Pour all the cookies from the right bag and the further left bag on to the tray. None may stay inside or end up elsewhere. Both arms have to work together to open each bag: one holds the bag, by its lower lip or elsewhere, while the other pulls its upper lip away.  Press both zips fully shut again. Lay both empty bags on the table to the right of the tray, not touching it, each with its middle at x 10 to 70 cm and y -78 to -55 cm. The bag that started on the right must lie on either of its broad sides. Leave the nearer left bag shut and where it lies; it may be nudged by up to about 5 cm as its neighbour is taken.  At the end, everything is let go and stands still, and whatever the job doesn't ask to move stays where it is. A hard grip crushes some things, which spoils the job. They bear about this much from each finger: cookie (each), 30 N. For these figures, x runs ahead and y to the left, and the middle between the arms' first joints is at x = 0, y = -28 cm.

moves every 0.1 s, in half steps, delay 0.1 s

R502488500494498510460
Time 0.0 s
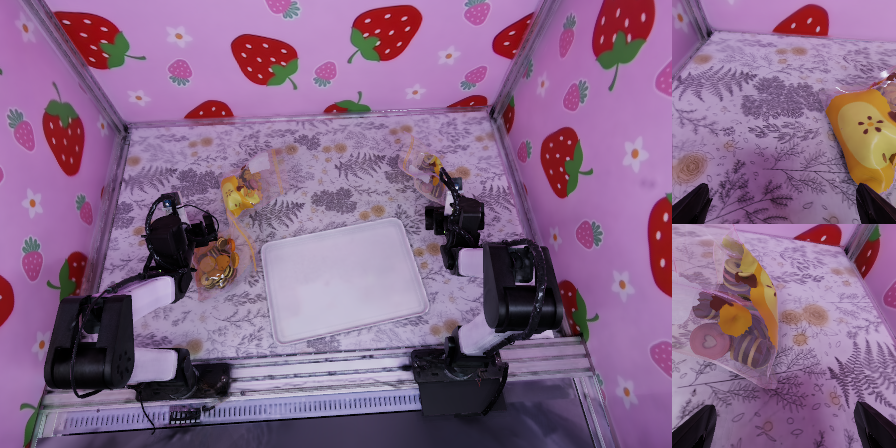C562 R575735386514552585598482494094 L408727376484546587598500518093

R502476500489498519460
R500460504485496529460
R495446512482496537472
R486450509476494543481
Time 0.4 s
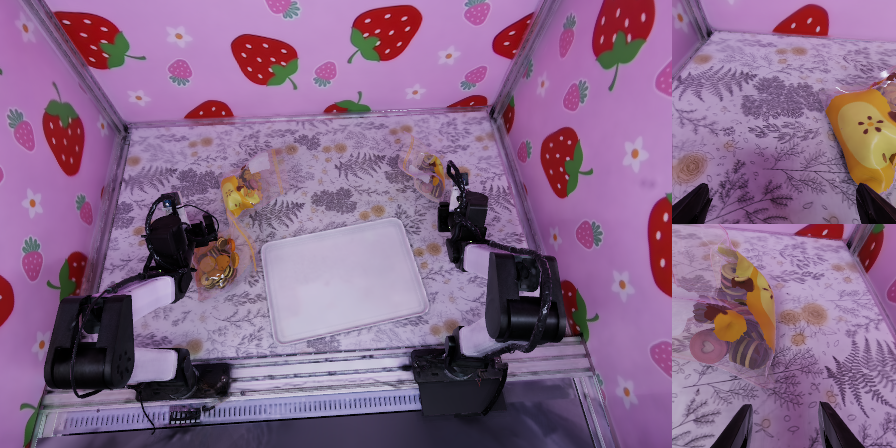C562 R576731387510556582599489495038 L408727376484546587598500518093

R478460503468494546495
R470466499464494550500
R464464500461494552500
R460466504461494552500
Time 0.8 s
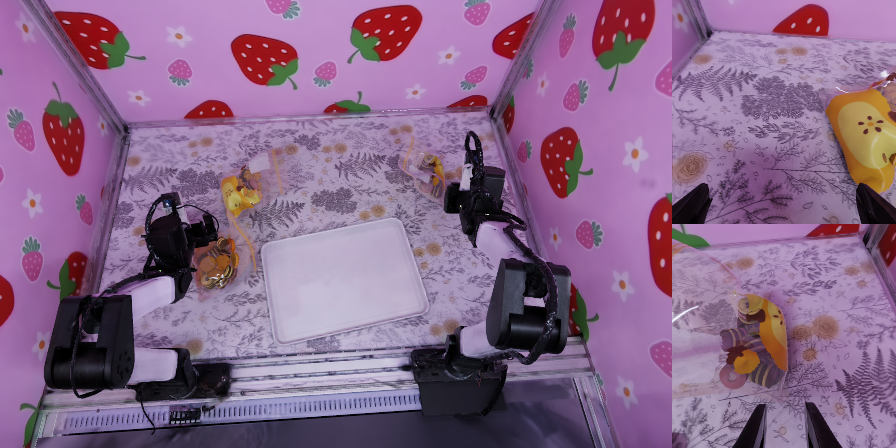C562 R575721391497564577600508497027 L408727376484546587598500518093

R456474506459494552500
R450486506455496554500
R448486507455496554500
R441484511455496552500
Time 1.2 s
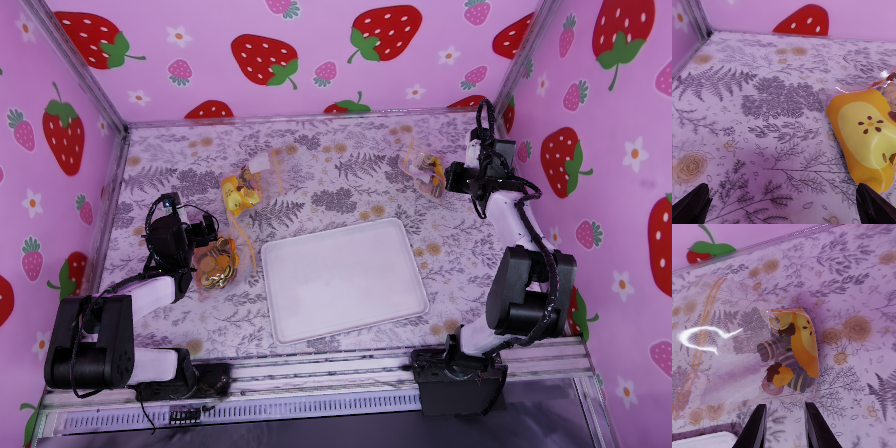C562 R570714396480571567596529497027 L408727376484546587598500518093

R437482513458496550500
R450492502466496540500
R448496493468496536500
R444498491470496533500
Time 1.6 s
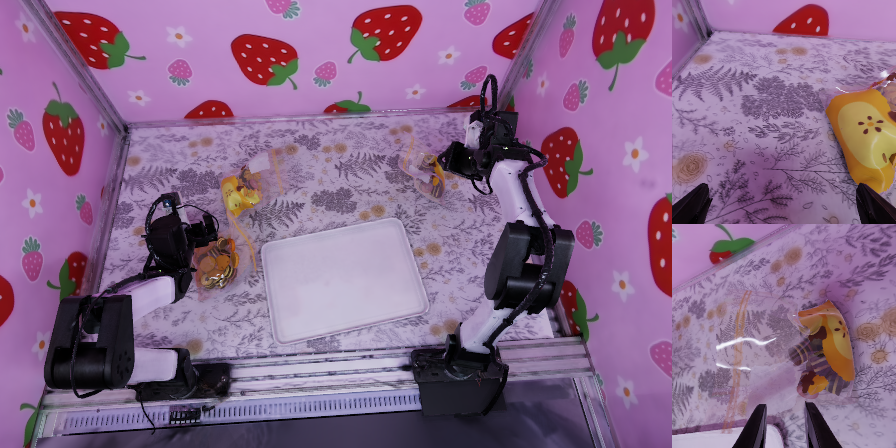C562 R565710401466575557588546492027 L408727376484546587598500518093

R446490499474496531500
R452490500479496525500
R458492496481496523500
R462494496483496519500
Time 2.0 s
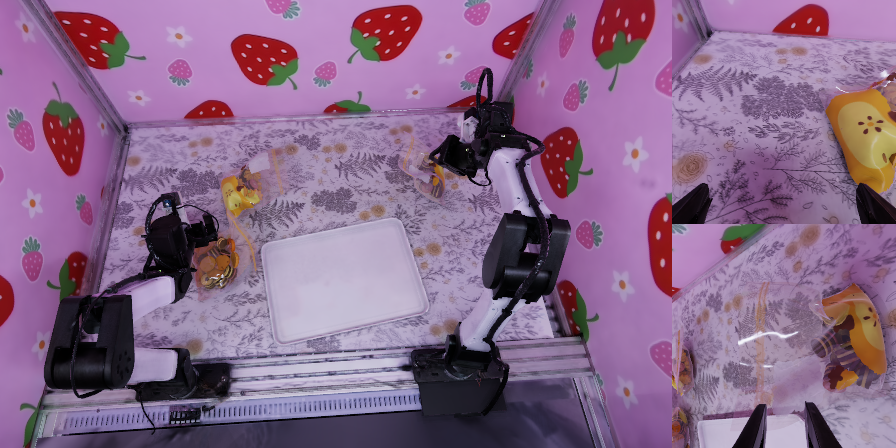C562 R559709402457575550583555488027 L408727376484546587598500518093

R462494496485496519500
R462494496485496517500
R464494496487496517500
R464492498487494517500
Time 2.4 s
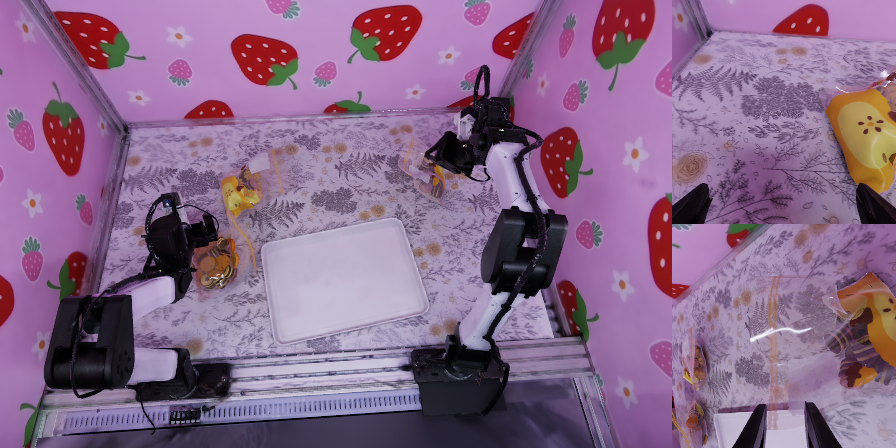C562 R556708403452575546579559486027 L408727376484546587598500518093

R470494497489496513500
R476496497491496512500
R480498493492496510500
R482498495494496508500
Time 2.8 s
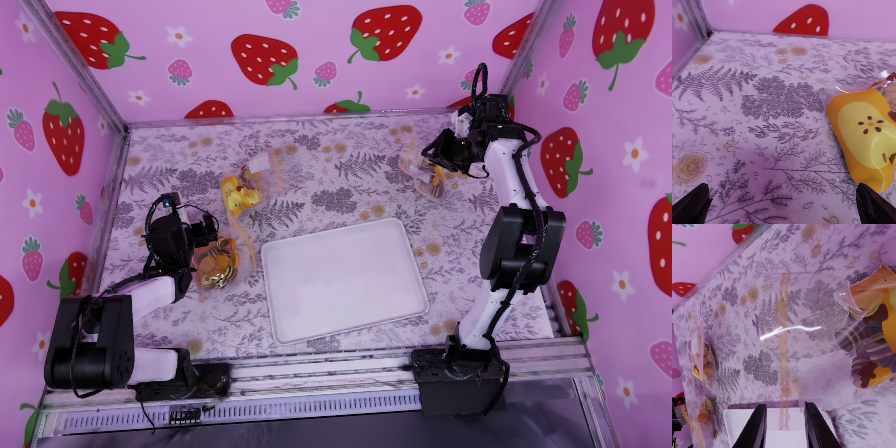C562 R554707403449574544577562485027 L408727376484546587598500518093

R484498495494496506500
R484500497494496506500
R486500497496498506500
R490500496
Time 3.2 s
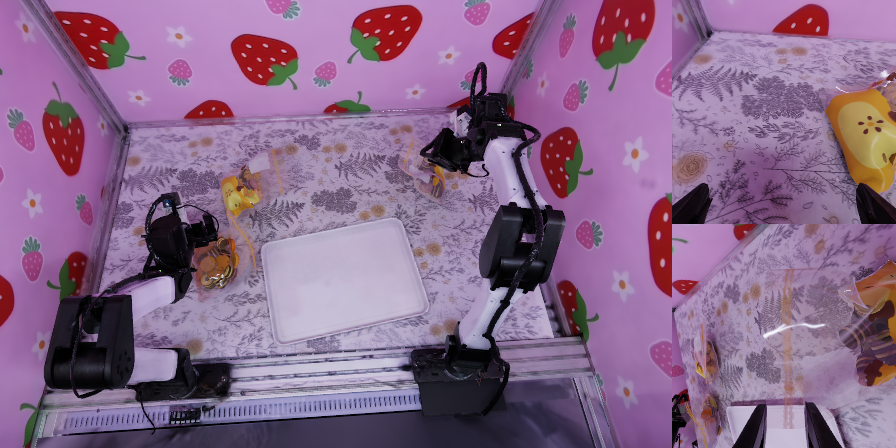C562 R553707403448574542576563485027 L408727376484546587598500518093

R494500496
hold
hold
hold
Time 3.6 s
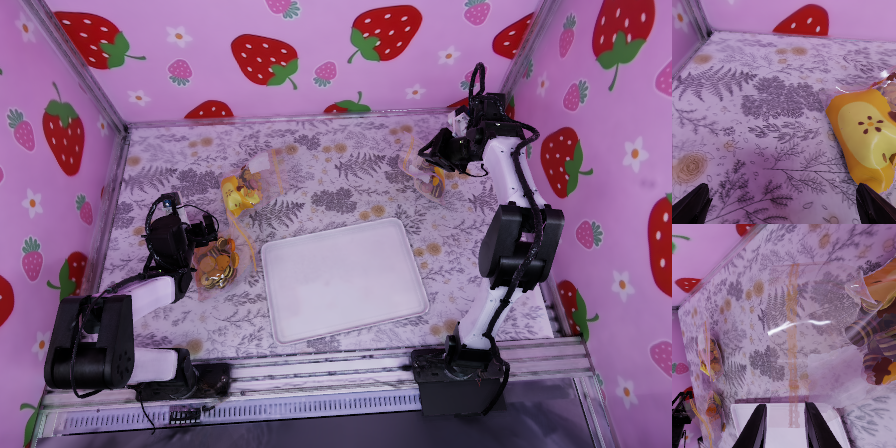C562 R552707402446573541575564484027 L408727376484546587598500518093

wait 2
R492514510
R483528519
R477540527
R478550531
R489542527
R495534526502504494500
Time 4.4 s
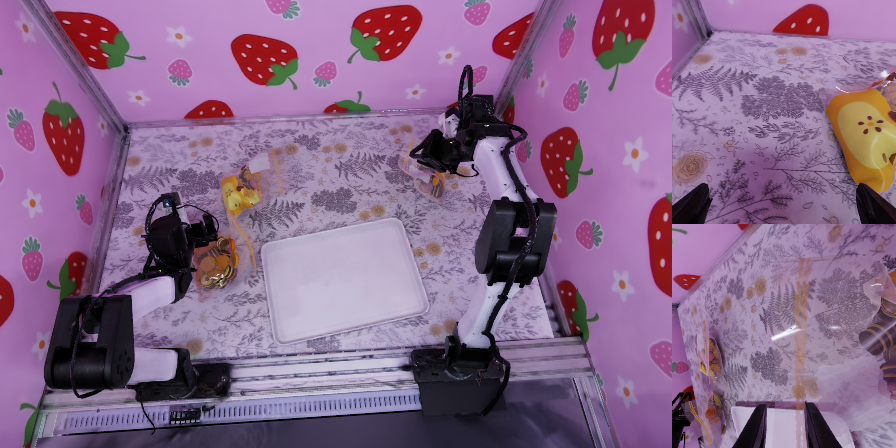C562 R547711405444573540574565484027 L408727376484546587598500518093

R497526526504504494500
R497526524502504494500
R499530520500504494500
R503528518500504494500
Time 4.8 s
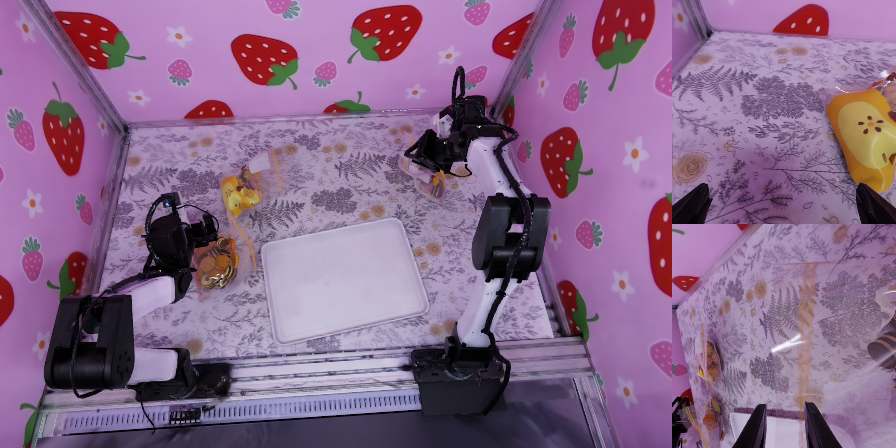C562 R545714407444573540574565485027 L408727376484546587598500518093

R503524518502504494500
R501522518502504494500
R499524518502504494500
R501522514502504496500
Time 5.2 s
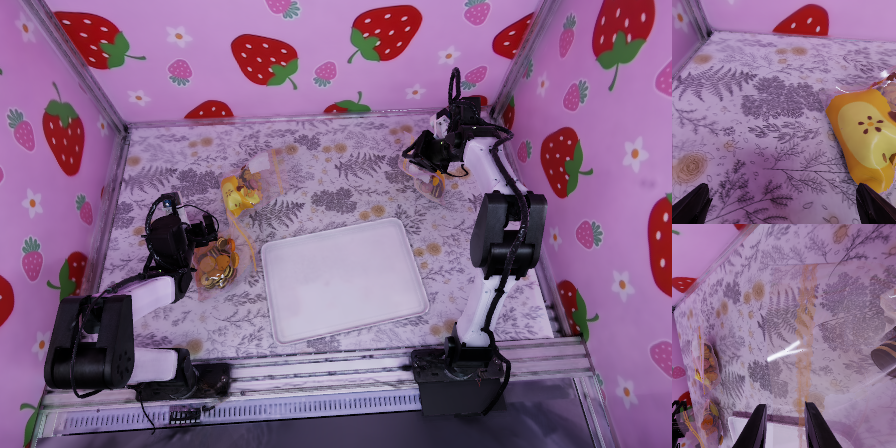C562 R544716408445573540575565484027 L408727376484546587598500518093

R505520512500504496500
R509516510500504496500
R509514510500504494500
R510512508502504494473
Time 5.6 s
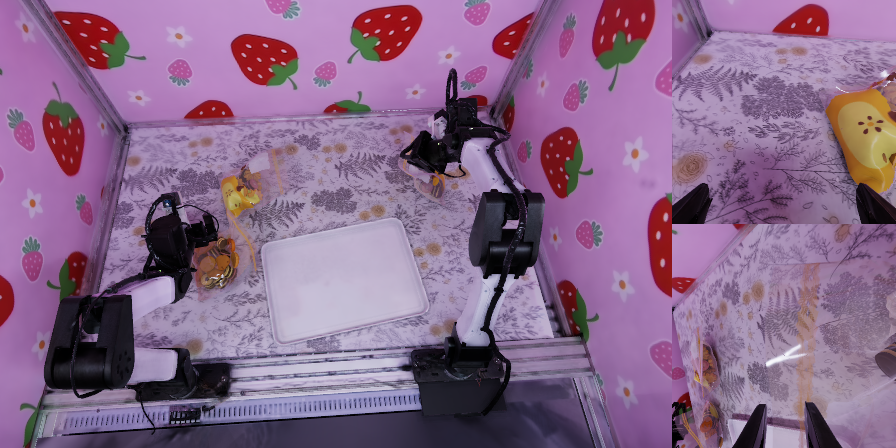C562 R543717409445573540574565484027 L408727376484546587598500518093

R510510508502504494473
R508510508502502496490
R506510502
R504510502
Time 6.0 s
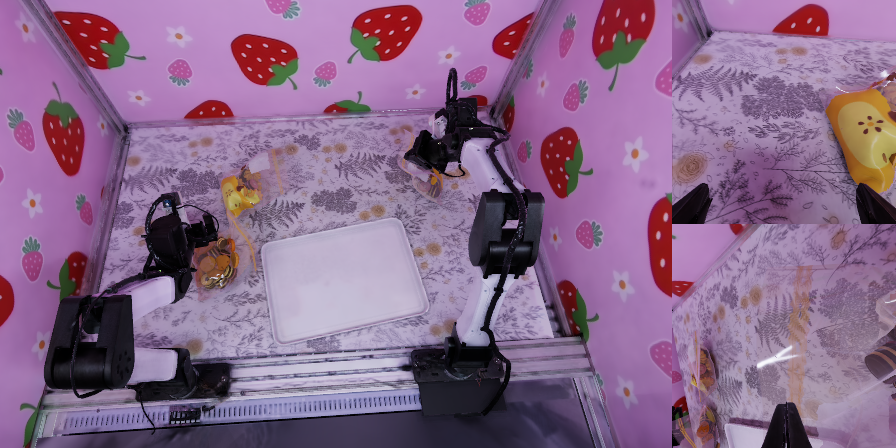C562 R544717410446573542575564484002 L408727376484546587598500518093

R504510500
R504510500
R504510500
R504510500
R504510500
R504508500
R504508500
R504508500
R504508500
R502508500
R502508500
R500508498
R500506498
R500506498
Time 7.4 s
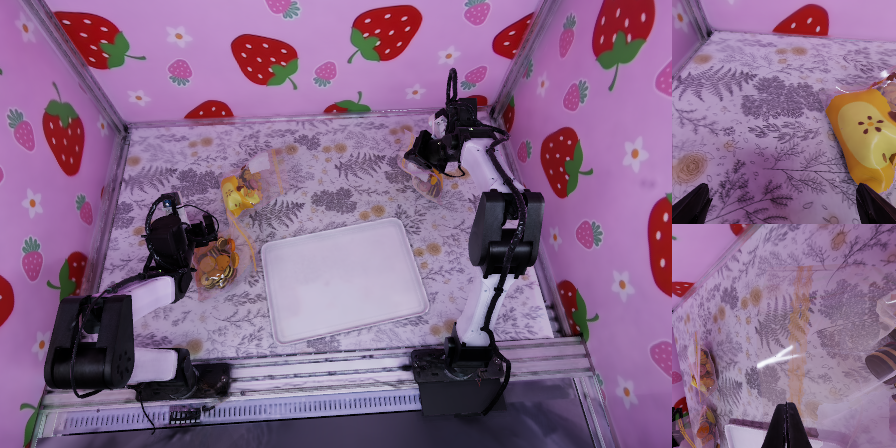C562 R543717410446573542575564484002 L408727376484546587598500518093

R500506498
R500506498
R500506498
R502506498
R502506498
R500506498
R500506498
R500504498
R498482498 L512472499498504496460
R498458498502496498498 L522444497498508492460
R491440490510488494498 L546420500497518482472
R485422481520480491498 L568408505497526474492
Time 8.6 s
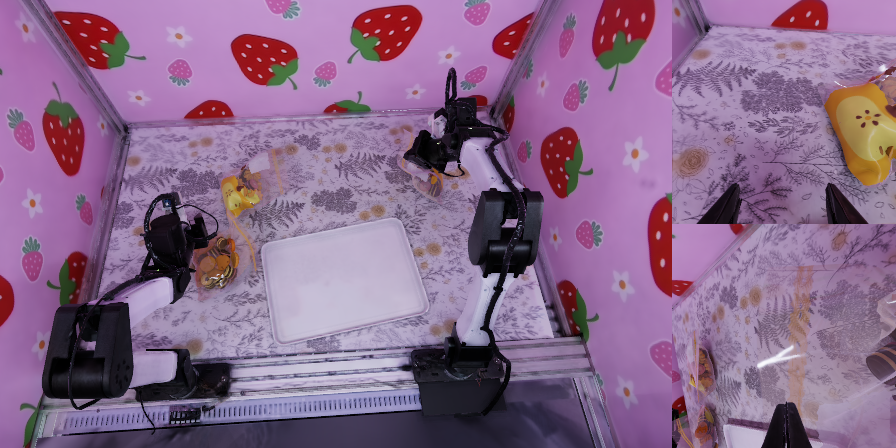C562 R544717410447574541576563485002 L408724375486548586599499517053

R475420471531474489498 L586430500492532468495
R470416462541466488498 L595460491484536463500
R464418456549462488498 L597474483480536461500
R460420458555460491498 L597472483480536459500
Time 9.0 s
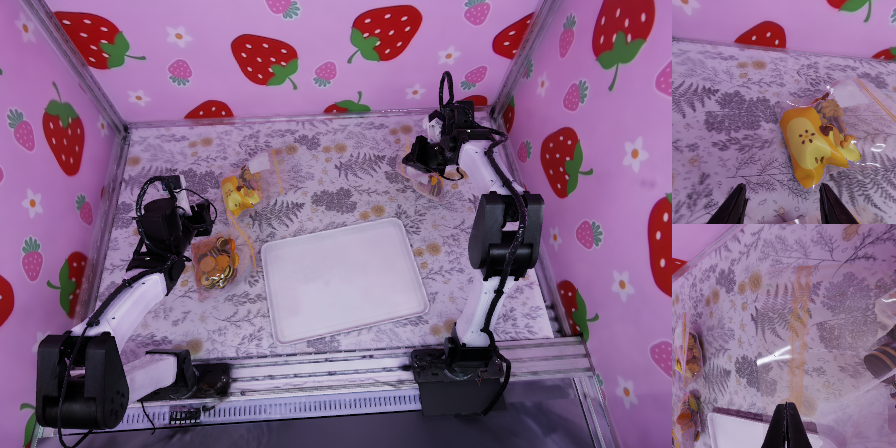C562 R542718406447575539581559498002 L419713376505550587599486502046

R458424460559460491498 L597462483484536459500
R456428462560460493498 L597456483486536459500
R454432460562458493498 L599460483486536459500
R452436460562456495498 L601462483486536457500
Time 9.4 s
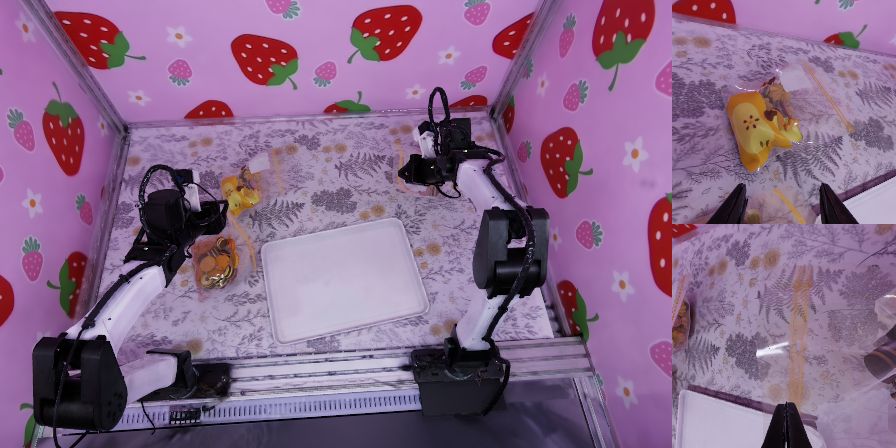C562 R539720397445573542584551521002 L432709374528554579594468488046

R448438457562456497498 L601470483484536457500
R446440453562454497498 L601474485484536459500
R444440449562454499498 L603478485484536459500
R445438445560452501498 L603476487486536459500
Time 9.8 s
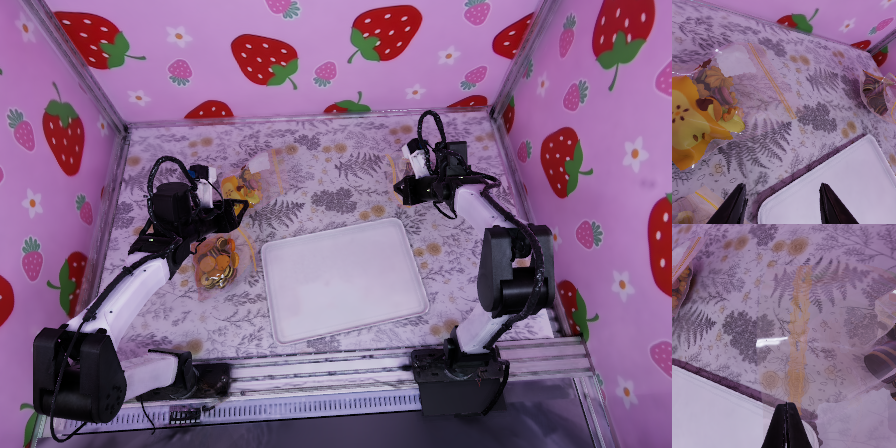C562 R536723389443568546581537545002 L446708372551553568583450477046

R445438443560452501498 L605478489486536459500
R445436443560452503498 L606476495490536457500
R445438443560452503498 L608474499492536458500
R447438447562452503498 L608474499494536456500
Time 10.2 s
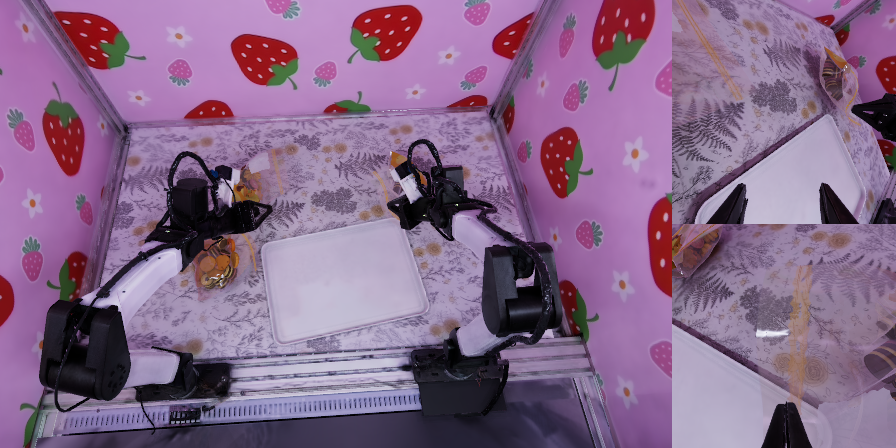C562 R532727378438563546572523565002 L461710369569550552569433472046

R455430470552462505498 L578468504500526466500
R457432472554462505498 L578466504502526466500
R458436468556460505498 L584466504502528464500
R461434476552464507498 L572468506503524470500
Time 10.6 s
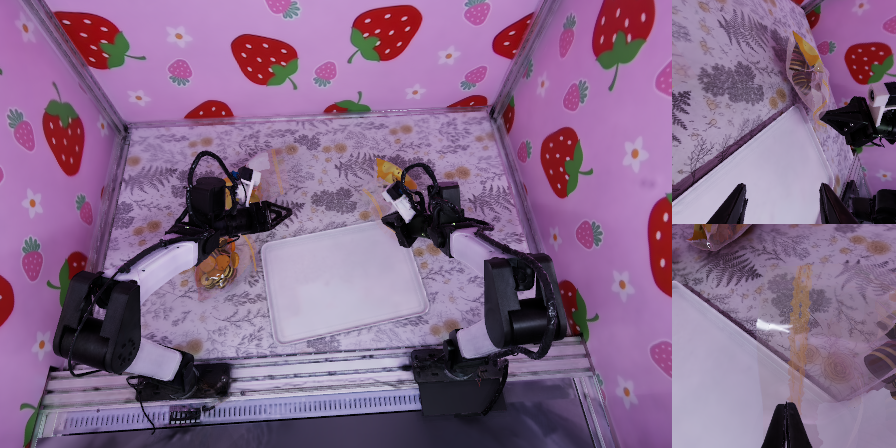C562 R528731370433560544562511578002 L473712369582541540554422469046

R461436474554462507498 L574474502500526468500
R461440478554464507498 L572470502500526468500
R463438482552466507498 L566470503501524470500
R463438482548468508498 L562472499499524472500
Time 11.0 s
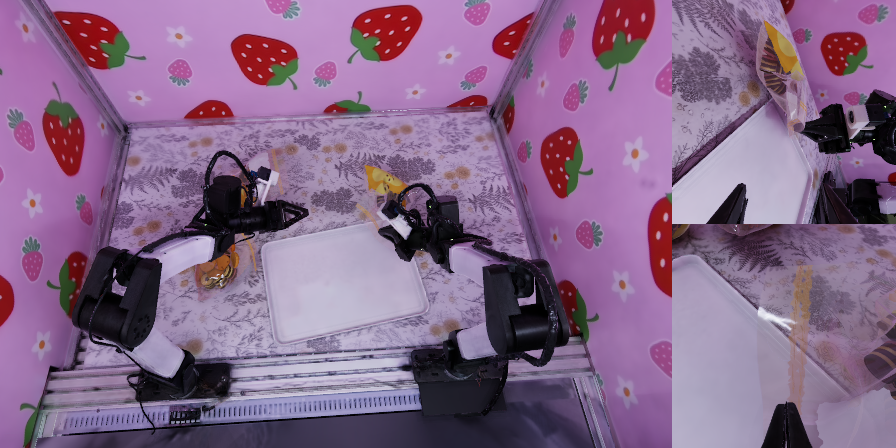C562 R526734364430557543551499586002 L483714369590532529540414468046

R467440484542470508498 L554470499499522474500
R469440486540472510498 L552468501501522476500
R469440488538476510498 L546472498501520480500
R470436495531480512498 L540474496501518482500
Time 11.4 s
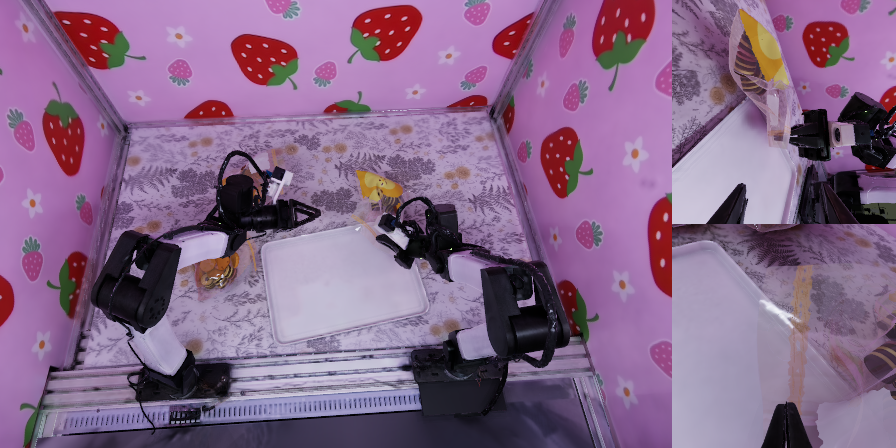C562 R525735361427554542543489589002 L490715368595524519529410469046

R472432501527482513498 L534474496503516484500
R476430507523486513498 L532478498503516484500
R476430507523486513498 L530480497501514486500
R478432509523488513498 L530480497501514486500
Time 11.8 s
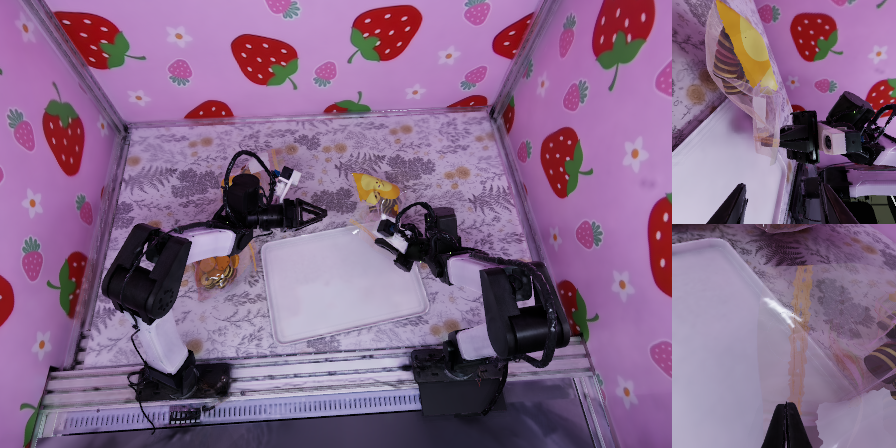C562 R524736360426554541541486590002 L494714368597519514522408469046

R478430509523488513498 L526480497501514488500
R480436509521490513498 L522480499502512490500
R484448509518492509498 L516480499504508492500
R489466511512494507498 L512482499504506494500
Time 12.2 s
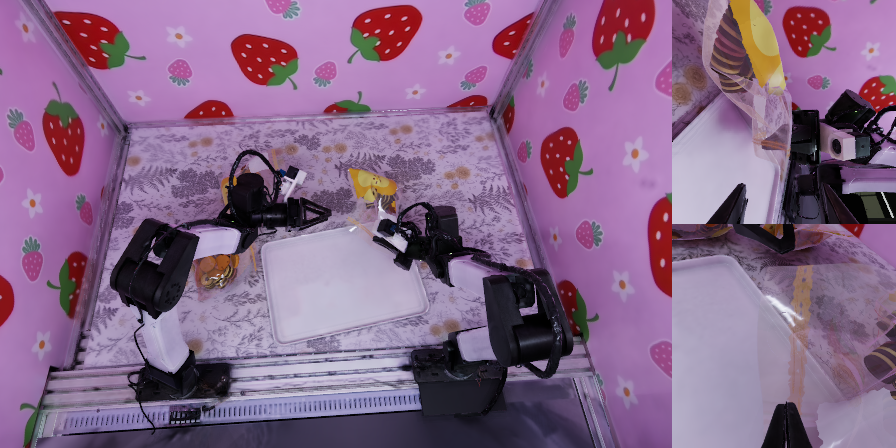C562 R522731359423548541538482591002 L496714368598515510518406470046

R496480510506498502498 L510484498504506494500
R500490508 L510486498504506496500
R502498504 L510486498504506496500
L508490498504504496500
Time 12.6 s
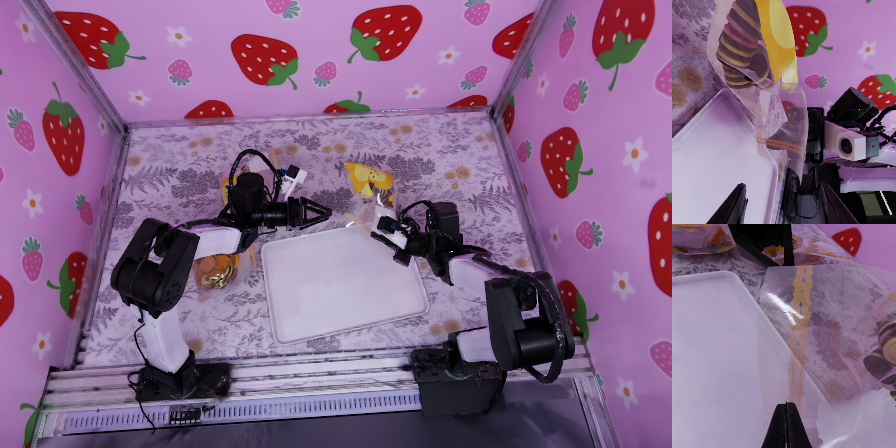C562 R521727360421545541536480591002 L497713368599514509516406469046

R502500502 L506494498
R502502502
R502502502
hold
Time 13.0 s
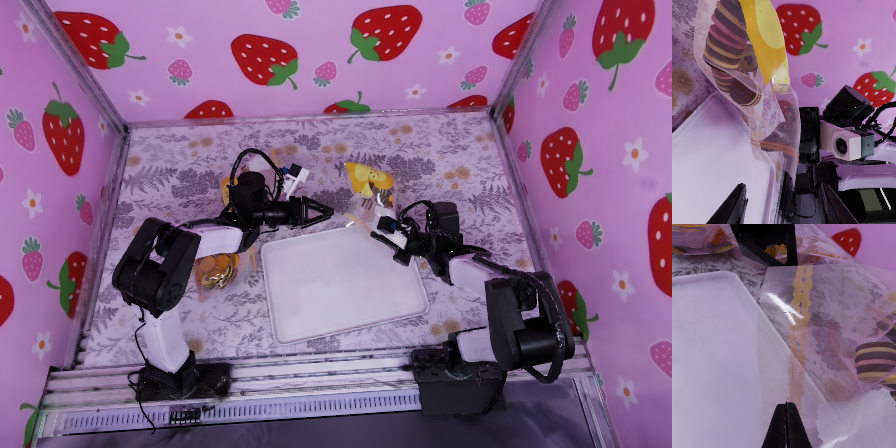C562 R521727360421545541536479591002 L498712368599513507514407467046

hold
hold
hold
hold
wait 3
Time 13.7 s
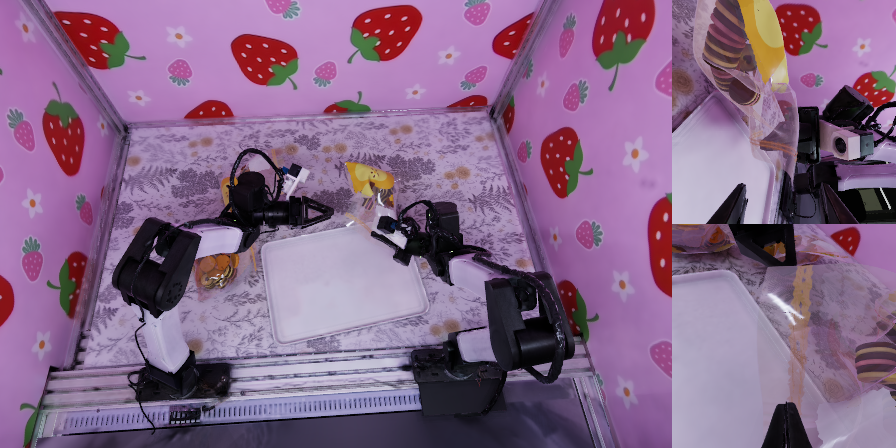C562 R521727361421545542536479591002 L498712368599513507514407467046

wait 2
L508494498502498504500
L516488495504496508500
L530488495504494510500
L536486500506492510500
L540482506508492506500
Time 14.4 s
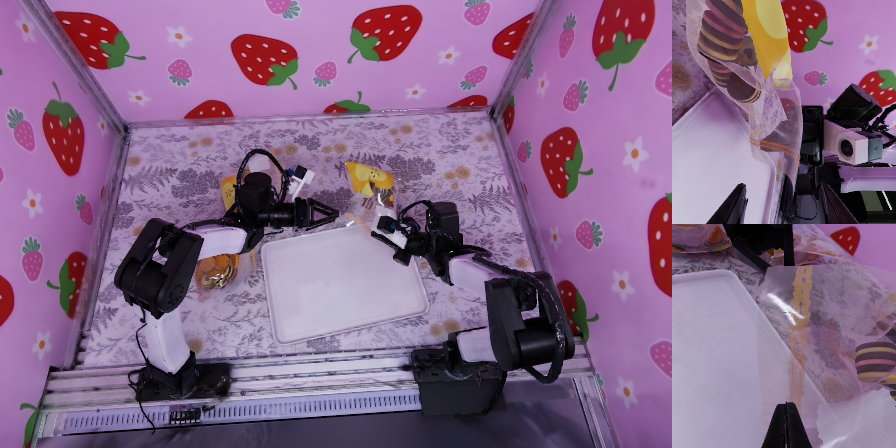C562 R521727361421545542537479591002 L502713366599516507517407469046

L540484510508492504500
L535490512508494502500
L533500512504494502500
L519510513500494504500
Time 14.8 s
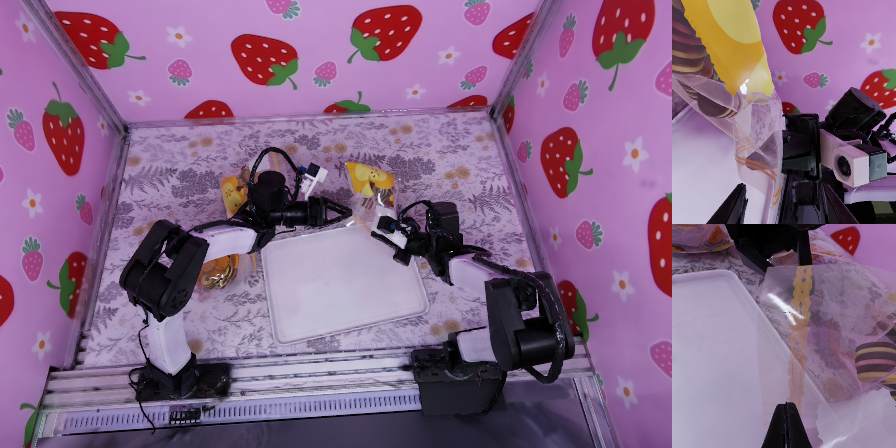C562 R521727361421545542537479591002 L509710366598516508518408465046

L508510510498494504500
L500504510500494502460
L498500510500496502460
L498500508500496502475
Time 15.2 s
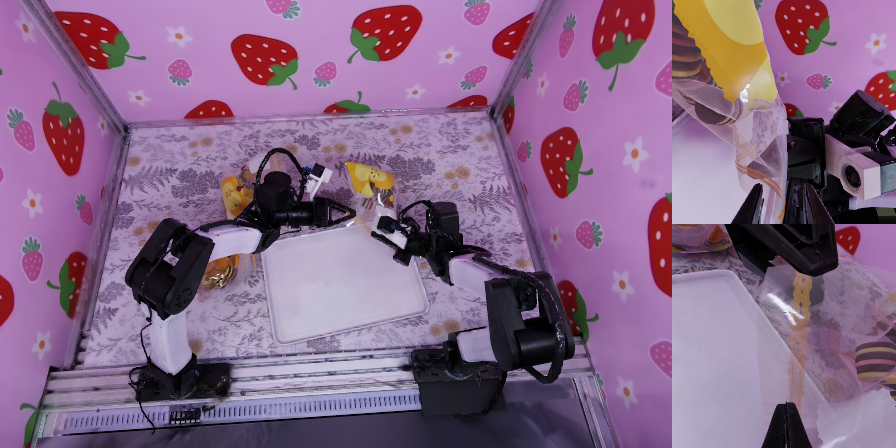C562 R521727361421545542537479591002 L511711367598517509519408465024

L498500508500496502478
L498500508500496502478
L498500506500496502478
R506492498494496500499 L498500504
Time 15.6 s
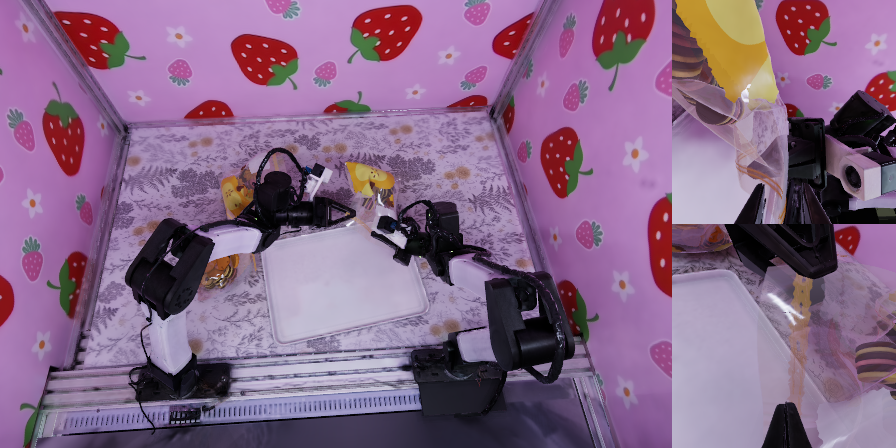C562 R521727361421545542537479591002 L511711367598517509519408465023

R510484496488492499499 L498500504
R516472495478486501499 L498500504
R517468487470484501498 L498504500
R515474483470486503498 L496510496
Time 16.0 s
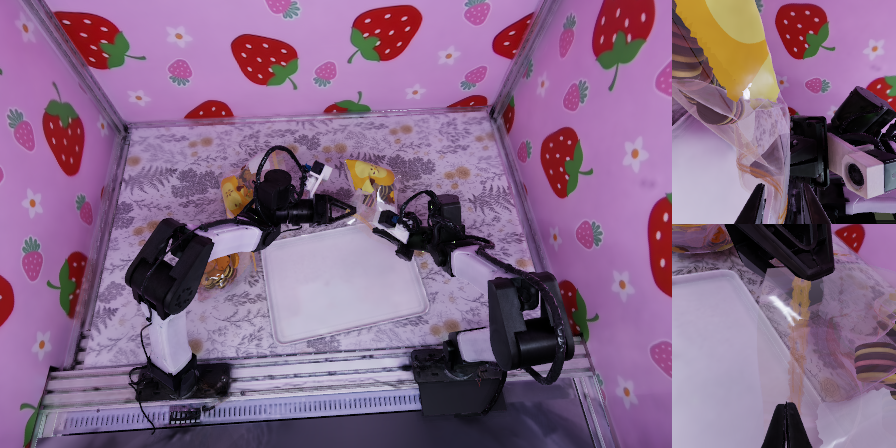C562 R522724362421548537533483593002 L511710368598517510519408466023

R513480483472486503498 L496510494
R511486483474486505498 L496510494
R509488484476486505498 L496512494
R509488482476488505498 L498512494
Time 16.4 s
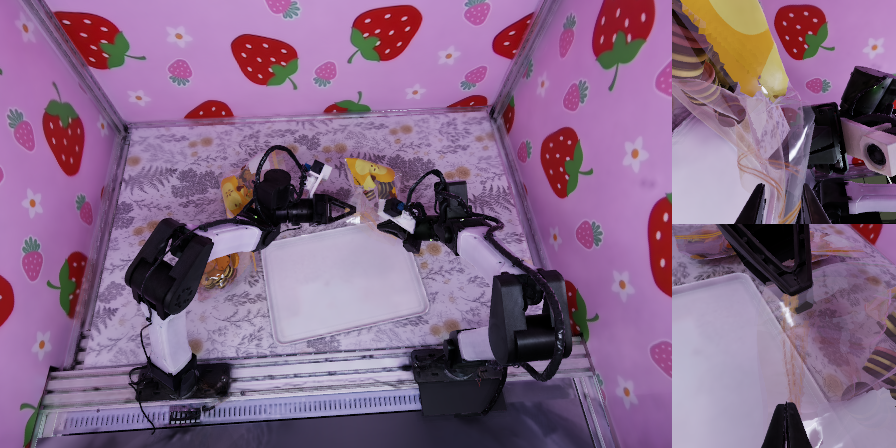C562 R524720362420553528528491596002 L511710368598517511520409464023

R507490480476492507498 L498512492
R507486480474492509498 L496512492
R507484480471494511498 L496512494
R507482482473496513498 L496510496
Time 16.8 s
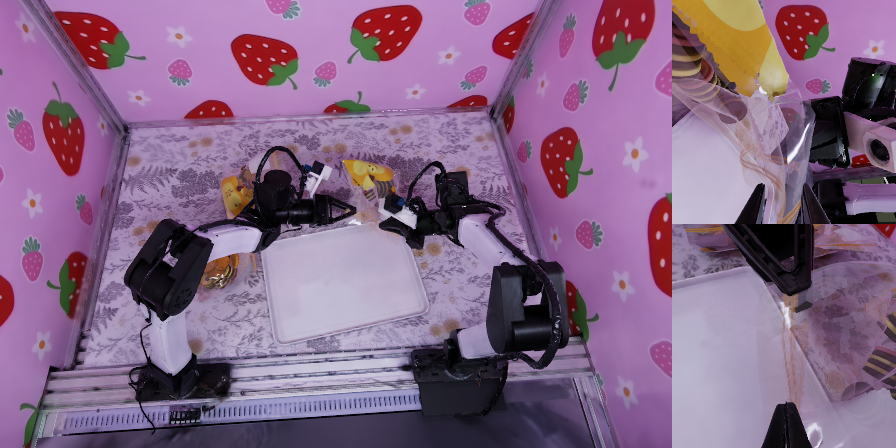C562 R525719362421557522522494597002 L511710368598517511520408466022

R505484482475498515498 L498510498
R505484480475502517498 L498510498
R503486482477502517498 L498510498
R501484484477504517498 L498508500
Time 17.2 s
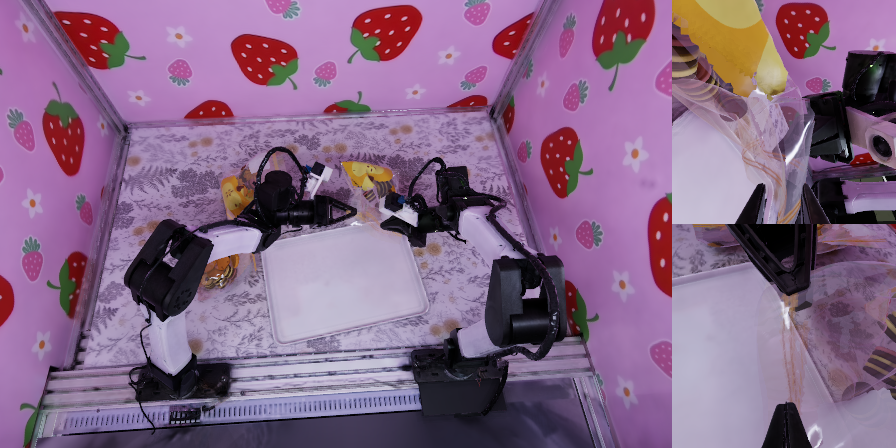C562 R526719362421559518519495598002 L511710367598517510520408466022

R499484486479504519498 L498508502
R499482488479504519498 L498506502
R499482488479504517499 L498506502
R498482490481504517499 L496506504
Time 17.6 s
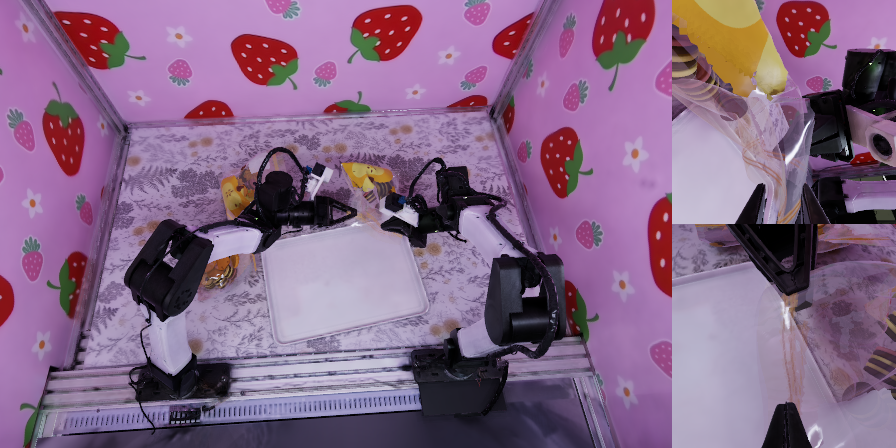C562 R526720361421559517518497598002 L512710367598518510520408467022

R498482490485506515498 L496504504
R496482492487506515498 L496504506
R496482492487504515498 L494504506
R494482494489504515498 L494504506
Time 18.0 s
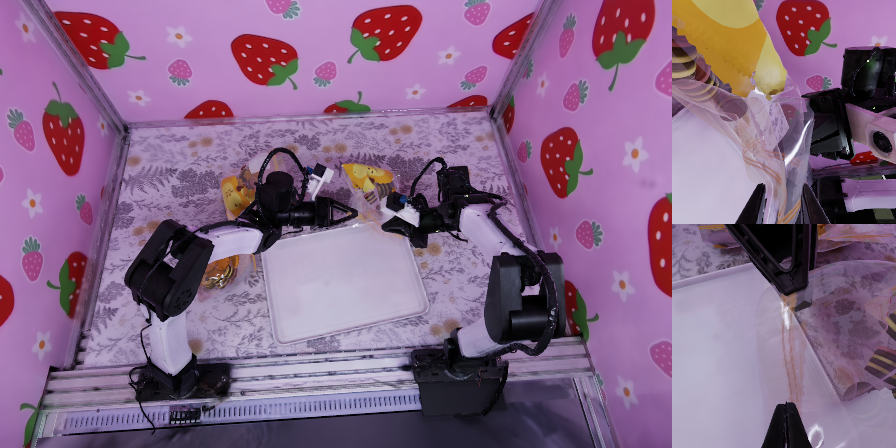C562 R527720361420559515519499598002 L512711366598518509520408467022

R494482494489504515498 L494504508
R494482494489504515498 L494504508
R494482494489504513498 L494504508
R494482496489504513498 L494504508
R494482496489504513498 L494504508
R494482496491504514498 L494504508
R494482496491504514498 L494504508
R494482496491504514498 L494504508504500500528
R494482496491504514498 L494504508504500500528
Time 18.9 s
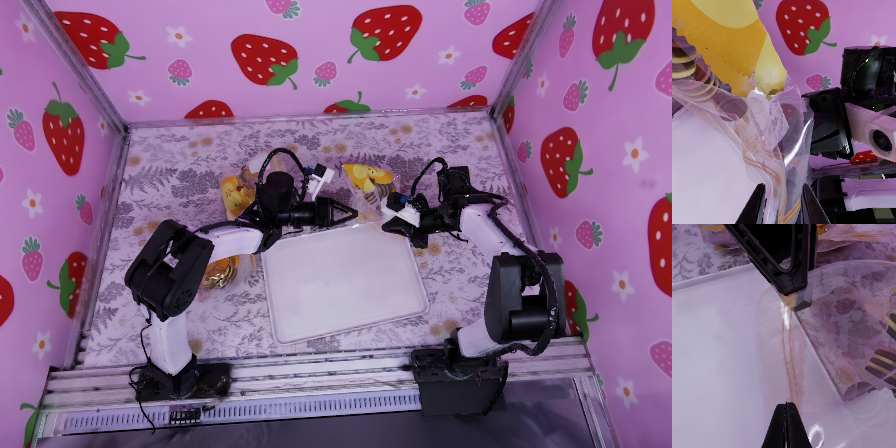C562 R527719360420558515519501598002 L512711366598518509520408466024

R494484496493502512498 L494504508502498500523
R488502495508492498498 L504482510498498494500
R486508493514488495498 L510474506498500492500
R486508495514488495498 L510474506496500492500
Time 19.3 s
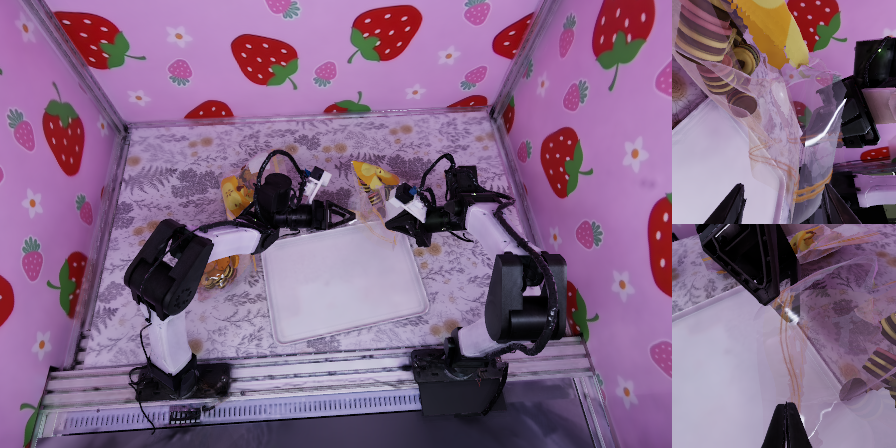C562 R528716360417553516526513596002 L510714366597521510523410464049

R488508495514490495498 L488472505502488490500
R492508496512492495499 L466472504509478488500
R492514492509494484499 L442472499515468489500
R494518490505500474498 L426464502519460489500
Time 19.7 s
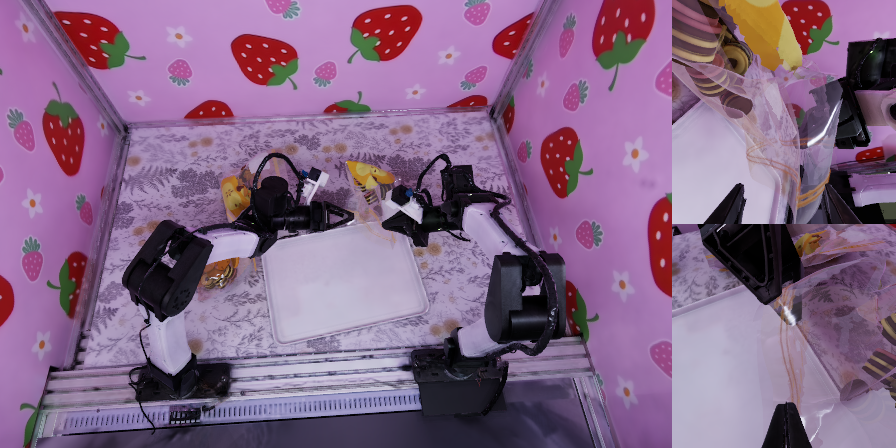C562 R526716360416553514522508597002 L508714365598518512521409464049

R498522492504504464499 L422442506527456485500
R506530496502510456499 L423426510533454484500
R514542503498518450499 L430418507537456482540
R520546505499522446498 L436418503537458482540
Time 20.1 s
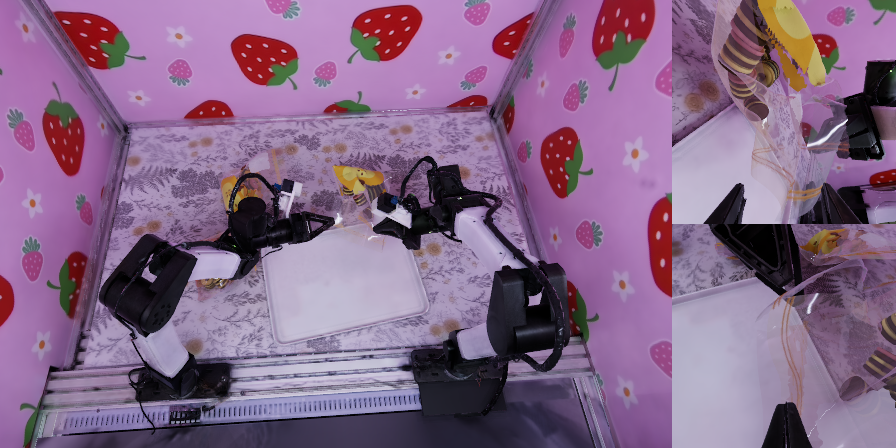C562 R521716357421560513515499599002 L496714363593516533528411463058

R522546507501524440498 L442422501533462482525
R522546507505526438498 L446426501531464483505
R524544509511526436498 L452428500529466483500
R527540513517528435498 L456430498527470485500
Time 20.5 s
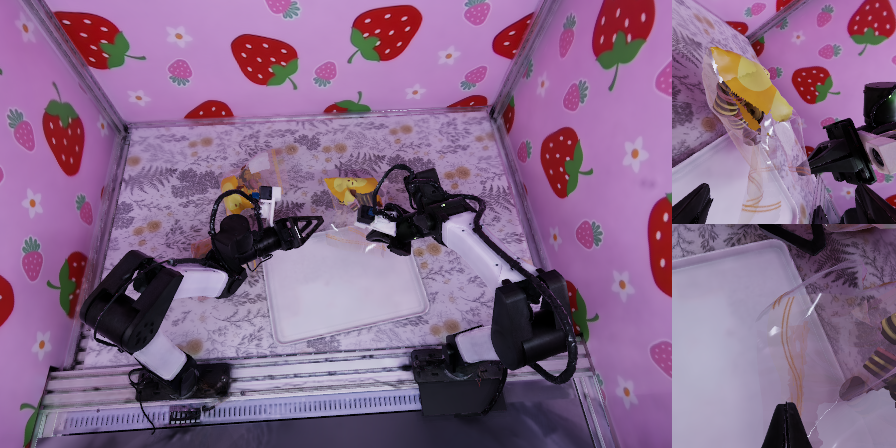C562 R518720353436575514513493599002 L488708362587508550532415458092

R533534516525530441498 L470440499521478487500
R537530518531530447498 L480450501517486489500
R543526520534532460498 L490460500512492491500
R543520528538532470498 L494468494510498492500
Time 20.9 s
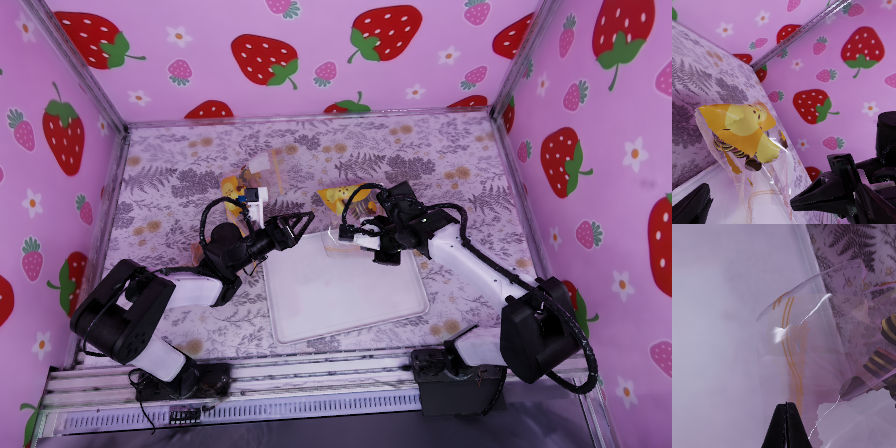C562 R515723349453585521509480598002 L484704363581502559534417456092

R540514534539532478498 L496470492508500494500
R534506538541530482498 L496472492508500494500
R530502540543530486498 L498474492506500494500
R528498539543530488498 L498480494506500496500
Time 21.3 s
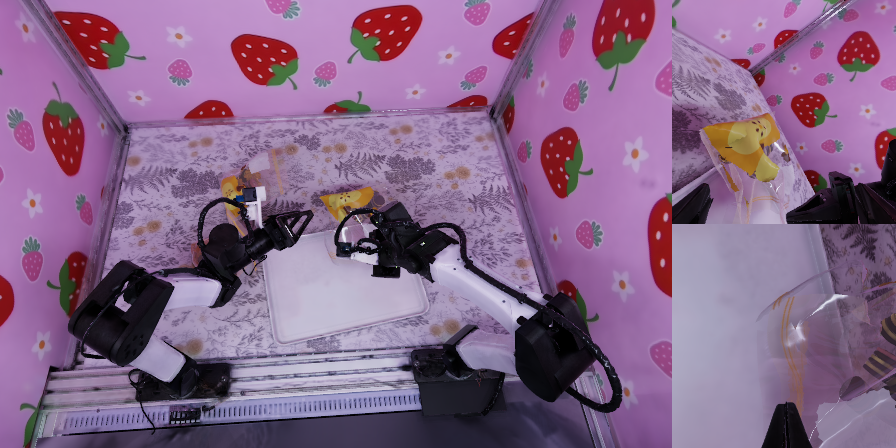C562 R517726346460585533507467594002 L483702363580499560533418454092

R528498539543530490498 L500490496
R528494541545530490498
R528494541544530492498
R528492541544532492498
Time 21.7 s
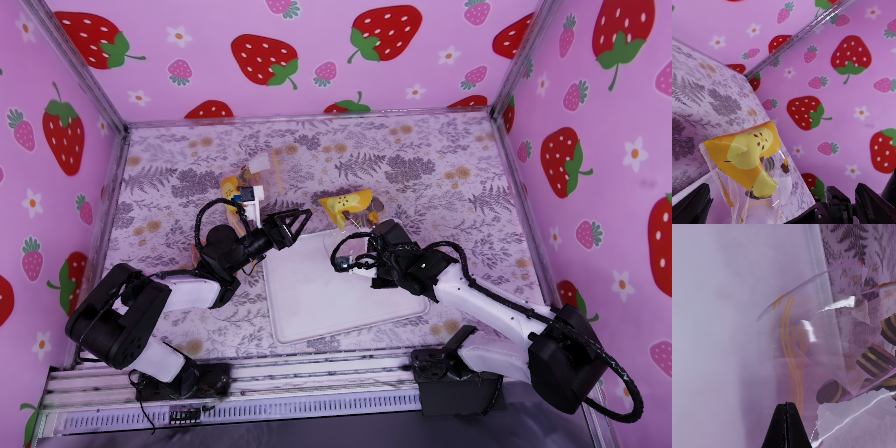C562 R517728344461581544505454589002 L483700363580497560532418452092

R528492541544532494498
R526490541546532494498
R528492539544534496498
R530490540544534496498
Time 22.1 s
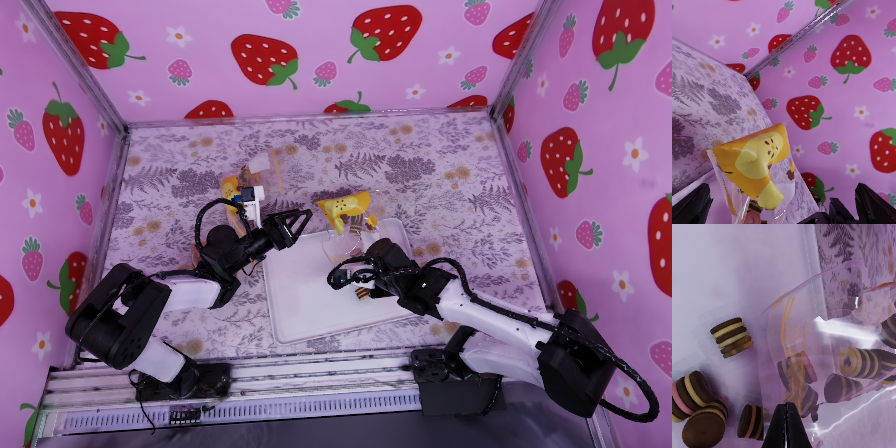C562 R516729342462574556503441581002 L483700363580497560532418452092

R532492538544534496498
R534492536544534496498
R534494534544534496498
R536492534544534498498
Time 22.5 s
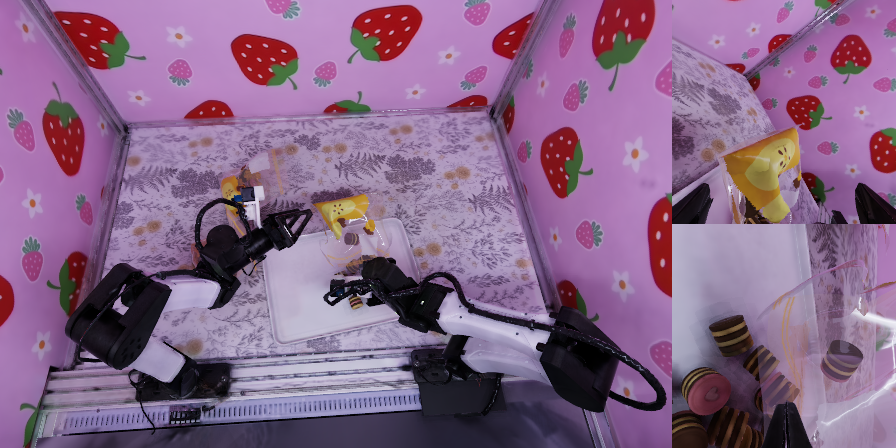C562 R515730342463565566502429570002 L483700363580497560532418452092

R536492534544534498498
R538492532544534496498
R538472532542532496498
R538450532540532498498
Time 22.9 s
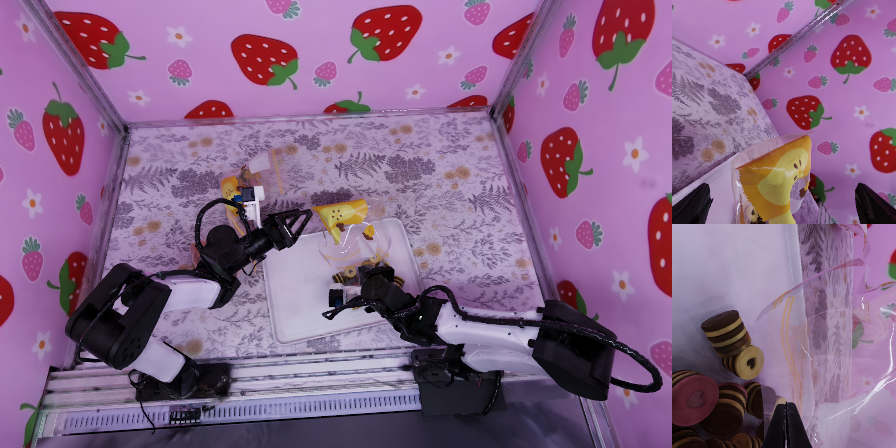C562 R514731341464554576501419559002 L483700363580497560532418452092

R538440532534532500498
R541446530528532499498
R543456530522532499498
R543464530516532497498
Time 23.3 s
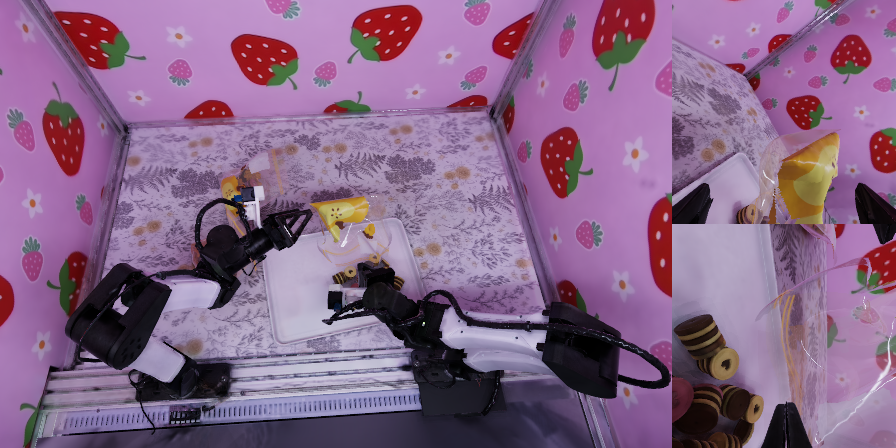C562 R514725341464545582502413549002 L483700363580497560532418452092

R541466528514530497498
R539466526512530497498
R539470526512530497498
R539470526512530497498
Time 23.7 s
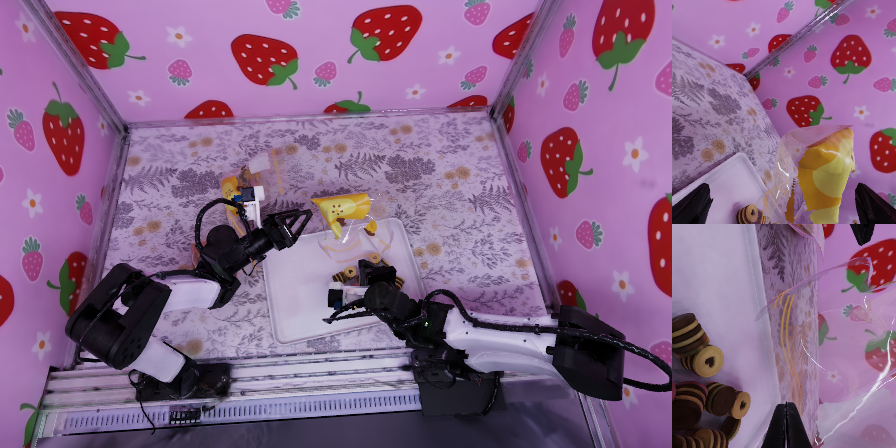C562 R514721342464542583503411546002 L483700363580497560532418452092

R539476526512528497498
R539480524510528498498
R539484524510528498498
R537486526508528498498
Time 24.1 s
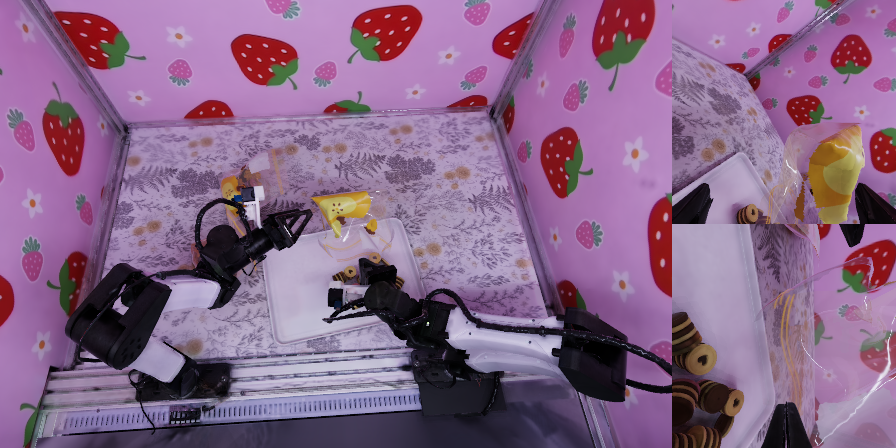C562 R514719342465541584502411545002 L483700363580497560532418452092

R537486526510528498498
R535486526510528498498
R535488524508528500498
R531490522508524500498
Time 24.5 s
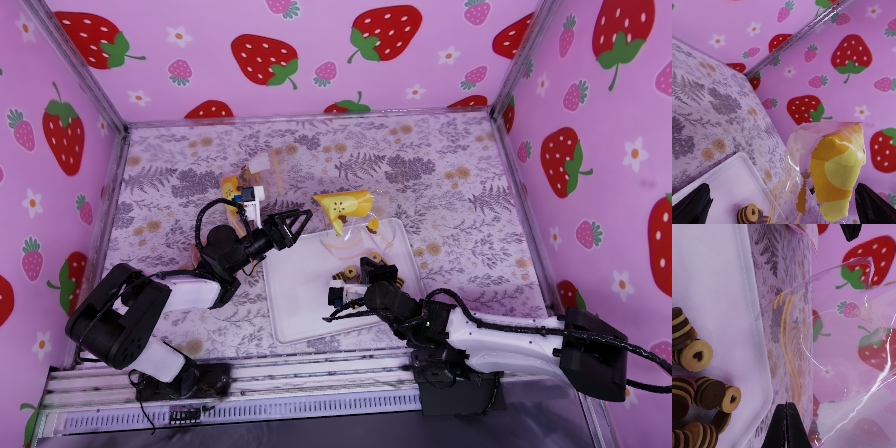C562 R515719342467540585503410544002 L483700363580497560532418452092

R525492517506520500498
R519496511504514500498
R514496509504510500498
R508496504
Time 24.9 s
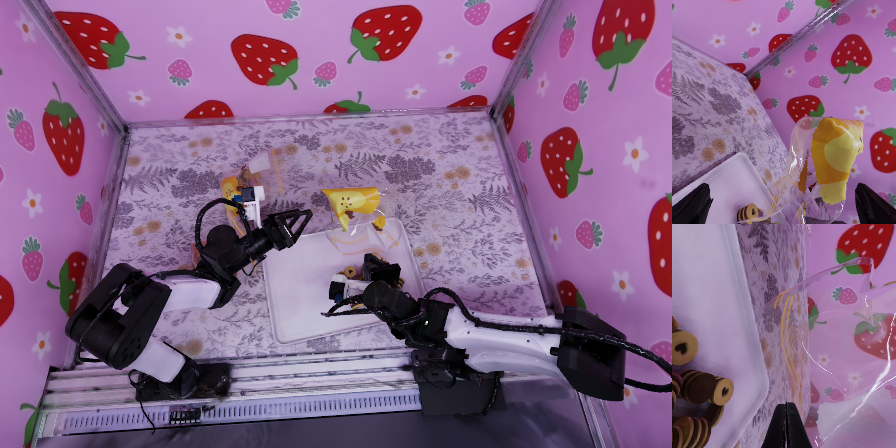C562 R518718344474538589506409541002 L483700363580497560532418452092

R504498502
hold
hold
hold
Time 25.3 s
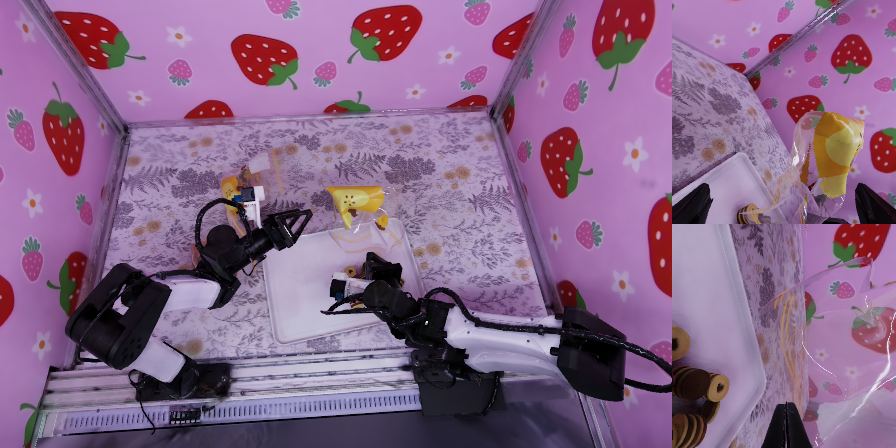C562 R519717345476537590507409540002 L483700363580497560532418452092

hold
R496498504492496506498
R496494510483492513498
R491492514475490519498
R486490509471484523498
R480496503465480524498
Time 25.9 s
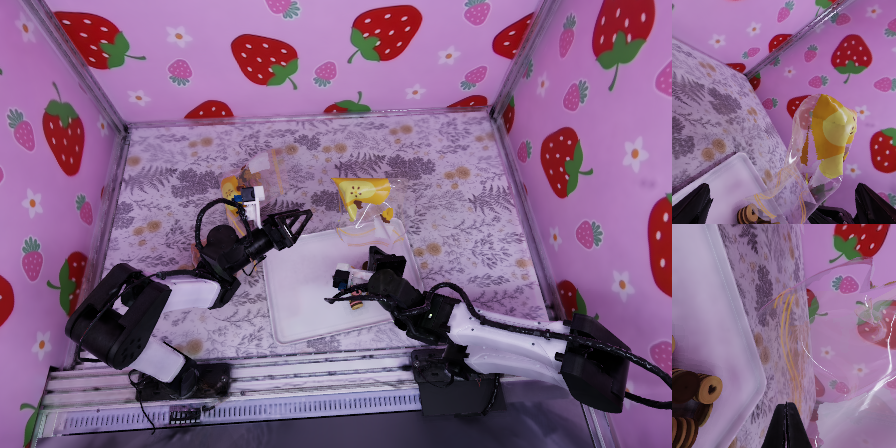C562 R521715348475541588514412545002 L483700363580497560532418452092

R480502501461476524498
R478500497457474528498
R476498495454472530498
R472496491454470532498
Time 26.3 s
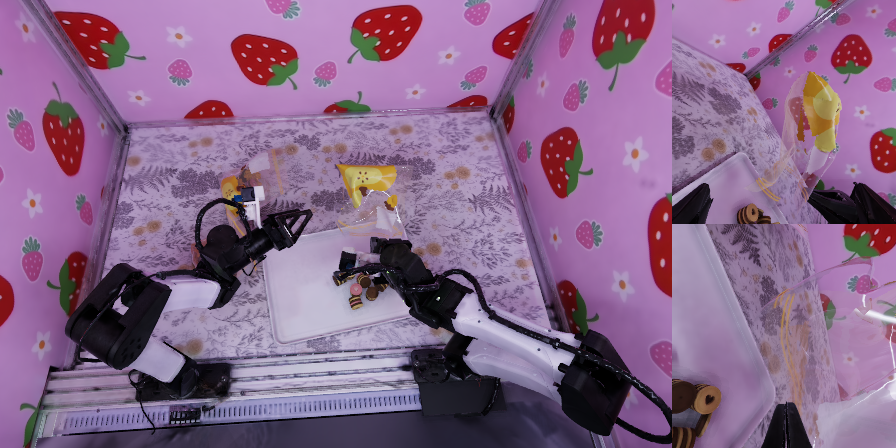C562 R521713352467550580523422558002 L483700363580497560532418452092

R471496487454468532498
R471500485454468532498
R471500481454468532498
R471498479456470532498
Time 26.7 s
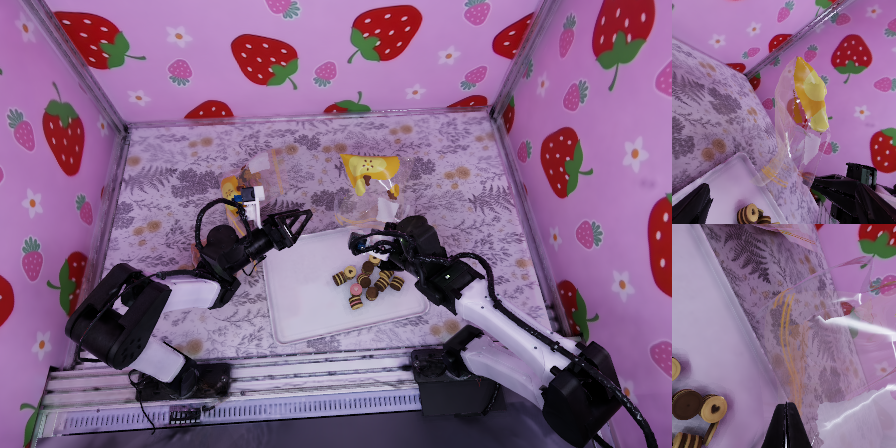C562 R521711356454558568530438573002 L483700363580497560532418452092

R471494479458470530498
R473492477462472530498 L508496508
R477492477465474528498 L517492517
R477496473473478523498 L537500520
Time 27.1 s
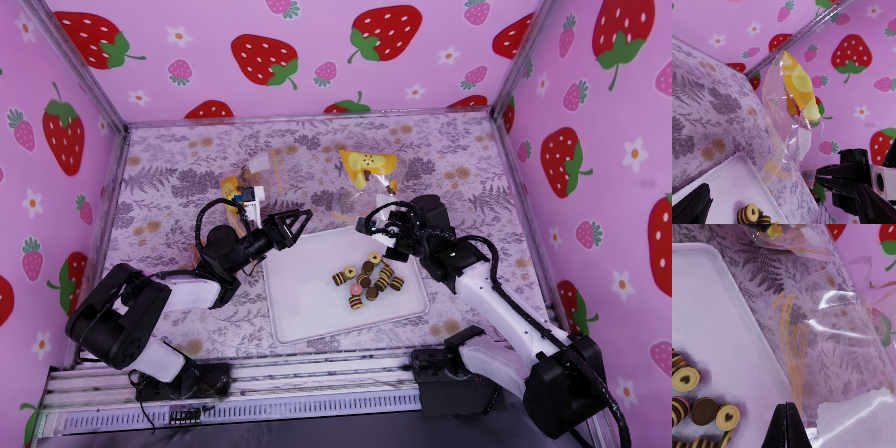C562 R520710357442561554532455584002 L483700363580497560532418453092

R477498473481480515498 L557506523
R479500471488484509498 L569520521
R483500477490486508498 L571520519
R487500481492488506498 L561496513504496496500
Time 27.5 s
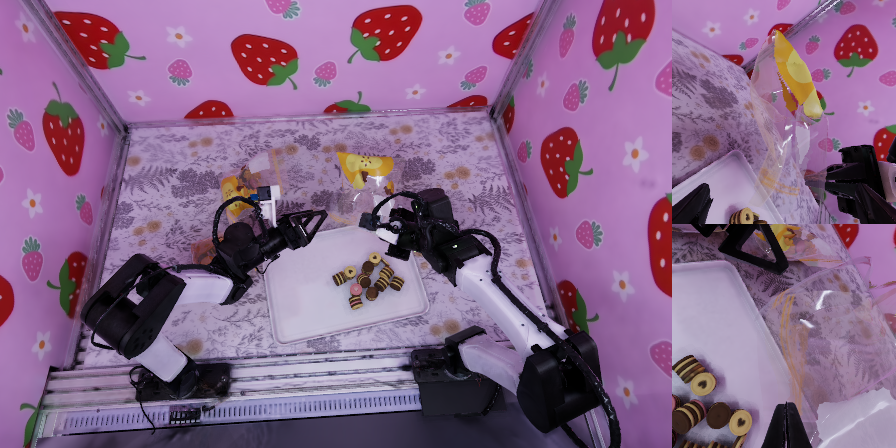C562 R519710356436561547530463588002 L492703363582500558532418454092

R487500483494490506498 L552478505506494494500
R491500486496492504498 L546468498506494494500
R494500490496494502498 L546472496504494496500
R496500492 L542488498502494498500
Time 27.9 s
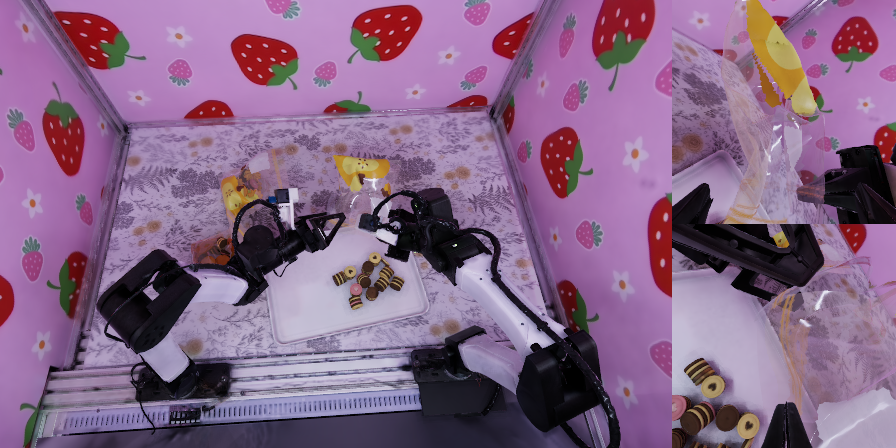C562 R518709354433561544528466590002 L501702361582498557531418452092

L538502500500494498500
L524510507500494500500
L520514509
L517508511
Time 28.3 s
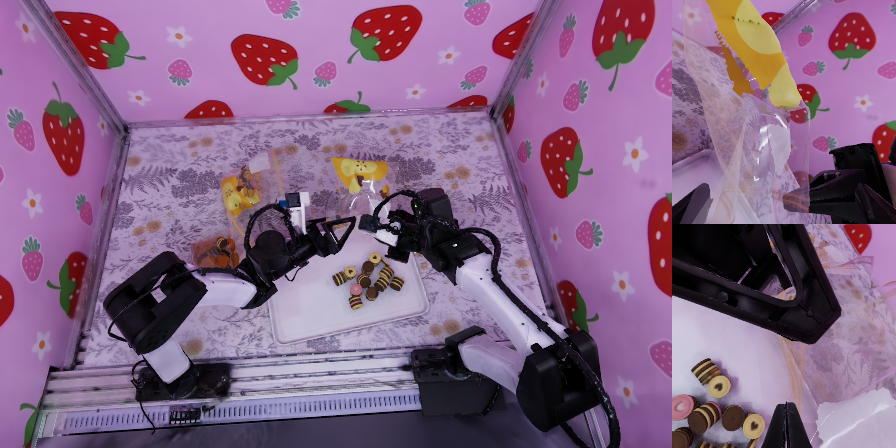C562 R517709354433561542527468591002 L507702359581498558532418453092

L518500509500496498500
L516494507500496498500
L512486505494494498484
L512484503490492500484
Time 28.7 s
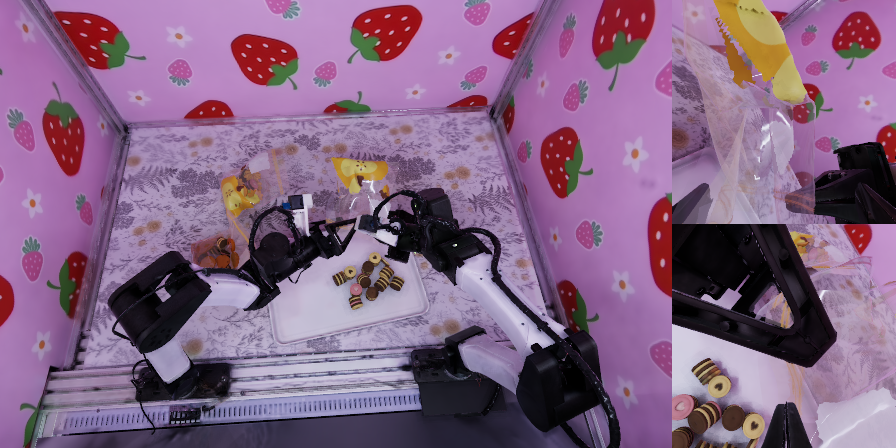C562 R517710353433561542527468591002 L508703359580499559533418454089

L512480501490492500490
L510472498490492498477
L508472500490492500477
L508478500490494500488
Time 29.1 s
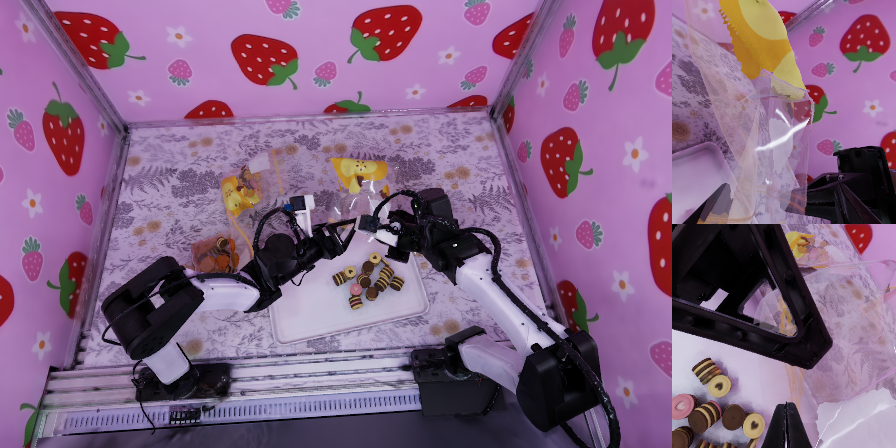C562 R517709353433561542527468591002 L509702357578503562536416460060

L510478502492496498479
L508482502494496498480
L508484504496498498460
L508480502500498498465
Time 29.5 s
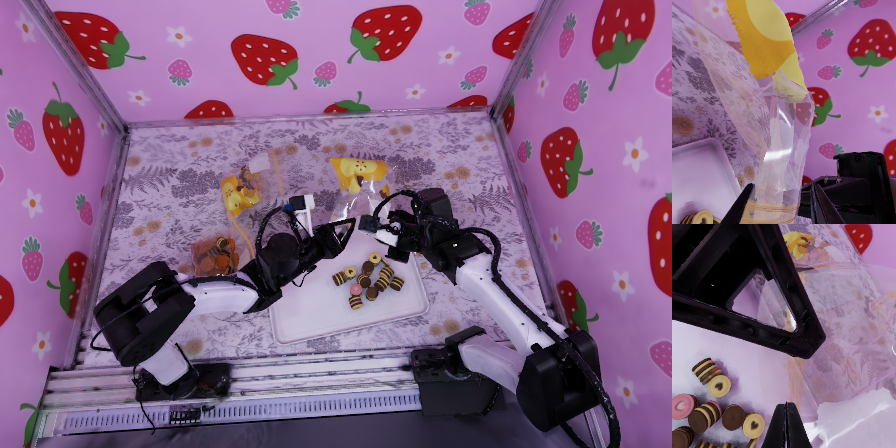C562 R517710353433561541527468591002 L509701357577506564536414465028

L504490506500498500480
R504506500 L502500508502498504482
R504506500 L504500508502500504483
R504506498 L504500508502500504483
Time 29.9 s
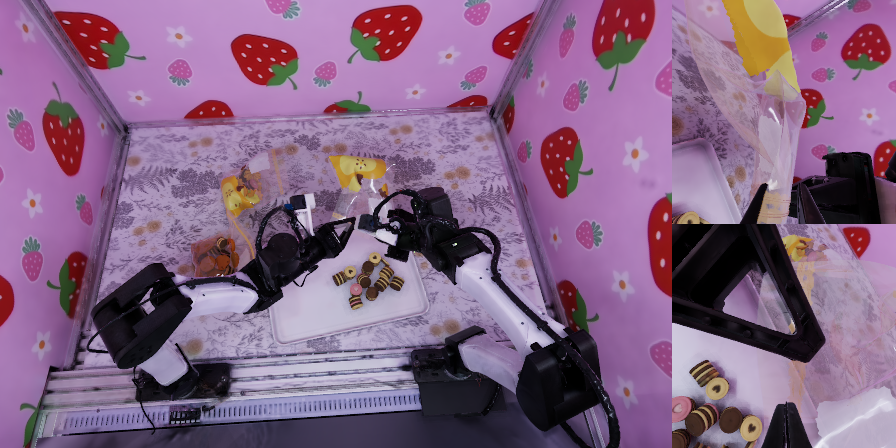C562 R517709354432560542526467590002 L510699356577505564534413466018

R502504498 L504500508
R502504498 L504500506
R502504498 L502500504
R502506498
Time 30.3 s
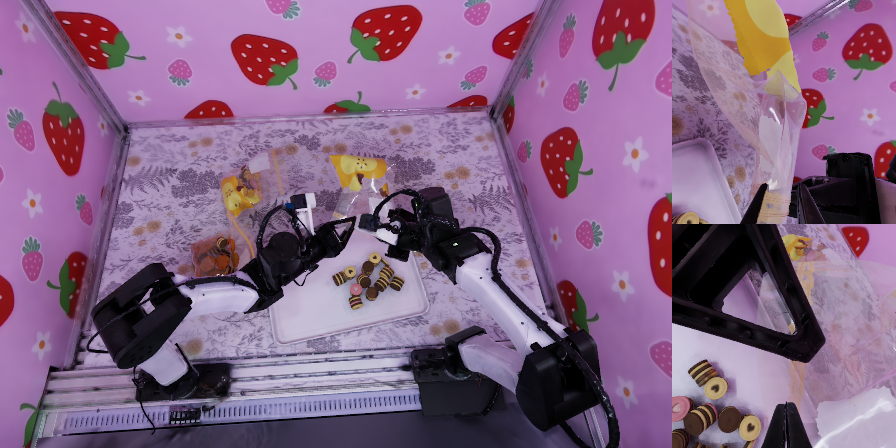C562 R517709354432560542527466590002 L510699357577506564535413466018

R502506496
R500504496
R500504496
R500506496
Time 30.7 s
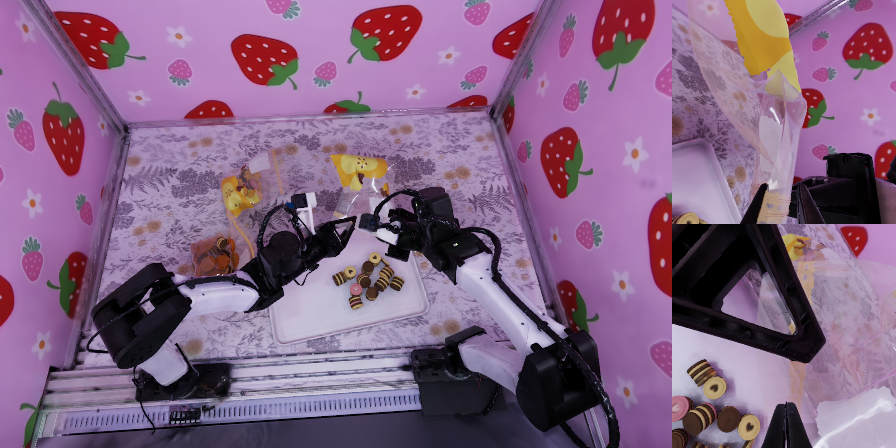C562 R517709354433560543527466590002 L510698357577506564535413466018

R500506496
R500506496
R500506496
R500506496
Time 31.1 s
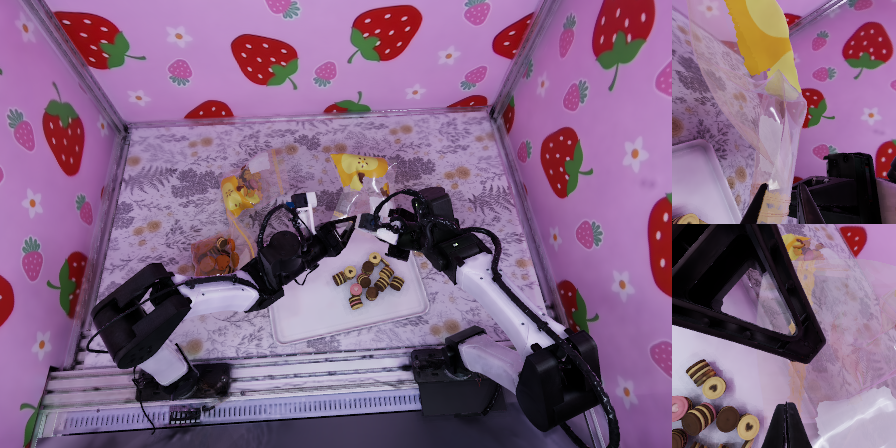C562 R517709355433560543527466590002 L510698357577506564535413465018

R500506496
R500506496 L500502500502498502522
R500506496 L500502500502498502522
R500506496 L500502500500500500519
R496496502 L500502500494500494500
R494494504504498504498 L500502498492500494500
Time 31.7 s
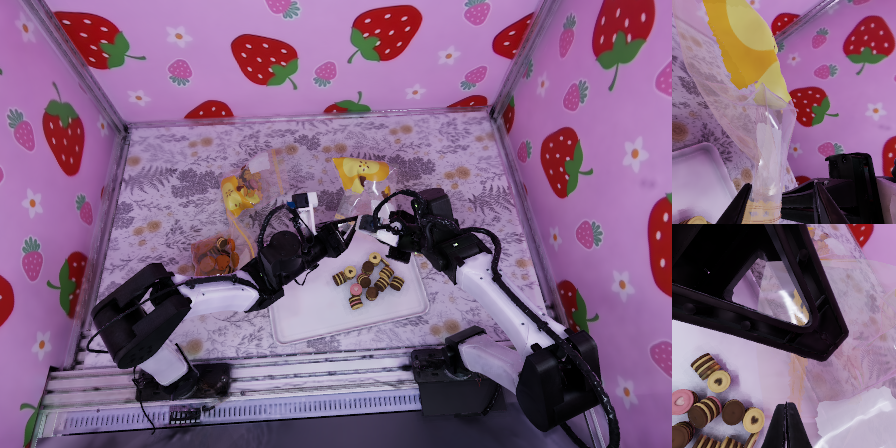C562 R518710354434563542527468591002 L510699357577506564539416462039

R494492504506498504498 L500500500492500492500
R494492504506498504498 L481496477488500495500
R494490504506498504498 L462494456484500501500
R494488504504498504498 L462500450475498513500
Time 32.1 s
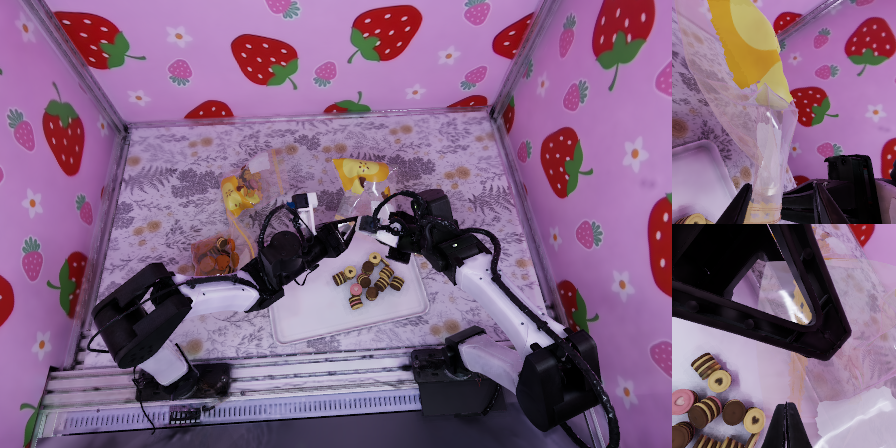C562 R518711354434563542527468591002 L510699356577508564538415465039

R496490502 L472500457469494521500
R517500521502500500498 L489516475464492530500
R540510542500502494498 L494530490460492538500
R540510542500500494498 L490530498468492530500
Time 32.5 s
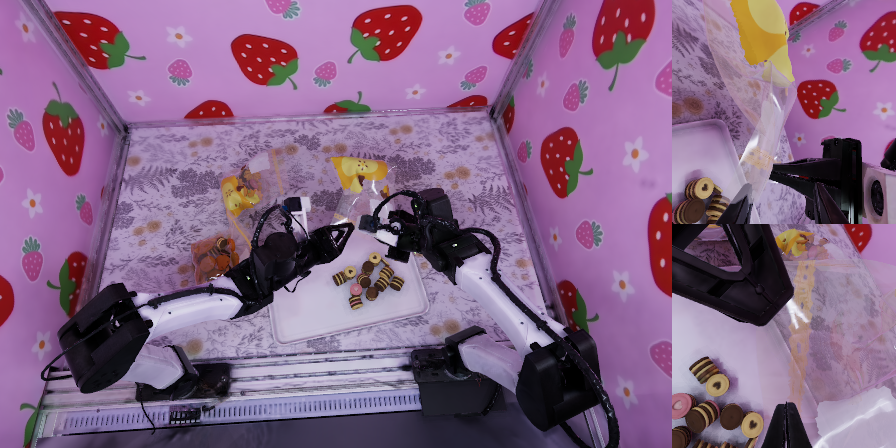C562 R519711355434562542528468591002 L507697352574521564545414476039

R546506548502498492498 L480530499472492531487
R548502546504494490498 L474530503474490531487
R555506553502494490498 L474516509476490531492
R563514553501494488498 L469510521480490531500
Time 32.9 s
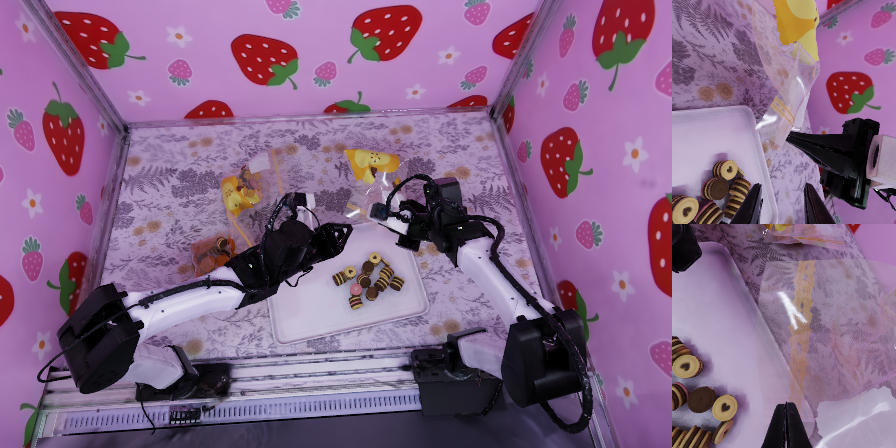C562 R526714363437564544529467590002 L506700352568540562558419488027

R564518549501492488498 L461522528478488535500
R564518547501492488498 L452536534478488537500
R564520547501492488498 L442544541478490541500
R564520547499492488498 L436544545478492541500
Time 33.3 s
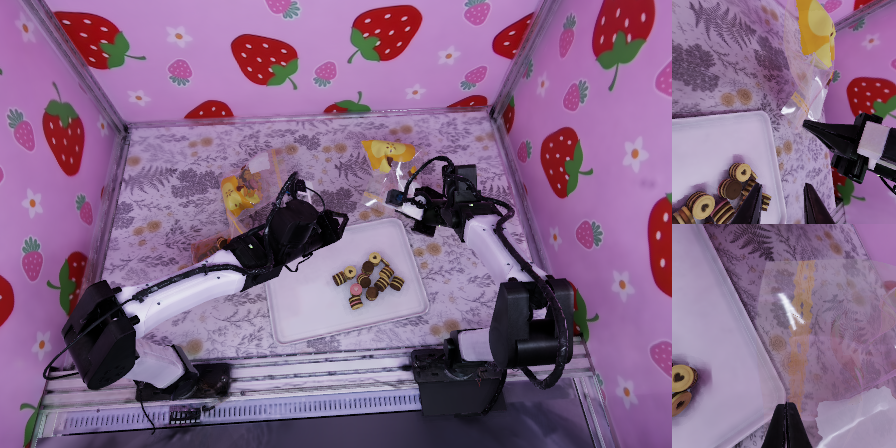C562 R537718373441568544528466590002 L503699358559552561568426497026

R564520547499492488498 L434540549480492541500
R564520547498492490498 L434540549480496537500
R564520545496492490498 L434540547480498537500
R564522545496494490498 L431540551480498535500
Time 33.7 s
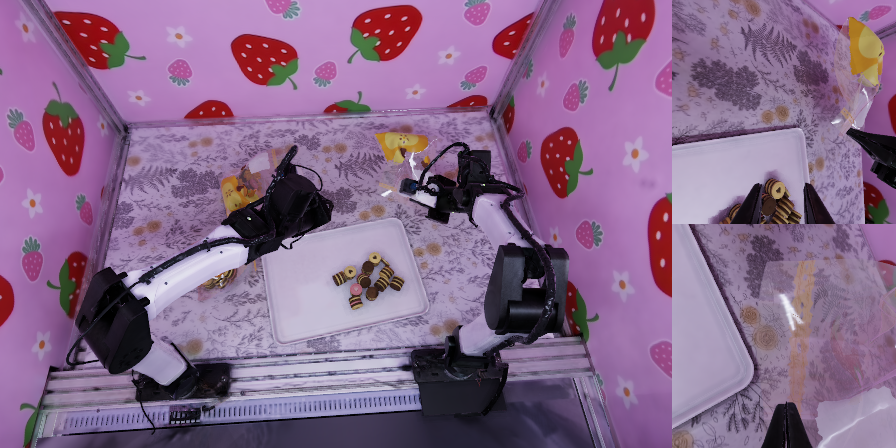C562 R548721383445571544526464590002 L494703368545566560578438508026

R543514526496494494498 L450530530485500527500
R545514524496494494498 L451530528485502523500
R551516529494494492498 L448528532483502523500
R564518543494496490498 L442528549481500525500
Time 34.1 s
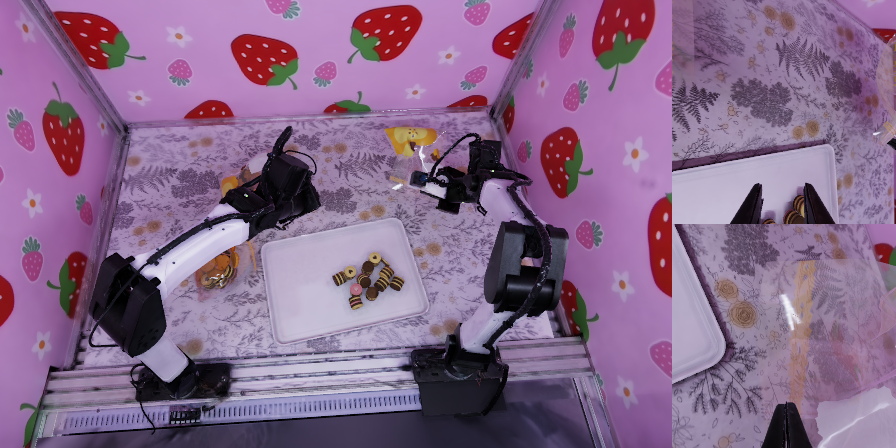C562 R555724390448573544523463590002 L486707377536574557585449514026

R551516529494496494498 L450524538485500519500
R551518523492496492498 L450528530485502521500
R555520525492498490498 L448530530483502521500
R568522539493498488498 L444528545481502523500
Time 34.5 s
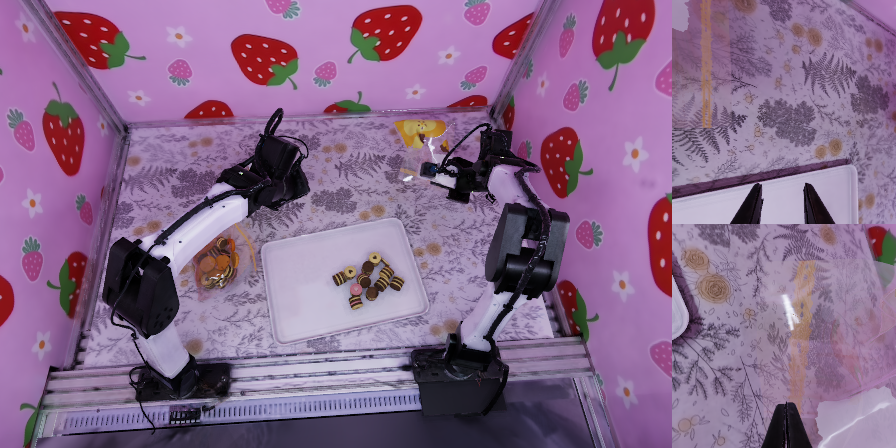C562 R563725397450575544521461590002 L478710386528580553588457519026

R557522523492500490498 L452524534485500517500
R559528521491500490498 L448528530483500519500
R561530521491500490498 L449530528481500521500
R574534536491500488498 L444530545481500523500
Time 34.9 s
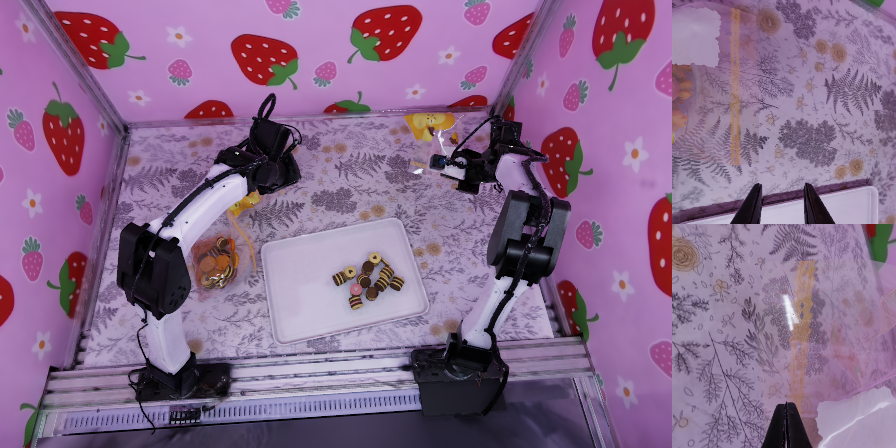C562 R570727405453576545519459589002 L471712395521584550591465523026

R582542536491500486498 L438536547479498527500
R579546528491500486498 L436540537477498529500
R569546517489500487498 L445538523479498527500
R548538504488498491498 L460530504481500523500
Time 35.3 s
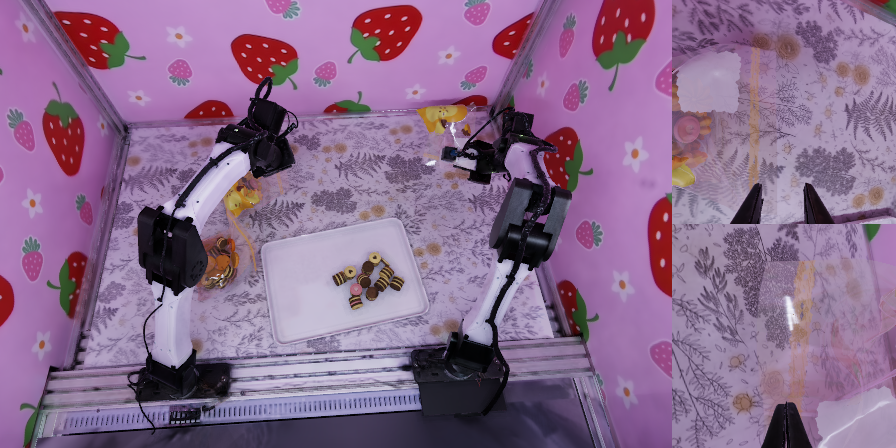C562 R581731414458578547518457588002 L465715406512588546593473526026

R538538498488498491498 L469522486483500517500
R532540494490498494498 L477516481487500513500
R532542494490500494498 L479512483490500509500
R532542494490500496498 L483510487492500508500
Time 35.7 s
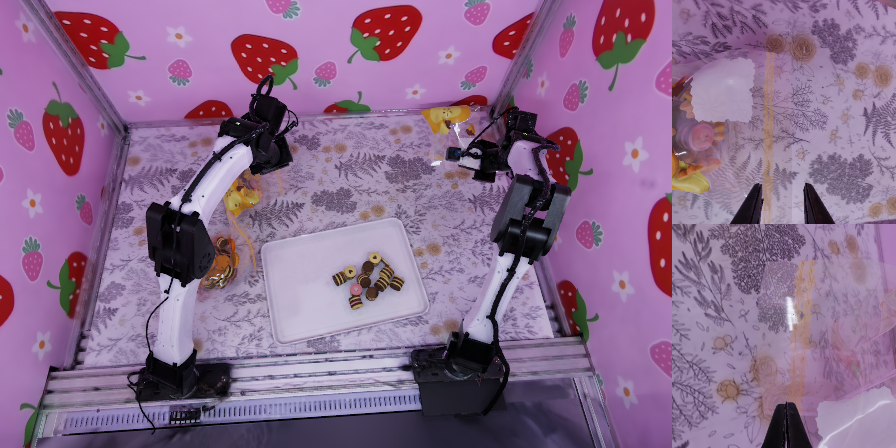C562 R586735416460580546516457589002 L462717407508591542594480527026

R532536496490502496498 L485510489494500508500
R528530495492502496498 L486508491496500506500
R522528493492500496498 L490508494
R520530491494500496498 L494506496
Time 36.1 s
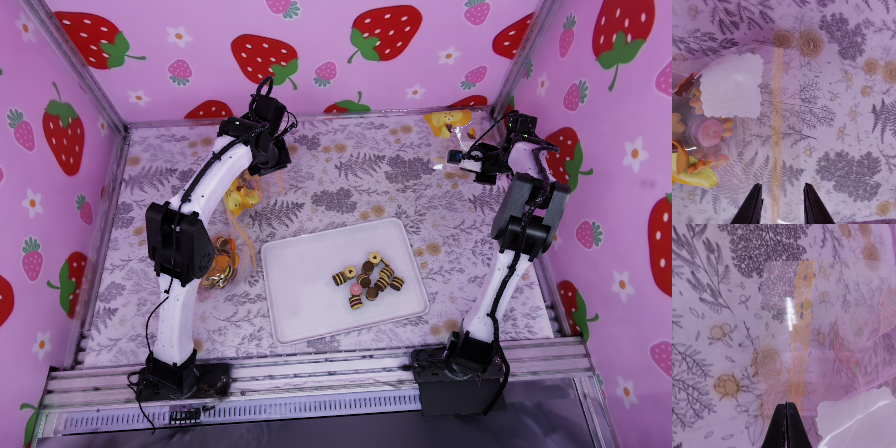C562 R588739417461581545516458589002 L461718406506591540595482527026

R520534491494500496498 L496506496
R521532489492500498498 L498506496
R519532485490502498498 L500506498
R517530483490502500498 L500504498
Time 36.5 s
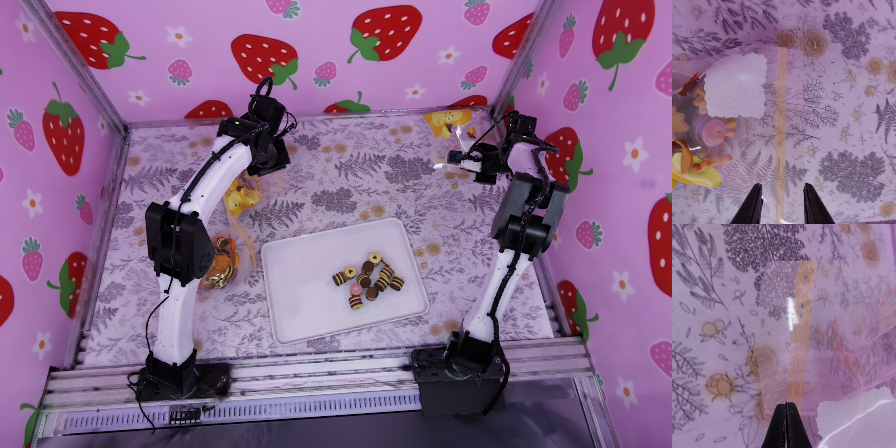C562 R588740418462580546515457589002 L460718406505592539595483527026

R515524485490502498498
R515524483490500500498
R515524481490500500498
R513522483490500500498
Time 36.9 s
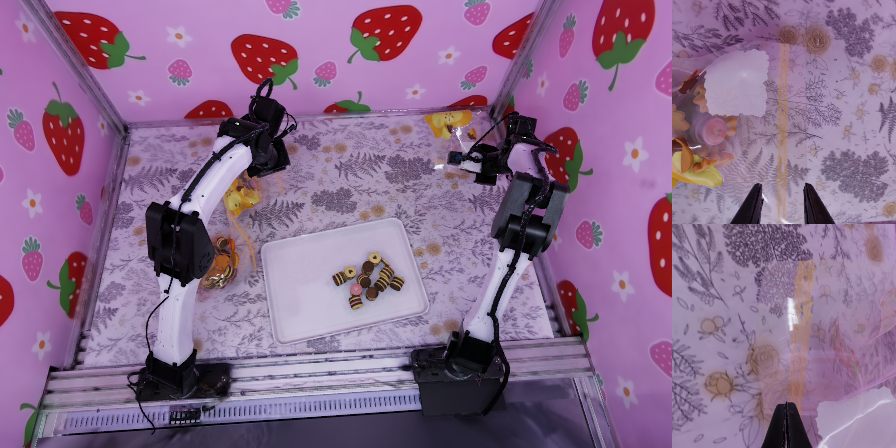C562 R589742418462581545515457589002 L460719405505592539595484527026

R507512488494500500498
R500502494
R498496500
R498496500
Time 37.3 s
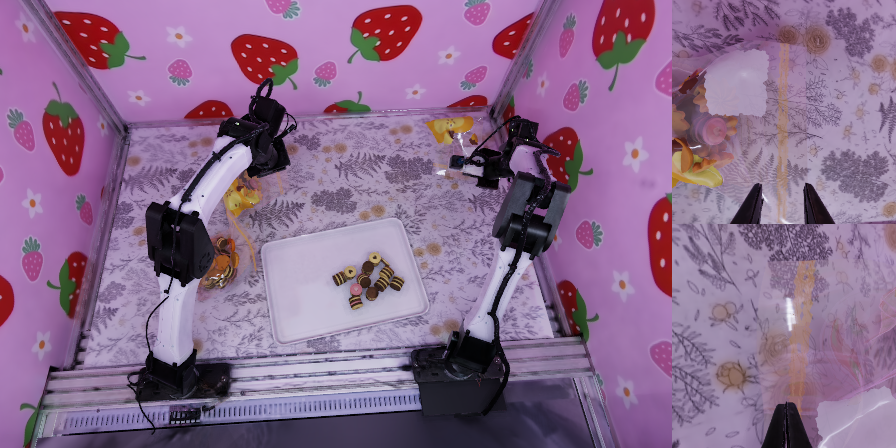C562 R591744416463582543515460590002 L460719405505592539595484527026

R498496502
R498496504
R498496504
R500496502
R500496502
hold
R500496502
hold
R500496502500500500524 L504512508
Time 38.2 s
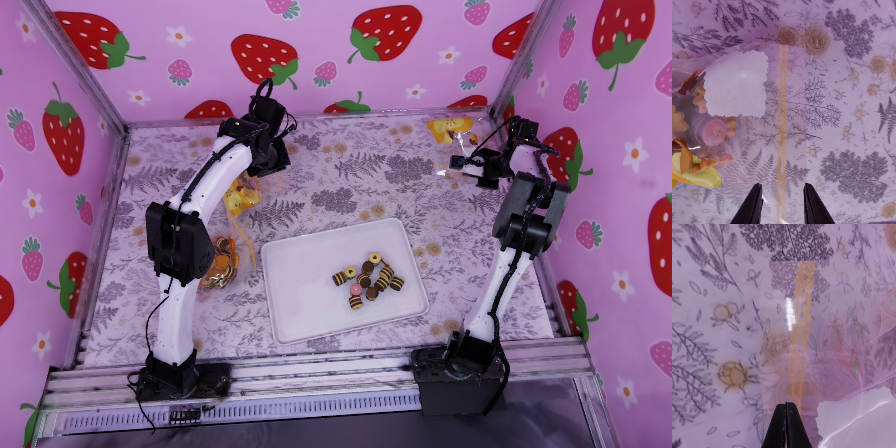C562 R591744416463582542515460590002 L460719405505592539595484527026

R500496502500500500524 L507528516500498502500
R504482494500500500518 L509542522500496502500
R507470482 L509556526500494502500
R503444472 L509554528
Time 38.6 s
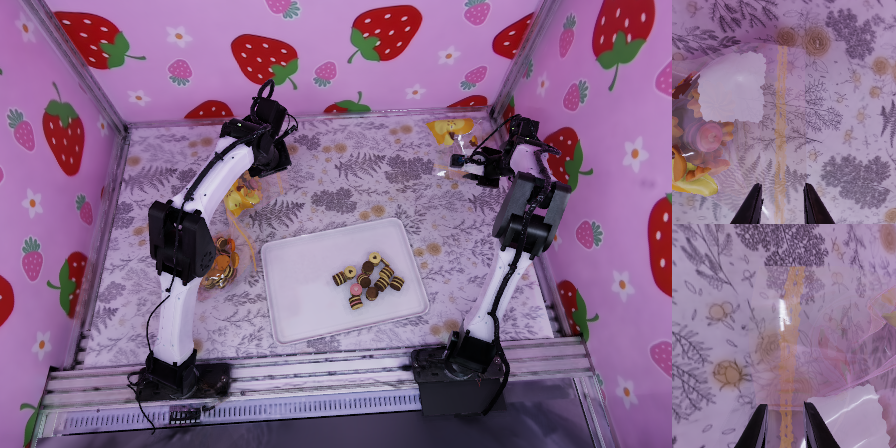C562 R591743416463582543515460590025 L461722407504592539595484527026

R503420470 L509542528
R501410474 L507532522
R495408480 L505526518
R491422482 L503520514
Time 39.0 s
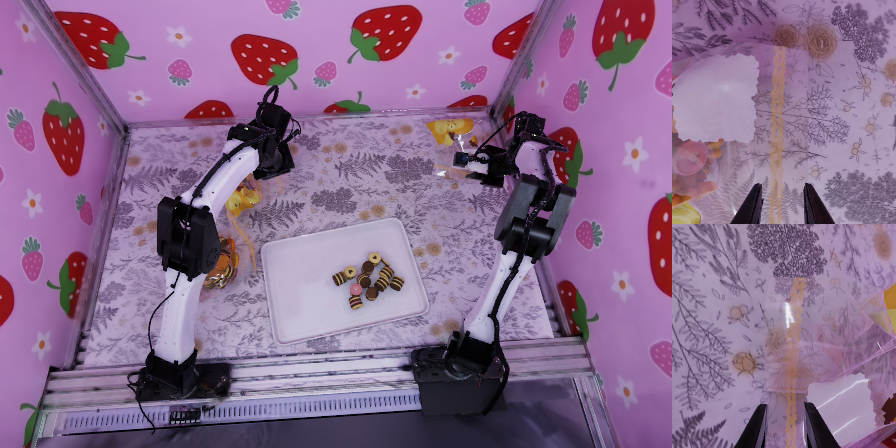C562 R591736413463583542515461591025 L462728410504592539595484528026

R489438481 L501516512
R487448481 L502514510
R489450485 L502514508
R491452488 L500514508
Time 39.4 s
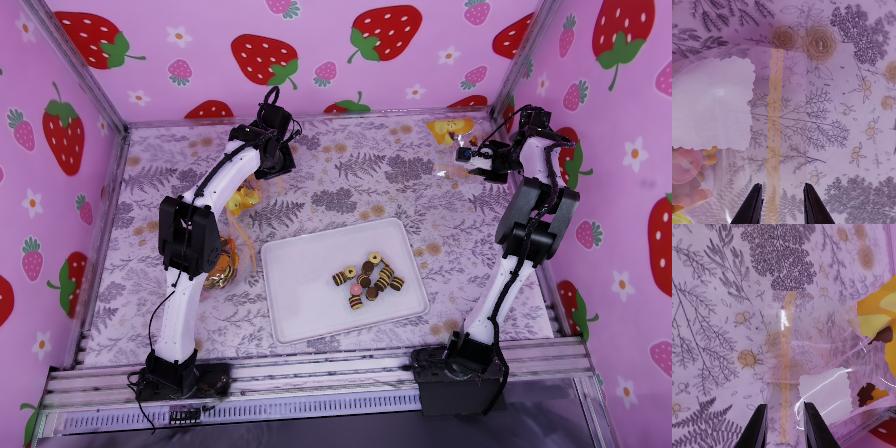C562 R590730411463583542515461591025 L462729410504592540595484528026

R492452490 L500514508
R490452492 L500514508
R490454492 L500516508
R490454494 L500516506
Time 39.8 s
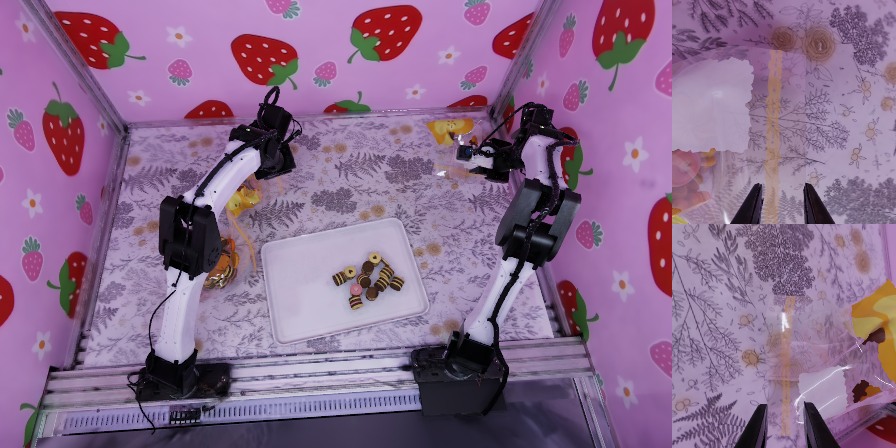C562 R590727410462583541515462591025 L462729411504592540595484528026

R490460494 L500514506
R490466496 L500512506
R490470496 L498512506
R492472496 L500510504
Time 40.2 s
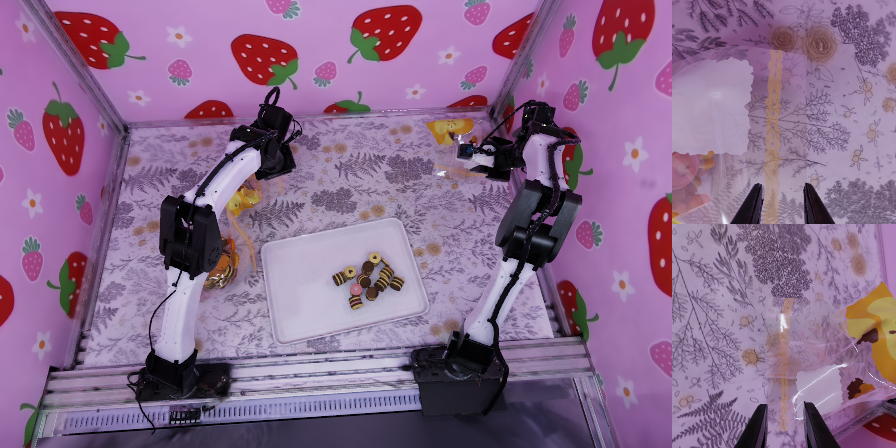C562 R590725410462583541515461591025 L462730411504592540595484528026

R492472498 L498508502498498502474
R492472498 L498506500498498502474
R492474498 L500504498498500502491
R494482500 L502506496
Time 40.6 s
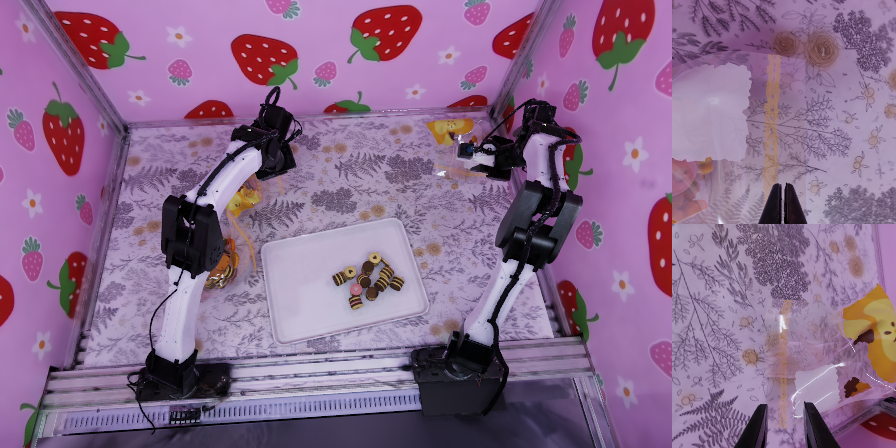C562 R590723409463583542515460591025 L462731412503591541594484529003

R496494500 L500506496
L502506496
R500506500 L502506494
R500506500 L502506494
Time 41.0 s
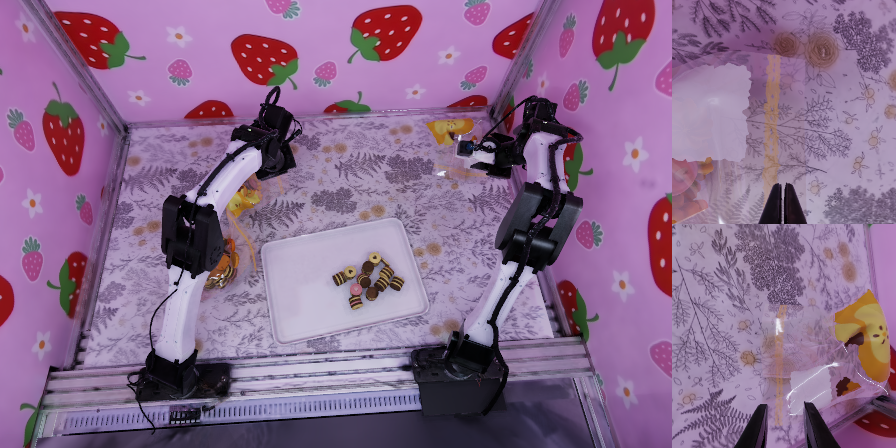C562 R589721409463582543515459590025 L462730412503591541594484529002

R500506500 L500506496
R500506500 L500506496
R500506500 L500506496
R500506500 L502506496
R500506500 L500506496
R500504500 L500506496
R500504500 L500504496
R500504500 L500506496
R500504500 L500504496
R500504500 L500506496
R502504500 L500504496
R482508491494504508520 L502486494496504502498
R461512482485508517520 L504466490494506504498
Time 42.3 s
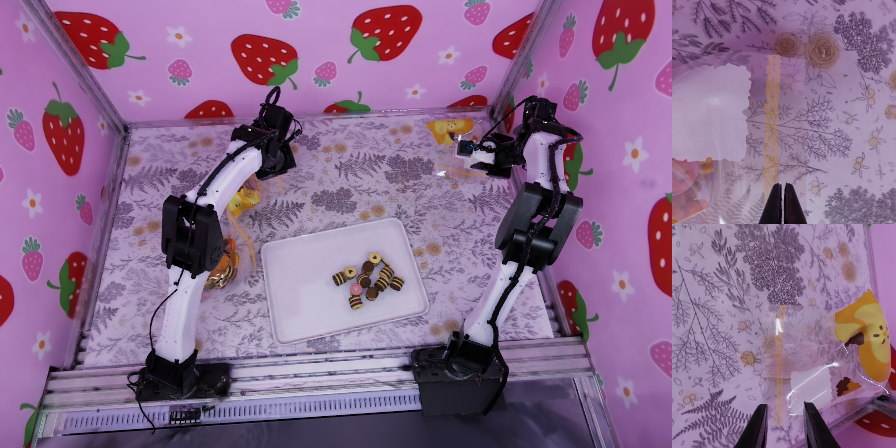C562 R589721409463582543515460590030 L462730412502591541594485529002

R435514471479514527511 L511454485496516504498
R420508462474516537500 L517442477502526504498
R408498457472520543500 L525438471510536504498
R408482459476522545500 L536432468516542503499
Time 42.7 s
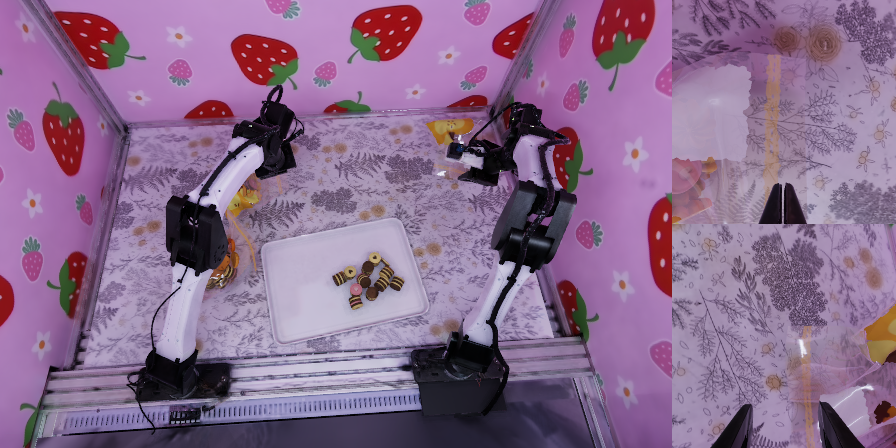C562 R580726405457583535524473593045 L462730411501593537596489525002

R404472459476524547500 L542428464522546499499
R404470461476524547500 L550422468528548495499
R406470465478524549500 L551422472534550494499
R406472465478524549500 L553420477538550492499
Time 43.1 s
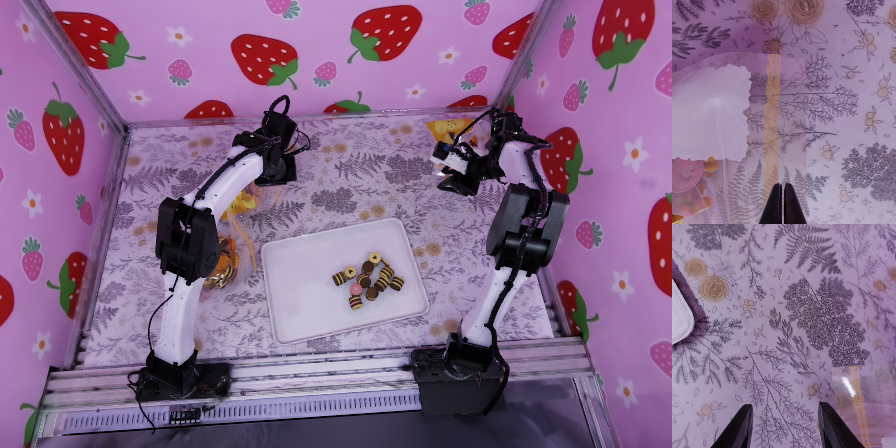C562 R566727398445578528537493593045 L464731403504593536600494506002

R409474468478526549500 L553418479543550490499
R411470472478524549500 L553420477545550488498
R413468474478524549500 L549422474547548488498
R415468476478524549500 L547424472547548488499
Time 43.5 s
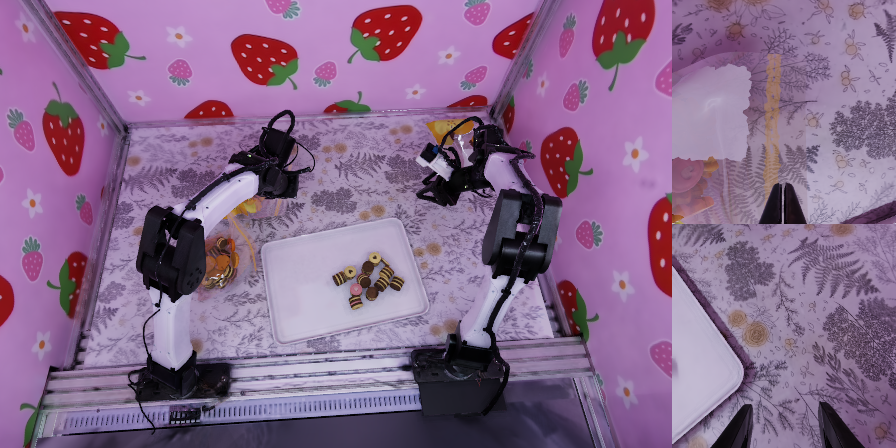C562 R552727391433570524547515587045 L467730395512590542598494483002

R417468474477522551500 L548426470545548488499
R421468476477522551500 L548428466545550488499
R425468478477520551500 L550428464543550486499
R427466478476518549500 L550428460543550486499
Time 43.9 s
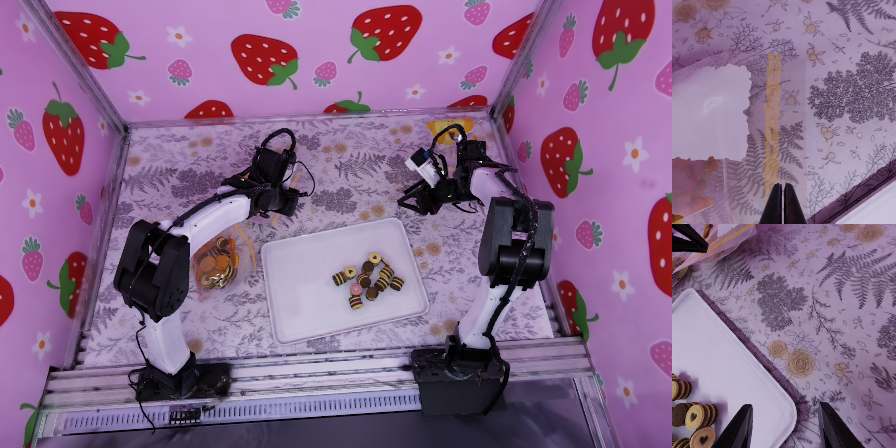C562 R540727384423559522551539576045 L470730387522585548593497462002

R429464481476516549500 L552426460543550484499
R433464481476514549500 L554424459543552484499
R435464479476512549500 L556424459543552484499
R439462479476510549500 L556424459543552482499
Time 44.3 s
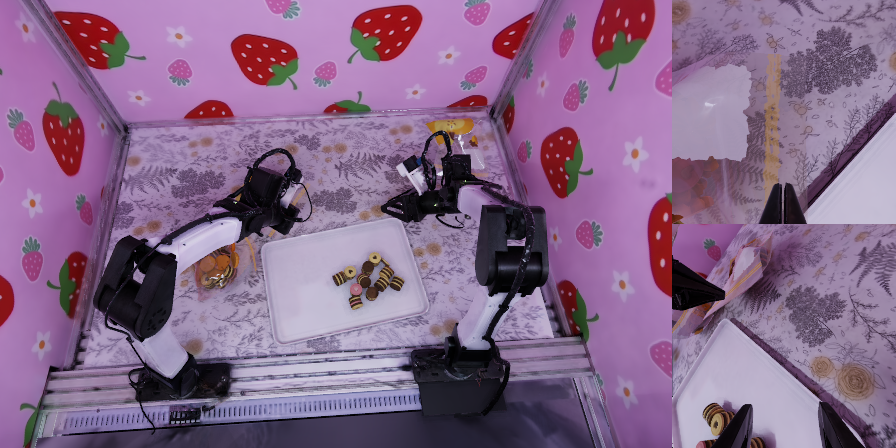C562 R529727379414547520548561563045 L472730378533580550583501444002

R441460481474506549500 L558424461543552482499
R445456481474504549500 L558424461543554480499
R449452481476502547500 L560428459543554480499
R453452478474500545500 L560432455543556480499
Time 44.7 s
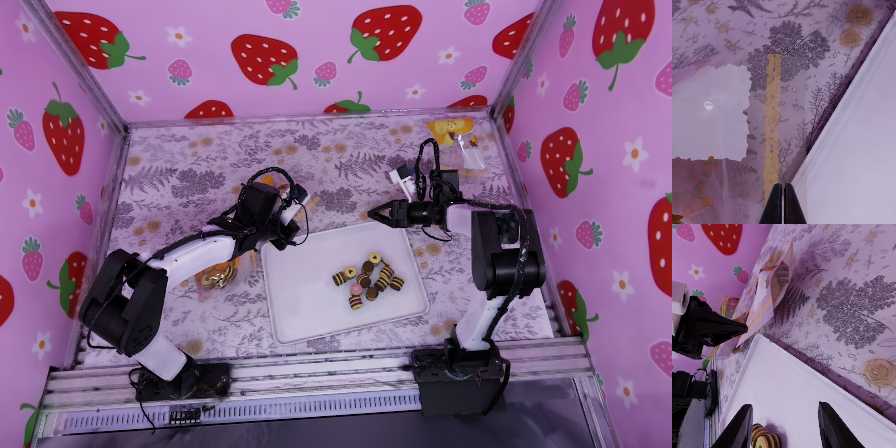C562 R519727373407532518537581545045 L475731370544576548569505428002

R457450478476498541500 L560436453543554478499
R463450482478496537500 L558440455541552478499
R475460489487496527500 L552438468535542480499
R481468489487496523500 L548442470531538479499
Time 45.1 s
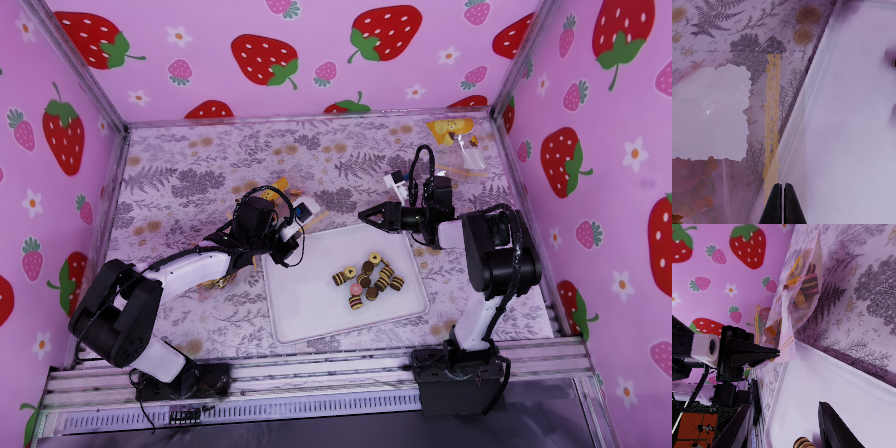C562 R513722369403518515522593530045 L478732362555570545554512417002

R485470487489496521500 L543444472529534479499
R485474483491494520500 L540446470529532481499
R487478483493494516500 L537446474525528481499
R489476485497496514500 L537444480521524481499
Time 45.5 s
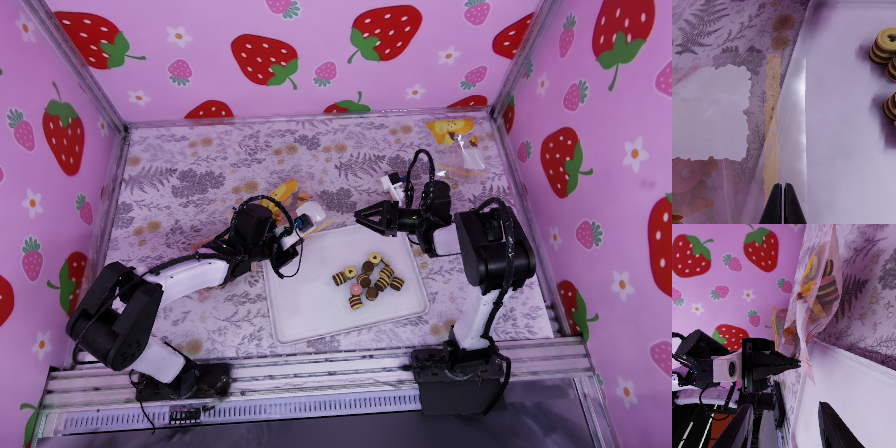C562 R510720368401511513513597520045 L480732359560567543545516412002

R491478486497496514500 L535442486519520481499
R493480484495496514500 L533442490517516483499
R493482482495496514500 L530442491517514483499
R495482484497496512500 L528442493517512483498
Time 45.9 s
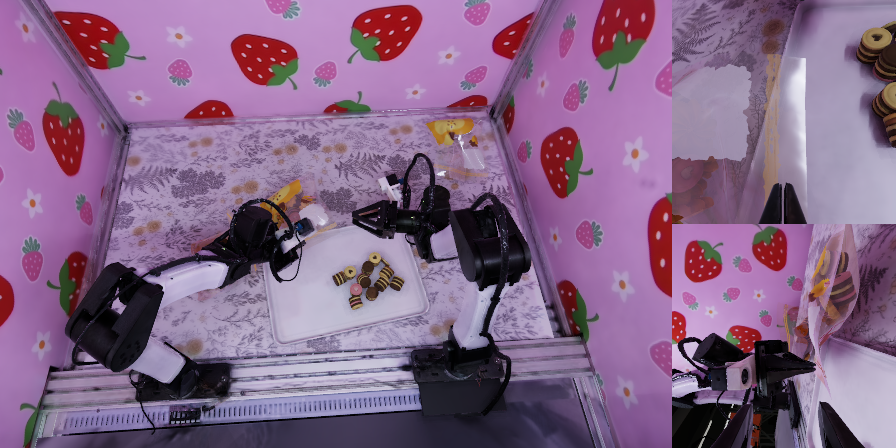C562 R508717366401505512507599514045 L481732358563566542542517411002

R497484488504498508500 L528442493517512483498
R498488492506498504500 L524444499517510485498
R500492494508498502500 L517446511517504487498
R500496494508498502500 L511454521516500491498
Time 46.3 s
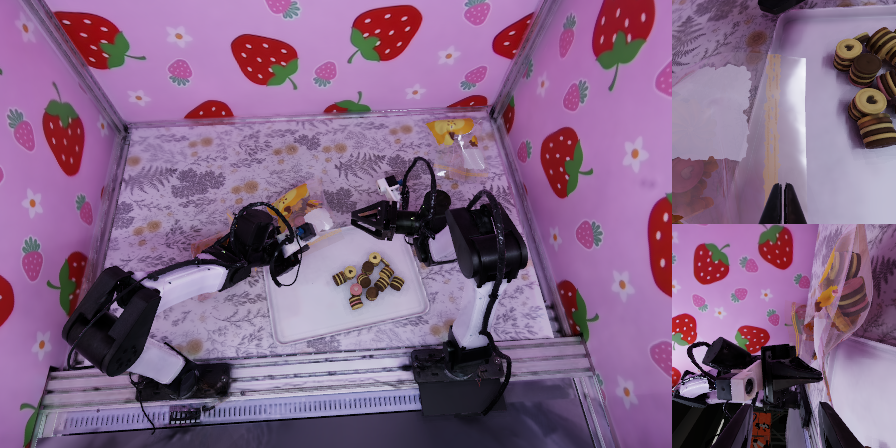C562 R508716365401502511504599510045 L483731354568563537537515408002

R500496494510498502500 L505464524516496493498
R500498496508500502500 L503474522512496497498
L501482518508496498498
L499490514506496500498
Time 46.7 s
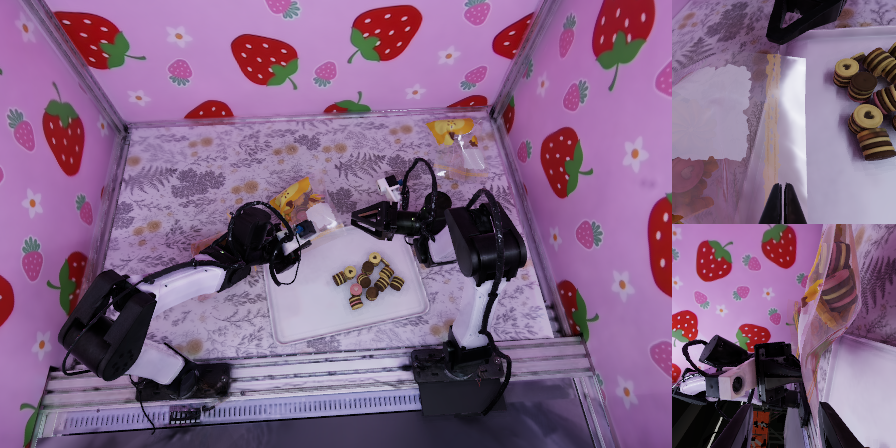C562 R508715364401501511502599513045 L485727355570559540537518409002

L499492512
L500492510
L500494508
L500494506
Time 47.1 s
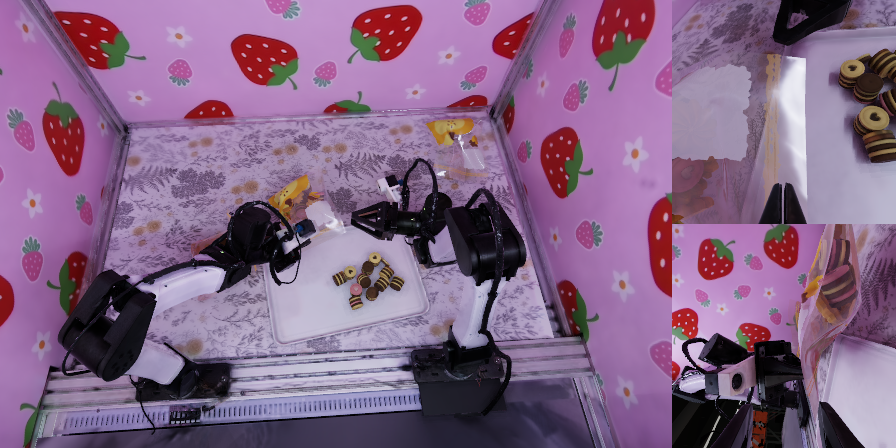C562 R508715364401500511502599515045 L484726356569559542538519410002

L500496504
hold
hold
hold
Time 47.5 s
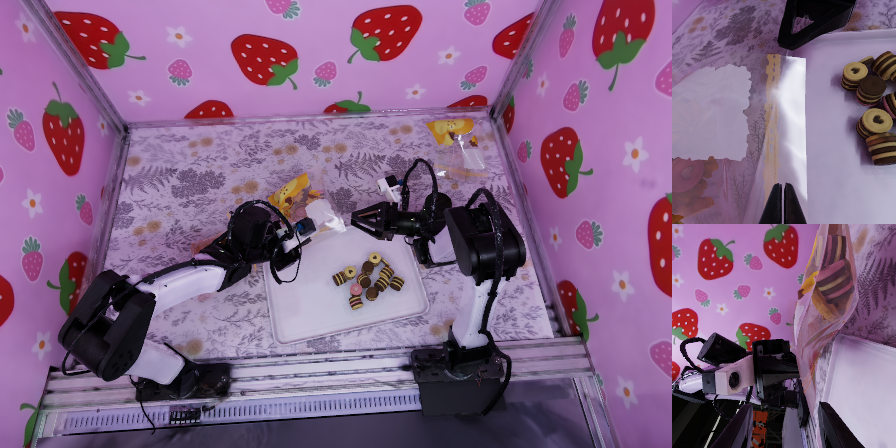C562 R508715364401501510502599515045 L485726357569558542539520410002

R494508504496498500500
R486514505492498502500
R472512507492498502500
R463502512496498504500
R459490516
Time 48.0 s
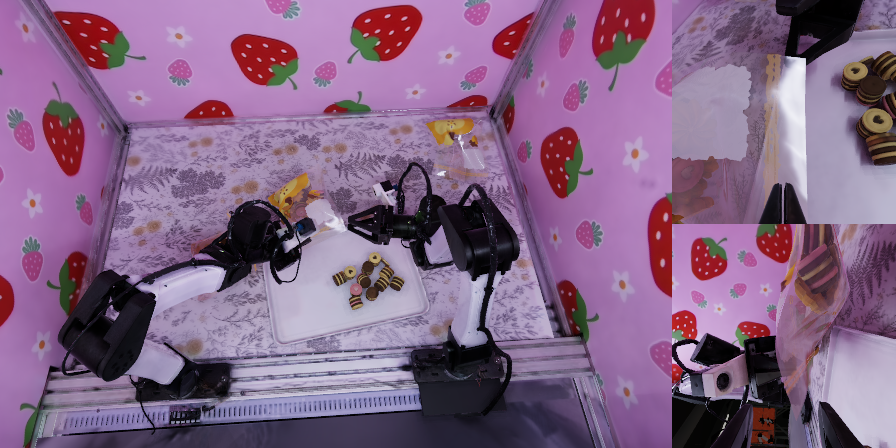C562 R505719363400501508502600508045 L485726357569558542539520410002

R459488522504502502500
R463488520504504502500
R465488520504506502500
R479494519502506500500
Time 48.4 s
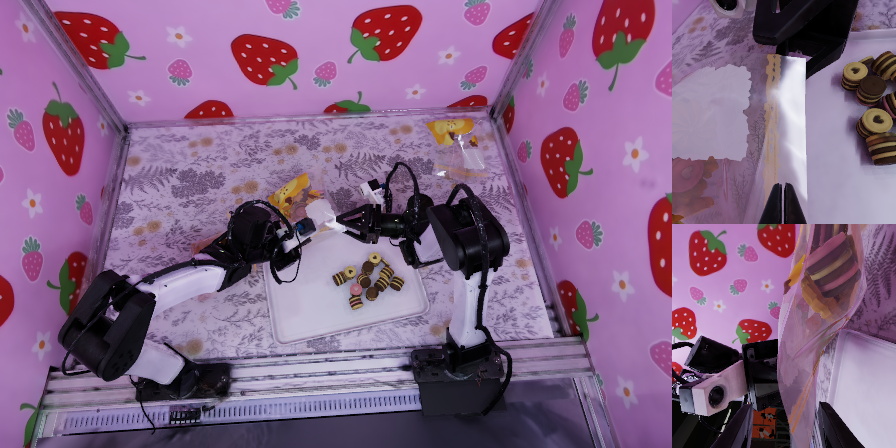C562 R498718363400500505501600509045 L485726357569558542538520410002

R489496519502506500500
R497494520502506500460
R499494518502506500460
R499492514504504500473
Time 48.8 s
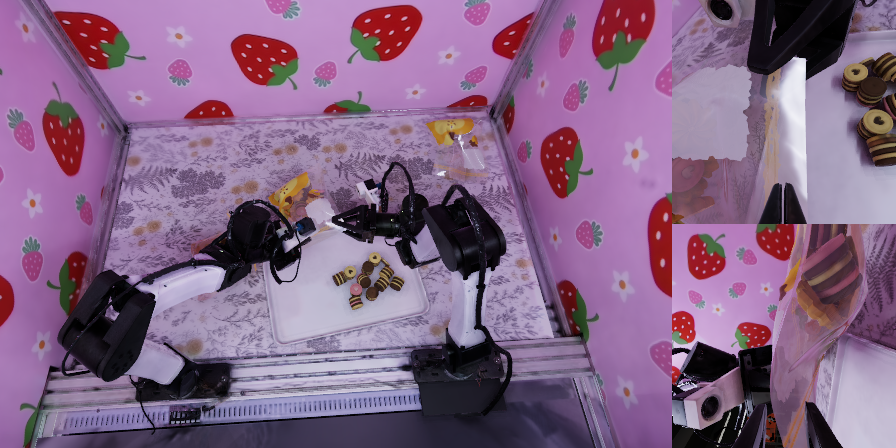C562 R496718364400501507501600508027 L485725357569558543539520410002

R499492514504504500474
R499492514502504500474 L500504498
R499494512 L496496498492504498499
R502494510 L490486496486508495499
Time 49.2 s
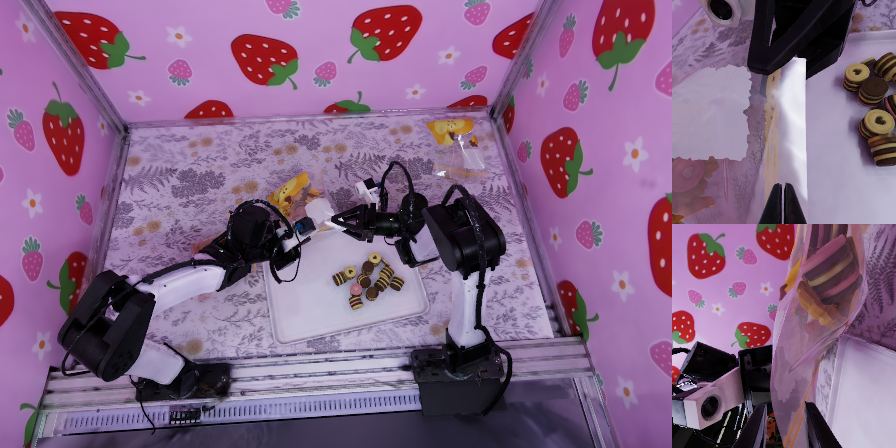C562 R496718364400501506501600508027 L484725357569558543539520410002

R502494508 L486476493477516489499
R504496506 L485468489471520485499
R504496502 L489468487473518485498
R504496500 L491472488475516485498
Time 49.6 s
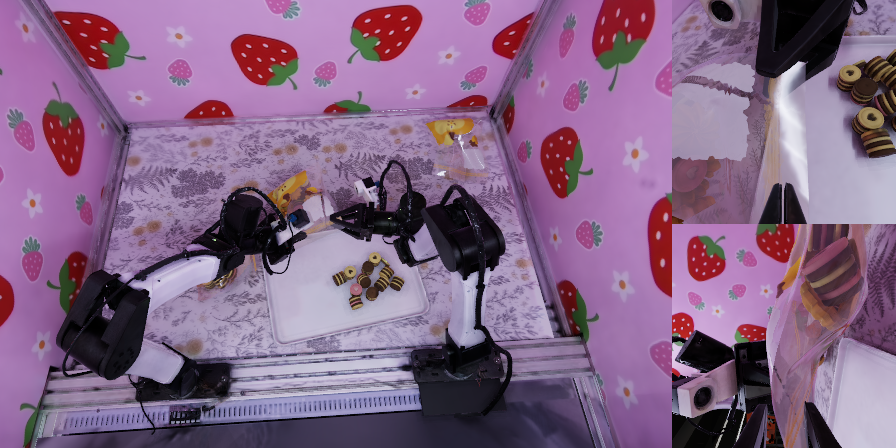C562 R495718365400501507501600508026 L482722358573559535535512407002

R504496500 L493476488479514487499
R504496502 L494478490479514487499
R504496502 L494482492481514487499
R504500502 L498486492483512487499
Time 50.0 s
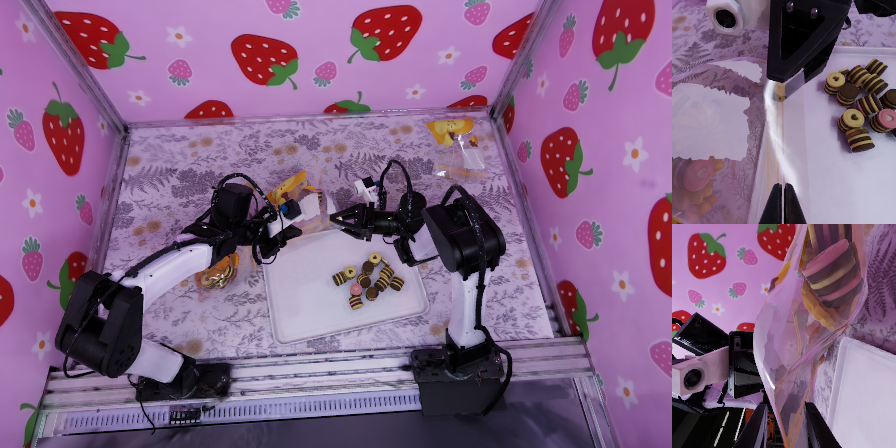C562 R495718365400501507501600510026 L480718358576559527531503405002

R504502502 L498490492483512487499
R504502502 L498488492481512487499
R504502502 L498490492481512487499
R504502502 L500494492485510489499
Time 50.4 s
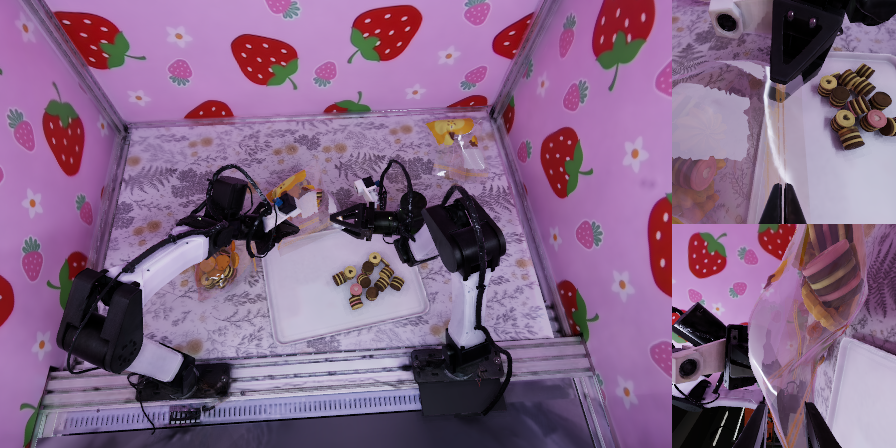C562 R495717365400501507501599510026 L478716358579558521528498404002

L502498490486506491499
L504498490488506491499
L504500490490506492499
L504500490490506492499
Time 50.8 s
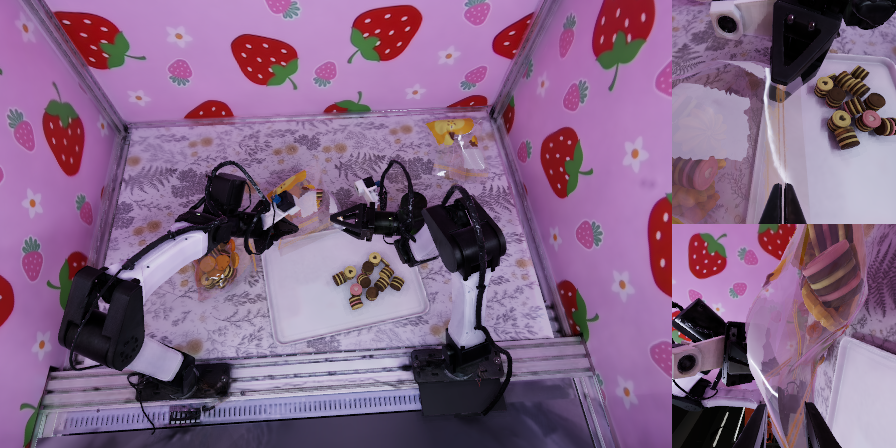C562 R495718365400501507501600510026 L478715358579558519526496404002

L504500490490506492499
L504500490490504492499
L502498490492504494499
L502498490492504494499
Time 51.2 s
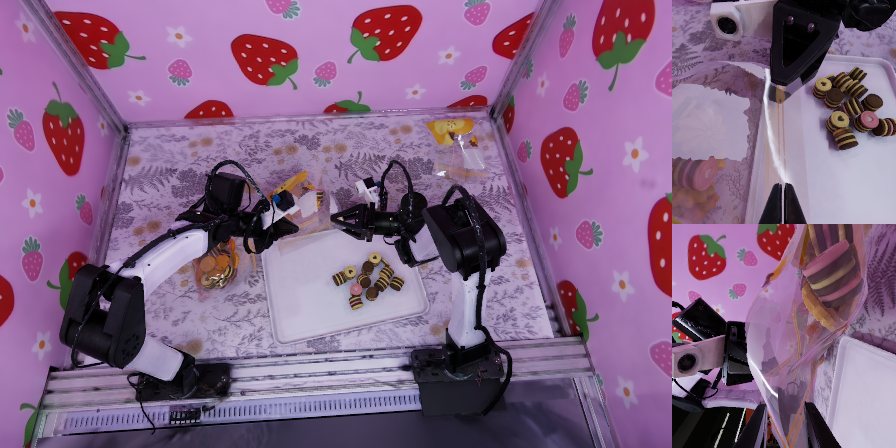C562 R495718365400501507501600509026 L478715358580557518526494404002

L504498490494502496498
L504500490494502496498
L502500490494502498498
L502500490
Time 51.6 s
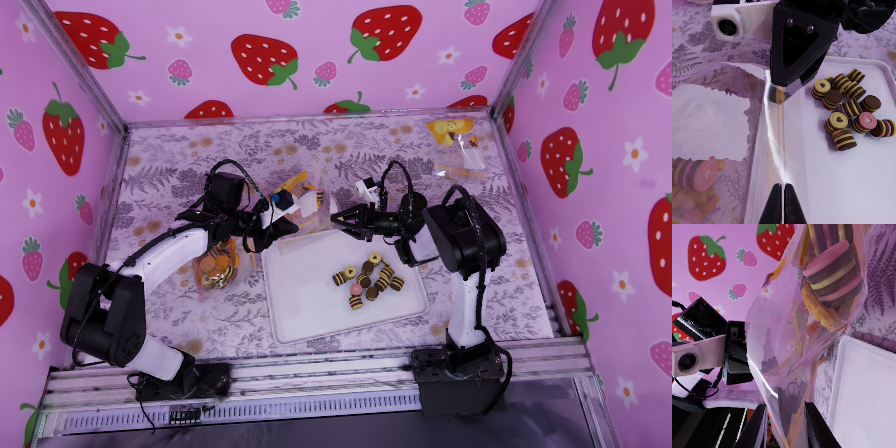C562 R495718365400501507501600508026 L478715359581556517525493403002

R500498502504500500528 L504500490
R500498502504500500528 L502500490
R500498502504500500524 L502500492
R491498486504492500500 L498508504504498506498
R487498479504488500500 L493512512506494510498
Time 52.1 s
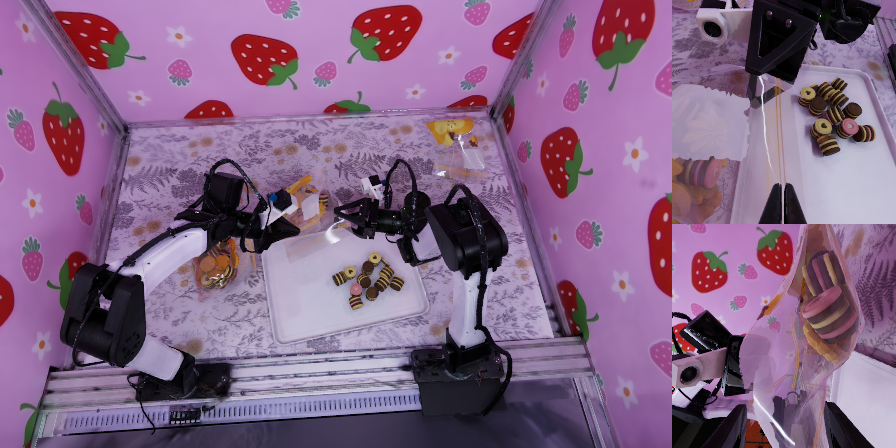C562 R497718368401501513502600508053 L479714356585552512521487403002

R487498481504488500500 L491512512506494510498
R509496480512498499500 L491512514506494510498
R533494482520510495500 L491510514506494508498
R557488481528522491500 L500512508507492518498
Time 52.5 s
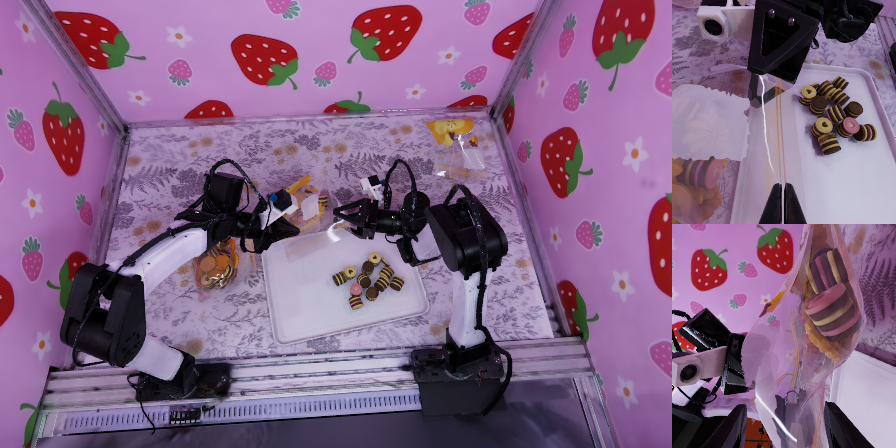C562 R497718367401501513502600509053 L479714356584553513522488403002

R573478488537532490500 L508512502509492526498
R574470498539538490500 L514510497508492534498
R572472500539540488500 L512508495508490538499
R564466499537540488540 L506510492510486543499
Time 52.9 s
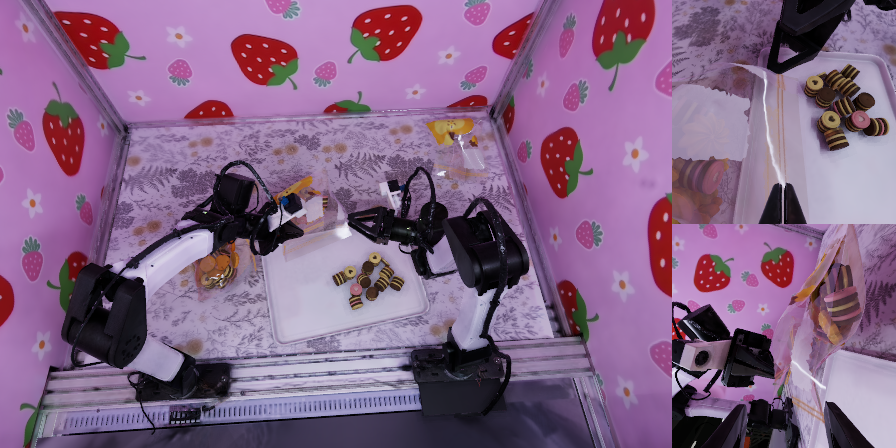C562 R507714363403502526508597524053 L481716356577562515524494403002

R562464499535542488540 L506510490512486543498
R554464501531540487522 L509506486518486545499
R548470500525538487500 L511500489522486545499
R542476502519534489500 L507496488532484540499
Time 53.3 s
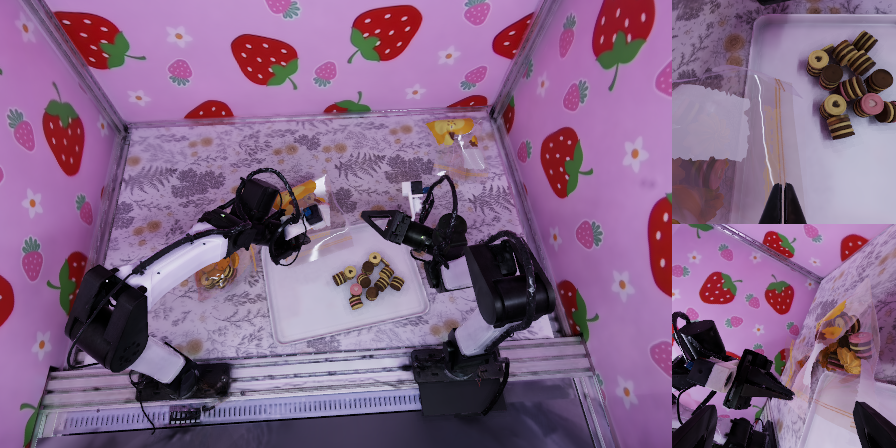C562 R515705362410498543518589542092 L485720352561577520525504403002

R538482502514532491500 L502496490538484536499
R528500505504524492500 L492494494539484526499
R520516509496518494500 L486500497537484520499
R514526509492512496500 L484506501535484514499
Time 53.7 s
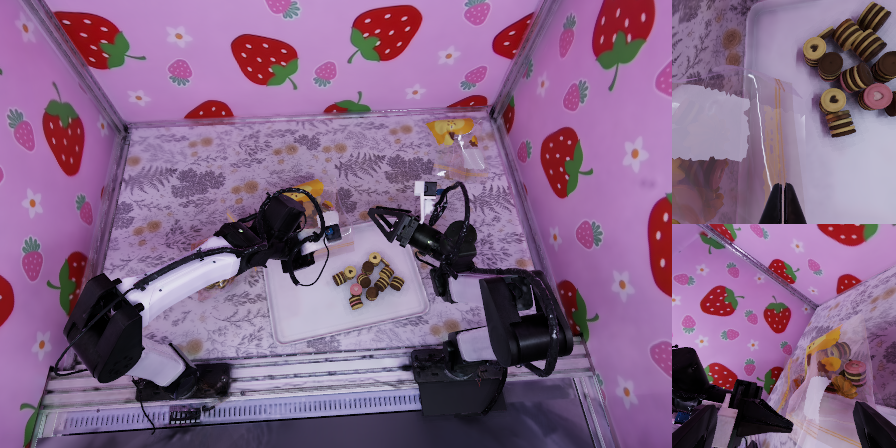C562 R518699361415494553525583550092 L489720347548582532522524405002

R512526507490508496500 L488504503535484512499
R510524504492506498500 L494498504536486508499
R508522502492504498500 L498492504538488506499
R508516502494504498500 L498490506538488504499
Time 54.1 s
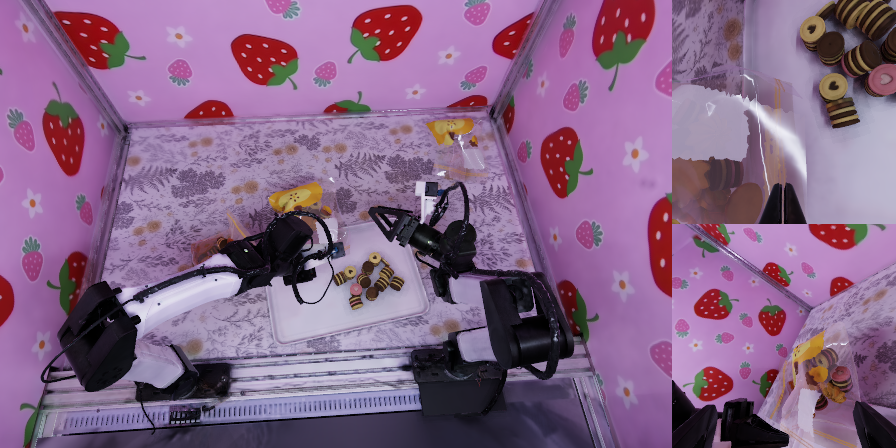C562 R519700362417496555528584548092 L488723344541581542520537409002

R506512502 L498492506538488504499
R504508502 L496492506538488504499
L496492508540488504499
L496492508540488504499
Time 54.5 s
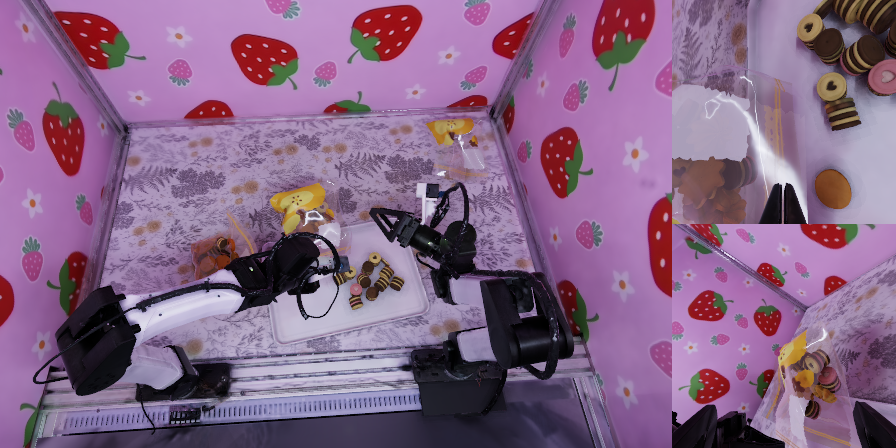C562 R520702363417498556529584545092 L489724342538576553518550415002

L496490508540488504499
L494490506540490504499
L494494506540490504499
L492498504538490506499
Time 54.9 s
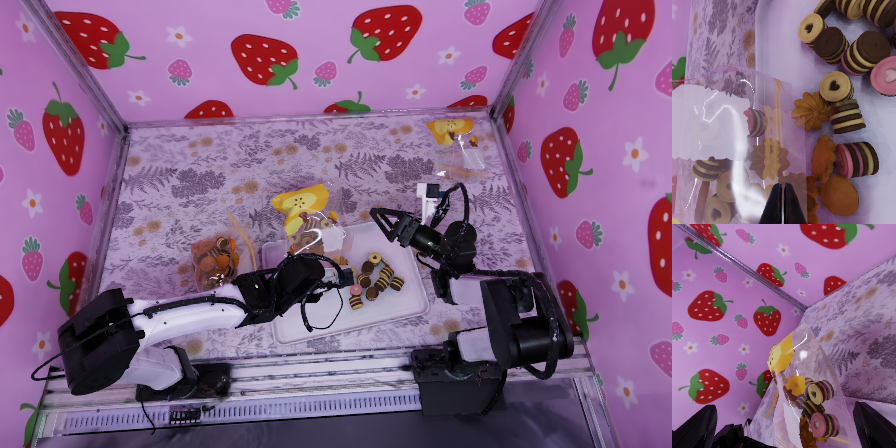C562 R520702363418498556529584545092 L491725340536568564515563424002

L490504502536488506498
L488512499534488510498
L484524497531488512498
L482532497531490514498
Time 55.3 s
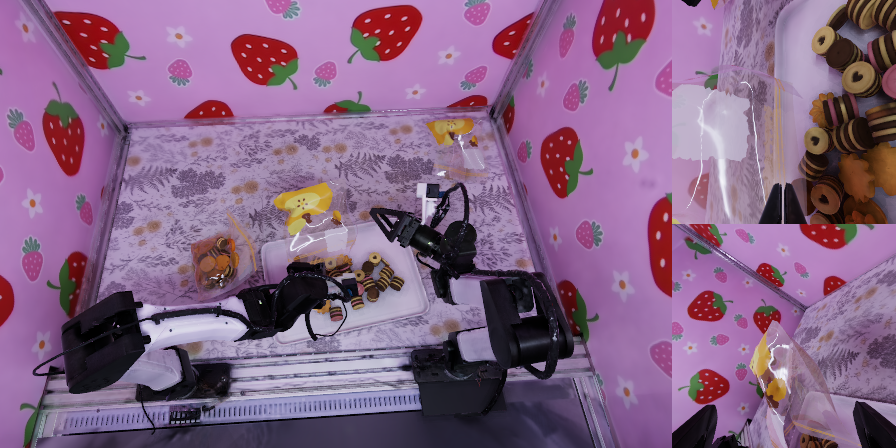C562 R520702363418498557529584545092 L493723339536556574514575436002

L480532495533490514498
L480526495535490514498
L482520495537490514498
L482508497537488512498
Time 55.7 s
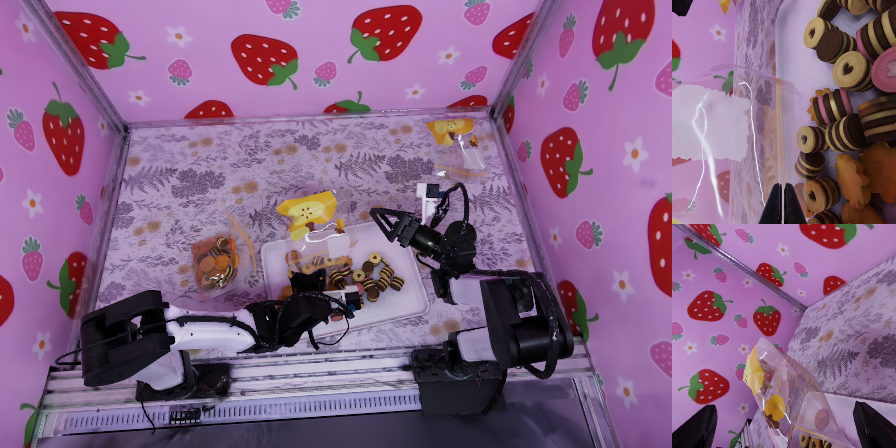C562 R520702363418499557529584545092 L493728337533547582508585448002

L482500497539488512498
L480490497541488512498
L478486497541488512498
L476470499536488510498
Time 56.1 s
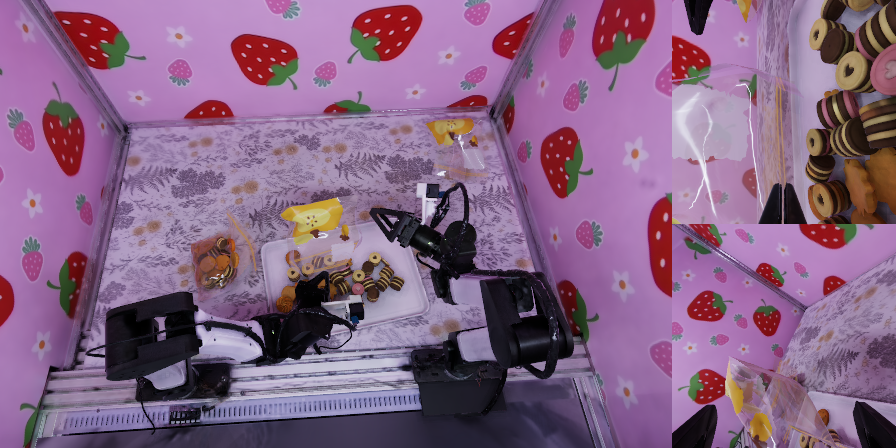C562 R520702363418499557529584545092 L494727336531533589503593464002

L476456501528490507498
L476452501522490505498
L476468499514490505498
L476474497510492502498
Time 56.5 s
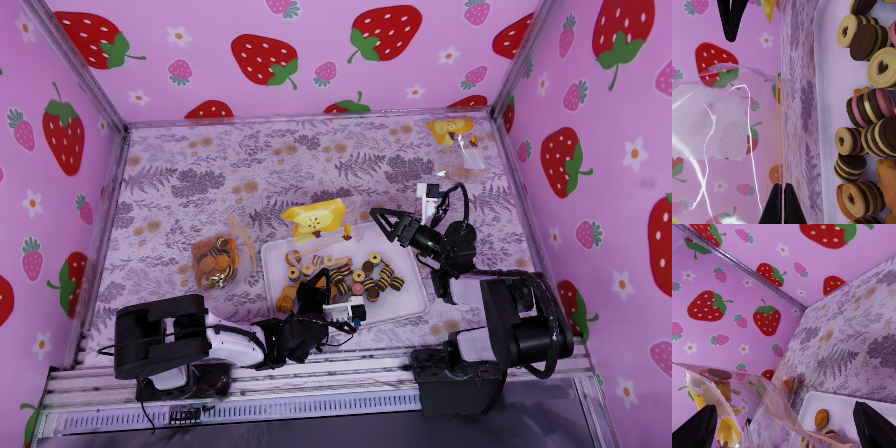C562 R520702363418499557529584545092 L495721336530521593500597478002

L476480497506492504498
L478482497506494502498
L478484497504494502498
L480490497504494504498
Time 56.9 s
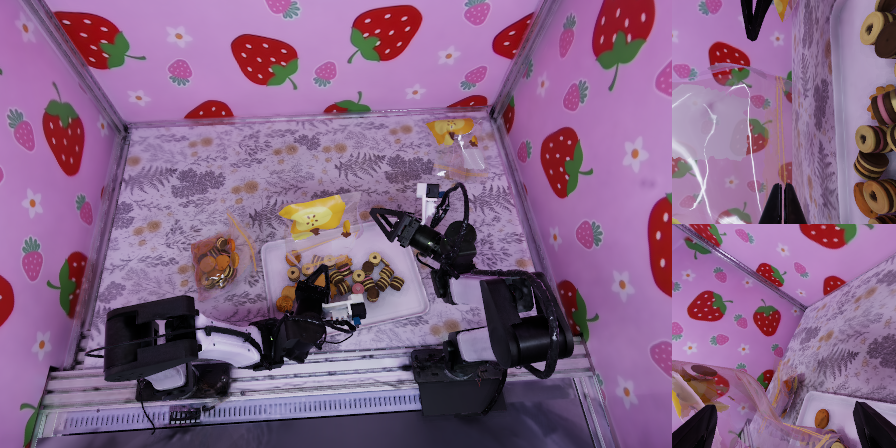C562 R520702363418499557529584545092 L494716336529518594500598481002

L480490497502494504498
L482490497502494504498
L484494497502494504498
L484502497502494504498
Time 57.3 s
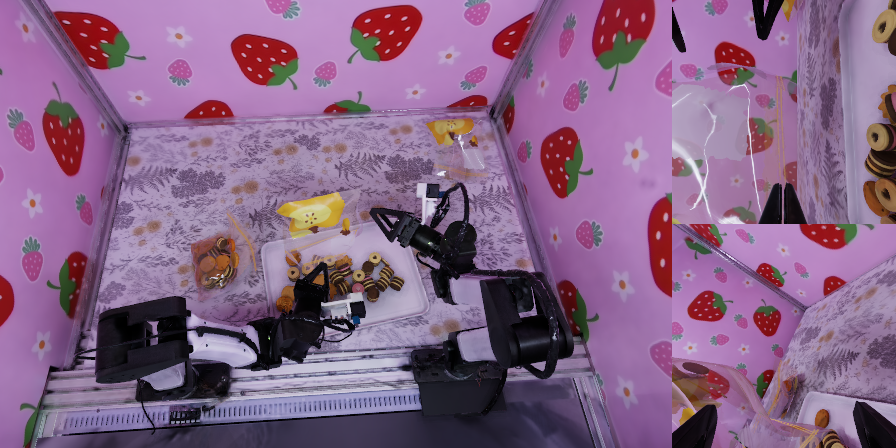C562 R520702363418498557529584545092 L494713336529516594500599483002

L486506497500494504498
L486506497500494502498
L486506497500494502498
L486506497
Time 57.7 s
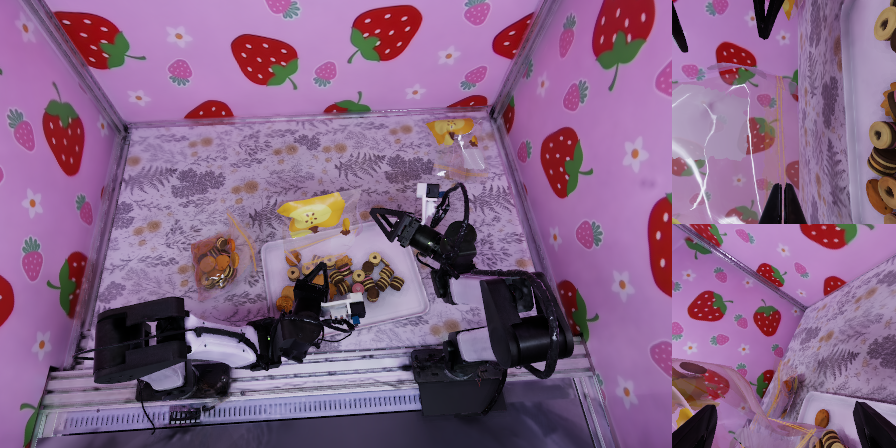C562 R520702363418498557529584545092 L494713336528516595499599484002

L488506497
L490506500
L492506500
L494504500
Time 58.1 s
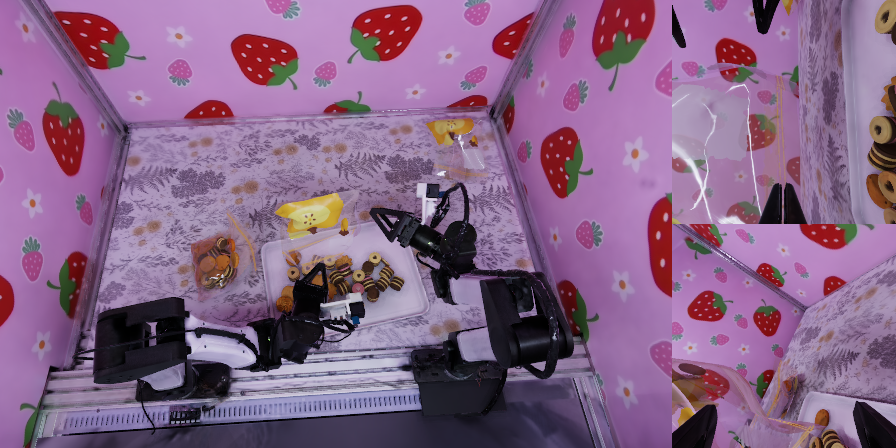C562 R520702363418498557529584545092 L493713336526516595498599484002

L496504500
L496504500
L498506500
L498504500
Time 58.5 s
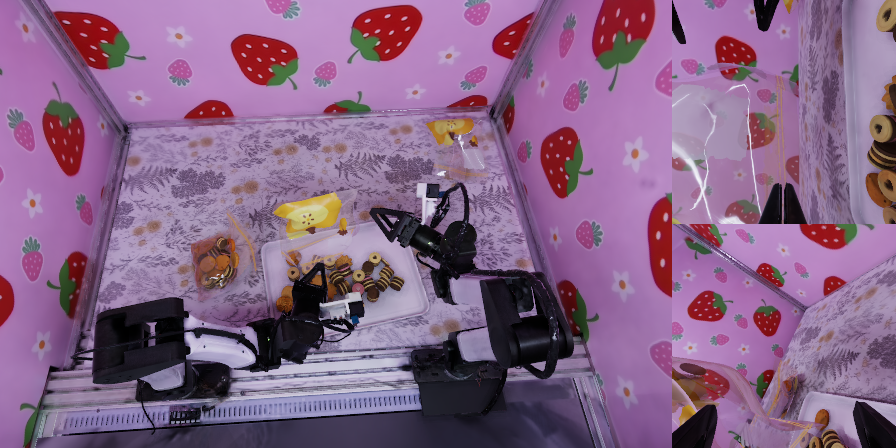C562 R520702363418498557529584545092 L492713336526516595499599484002

hold
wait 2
L500514500490500504498
L498524502478500507498
L500522502469500513498
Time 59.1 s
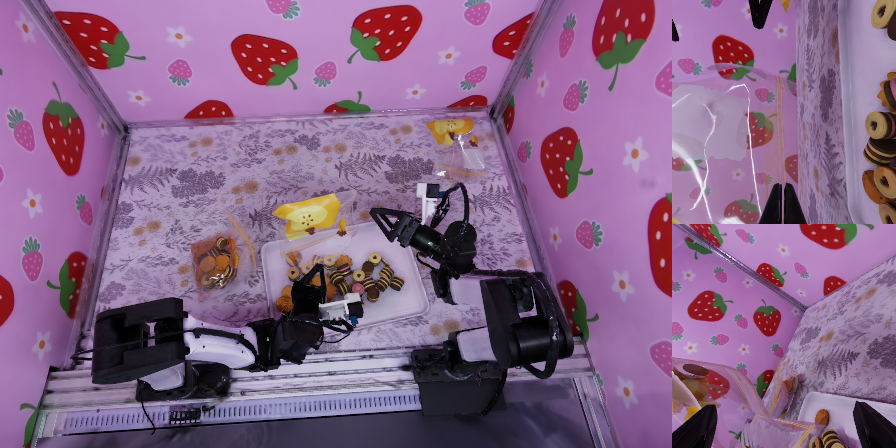C562 R520702363418498557529584545092 L491715336525518595498598482002

L504512504465500514499
L502508506461500518498
L494516508459500526498
L490516506458502532498
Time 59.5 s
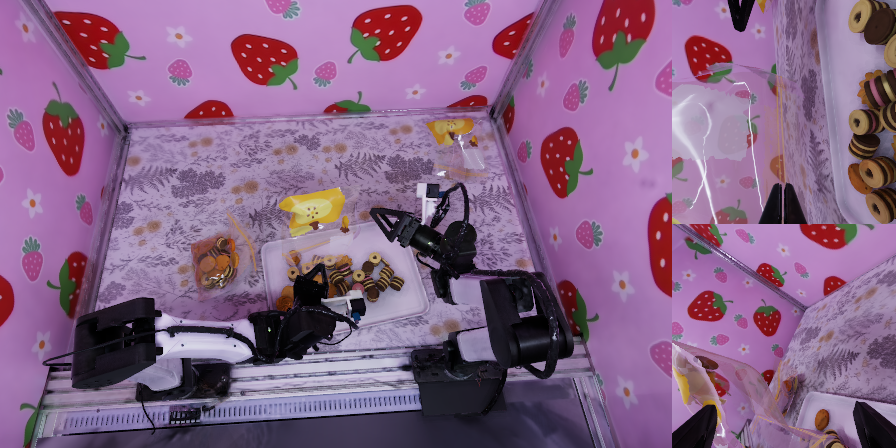C562 R520702363418498557529584545092 L493714336525533591494594467002

L488514503458504538498
L488506499462504542498
L490498498466504544498
L490500496472504547498
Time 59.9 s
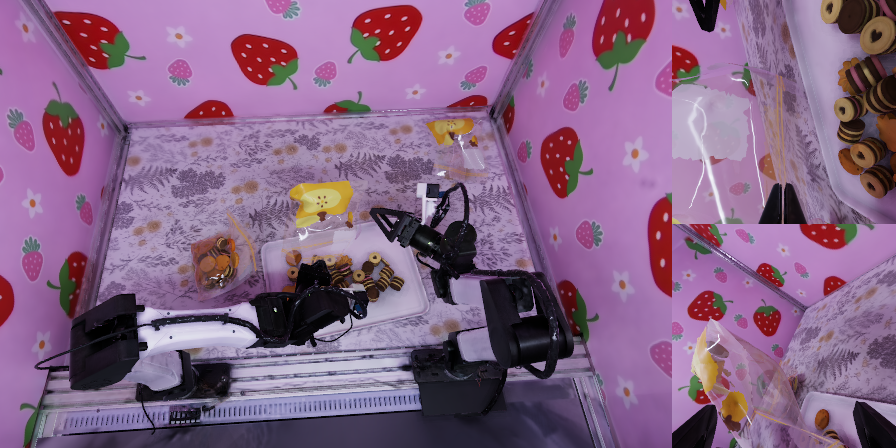C562 R520702363418498557529584545092 L493712337520551584481586452002

L488506495474504549498
L484510495475504551498
L484504497478504549498
L484506499484502537498
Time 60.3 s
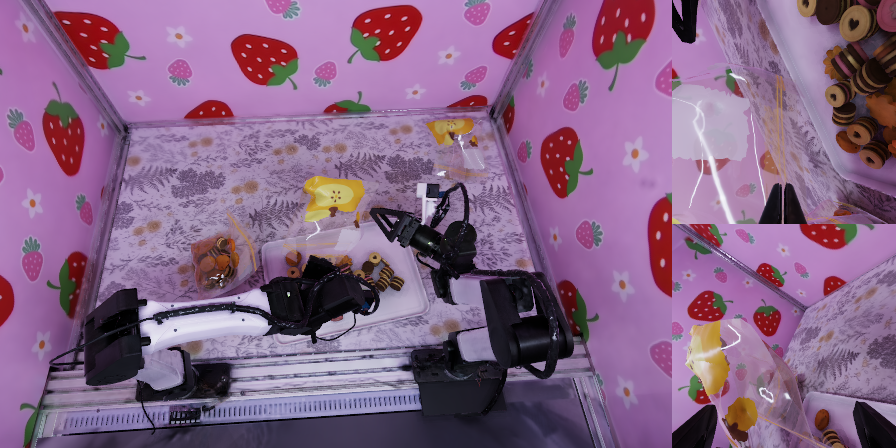C562 R520702363418498557529584545092 L494710336511563577466575444002

L484512499489502527498
L482516499493502522498
L490514502493502516498
L496510504495502512498
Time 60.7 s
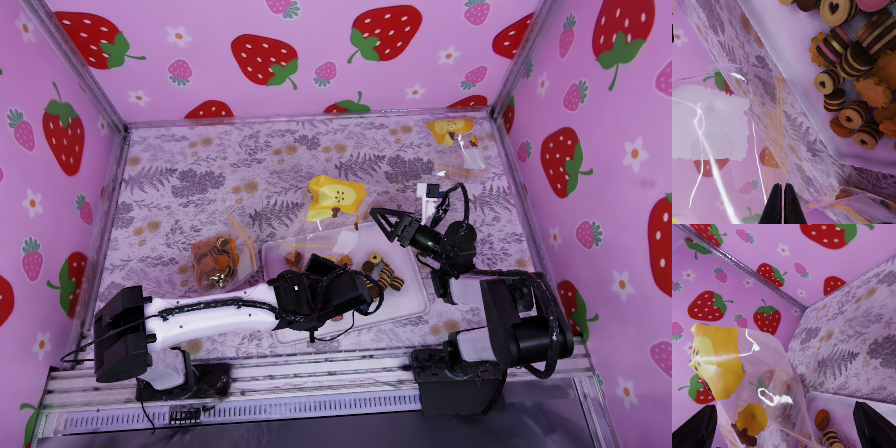C562 R520702363418498557529584545092 L492710336505567574458569441002

L498508506498502510498
L500506506498500508498
L502500504
hold
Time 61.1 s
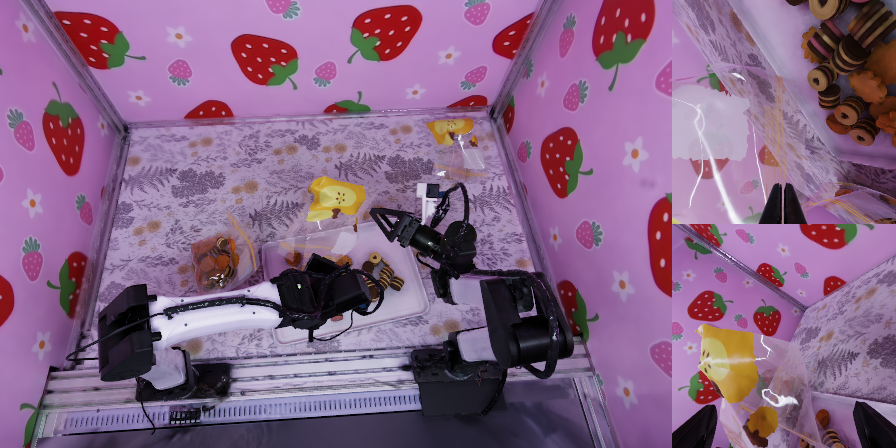C562 R520702363418498557529584545092 L491711336502568573455566440002

hold
hold
hold
hold
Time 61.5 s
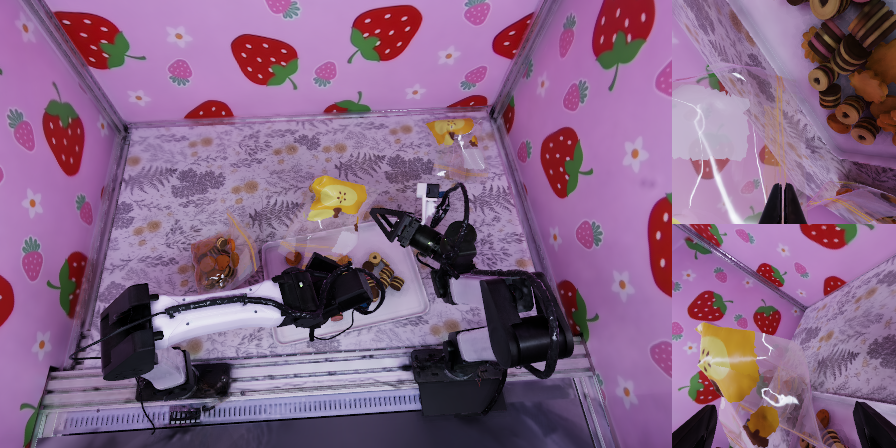C562 R520702363418498557529584545092 L492711336502568573455566440002

hold
R499510488506494494500 L498504510496514492498
R497520476511488487500 L495508520491528484498
R498530466517484479500 L493508526487540477498
R494536458519480475500 L501498524487546469498
R494540454521476473500 L521490521488554465498
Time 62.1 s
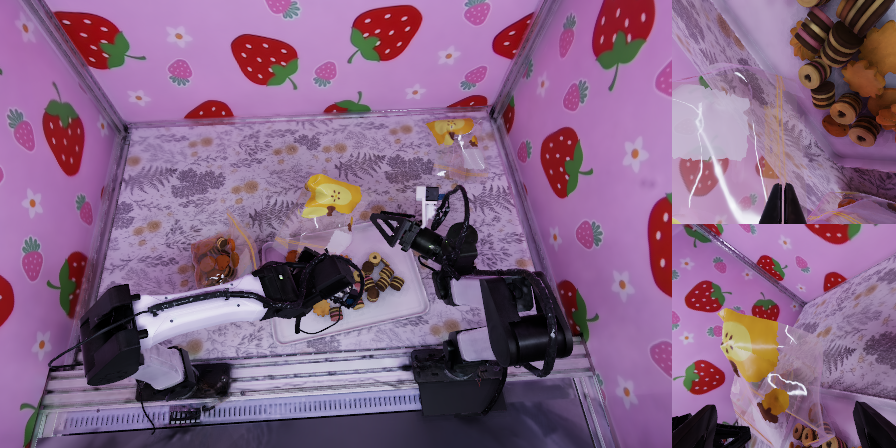C562 R521704360416500553532581550092 L487714340510573568452563439002

R492540452521474473500 L527494517488558465498
R492540450521474473500 L529498515488560465498
R493542448521474471500 L529498513490560463499
R493542446521472471500 L530494509490562463499
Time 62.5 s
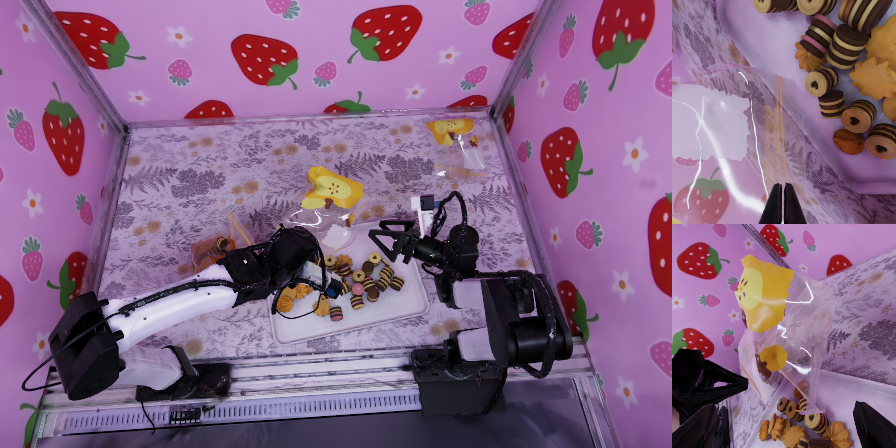C562 R520710355411506545536571561092 L485716345532576557449564443002

R495546446521472471500 L530490507490564461499
R489548447517474473500 L530486505490564459498
R484548451515476475500 L528490501490564461499
R466538468509482482500 L531498489493552472498
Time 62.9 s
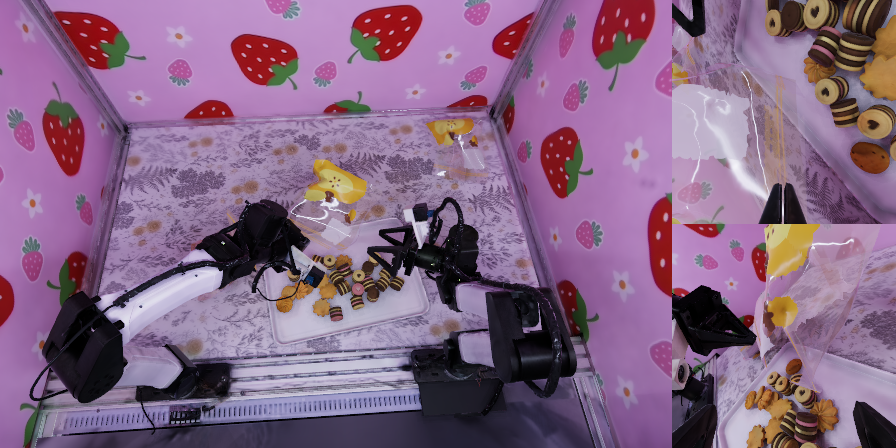C562 R520715349408514537538558572092 L484716351554573541448568448002

R447528483505486488500 L531496479497538480498
R456520494500490494500 L531484477503526484499
R464502500 L527482481505518486499
R468482504508502498500 L521484487505512488499
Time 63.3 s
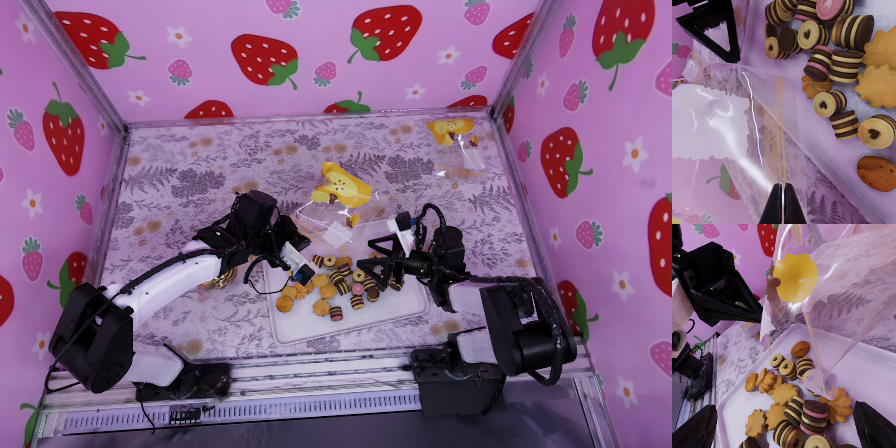C562 R514720345406519529535556575092 L485717350564571530445569453002

R470478503508502500500 L519486489502510490498
R474474501506502500500 L514490491502508492498
R478474501504504502500 L508496490500506496498
R478476497 L504498492
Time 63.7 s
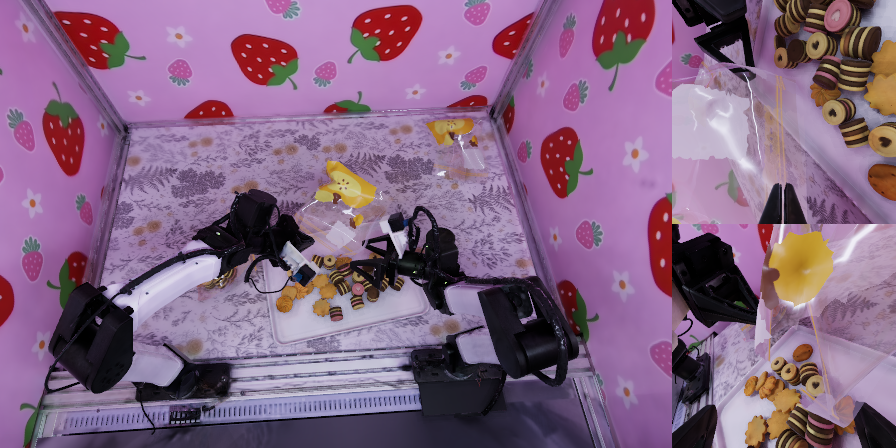C562 R510719344406520530535554577092 L487716350568568528447572456002

R480480497 L500502494
R482482497 L498502496
R482482495
R486486497
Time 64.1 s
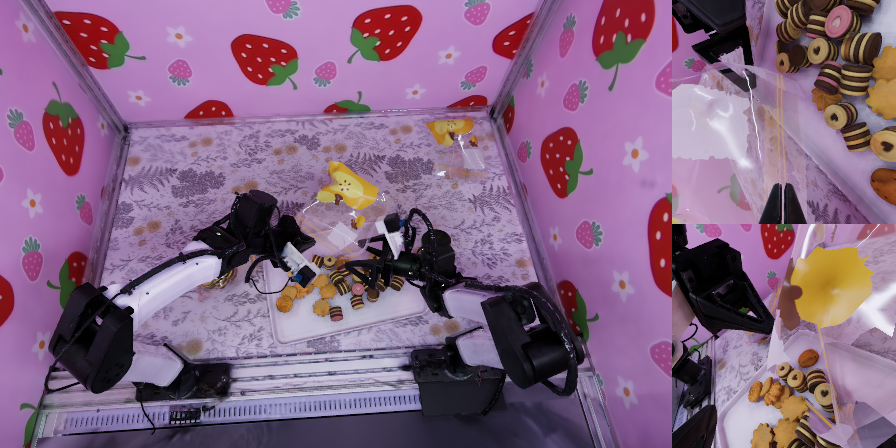C562 R507717343407519530536553577092 L488715349569567528447573457002

R486486497
R484486495
R484486493
R486486495
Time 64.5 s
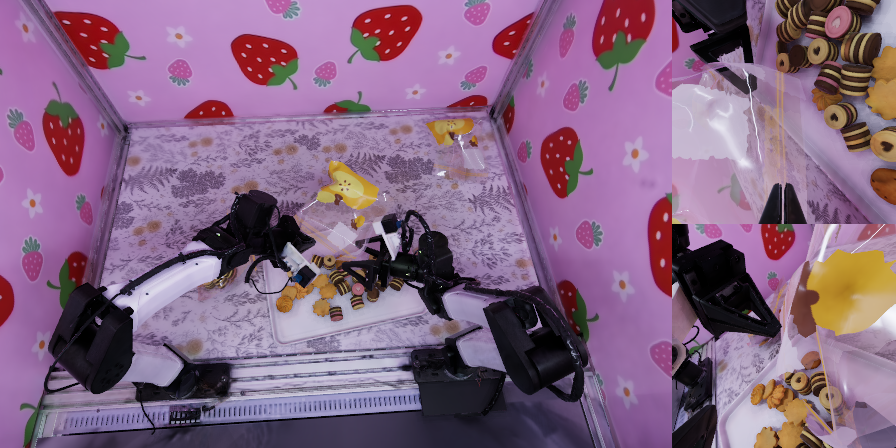C562 R506716342407519531536553577092 L488715349569567528447573457002

R492490500
R492490500
R494490500
R494490500
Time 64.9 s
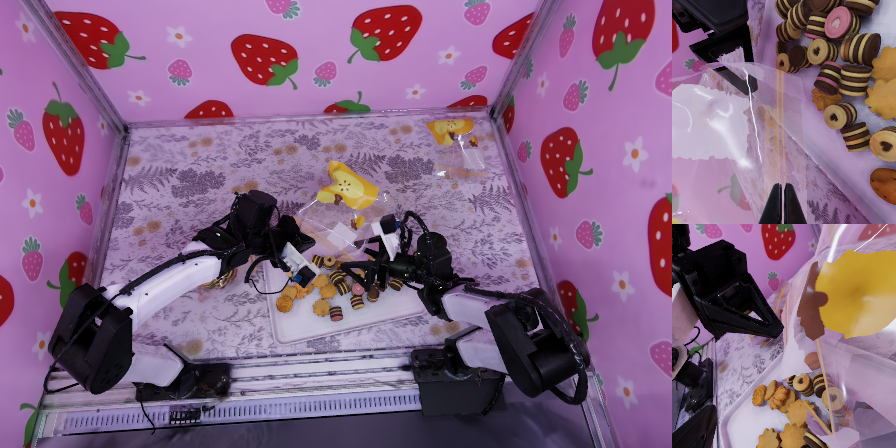C562 R505716342407519531536553576092 L488715349569567527447573457002

R494490502
R496490502
R496492502
R498494502
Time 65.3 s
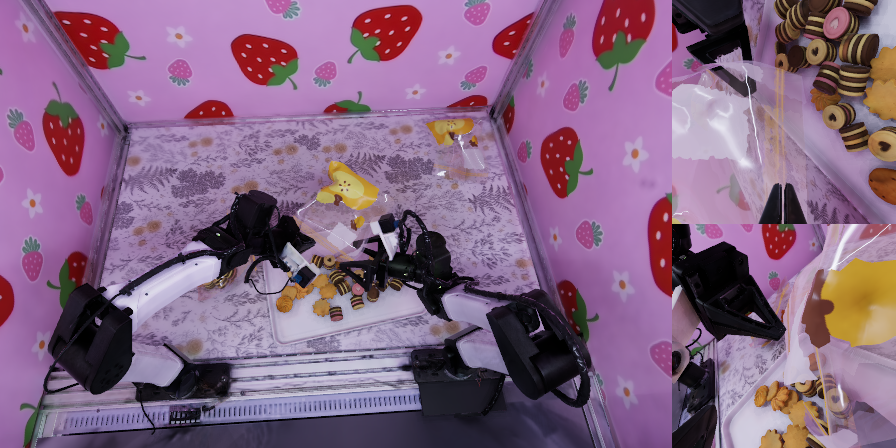C562 R505716342407519530536554576092 L487715349569567527446572457002

R500496502
hold
hold
hold
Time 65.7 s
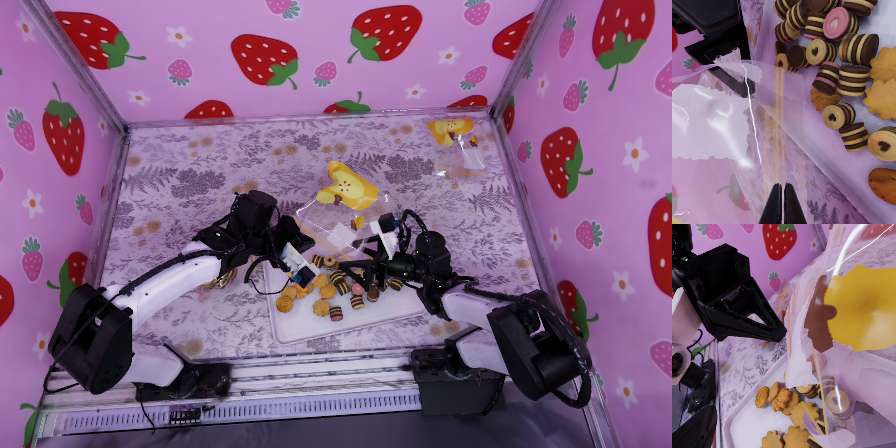C562 R504715342407519530536554576092 L487715349569567527446572457002

R524496497502506500500
R550494494500512500500
R571492487500518498500 L502496500504500510498
R579504478494520496500 L502492500505500522498
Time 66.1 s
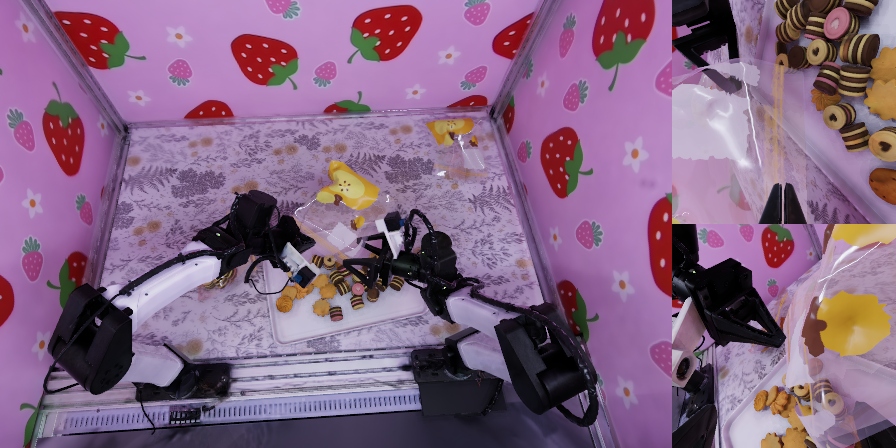C562 R508711343408516536539552576092 L487715349569567527446572457002

R551524472488510493500 L502490502505500520499
R538532470482510493500 L502484510509498524499
R530538469476512491500 L497488512508496532499
R523544473476510491500 L499486512510496541498
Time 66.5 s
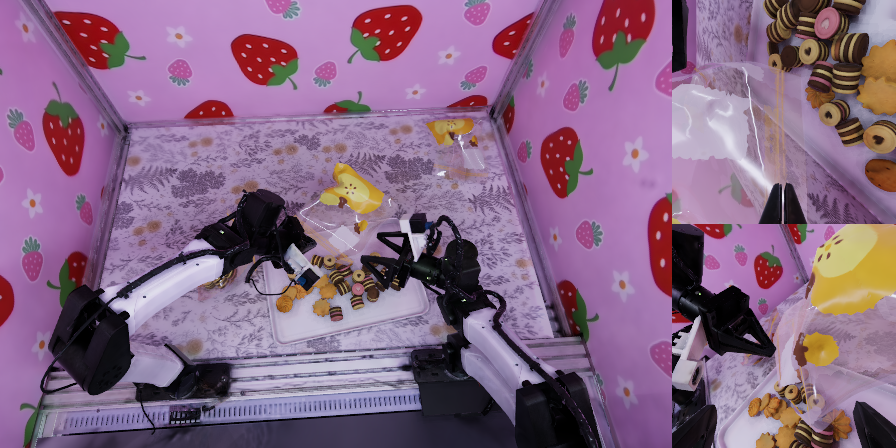C562 R517705341412513545545548575092 L488714348562573528439567459002

R517542485480508493500 L499484512512496547498
R510554496476506493500 L493490512511496553498
R510554500478506493500 L490496509511496557498
R508544500484504495500 L486498509511494559498
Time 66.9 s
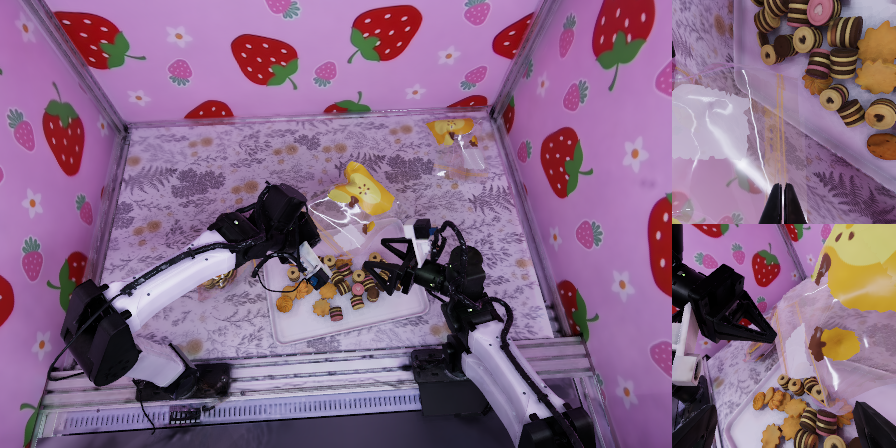C562 R518705339413514546547549573092 L491709348547582533426557464002

R508538498486504495500 L484498509511494561498
R506532498488502495500 L482498509511494559498
R504520498492502498500 L479498511511494557498
R502510498 L478500509511494553498
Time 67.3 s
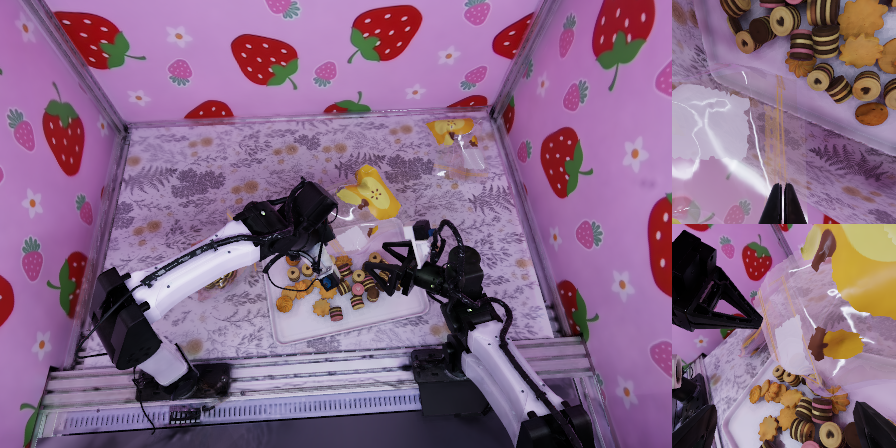C562 R519709339414519547549553569092 L492707348525589538414538467002

R500504498 L478498509512494551498
L480498509510494549498
R498496500 L482496509510494547498
R498496500 L480500509506494534498
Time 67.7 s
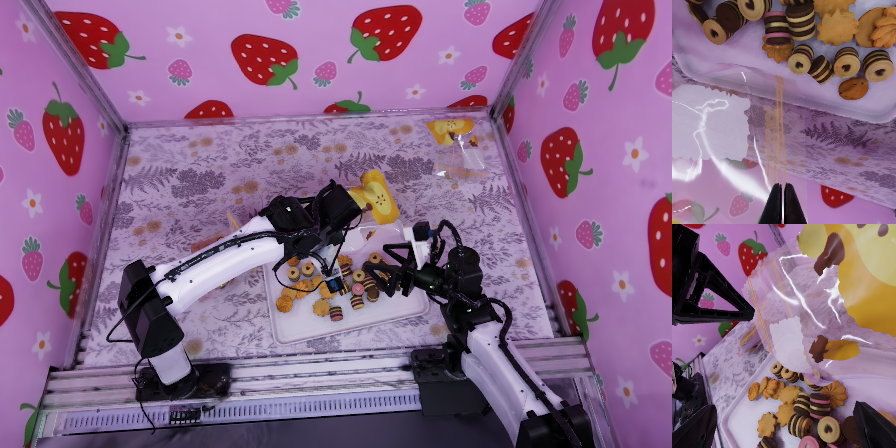C562 R520710339414520547550554568092 L492705348506590542407520469002

R498496500 L478504507505494524498
R500496500 L480506505503494514498
R500496500 L488504507504494508498
R500496500 L494504508502494506498
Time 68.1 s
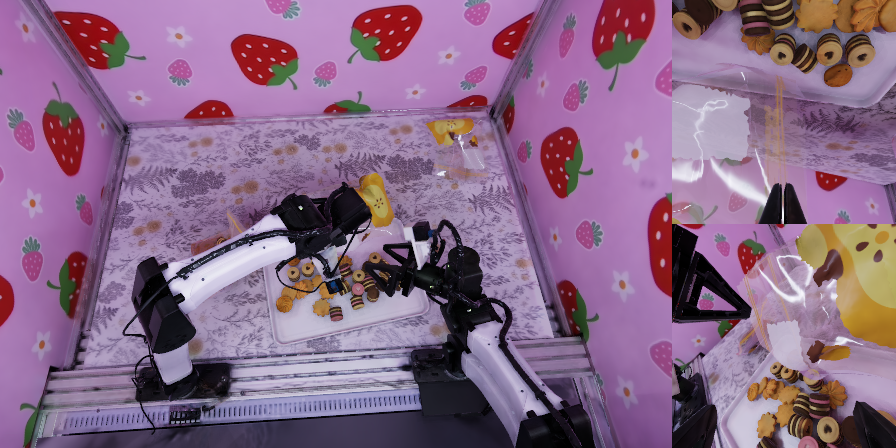C562 R520710339414520548550554568092 L490705348497590544405511470002

R498496500 L496504508502494504498
L498504508
L500504506
L500502504
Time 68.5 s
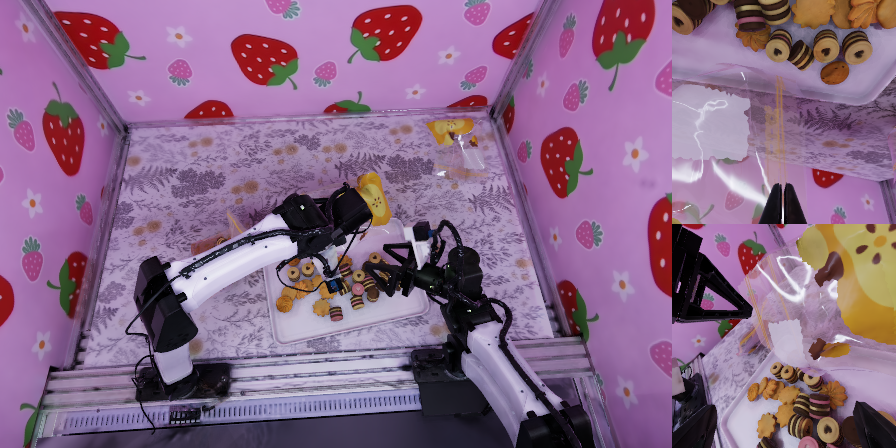C562 R520710339414520548550553568092 L489705349494589545406510468002

hold
hold
hold
hold
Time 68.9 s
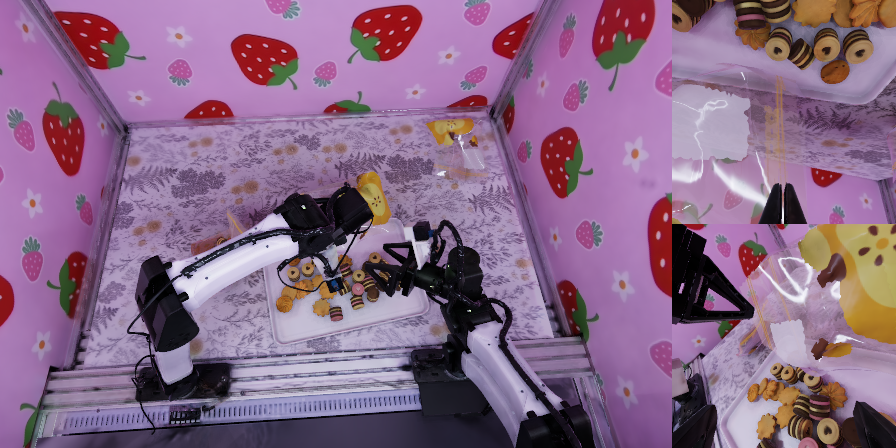C562 R520710339414520548550553568092 L489705349494589545406510467002

hold
L502422550511484471498
L501342598523466441498
L502424546511484473498
L494554466491512520498
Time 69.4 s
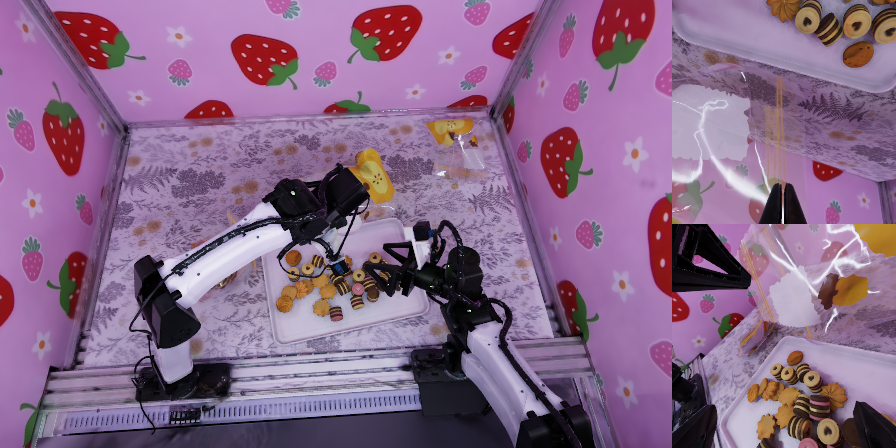C562 R520710339414519548550553568092 L491692358503586552412526461002

L498550468487508513498
L505448526503488476498
L505462518505496484498
L494550462493516518498
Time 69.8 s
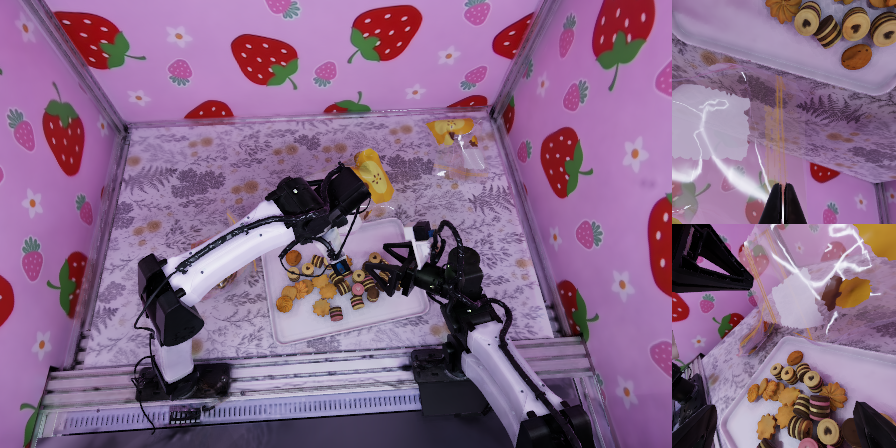C562 R520710339414519548550553568092 L491694357501587550412524460002

L493532474494508510498
L505436530507490474498
L507458518507498482498
L496550462495516518498
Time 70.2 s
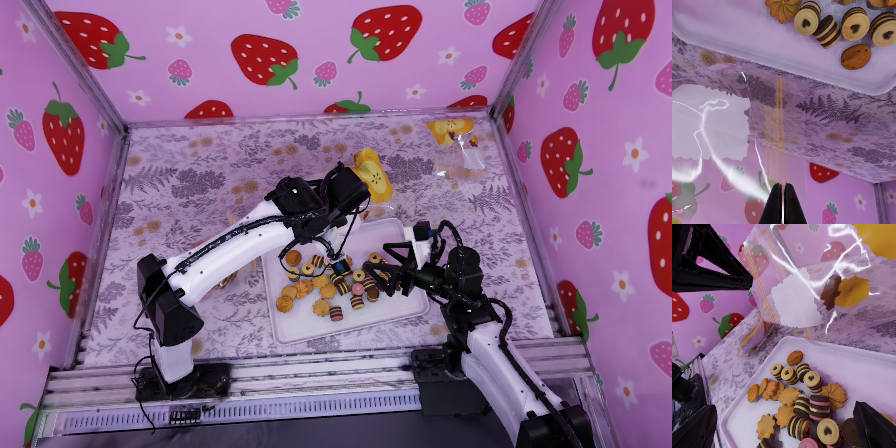C562 R520710339414519548550553568092 L491694357501587550412525460002

L492610428482524539498
L505588440482524531498
L505524484496512510498
L496498502
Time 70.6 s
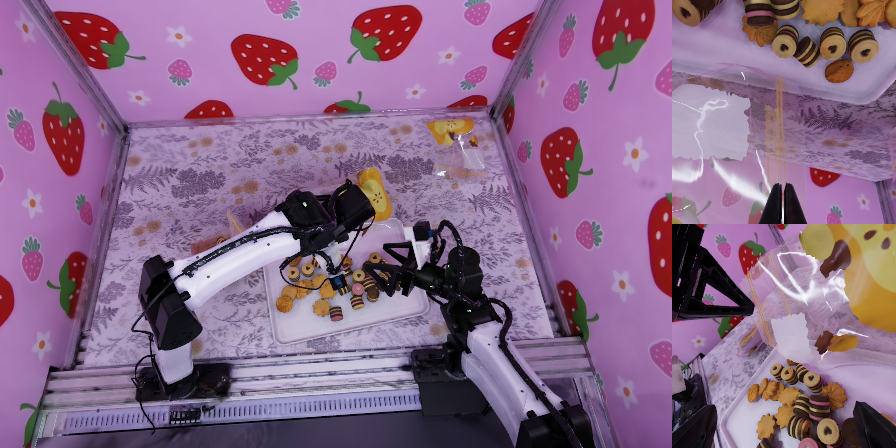C562 R520710339414520548550553568092 L490704350494589545407511465002

L496496504
L496496504
L496496502
L496496500
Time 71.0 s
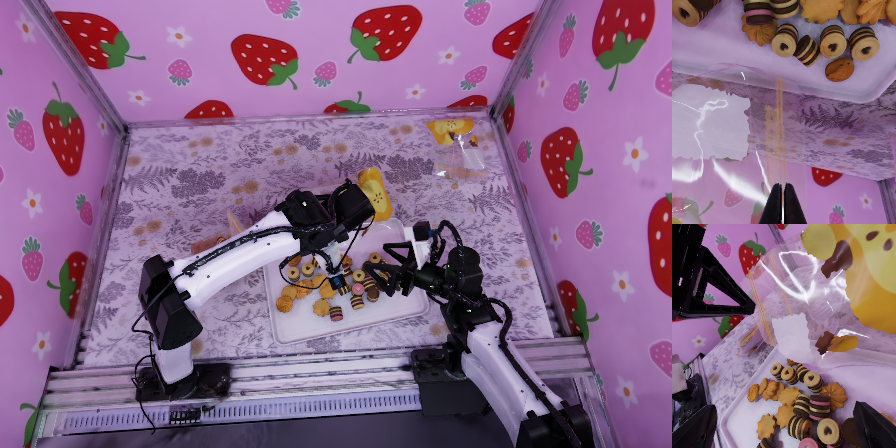C562 R520710339414520548550553568092 L490704350494589545406511467002

L496498498
L496496498
L498492498
L500492500
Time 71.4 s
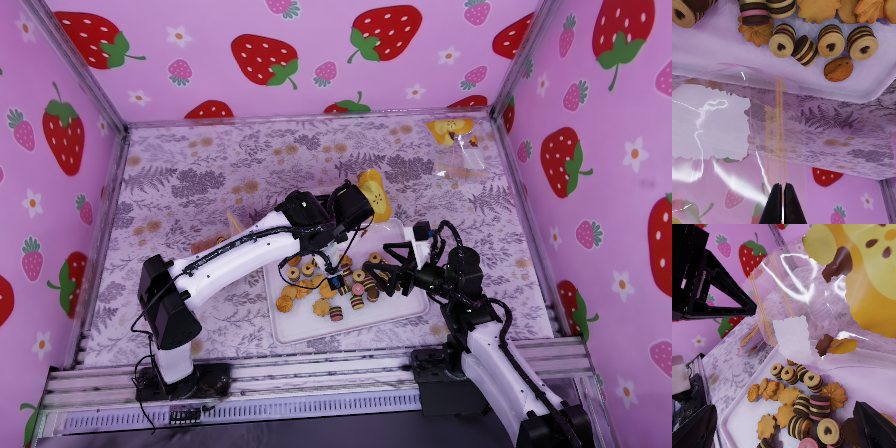C562 R520710339414520548550553568093 L490704350494589545406510467002

L500494500
hold
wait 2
R527492511502506498500 L498502496502494490498
R555486523504512498500 L496506492505488482498
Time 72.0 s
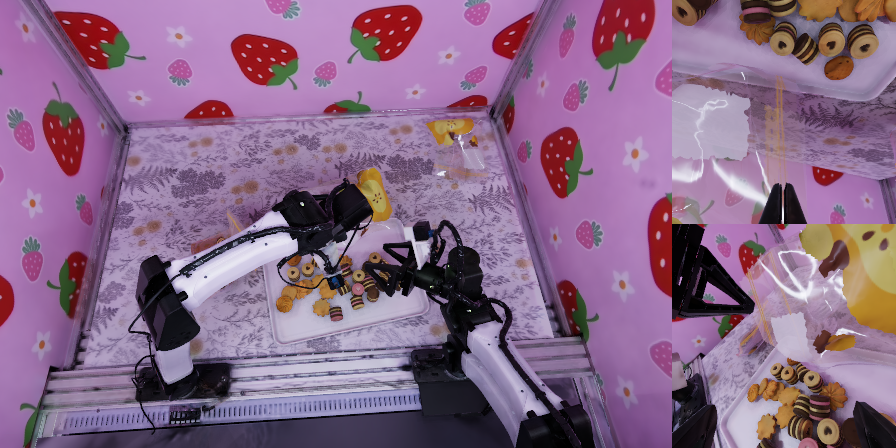C562 R520710339414520548550553568093 L490704350495589545406511467002

R553484521504510498500 L498506492505488482498
R549488522506506496500 L502506494505486478498
R545494526506502496500 L510508494507484474498
R552498537506506496500 L506514492507482474498
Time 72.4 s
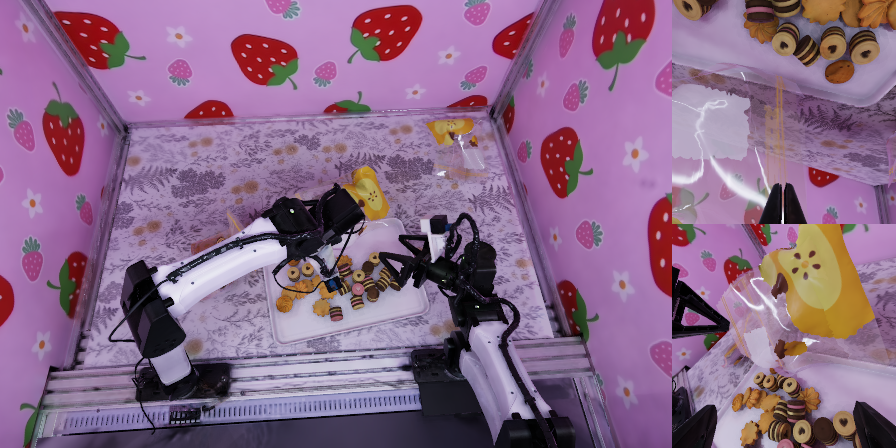C562 R529708345420519557557551564093 L488704349499588548409518464002

R548502550508508494500 L508512490507480470498
R535498558514506495500 L510508491510478466498
R531494564518506495500 L512508493510480466498
R526494573520510493500 L512508491512478465498
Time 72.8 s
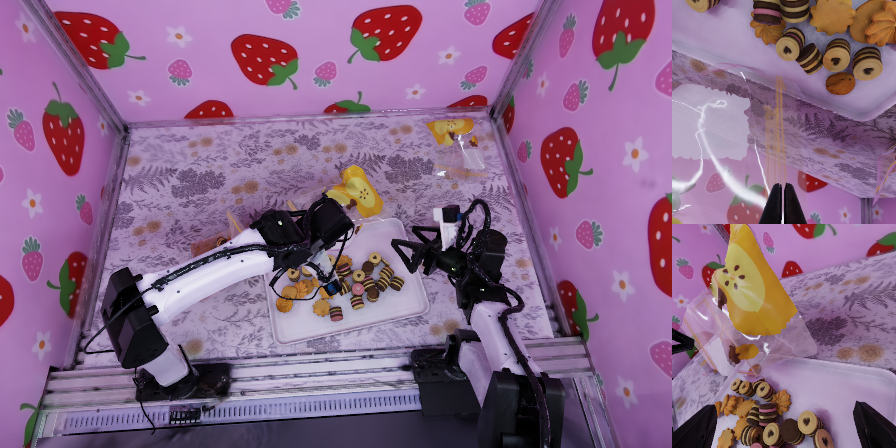C562 R537712353424523561563553557093 L486706347504586550415529456002

R524494581522512493500 L516508491512478463498
R520490579524514493500 L516508491512480465498
R516496585524514493500 L516506491514478465498
R510498583522514495500 L516506493514476463498
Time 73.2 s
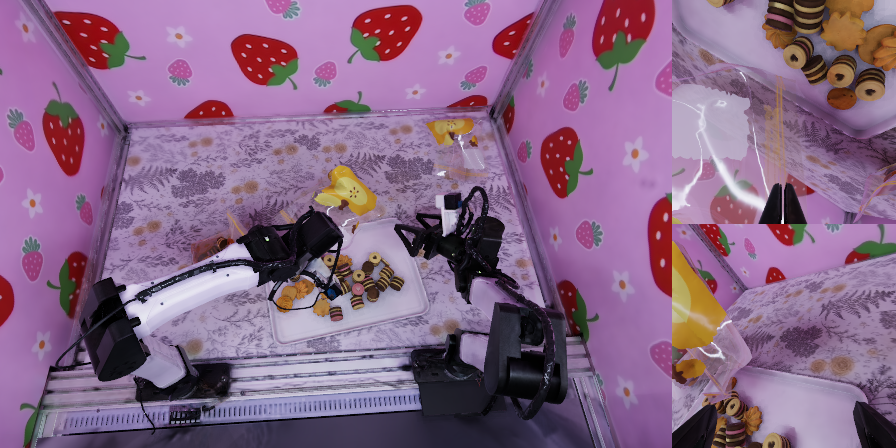C562 R540716365429523566567551554093 L485709345511583554424542450002

R506498580520514495500 L516506493514478465498
R507494570518514497500 L516504495514478465498
R505490558516512497500 L516500497514480467498
R504492548514510499500 L516500497512480469498
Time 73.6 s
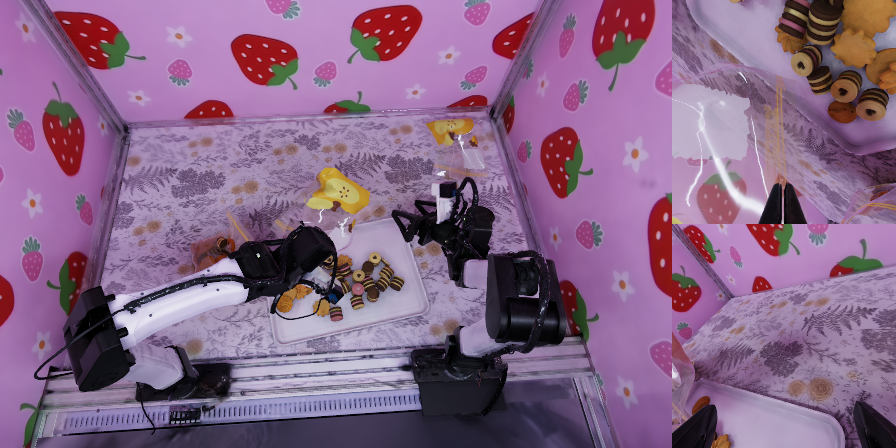C562 R540719376433522571571547553093 L484711343516579560435554446002

R502496538510508498500 L516498499511482473498
R503498526506506498500 L516496501509486478498
R503496514504504500500 L514500497509486476498
R504494506 L510502494509484472498
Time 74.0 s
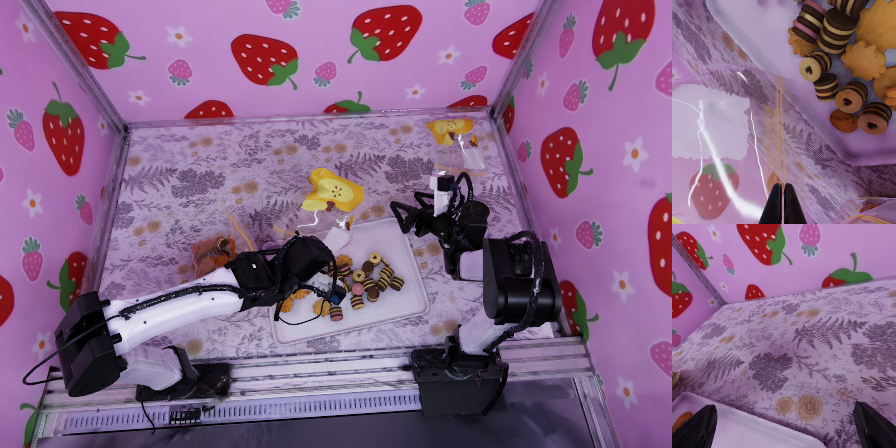C562 R540720381435520574573544553093 L484712342519575563444561444002

R502498504 L508504490511484473498
L510502492511482471498
L514500495512482469498
L514500497511482471498
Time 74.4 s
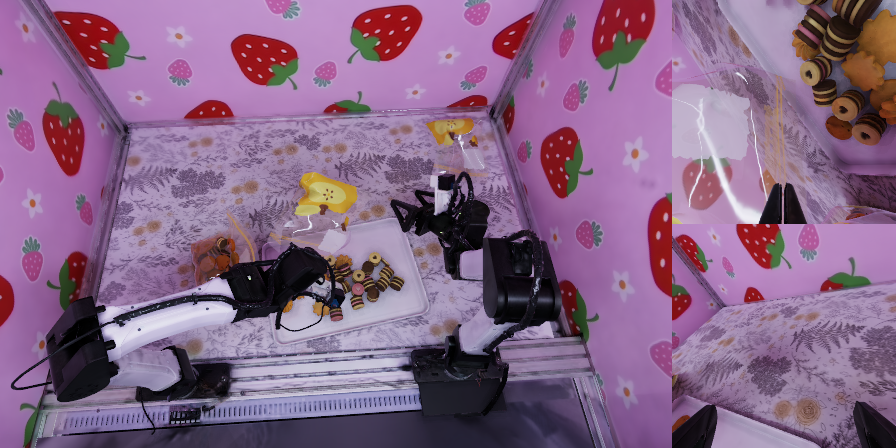C562 R541719382436519574573543552093 L483714340521571567453568443002

L514496501509486476498
L514492503507490482498
L514490505507492486498
L512492503504494490498
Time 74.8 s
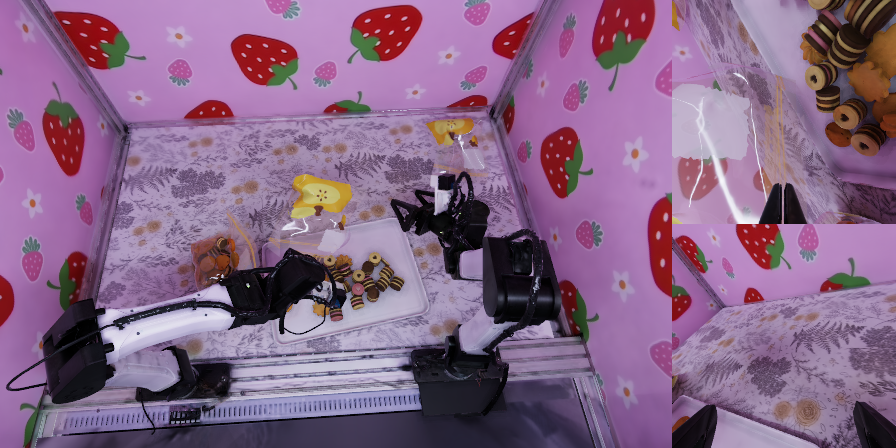C562 R541719382436519574573543552093 L484714339523568570461572443002

L512494501504496492498
L512496501504498492498
L510498500504498494498
L506500500
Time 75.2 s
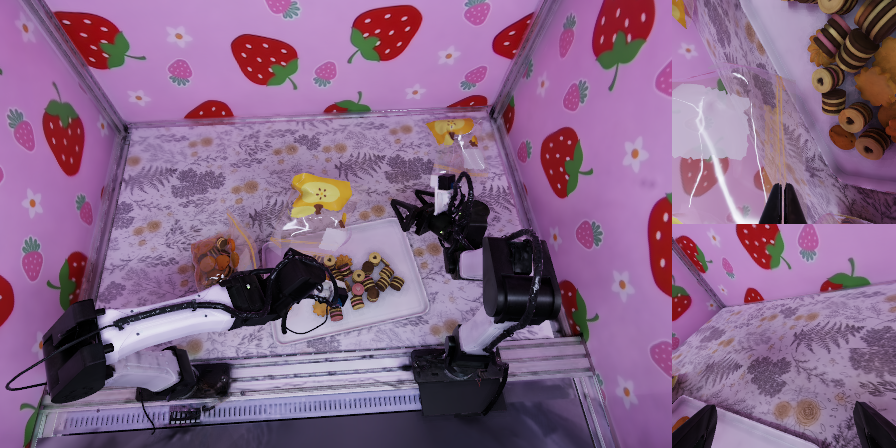C562 R541719382436519574573544552093 L485713340524566571464574443002

hold
hold
L500504500
L500506500
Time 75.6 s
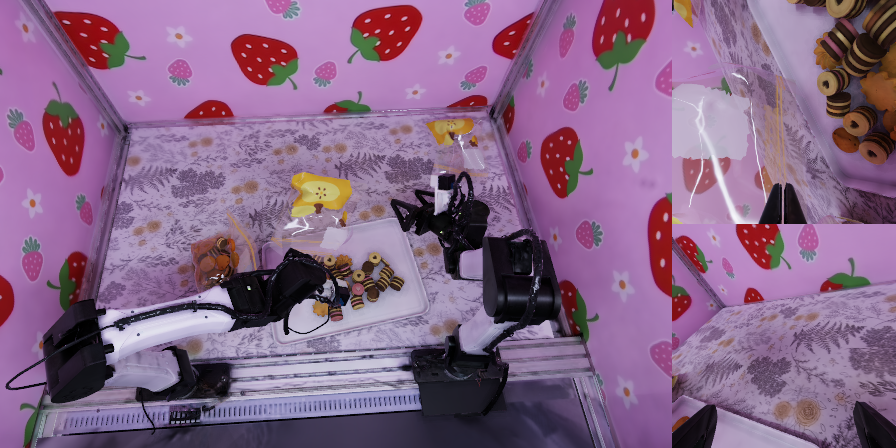C562 R541719382436519574573544552093 L485713340525565572466576444002

L500506500
L500506500
L500506500
L500504500
L498504500
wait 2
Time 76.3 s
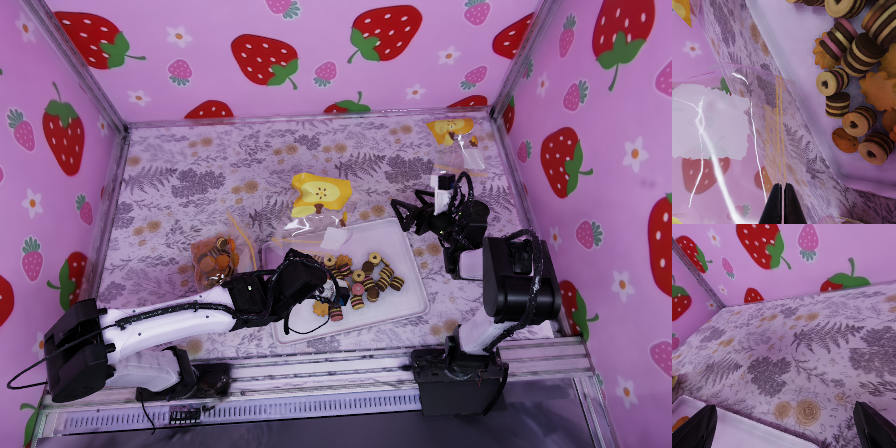C562 R541719382436519574573544552093 L485713340524565572466575444002

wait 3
R414446490
R327392482
R345396482
R436438499498512500500
R532526508488512497500 L508506494496506500498
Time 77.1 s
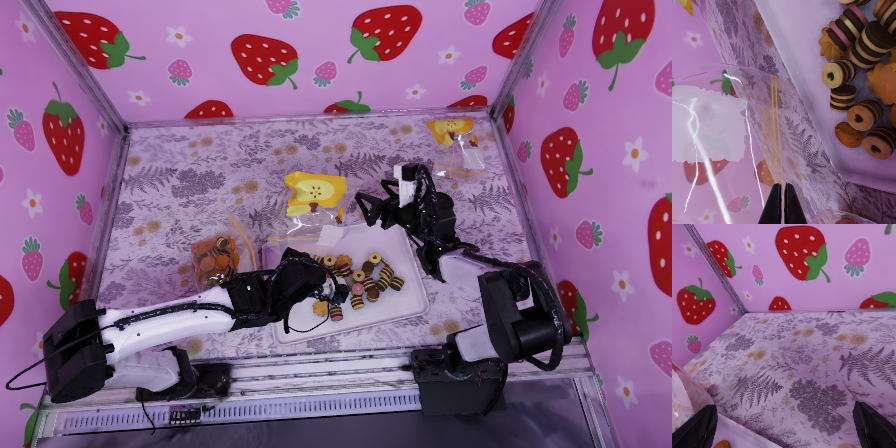C562 R518704380433515573571540557092 L484712341522563575469577444002

R556554503488506497500 L506512490494508504498
R548542498494500500500 L506510492494506504499
R528532493
R503508486502494500500 L496496502
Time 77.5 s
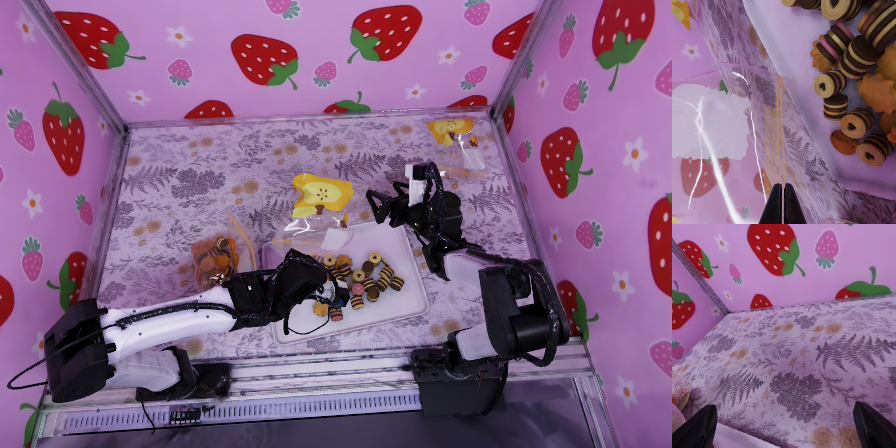C562 R526710383438521576575544549092 L486714339525566571465574443002

R495498486504494500500 L498492504
R497502488 L498490504
R499504488 L500488506504496496499
R498502490 L500488506504496496498
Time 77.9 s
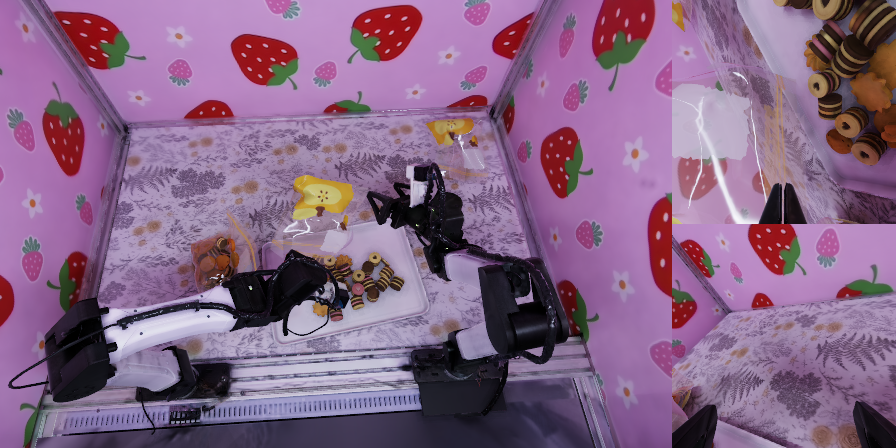C562 R526710382437520575574544551092 L485715339524567570464573443002

R498498494 L500488504
R500496498 L500490504
R500494498 L502490504
R500494498 L502492502
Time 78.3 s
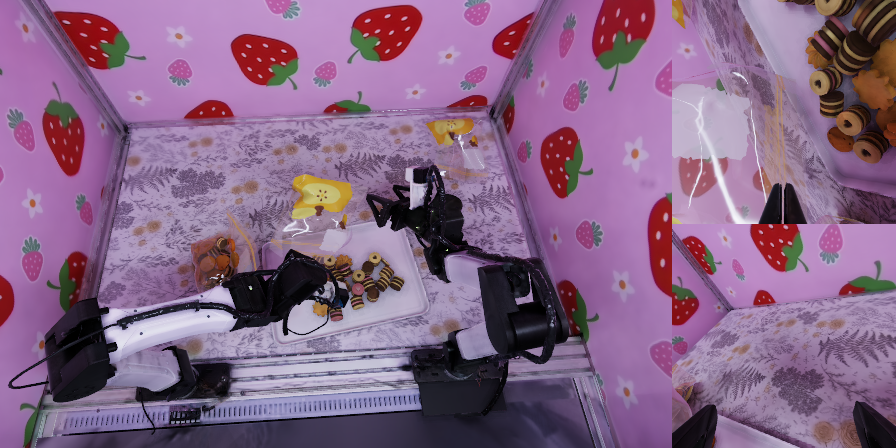C562 R526711381436520574574544552092 L485714339523566571464574443002

R502496500 L504492502
L504492500
L504492500
L504494500
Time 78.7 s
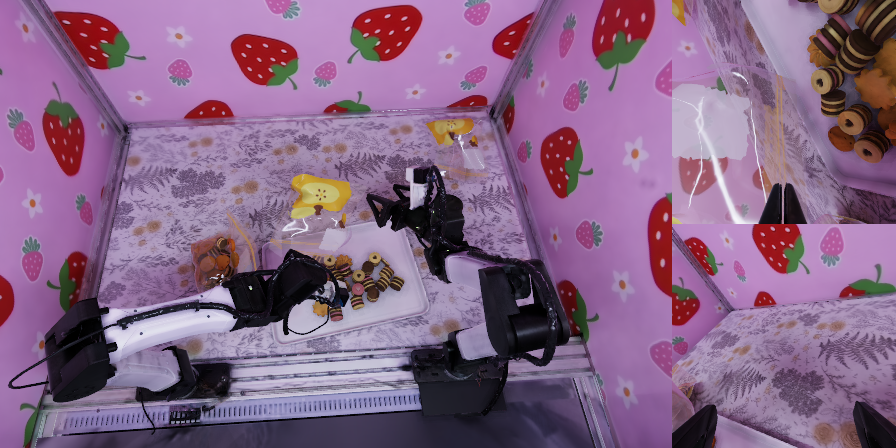C562 R526710381436519574574543552092 L485714340523566572465574443002

L504494500
L502494500
L502496500
hold
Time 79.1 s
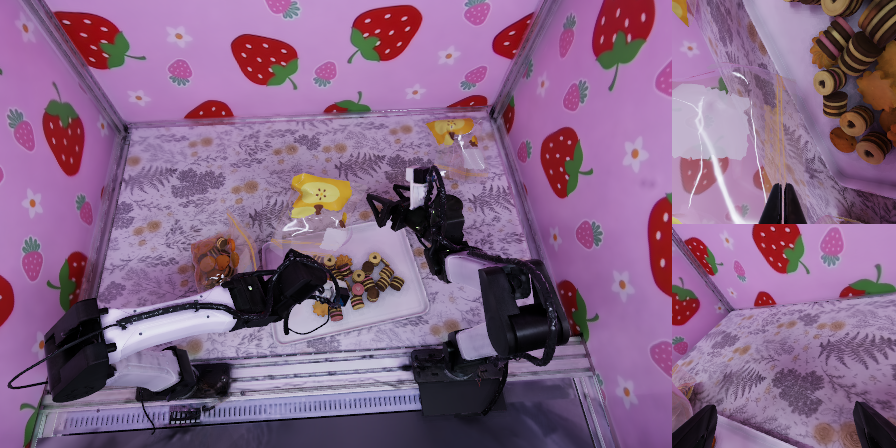C562 R526710381436519574574543552092 L485714340524565572466575443002

hold
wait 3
R514500501 L504504498508502504498
R532500502 L508506496518504507498
R544500502 L512512495527504511498
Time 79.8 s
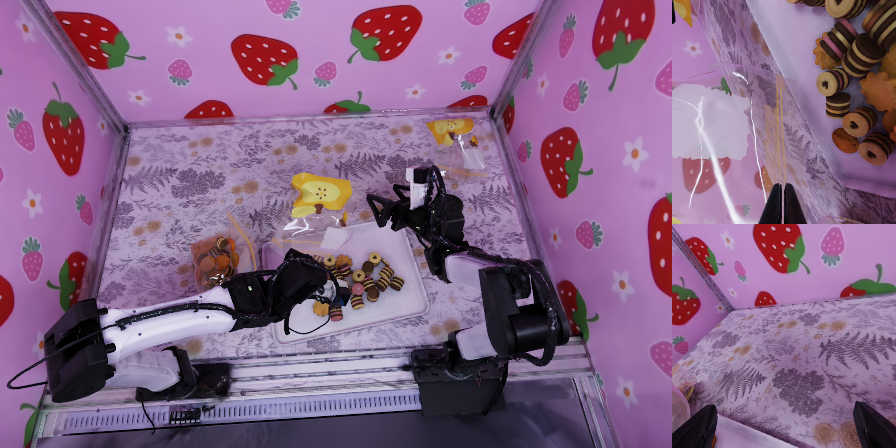C562 R526710381436519574574543552092 L486712340525564573466576445002

R548502500 L508522494533504518498
R528502495 L504532496537502524498
R510504492498494500500 L506534500541502526498
R498504490498494500500 L506532500543500526498
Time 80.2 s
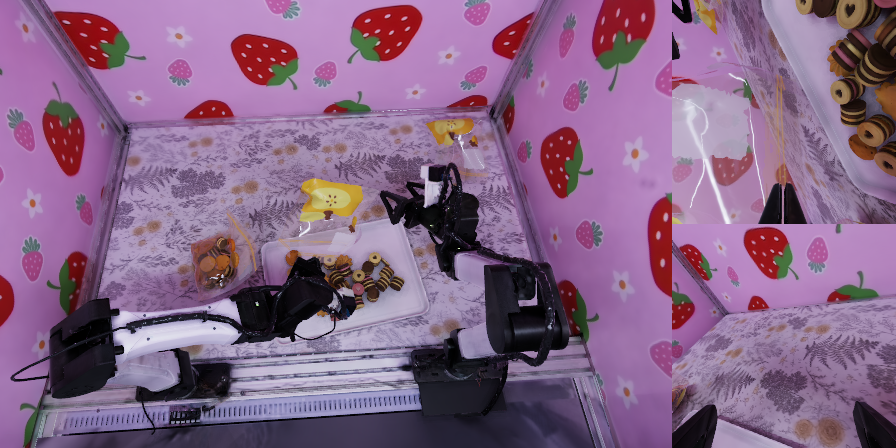C562 R534710382437518576574543551092 L490713338526552581461583459002

R496504492 L508528502547500524498
R498504494 L508522502547500522498
R500504496 L506518502543500520498
R502504496 L502510504533500514498
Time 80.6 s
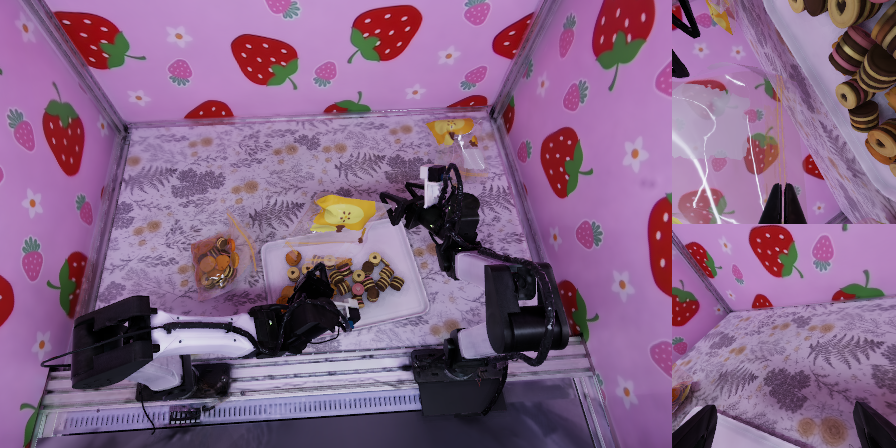C562 R533710382435518574573543553092 L493717337524537590452585478002

R502504498 L500504504529500511498
L500508502529500511498
L498514498523500513498
L498520496525500515498
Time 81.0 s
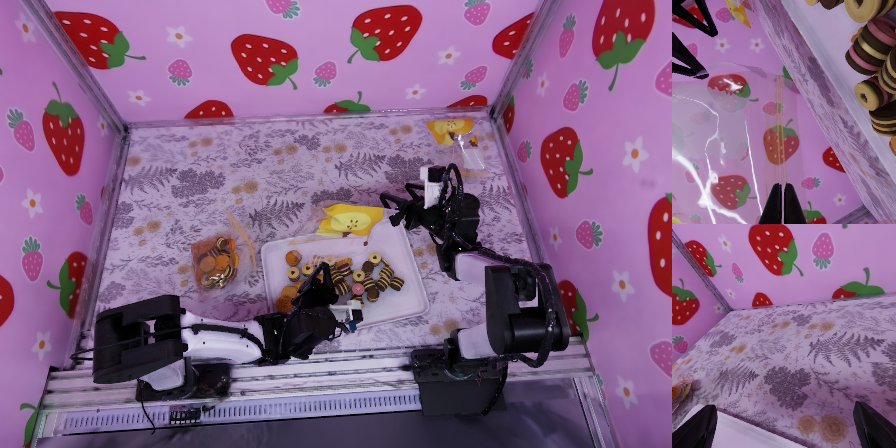C562 R533710381435519574573543553092 L495717337524524594449586491002

L498516498525500515498
L496516498519500513498
L490512500513500511498
L488504499508498506498
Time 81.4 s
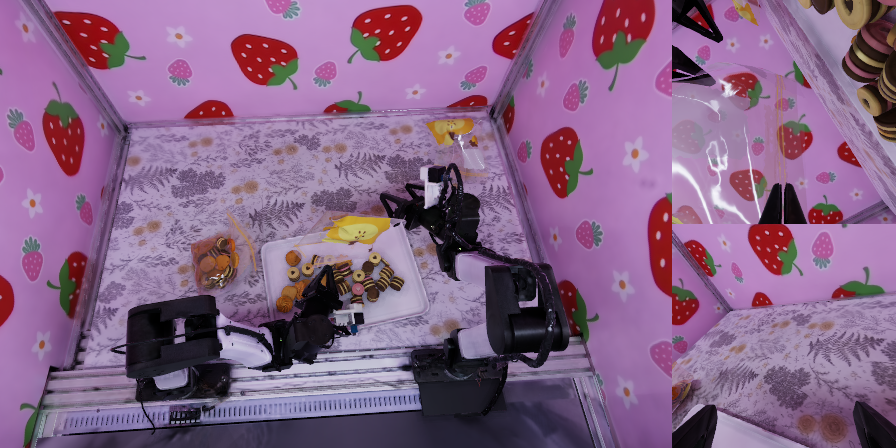C562 R533710381435519574573543553092 L496719337524515596445584501002

L488510499504498508498
L486520497501500512498
L488524497499500512498
L490524498500500510498
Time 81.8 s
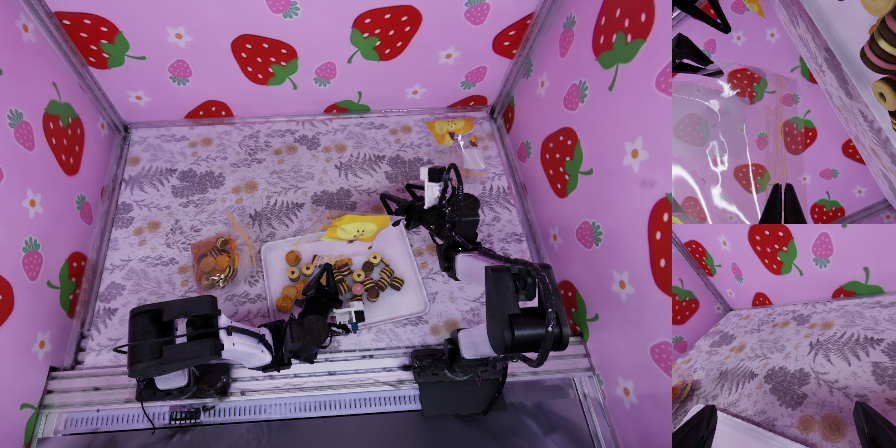C562 R533710381435519574573543553092 L496717337524512596446584503002

L494518498500500508498
L496510498
hold
hold
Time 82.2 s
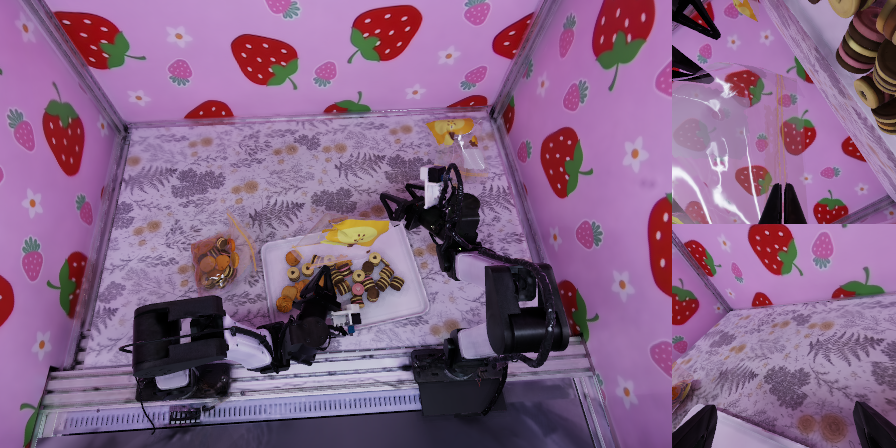C562 R533710381435519574573543553092 L495719337523513596443582503002

hold
hold
hold
R491484524494504500476 L502502500498498498498
R482468547490508498476 L504502500496496496498
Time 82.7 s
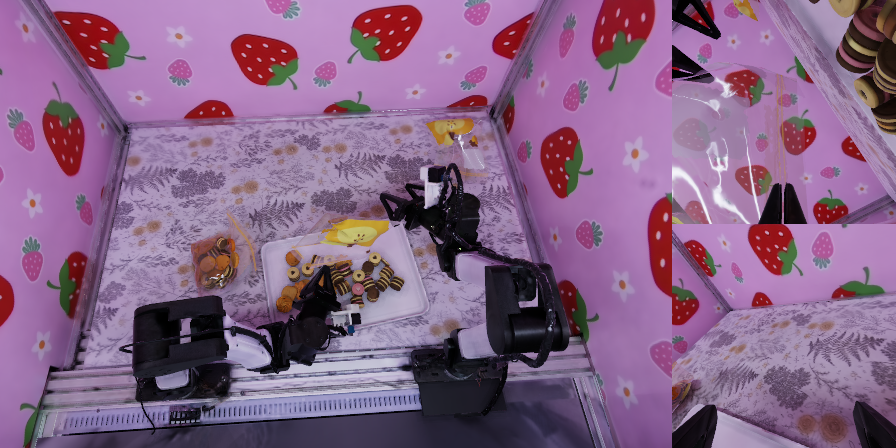C562 R533710381435519574573544552087 L495719337523513596443582503002

R481462551492510498487 L504502500496496494498
R470450549490512496476 L508500500496494494498
R464456540482516495476 L510498500496494492498
R458448542480520493487 L512496501494492492498
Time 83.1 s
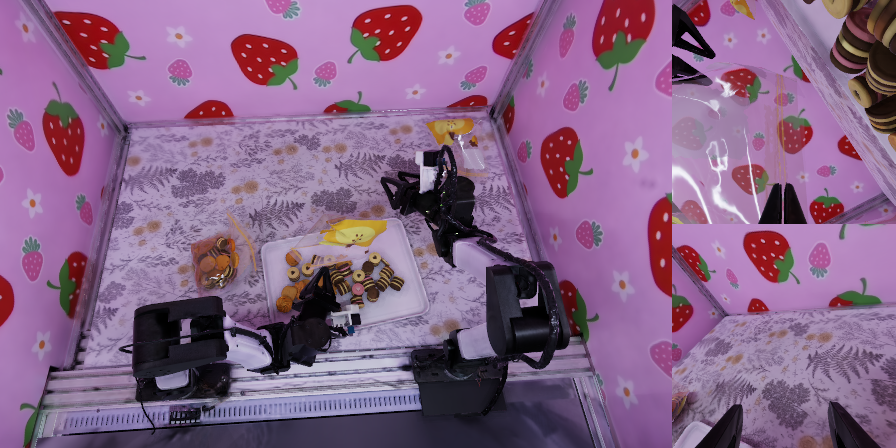C562 R530704388438523575576543549052 L494720336521514597444583501002

R454432530482524491475 L512500501494492492498
R455434516483528487475 L510500500494492494498
R456438504481528487487 L508500500494492492498
R460442492481530485479 L508500500494492494498
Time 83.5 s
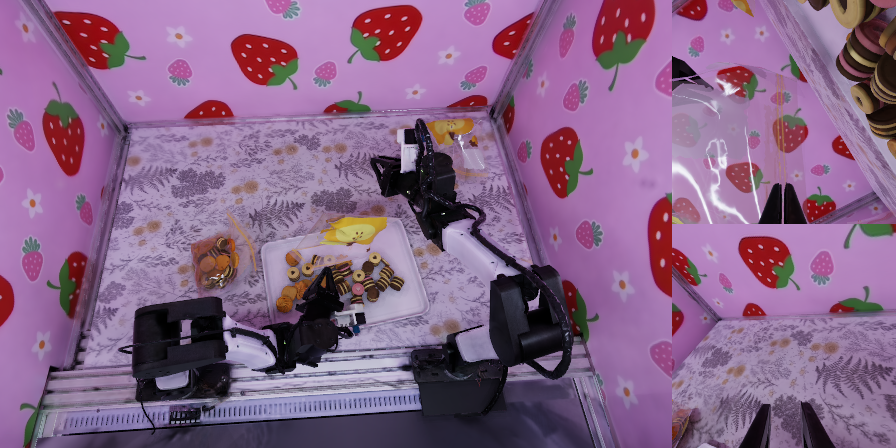C562 R520693392444529578581541542021 L496720336519515597446584497002

R465444482479532485479 L508500500496492492498
R467444470479532485493 L508498500496492492498
R470444460481532485500 L508500500496492492498
R474446455481532487500 L508500500494492494498
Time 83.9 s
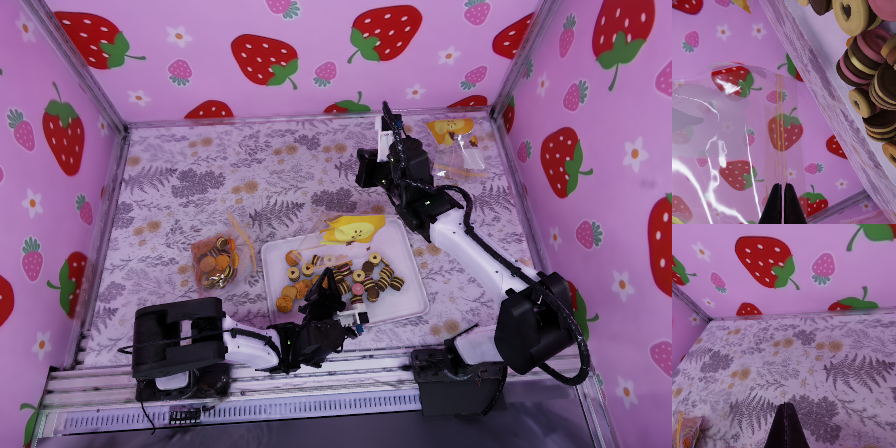C562 R511683389454539580587537532000 L496720336517517597449586494002

R476448451481532487500 L508500500494490494498
R494466466487528489500 L506500500496492496498
R492474466486528491500 L502500502498494498498
R484486461483530489500
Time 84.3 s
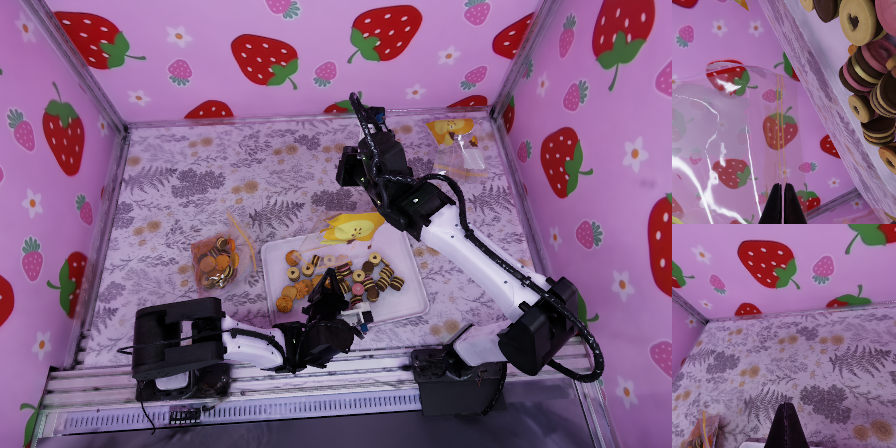C562 R504673382463545581591535523000 L497720336514518597452587491002

R462474450480528491500
R474476463486524495500
R480486463486528495500 L502498502
R478498459484530493500 L504496502
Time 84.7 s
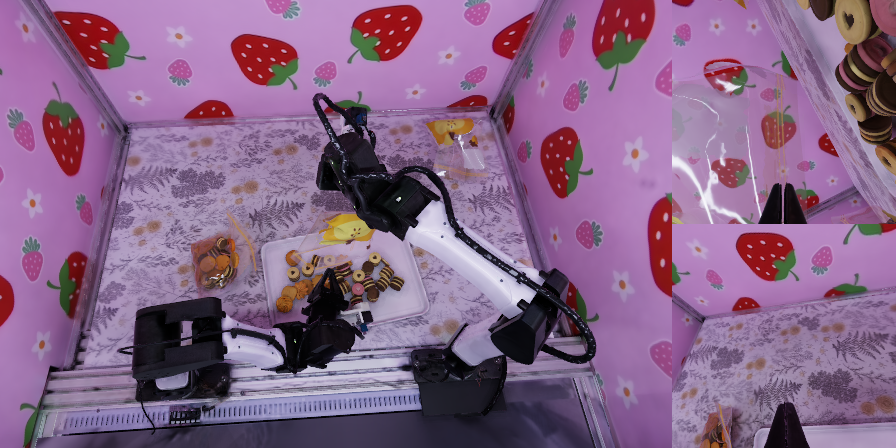C562 R497668375470551581593533514000 L497721336513518597452587490002

R456490450484530495500
R470496460488524495500
R478504459490528496500
R478510455490530496500
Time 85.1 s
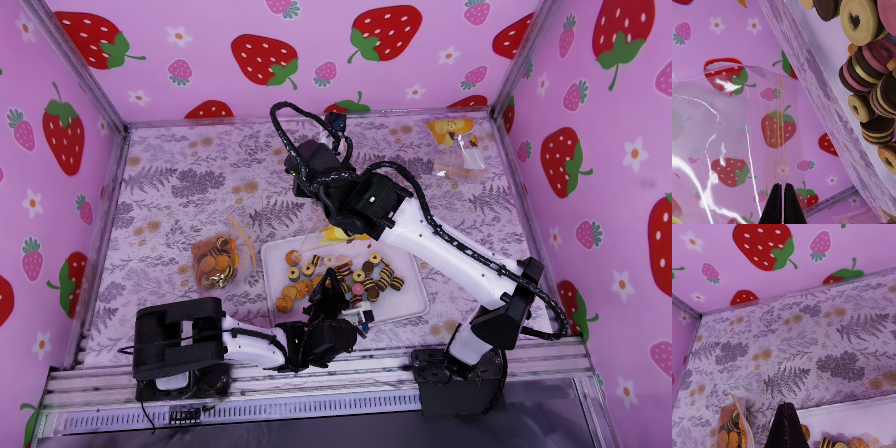C562 R489666368476557579594533504000 L497720336513518597452587490002

R459506444492532496500
R453518434494530496500
R465532434496534492500
R477540437498536490500
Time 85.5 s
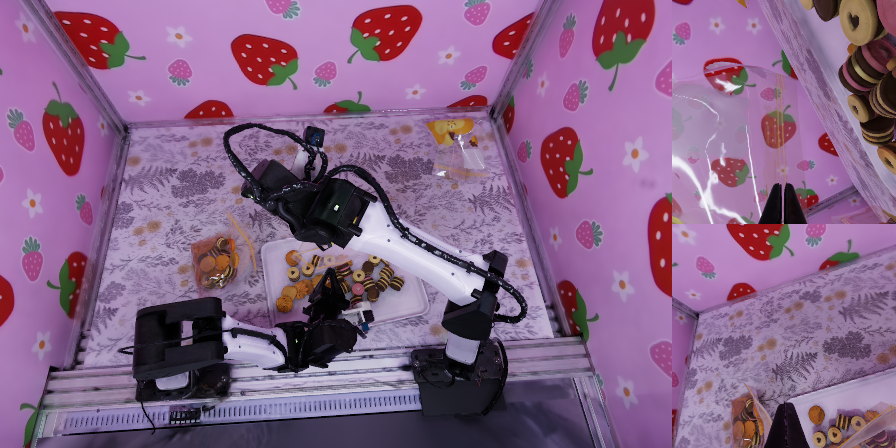C562 R479667359483560578594534494000 L497721336513518597452587490002

R501550446501534482500
R524556455503530476500
R542554466505526472500
R539540478507522476500
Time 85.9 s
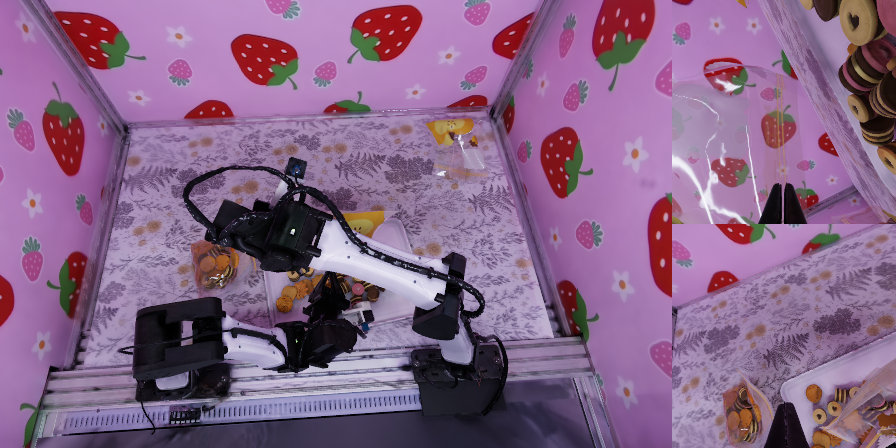C562 R475675350495564577594528483000 L497721336513518597452587490002

R537532488507516476500
R536528496507512476500
R538524500507508478500
R534516500507506480500
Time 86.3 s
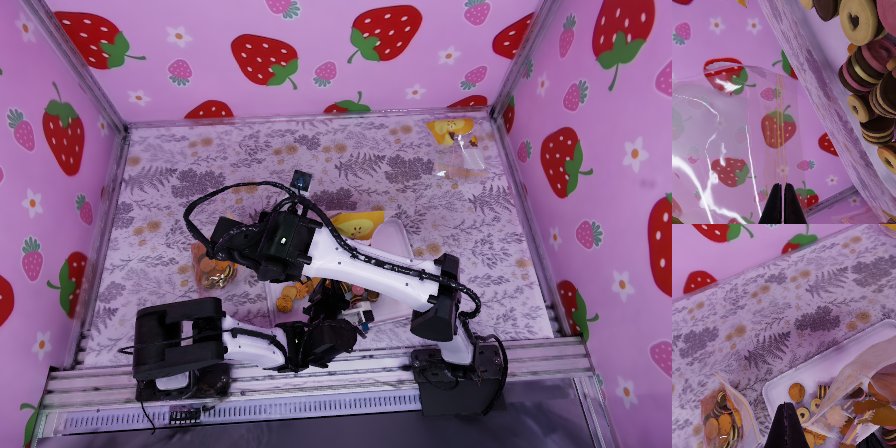C562 R479680348505564576595521477000 L497721336513518597452587490002

R534504502507504484500
R532490504508504490500
R536488504508504490500
R534484504510504491500
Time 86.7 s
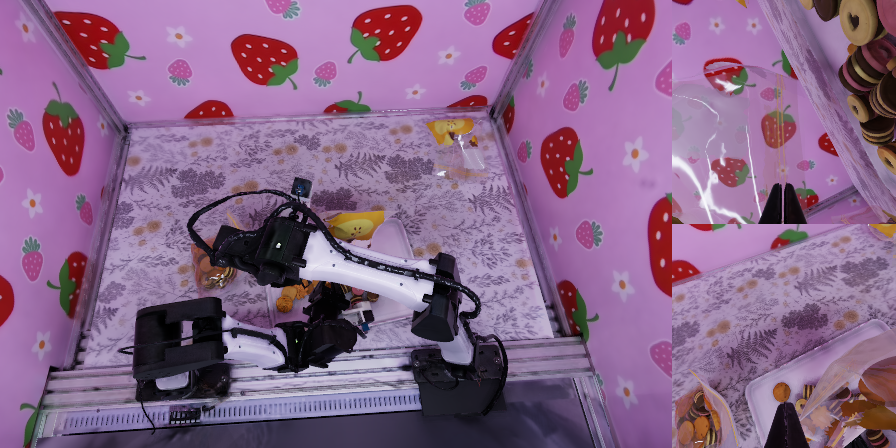C562 R481685347509565575596514476000 L497721336513518597452587490002

R530482503510504492500
R524480505510504492500
R522478505510504494500
R522478507510504494500
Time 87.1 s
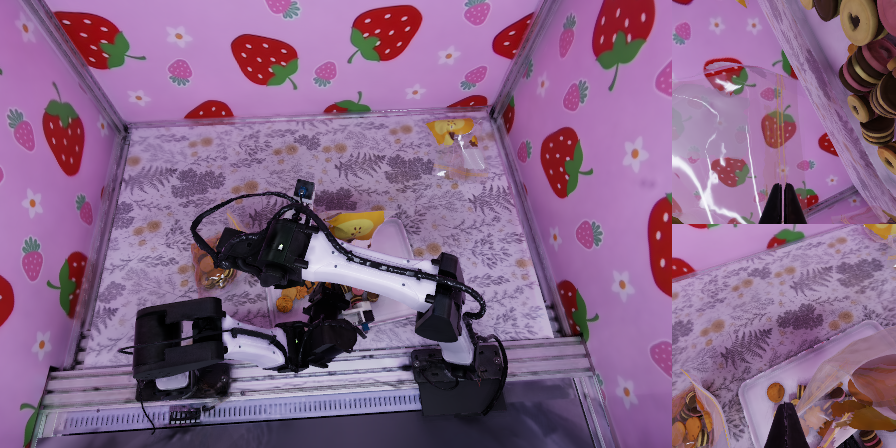C562 R483686347510565575596512476000 L497720336513518597452587490002

R520478507510504494500
R520478505510504494500
R520480505508502496500
R516482503506502498500
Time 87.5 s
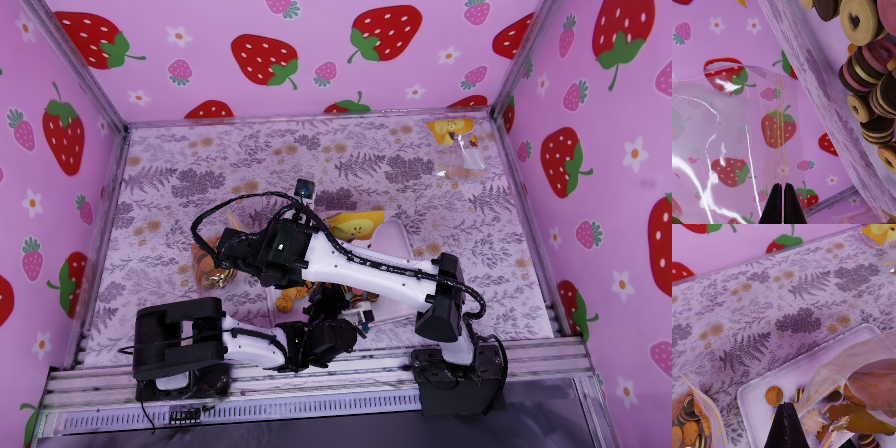C562 R484685348512563577596511476000 L497720336513518597452587490002

R510488500
R504498500
R498506500
R496506500
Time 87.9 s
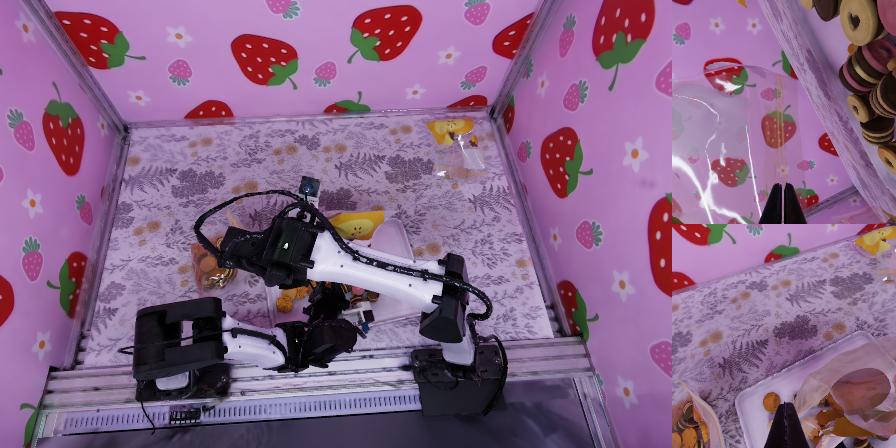C562 R486682348513561578596512475000 L497720336513518597452587490002

R496506500
R496506500
R496506500
R496506500
R496506500
R496506500
R496506500
R510510500
R522512503
R526510503
R526492501
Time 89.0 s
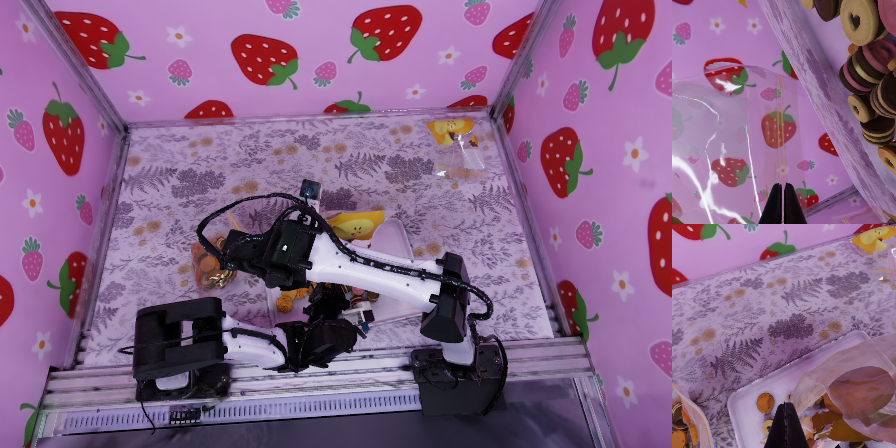C562 R488686348515561578596508475000 L497720336513518597452587490002

R522480497502498508500
R520482495502496508500
R518488497500496506500
R516492501
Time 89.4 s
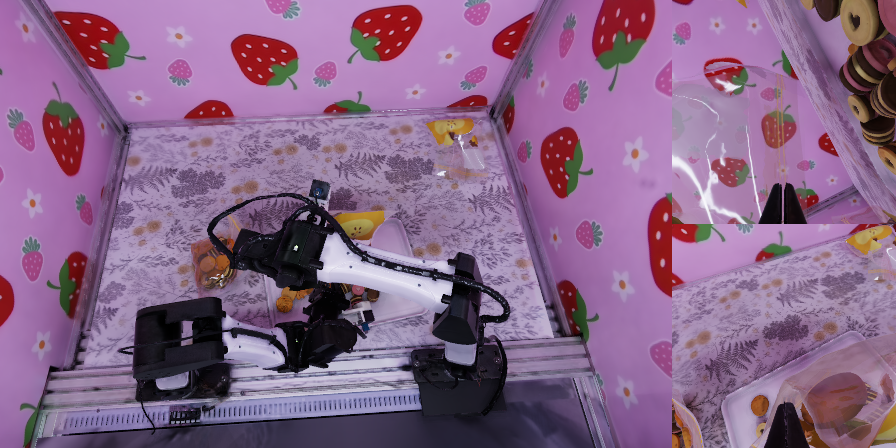C562 R491685348515561578596510474000 L497720336513518597452587490002

R514492503
R516492503
R514492501
R512490501
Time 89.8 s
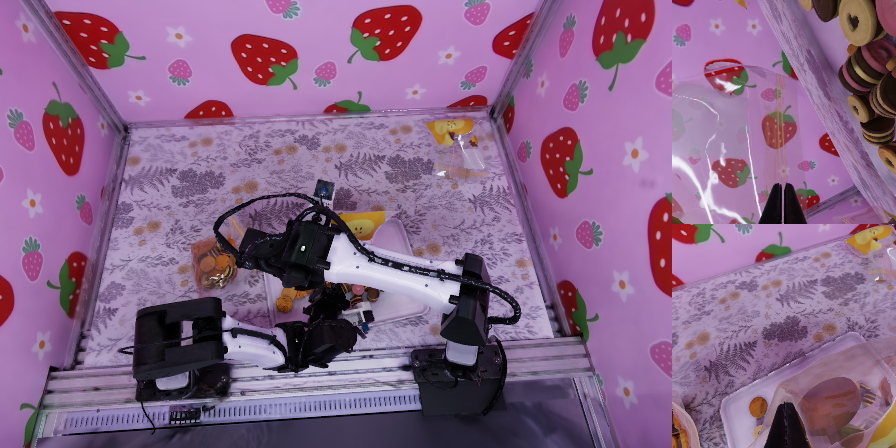C562 R493686349514561578596511475000 L498721336513519597451587490002

R510490498
R512490499
R512490499
R510490498
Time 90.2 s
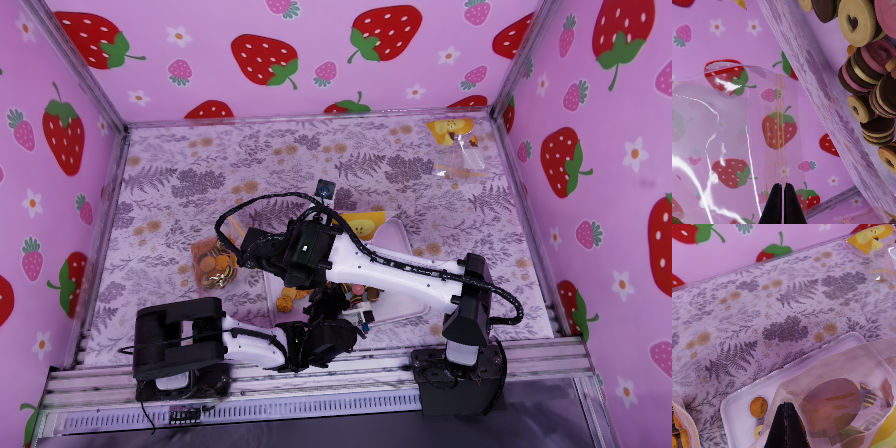C562 R493686349513561578596511475000 L498721336513519597451587490002

R510490498
R510492498
R510494500
R510496500 L496502500
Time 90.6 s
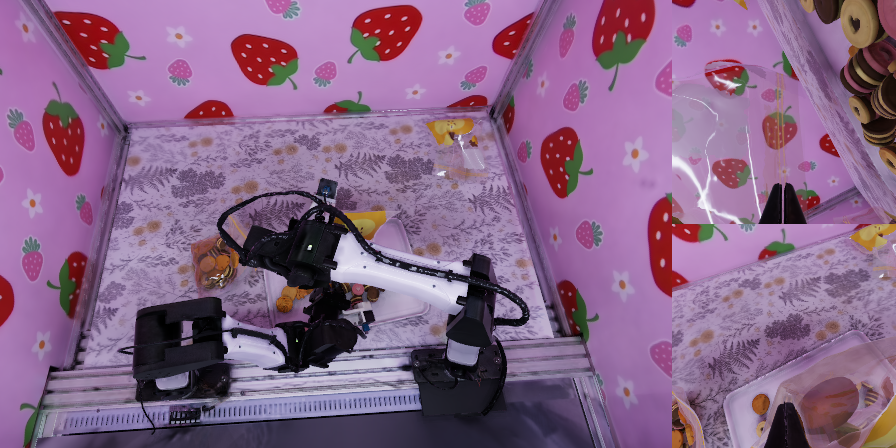C562 R493685348511562577596513476000 L498720336513518597451587490002

R508496502 L496502500
R508496502 L496502500
R508496502 L496502500
R508496502 L496502500
R508496502 L496502500
R506496502 L496502500
R506496502 L496502500
R506496502 L496502500
R506496502 L496502500
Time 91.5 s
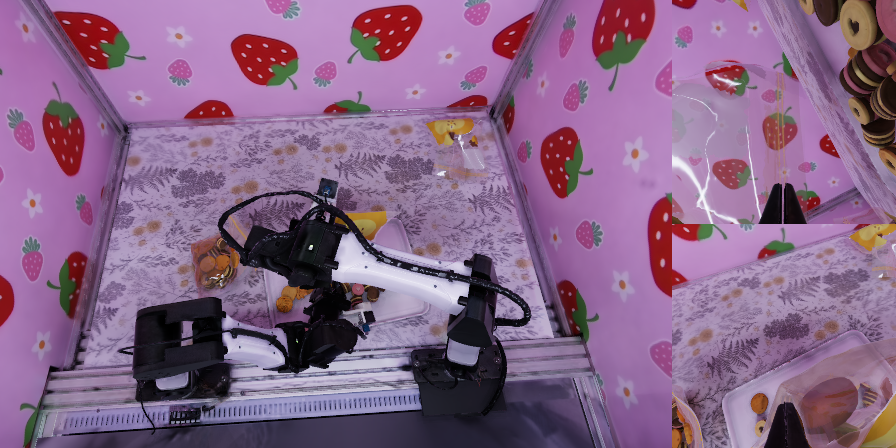C562 R493685348511563577596512476000 L498720335514519597451587490002

R504496502 L496500500
R504498502 L496500500
R504496502 L496500500
R502498502 L496502500
R502498502 L496502500
R502498502 L496500500
R502496502 L496500502
L496500502
R502498502
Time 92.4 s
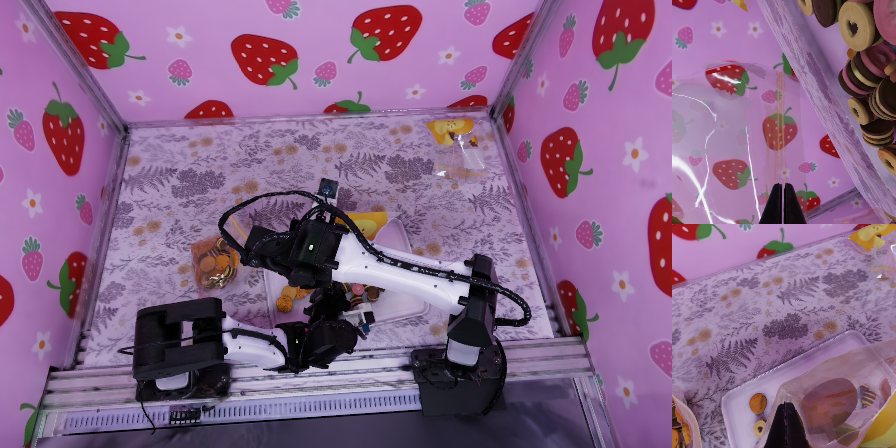C562 R493685348512563577596512476000 L498721335514519597451587490002

hold
R502498502
hold
R508498504
R512500505
R512500505
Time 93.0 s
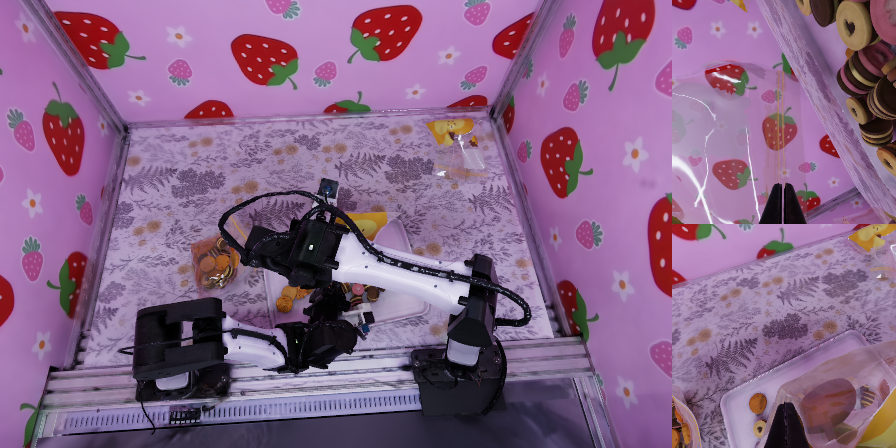C562 R494685348512563577596512476000 L498721335514519597451586490002

R516500507
R520500507 L498498502
R518500507 L498496502
R516500507 L496496502
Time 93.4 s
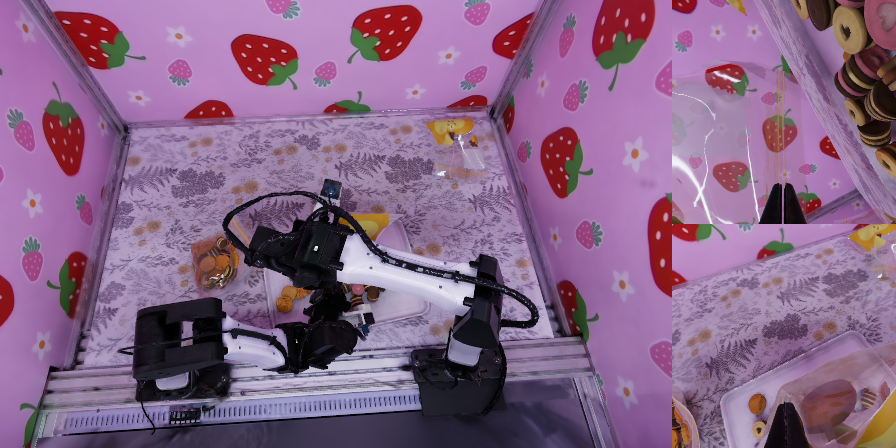C562 R495685348511562577596513476000 L498721335515520597450586490002

R512498507 L494494502502496496499
R512498507 L494494502502496496499
R512498507 L494494502502496496499
R512500507 L494494502502496496499
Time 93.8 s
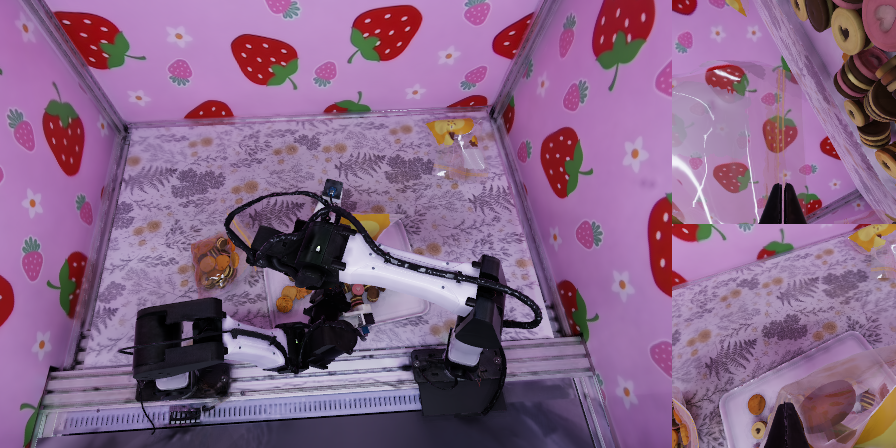C562 R495685348511562578596513477000 L498721335515520597450586490002

R510500506 L494494502502496496499
R510500506 L494494502502496496499
R510498506 L494494502502496496499
R510498506 L494494502502496496499
R510500506 L494494502502496496499
R510500506 L494494502502496496499
R510500506 L494494502502496496499
R510498506 L494494502502496496499
R557444473 L496494502502496496498
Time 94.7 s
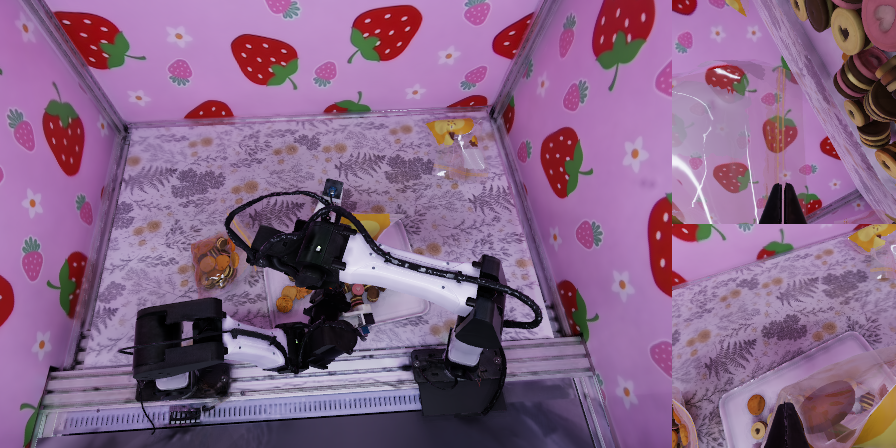C562 R495685348511562578596513477000 L498721335515520597450586490002

R605390439 L494494502502496496499
R601392443 L494494502502496494498
R580420456 L494494506502494494498
R544492468493500482500 L500490508
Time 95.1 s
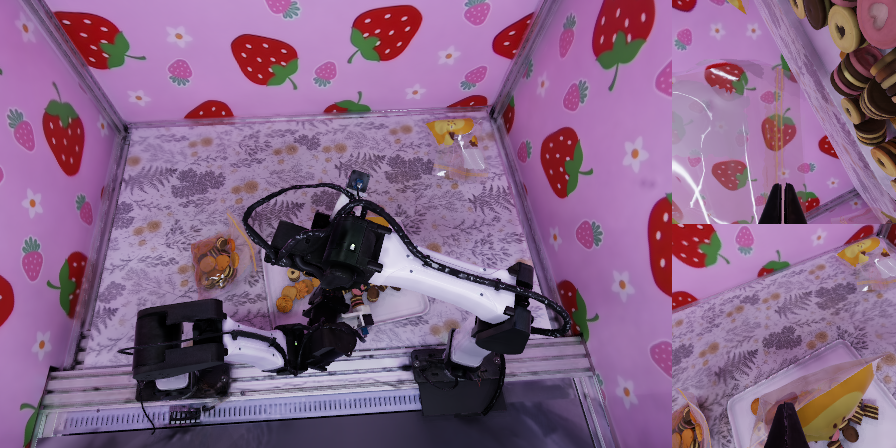C562 R506669345509558581595521475000 L497721335513518598453588490002

R493542476483496479500 L516496501498508506499
R473552479481494485500 L522502497495512512499
R473546479481494489500 L522502495495512512499
R477536477482494493500 L520502495497512512499
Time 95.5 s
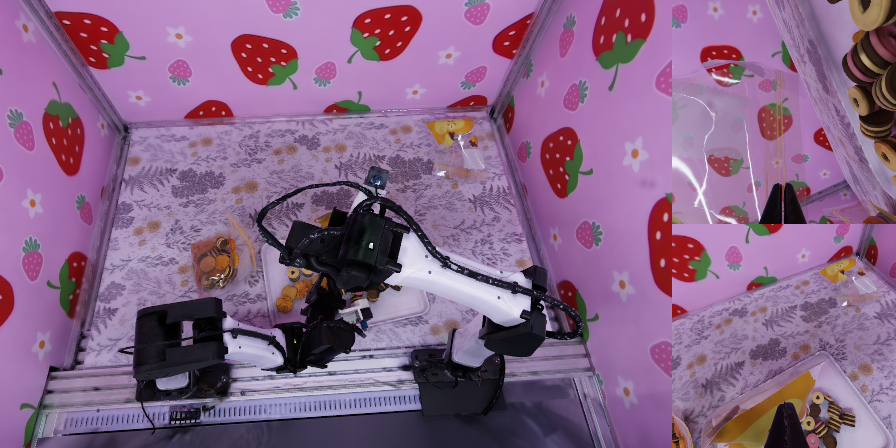C562 R511667344514556582595515473000 L495720336509516598457589489002

R485528477484494497500 L516502497498510510499
R495518482486494497500 L510502496498506506499
R503510488490498498500 L508500498
R506506492494498498500 L504498498
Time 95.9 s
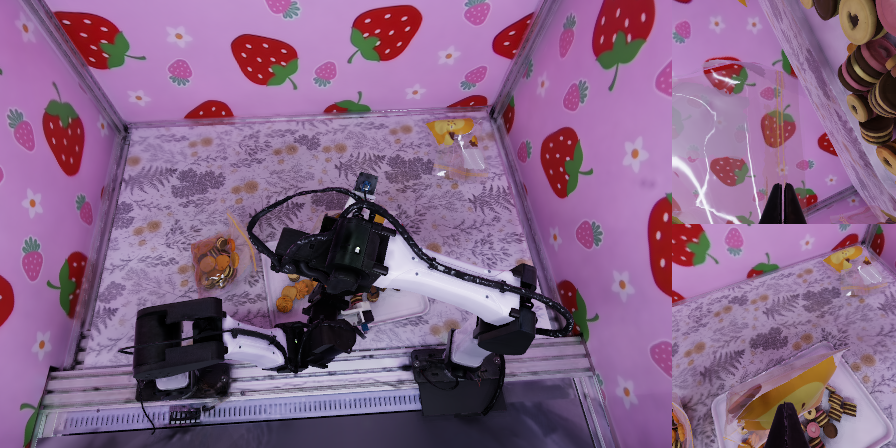C562 R508670342513560579596513475000 L497721336513518597452587490002

R508502494
R508500496
R510498498
R510498498
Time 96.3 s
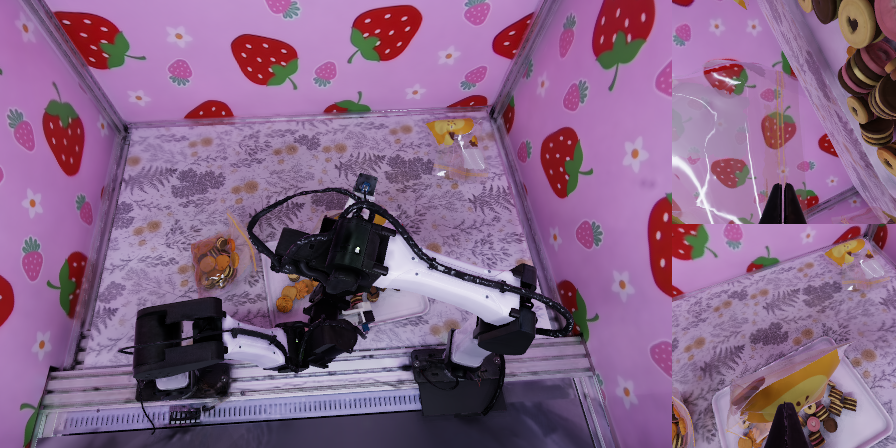C562 R508671341512562578596513475000 L498721336513519597452587490002

R510498498
R510498498
R510498498
R508498498
R508500498
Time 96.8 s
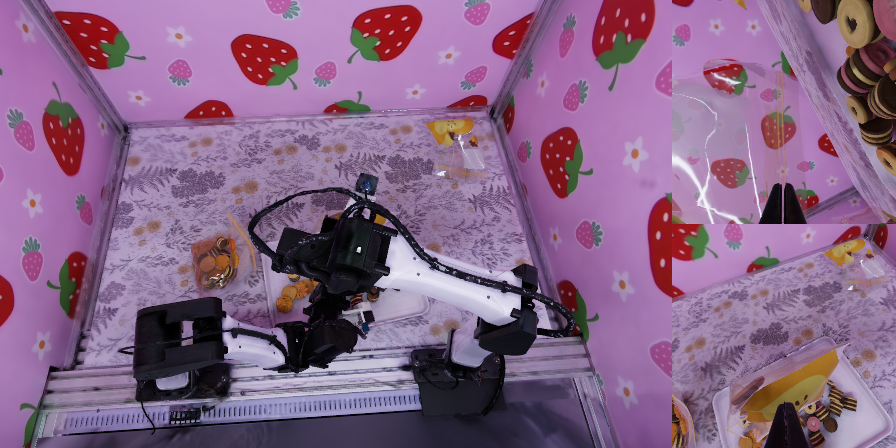C562 R508671341512562578596514475000 L498721336513519597452587490002

R506502498
R506502500
R506500500
R506498500
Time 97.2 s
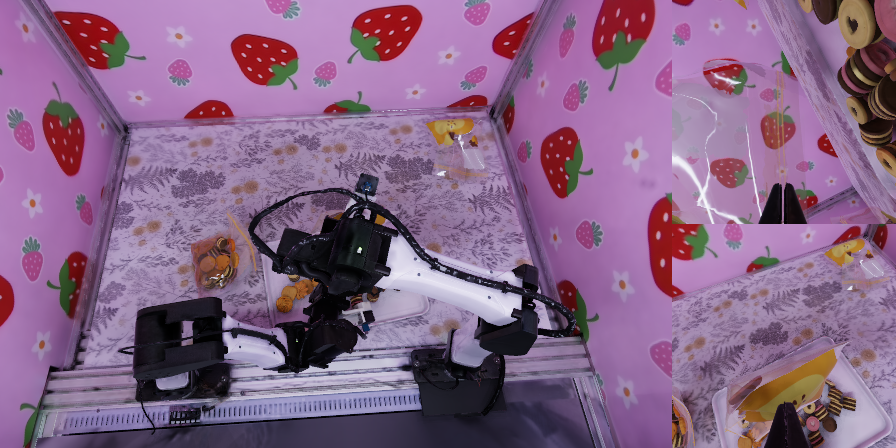C562 R508671341512562578596513475000 L498721336513519597452587490002

R506498500
R506500500
R506500500
R506500500
R506500500
R534500508496494504500 L496496508494508500498
R561502513491488512500 L491492516490514502498
R555498515491490520500 L491494514488516501498
R531496530492486540500 L489504515486518505498
R500508544493480552500 L491516514481524511498
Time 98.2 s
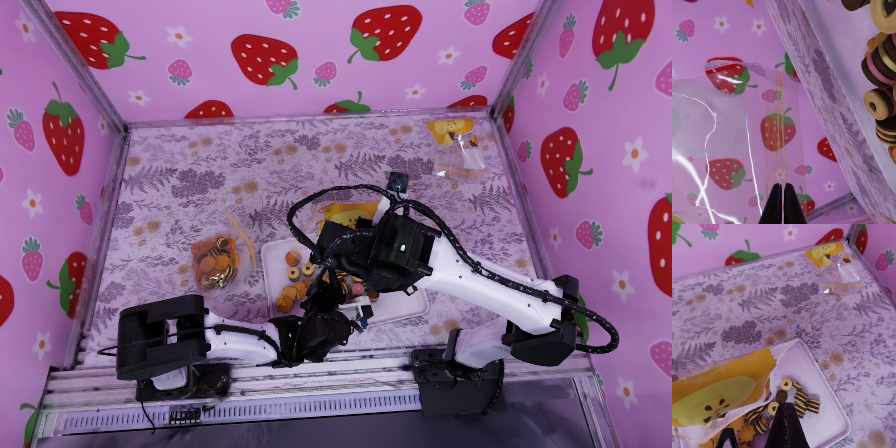C562 R525672341515565575597505477000 L497716338516520597457589488002

R483520553493476554500 L489522513481526513498
R469506569501470562500 L489516515477530513498
R454492586511464569500 L491516516475534513498
R442484589517464563500 L493518512477532513498
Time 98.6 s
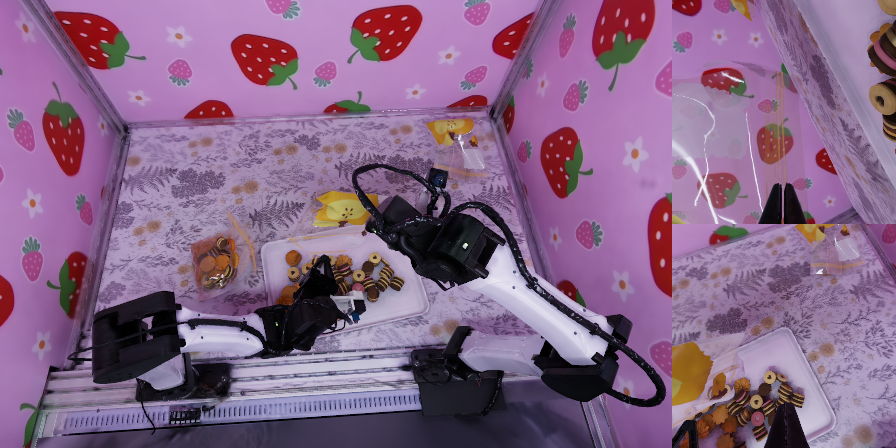C562 R538680343507575566597512477000 L494714341524528593456589485002

R437474601527460563500 L493522512475534513498
R437464611535454564500 L496528510473538515498
R443454607539460558500 L496530506475534515498
R447450610549456558500 L498524504475534513498
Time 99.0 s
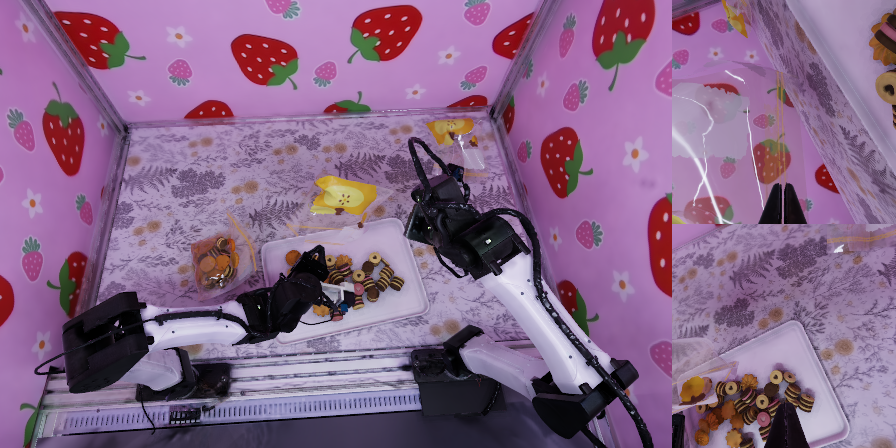C562 R543688350490579560594527480000 L491712346533537587454587481002

R448452612555452559500 L504522502475536511498
R457446602556460551500 L506518502480532509498
R461446602560456551500 L508506504482532505498
R459448602565452553500 L512498505480534503498
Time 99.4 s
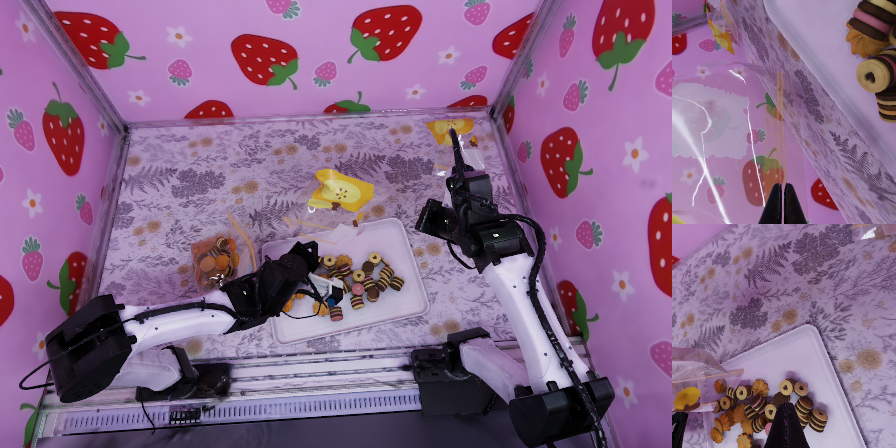C562 R544696357470575559589544489000 L488715349539547579449583476002

R469466601563452557500 L512498503486528501498
R467470595563450557500 L516498495490522502498
R458458586567446557500 L519506485494520502498
R460450580571448556500 L517506487496516502498
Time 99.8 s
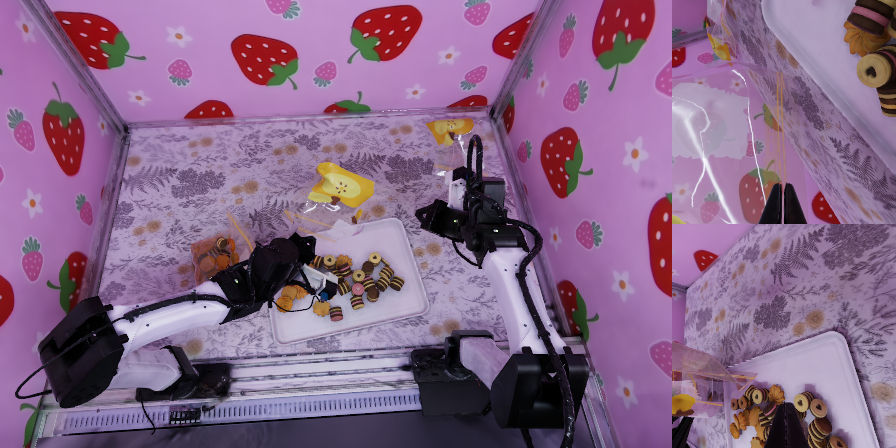C562 R544706363446563556576566499000 L488714351545552573447581475002

R459450570572446552500 L514500491498512500498
R459454562572446548500 L514498493500512500498
R456458550570446545500 L510498494500508500498
R454466538568446543500 L508498498
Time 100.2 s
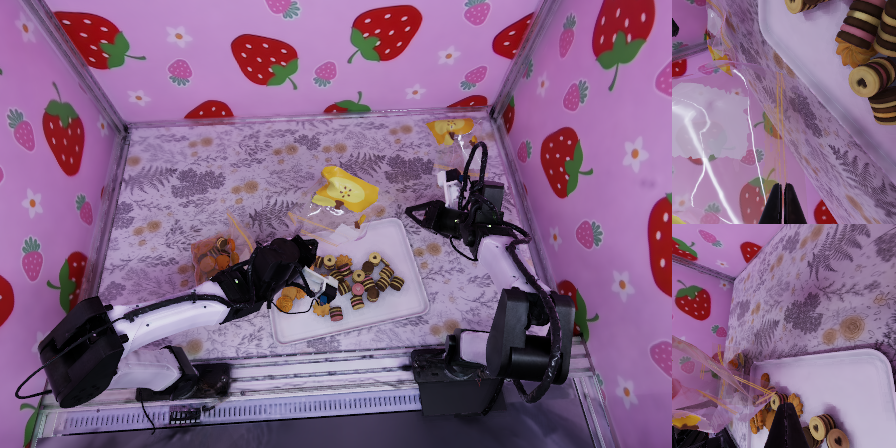C562 R539714369424543549555582514000 L489715349548553570446580476002

R447474523564446539500 L506496500
R439482515562446537500 L502498502
R451472510559456527500
R434472501557456523500
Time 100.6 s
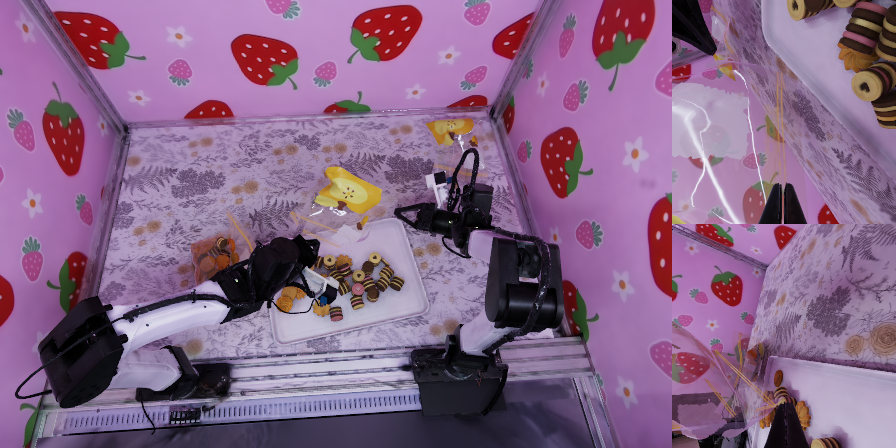C562 R533721372411525539537589526000 L490714349549553569445581477002

R424474496555458521500
R432472497553464517500
R434462499551474515500
R434454505549480514500
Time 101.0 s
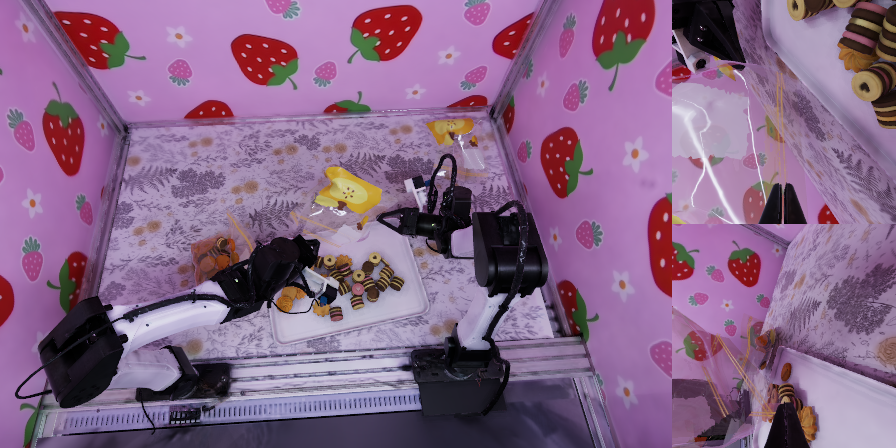C562 R523726370405517526525591533000 L490714349549553569445581477002

R441454487547484512500
R455460472544490510500
R474454461544494508500
R480448457544496508500
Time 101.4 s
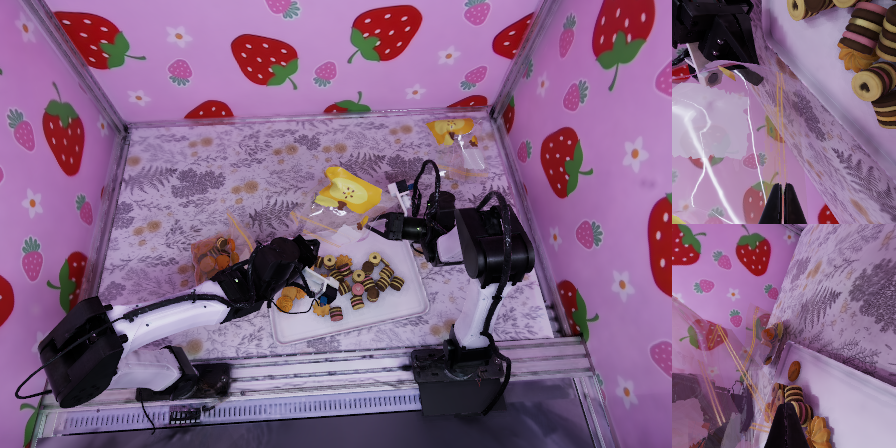C562 R514727366403514521521591537000 L490714349549553569445581477002

R485438475546496508500
R487428479548494510500
R487428481548494510500
R487434477546494510500
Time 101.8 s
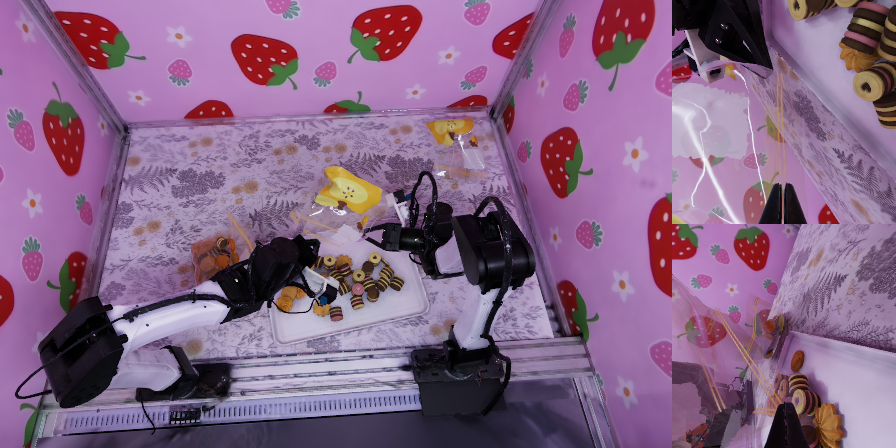C562 R512728360404515522522590536000 L490714349549553569446581477002

R487436477544494510500
R489434483543494512500
R489434485543494512500
R489434489543492512500
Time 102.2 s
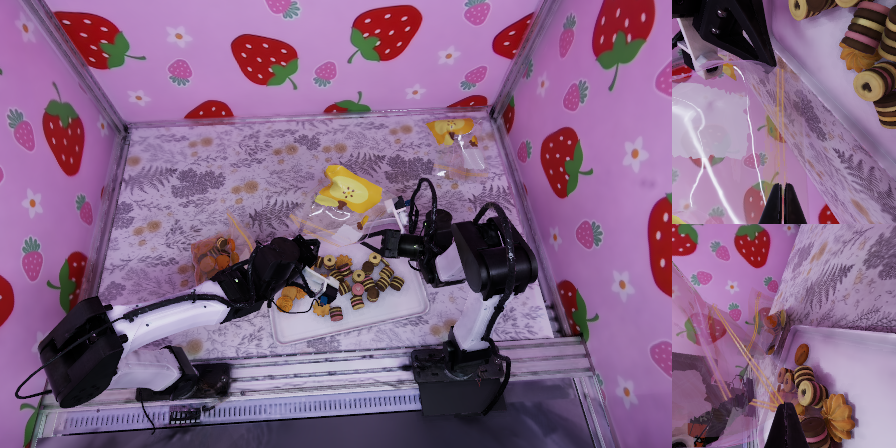C562 R512727356404516522523590536000 L490714349549553569446581477002

R489432489543492512500
R489432487543492512500
R489432485543492512500
R490434492543492512500
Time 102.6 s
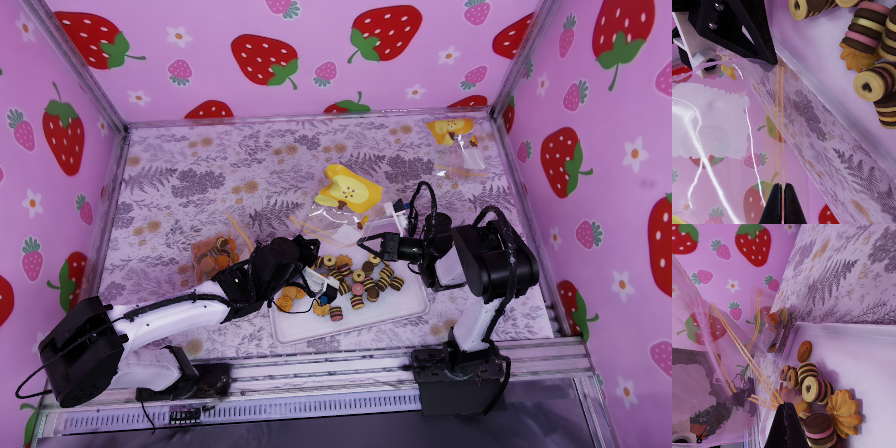C562 R511727354404516523523590536000 L490714349549553569446581477002

R492434498543492512500
R492436500543492512500
R492436500543492512500
R492436500543492512500
R492436500543492512500
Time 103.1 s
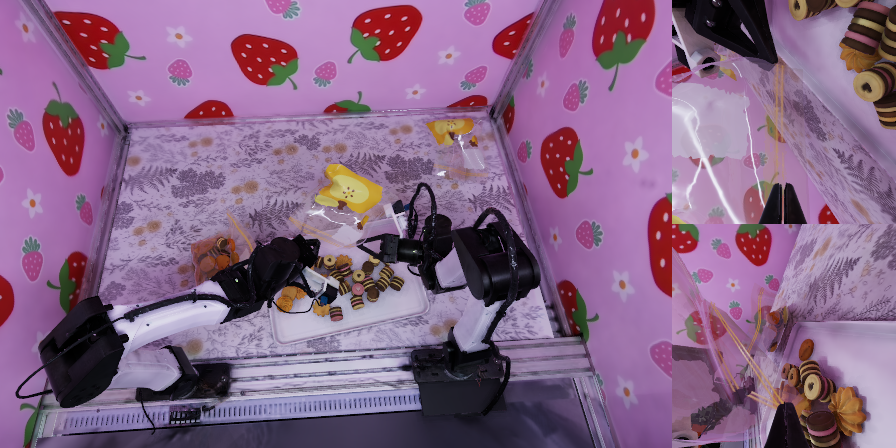C562 R511727353404516523523590537000 L490714349549553569446581477002

R492438500541492512500
R494442500540492510500
R496448502538494510500
R498454504534496508500
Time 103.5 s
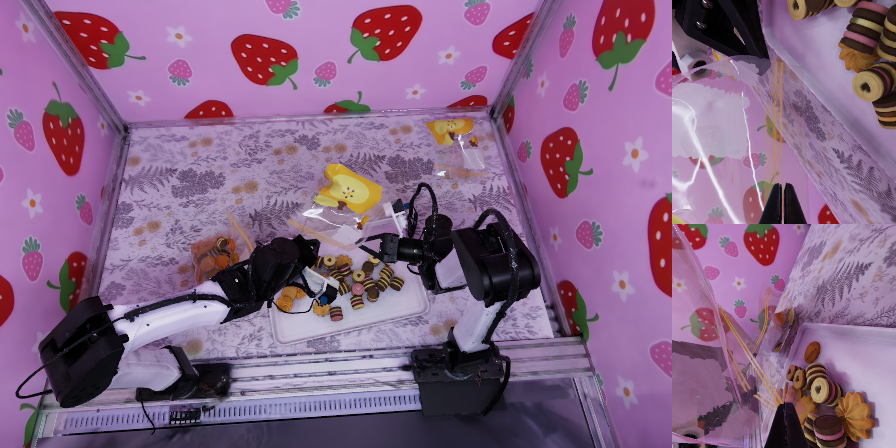C562 R510724353403513521521589542000 L490714349549553569446581477002

R498462506530498507500
R500470506524500505500
R500474506520500505500
R500482506516500503500
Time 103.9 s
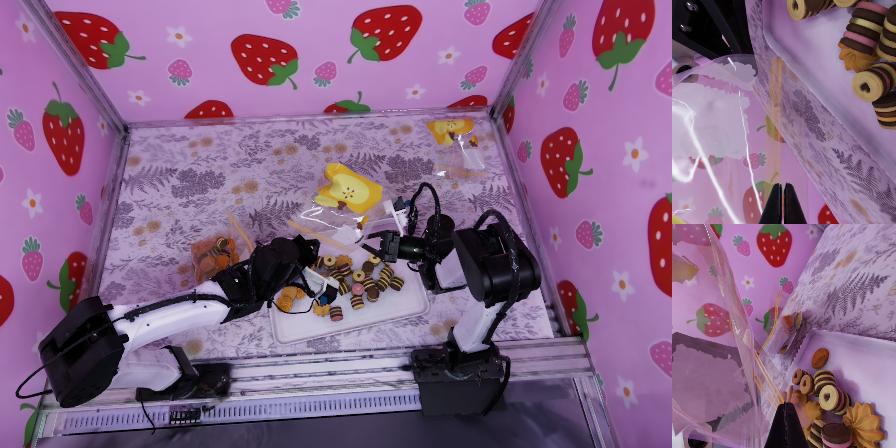C562 R510721353403509521518585549000 L490714349549553569446581477002

R500488504512500503500
R500494504506502500500
R500498504
R502504504
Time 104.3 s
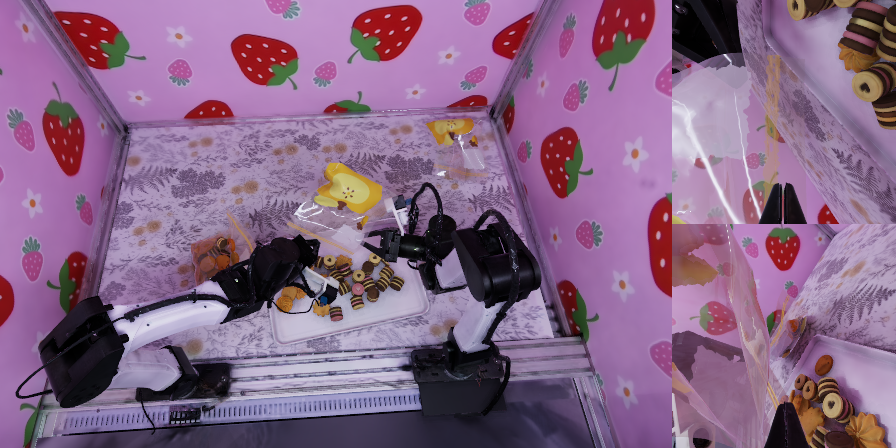C562 R510718353402506520517582554000 L490714349549553569446581477002

R502504504
R500504504
R500504504
R502504504
R500504502
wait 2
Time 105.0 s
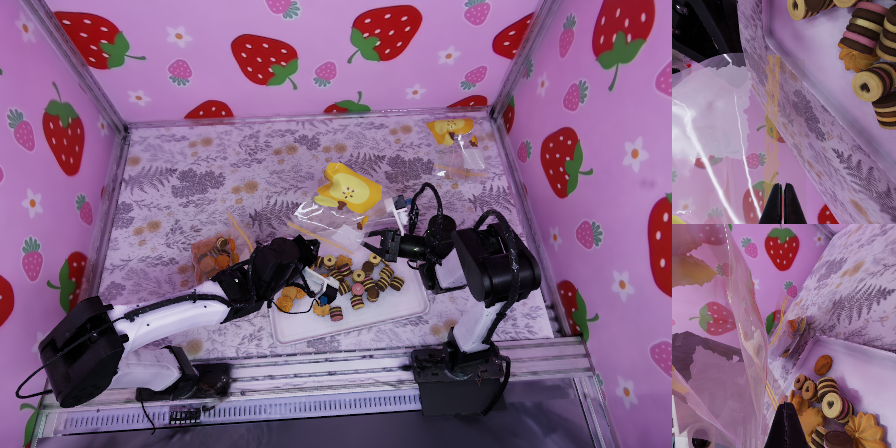C562 R510719353402506521517583554000 L490714349549553569446581477002

hold
hold
hold
hold
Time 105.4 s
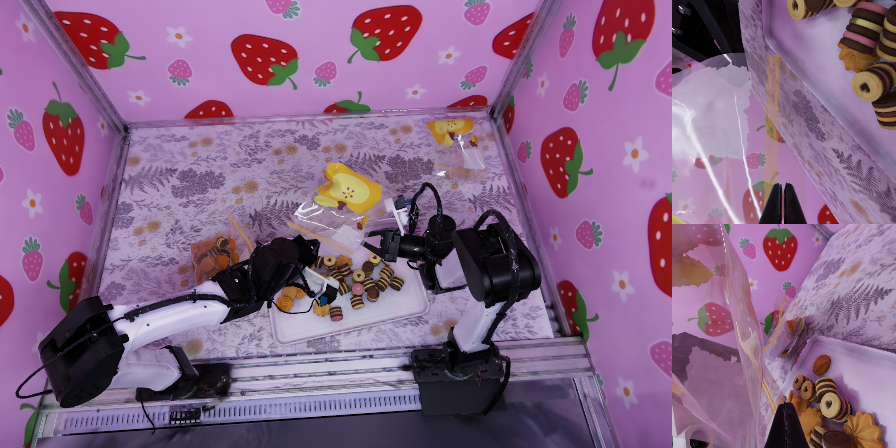C562 R510719354403507521517583553000 L490714349549553569446581477002

R514498503492498504500
R528496507484496505500
R535494514474494507500 L494486500490496496498
R539492518466492508500 L486476499480490491498
R531490520459488510540 L480458501471484485498
R527490517455486512540 L480434505469482476498
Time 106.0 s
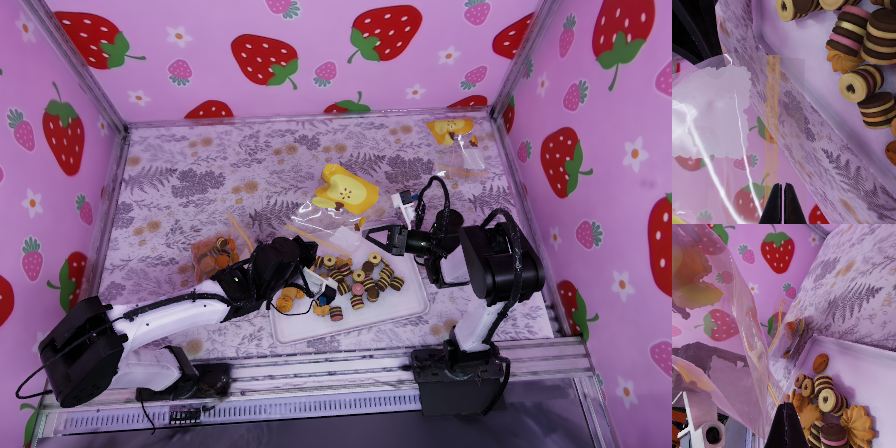C562 R514718356402506520515588546007 L488716349547558567446579470002

R517490519453486512532 L480426505465480472498
R511494519451486512507 L478436501459480474498
R503496520453488512500 L478450499455480476498
R499494524455490510500 L478458497453480476498
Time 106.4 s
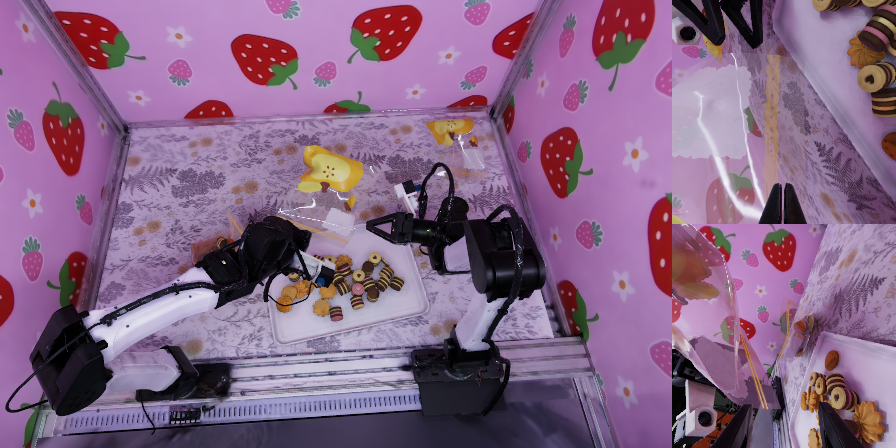C562 R516716360401504515509595530045 L485706351546562563460578452002

R501494516468492508500 L480462497453480476498
R502492508482494505500 L482466497451480476498
R504496500490496504500 L488472501451480476498
R504498500494496502500 L490478504449482477498
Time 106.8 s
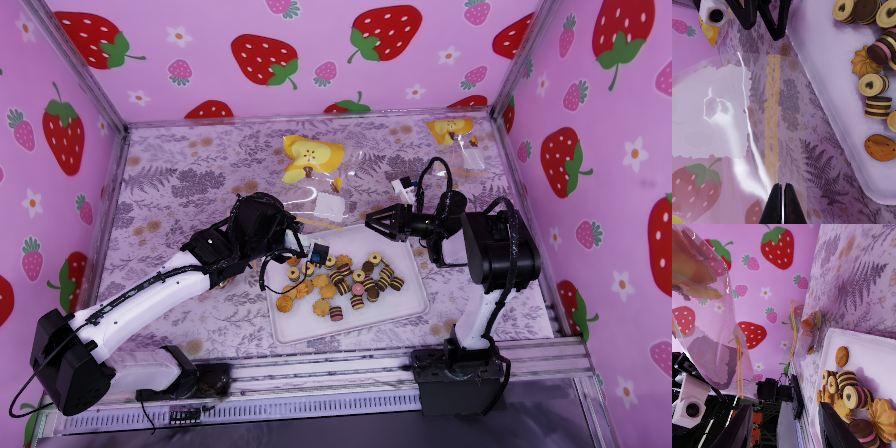C562 R516715363401503512505599516045 L482700353546569556477570433002

R506498500 L492482504449482477498
R506498502 L494482506451482476498
L496482506451482474498
R504502502 L500484508451482474498
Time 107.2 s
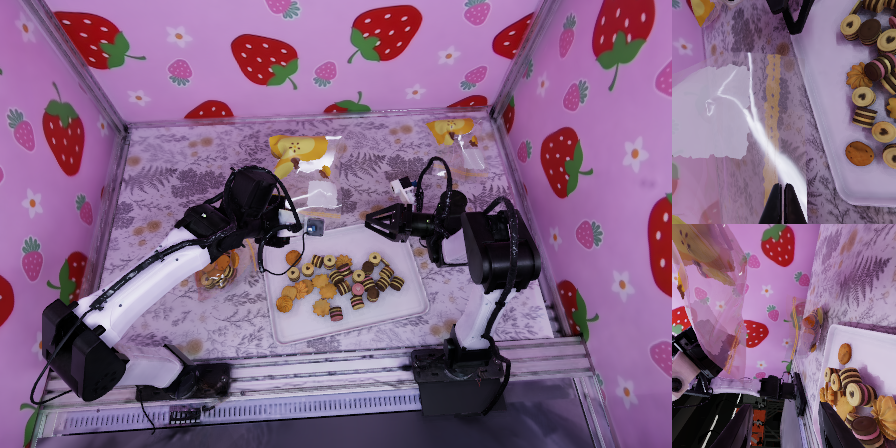C562 R516715362401503510504599514045 L480698357548575545493554416002

R504502502 L501484512453482474498
L505486512455484474498
L506488502465490480498
L508488500471492483498
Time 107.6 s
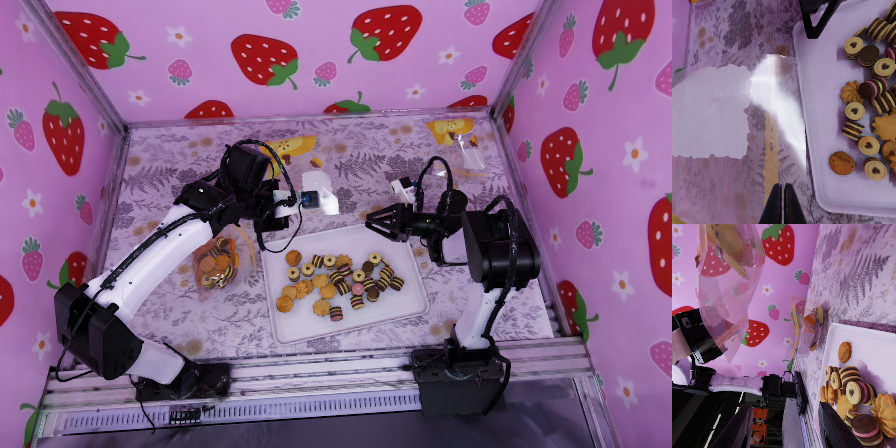C562 R516715363400503510504599513045 L479697362551578535509536407002

L508488500475494485498
L508486506475494485498
L506488510477492485498
L506488508477494485498
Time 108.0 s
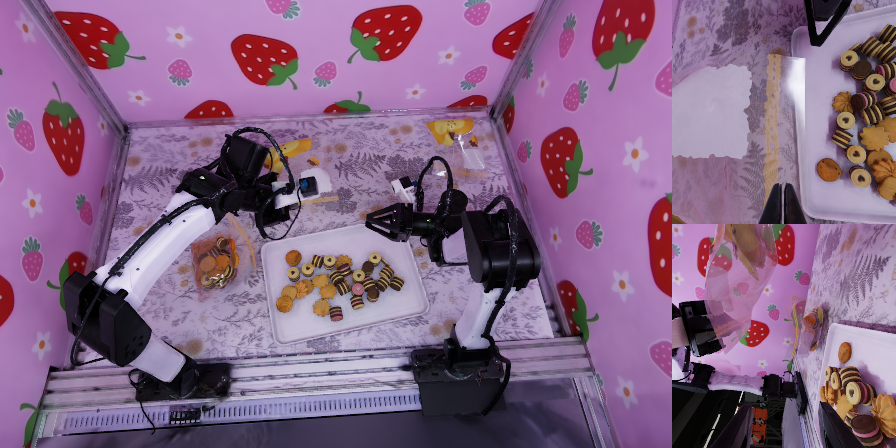C562 R516715363400503510504599514045 L479697364554579528516523404002

L508488506479494485498
L508486504483496487498
L506486498489500489498
L506484494494502492498
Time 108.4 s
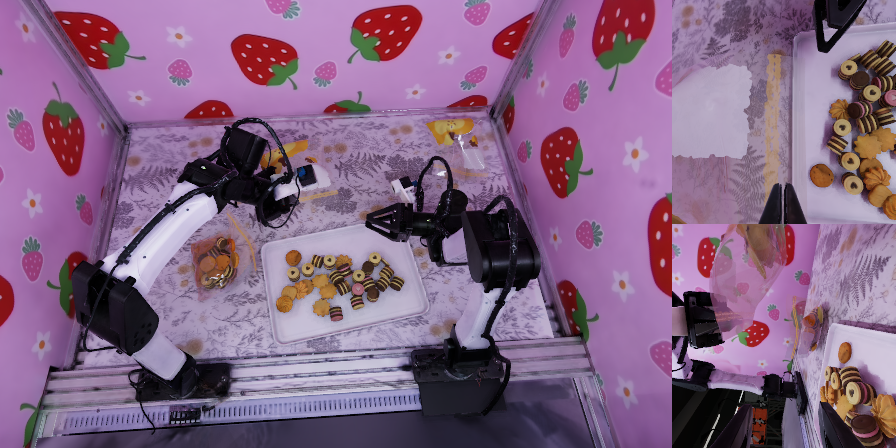C562 R516715363400503510504599514045 L479698366556579524522513403002

L504484494496502494498
L504484496498504496498
L504484496
L504486498
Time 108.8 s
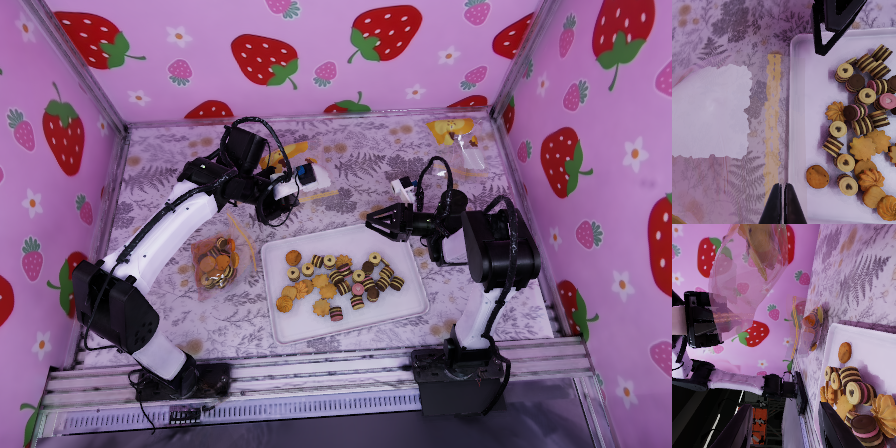C562 R516715363400503510504599514045 L480697365557579523523511403002

L502494498
hold
hold
hold
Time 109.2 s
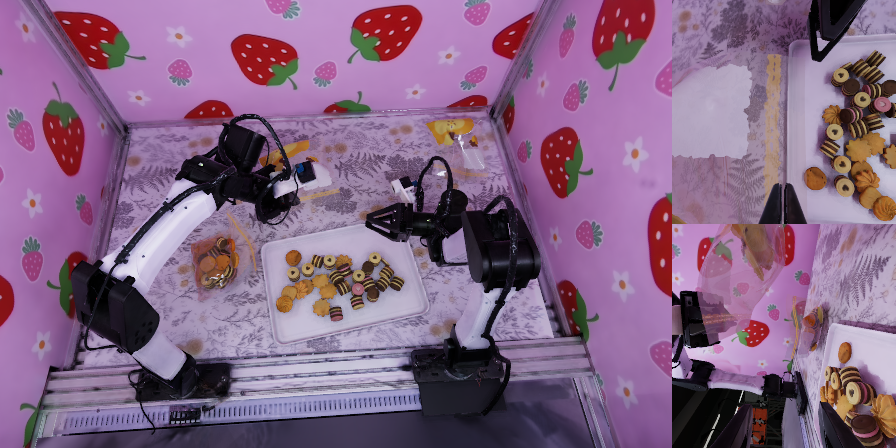C562 R516715363400503510504599514045 L480696365559578521522510403002

hold
hold
hold
L505632512469498517498
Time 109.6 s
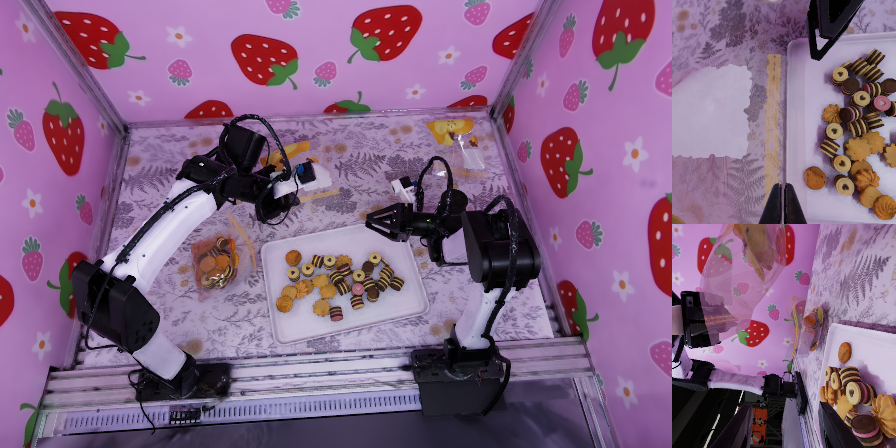C562 R516715363400503510504599514045 L480696365559578521522510403002

L511766523436498533498
L507752518438498531498
L498664502461498522498
L496494496500498502498
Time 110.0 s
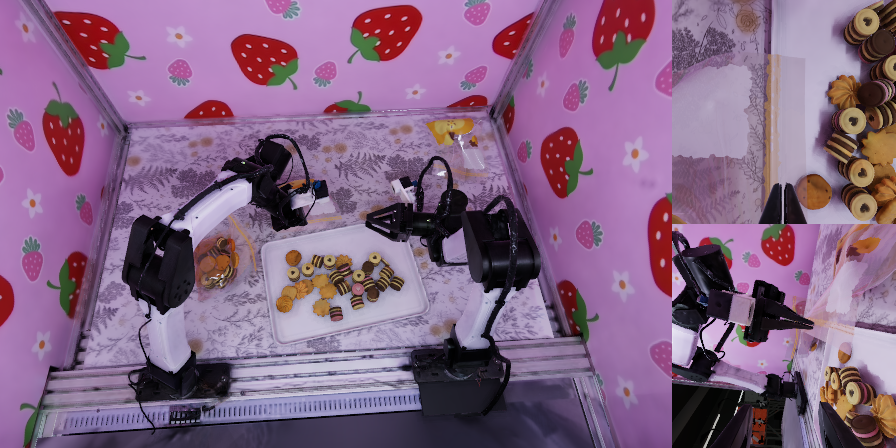C562 R516715363400503510504599514045 L482729367548588498521486403003

L494424502520496495498
L494426502518496495498
L494440500514496497498
L494472498508496500498
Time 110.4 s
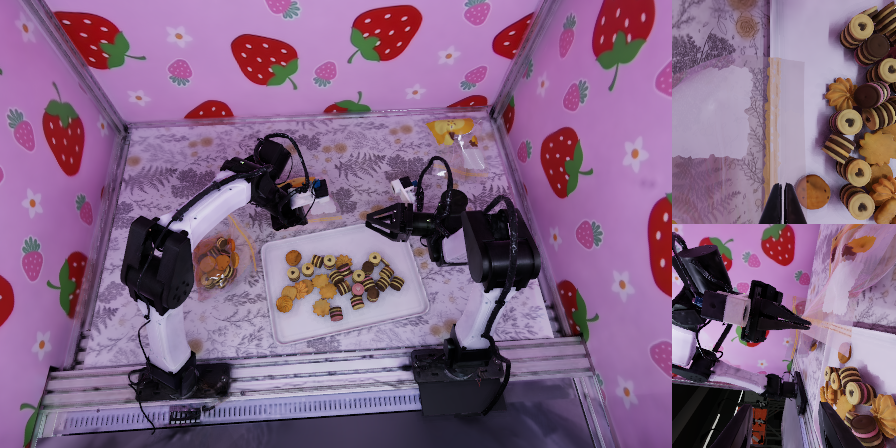C562 R516715363400503510504599514045 L482724368550587501520489403002

L492492498
L492494498
L492494498
L494492496
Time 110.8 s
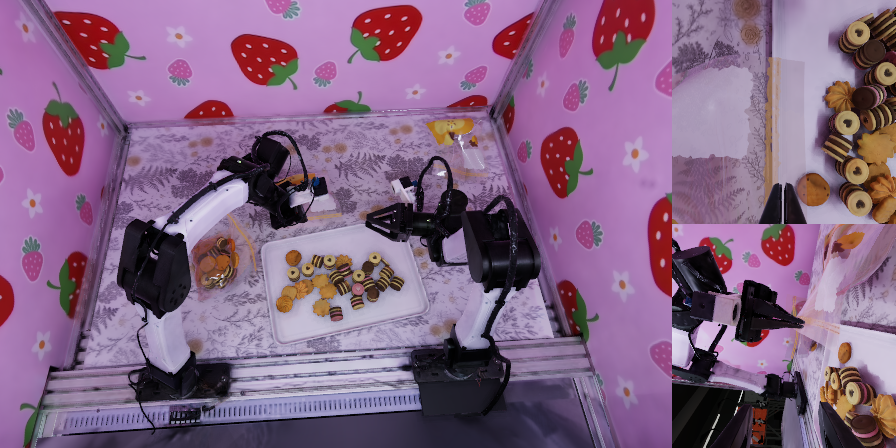C562 R516715363400503510504599514045 L482723368550587503521491403002

L494492496
L498494496
L500500496
L500504496
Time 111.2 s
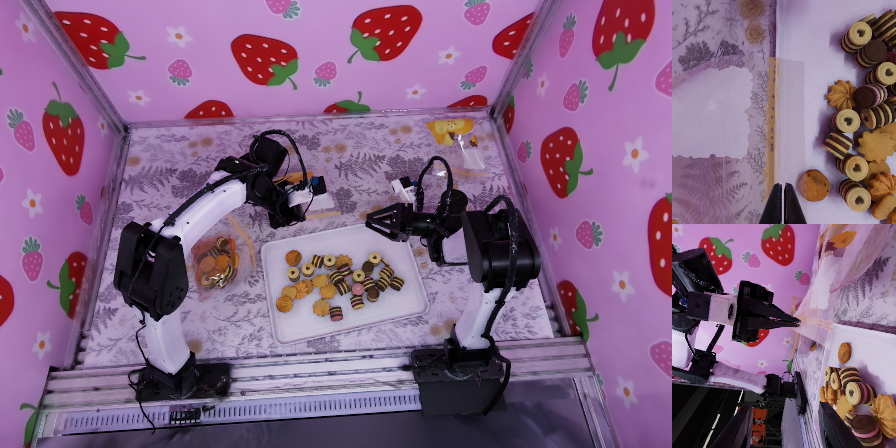C562 R516715363400503510504599514045 L481721368549587505522493403002

L500506496
hold
hold
hold
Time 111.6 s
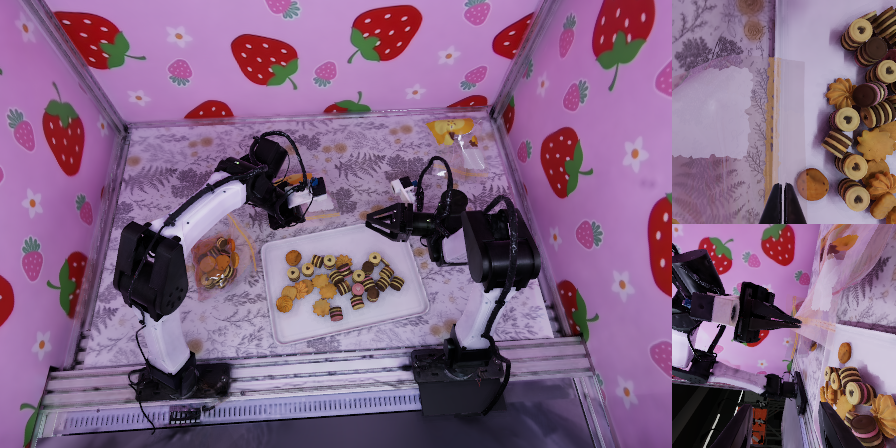C562 R516715363400503510504599514045 L481722368549587504523492403002

hold
R502494504506502500540 L502496498508506500499
R504488510512502501540 L502490494518510503499
R505482516520504501524 L502484492528512503499
R505478520524504501500 L504478492536516504499
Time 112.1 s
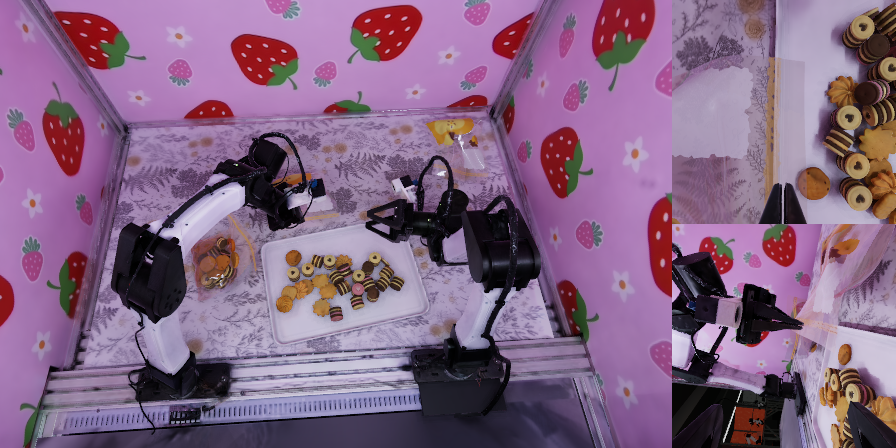C562 R516714363401502510504599517085 L480722367548587506522495403002

R503476520526504501500 L510476494542520504499
R503476522528504501500 L510476498546522506499
R501474524530504501500 L510478500550522506499
R501472526532504500500 L510478500552522507499
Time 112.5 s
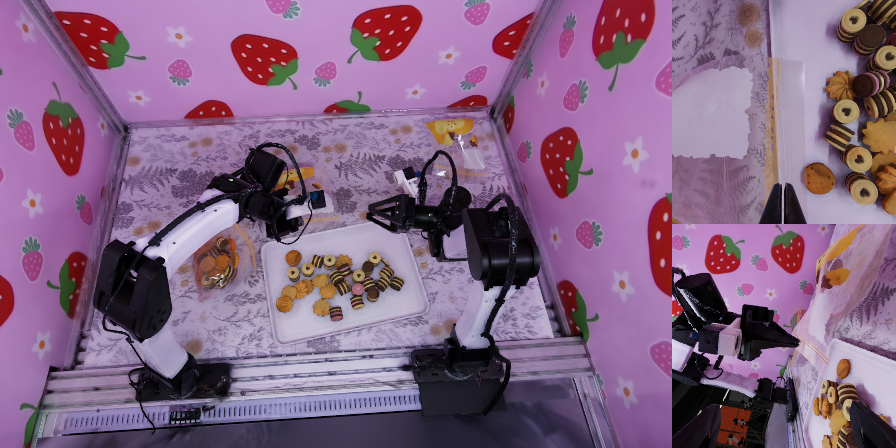C562 R517710367401500512503596529087 L480719364548586518514512402002

R499472526532506500500 L510476502554522507499
R497470526534506502500 L512472507556522507499
R495472524532506502500 L512470509556522507499
R493472524532506502500 L512470507556522507498
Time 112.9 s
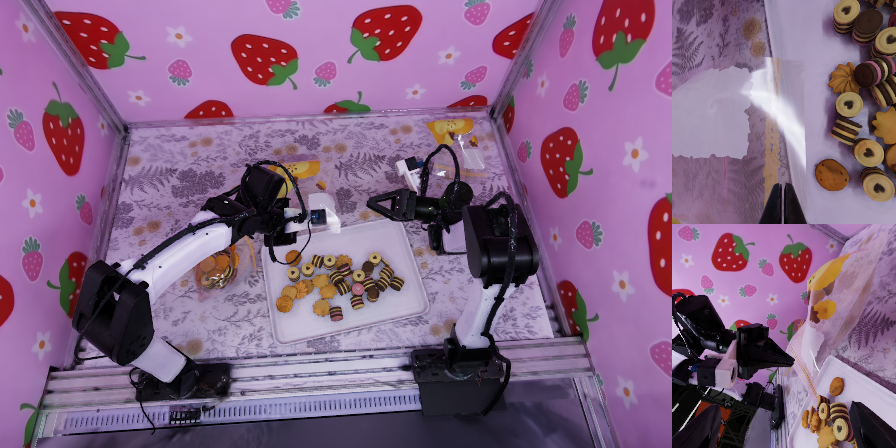C562 R517706371401498513504590544087 L480717360547582531503534406002

R491474522530506501500 L512470507554522507498
R489476521528506501500 L512470507554520507498
R485480519526504501500 L514470509550520506498
R481480517524504501500 L514470507548518504498
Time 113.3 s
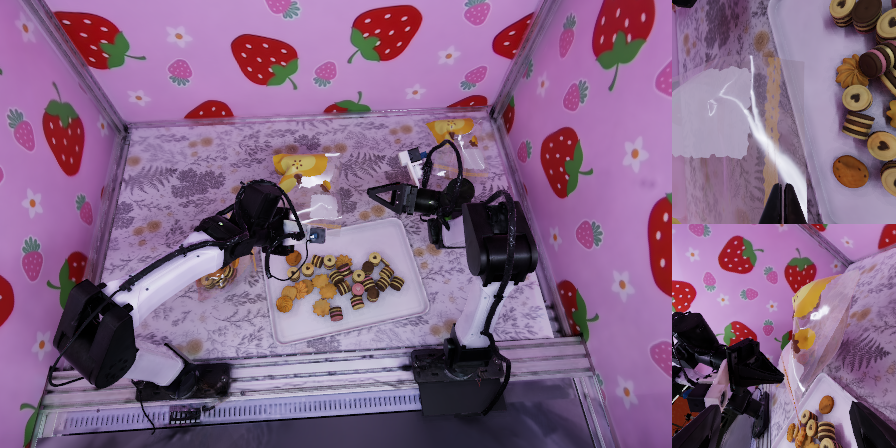C562 R517702375401495516505582557087 L480715358549576544492554416002

R479482517522504501500 L514470509546516504498
R479482517522504501500 L512470507546516504498
R461486516514502501500 L513474511534512502498
R443492513508502502500 L511476513524508501498
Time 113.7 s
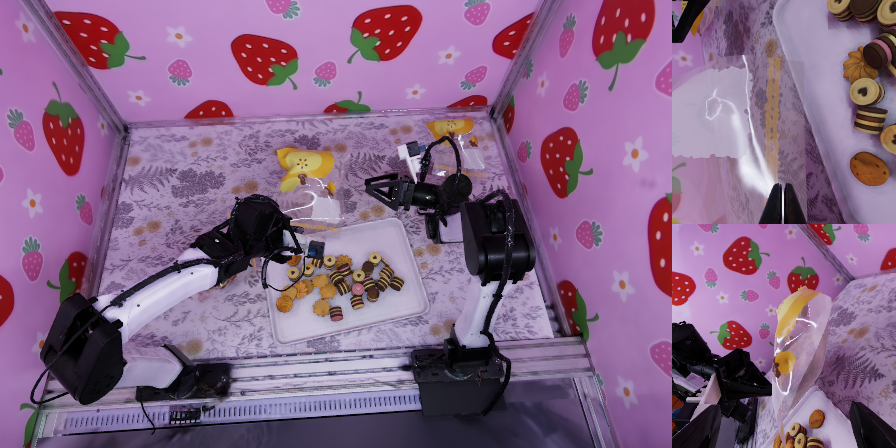C562 R515699378402493516506574567087 L481713357551568553484567428002

R429496513 L513480515516504499498
R431502515 L511486511512502499498
R447506517492504500500 L510488508510502498498
R457508518492506500500 L510490508508502498498
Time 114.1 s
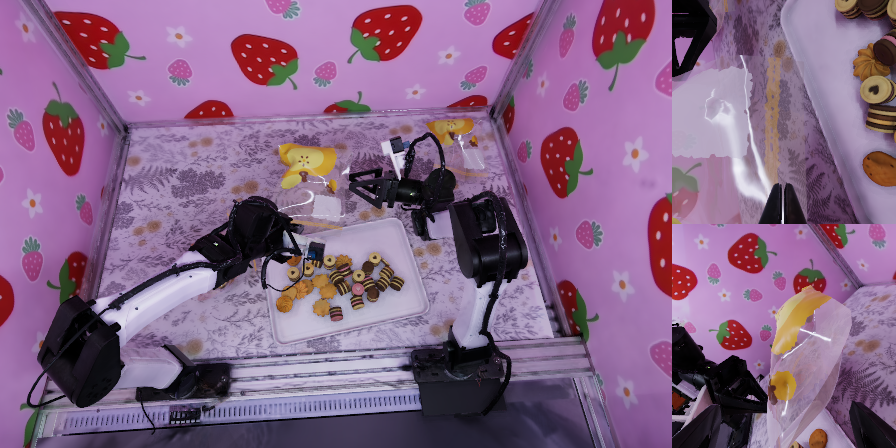C562 R505697378401491514504570571087 L481712358551565556483571432002

R463510516490506500500 L508492506506502500498
R463508512492504500500 L506496504
R465508510492502500500 L504498502
R474508507492502498500
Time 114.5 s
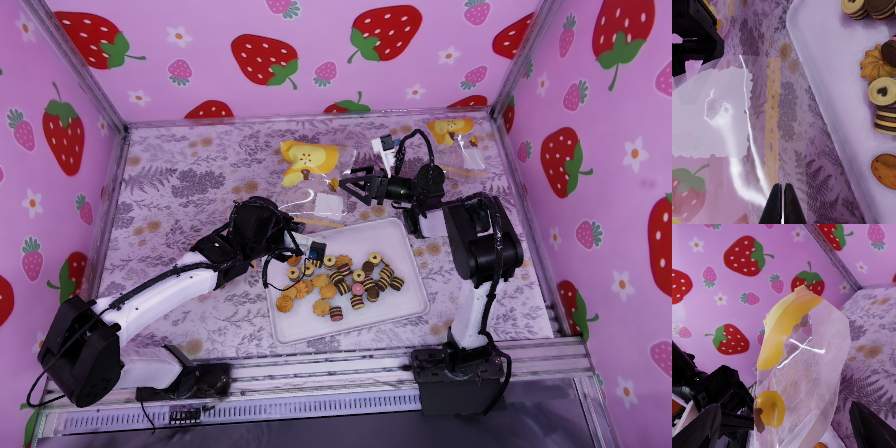C562 R500696380402491516505571571087 L482710358552563557482574435002

R476510507492502498500
R476508505494502498500
R474504505
R476504503
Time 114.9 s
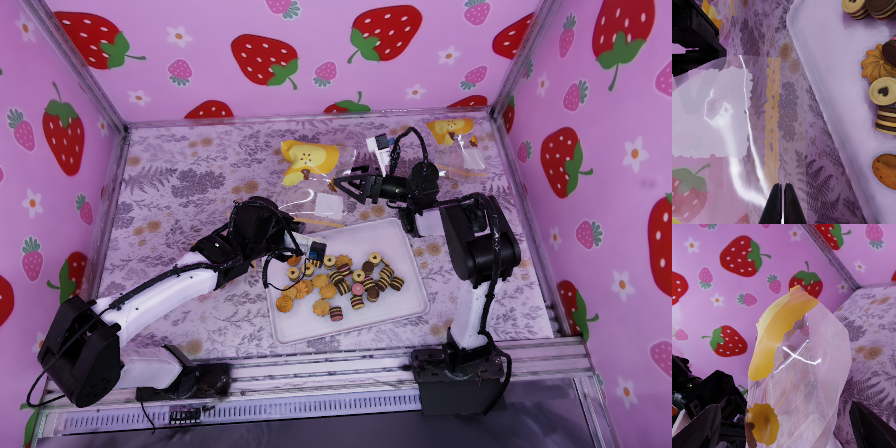C562 R498697381402492516506571570087 L482710358552563557482574435002

R480506503
R484508501494500500500
R486508501494500500460
R486508499494500500460
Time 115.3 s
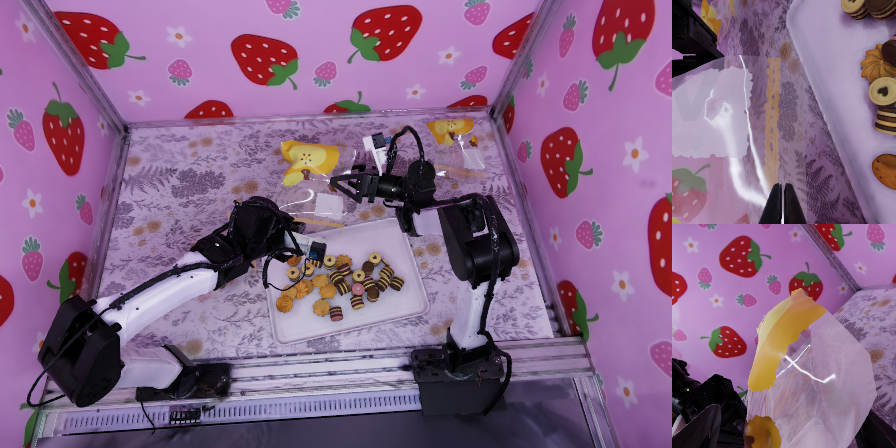C562 R496697382402492517506571570079 L482711358552564557482574435002

R488506499494500500460
R486504495496496500460
R486504493496496500460
R486504493496496500460
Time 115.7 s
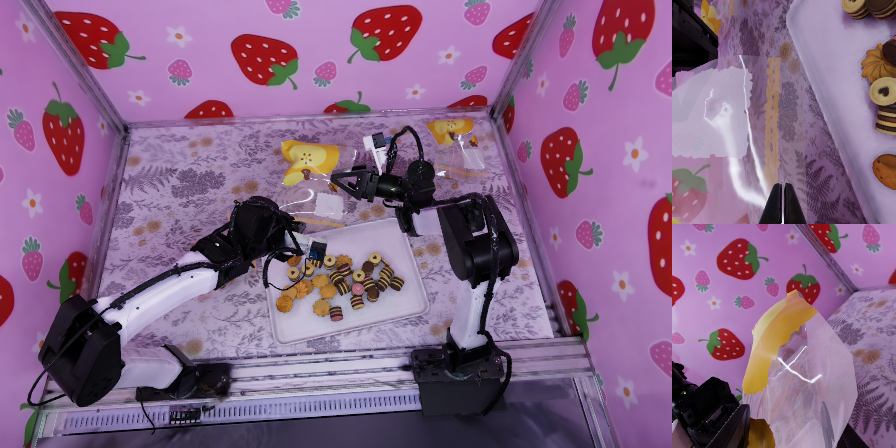C562 R496697383402492518507571570049 L482710358552563557482574435002

R488506493494496500460
R488506493
R490504494
R490502494
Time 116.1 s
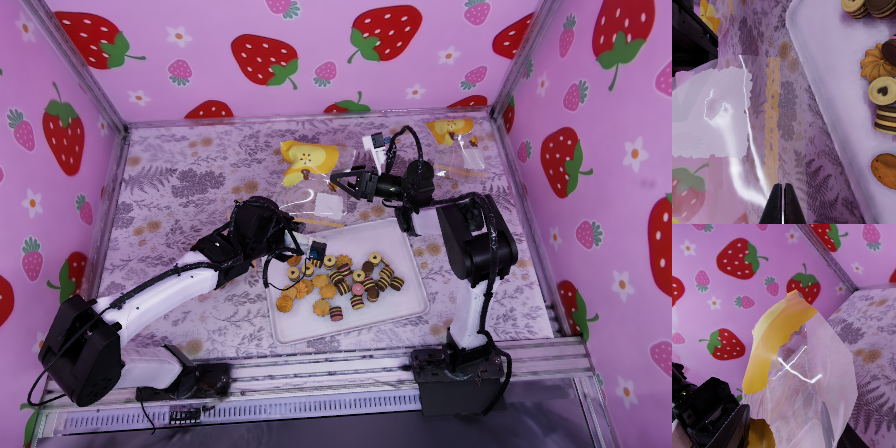C562 R496697383402492518507572569049 L482711358551564557482573434002

R492500494
R492500494
R494500494
R494500494 L502496502
R494500494 L502496502
R494500494
R494500494 L502496502
R494500494 L502496502
R494500494 L502496502
R494500494 L502496502
R494500494 L502498502504502498521
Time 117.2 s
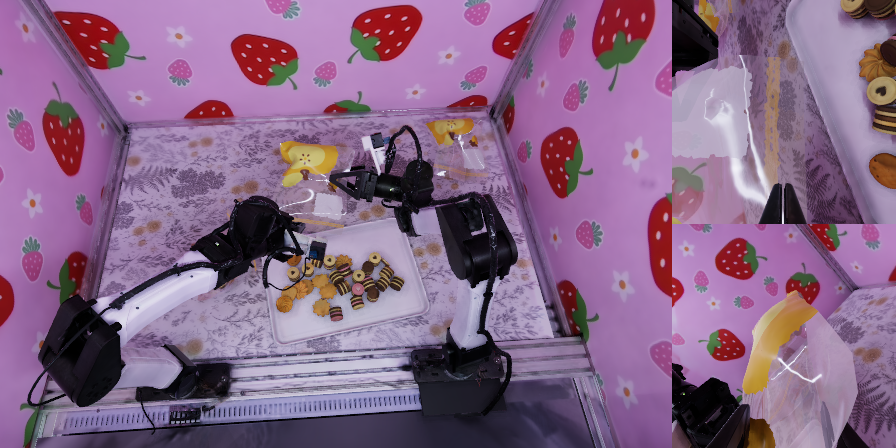C562 R496697383402493518507572569049 L482711358551564557483573433002

R494500494 L504498502504502498521
R498498496 L504498500502502498515
R514494503
R516494503
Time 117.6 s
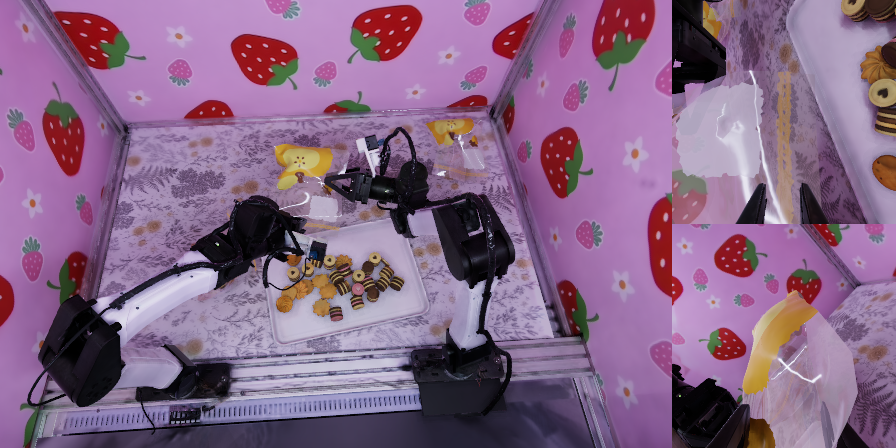C562 R493698382402493517507573568049 L482710358552564557482573435022

R514494503
R512494501 L482486491498498496500
R510494500 L467470480494496494500
R508494500 L459460478489496483500
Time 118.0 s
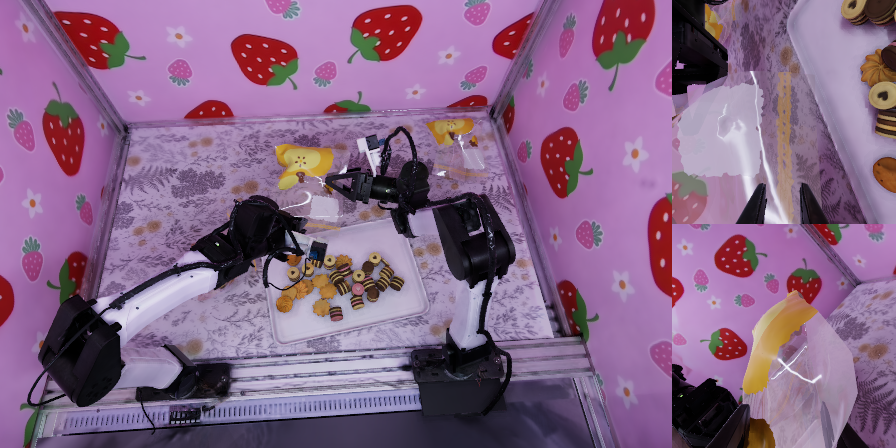C562 R493698381402493516506574567049 L483710358554563556482573435022

R506496502506502500490 L451454484481494473500
R504500502506504498490 L456458496476494461500
R502504502 L468462502474496455500
R502504502 L478464507472498451500
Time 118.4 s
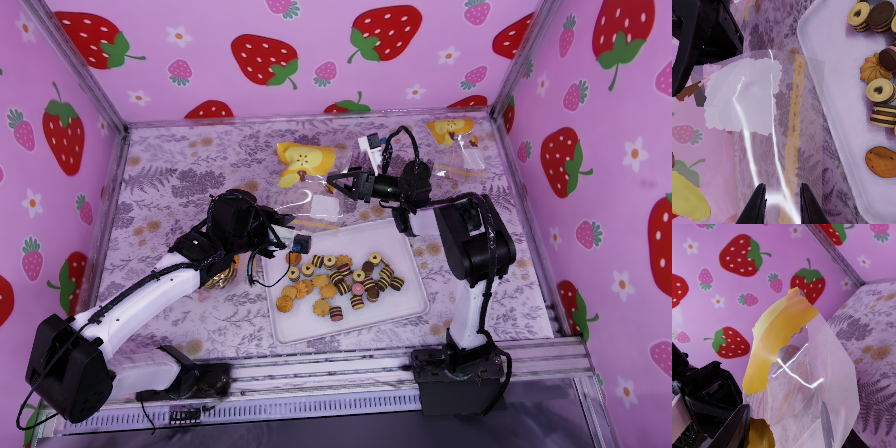C562 R494697381401492515505573568048 L476704358559560554493570429022

R502502504 L486472503468504450500
R502500504 L490474506468506448478
R502498504 L492478508466508448478
R502496506 L492478510467510446493
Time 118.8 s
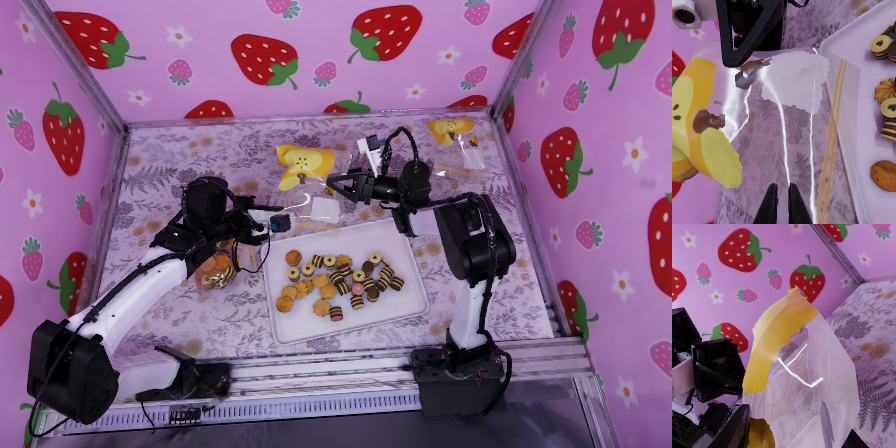C562 R494698381401493514505572569048 L471699362570551550511562422004

R502492504 L490478509467512446500
R502492504 L489476511469514446500
R502494502 L489476511469516446500
L489476515469516446500
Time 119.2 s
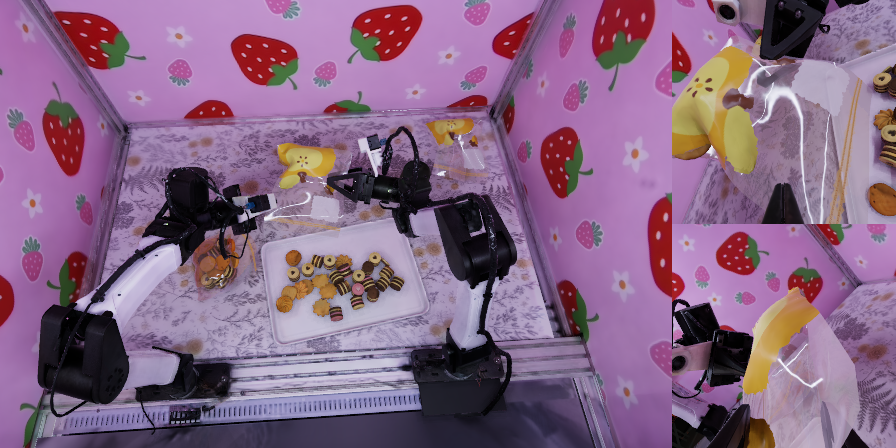C562 R494698381402493516506572569048 L467698367581540544523547415000

L489474519469516446500
L489472525468516448500
L488472531468514448500
L486470537466512450500
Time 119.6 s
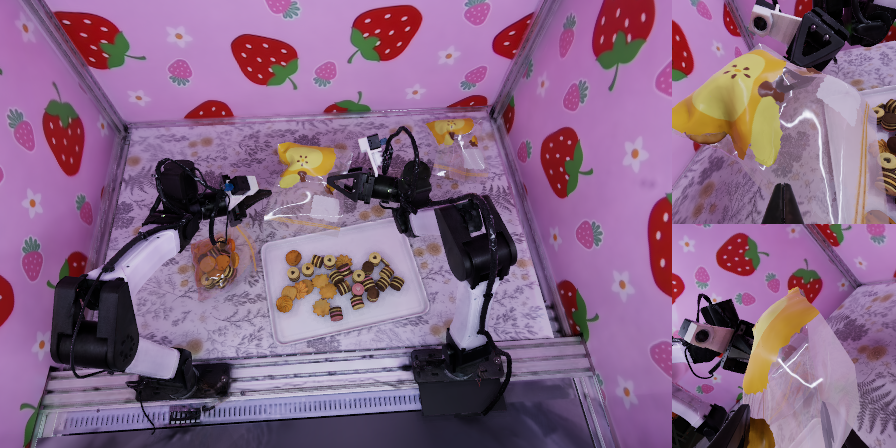C562 R494698381402493516506572569048 L464697373590524536529528409000

L484470539464512452500
L482468543462510454500
L482468545462510456500
L482472541460510458500
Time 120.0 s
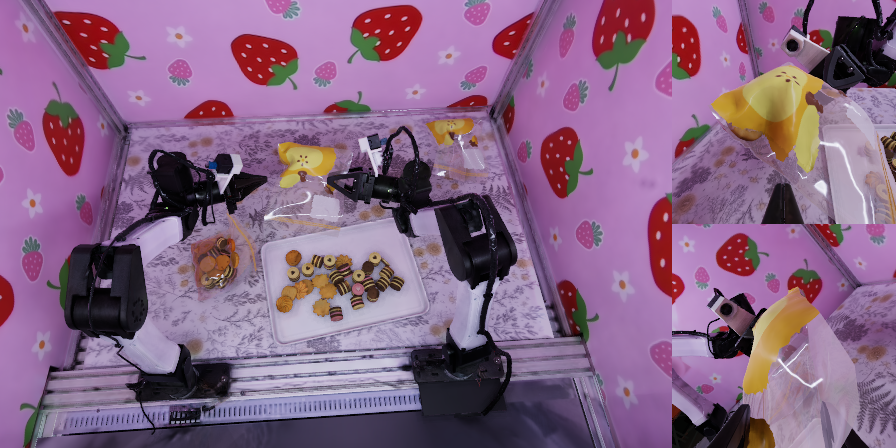C562 R494698381402493517507572569048 L461695382594509532532506405000

L482476537460512462500
L488480531460512464500
L493482528460512466500
L495484514469510476500
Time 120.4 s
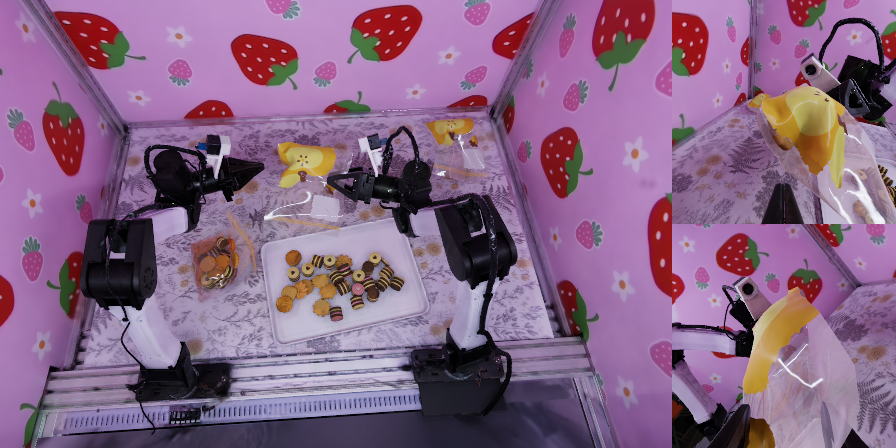C562 R494698381402493517507572569048 L459694389596496528527483405000

L504484508477508483500
L510484504485504489500
L514490509486502491500
L513502511484502493500
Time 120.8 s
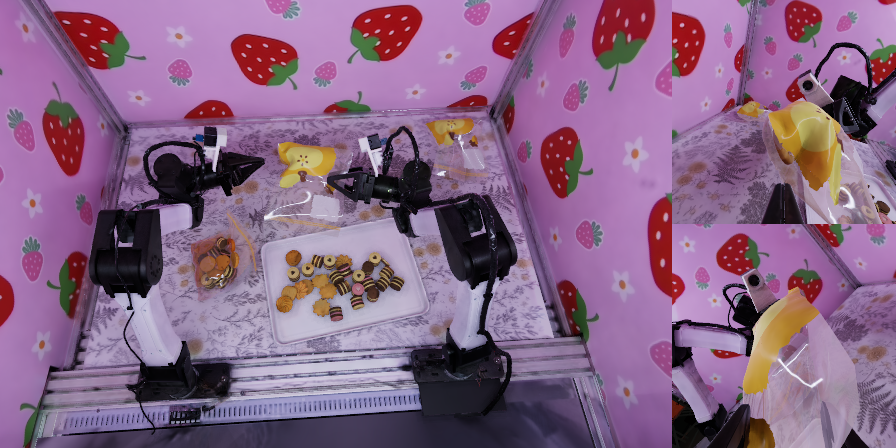C562 R494697381402493517506572569048 L460691391596490525522474406000

L519508513482502493500
L521510515482500493500
L517508515482500495500
L511508513486498495500
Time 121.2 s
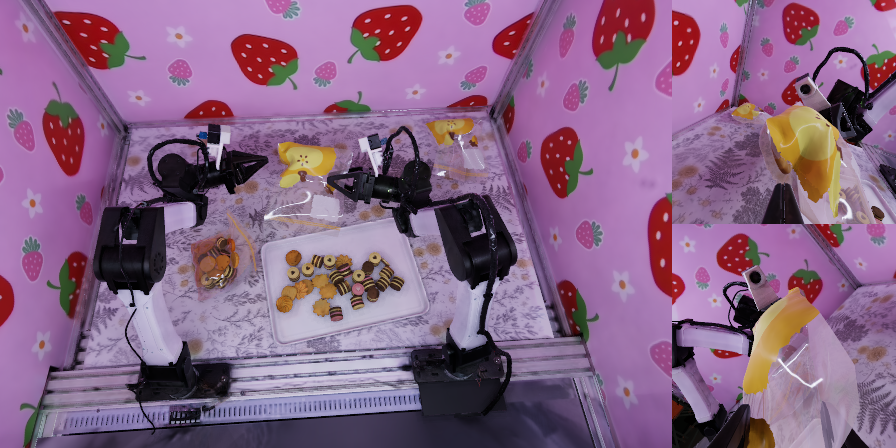C562 R494697381402493517506572569048 L462691391597489523519471406000

L505508512488496497500
L501510512488496497500
L501512512488496497500
L502512510488498497500
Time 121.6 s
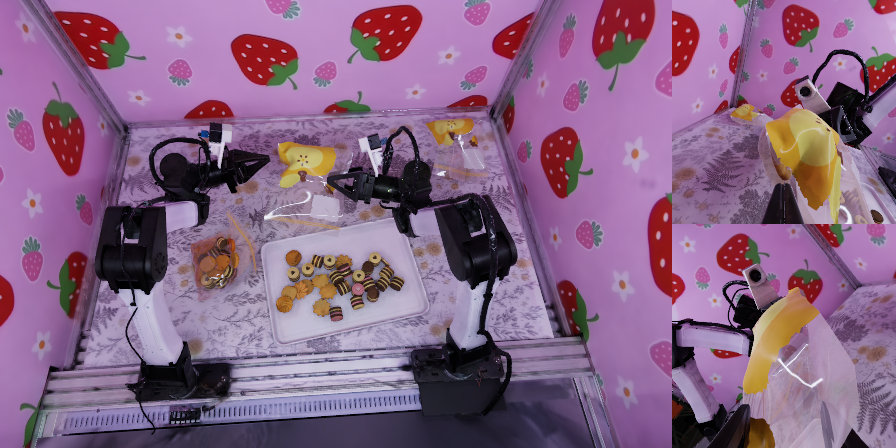C562 R494697381402493517506572569048 L463690391597488523519470406000

L504512510488498499500
L504508506492498500500
L502502504
hold
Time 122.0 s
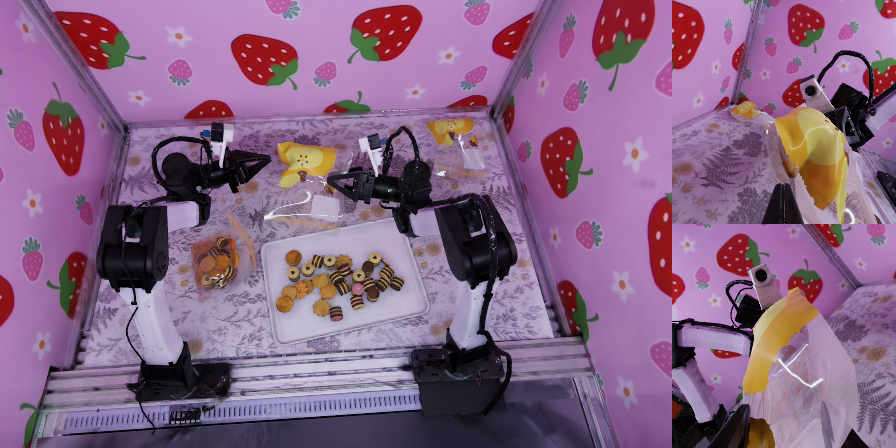C562 R494697381402493517506572569048 L463692393596489524519465408000

hold
hold
hold
hold
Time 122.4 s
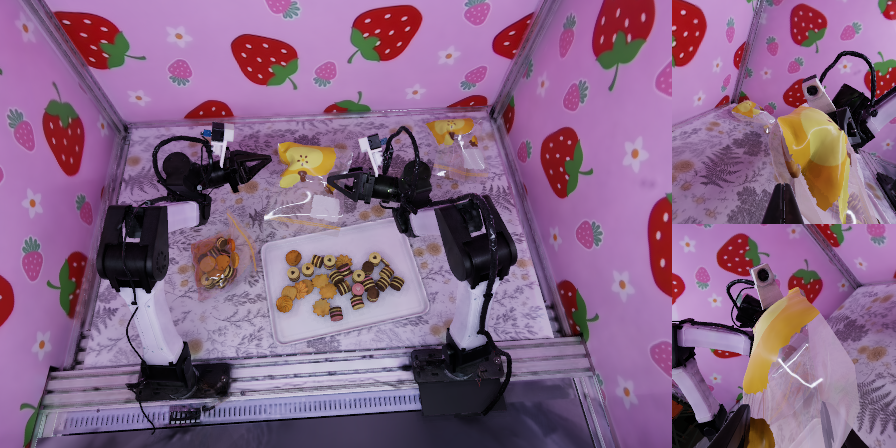C562 R494697381402493516506572569048 L463692393596489525520464409000

L498496498
L498496498
hold
L500496498
L512494501
L524490503
L530492503
L528494501
L522500499
L516502497
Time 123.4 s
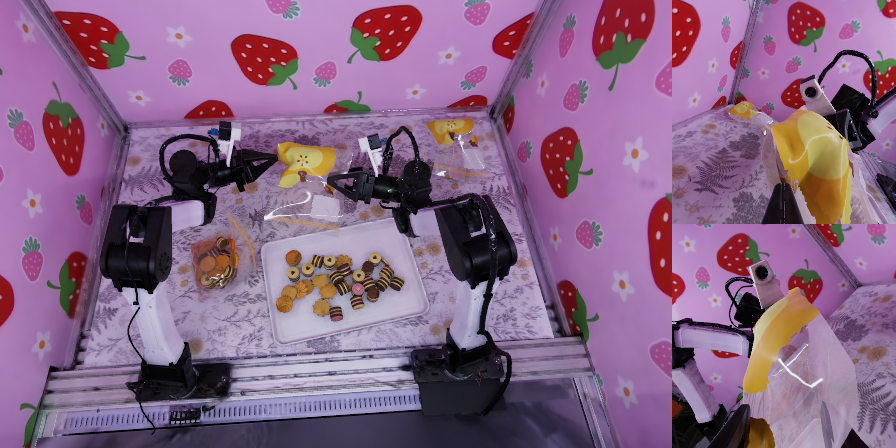C562 R494697381402493516506572569048 L467692393596489524519465408000

L516502495
L518504491
L521506487
R496500498 L523508483
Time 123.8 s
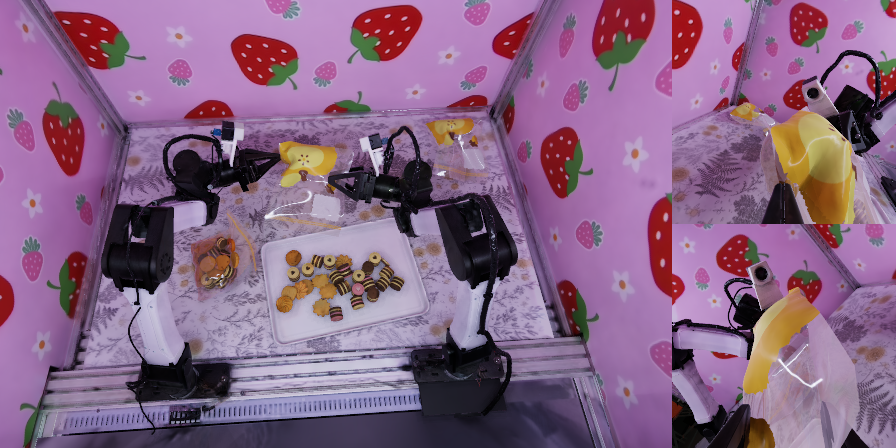C562 R495697382402493517507572569048 L469692394596489526520465408000

R496500498 L525512479
R494500496 L527512477
R494500496 L527510477
R494500496 L523508477498506500500
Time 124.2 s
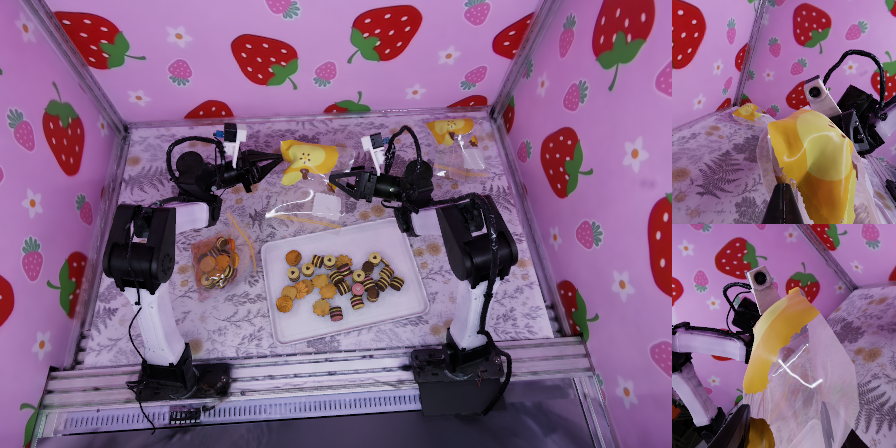C562 R495697382402493518508573568048 L470693394595489528522465409000

R494500494 L523506475498508502500
R494500494 L523506475498508502500
R494500494 L523506475498508502500
R494500494 L521506475498508502500
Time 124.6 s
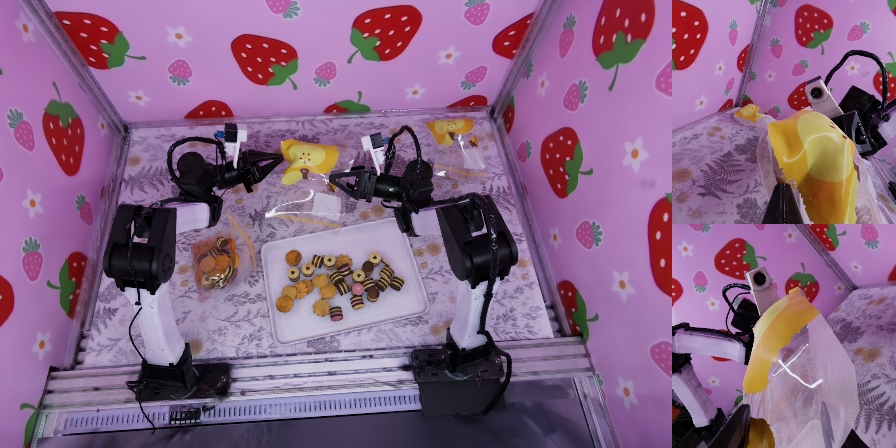C562 R495697383402493519508573568048 L470693394595488529523465409000

R494500494 L519506477498510502500
R496500496 L519506479498510502500
R496500498 L517504481500510502500
R496500498 L517504483500510502500
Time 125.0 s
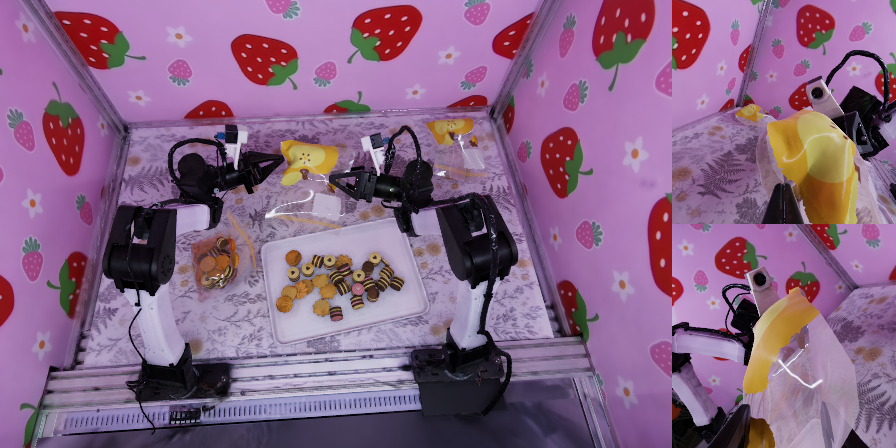C562 R495698382402493518507573568048 L470693394595489530524465410000

R496500498 L517502483500510500500
R496498498 L515502485500510500500
R496498498 L515502485500508500500
R496498498 L515502485500510500500
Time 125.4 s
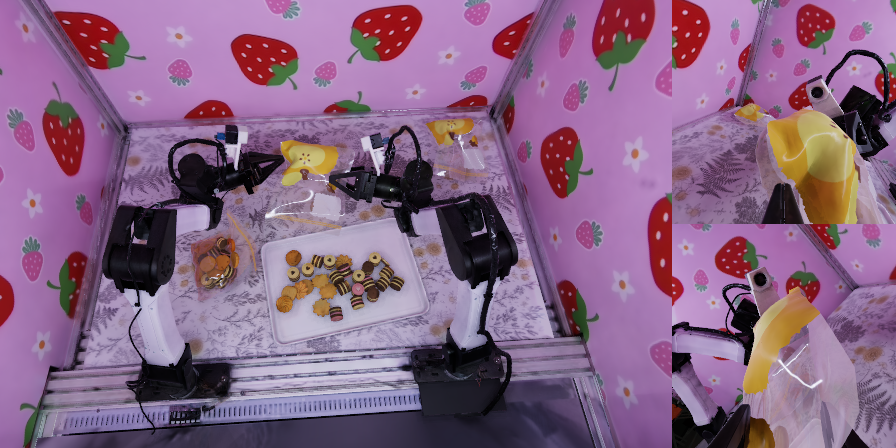C562 R495698382402493518507573568048 L470693394595489530524465410000

R496500498 L515502485500510500500
R496500498 L515502485500508500500
R496498498 L515502485500510500500
R496498498 L515502485500510500500
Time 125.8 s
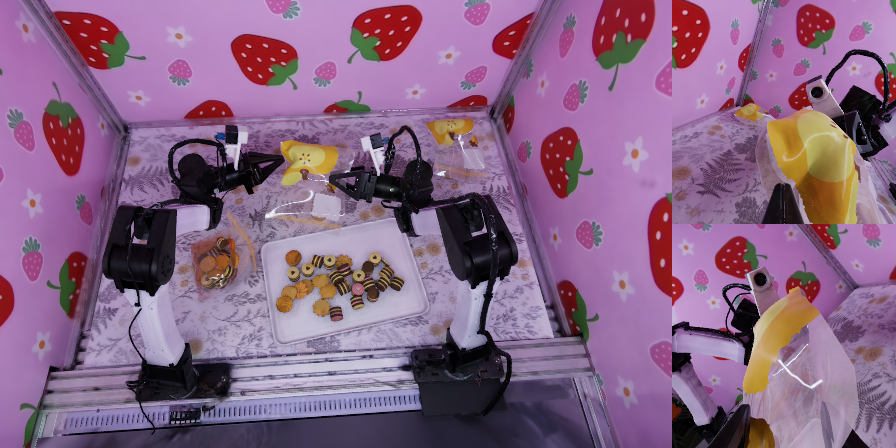C562 R495698382402493518507573568048 L470693394595489530524465410000

R496498498 L515502485500510500500
L515502485500508500500
R496498498 L495492482506508506500
L475484479509506510500
L469478470519504517500
L464474466529504523500
R502504506 L468474462537502530526
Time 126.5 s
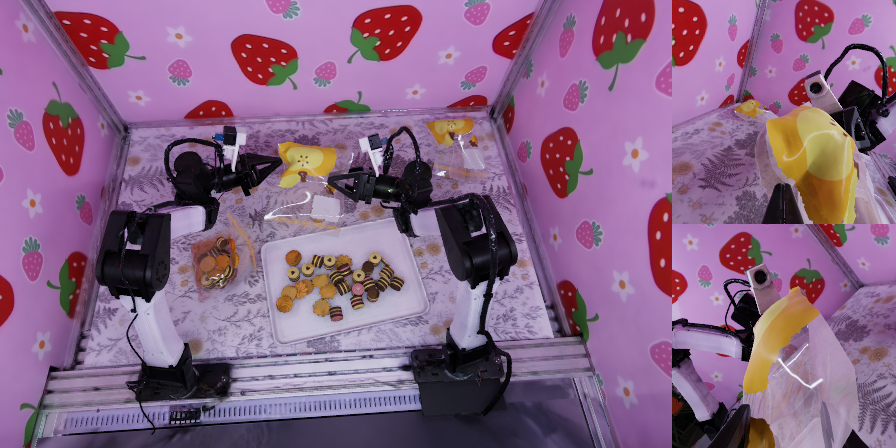C562 R494697380401492515505571570048 L469692391595493529525468409000

R507506514494506500490 L474476459542500532526
R511510521490510500490 L482480451546502534519
R516512535486516499490 L497482440550506536500
R516514541484520499490 L503486432548510538500
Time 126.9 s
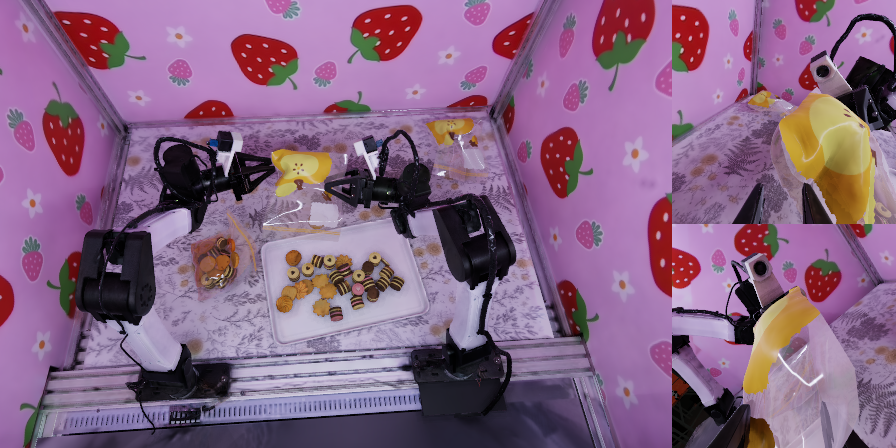C562 R492695376401491506499567574048 L465691387594504533534486407024

R516514547484524499490 L510490424546514538500
R517512553482526501490 L518494417542520540500
R521510559482532501490 L526500411538524540500
R523510567482536503490 L533506405532526540500
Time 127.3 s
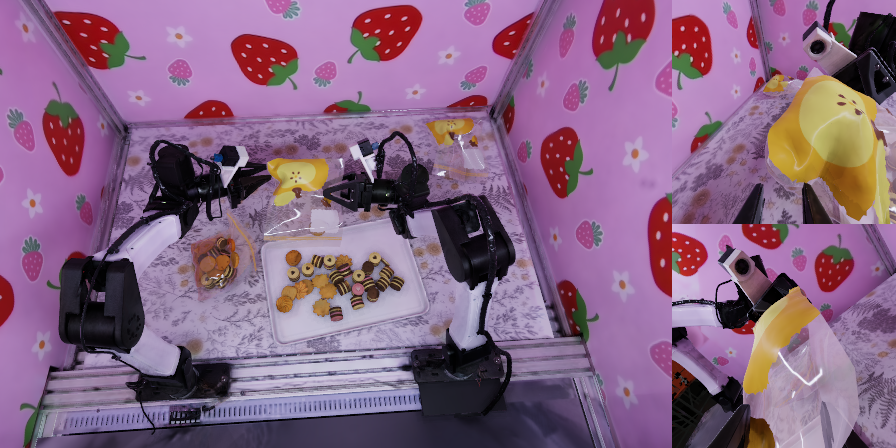C562 R491696372400493498494566575048 L464690381590518540537515408025

R522508573482540503490 L537510404524528537500
R522506579482544503490 L541516400518528537500
R522504583484546505490 L545522398512530537500
R522502587482548505490 L549526398508532538500
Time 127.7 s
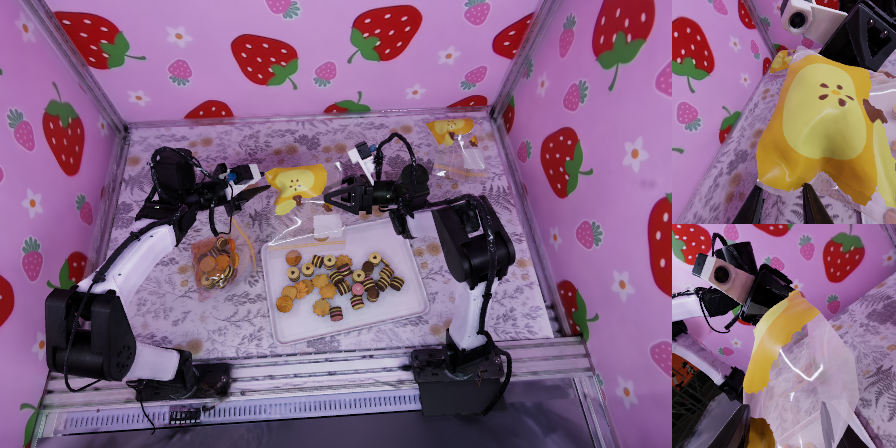C562 R492697369400494493491566575048 L463690375582534547533540415025

R521500593480552507490 L553528396506534538500
R521498597480554507490 L557530395502536538500
R521496601480556507490 L561530393500538536500
R519494605480558507490 L565532393498540536500
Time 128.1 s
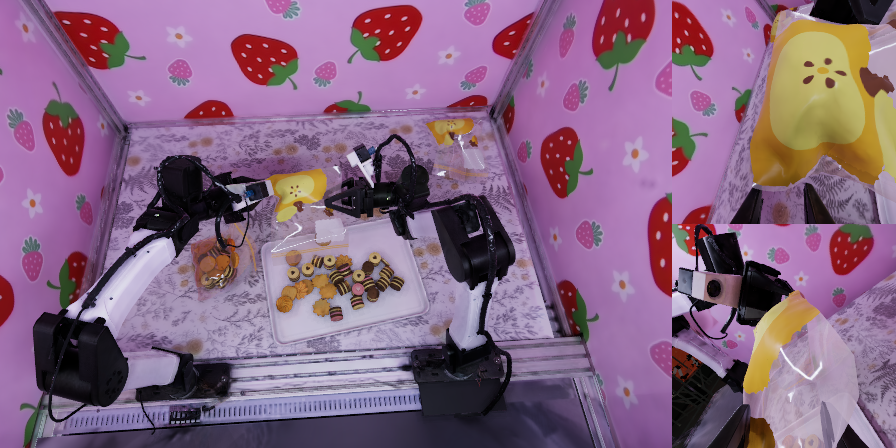C562 R492698367401496489489566575048 L462692372567548556524558422027

R519494609480560509490 L571534391496542536500
R519492613480562509490 L575538392494544536500
R519490613480564509490 L579540390492546534500
R517490609482560509490 L577534404489546519500
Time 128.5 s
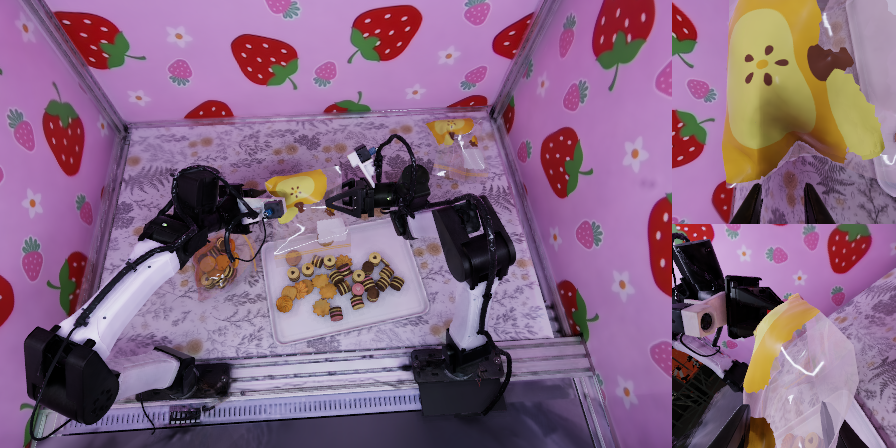C562 R492698370400495496494569572048 L468696362558561555503565424027

R517492561494532506490 L501522476503508520500
R515492531500514504490 L469520517511488523500
R509494510 L471518519513486525500
R504498496 L475516519515486523500
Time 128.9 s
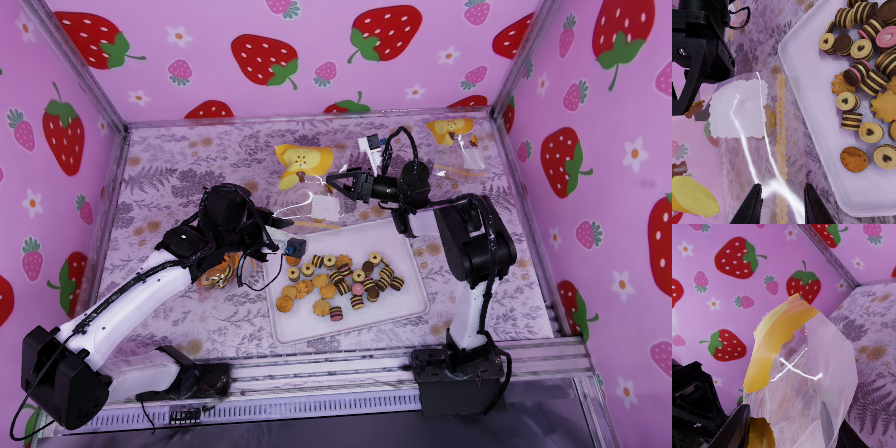C562 R494698382402493519507574567048 L477700350561567542483564425027

R499496488506494498490 L473514523515486521500
R499496488506492498490 L471514525515484521500
R499496488506494498490 L473510529515484519500
R498496490506494500490 L472504531511484513500
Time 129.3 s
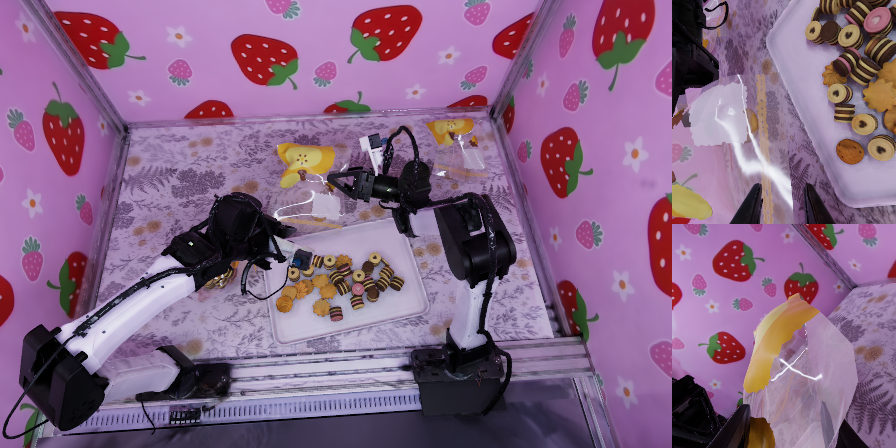C562 R494698383402493519507575566048 L478703348555570545475566429027

R498496492506496500490 L470500533508484508500
R500496494 L470496535506482504500
L472496533506484502500
L474494533506484502500
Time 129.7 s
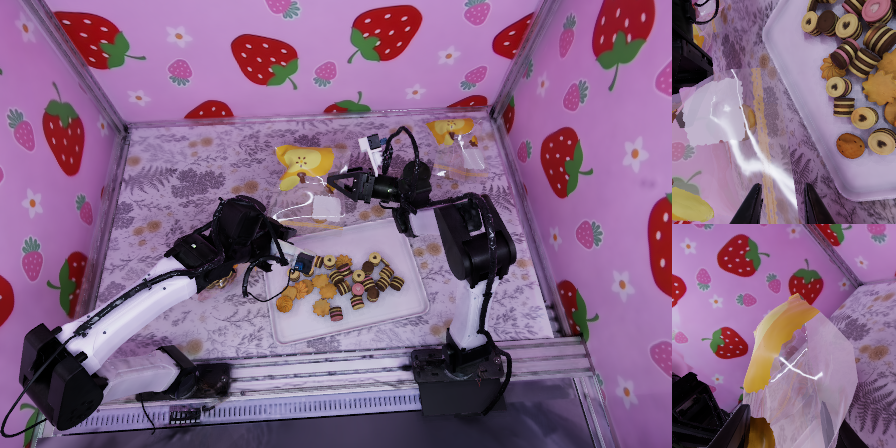C562 R494697381402493516506573568048 L477704348553571547472566430027

L474496531504484502500
L479496527504486500500
L483494523502490500500
L491494518502492498500
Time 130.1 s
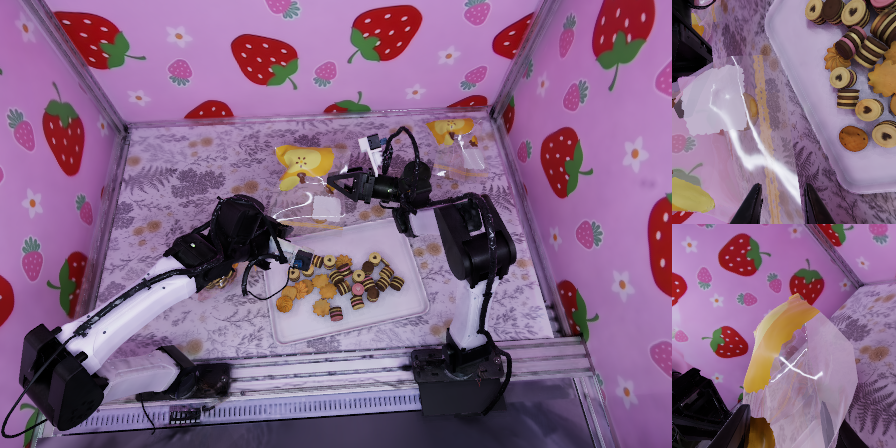C562 R494697381402492516505572569046 L475704350549571550474567430027

R500502502498502500460 L500494510
R500502500498500500460 L504494506
R500502500498500500460 L504496504
L504496502
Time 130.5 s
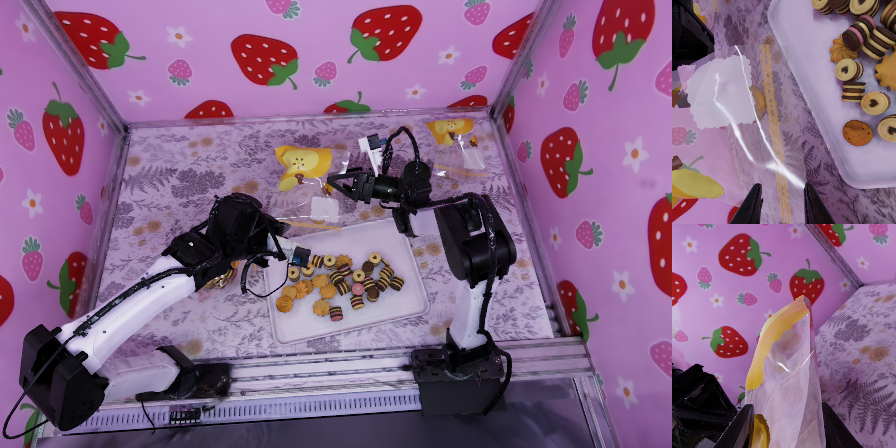C562 R494697381402492516505572569043 L474704351548571551476567430027

L504498502
hold
hold
hold
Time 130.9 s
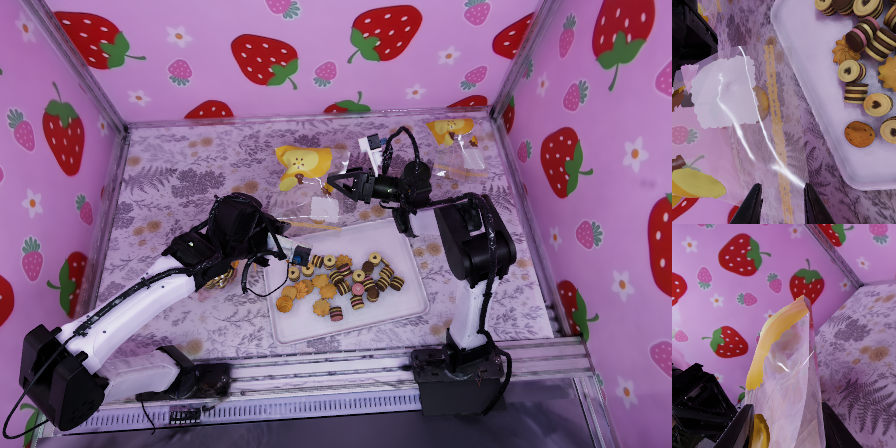C562 R494697381402492516505572569043 L474703351548570552477568430027

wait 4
L508510506502498492500
L515524513505494482500
L521540519505492476500
L521550517503492476500
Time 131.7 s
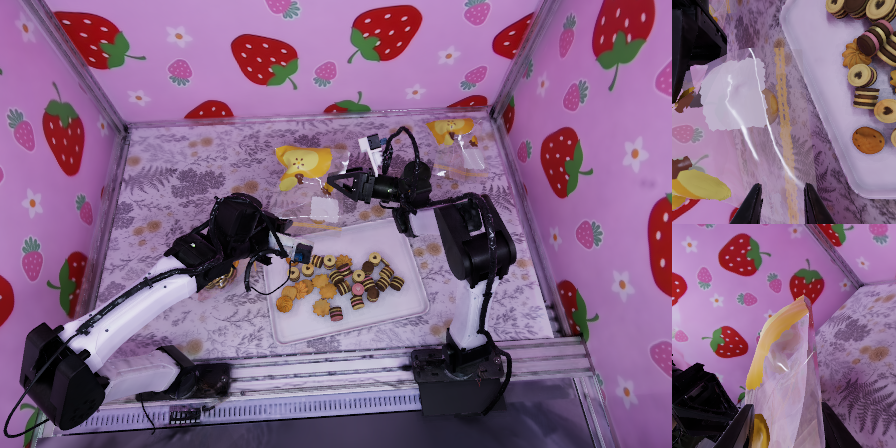C562 R494697381402492516505572569043 L475704353551567554481570431027

L519532517503494478500
L519516519505496482500
L517510517505498486500
L515516513502498490500
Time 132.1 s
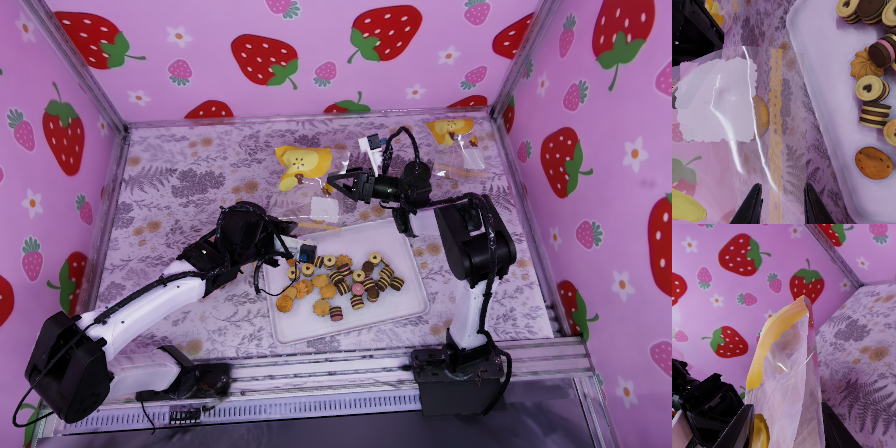C562 R494697381402492516505572569043 L478709356554562557489572432027

L510526506
L506524502
L506524502
L508524502
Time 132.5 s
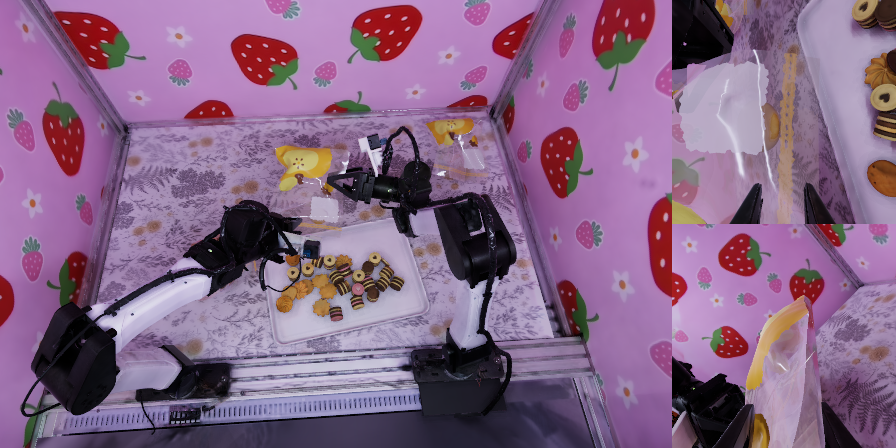C562 R494697381402492516505573569043 L480710358555559559492574433027

L508526502
L504522498
L502518496
L500516492
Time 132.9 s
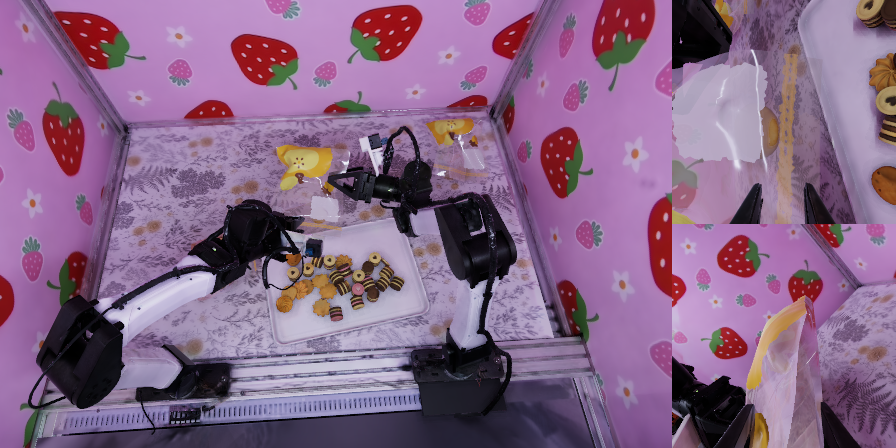C562 R494697382402492517506573568042 L481712359556559559493574433027

L500516492
L500516492496500502473
L498516492496500502473
L498510496498500500490
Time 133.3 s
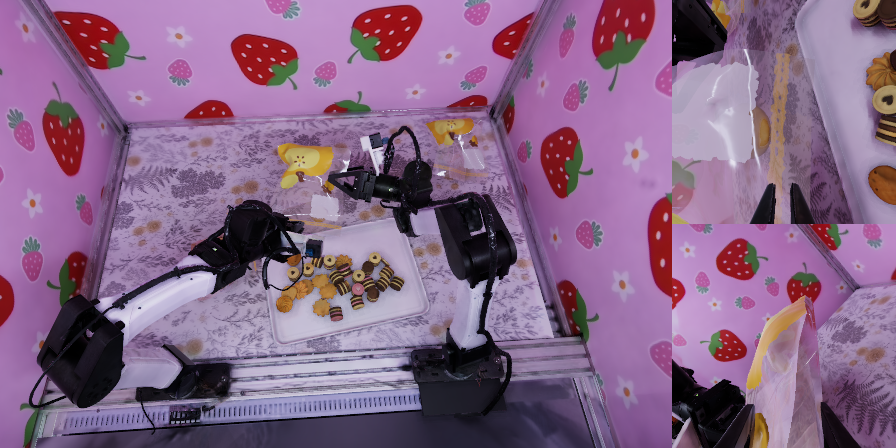C562 R495697382402492518507573568042 L481713359555560558492573432006

R496500494 L496504500
R498500494 L498502500
R498500496
R498498496
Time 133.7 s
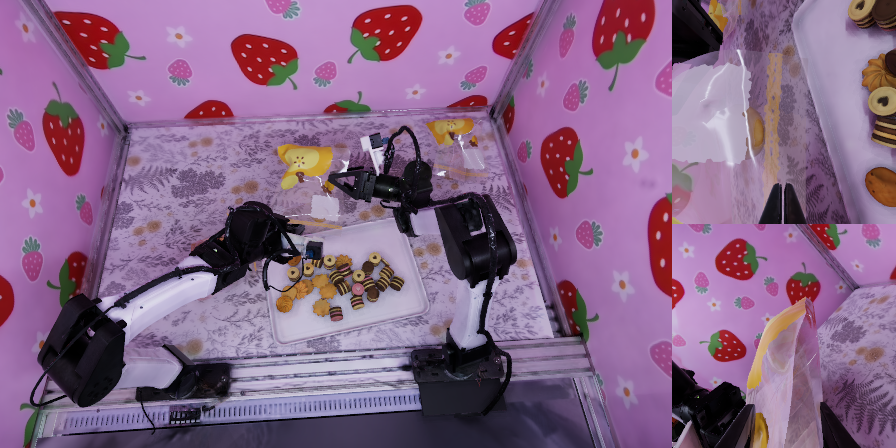C562 R495697382402492518507573568042 L481714359556560557492573432002

R498498496 L496500502
R498498496
R498498496
R498498496
R498498496
R498498496
R498498496
R498498496
R498498496
R498498496
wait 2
R498498498502500500525
R498498498502500500525
R498498498502500500523
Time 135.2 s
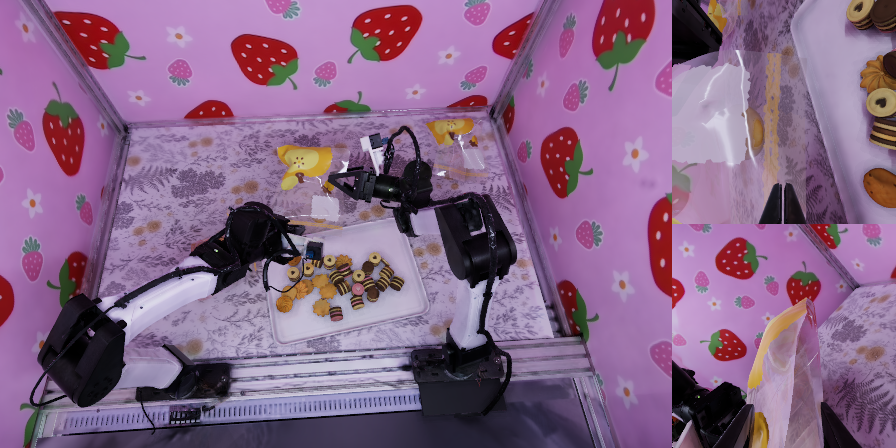C562 R495698381402493516506573568054 L481714358556560557493572431002

R502498508
R503498514500508500500
R503498512500508500500
R526502507498508500500
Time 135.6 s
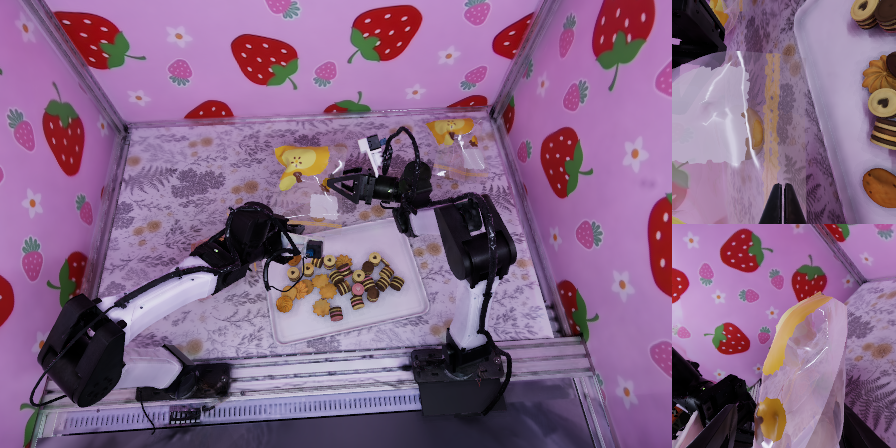C562 R494698380401493514504572569066 L481714359555560558494572431002

R546504504498508500500
R572504498498506502500
R588496494
R577496484492500502480 L502504498494500496499
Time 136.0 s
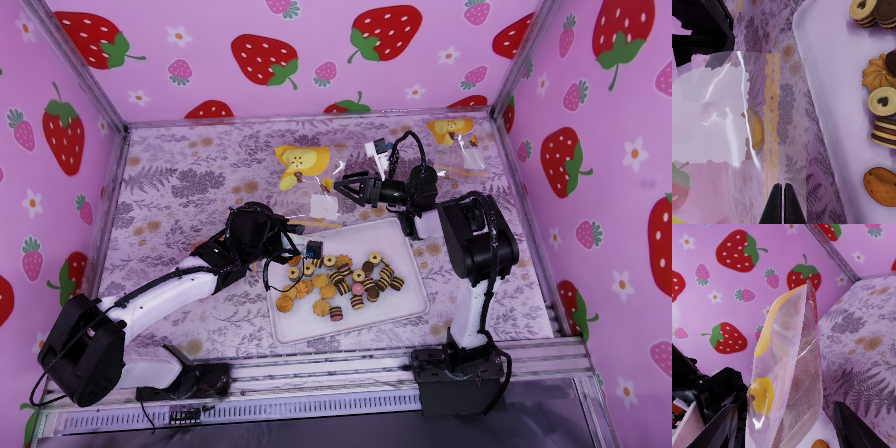C562 R500701380402494516506574567066 L481714359555560558493572431002

R555504471480496501480 L504510498485496487499
R538514460468494502489 L504514498477492481499
R530522455460492502500 L506520496469490476499
R524532457454494502500 L510528494465490474499
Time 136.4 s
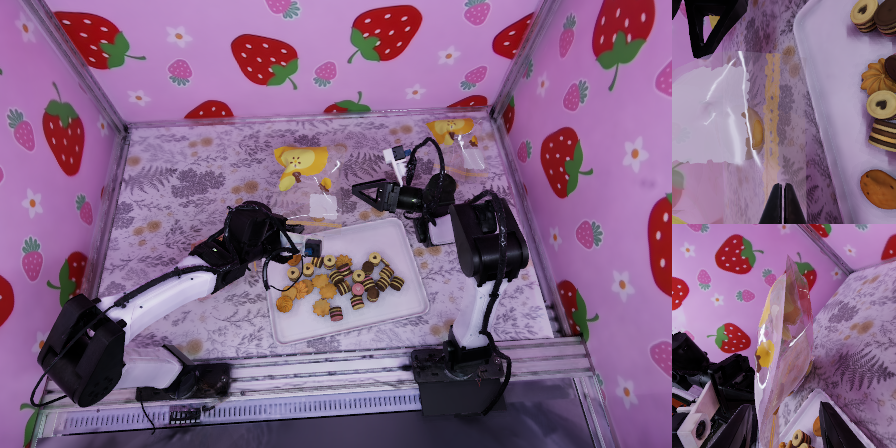C562 R508704376401495516506580560046 L481714359557560556497570428002

R522536459450496502500 L512534495459488472499
R510536460450496502500 L512534495457488470499
R502534466454496502500 L514530495457488470499
R501524478464498502500 L514524495467490474499
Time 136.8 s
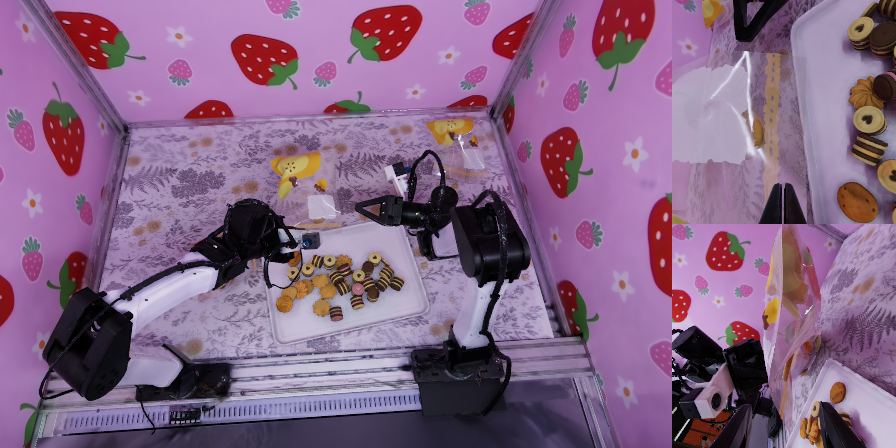C562 R510711369401499514504592539046 L481717358560562550509557418002

R497522484468498500500 L514520495471492477499
R493524484472498501500 L514516495475492477499
R489526483474498501500 L512516497477492479499
R491528486474498501500 L510518496479494483499
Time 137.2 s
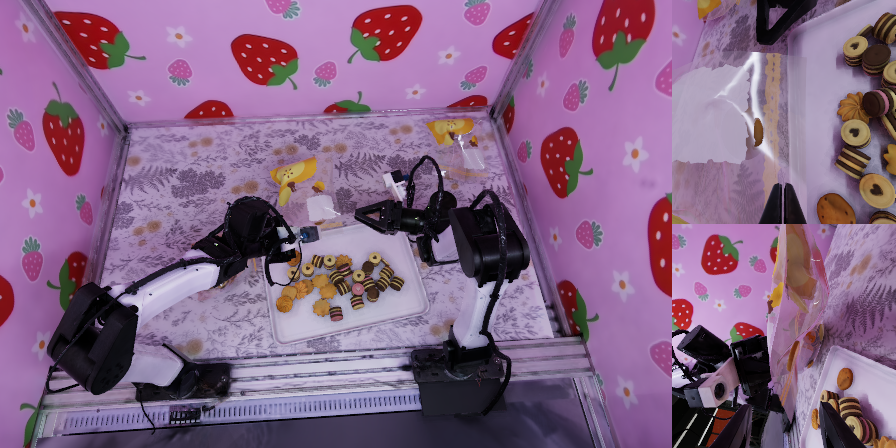C562 R509713365401500513503596528046 L482719358564562545518545413002

R494524492478500501500 L508518498483496487499
R500516498484502499500 L508520498479494483499
R502510502490502500500 L510524496475492481498
R502508502492504500500 L510522496477494483498
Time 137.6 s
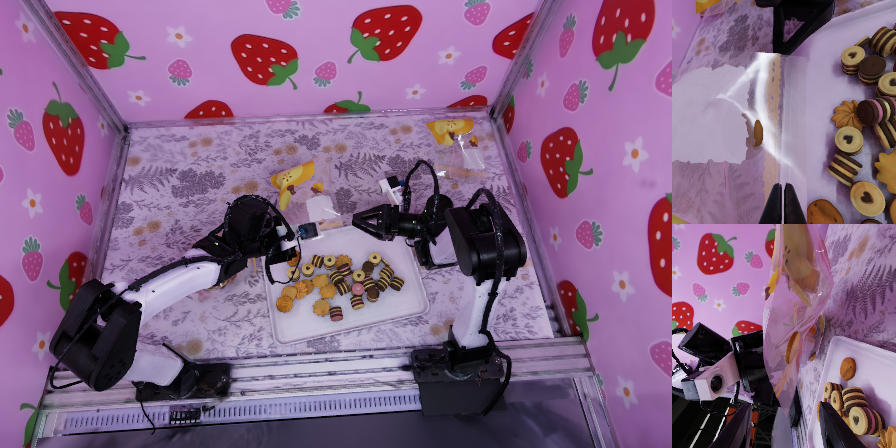C562 R508715363401501511503598521046 L483720357566561543523537410002

R502508504492504500500 L510524494475494481498
R502508504492504500500 L510524496473494479498
R502508504492502500500 L508520496479494483498
R502506502494502500500 L508516496485496487498
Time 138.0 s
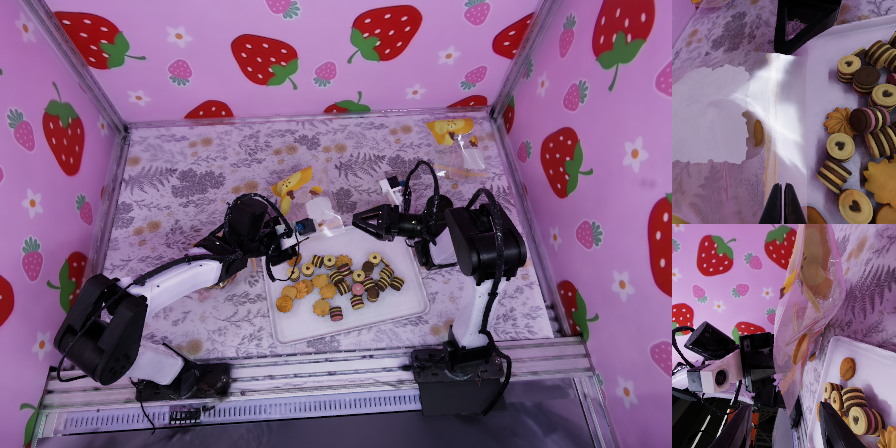C562 R508716364401501512503598520046 L483723357569561539529526408002

R502506502 L508510496490498492498
R500506500 L508508498494500494498
R500504500 L506508498494500494498
R500504500 L506510498494500496498
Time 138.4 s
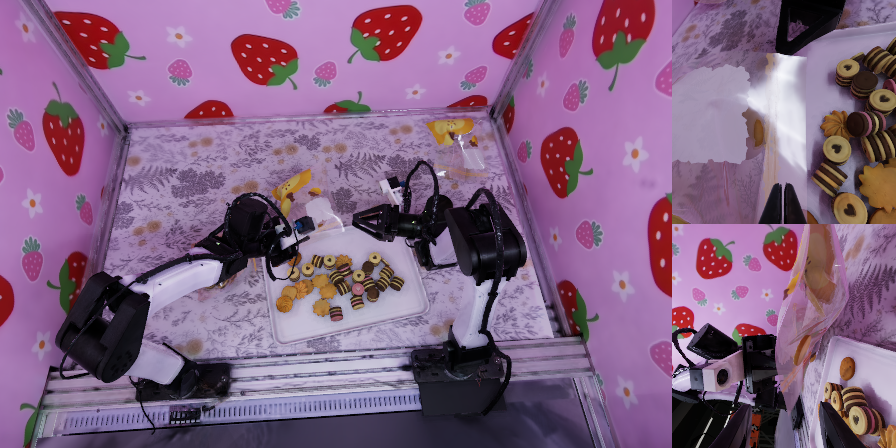C562 R508716364401501513503598518046 L484723357570560538531523408002

L504510498494500496498
L502508498
hold
hold
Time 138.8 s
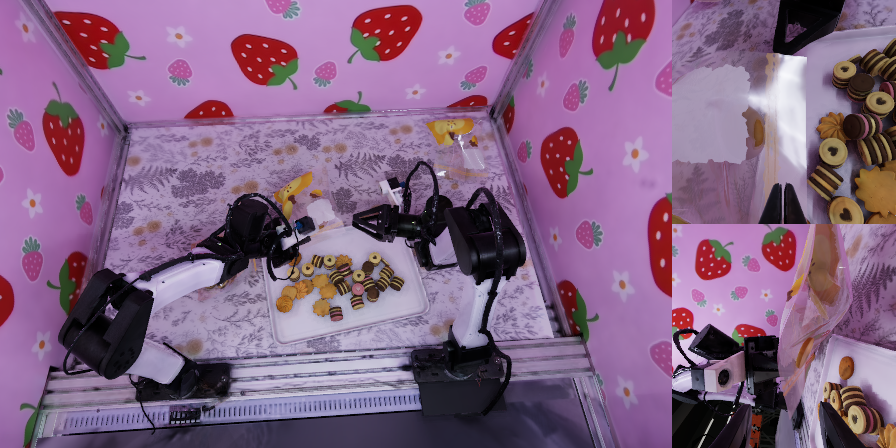C562 R508717364401501513504598518046 L484724356572559536531520407002

hold
hold
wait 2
R480496499496500498500 L500500500500500502506
R462492498492502496500
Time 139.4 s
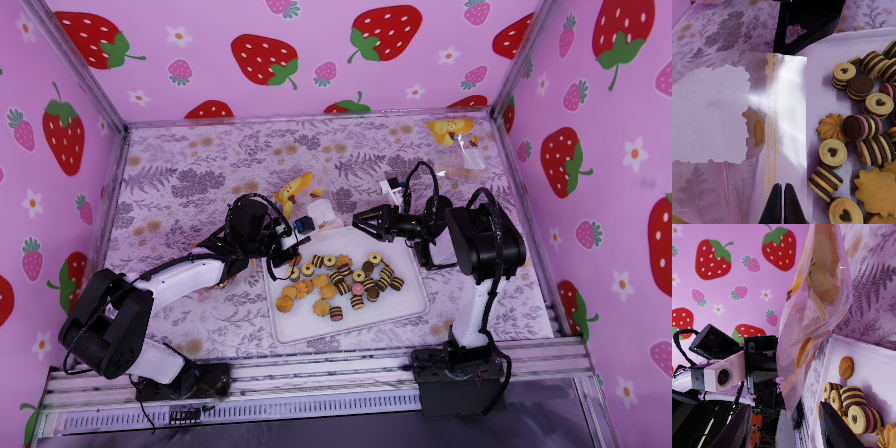C562 R508717364401501513504598517046 L485724356572559537531519407002

R444490501492502496500
R442482507
R451478518506506498500
R459478522508506498500
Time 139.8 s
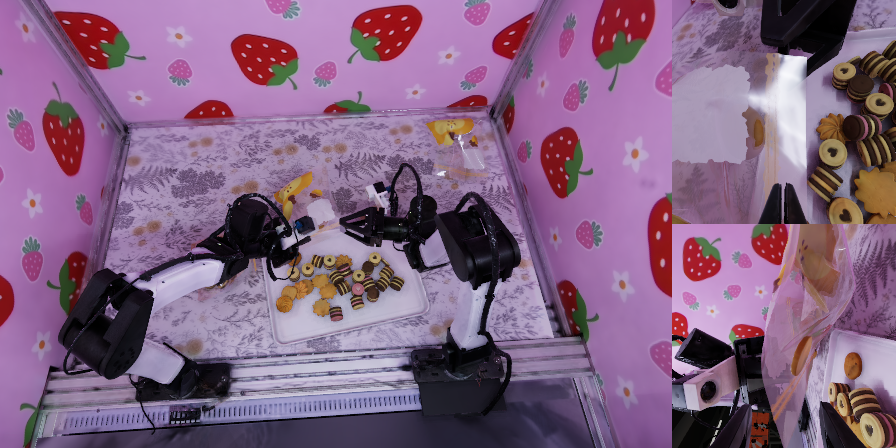C562 R500718362401505511506599510046 L485724356572559537531519407003

R477480519508506500500
R489480515508504500500
R497482512510504500495
R498480510510502500495 L500498504
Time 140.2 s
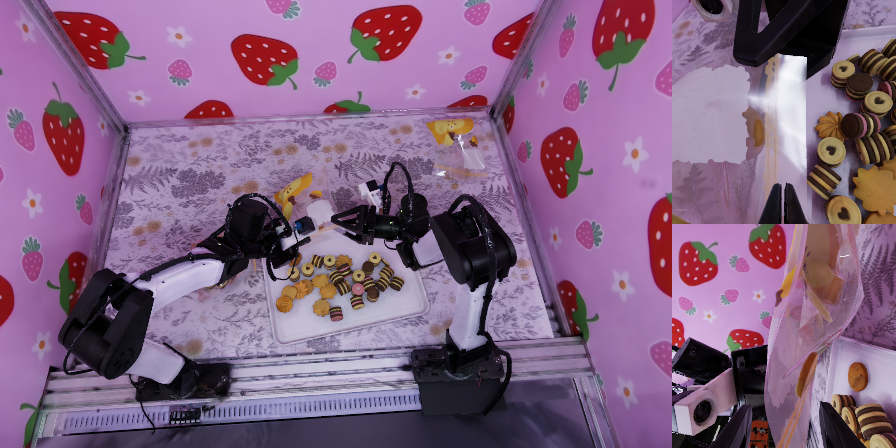C562 R496718363401506513507599509045 L484725356572560536531519407003

R498478508510500502491 L500496504
R498478508510500502491 L502496504
R498478506510500502491 L502496504
R498482504510500502491 L502494504
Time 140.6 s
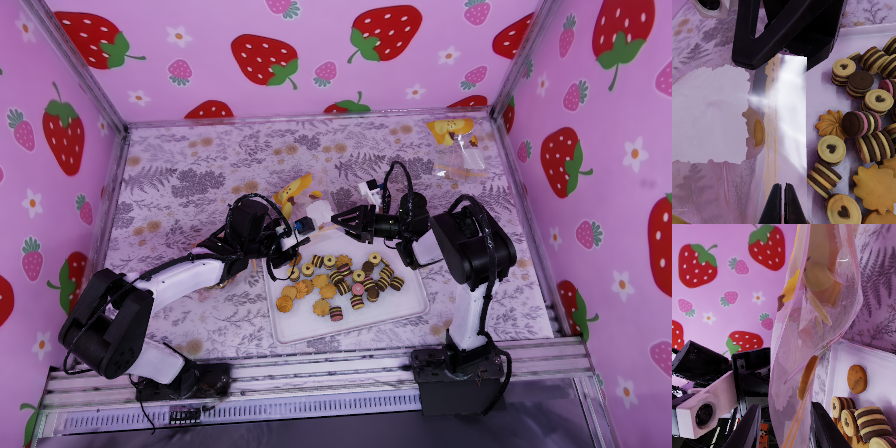C562 R496718364401506513507599509034 L484725356571560536532519407003

R500486502508500502491 L502494502
R500490500506500500491 L502496502
R500490500506500500495
R500490500504500500495
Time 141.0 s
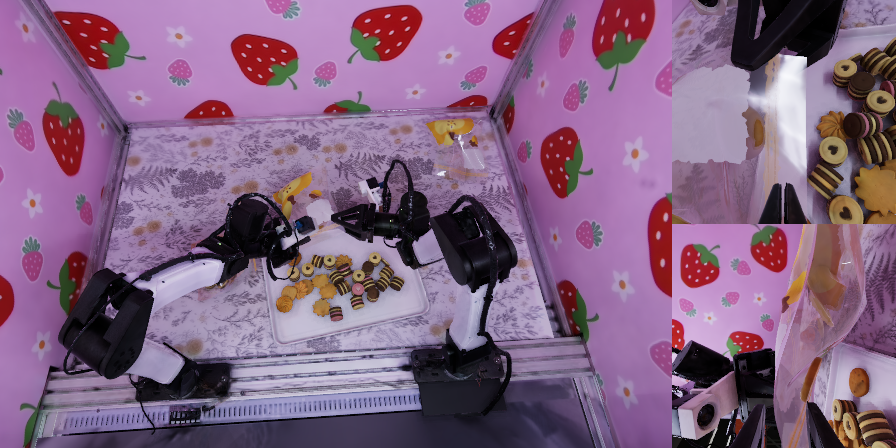C562 R496717365401506514507599511029 L484724357571560537532519407003

R498494500504498500495 L496492498494504496500
R498496498502498502506 L490486498488508493500
R498496498 L482474497478516491500
R500502496 L478470493473520489500
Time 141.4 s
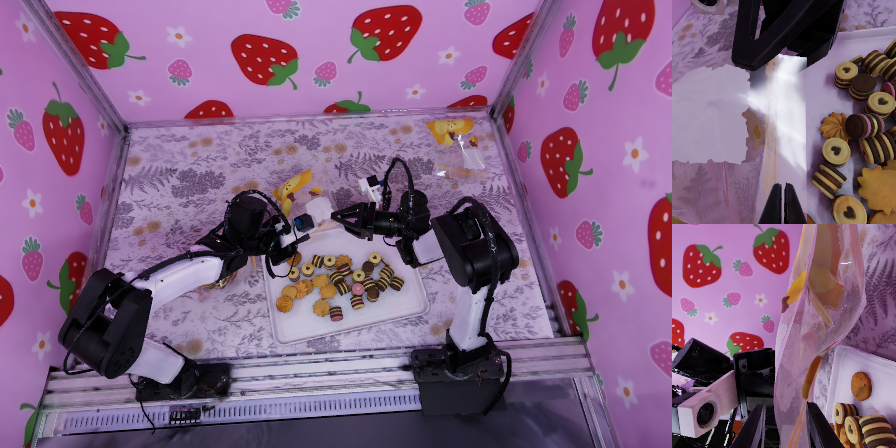C562 R496716365401505515507599513029 L484723357572560535530519406003

R502506496 L480472491473516489500
R504510496 L480474491475514487500
R504510496 L482478491477512489500
R502510496 L486484493479512489500
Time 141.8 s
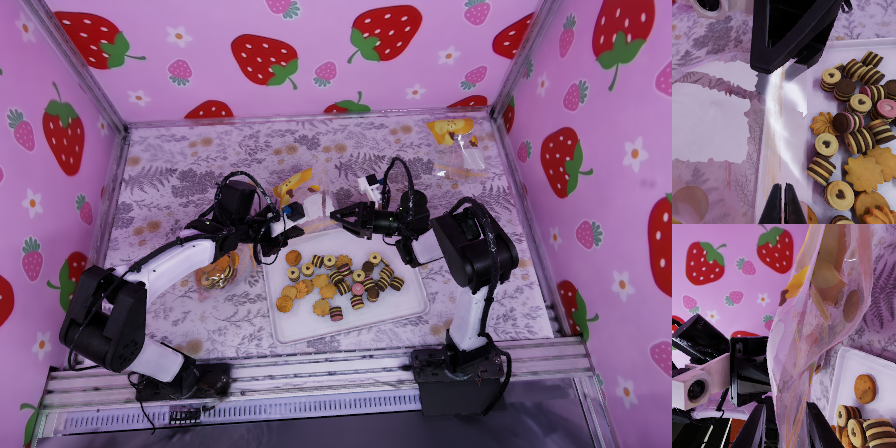C562 R495715365401504514506599515029 L481718358577560523523508403003

R502510494 L486486493480510491500
R502510494 L490490492482508491500
R500508496 L488488493482508491500
R500506498 L488488495482508491500
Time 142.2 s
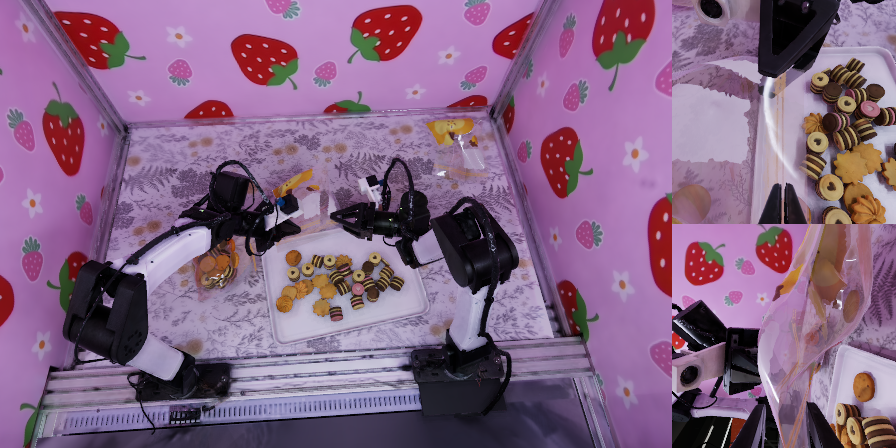C562 R495715365401504514506599514028 L479716358580559515519500402003

R500504498 L488488497484508493500
R500504500 L492492496488506493500
L494496494492504496500
L496498494494502496500
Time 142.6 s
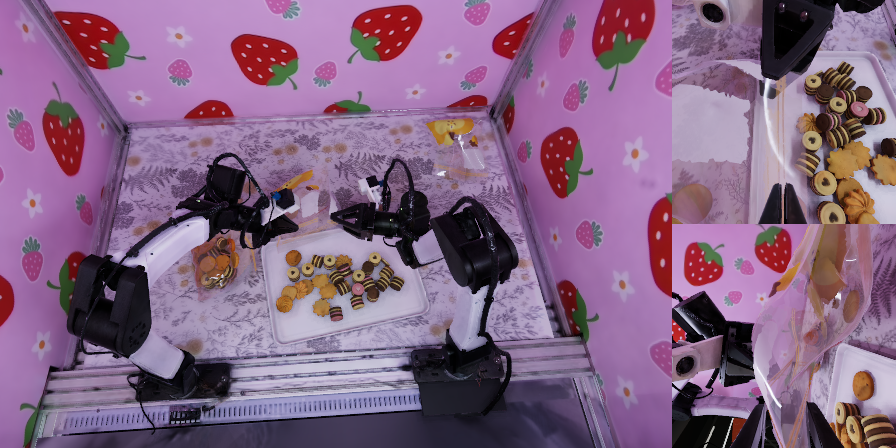C562 R496716365401505514506599513028 L478715358581558509516494401002

L498498496494500496500
L498498496
L498498496
hold
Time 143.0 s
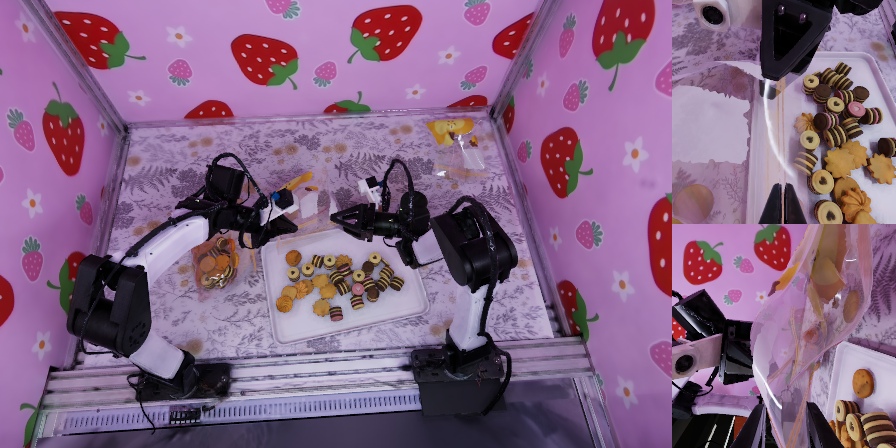C562 R495716364401505513506599512028 L478714358581557509515493401002

hold
hold
hold
hold
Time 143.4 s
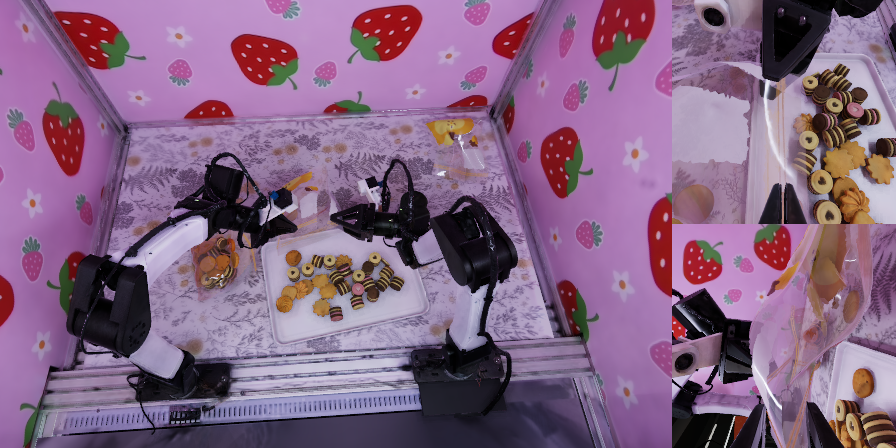C562 R495716364401505513506599512028 L477714358582557508515492401002

R500498502502502500528 L500500498498500500490
R500498502502502500528
R500500502500502498517
hold
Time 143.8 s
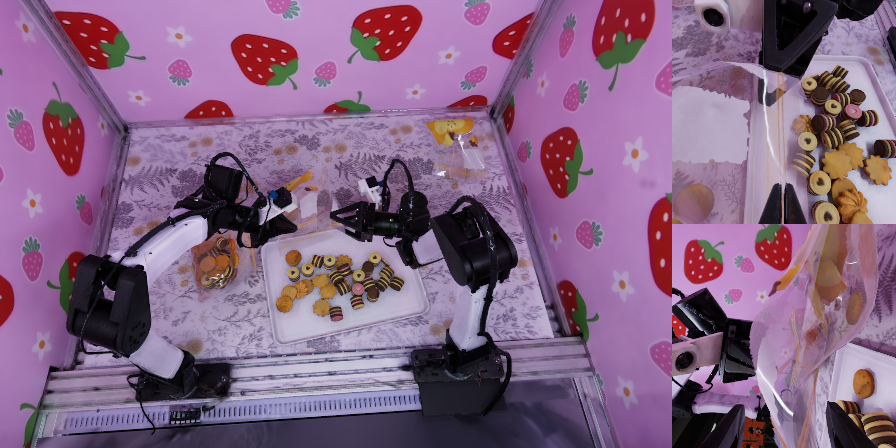C562 R495716364401504513506599513056 L478714358582556508515491402002

hold
hold
R522496499510508498500
R544492496520512499500
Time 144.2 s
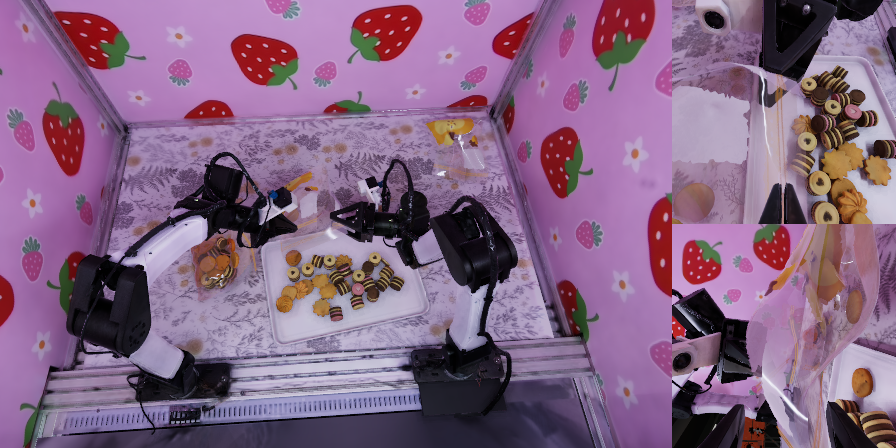C562 R496716364401505513507599513056 L478714358582556508515491402002

R567484491530518497500 L506504496503498512498
R574474492540520498500 L512504493503494522498
R571460487548520498500 L516502493507490530498
R567454485550520496500 L518496491508488536498
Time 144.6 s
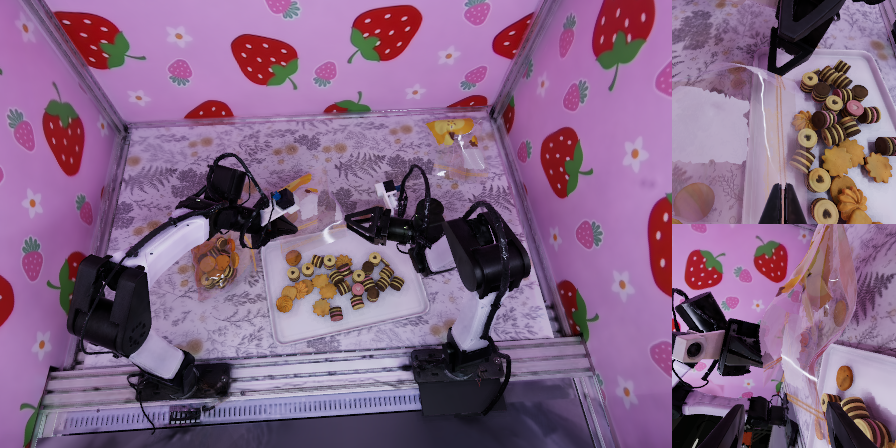C562 R506716363403505523510597521056 L478715357579560508517491402002

R561450483550520496537 L514494493512484539498
R557446483548520496537 L512488493514482543498
R549446482544518496520 L512488491518480545498
R543448482538516496500 L512488491522480547498
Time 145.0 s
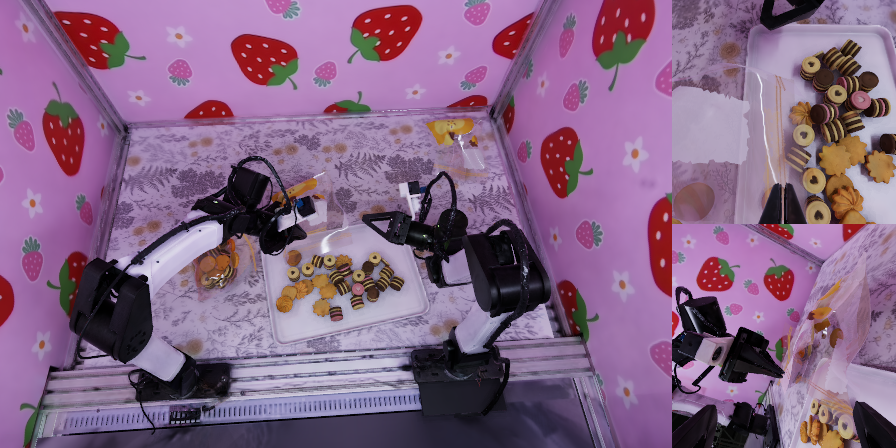C562 R516709361406501534515590540092 L483717354566574512520497402002

R533454486532514498500 L509492488528480547498
R527462487528512497500 L505492488534480546498
R516480491516508499500 L496490492538482536498
R510490496510506498500 L492484496541484528498
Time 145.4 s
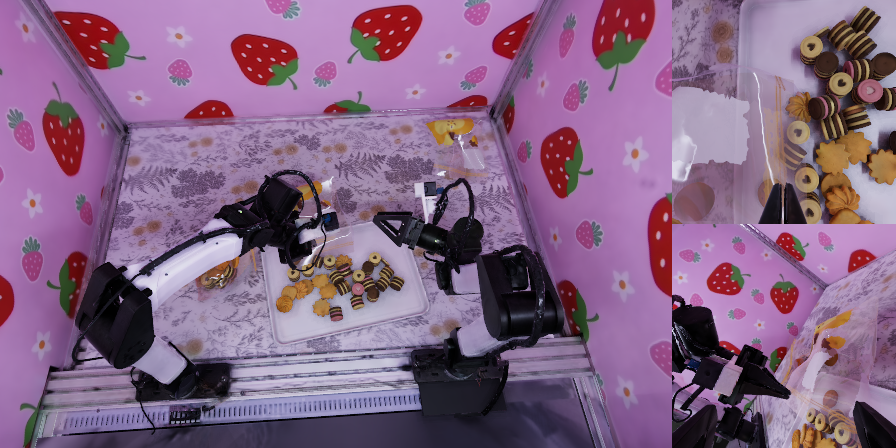C562 R521702359408496540519582553092 L488719349548585521521512403002

R506496498506504500500 L486484499541484518498
R506498500 L486490499539486514498
R506498500 L490494500540488510498
R504500500 L496490502540490508498
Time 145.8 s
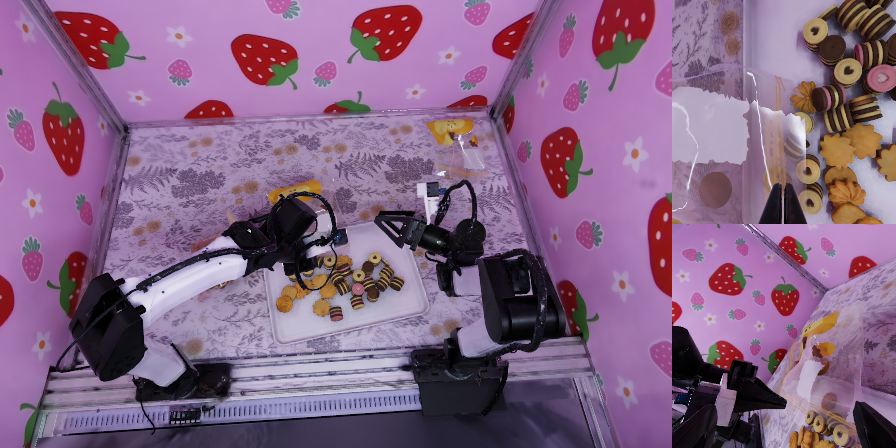C562 R521701359409495540520581556092 L488719346537586535521529406002

L500486502540492506498
L500482504540492504498
L500482504542492502498
L500484502542492502498
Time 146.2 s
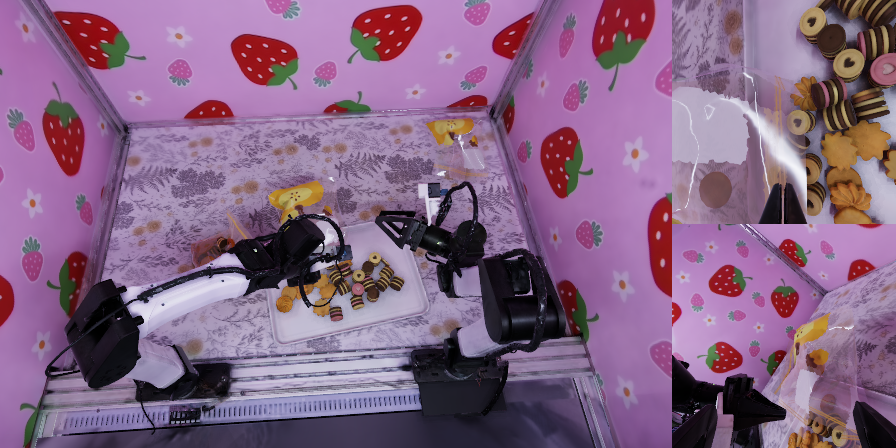C562 R522701358409494541521580556092 L489721343533583545518542411002

L500484502542492502498
L502482504542492502498
L500482504542492502498
L500482504542492502498
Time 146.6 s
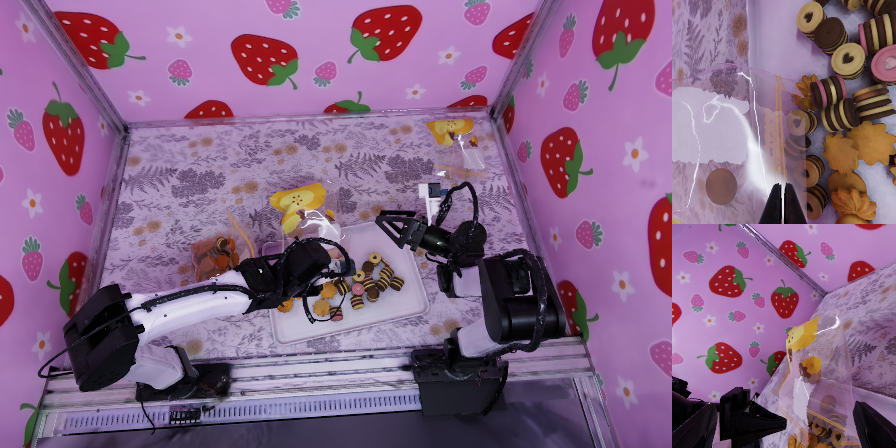C562 R522701359409494542521580556092 L490723341530577556515555418002

L498482504542492502498
L498482504542492504498
L498484504542492504498
L498488504542494504498
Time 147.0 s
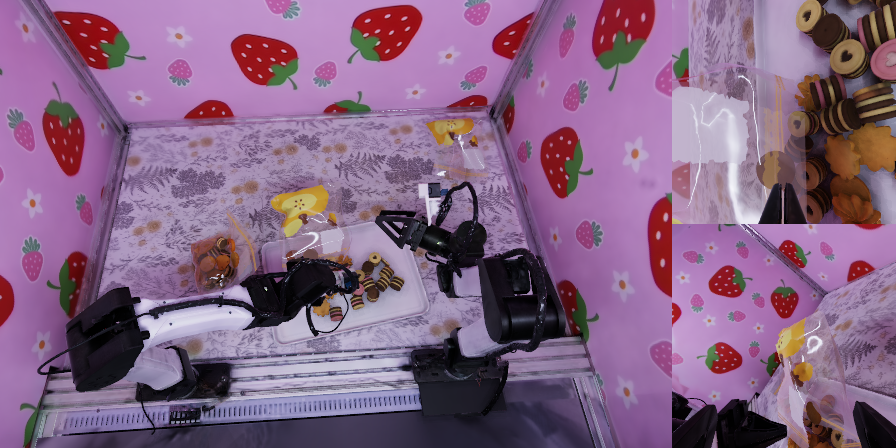C562 R522701359409494542521580556092 L490725339528569567512566426002

L496476504540492504498
L494464504540492506498
L496460508532492504498
L492458508526492501498
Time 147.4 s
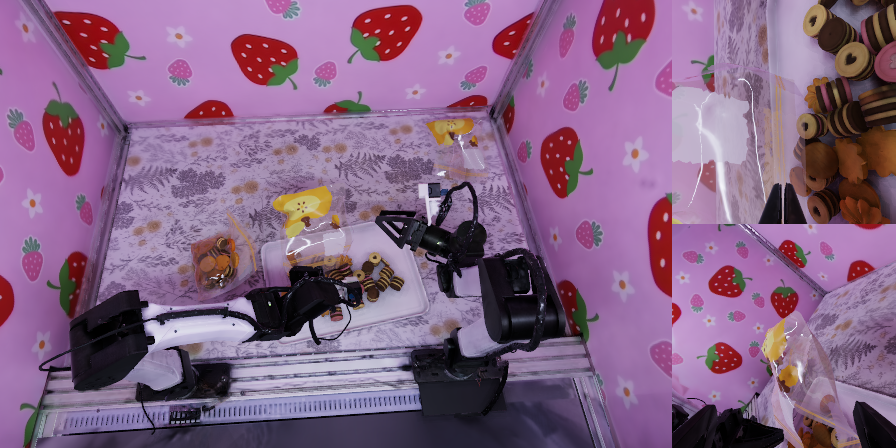C562 R522701359409494542521580556092 L492723337527560576509577436002

L488460509520492501498
L490458508518492501498
L492454504516494499498
L494450504516494499498
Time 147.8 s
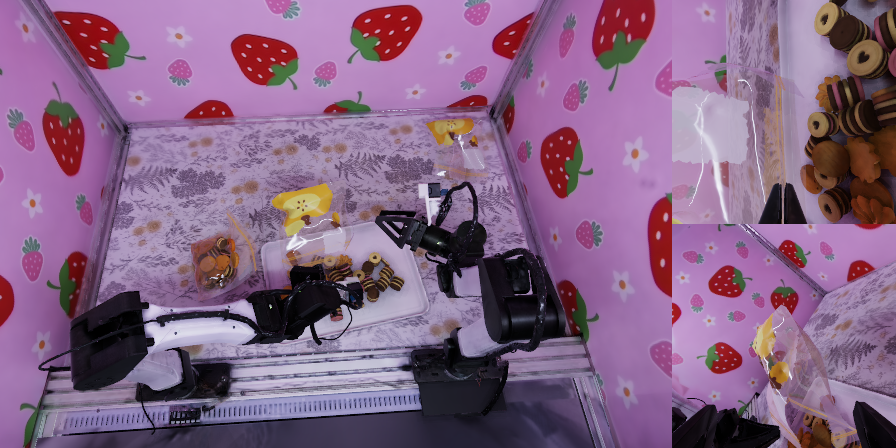C562 R522701359409494542521580556092 L491721338525556579508580440002

L496446504516494497498
L496444504516494497498
L494450504514494497498
L494458504512496497498
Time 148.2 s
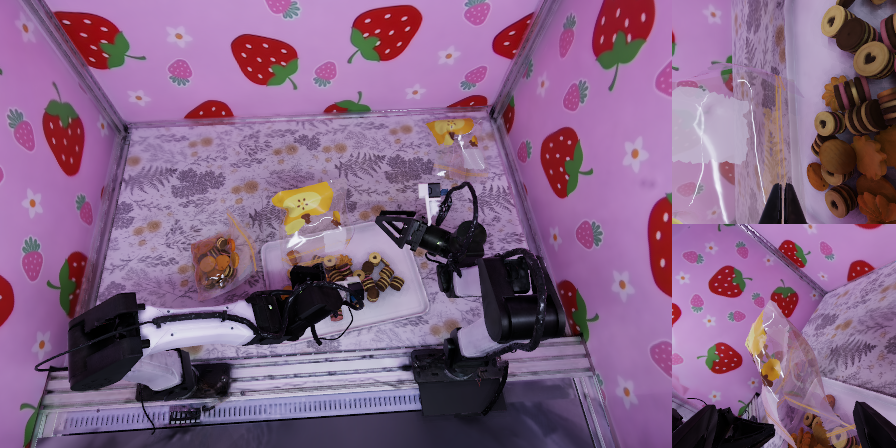C562 R522701359409494542521580556092 L491719338524555580507581442002

L494464506512494497498
L494466506512496497498
L494466506512494495498
L494466506510494494498
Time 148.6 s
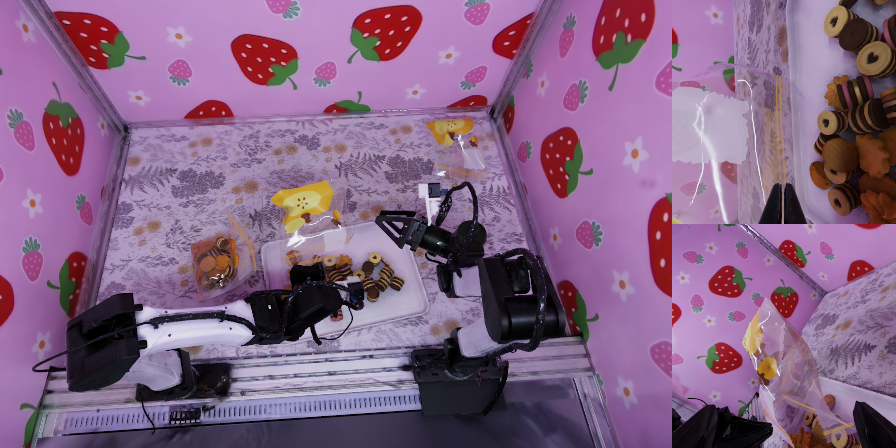C562 R522701359409494542521580556092 L491718338524554581507582443002

L496470504510496494498
L498480504506496496498
L500490502
L502496502
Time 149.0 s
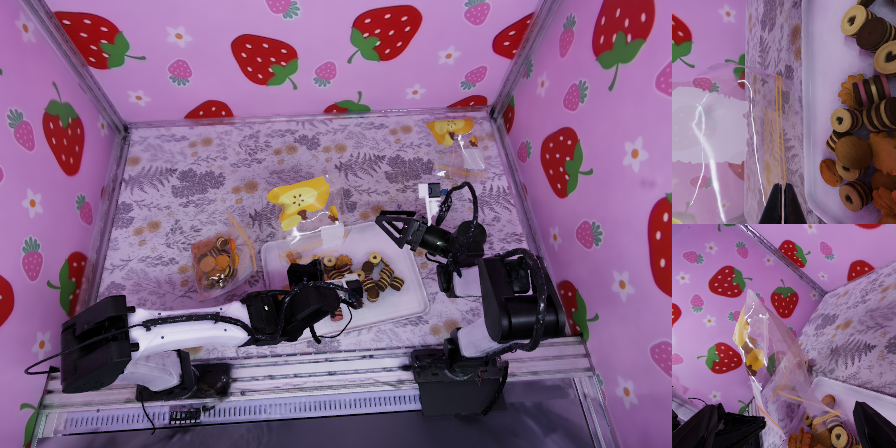C562 R522701359409494542521580556092 L490714338523551583509584446002

L504498500
L504500500
hold
hold
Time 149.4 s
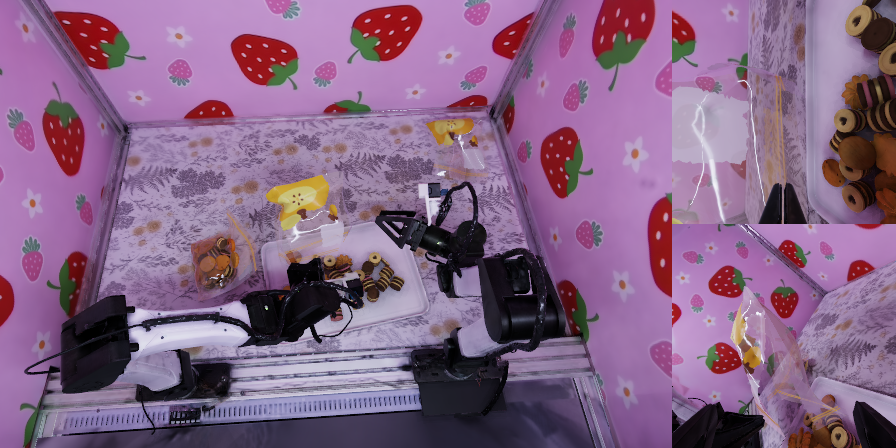C562 R522701359409494542521580556092 L490713338523550584509584447002

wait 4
L502500502494504490498
L500496504489506481498
L498494504483508475498
L492494506479508471498
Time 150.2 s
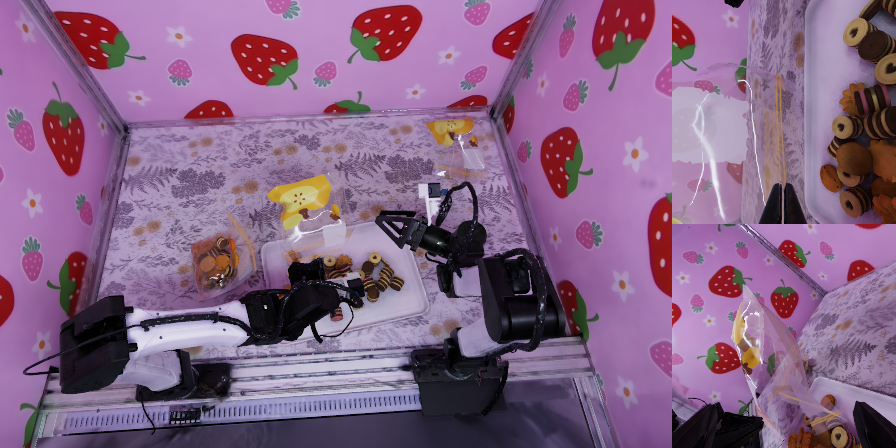C562 R522701359409494542521580556092 L492712338527550582513583445002

L490500504475510469498
L492508500472512469498
L494510498470514466498
L496508496470516462498
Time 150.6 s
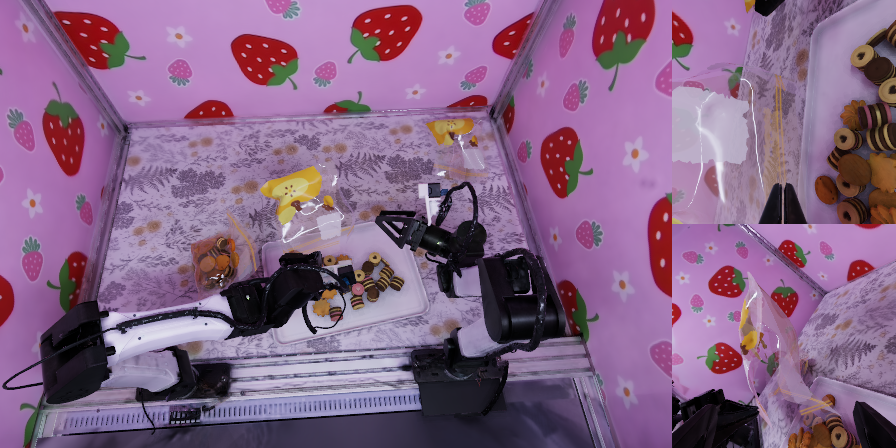C562 R522701359409494542521580556092 L491709341537553576525574437002

L496506494470518462498
L498504492470518462498
L502502490472518463498
L504502490474518465498
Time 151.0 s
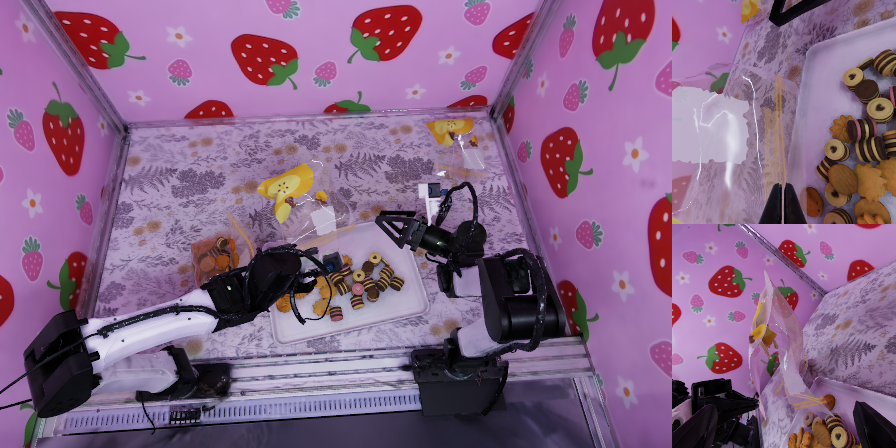C562 R522701359409494542521580556092 L489707342550554568534560428002

R486504503 L503502488474516467498
R470506505498500500500 L503500488476516467498
R452512506 L505502486481514475498
R438512505 L505506484489512485498
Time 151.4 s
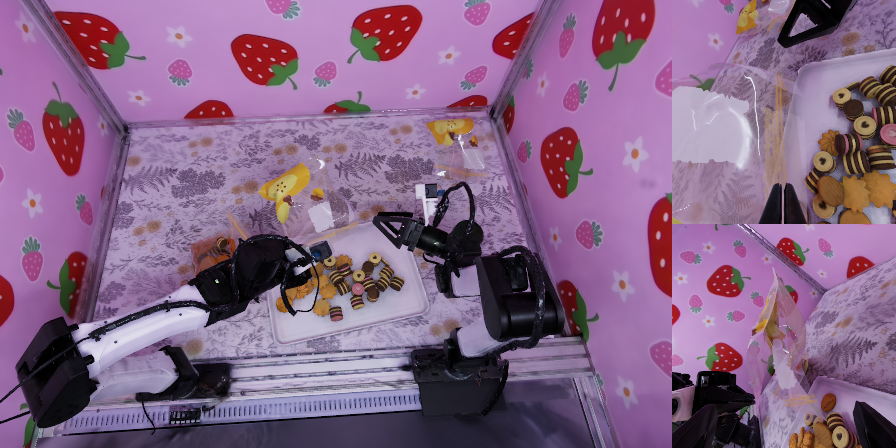C562 R519703358409495541520582554092 L489706343561552560540545420002

R433514509504506498500 L505508484492510492498
R431508513508508498500 L501510488496508496498
R444486505512510501500 L496510490496506498498
R454468500514510501500 L494512492
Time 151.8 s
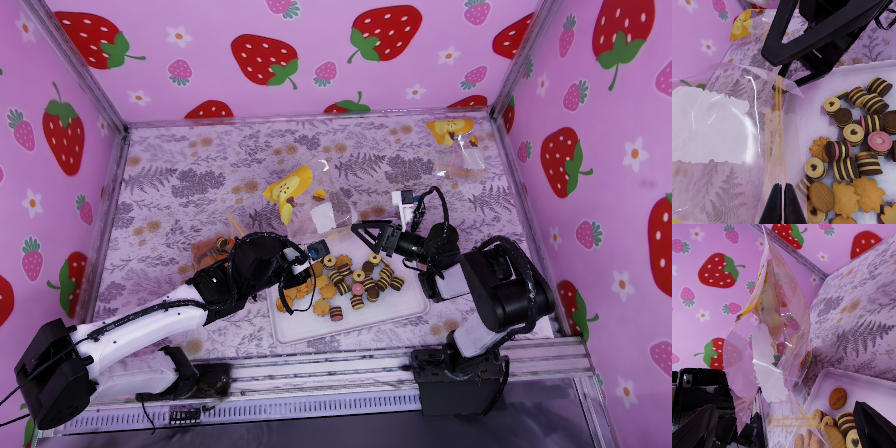C562 R508708356408499539520584550092 L490705342565551556539541418002

R462458492516510503500 L494510496
R463454484516508503500 L496506498
R461472484512508501500
R465490486508508500500
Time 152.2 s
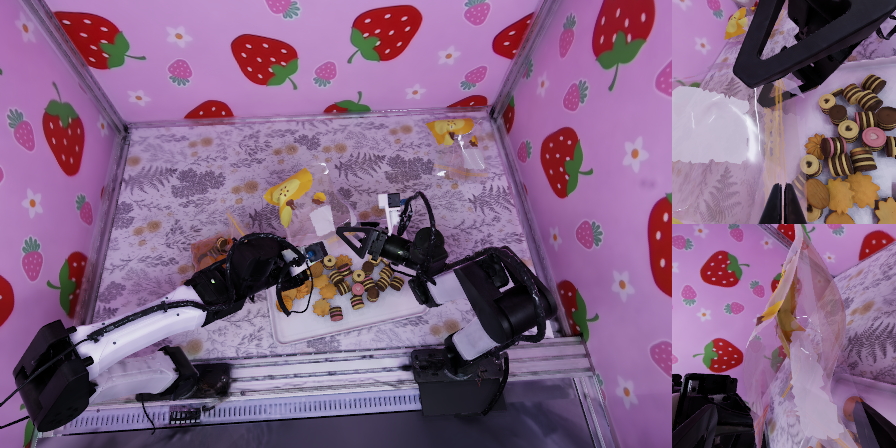C562 R500705353408497540520583553092 L489707341566552555538539416002

R476498493508508500500
R484500497508508500500
R486498495508506500500
R488488493508504500500
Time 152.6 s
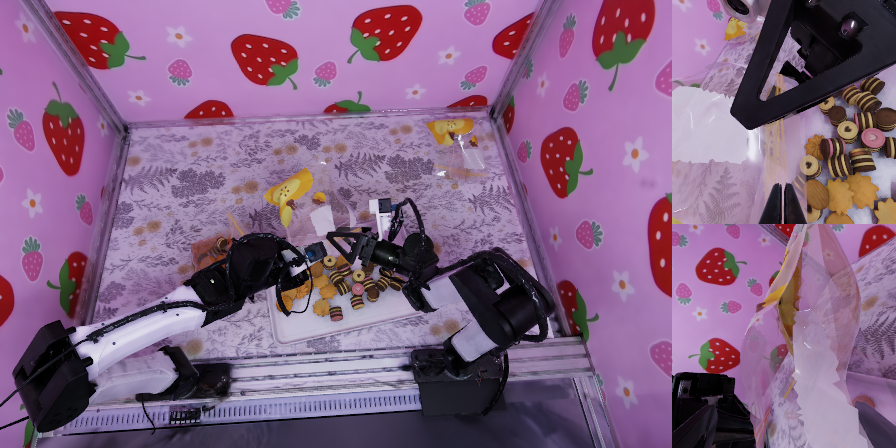C562 R496706351409498541522583551092 L490706341566551554538539416002

R492480494508504500500
R496476494502506500483
R496472490498508500483
R496472490498508498491
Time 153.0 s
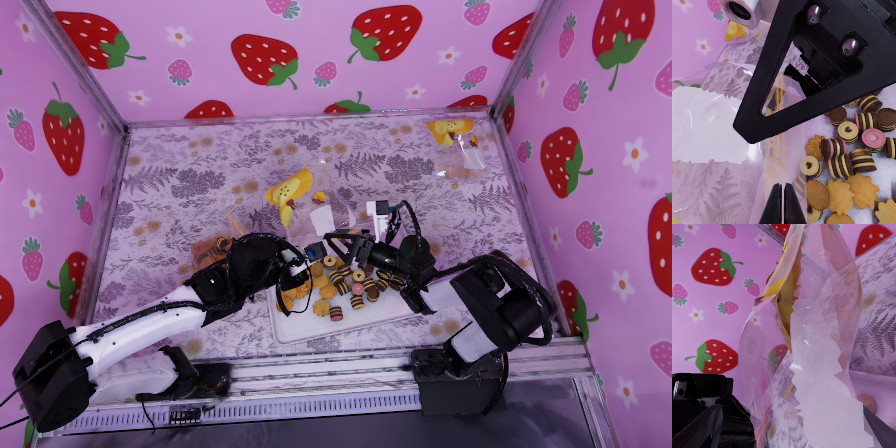C562 R495706350410500543523583550081 L490706341566551555538539416002

R496478490494508498478
R498486492490508496478
R498488494490506498487
R496486496494506500479
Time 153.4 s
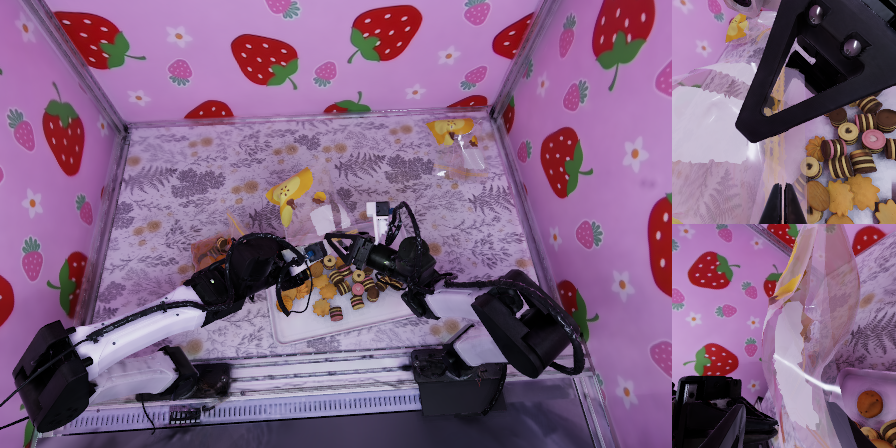C562 R495703348411503546527585546055 L490706341567551555538539416002

R496486500496504500480
R494484500498502502460
R494476500502500504465
R498480506502504502481
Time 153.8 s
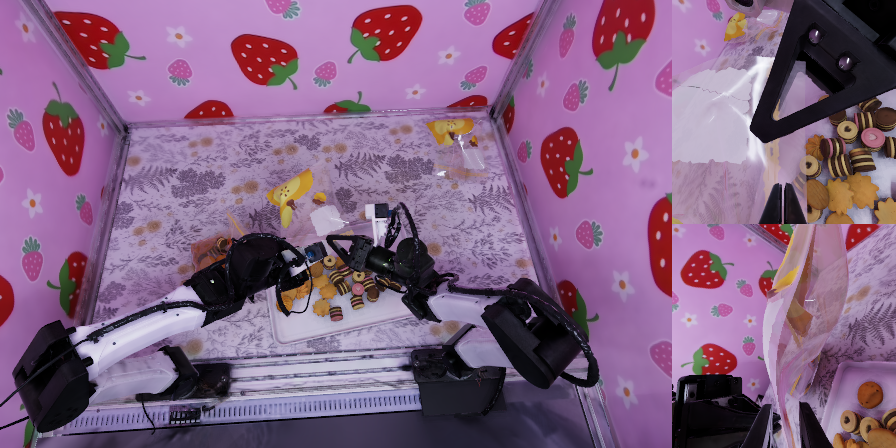C562 R494704347412506546528586542018 L490707341566551554538540416002

R500482506504502502484
R500482506506502502484
R500482506506502502484
R500482504506502502490
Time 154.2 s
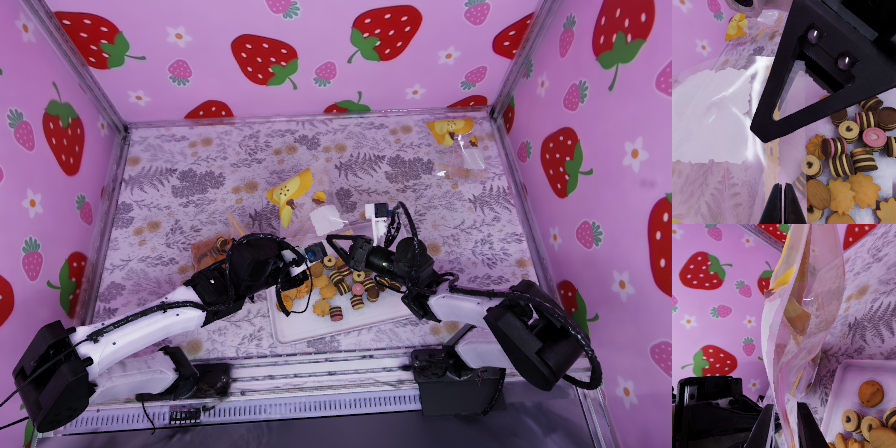C562 R494704347412507547528587541017 L489706341566551555538540417002

R500484504506502502490
R500484504506502502490
R500484504506502502490
R500486504506502502490
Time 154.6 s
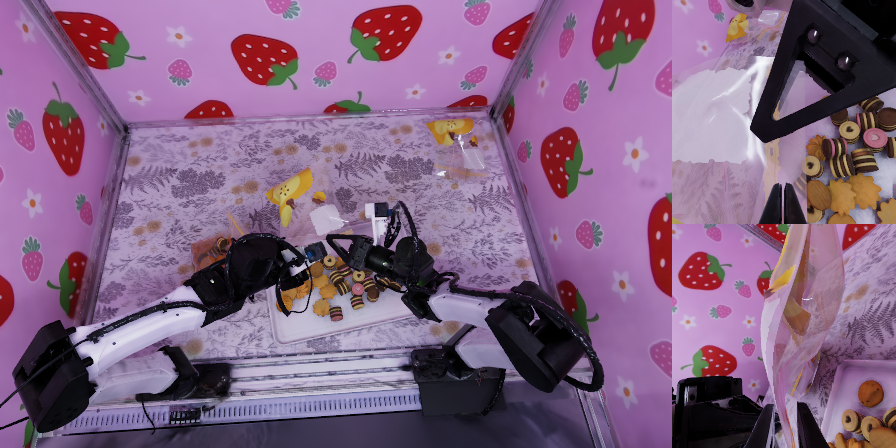C562 R494703347412507547529587541017 L489706341566551555538540417002

R500486504506502502490
R500486504506502504490
R500488504506502504490
R500488504506502502490
R500488504506502502490
R500488504506502502490
R500488504506502502490
R500488504506502502490
R500490502 L500504498
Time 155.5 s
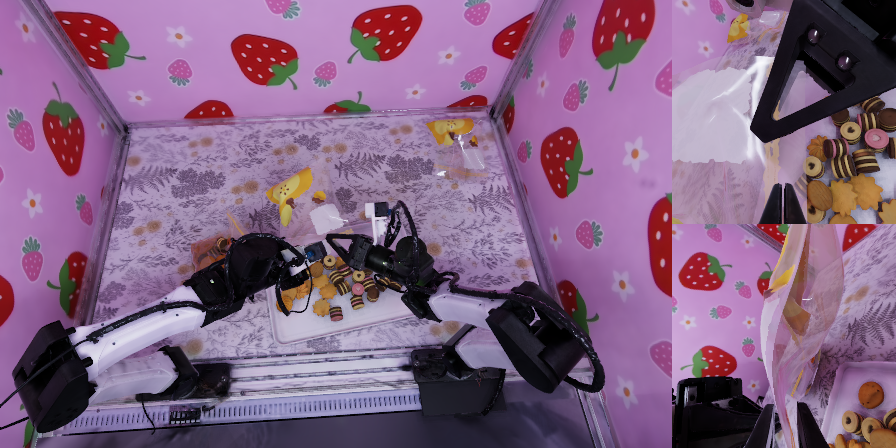C562 R494703347412507547529586541017 L489706342566551555538541417002

R500490502 L500504498
R500492502 L500504496
R500492502 L500506496
R500492502 L500506496
R500494502 L500506498
R500494502 L500506498
R500494502 L500506498
R500494502 L500506496
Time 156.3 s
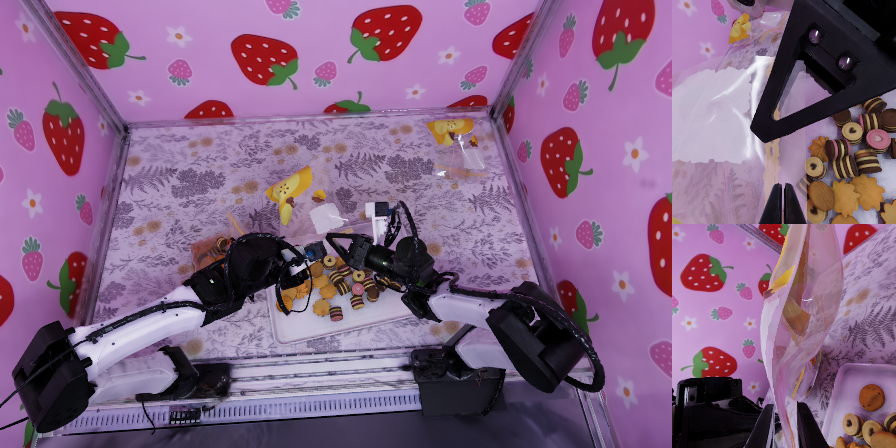C562 R494703348412506548529586542016 L489705342566550556538541417002

R500496502 L500506498
R500496500 L500508498
R500496500 L498506498
R500496500 L500508496
L500506498
L500506498
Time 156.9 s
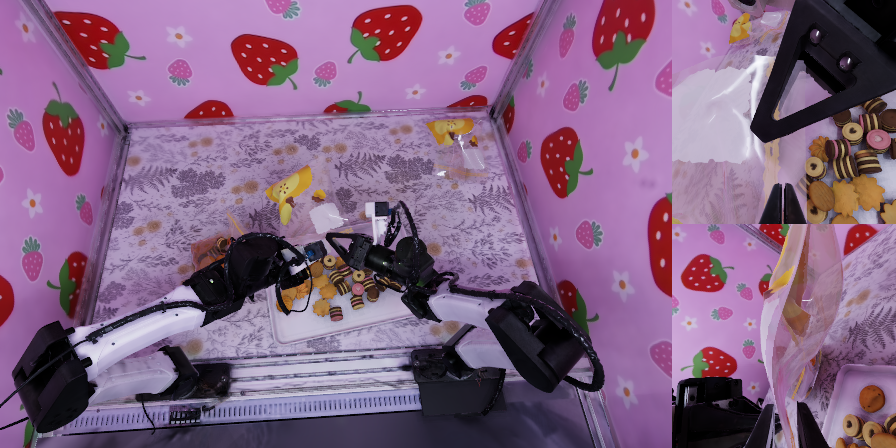C562 R494702348412506548529586543016 L489705342566550556539541417002

L500506498
L500506498
L500506498
L500506498498500500522
L500506498498500500522
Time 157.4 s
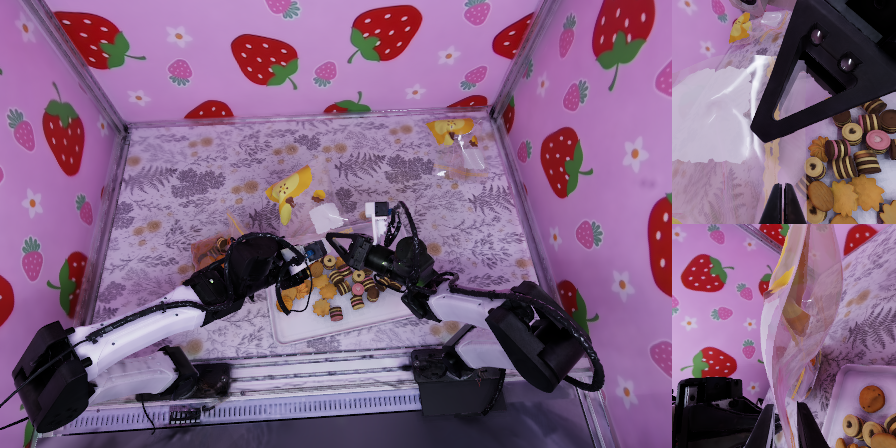C562 R494702348413505548529585543016 L489706342566550556540540417005

L500504498502502502516
R498508492490494504490 L496502502508502504500
R498508492490494504490 L498500502508502506500
R496508492490494504490 L498502502508502506500
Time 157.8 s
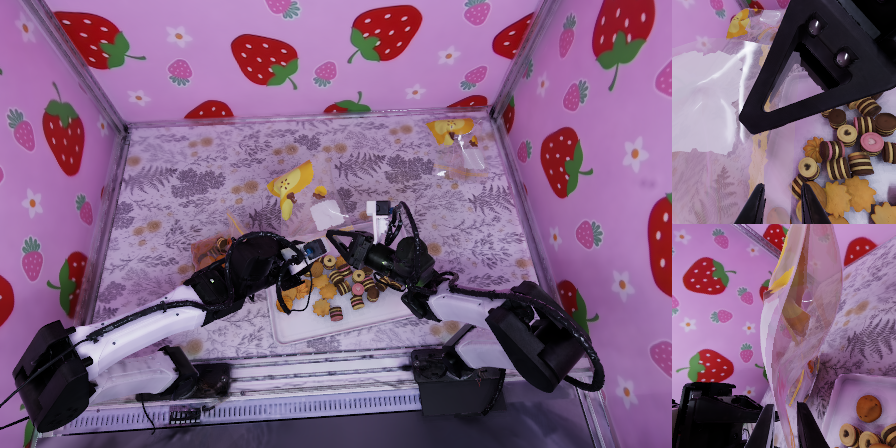C562 R494701349414504550530583546016 L490706341566551555541536416023

R496508490490492502490 L480488491508502504500
R496508490492492502490 L463474480506502504500
R526510501488502503490 L445458477
R557518513482512501490 L437444481
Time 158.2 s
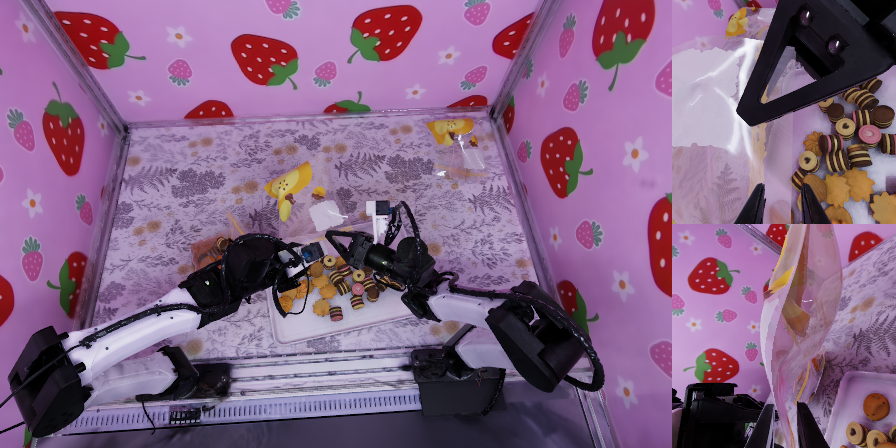C562 R494700348412502548526585546016 L487705339566552554539538416023

R565530519480516497490 L448448489
R577552518472518493490 L458444496504502496500
R576586512463516488490 L468430504508504492500
R584604508455514486490 L469406517515504487500
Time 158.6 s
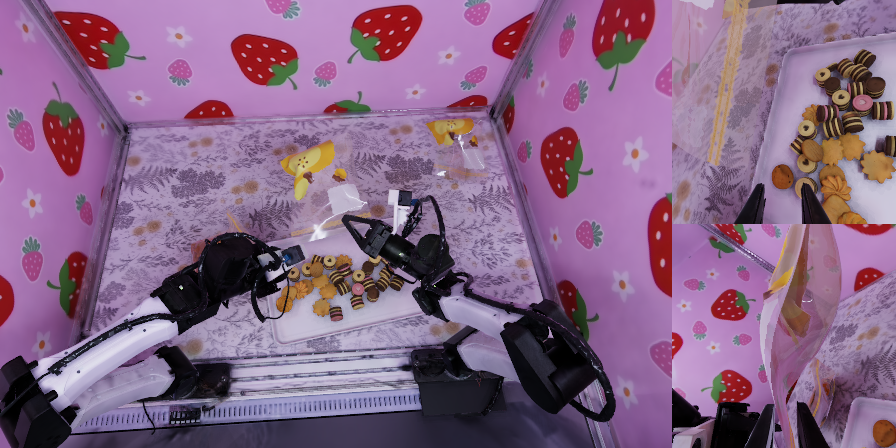C562 R504690353418491556522586546016 L476705336562559552538536415023

R558606501455508484490 L485402517519504483500
R556606497453506486490 L491404518521506483540
R560610497451506488490 L491410518521506485540
R578614500446510489490 L483406525521504485528
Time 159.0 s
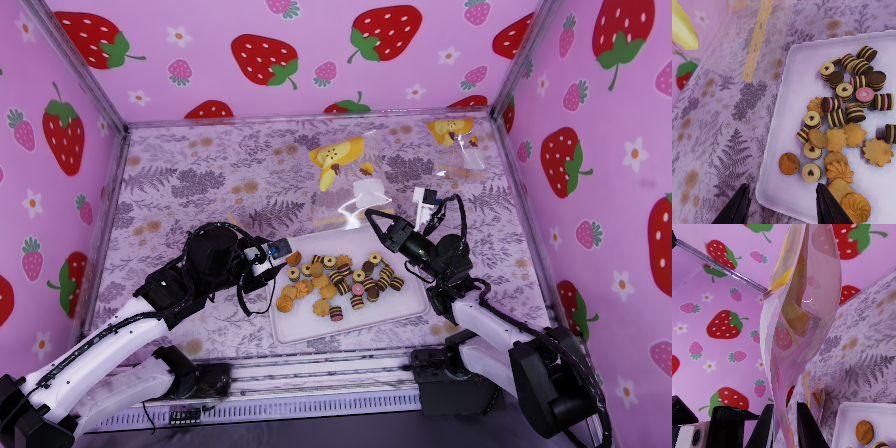C562 R516691356424492564524589539016 L471701337561560551538534414052

R554610495450506490490 L491408522523504485507
R551610490448504493490 L503416516523506485500
R555612491446506495490 L511426511523506485500
R576610496444512497490 L511430515523504485500
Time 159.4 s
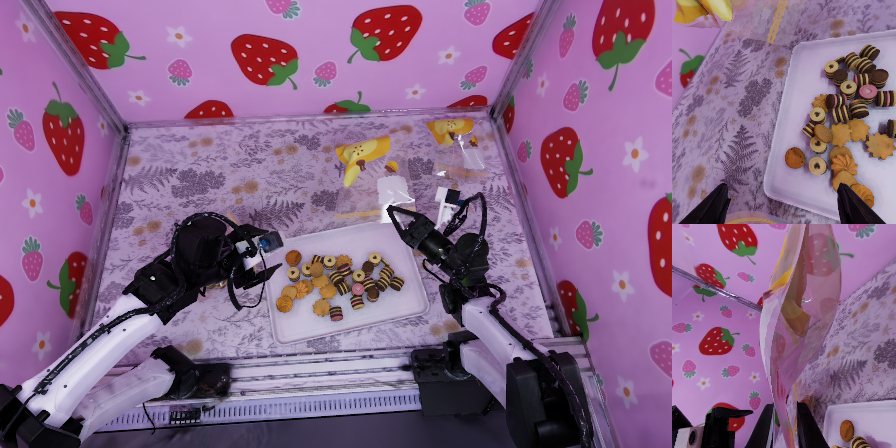C562 R528692359430496571526591531016 L468698338562561550538533413069

R553604491448508497490 L511426517525502485500
R549602486446504501490 L511426519525502483500
R553598489446506505490 L509432518525500485500
R574592494445514509490 L509448516519500487500
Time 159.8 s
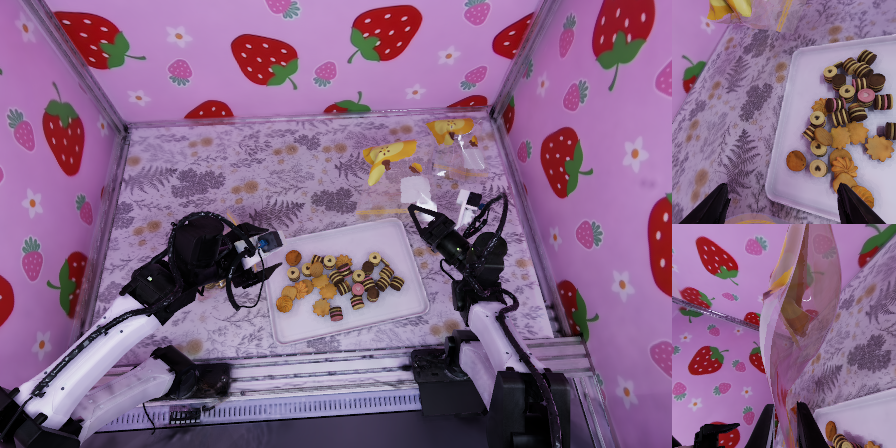C562 R540696361437503578528594519016 L469694339564558551537535414069

R549580490454508508490 L507468512512500493500
R545572488455506512490 L506482510508500494500
R549570488455508514490 L502494506
R569570491453516516490
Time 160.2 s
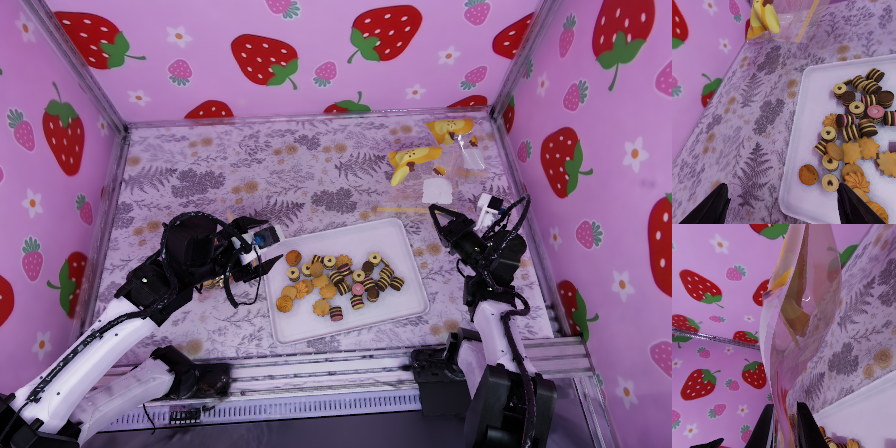C562 R552699363446509583527596507016 L470689340566551555539539417069

R573574490451518518490 L500506500
R571576485451516520490 L500508498
R567578483453516522490 L498510498
R563582479455516524490 L498510498
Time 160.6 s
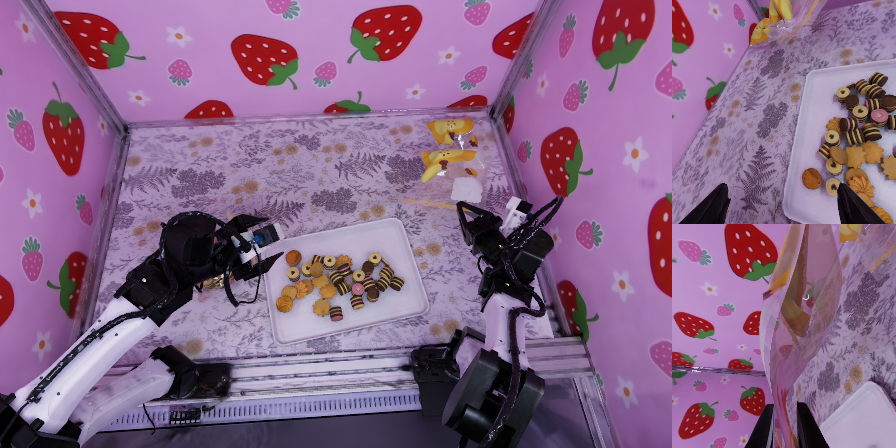C562 R568700365459515590523597494016 L470688341567550556539540417069

R559586475457514526490 L498510498
R553584475459514526490 L498510498
R529574475465506524490 L498510498
R513574475471502523490 L498508498
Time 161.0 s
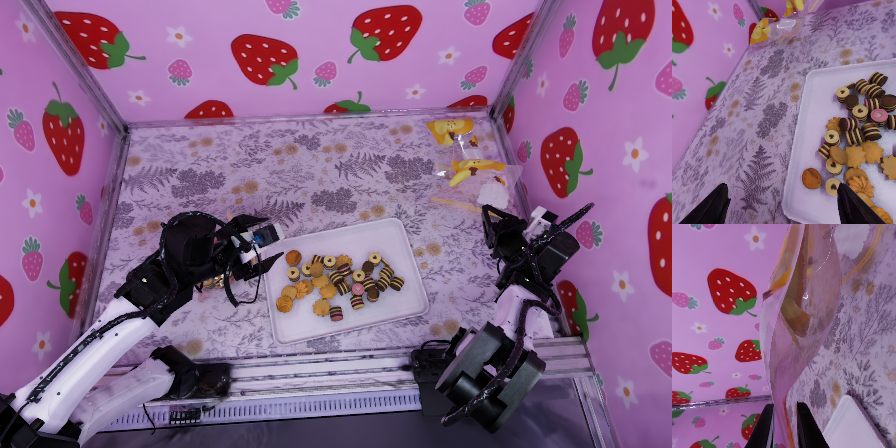C562 R583704365471522593515597481016 L470688341567550555539540417069

R503578474473500521490 L500506498
R503580474473500521490
R499574474475500521490
R493568476477498519490
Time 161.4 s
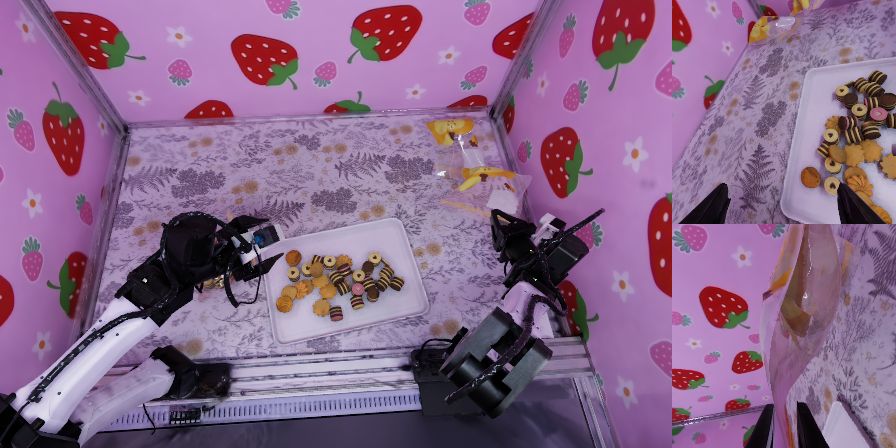C562 R588708364475526593511597476016 L470689341567550555539539417069

R485560477481496519490
R479560477481494517490
R477562477483494517490
R475566477483494517490
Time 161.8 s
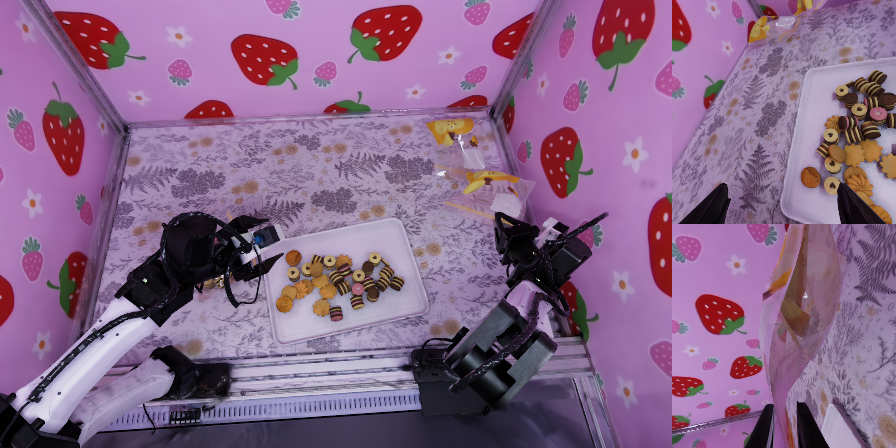C562 R591710364476527593509596474016 L470689341567550555539539417069

R473570477481494517490
R471574475481494519490
R469568472481494519490
R469564472481494519490
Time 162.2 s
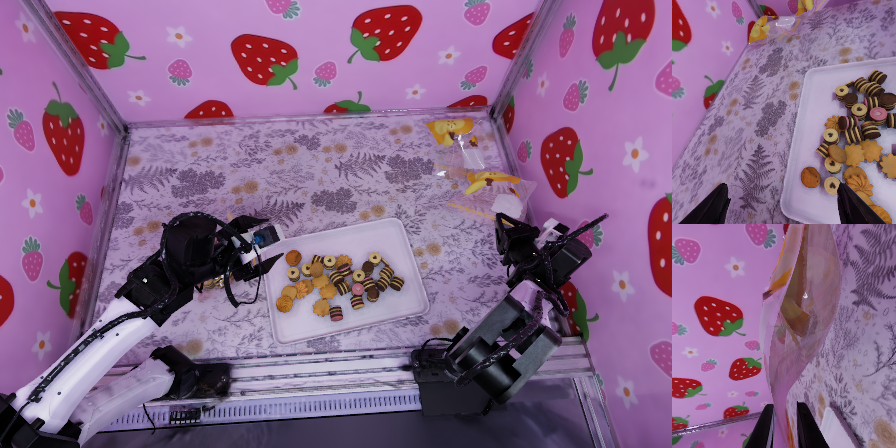C562 R592712364477527594509596474016 L470689341567550555539539417069

R467558474481492519490
R465558474481492519490
R465558474481492519490
R467558474481494519490
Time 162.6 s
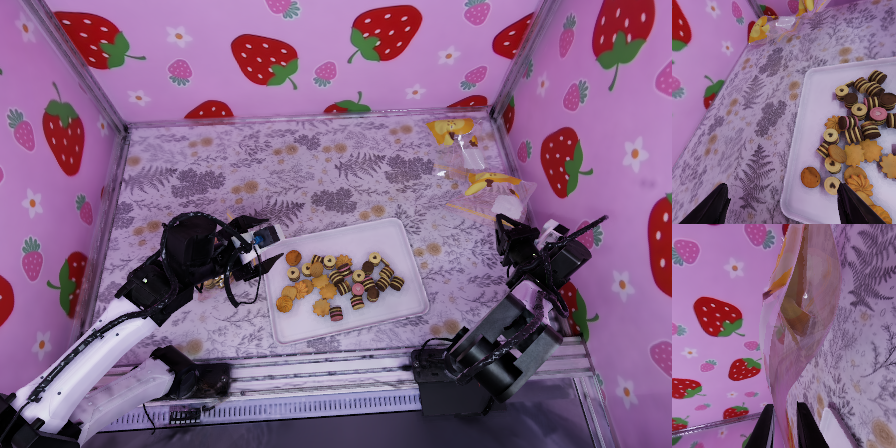C562 R592713364477527594509596475016 L470689341567550555539539417069

R469554476481494519490
R475544481483496517490
R483530485487498513490
R487520489489498511490
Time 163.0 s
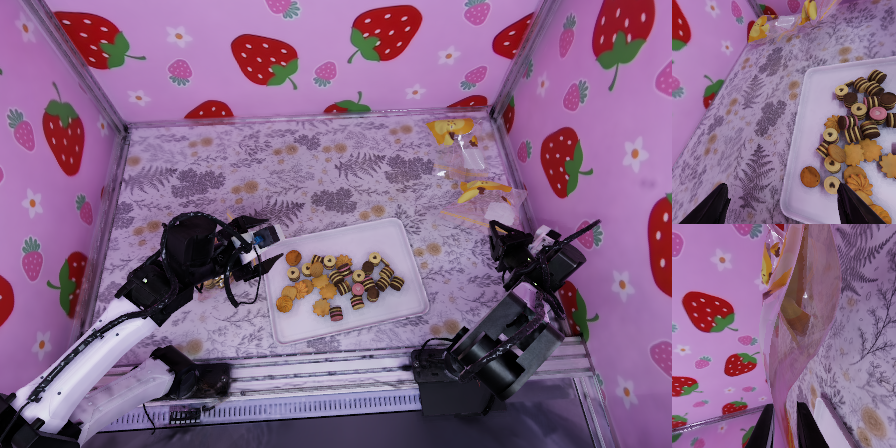C562 R589718362474530592506595471016 L470689341566551555539539417069

R492514492492500510490
R496508496494500506490
hold
hold
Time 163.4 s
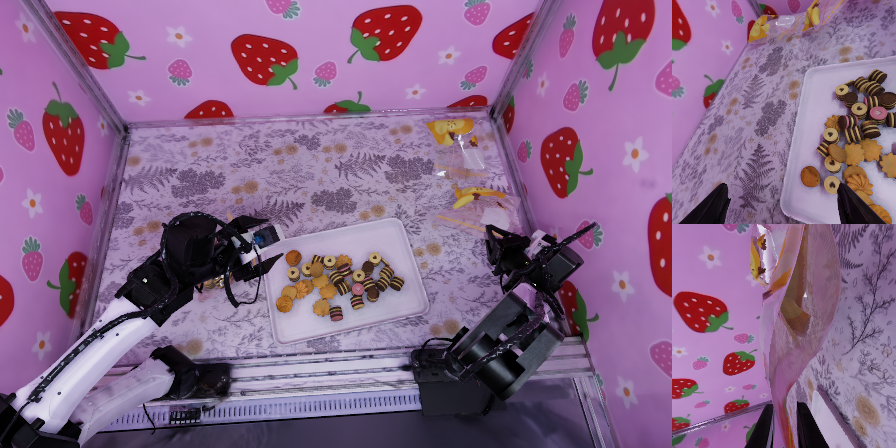C562 R587720361472533590502594467016 L470689341566551555539539417069

R502496502
R504494502
R504494504
R504494504
R504494504
R504494504
R504494502
R504494502
R502496502
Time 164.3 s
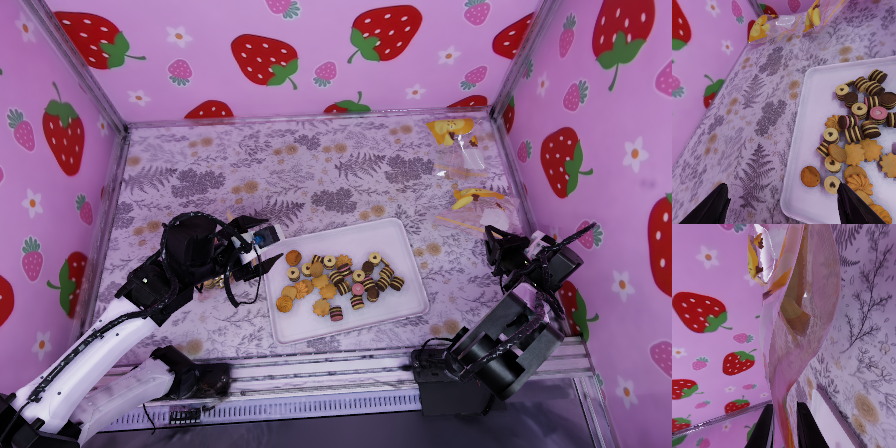C562 R587720360472533590502594466016 L470689341566551555539539417069

hold
R502498502502500500540
R502498500502502500540
R502498500502500500531
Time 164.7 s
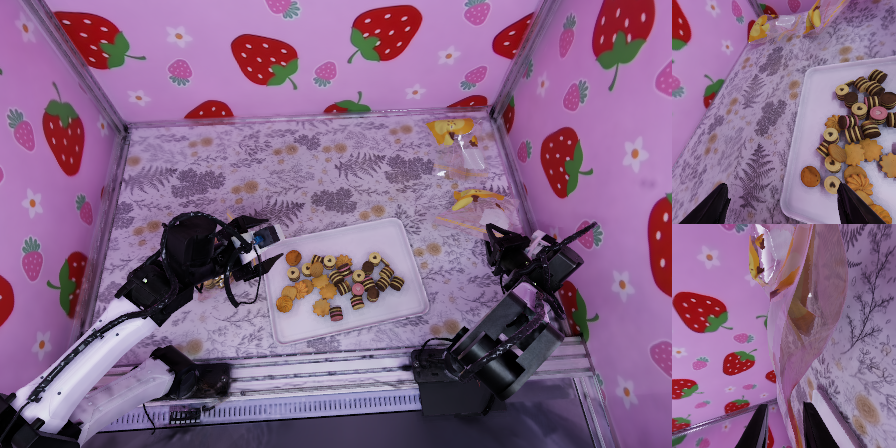C562 R588720361472533590502594467039 L470689341566551555539539417069

hold
hold
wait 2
R498522496490500500500
R498542494482500495500
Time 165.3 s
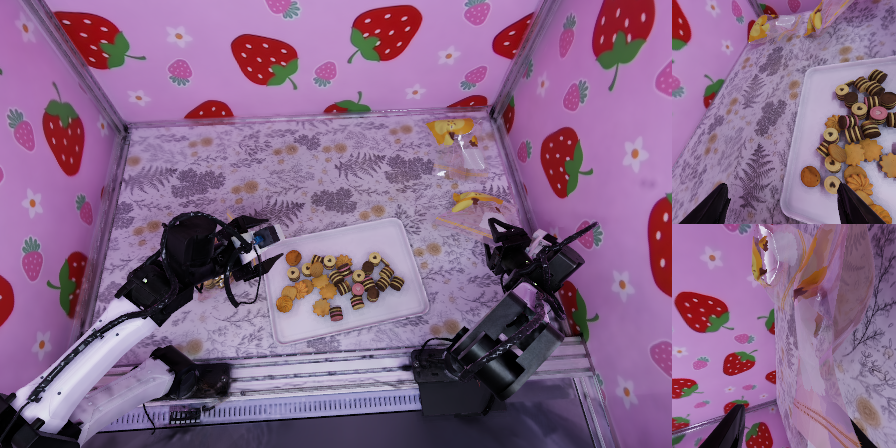C562 R588719361472532591503594467055 L470689341566551555539539417069

R501562484472498491500
R507574474465498486500
R510574458459498482500
R511574442453498482500
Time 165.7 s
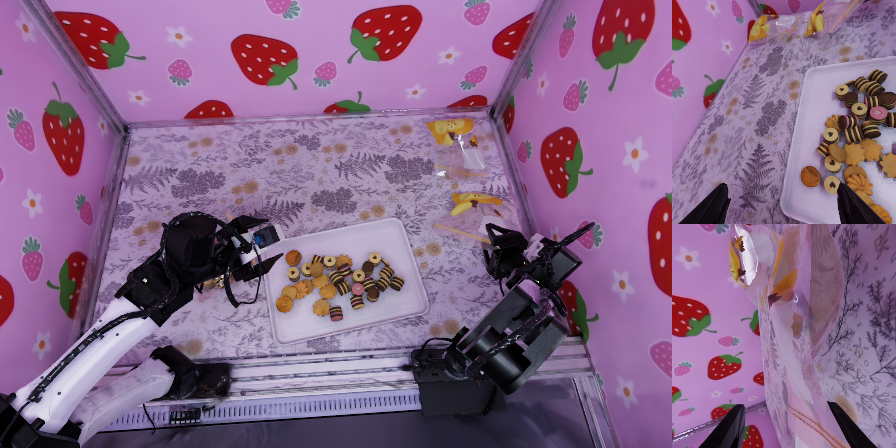C562 R589726359473542587506591458055 L470689341566551555539539417069

R514564427449498481500
R512554416445496481500
R508528408457494486500
R502508408468492492500
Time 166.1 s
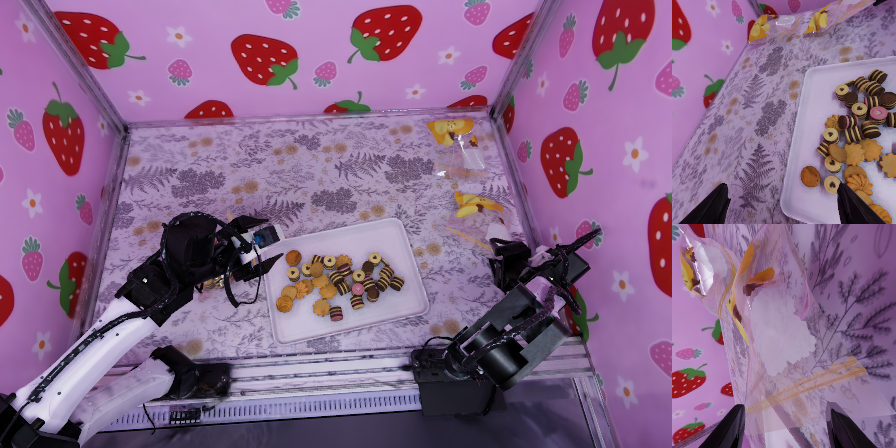C562 R594733351479560577514580441055 L470689341566551555539539417069

R494496414478492499500
R481500439484488503500
R475474447488488505500
R479444445492488506500
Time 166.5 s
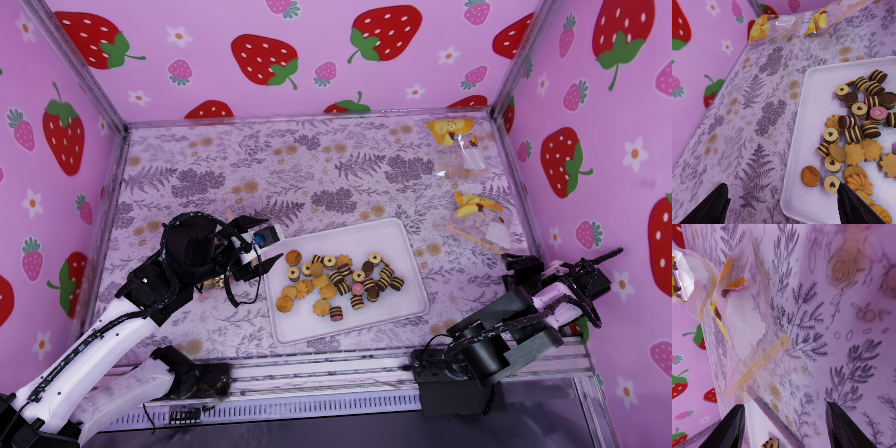C562 R597731341483567572516574435055 L470689341566551555539539417069

R482448457494492504500
R473468471496490506500
R457498484493488512500
R461506488493492514500
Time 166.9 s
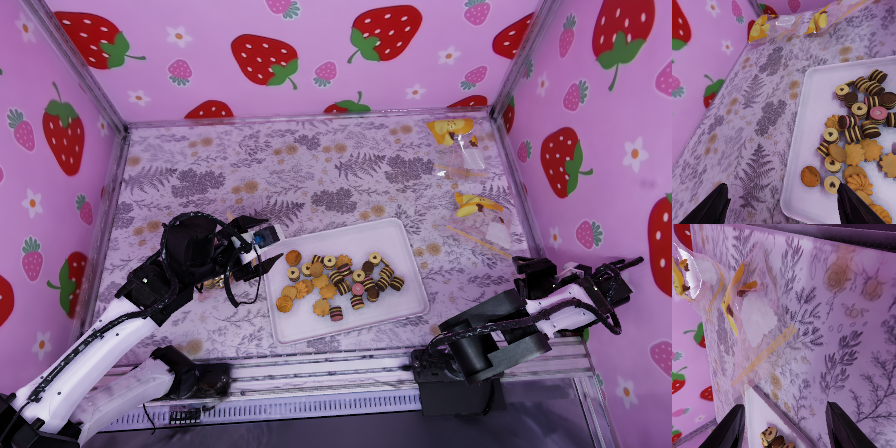C562 R600724336485569571520573434055 L470689341566551555539539417069

R470504493495494512500
R474504493496494510500
R478502495498494508500
R484502497498496506500
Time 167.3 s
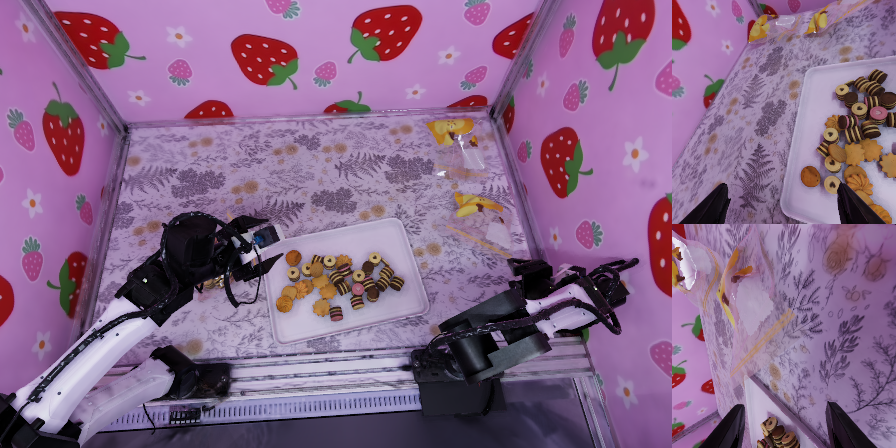C562 R597724335481569570519572433055 L470689341566551555539539417069

R490500500
R496500500
hold
hold
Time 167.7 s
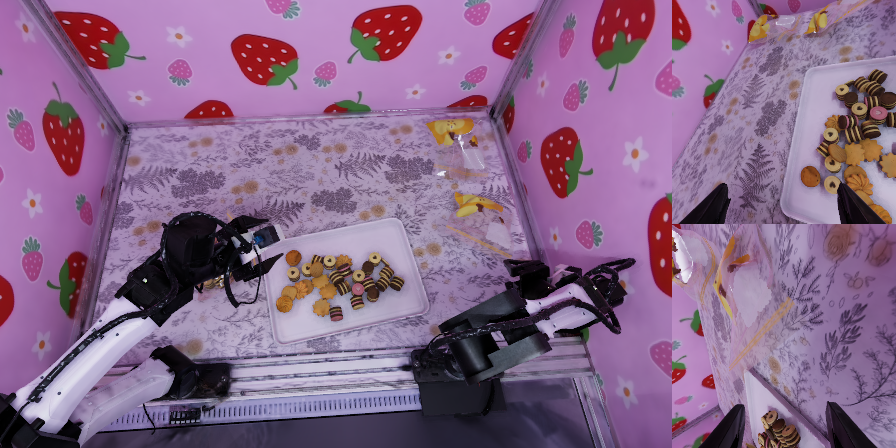C562 R595724334479569569518572433055 L470689341566551555539539417069

hold
hold
hold
hold
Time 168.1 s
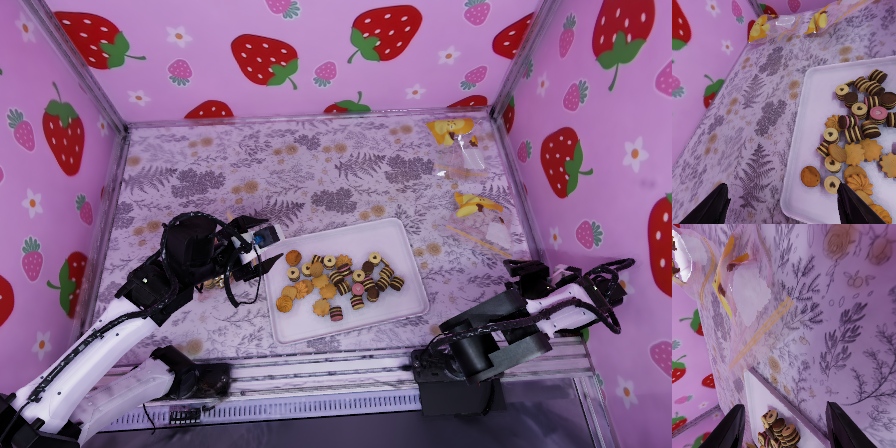C562 R595724334478569569518572433055 L470689341566551555539539417069

hold
hold
hold
hold
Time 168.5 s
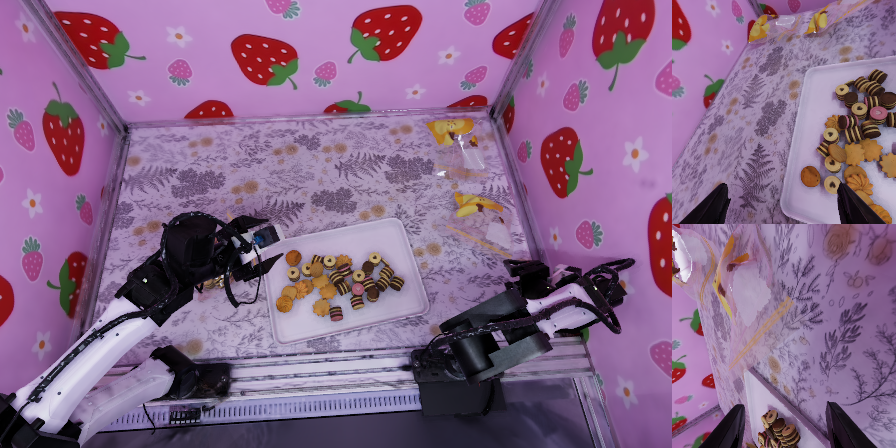C562 R595724334478569569518572433055 L470689341566551555539539417069

hold
hold
hold
hold
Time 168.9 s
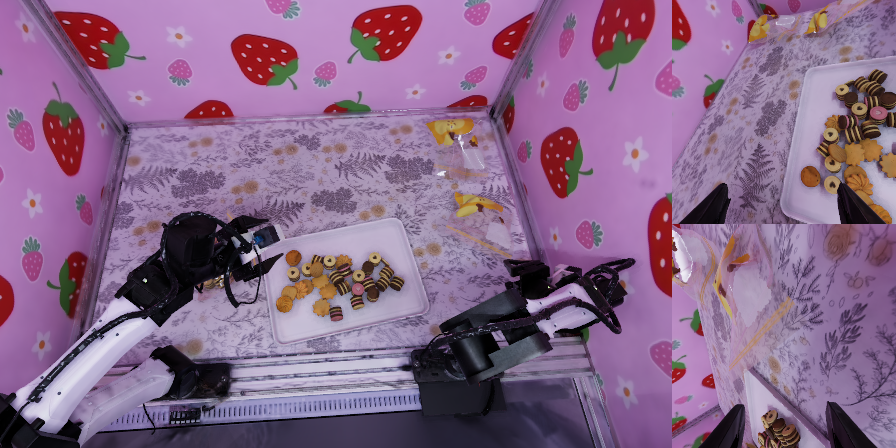C562 R595724334478569569518572433055 L470689341566551555539539417069

done
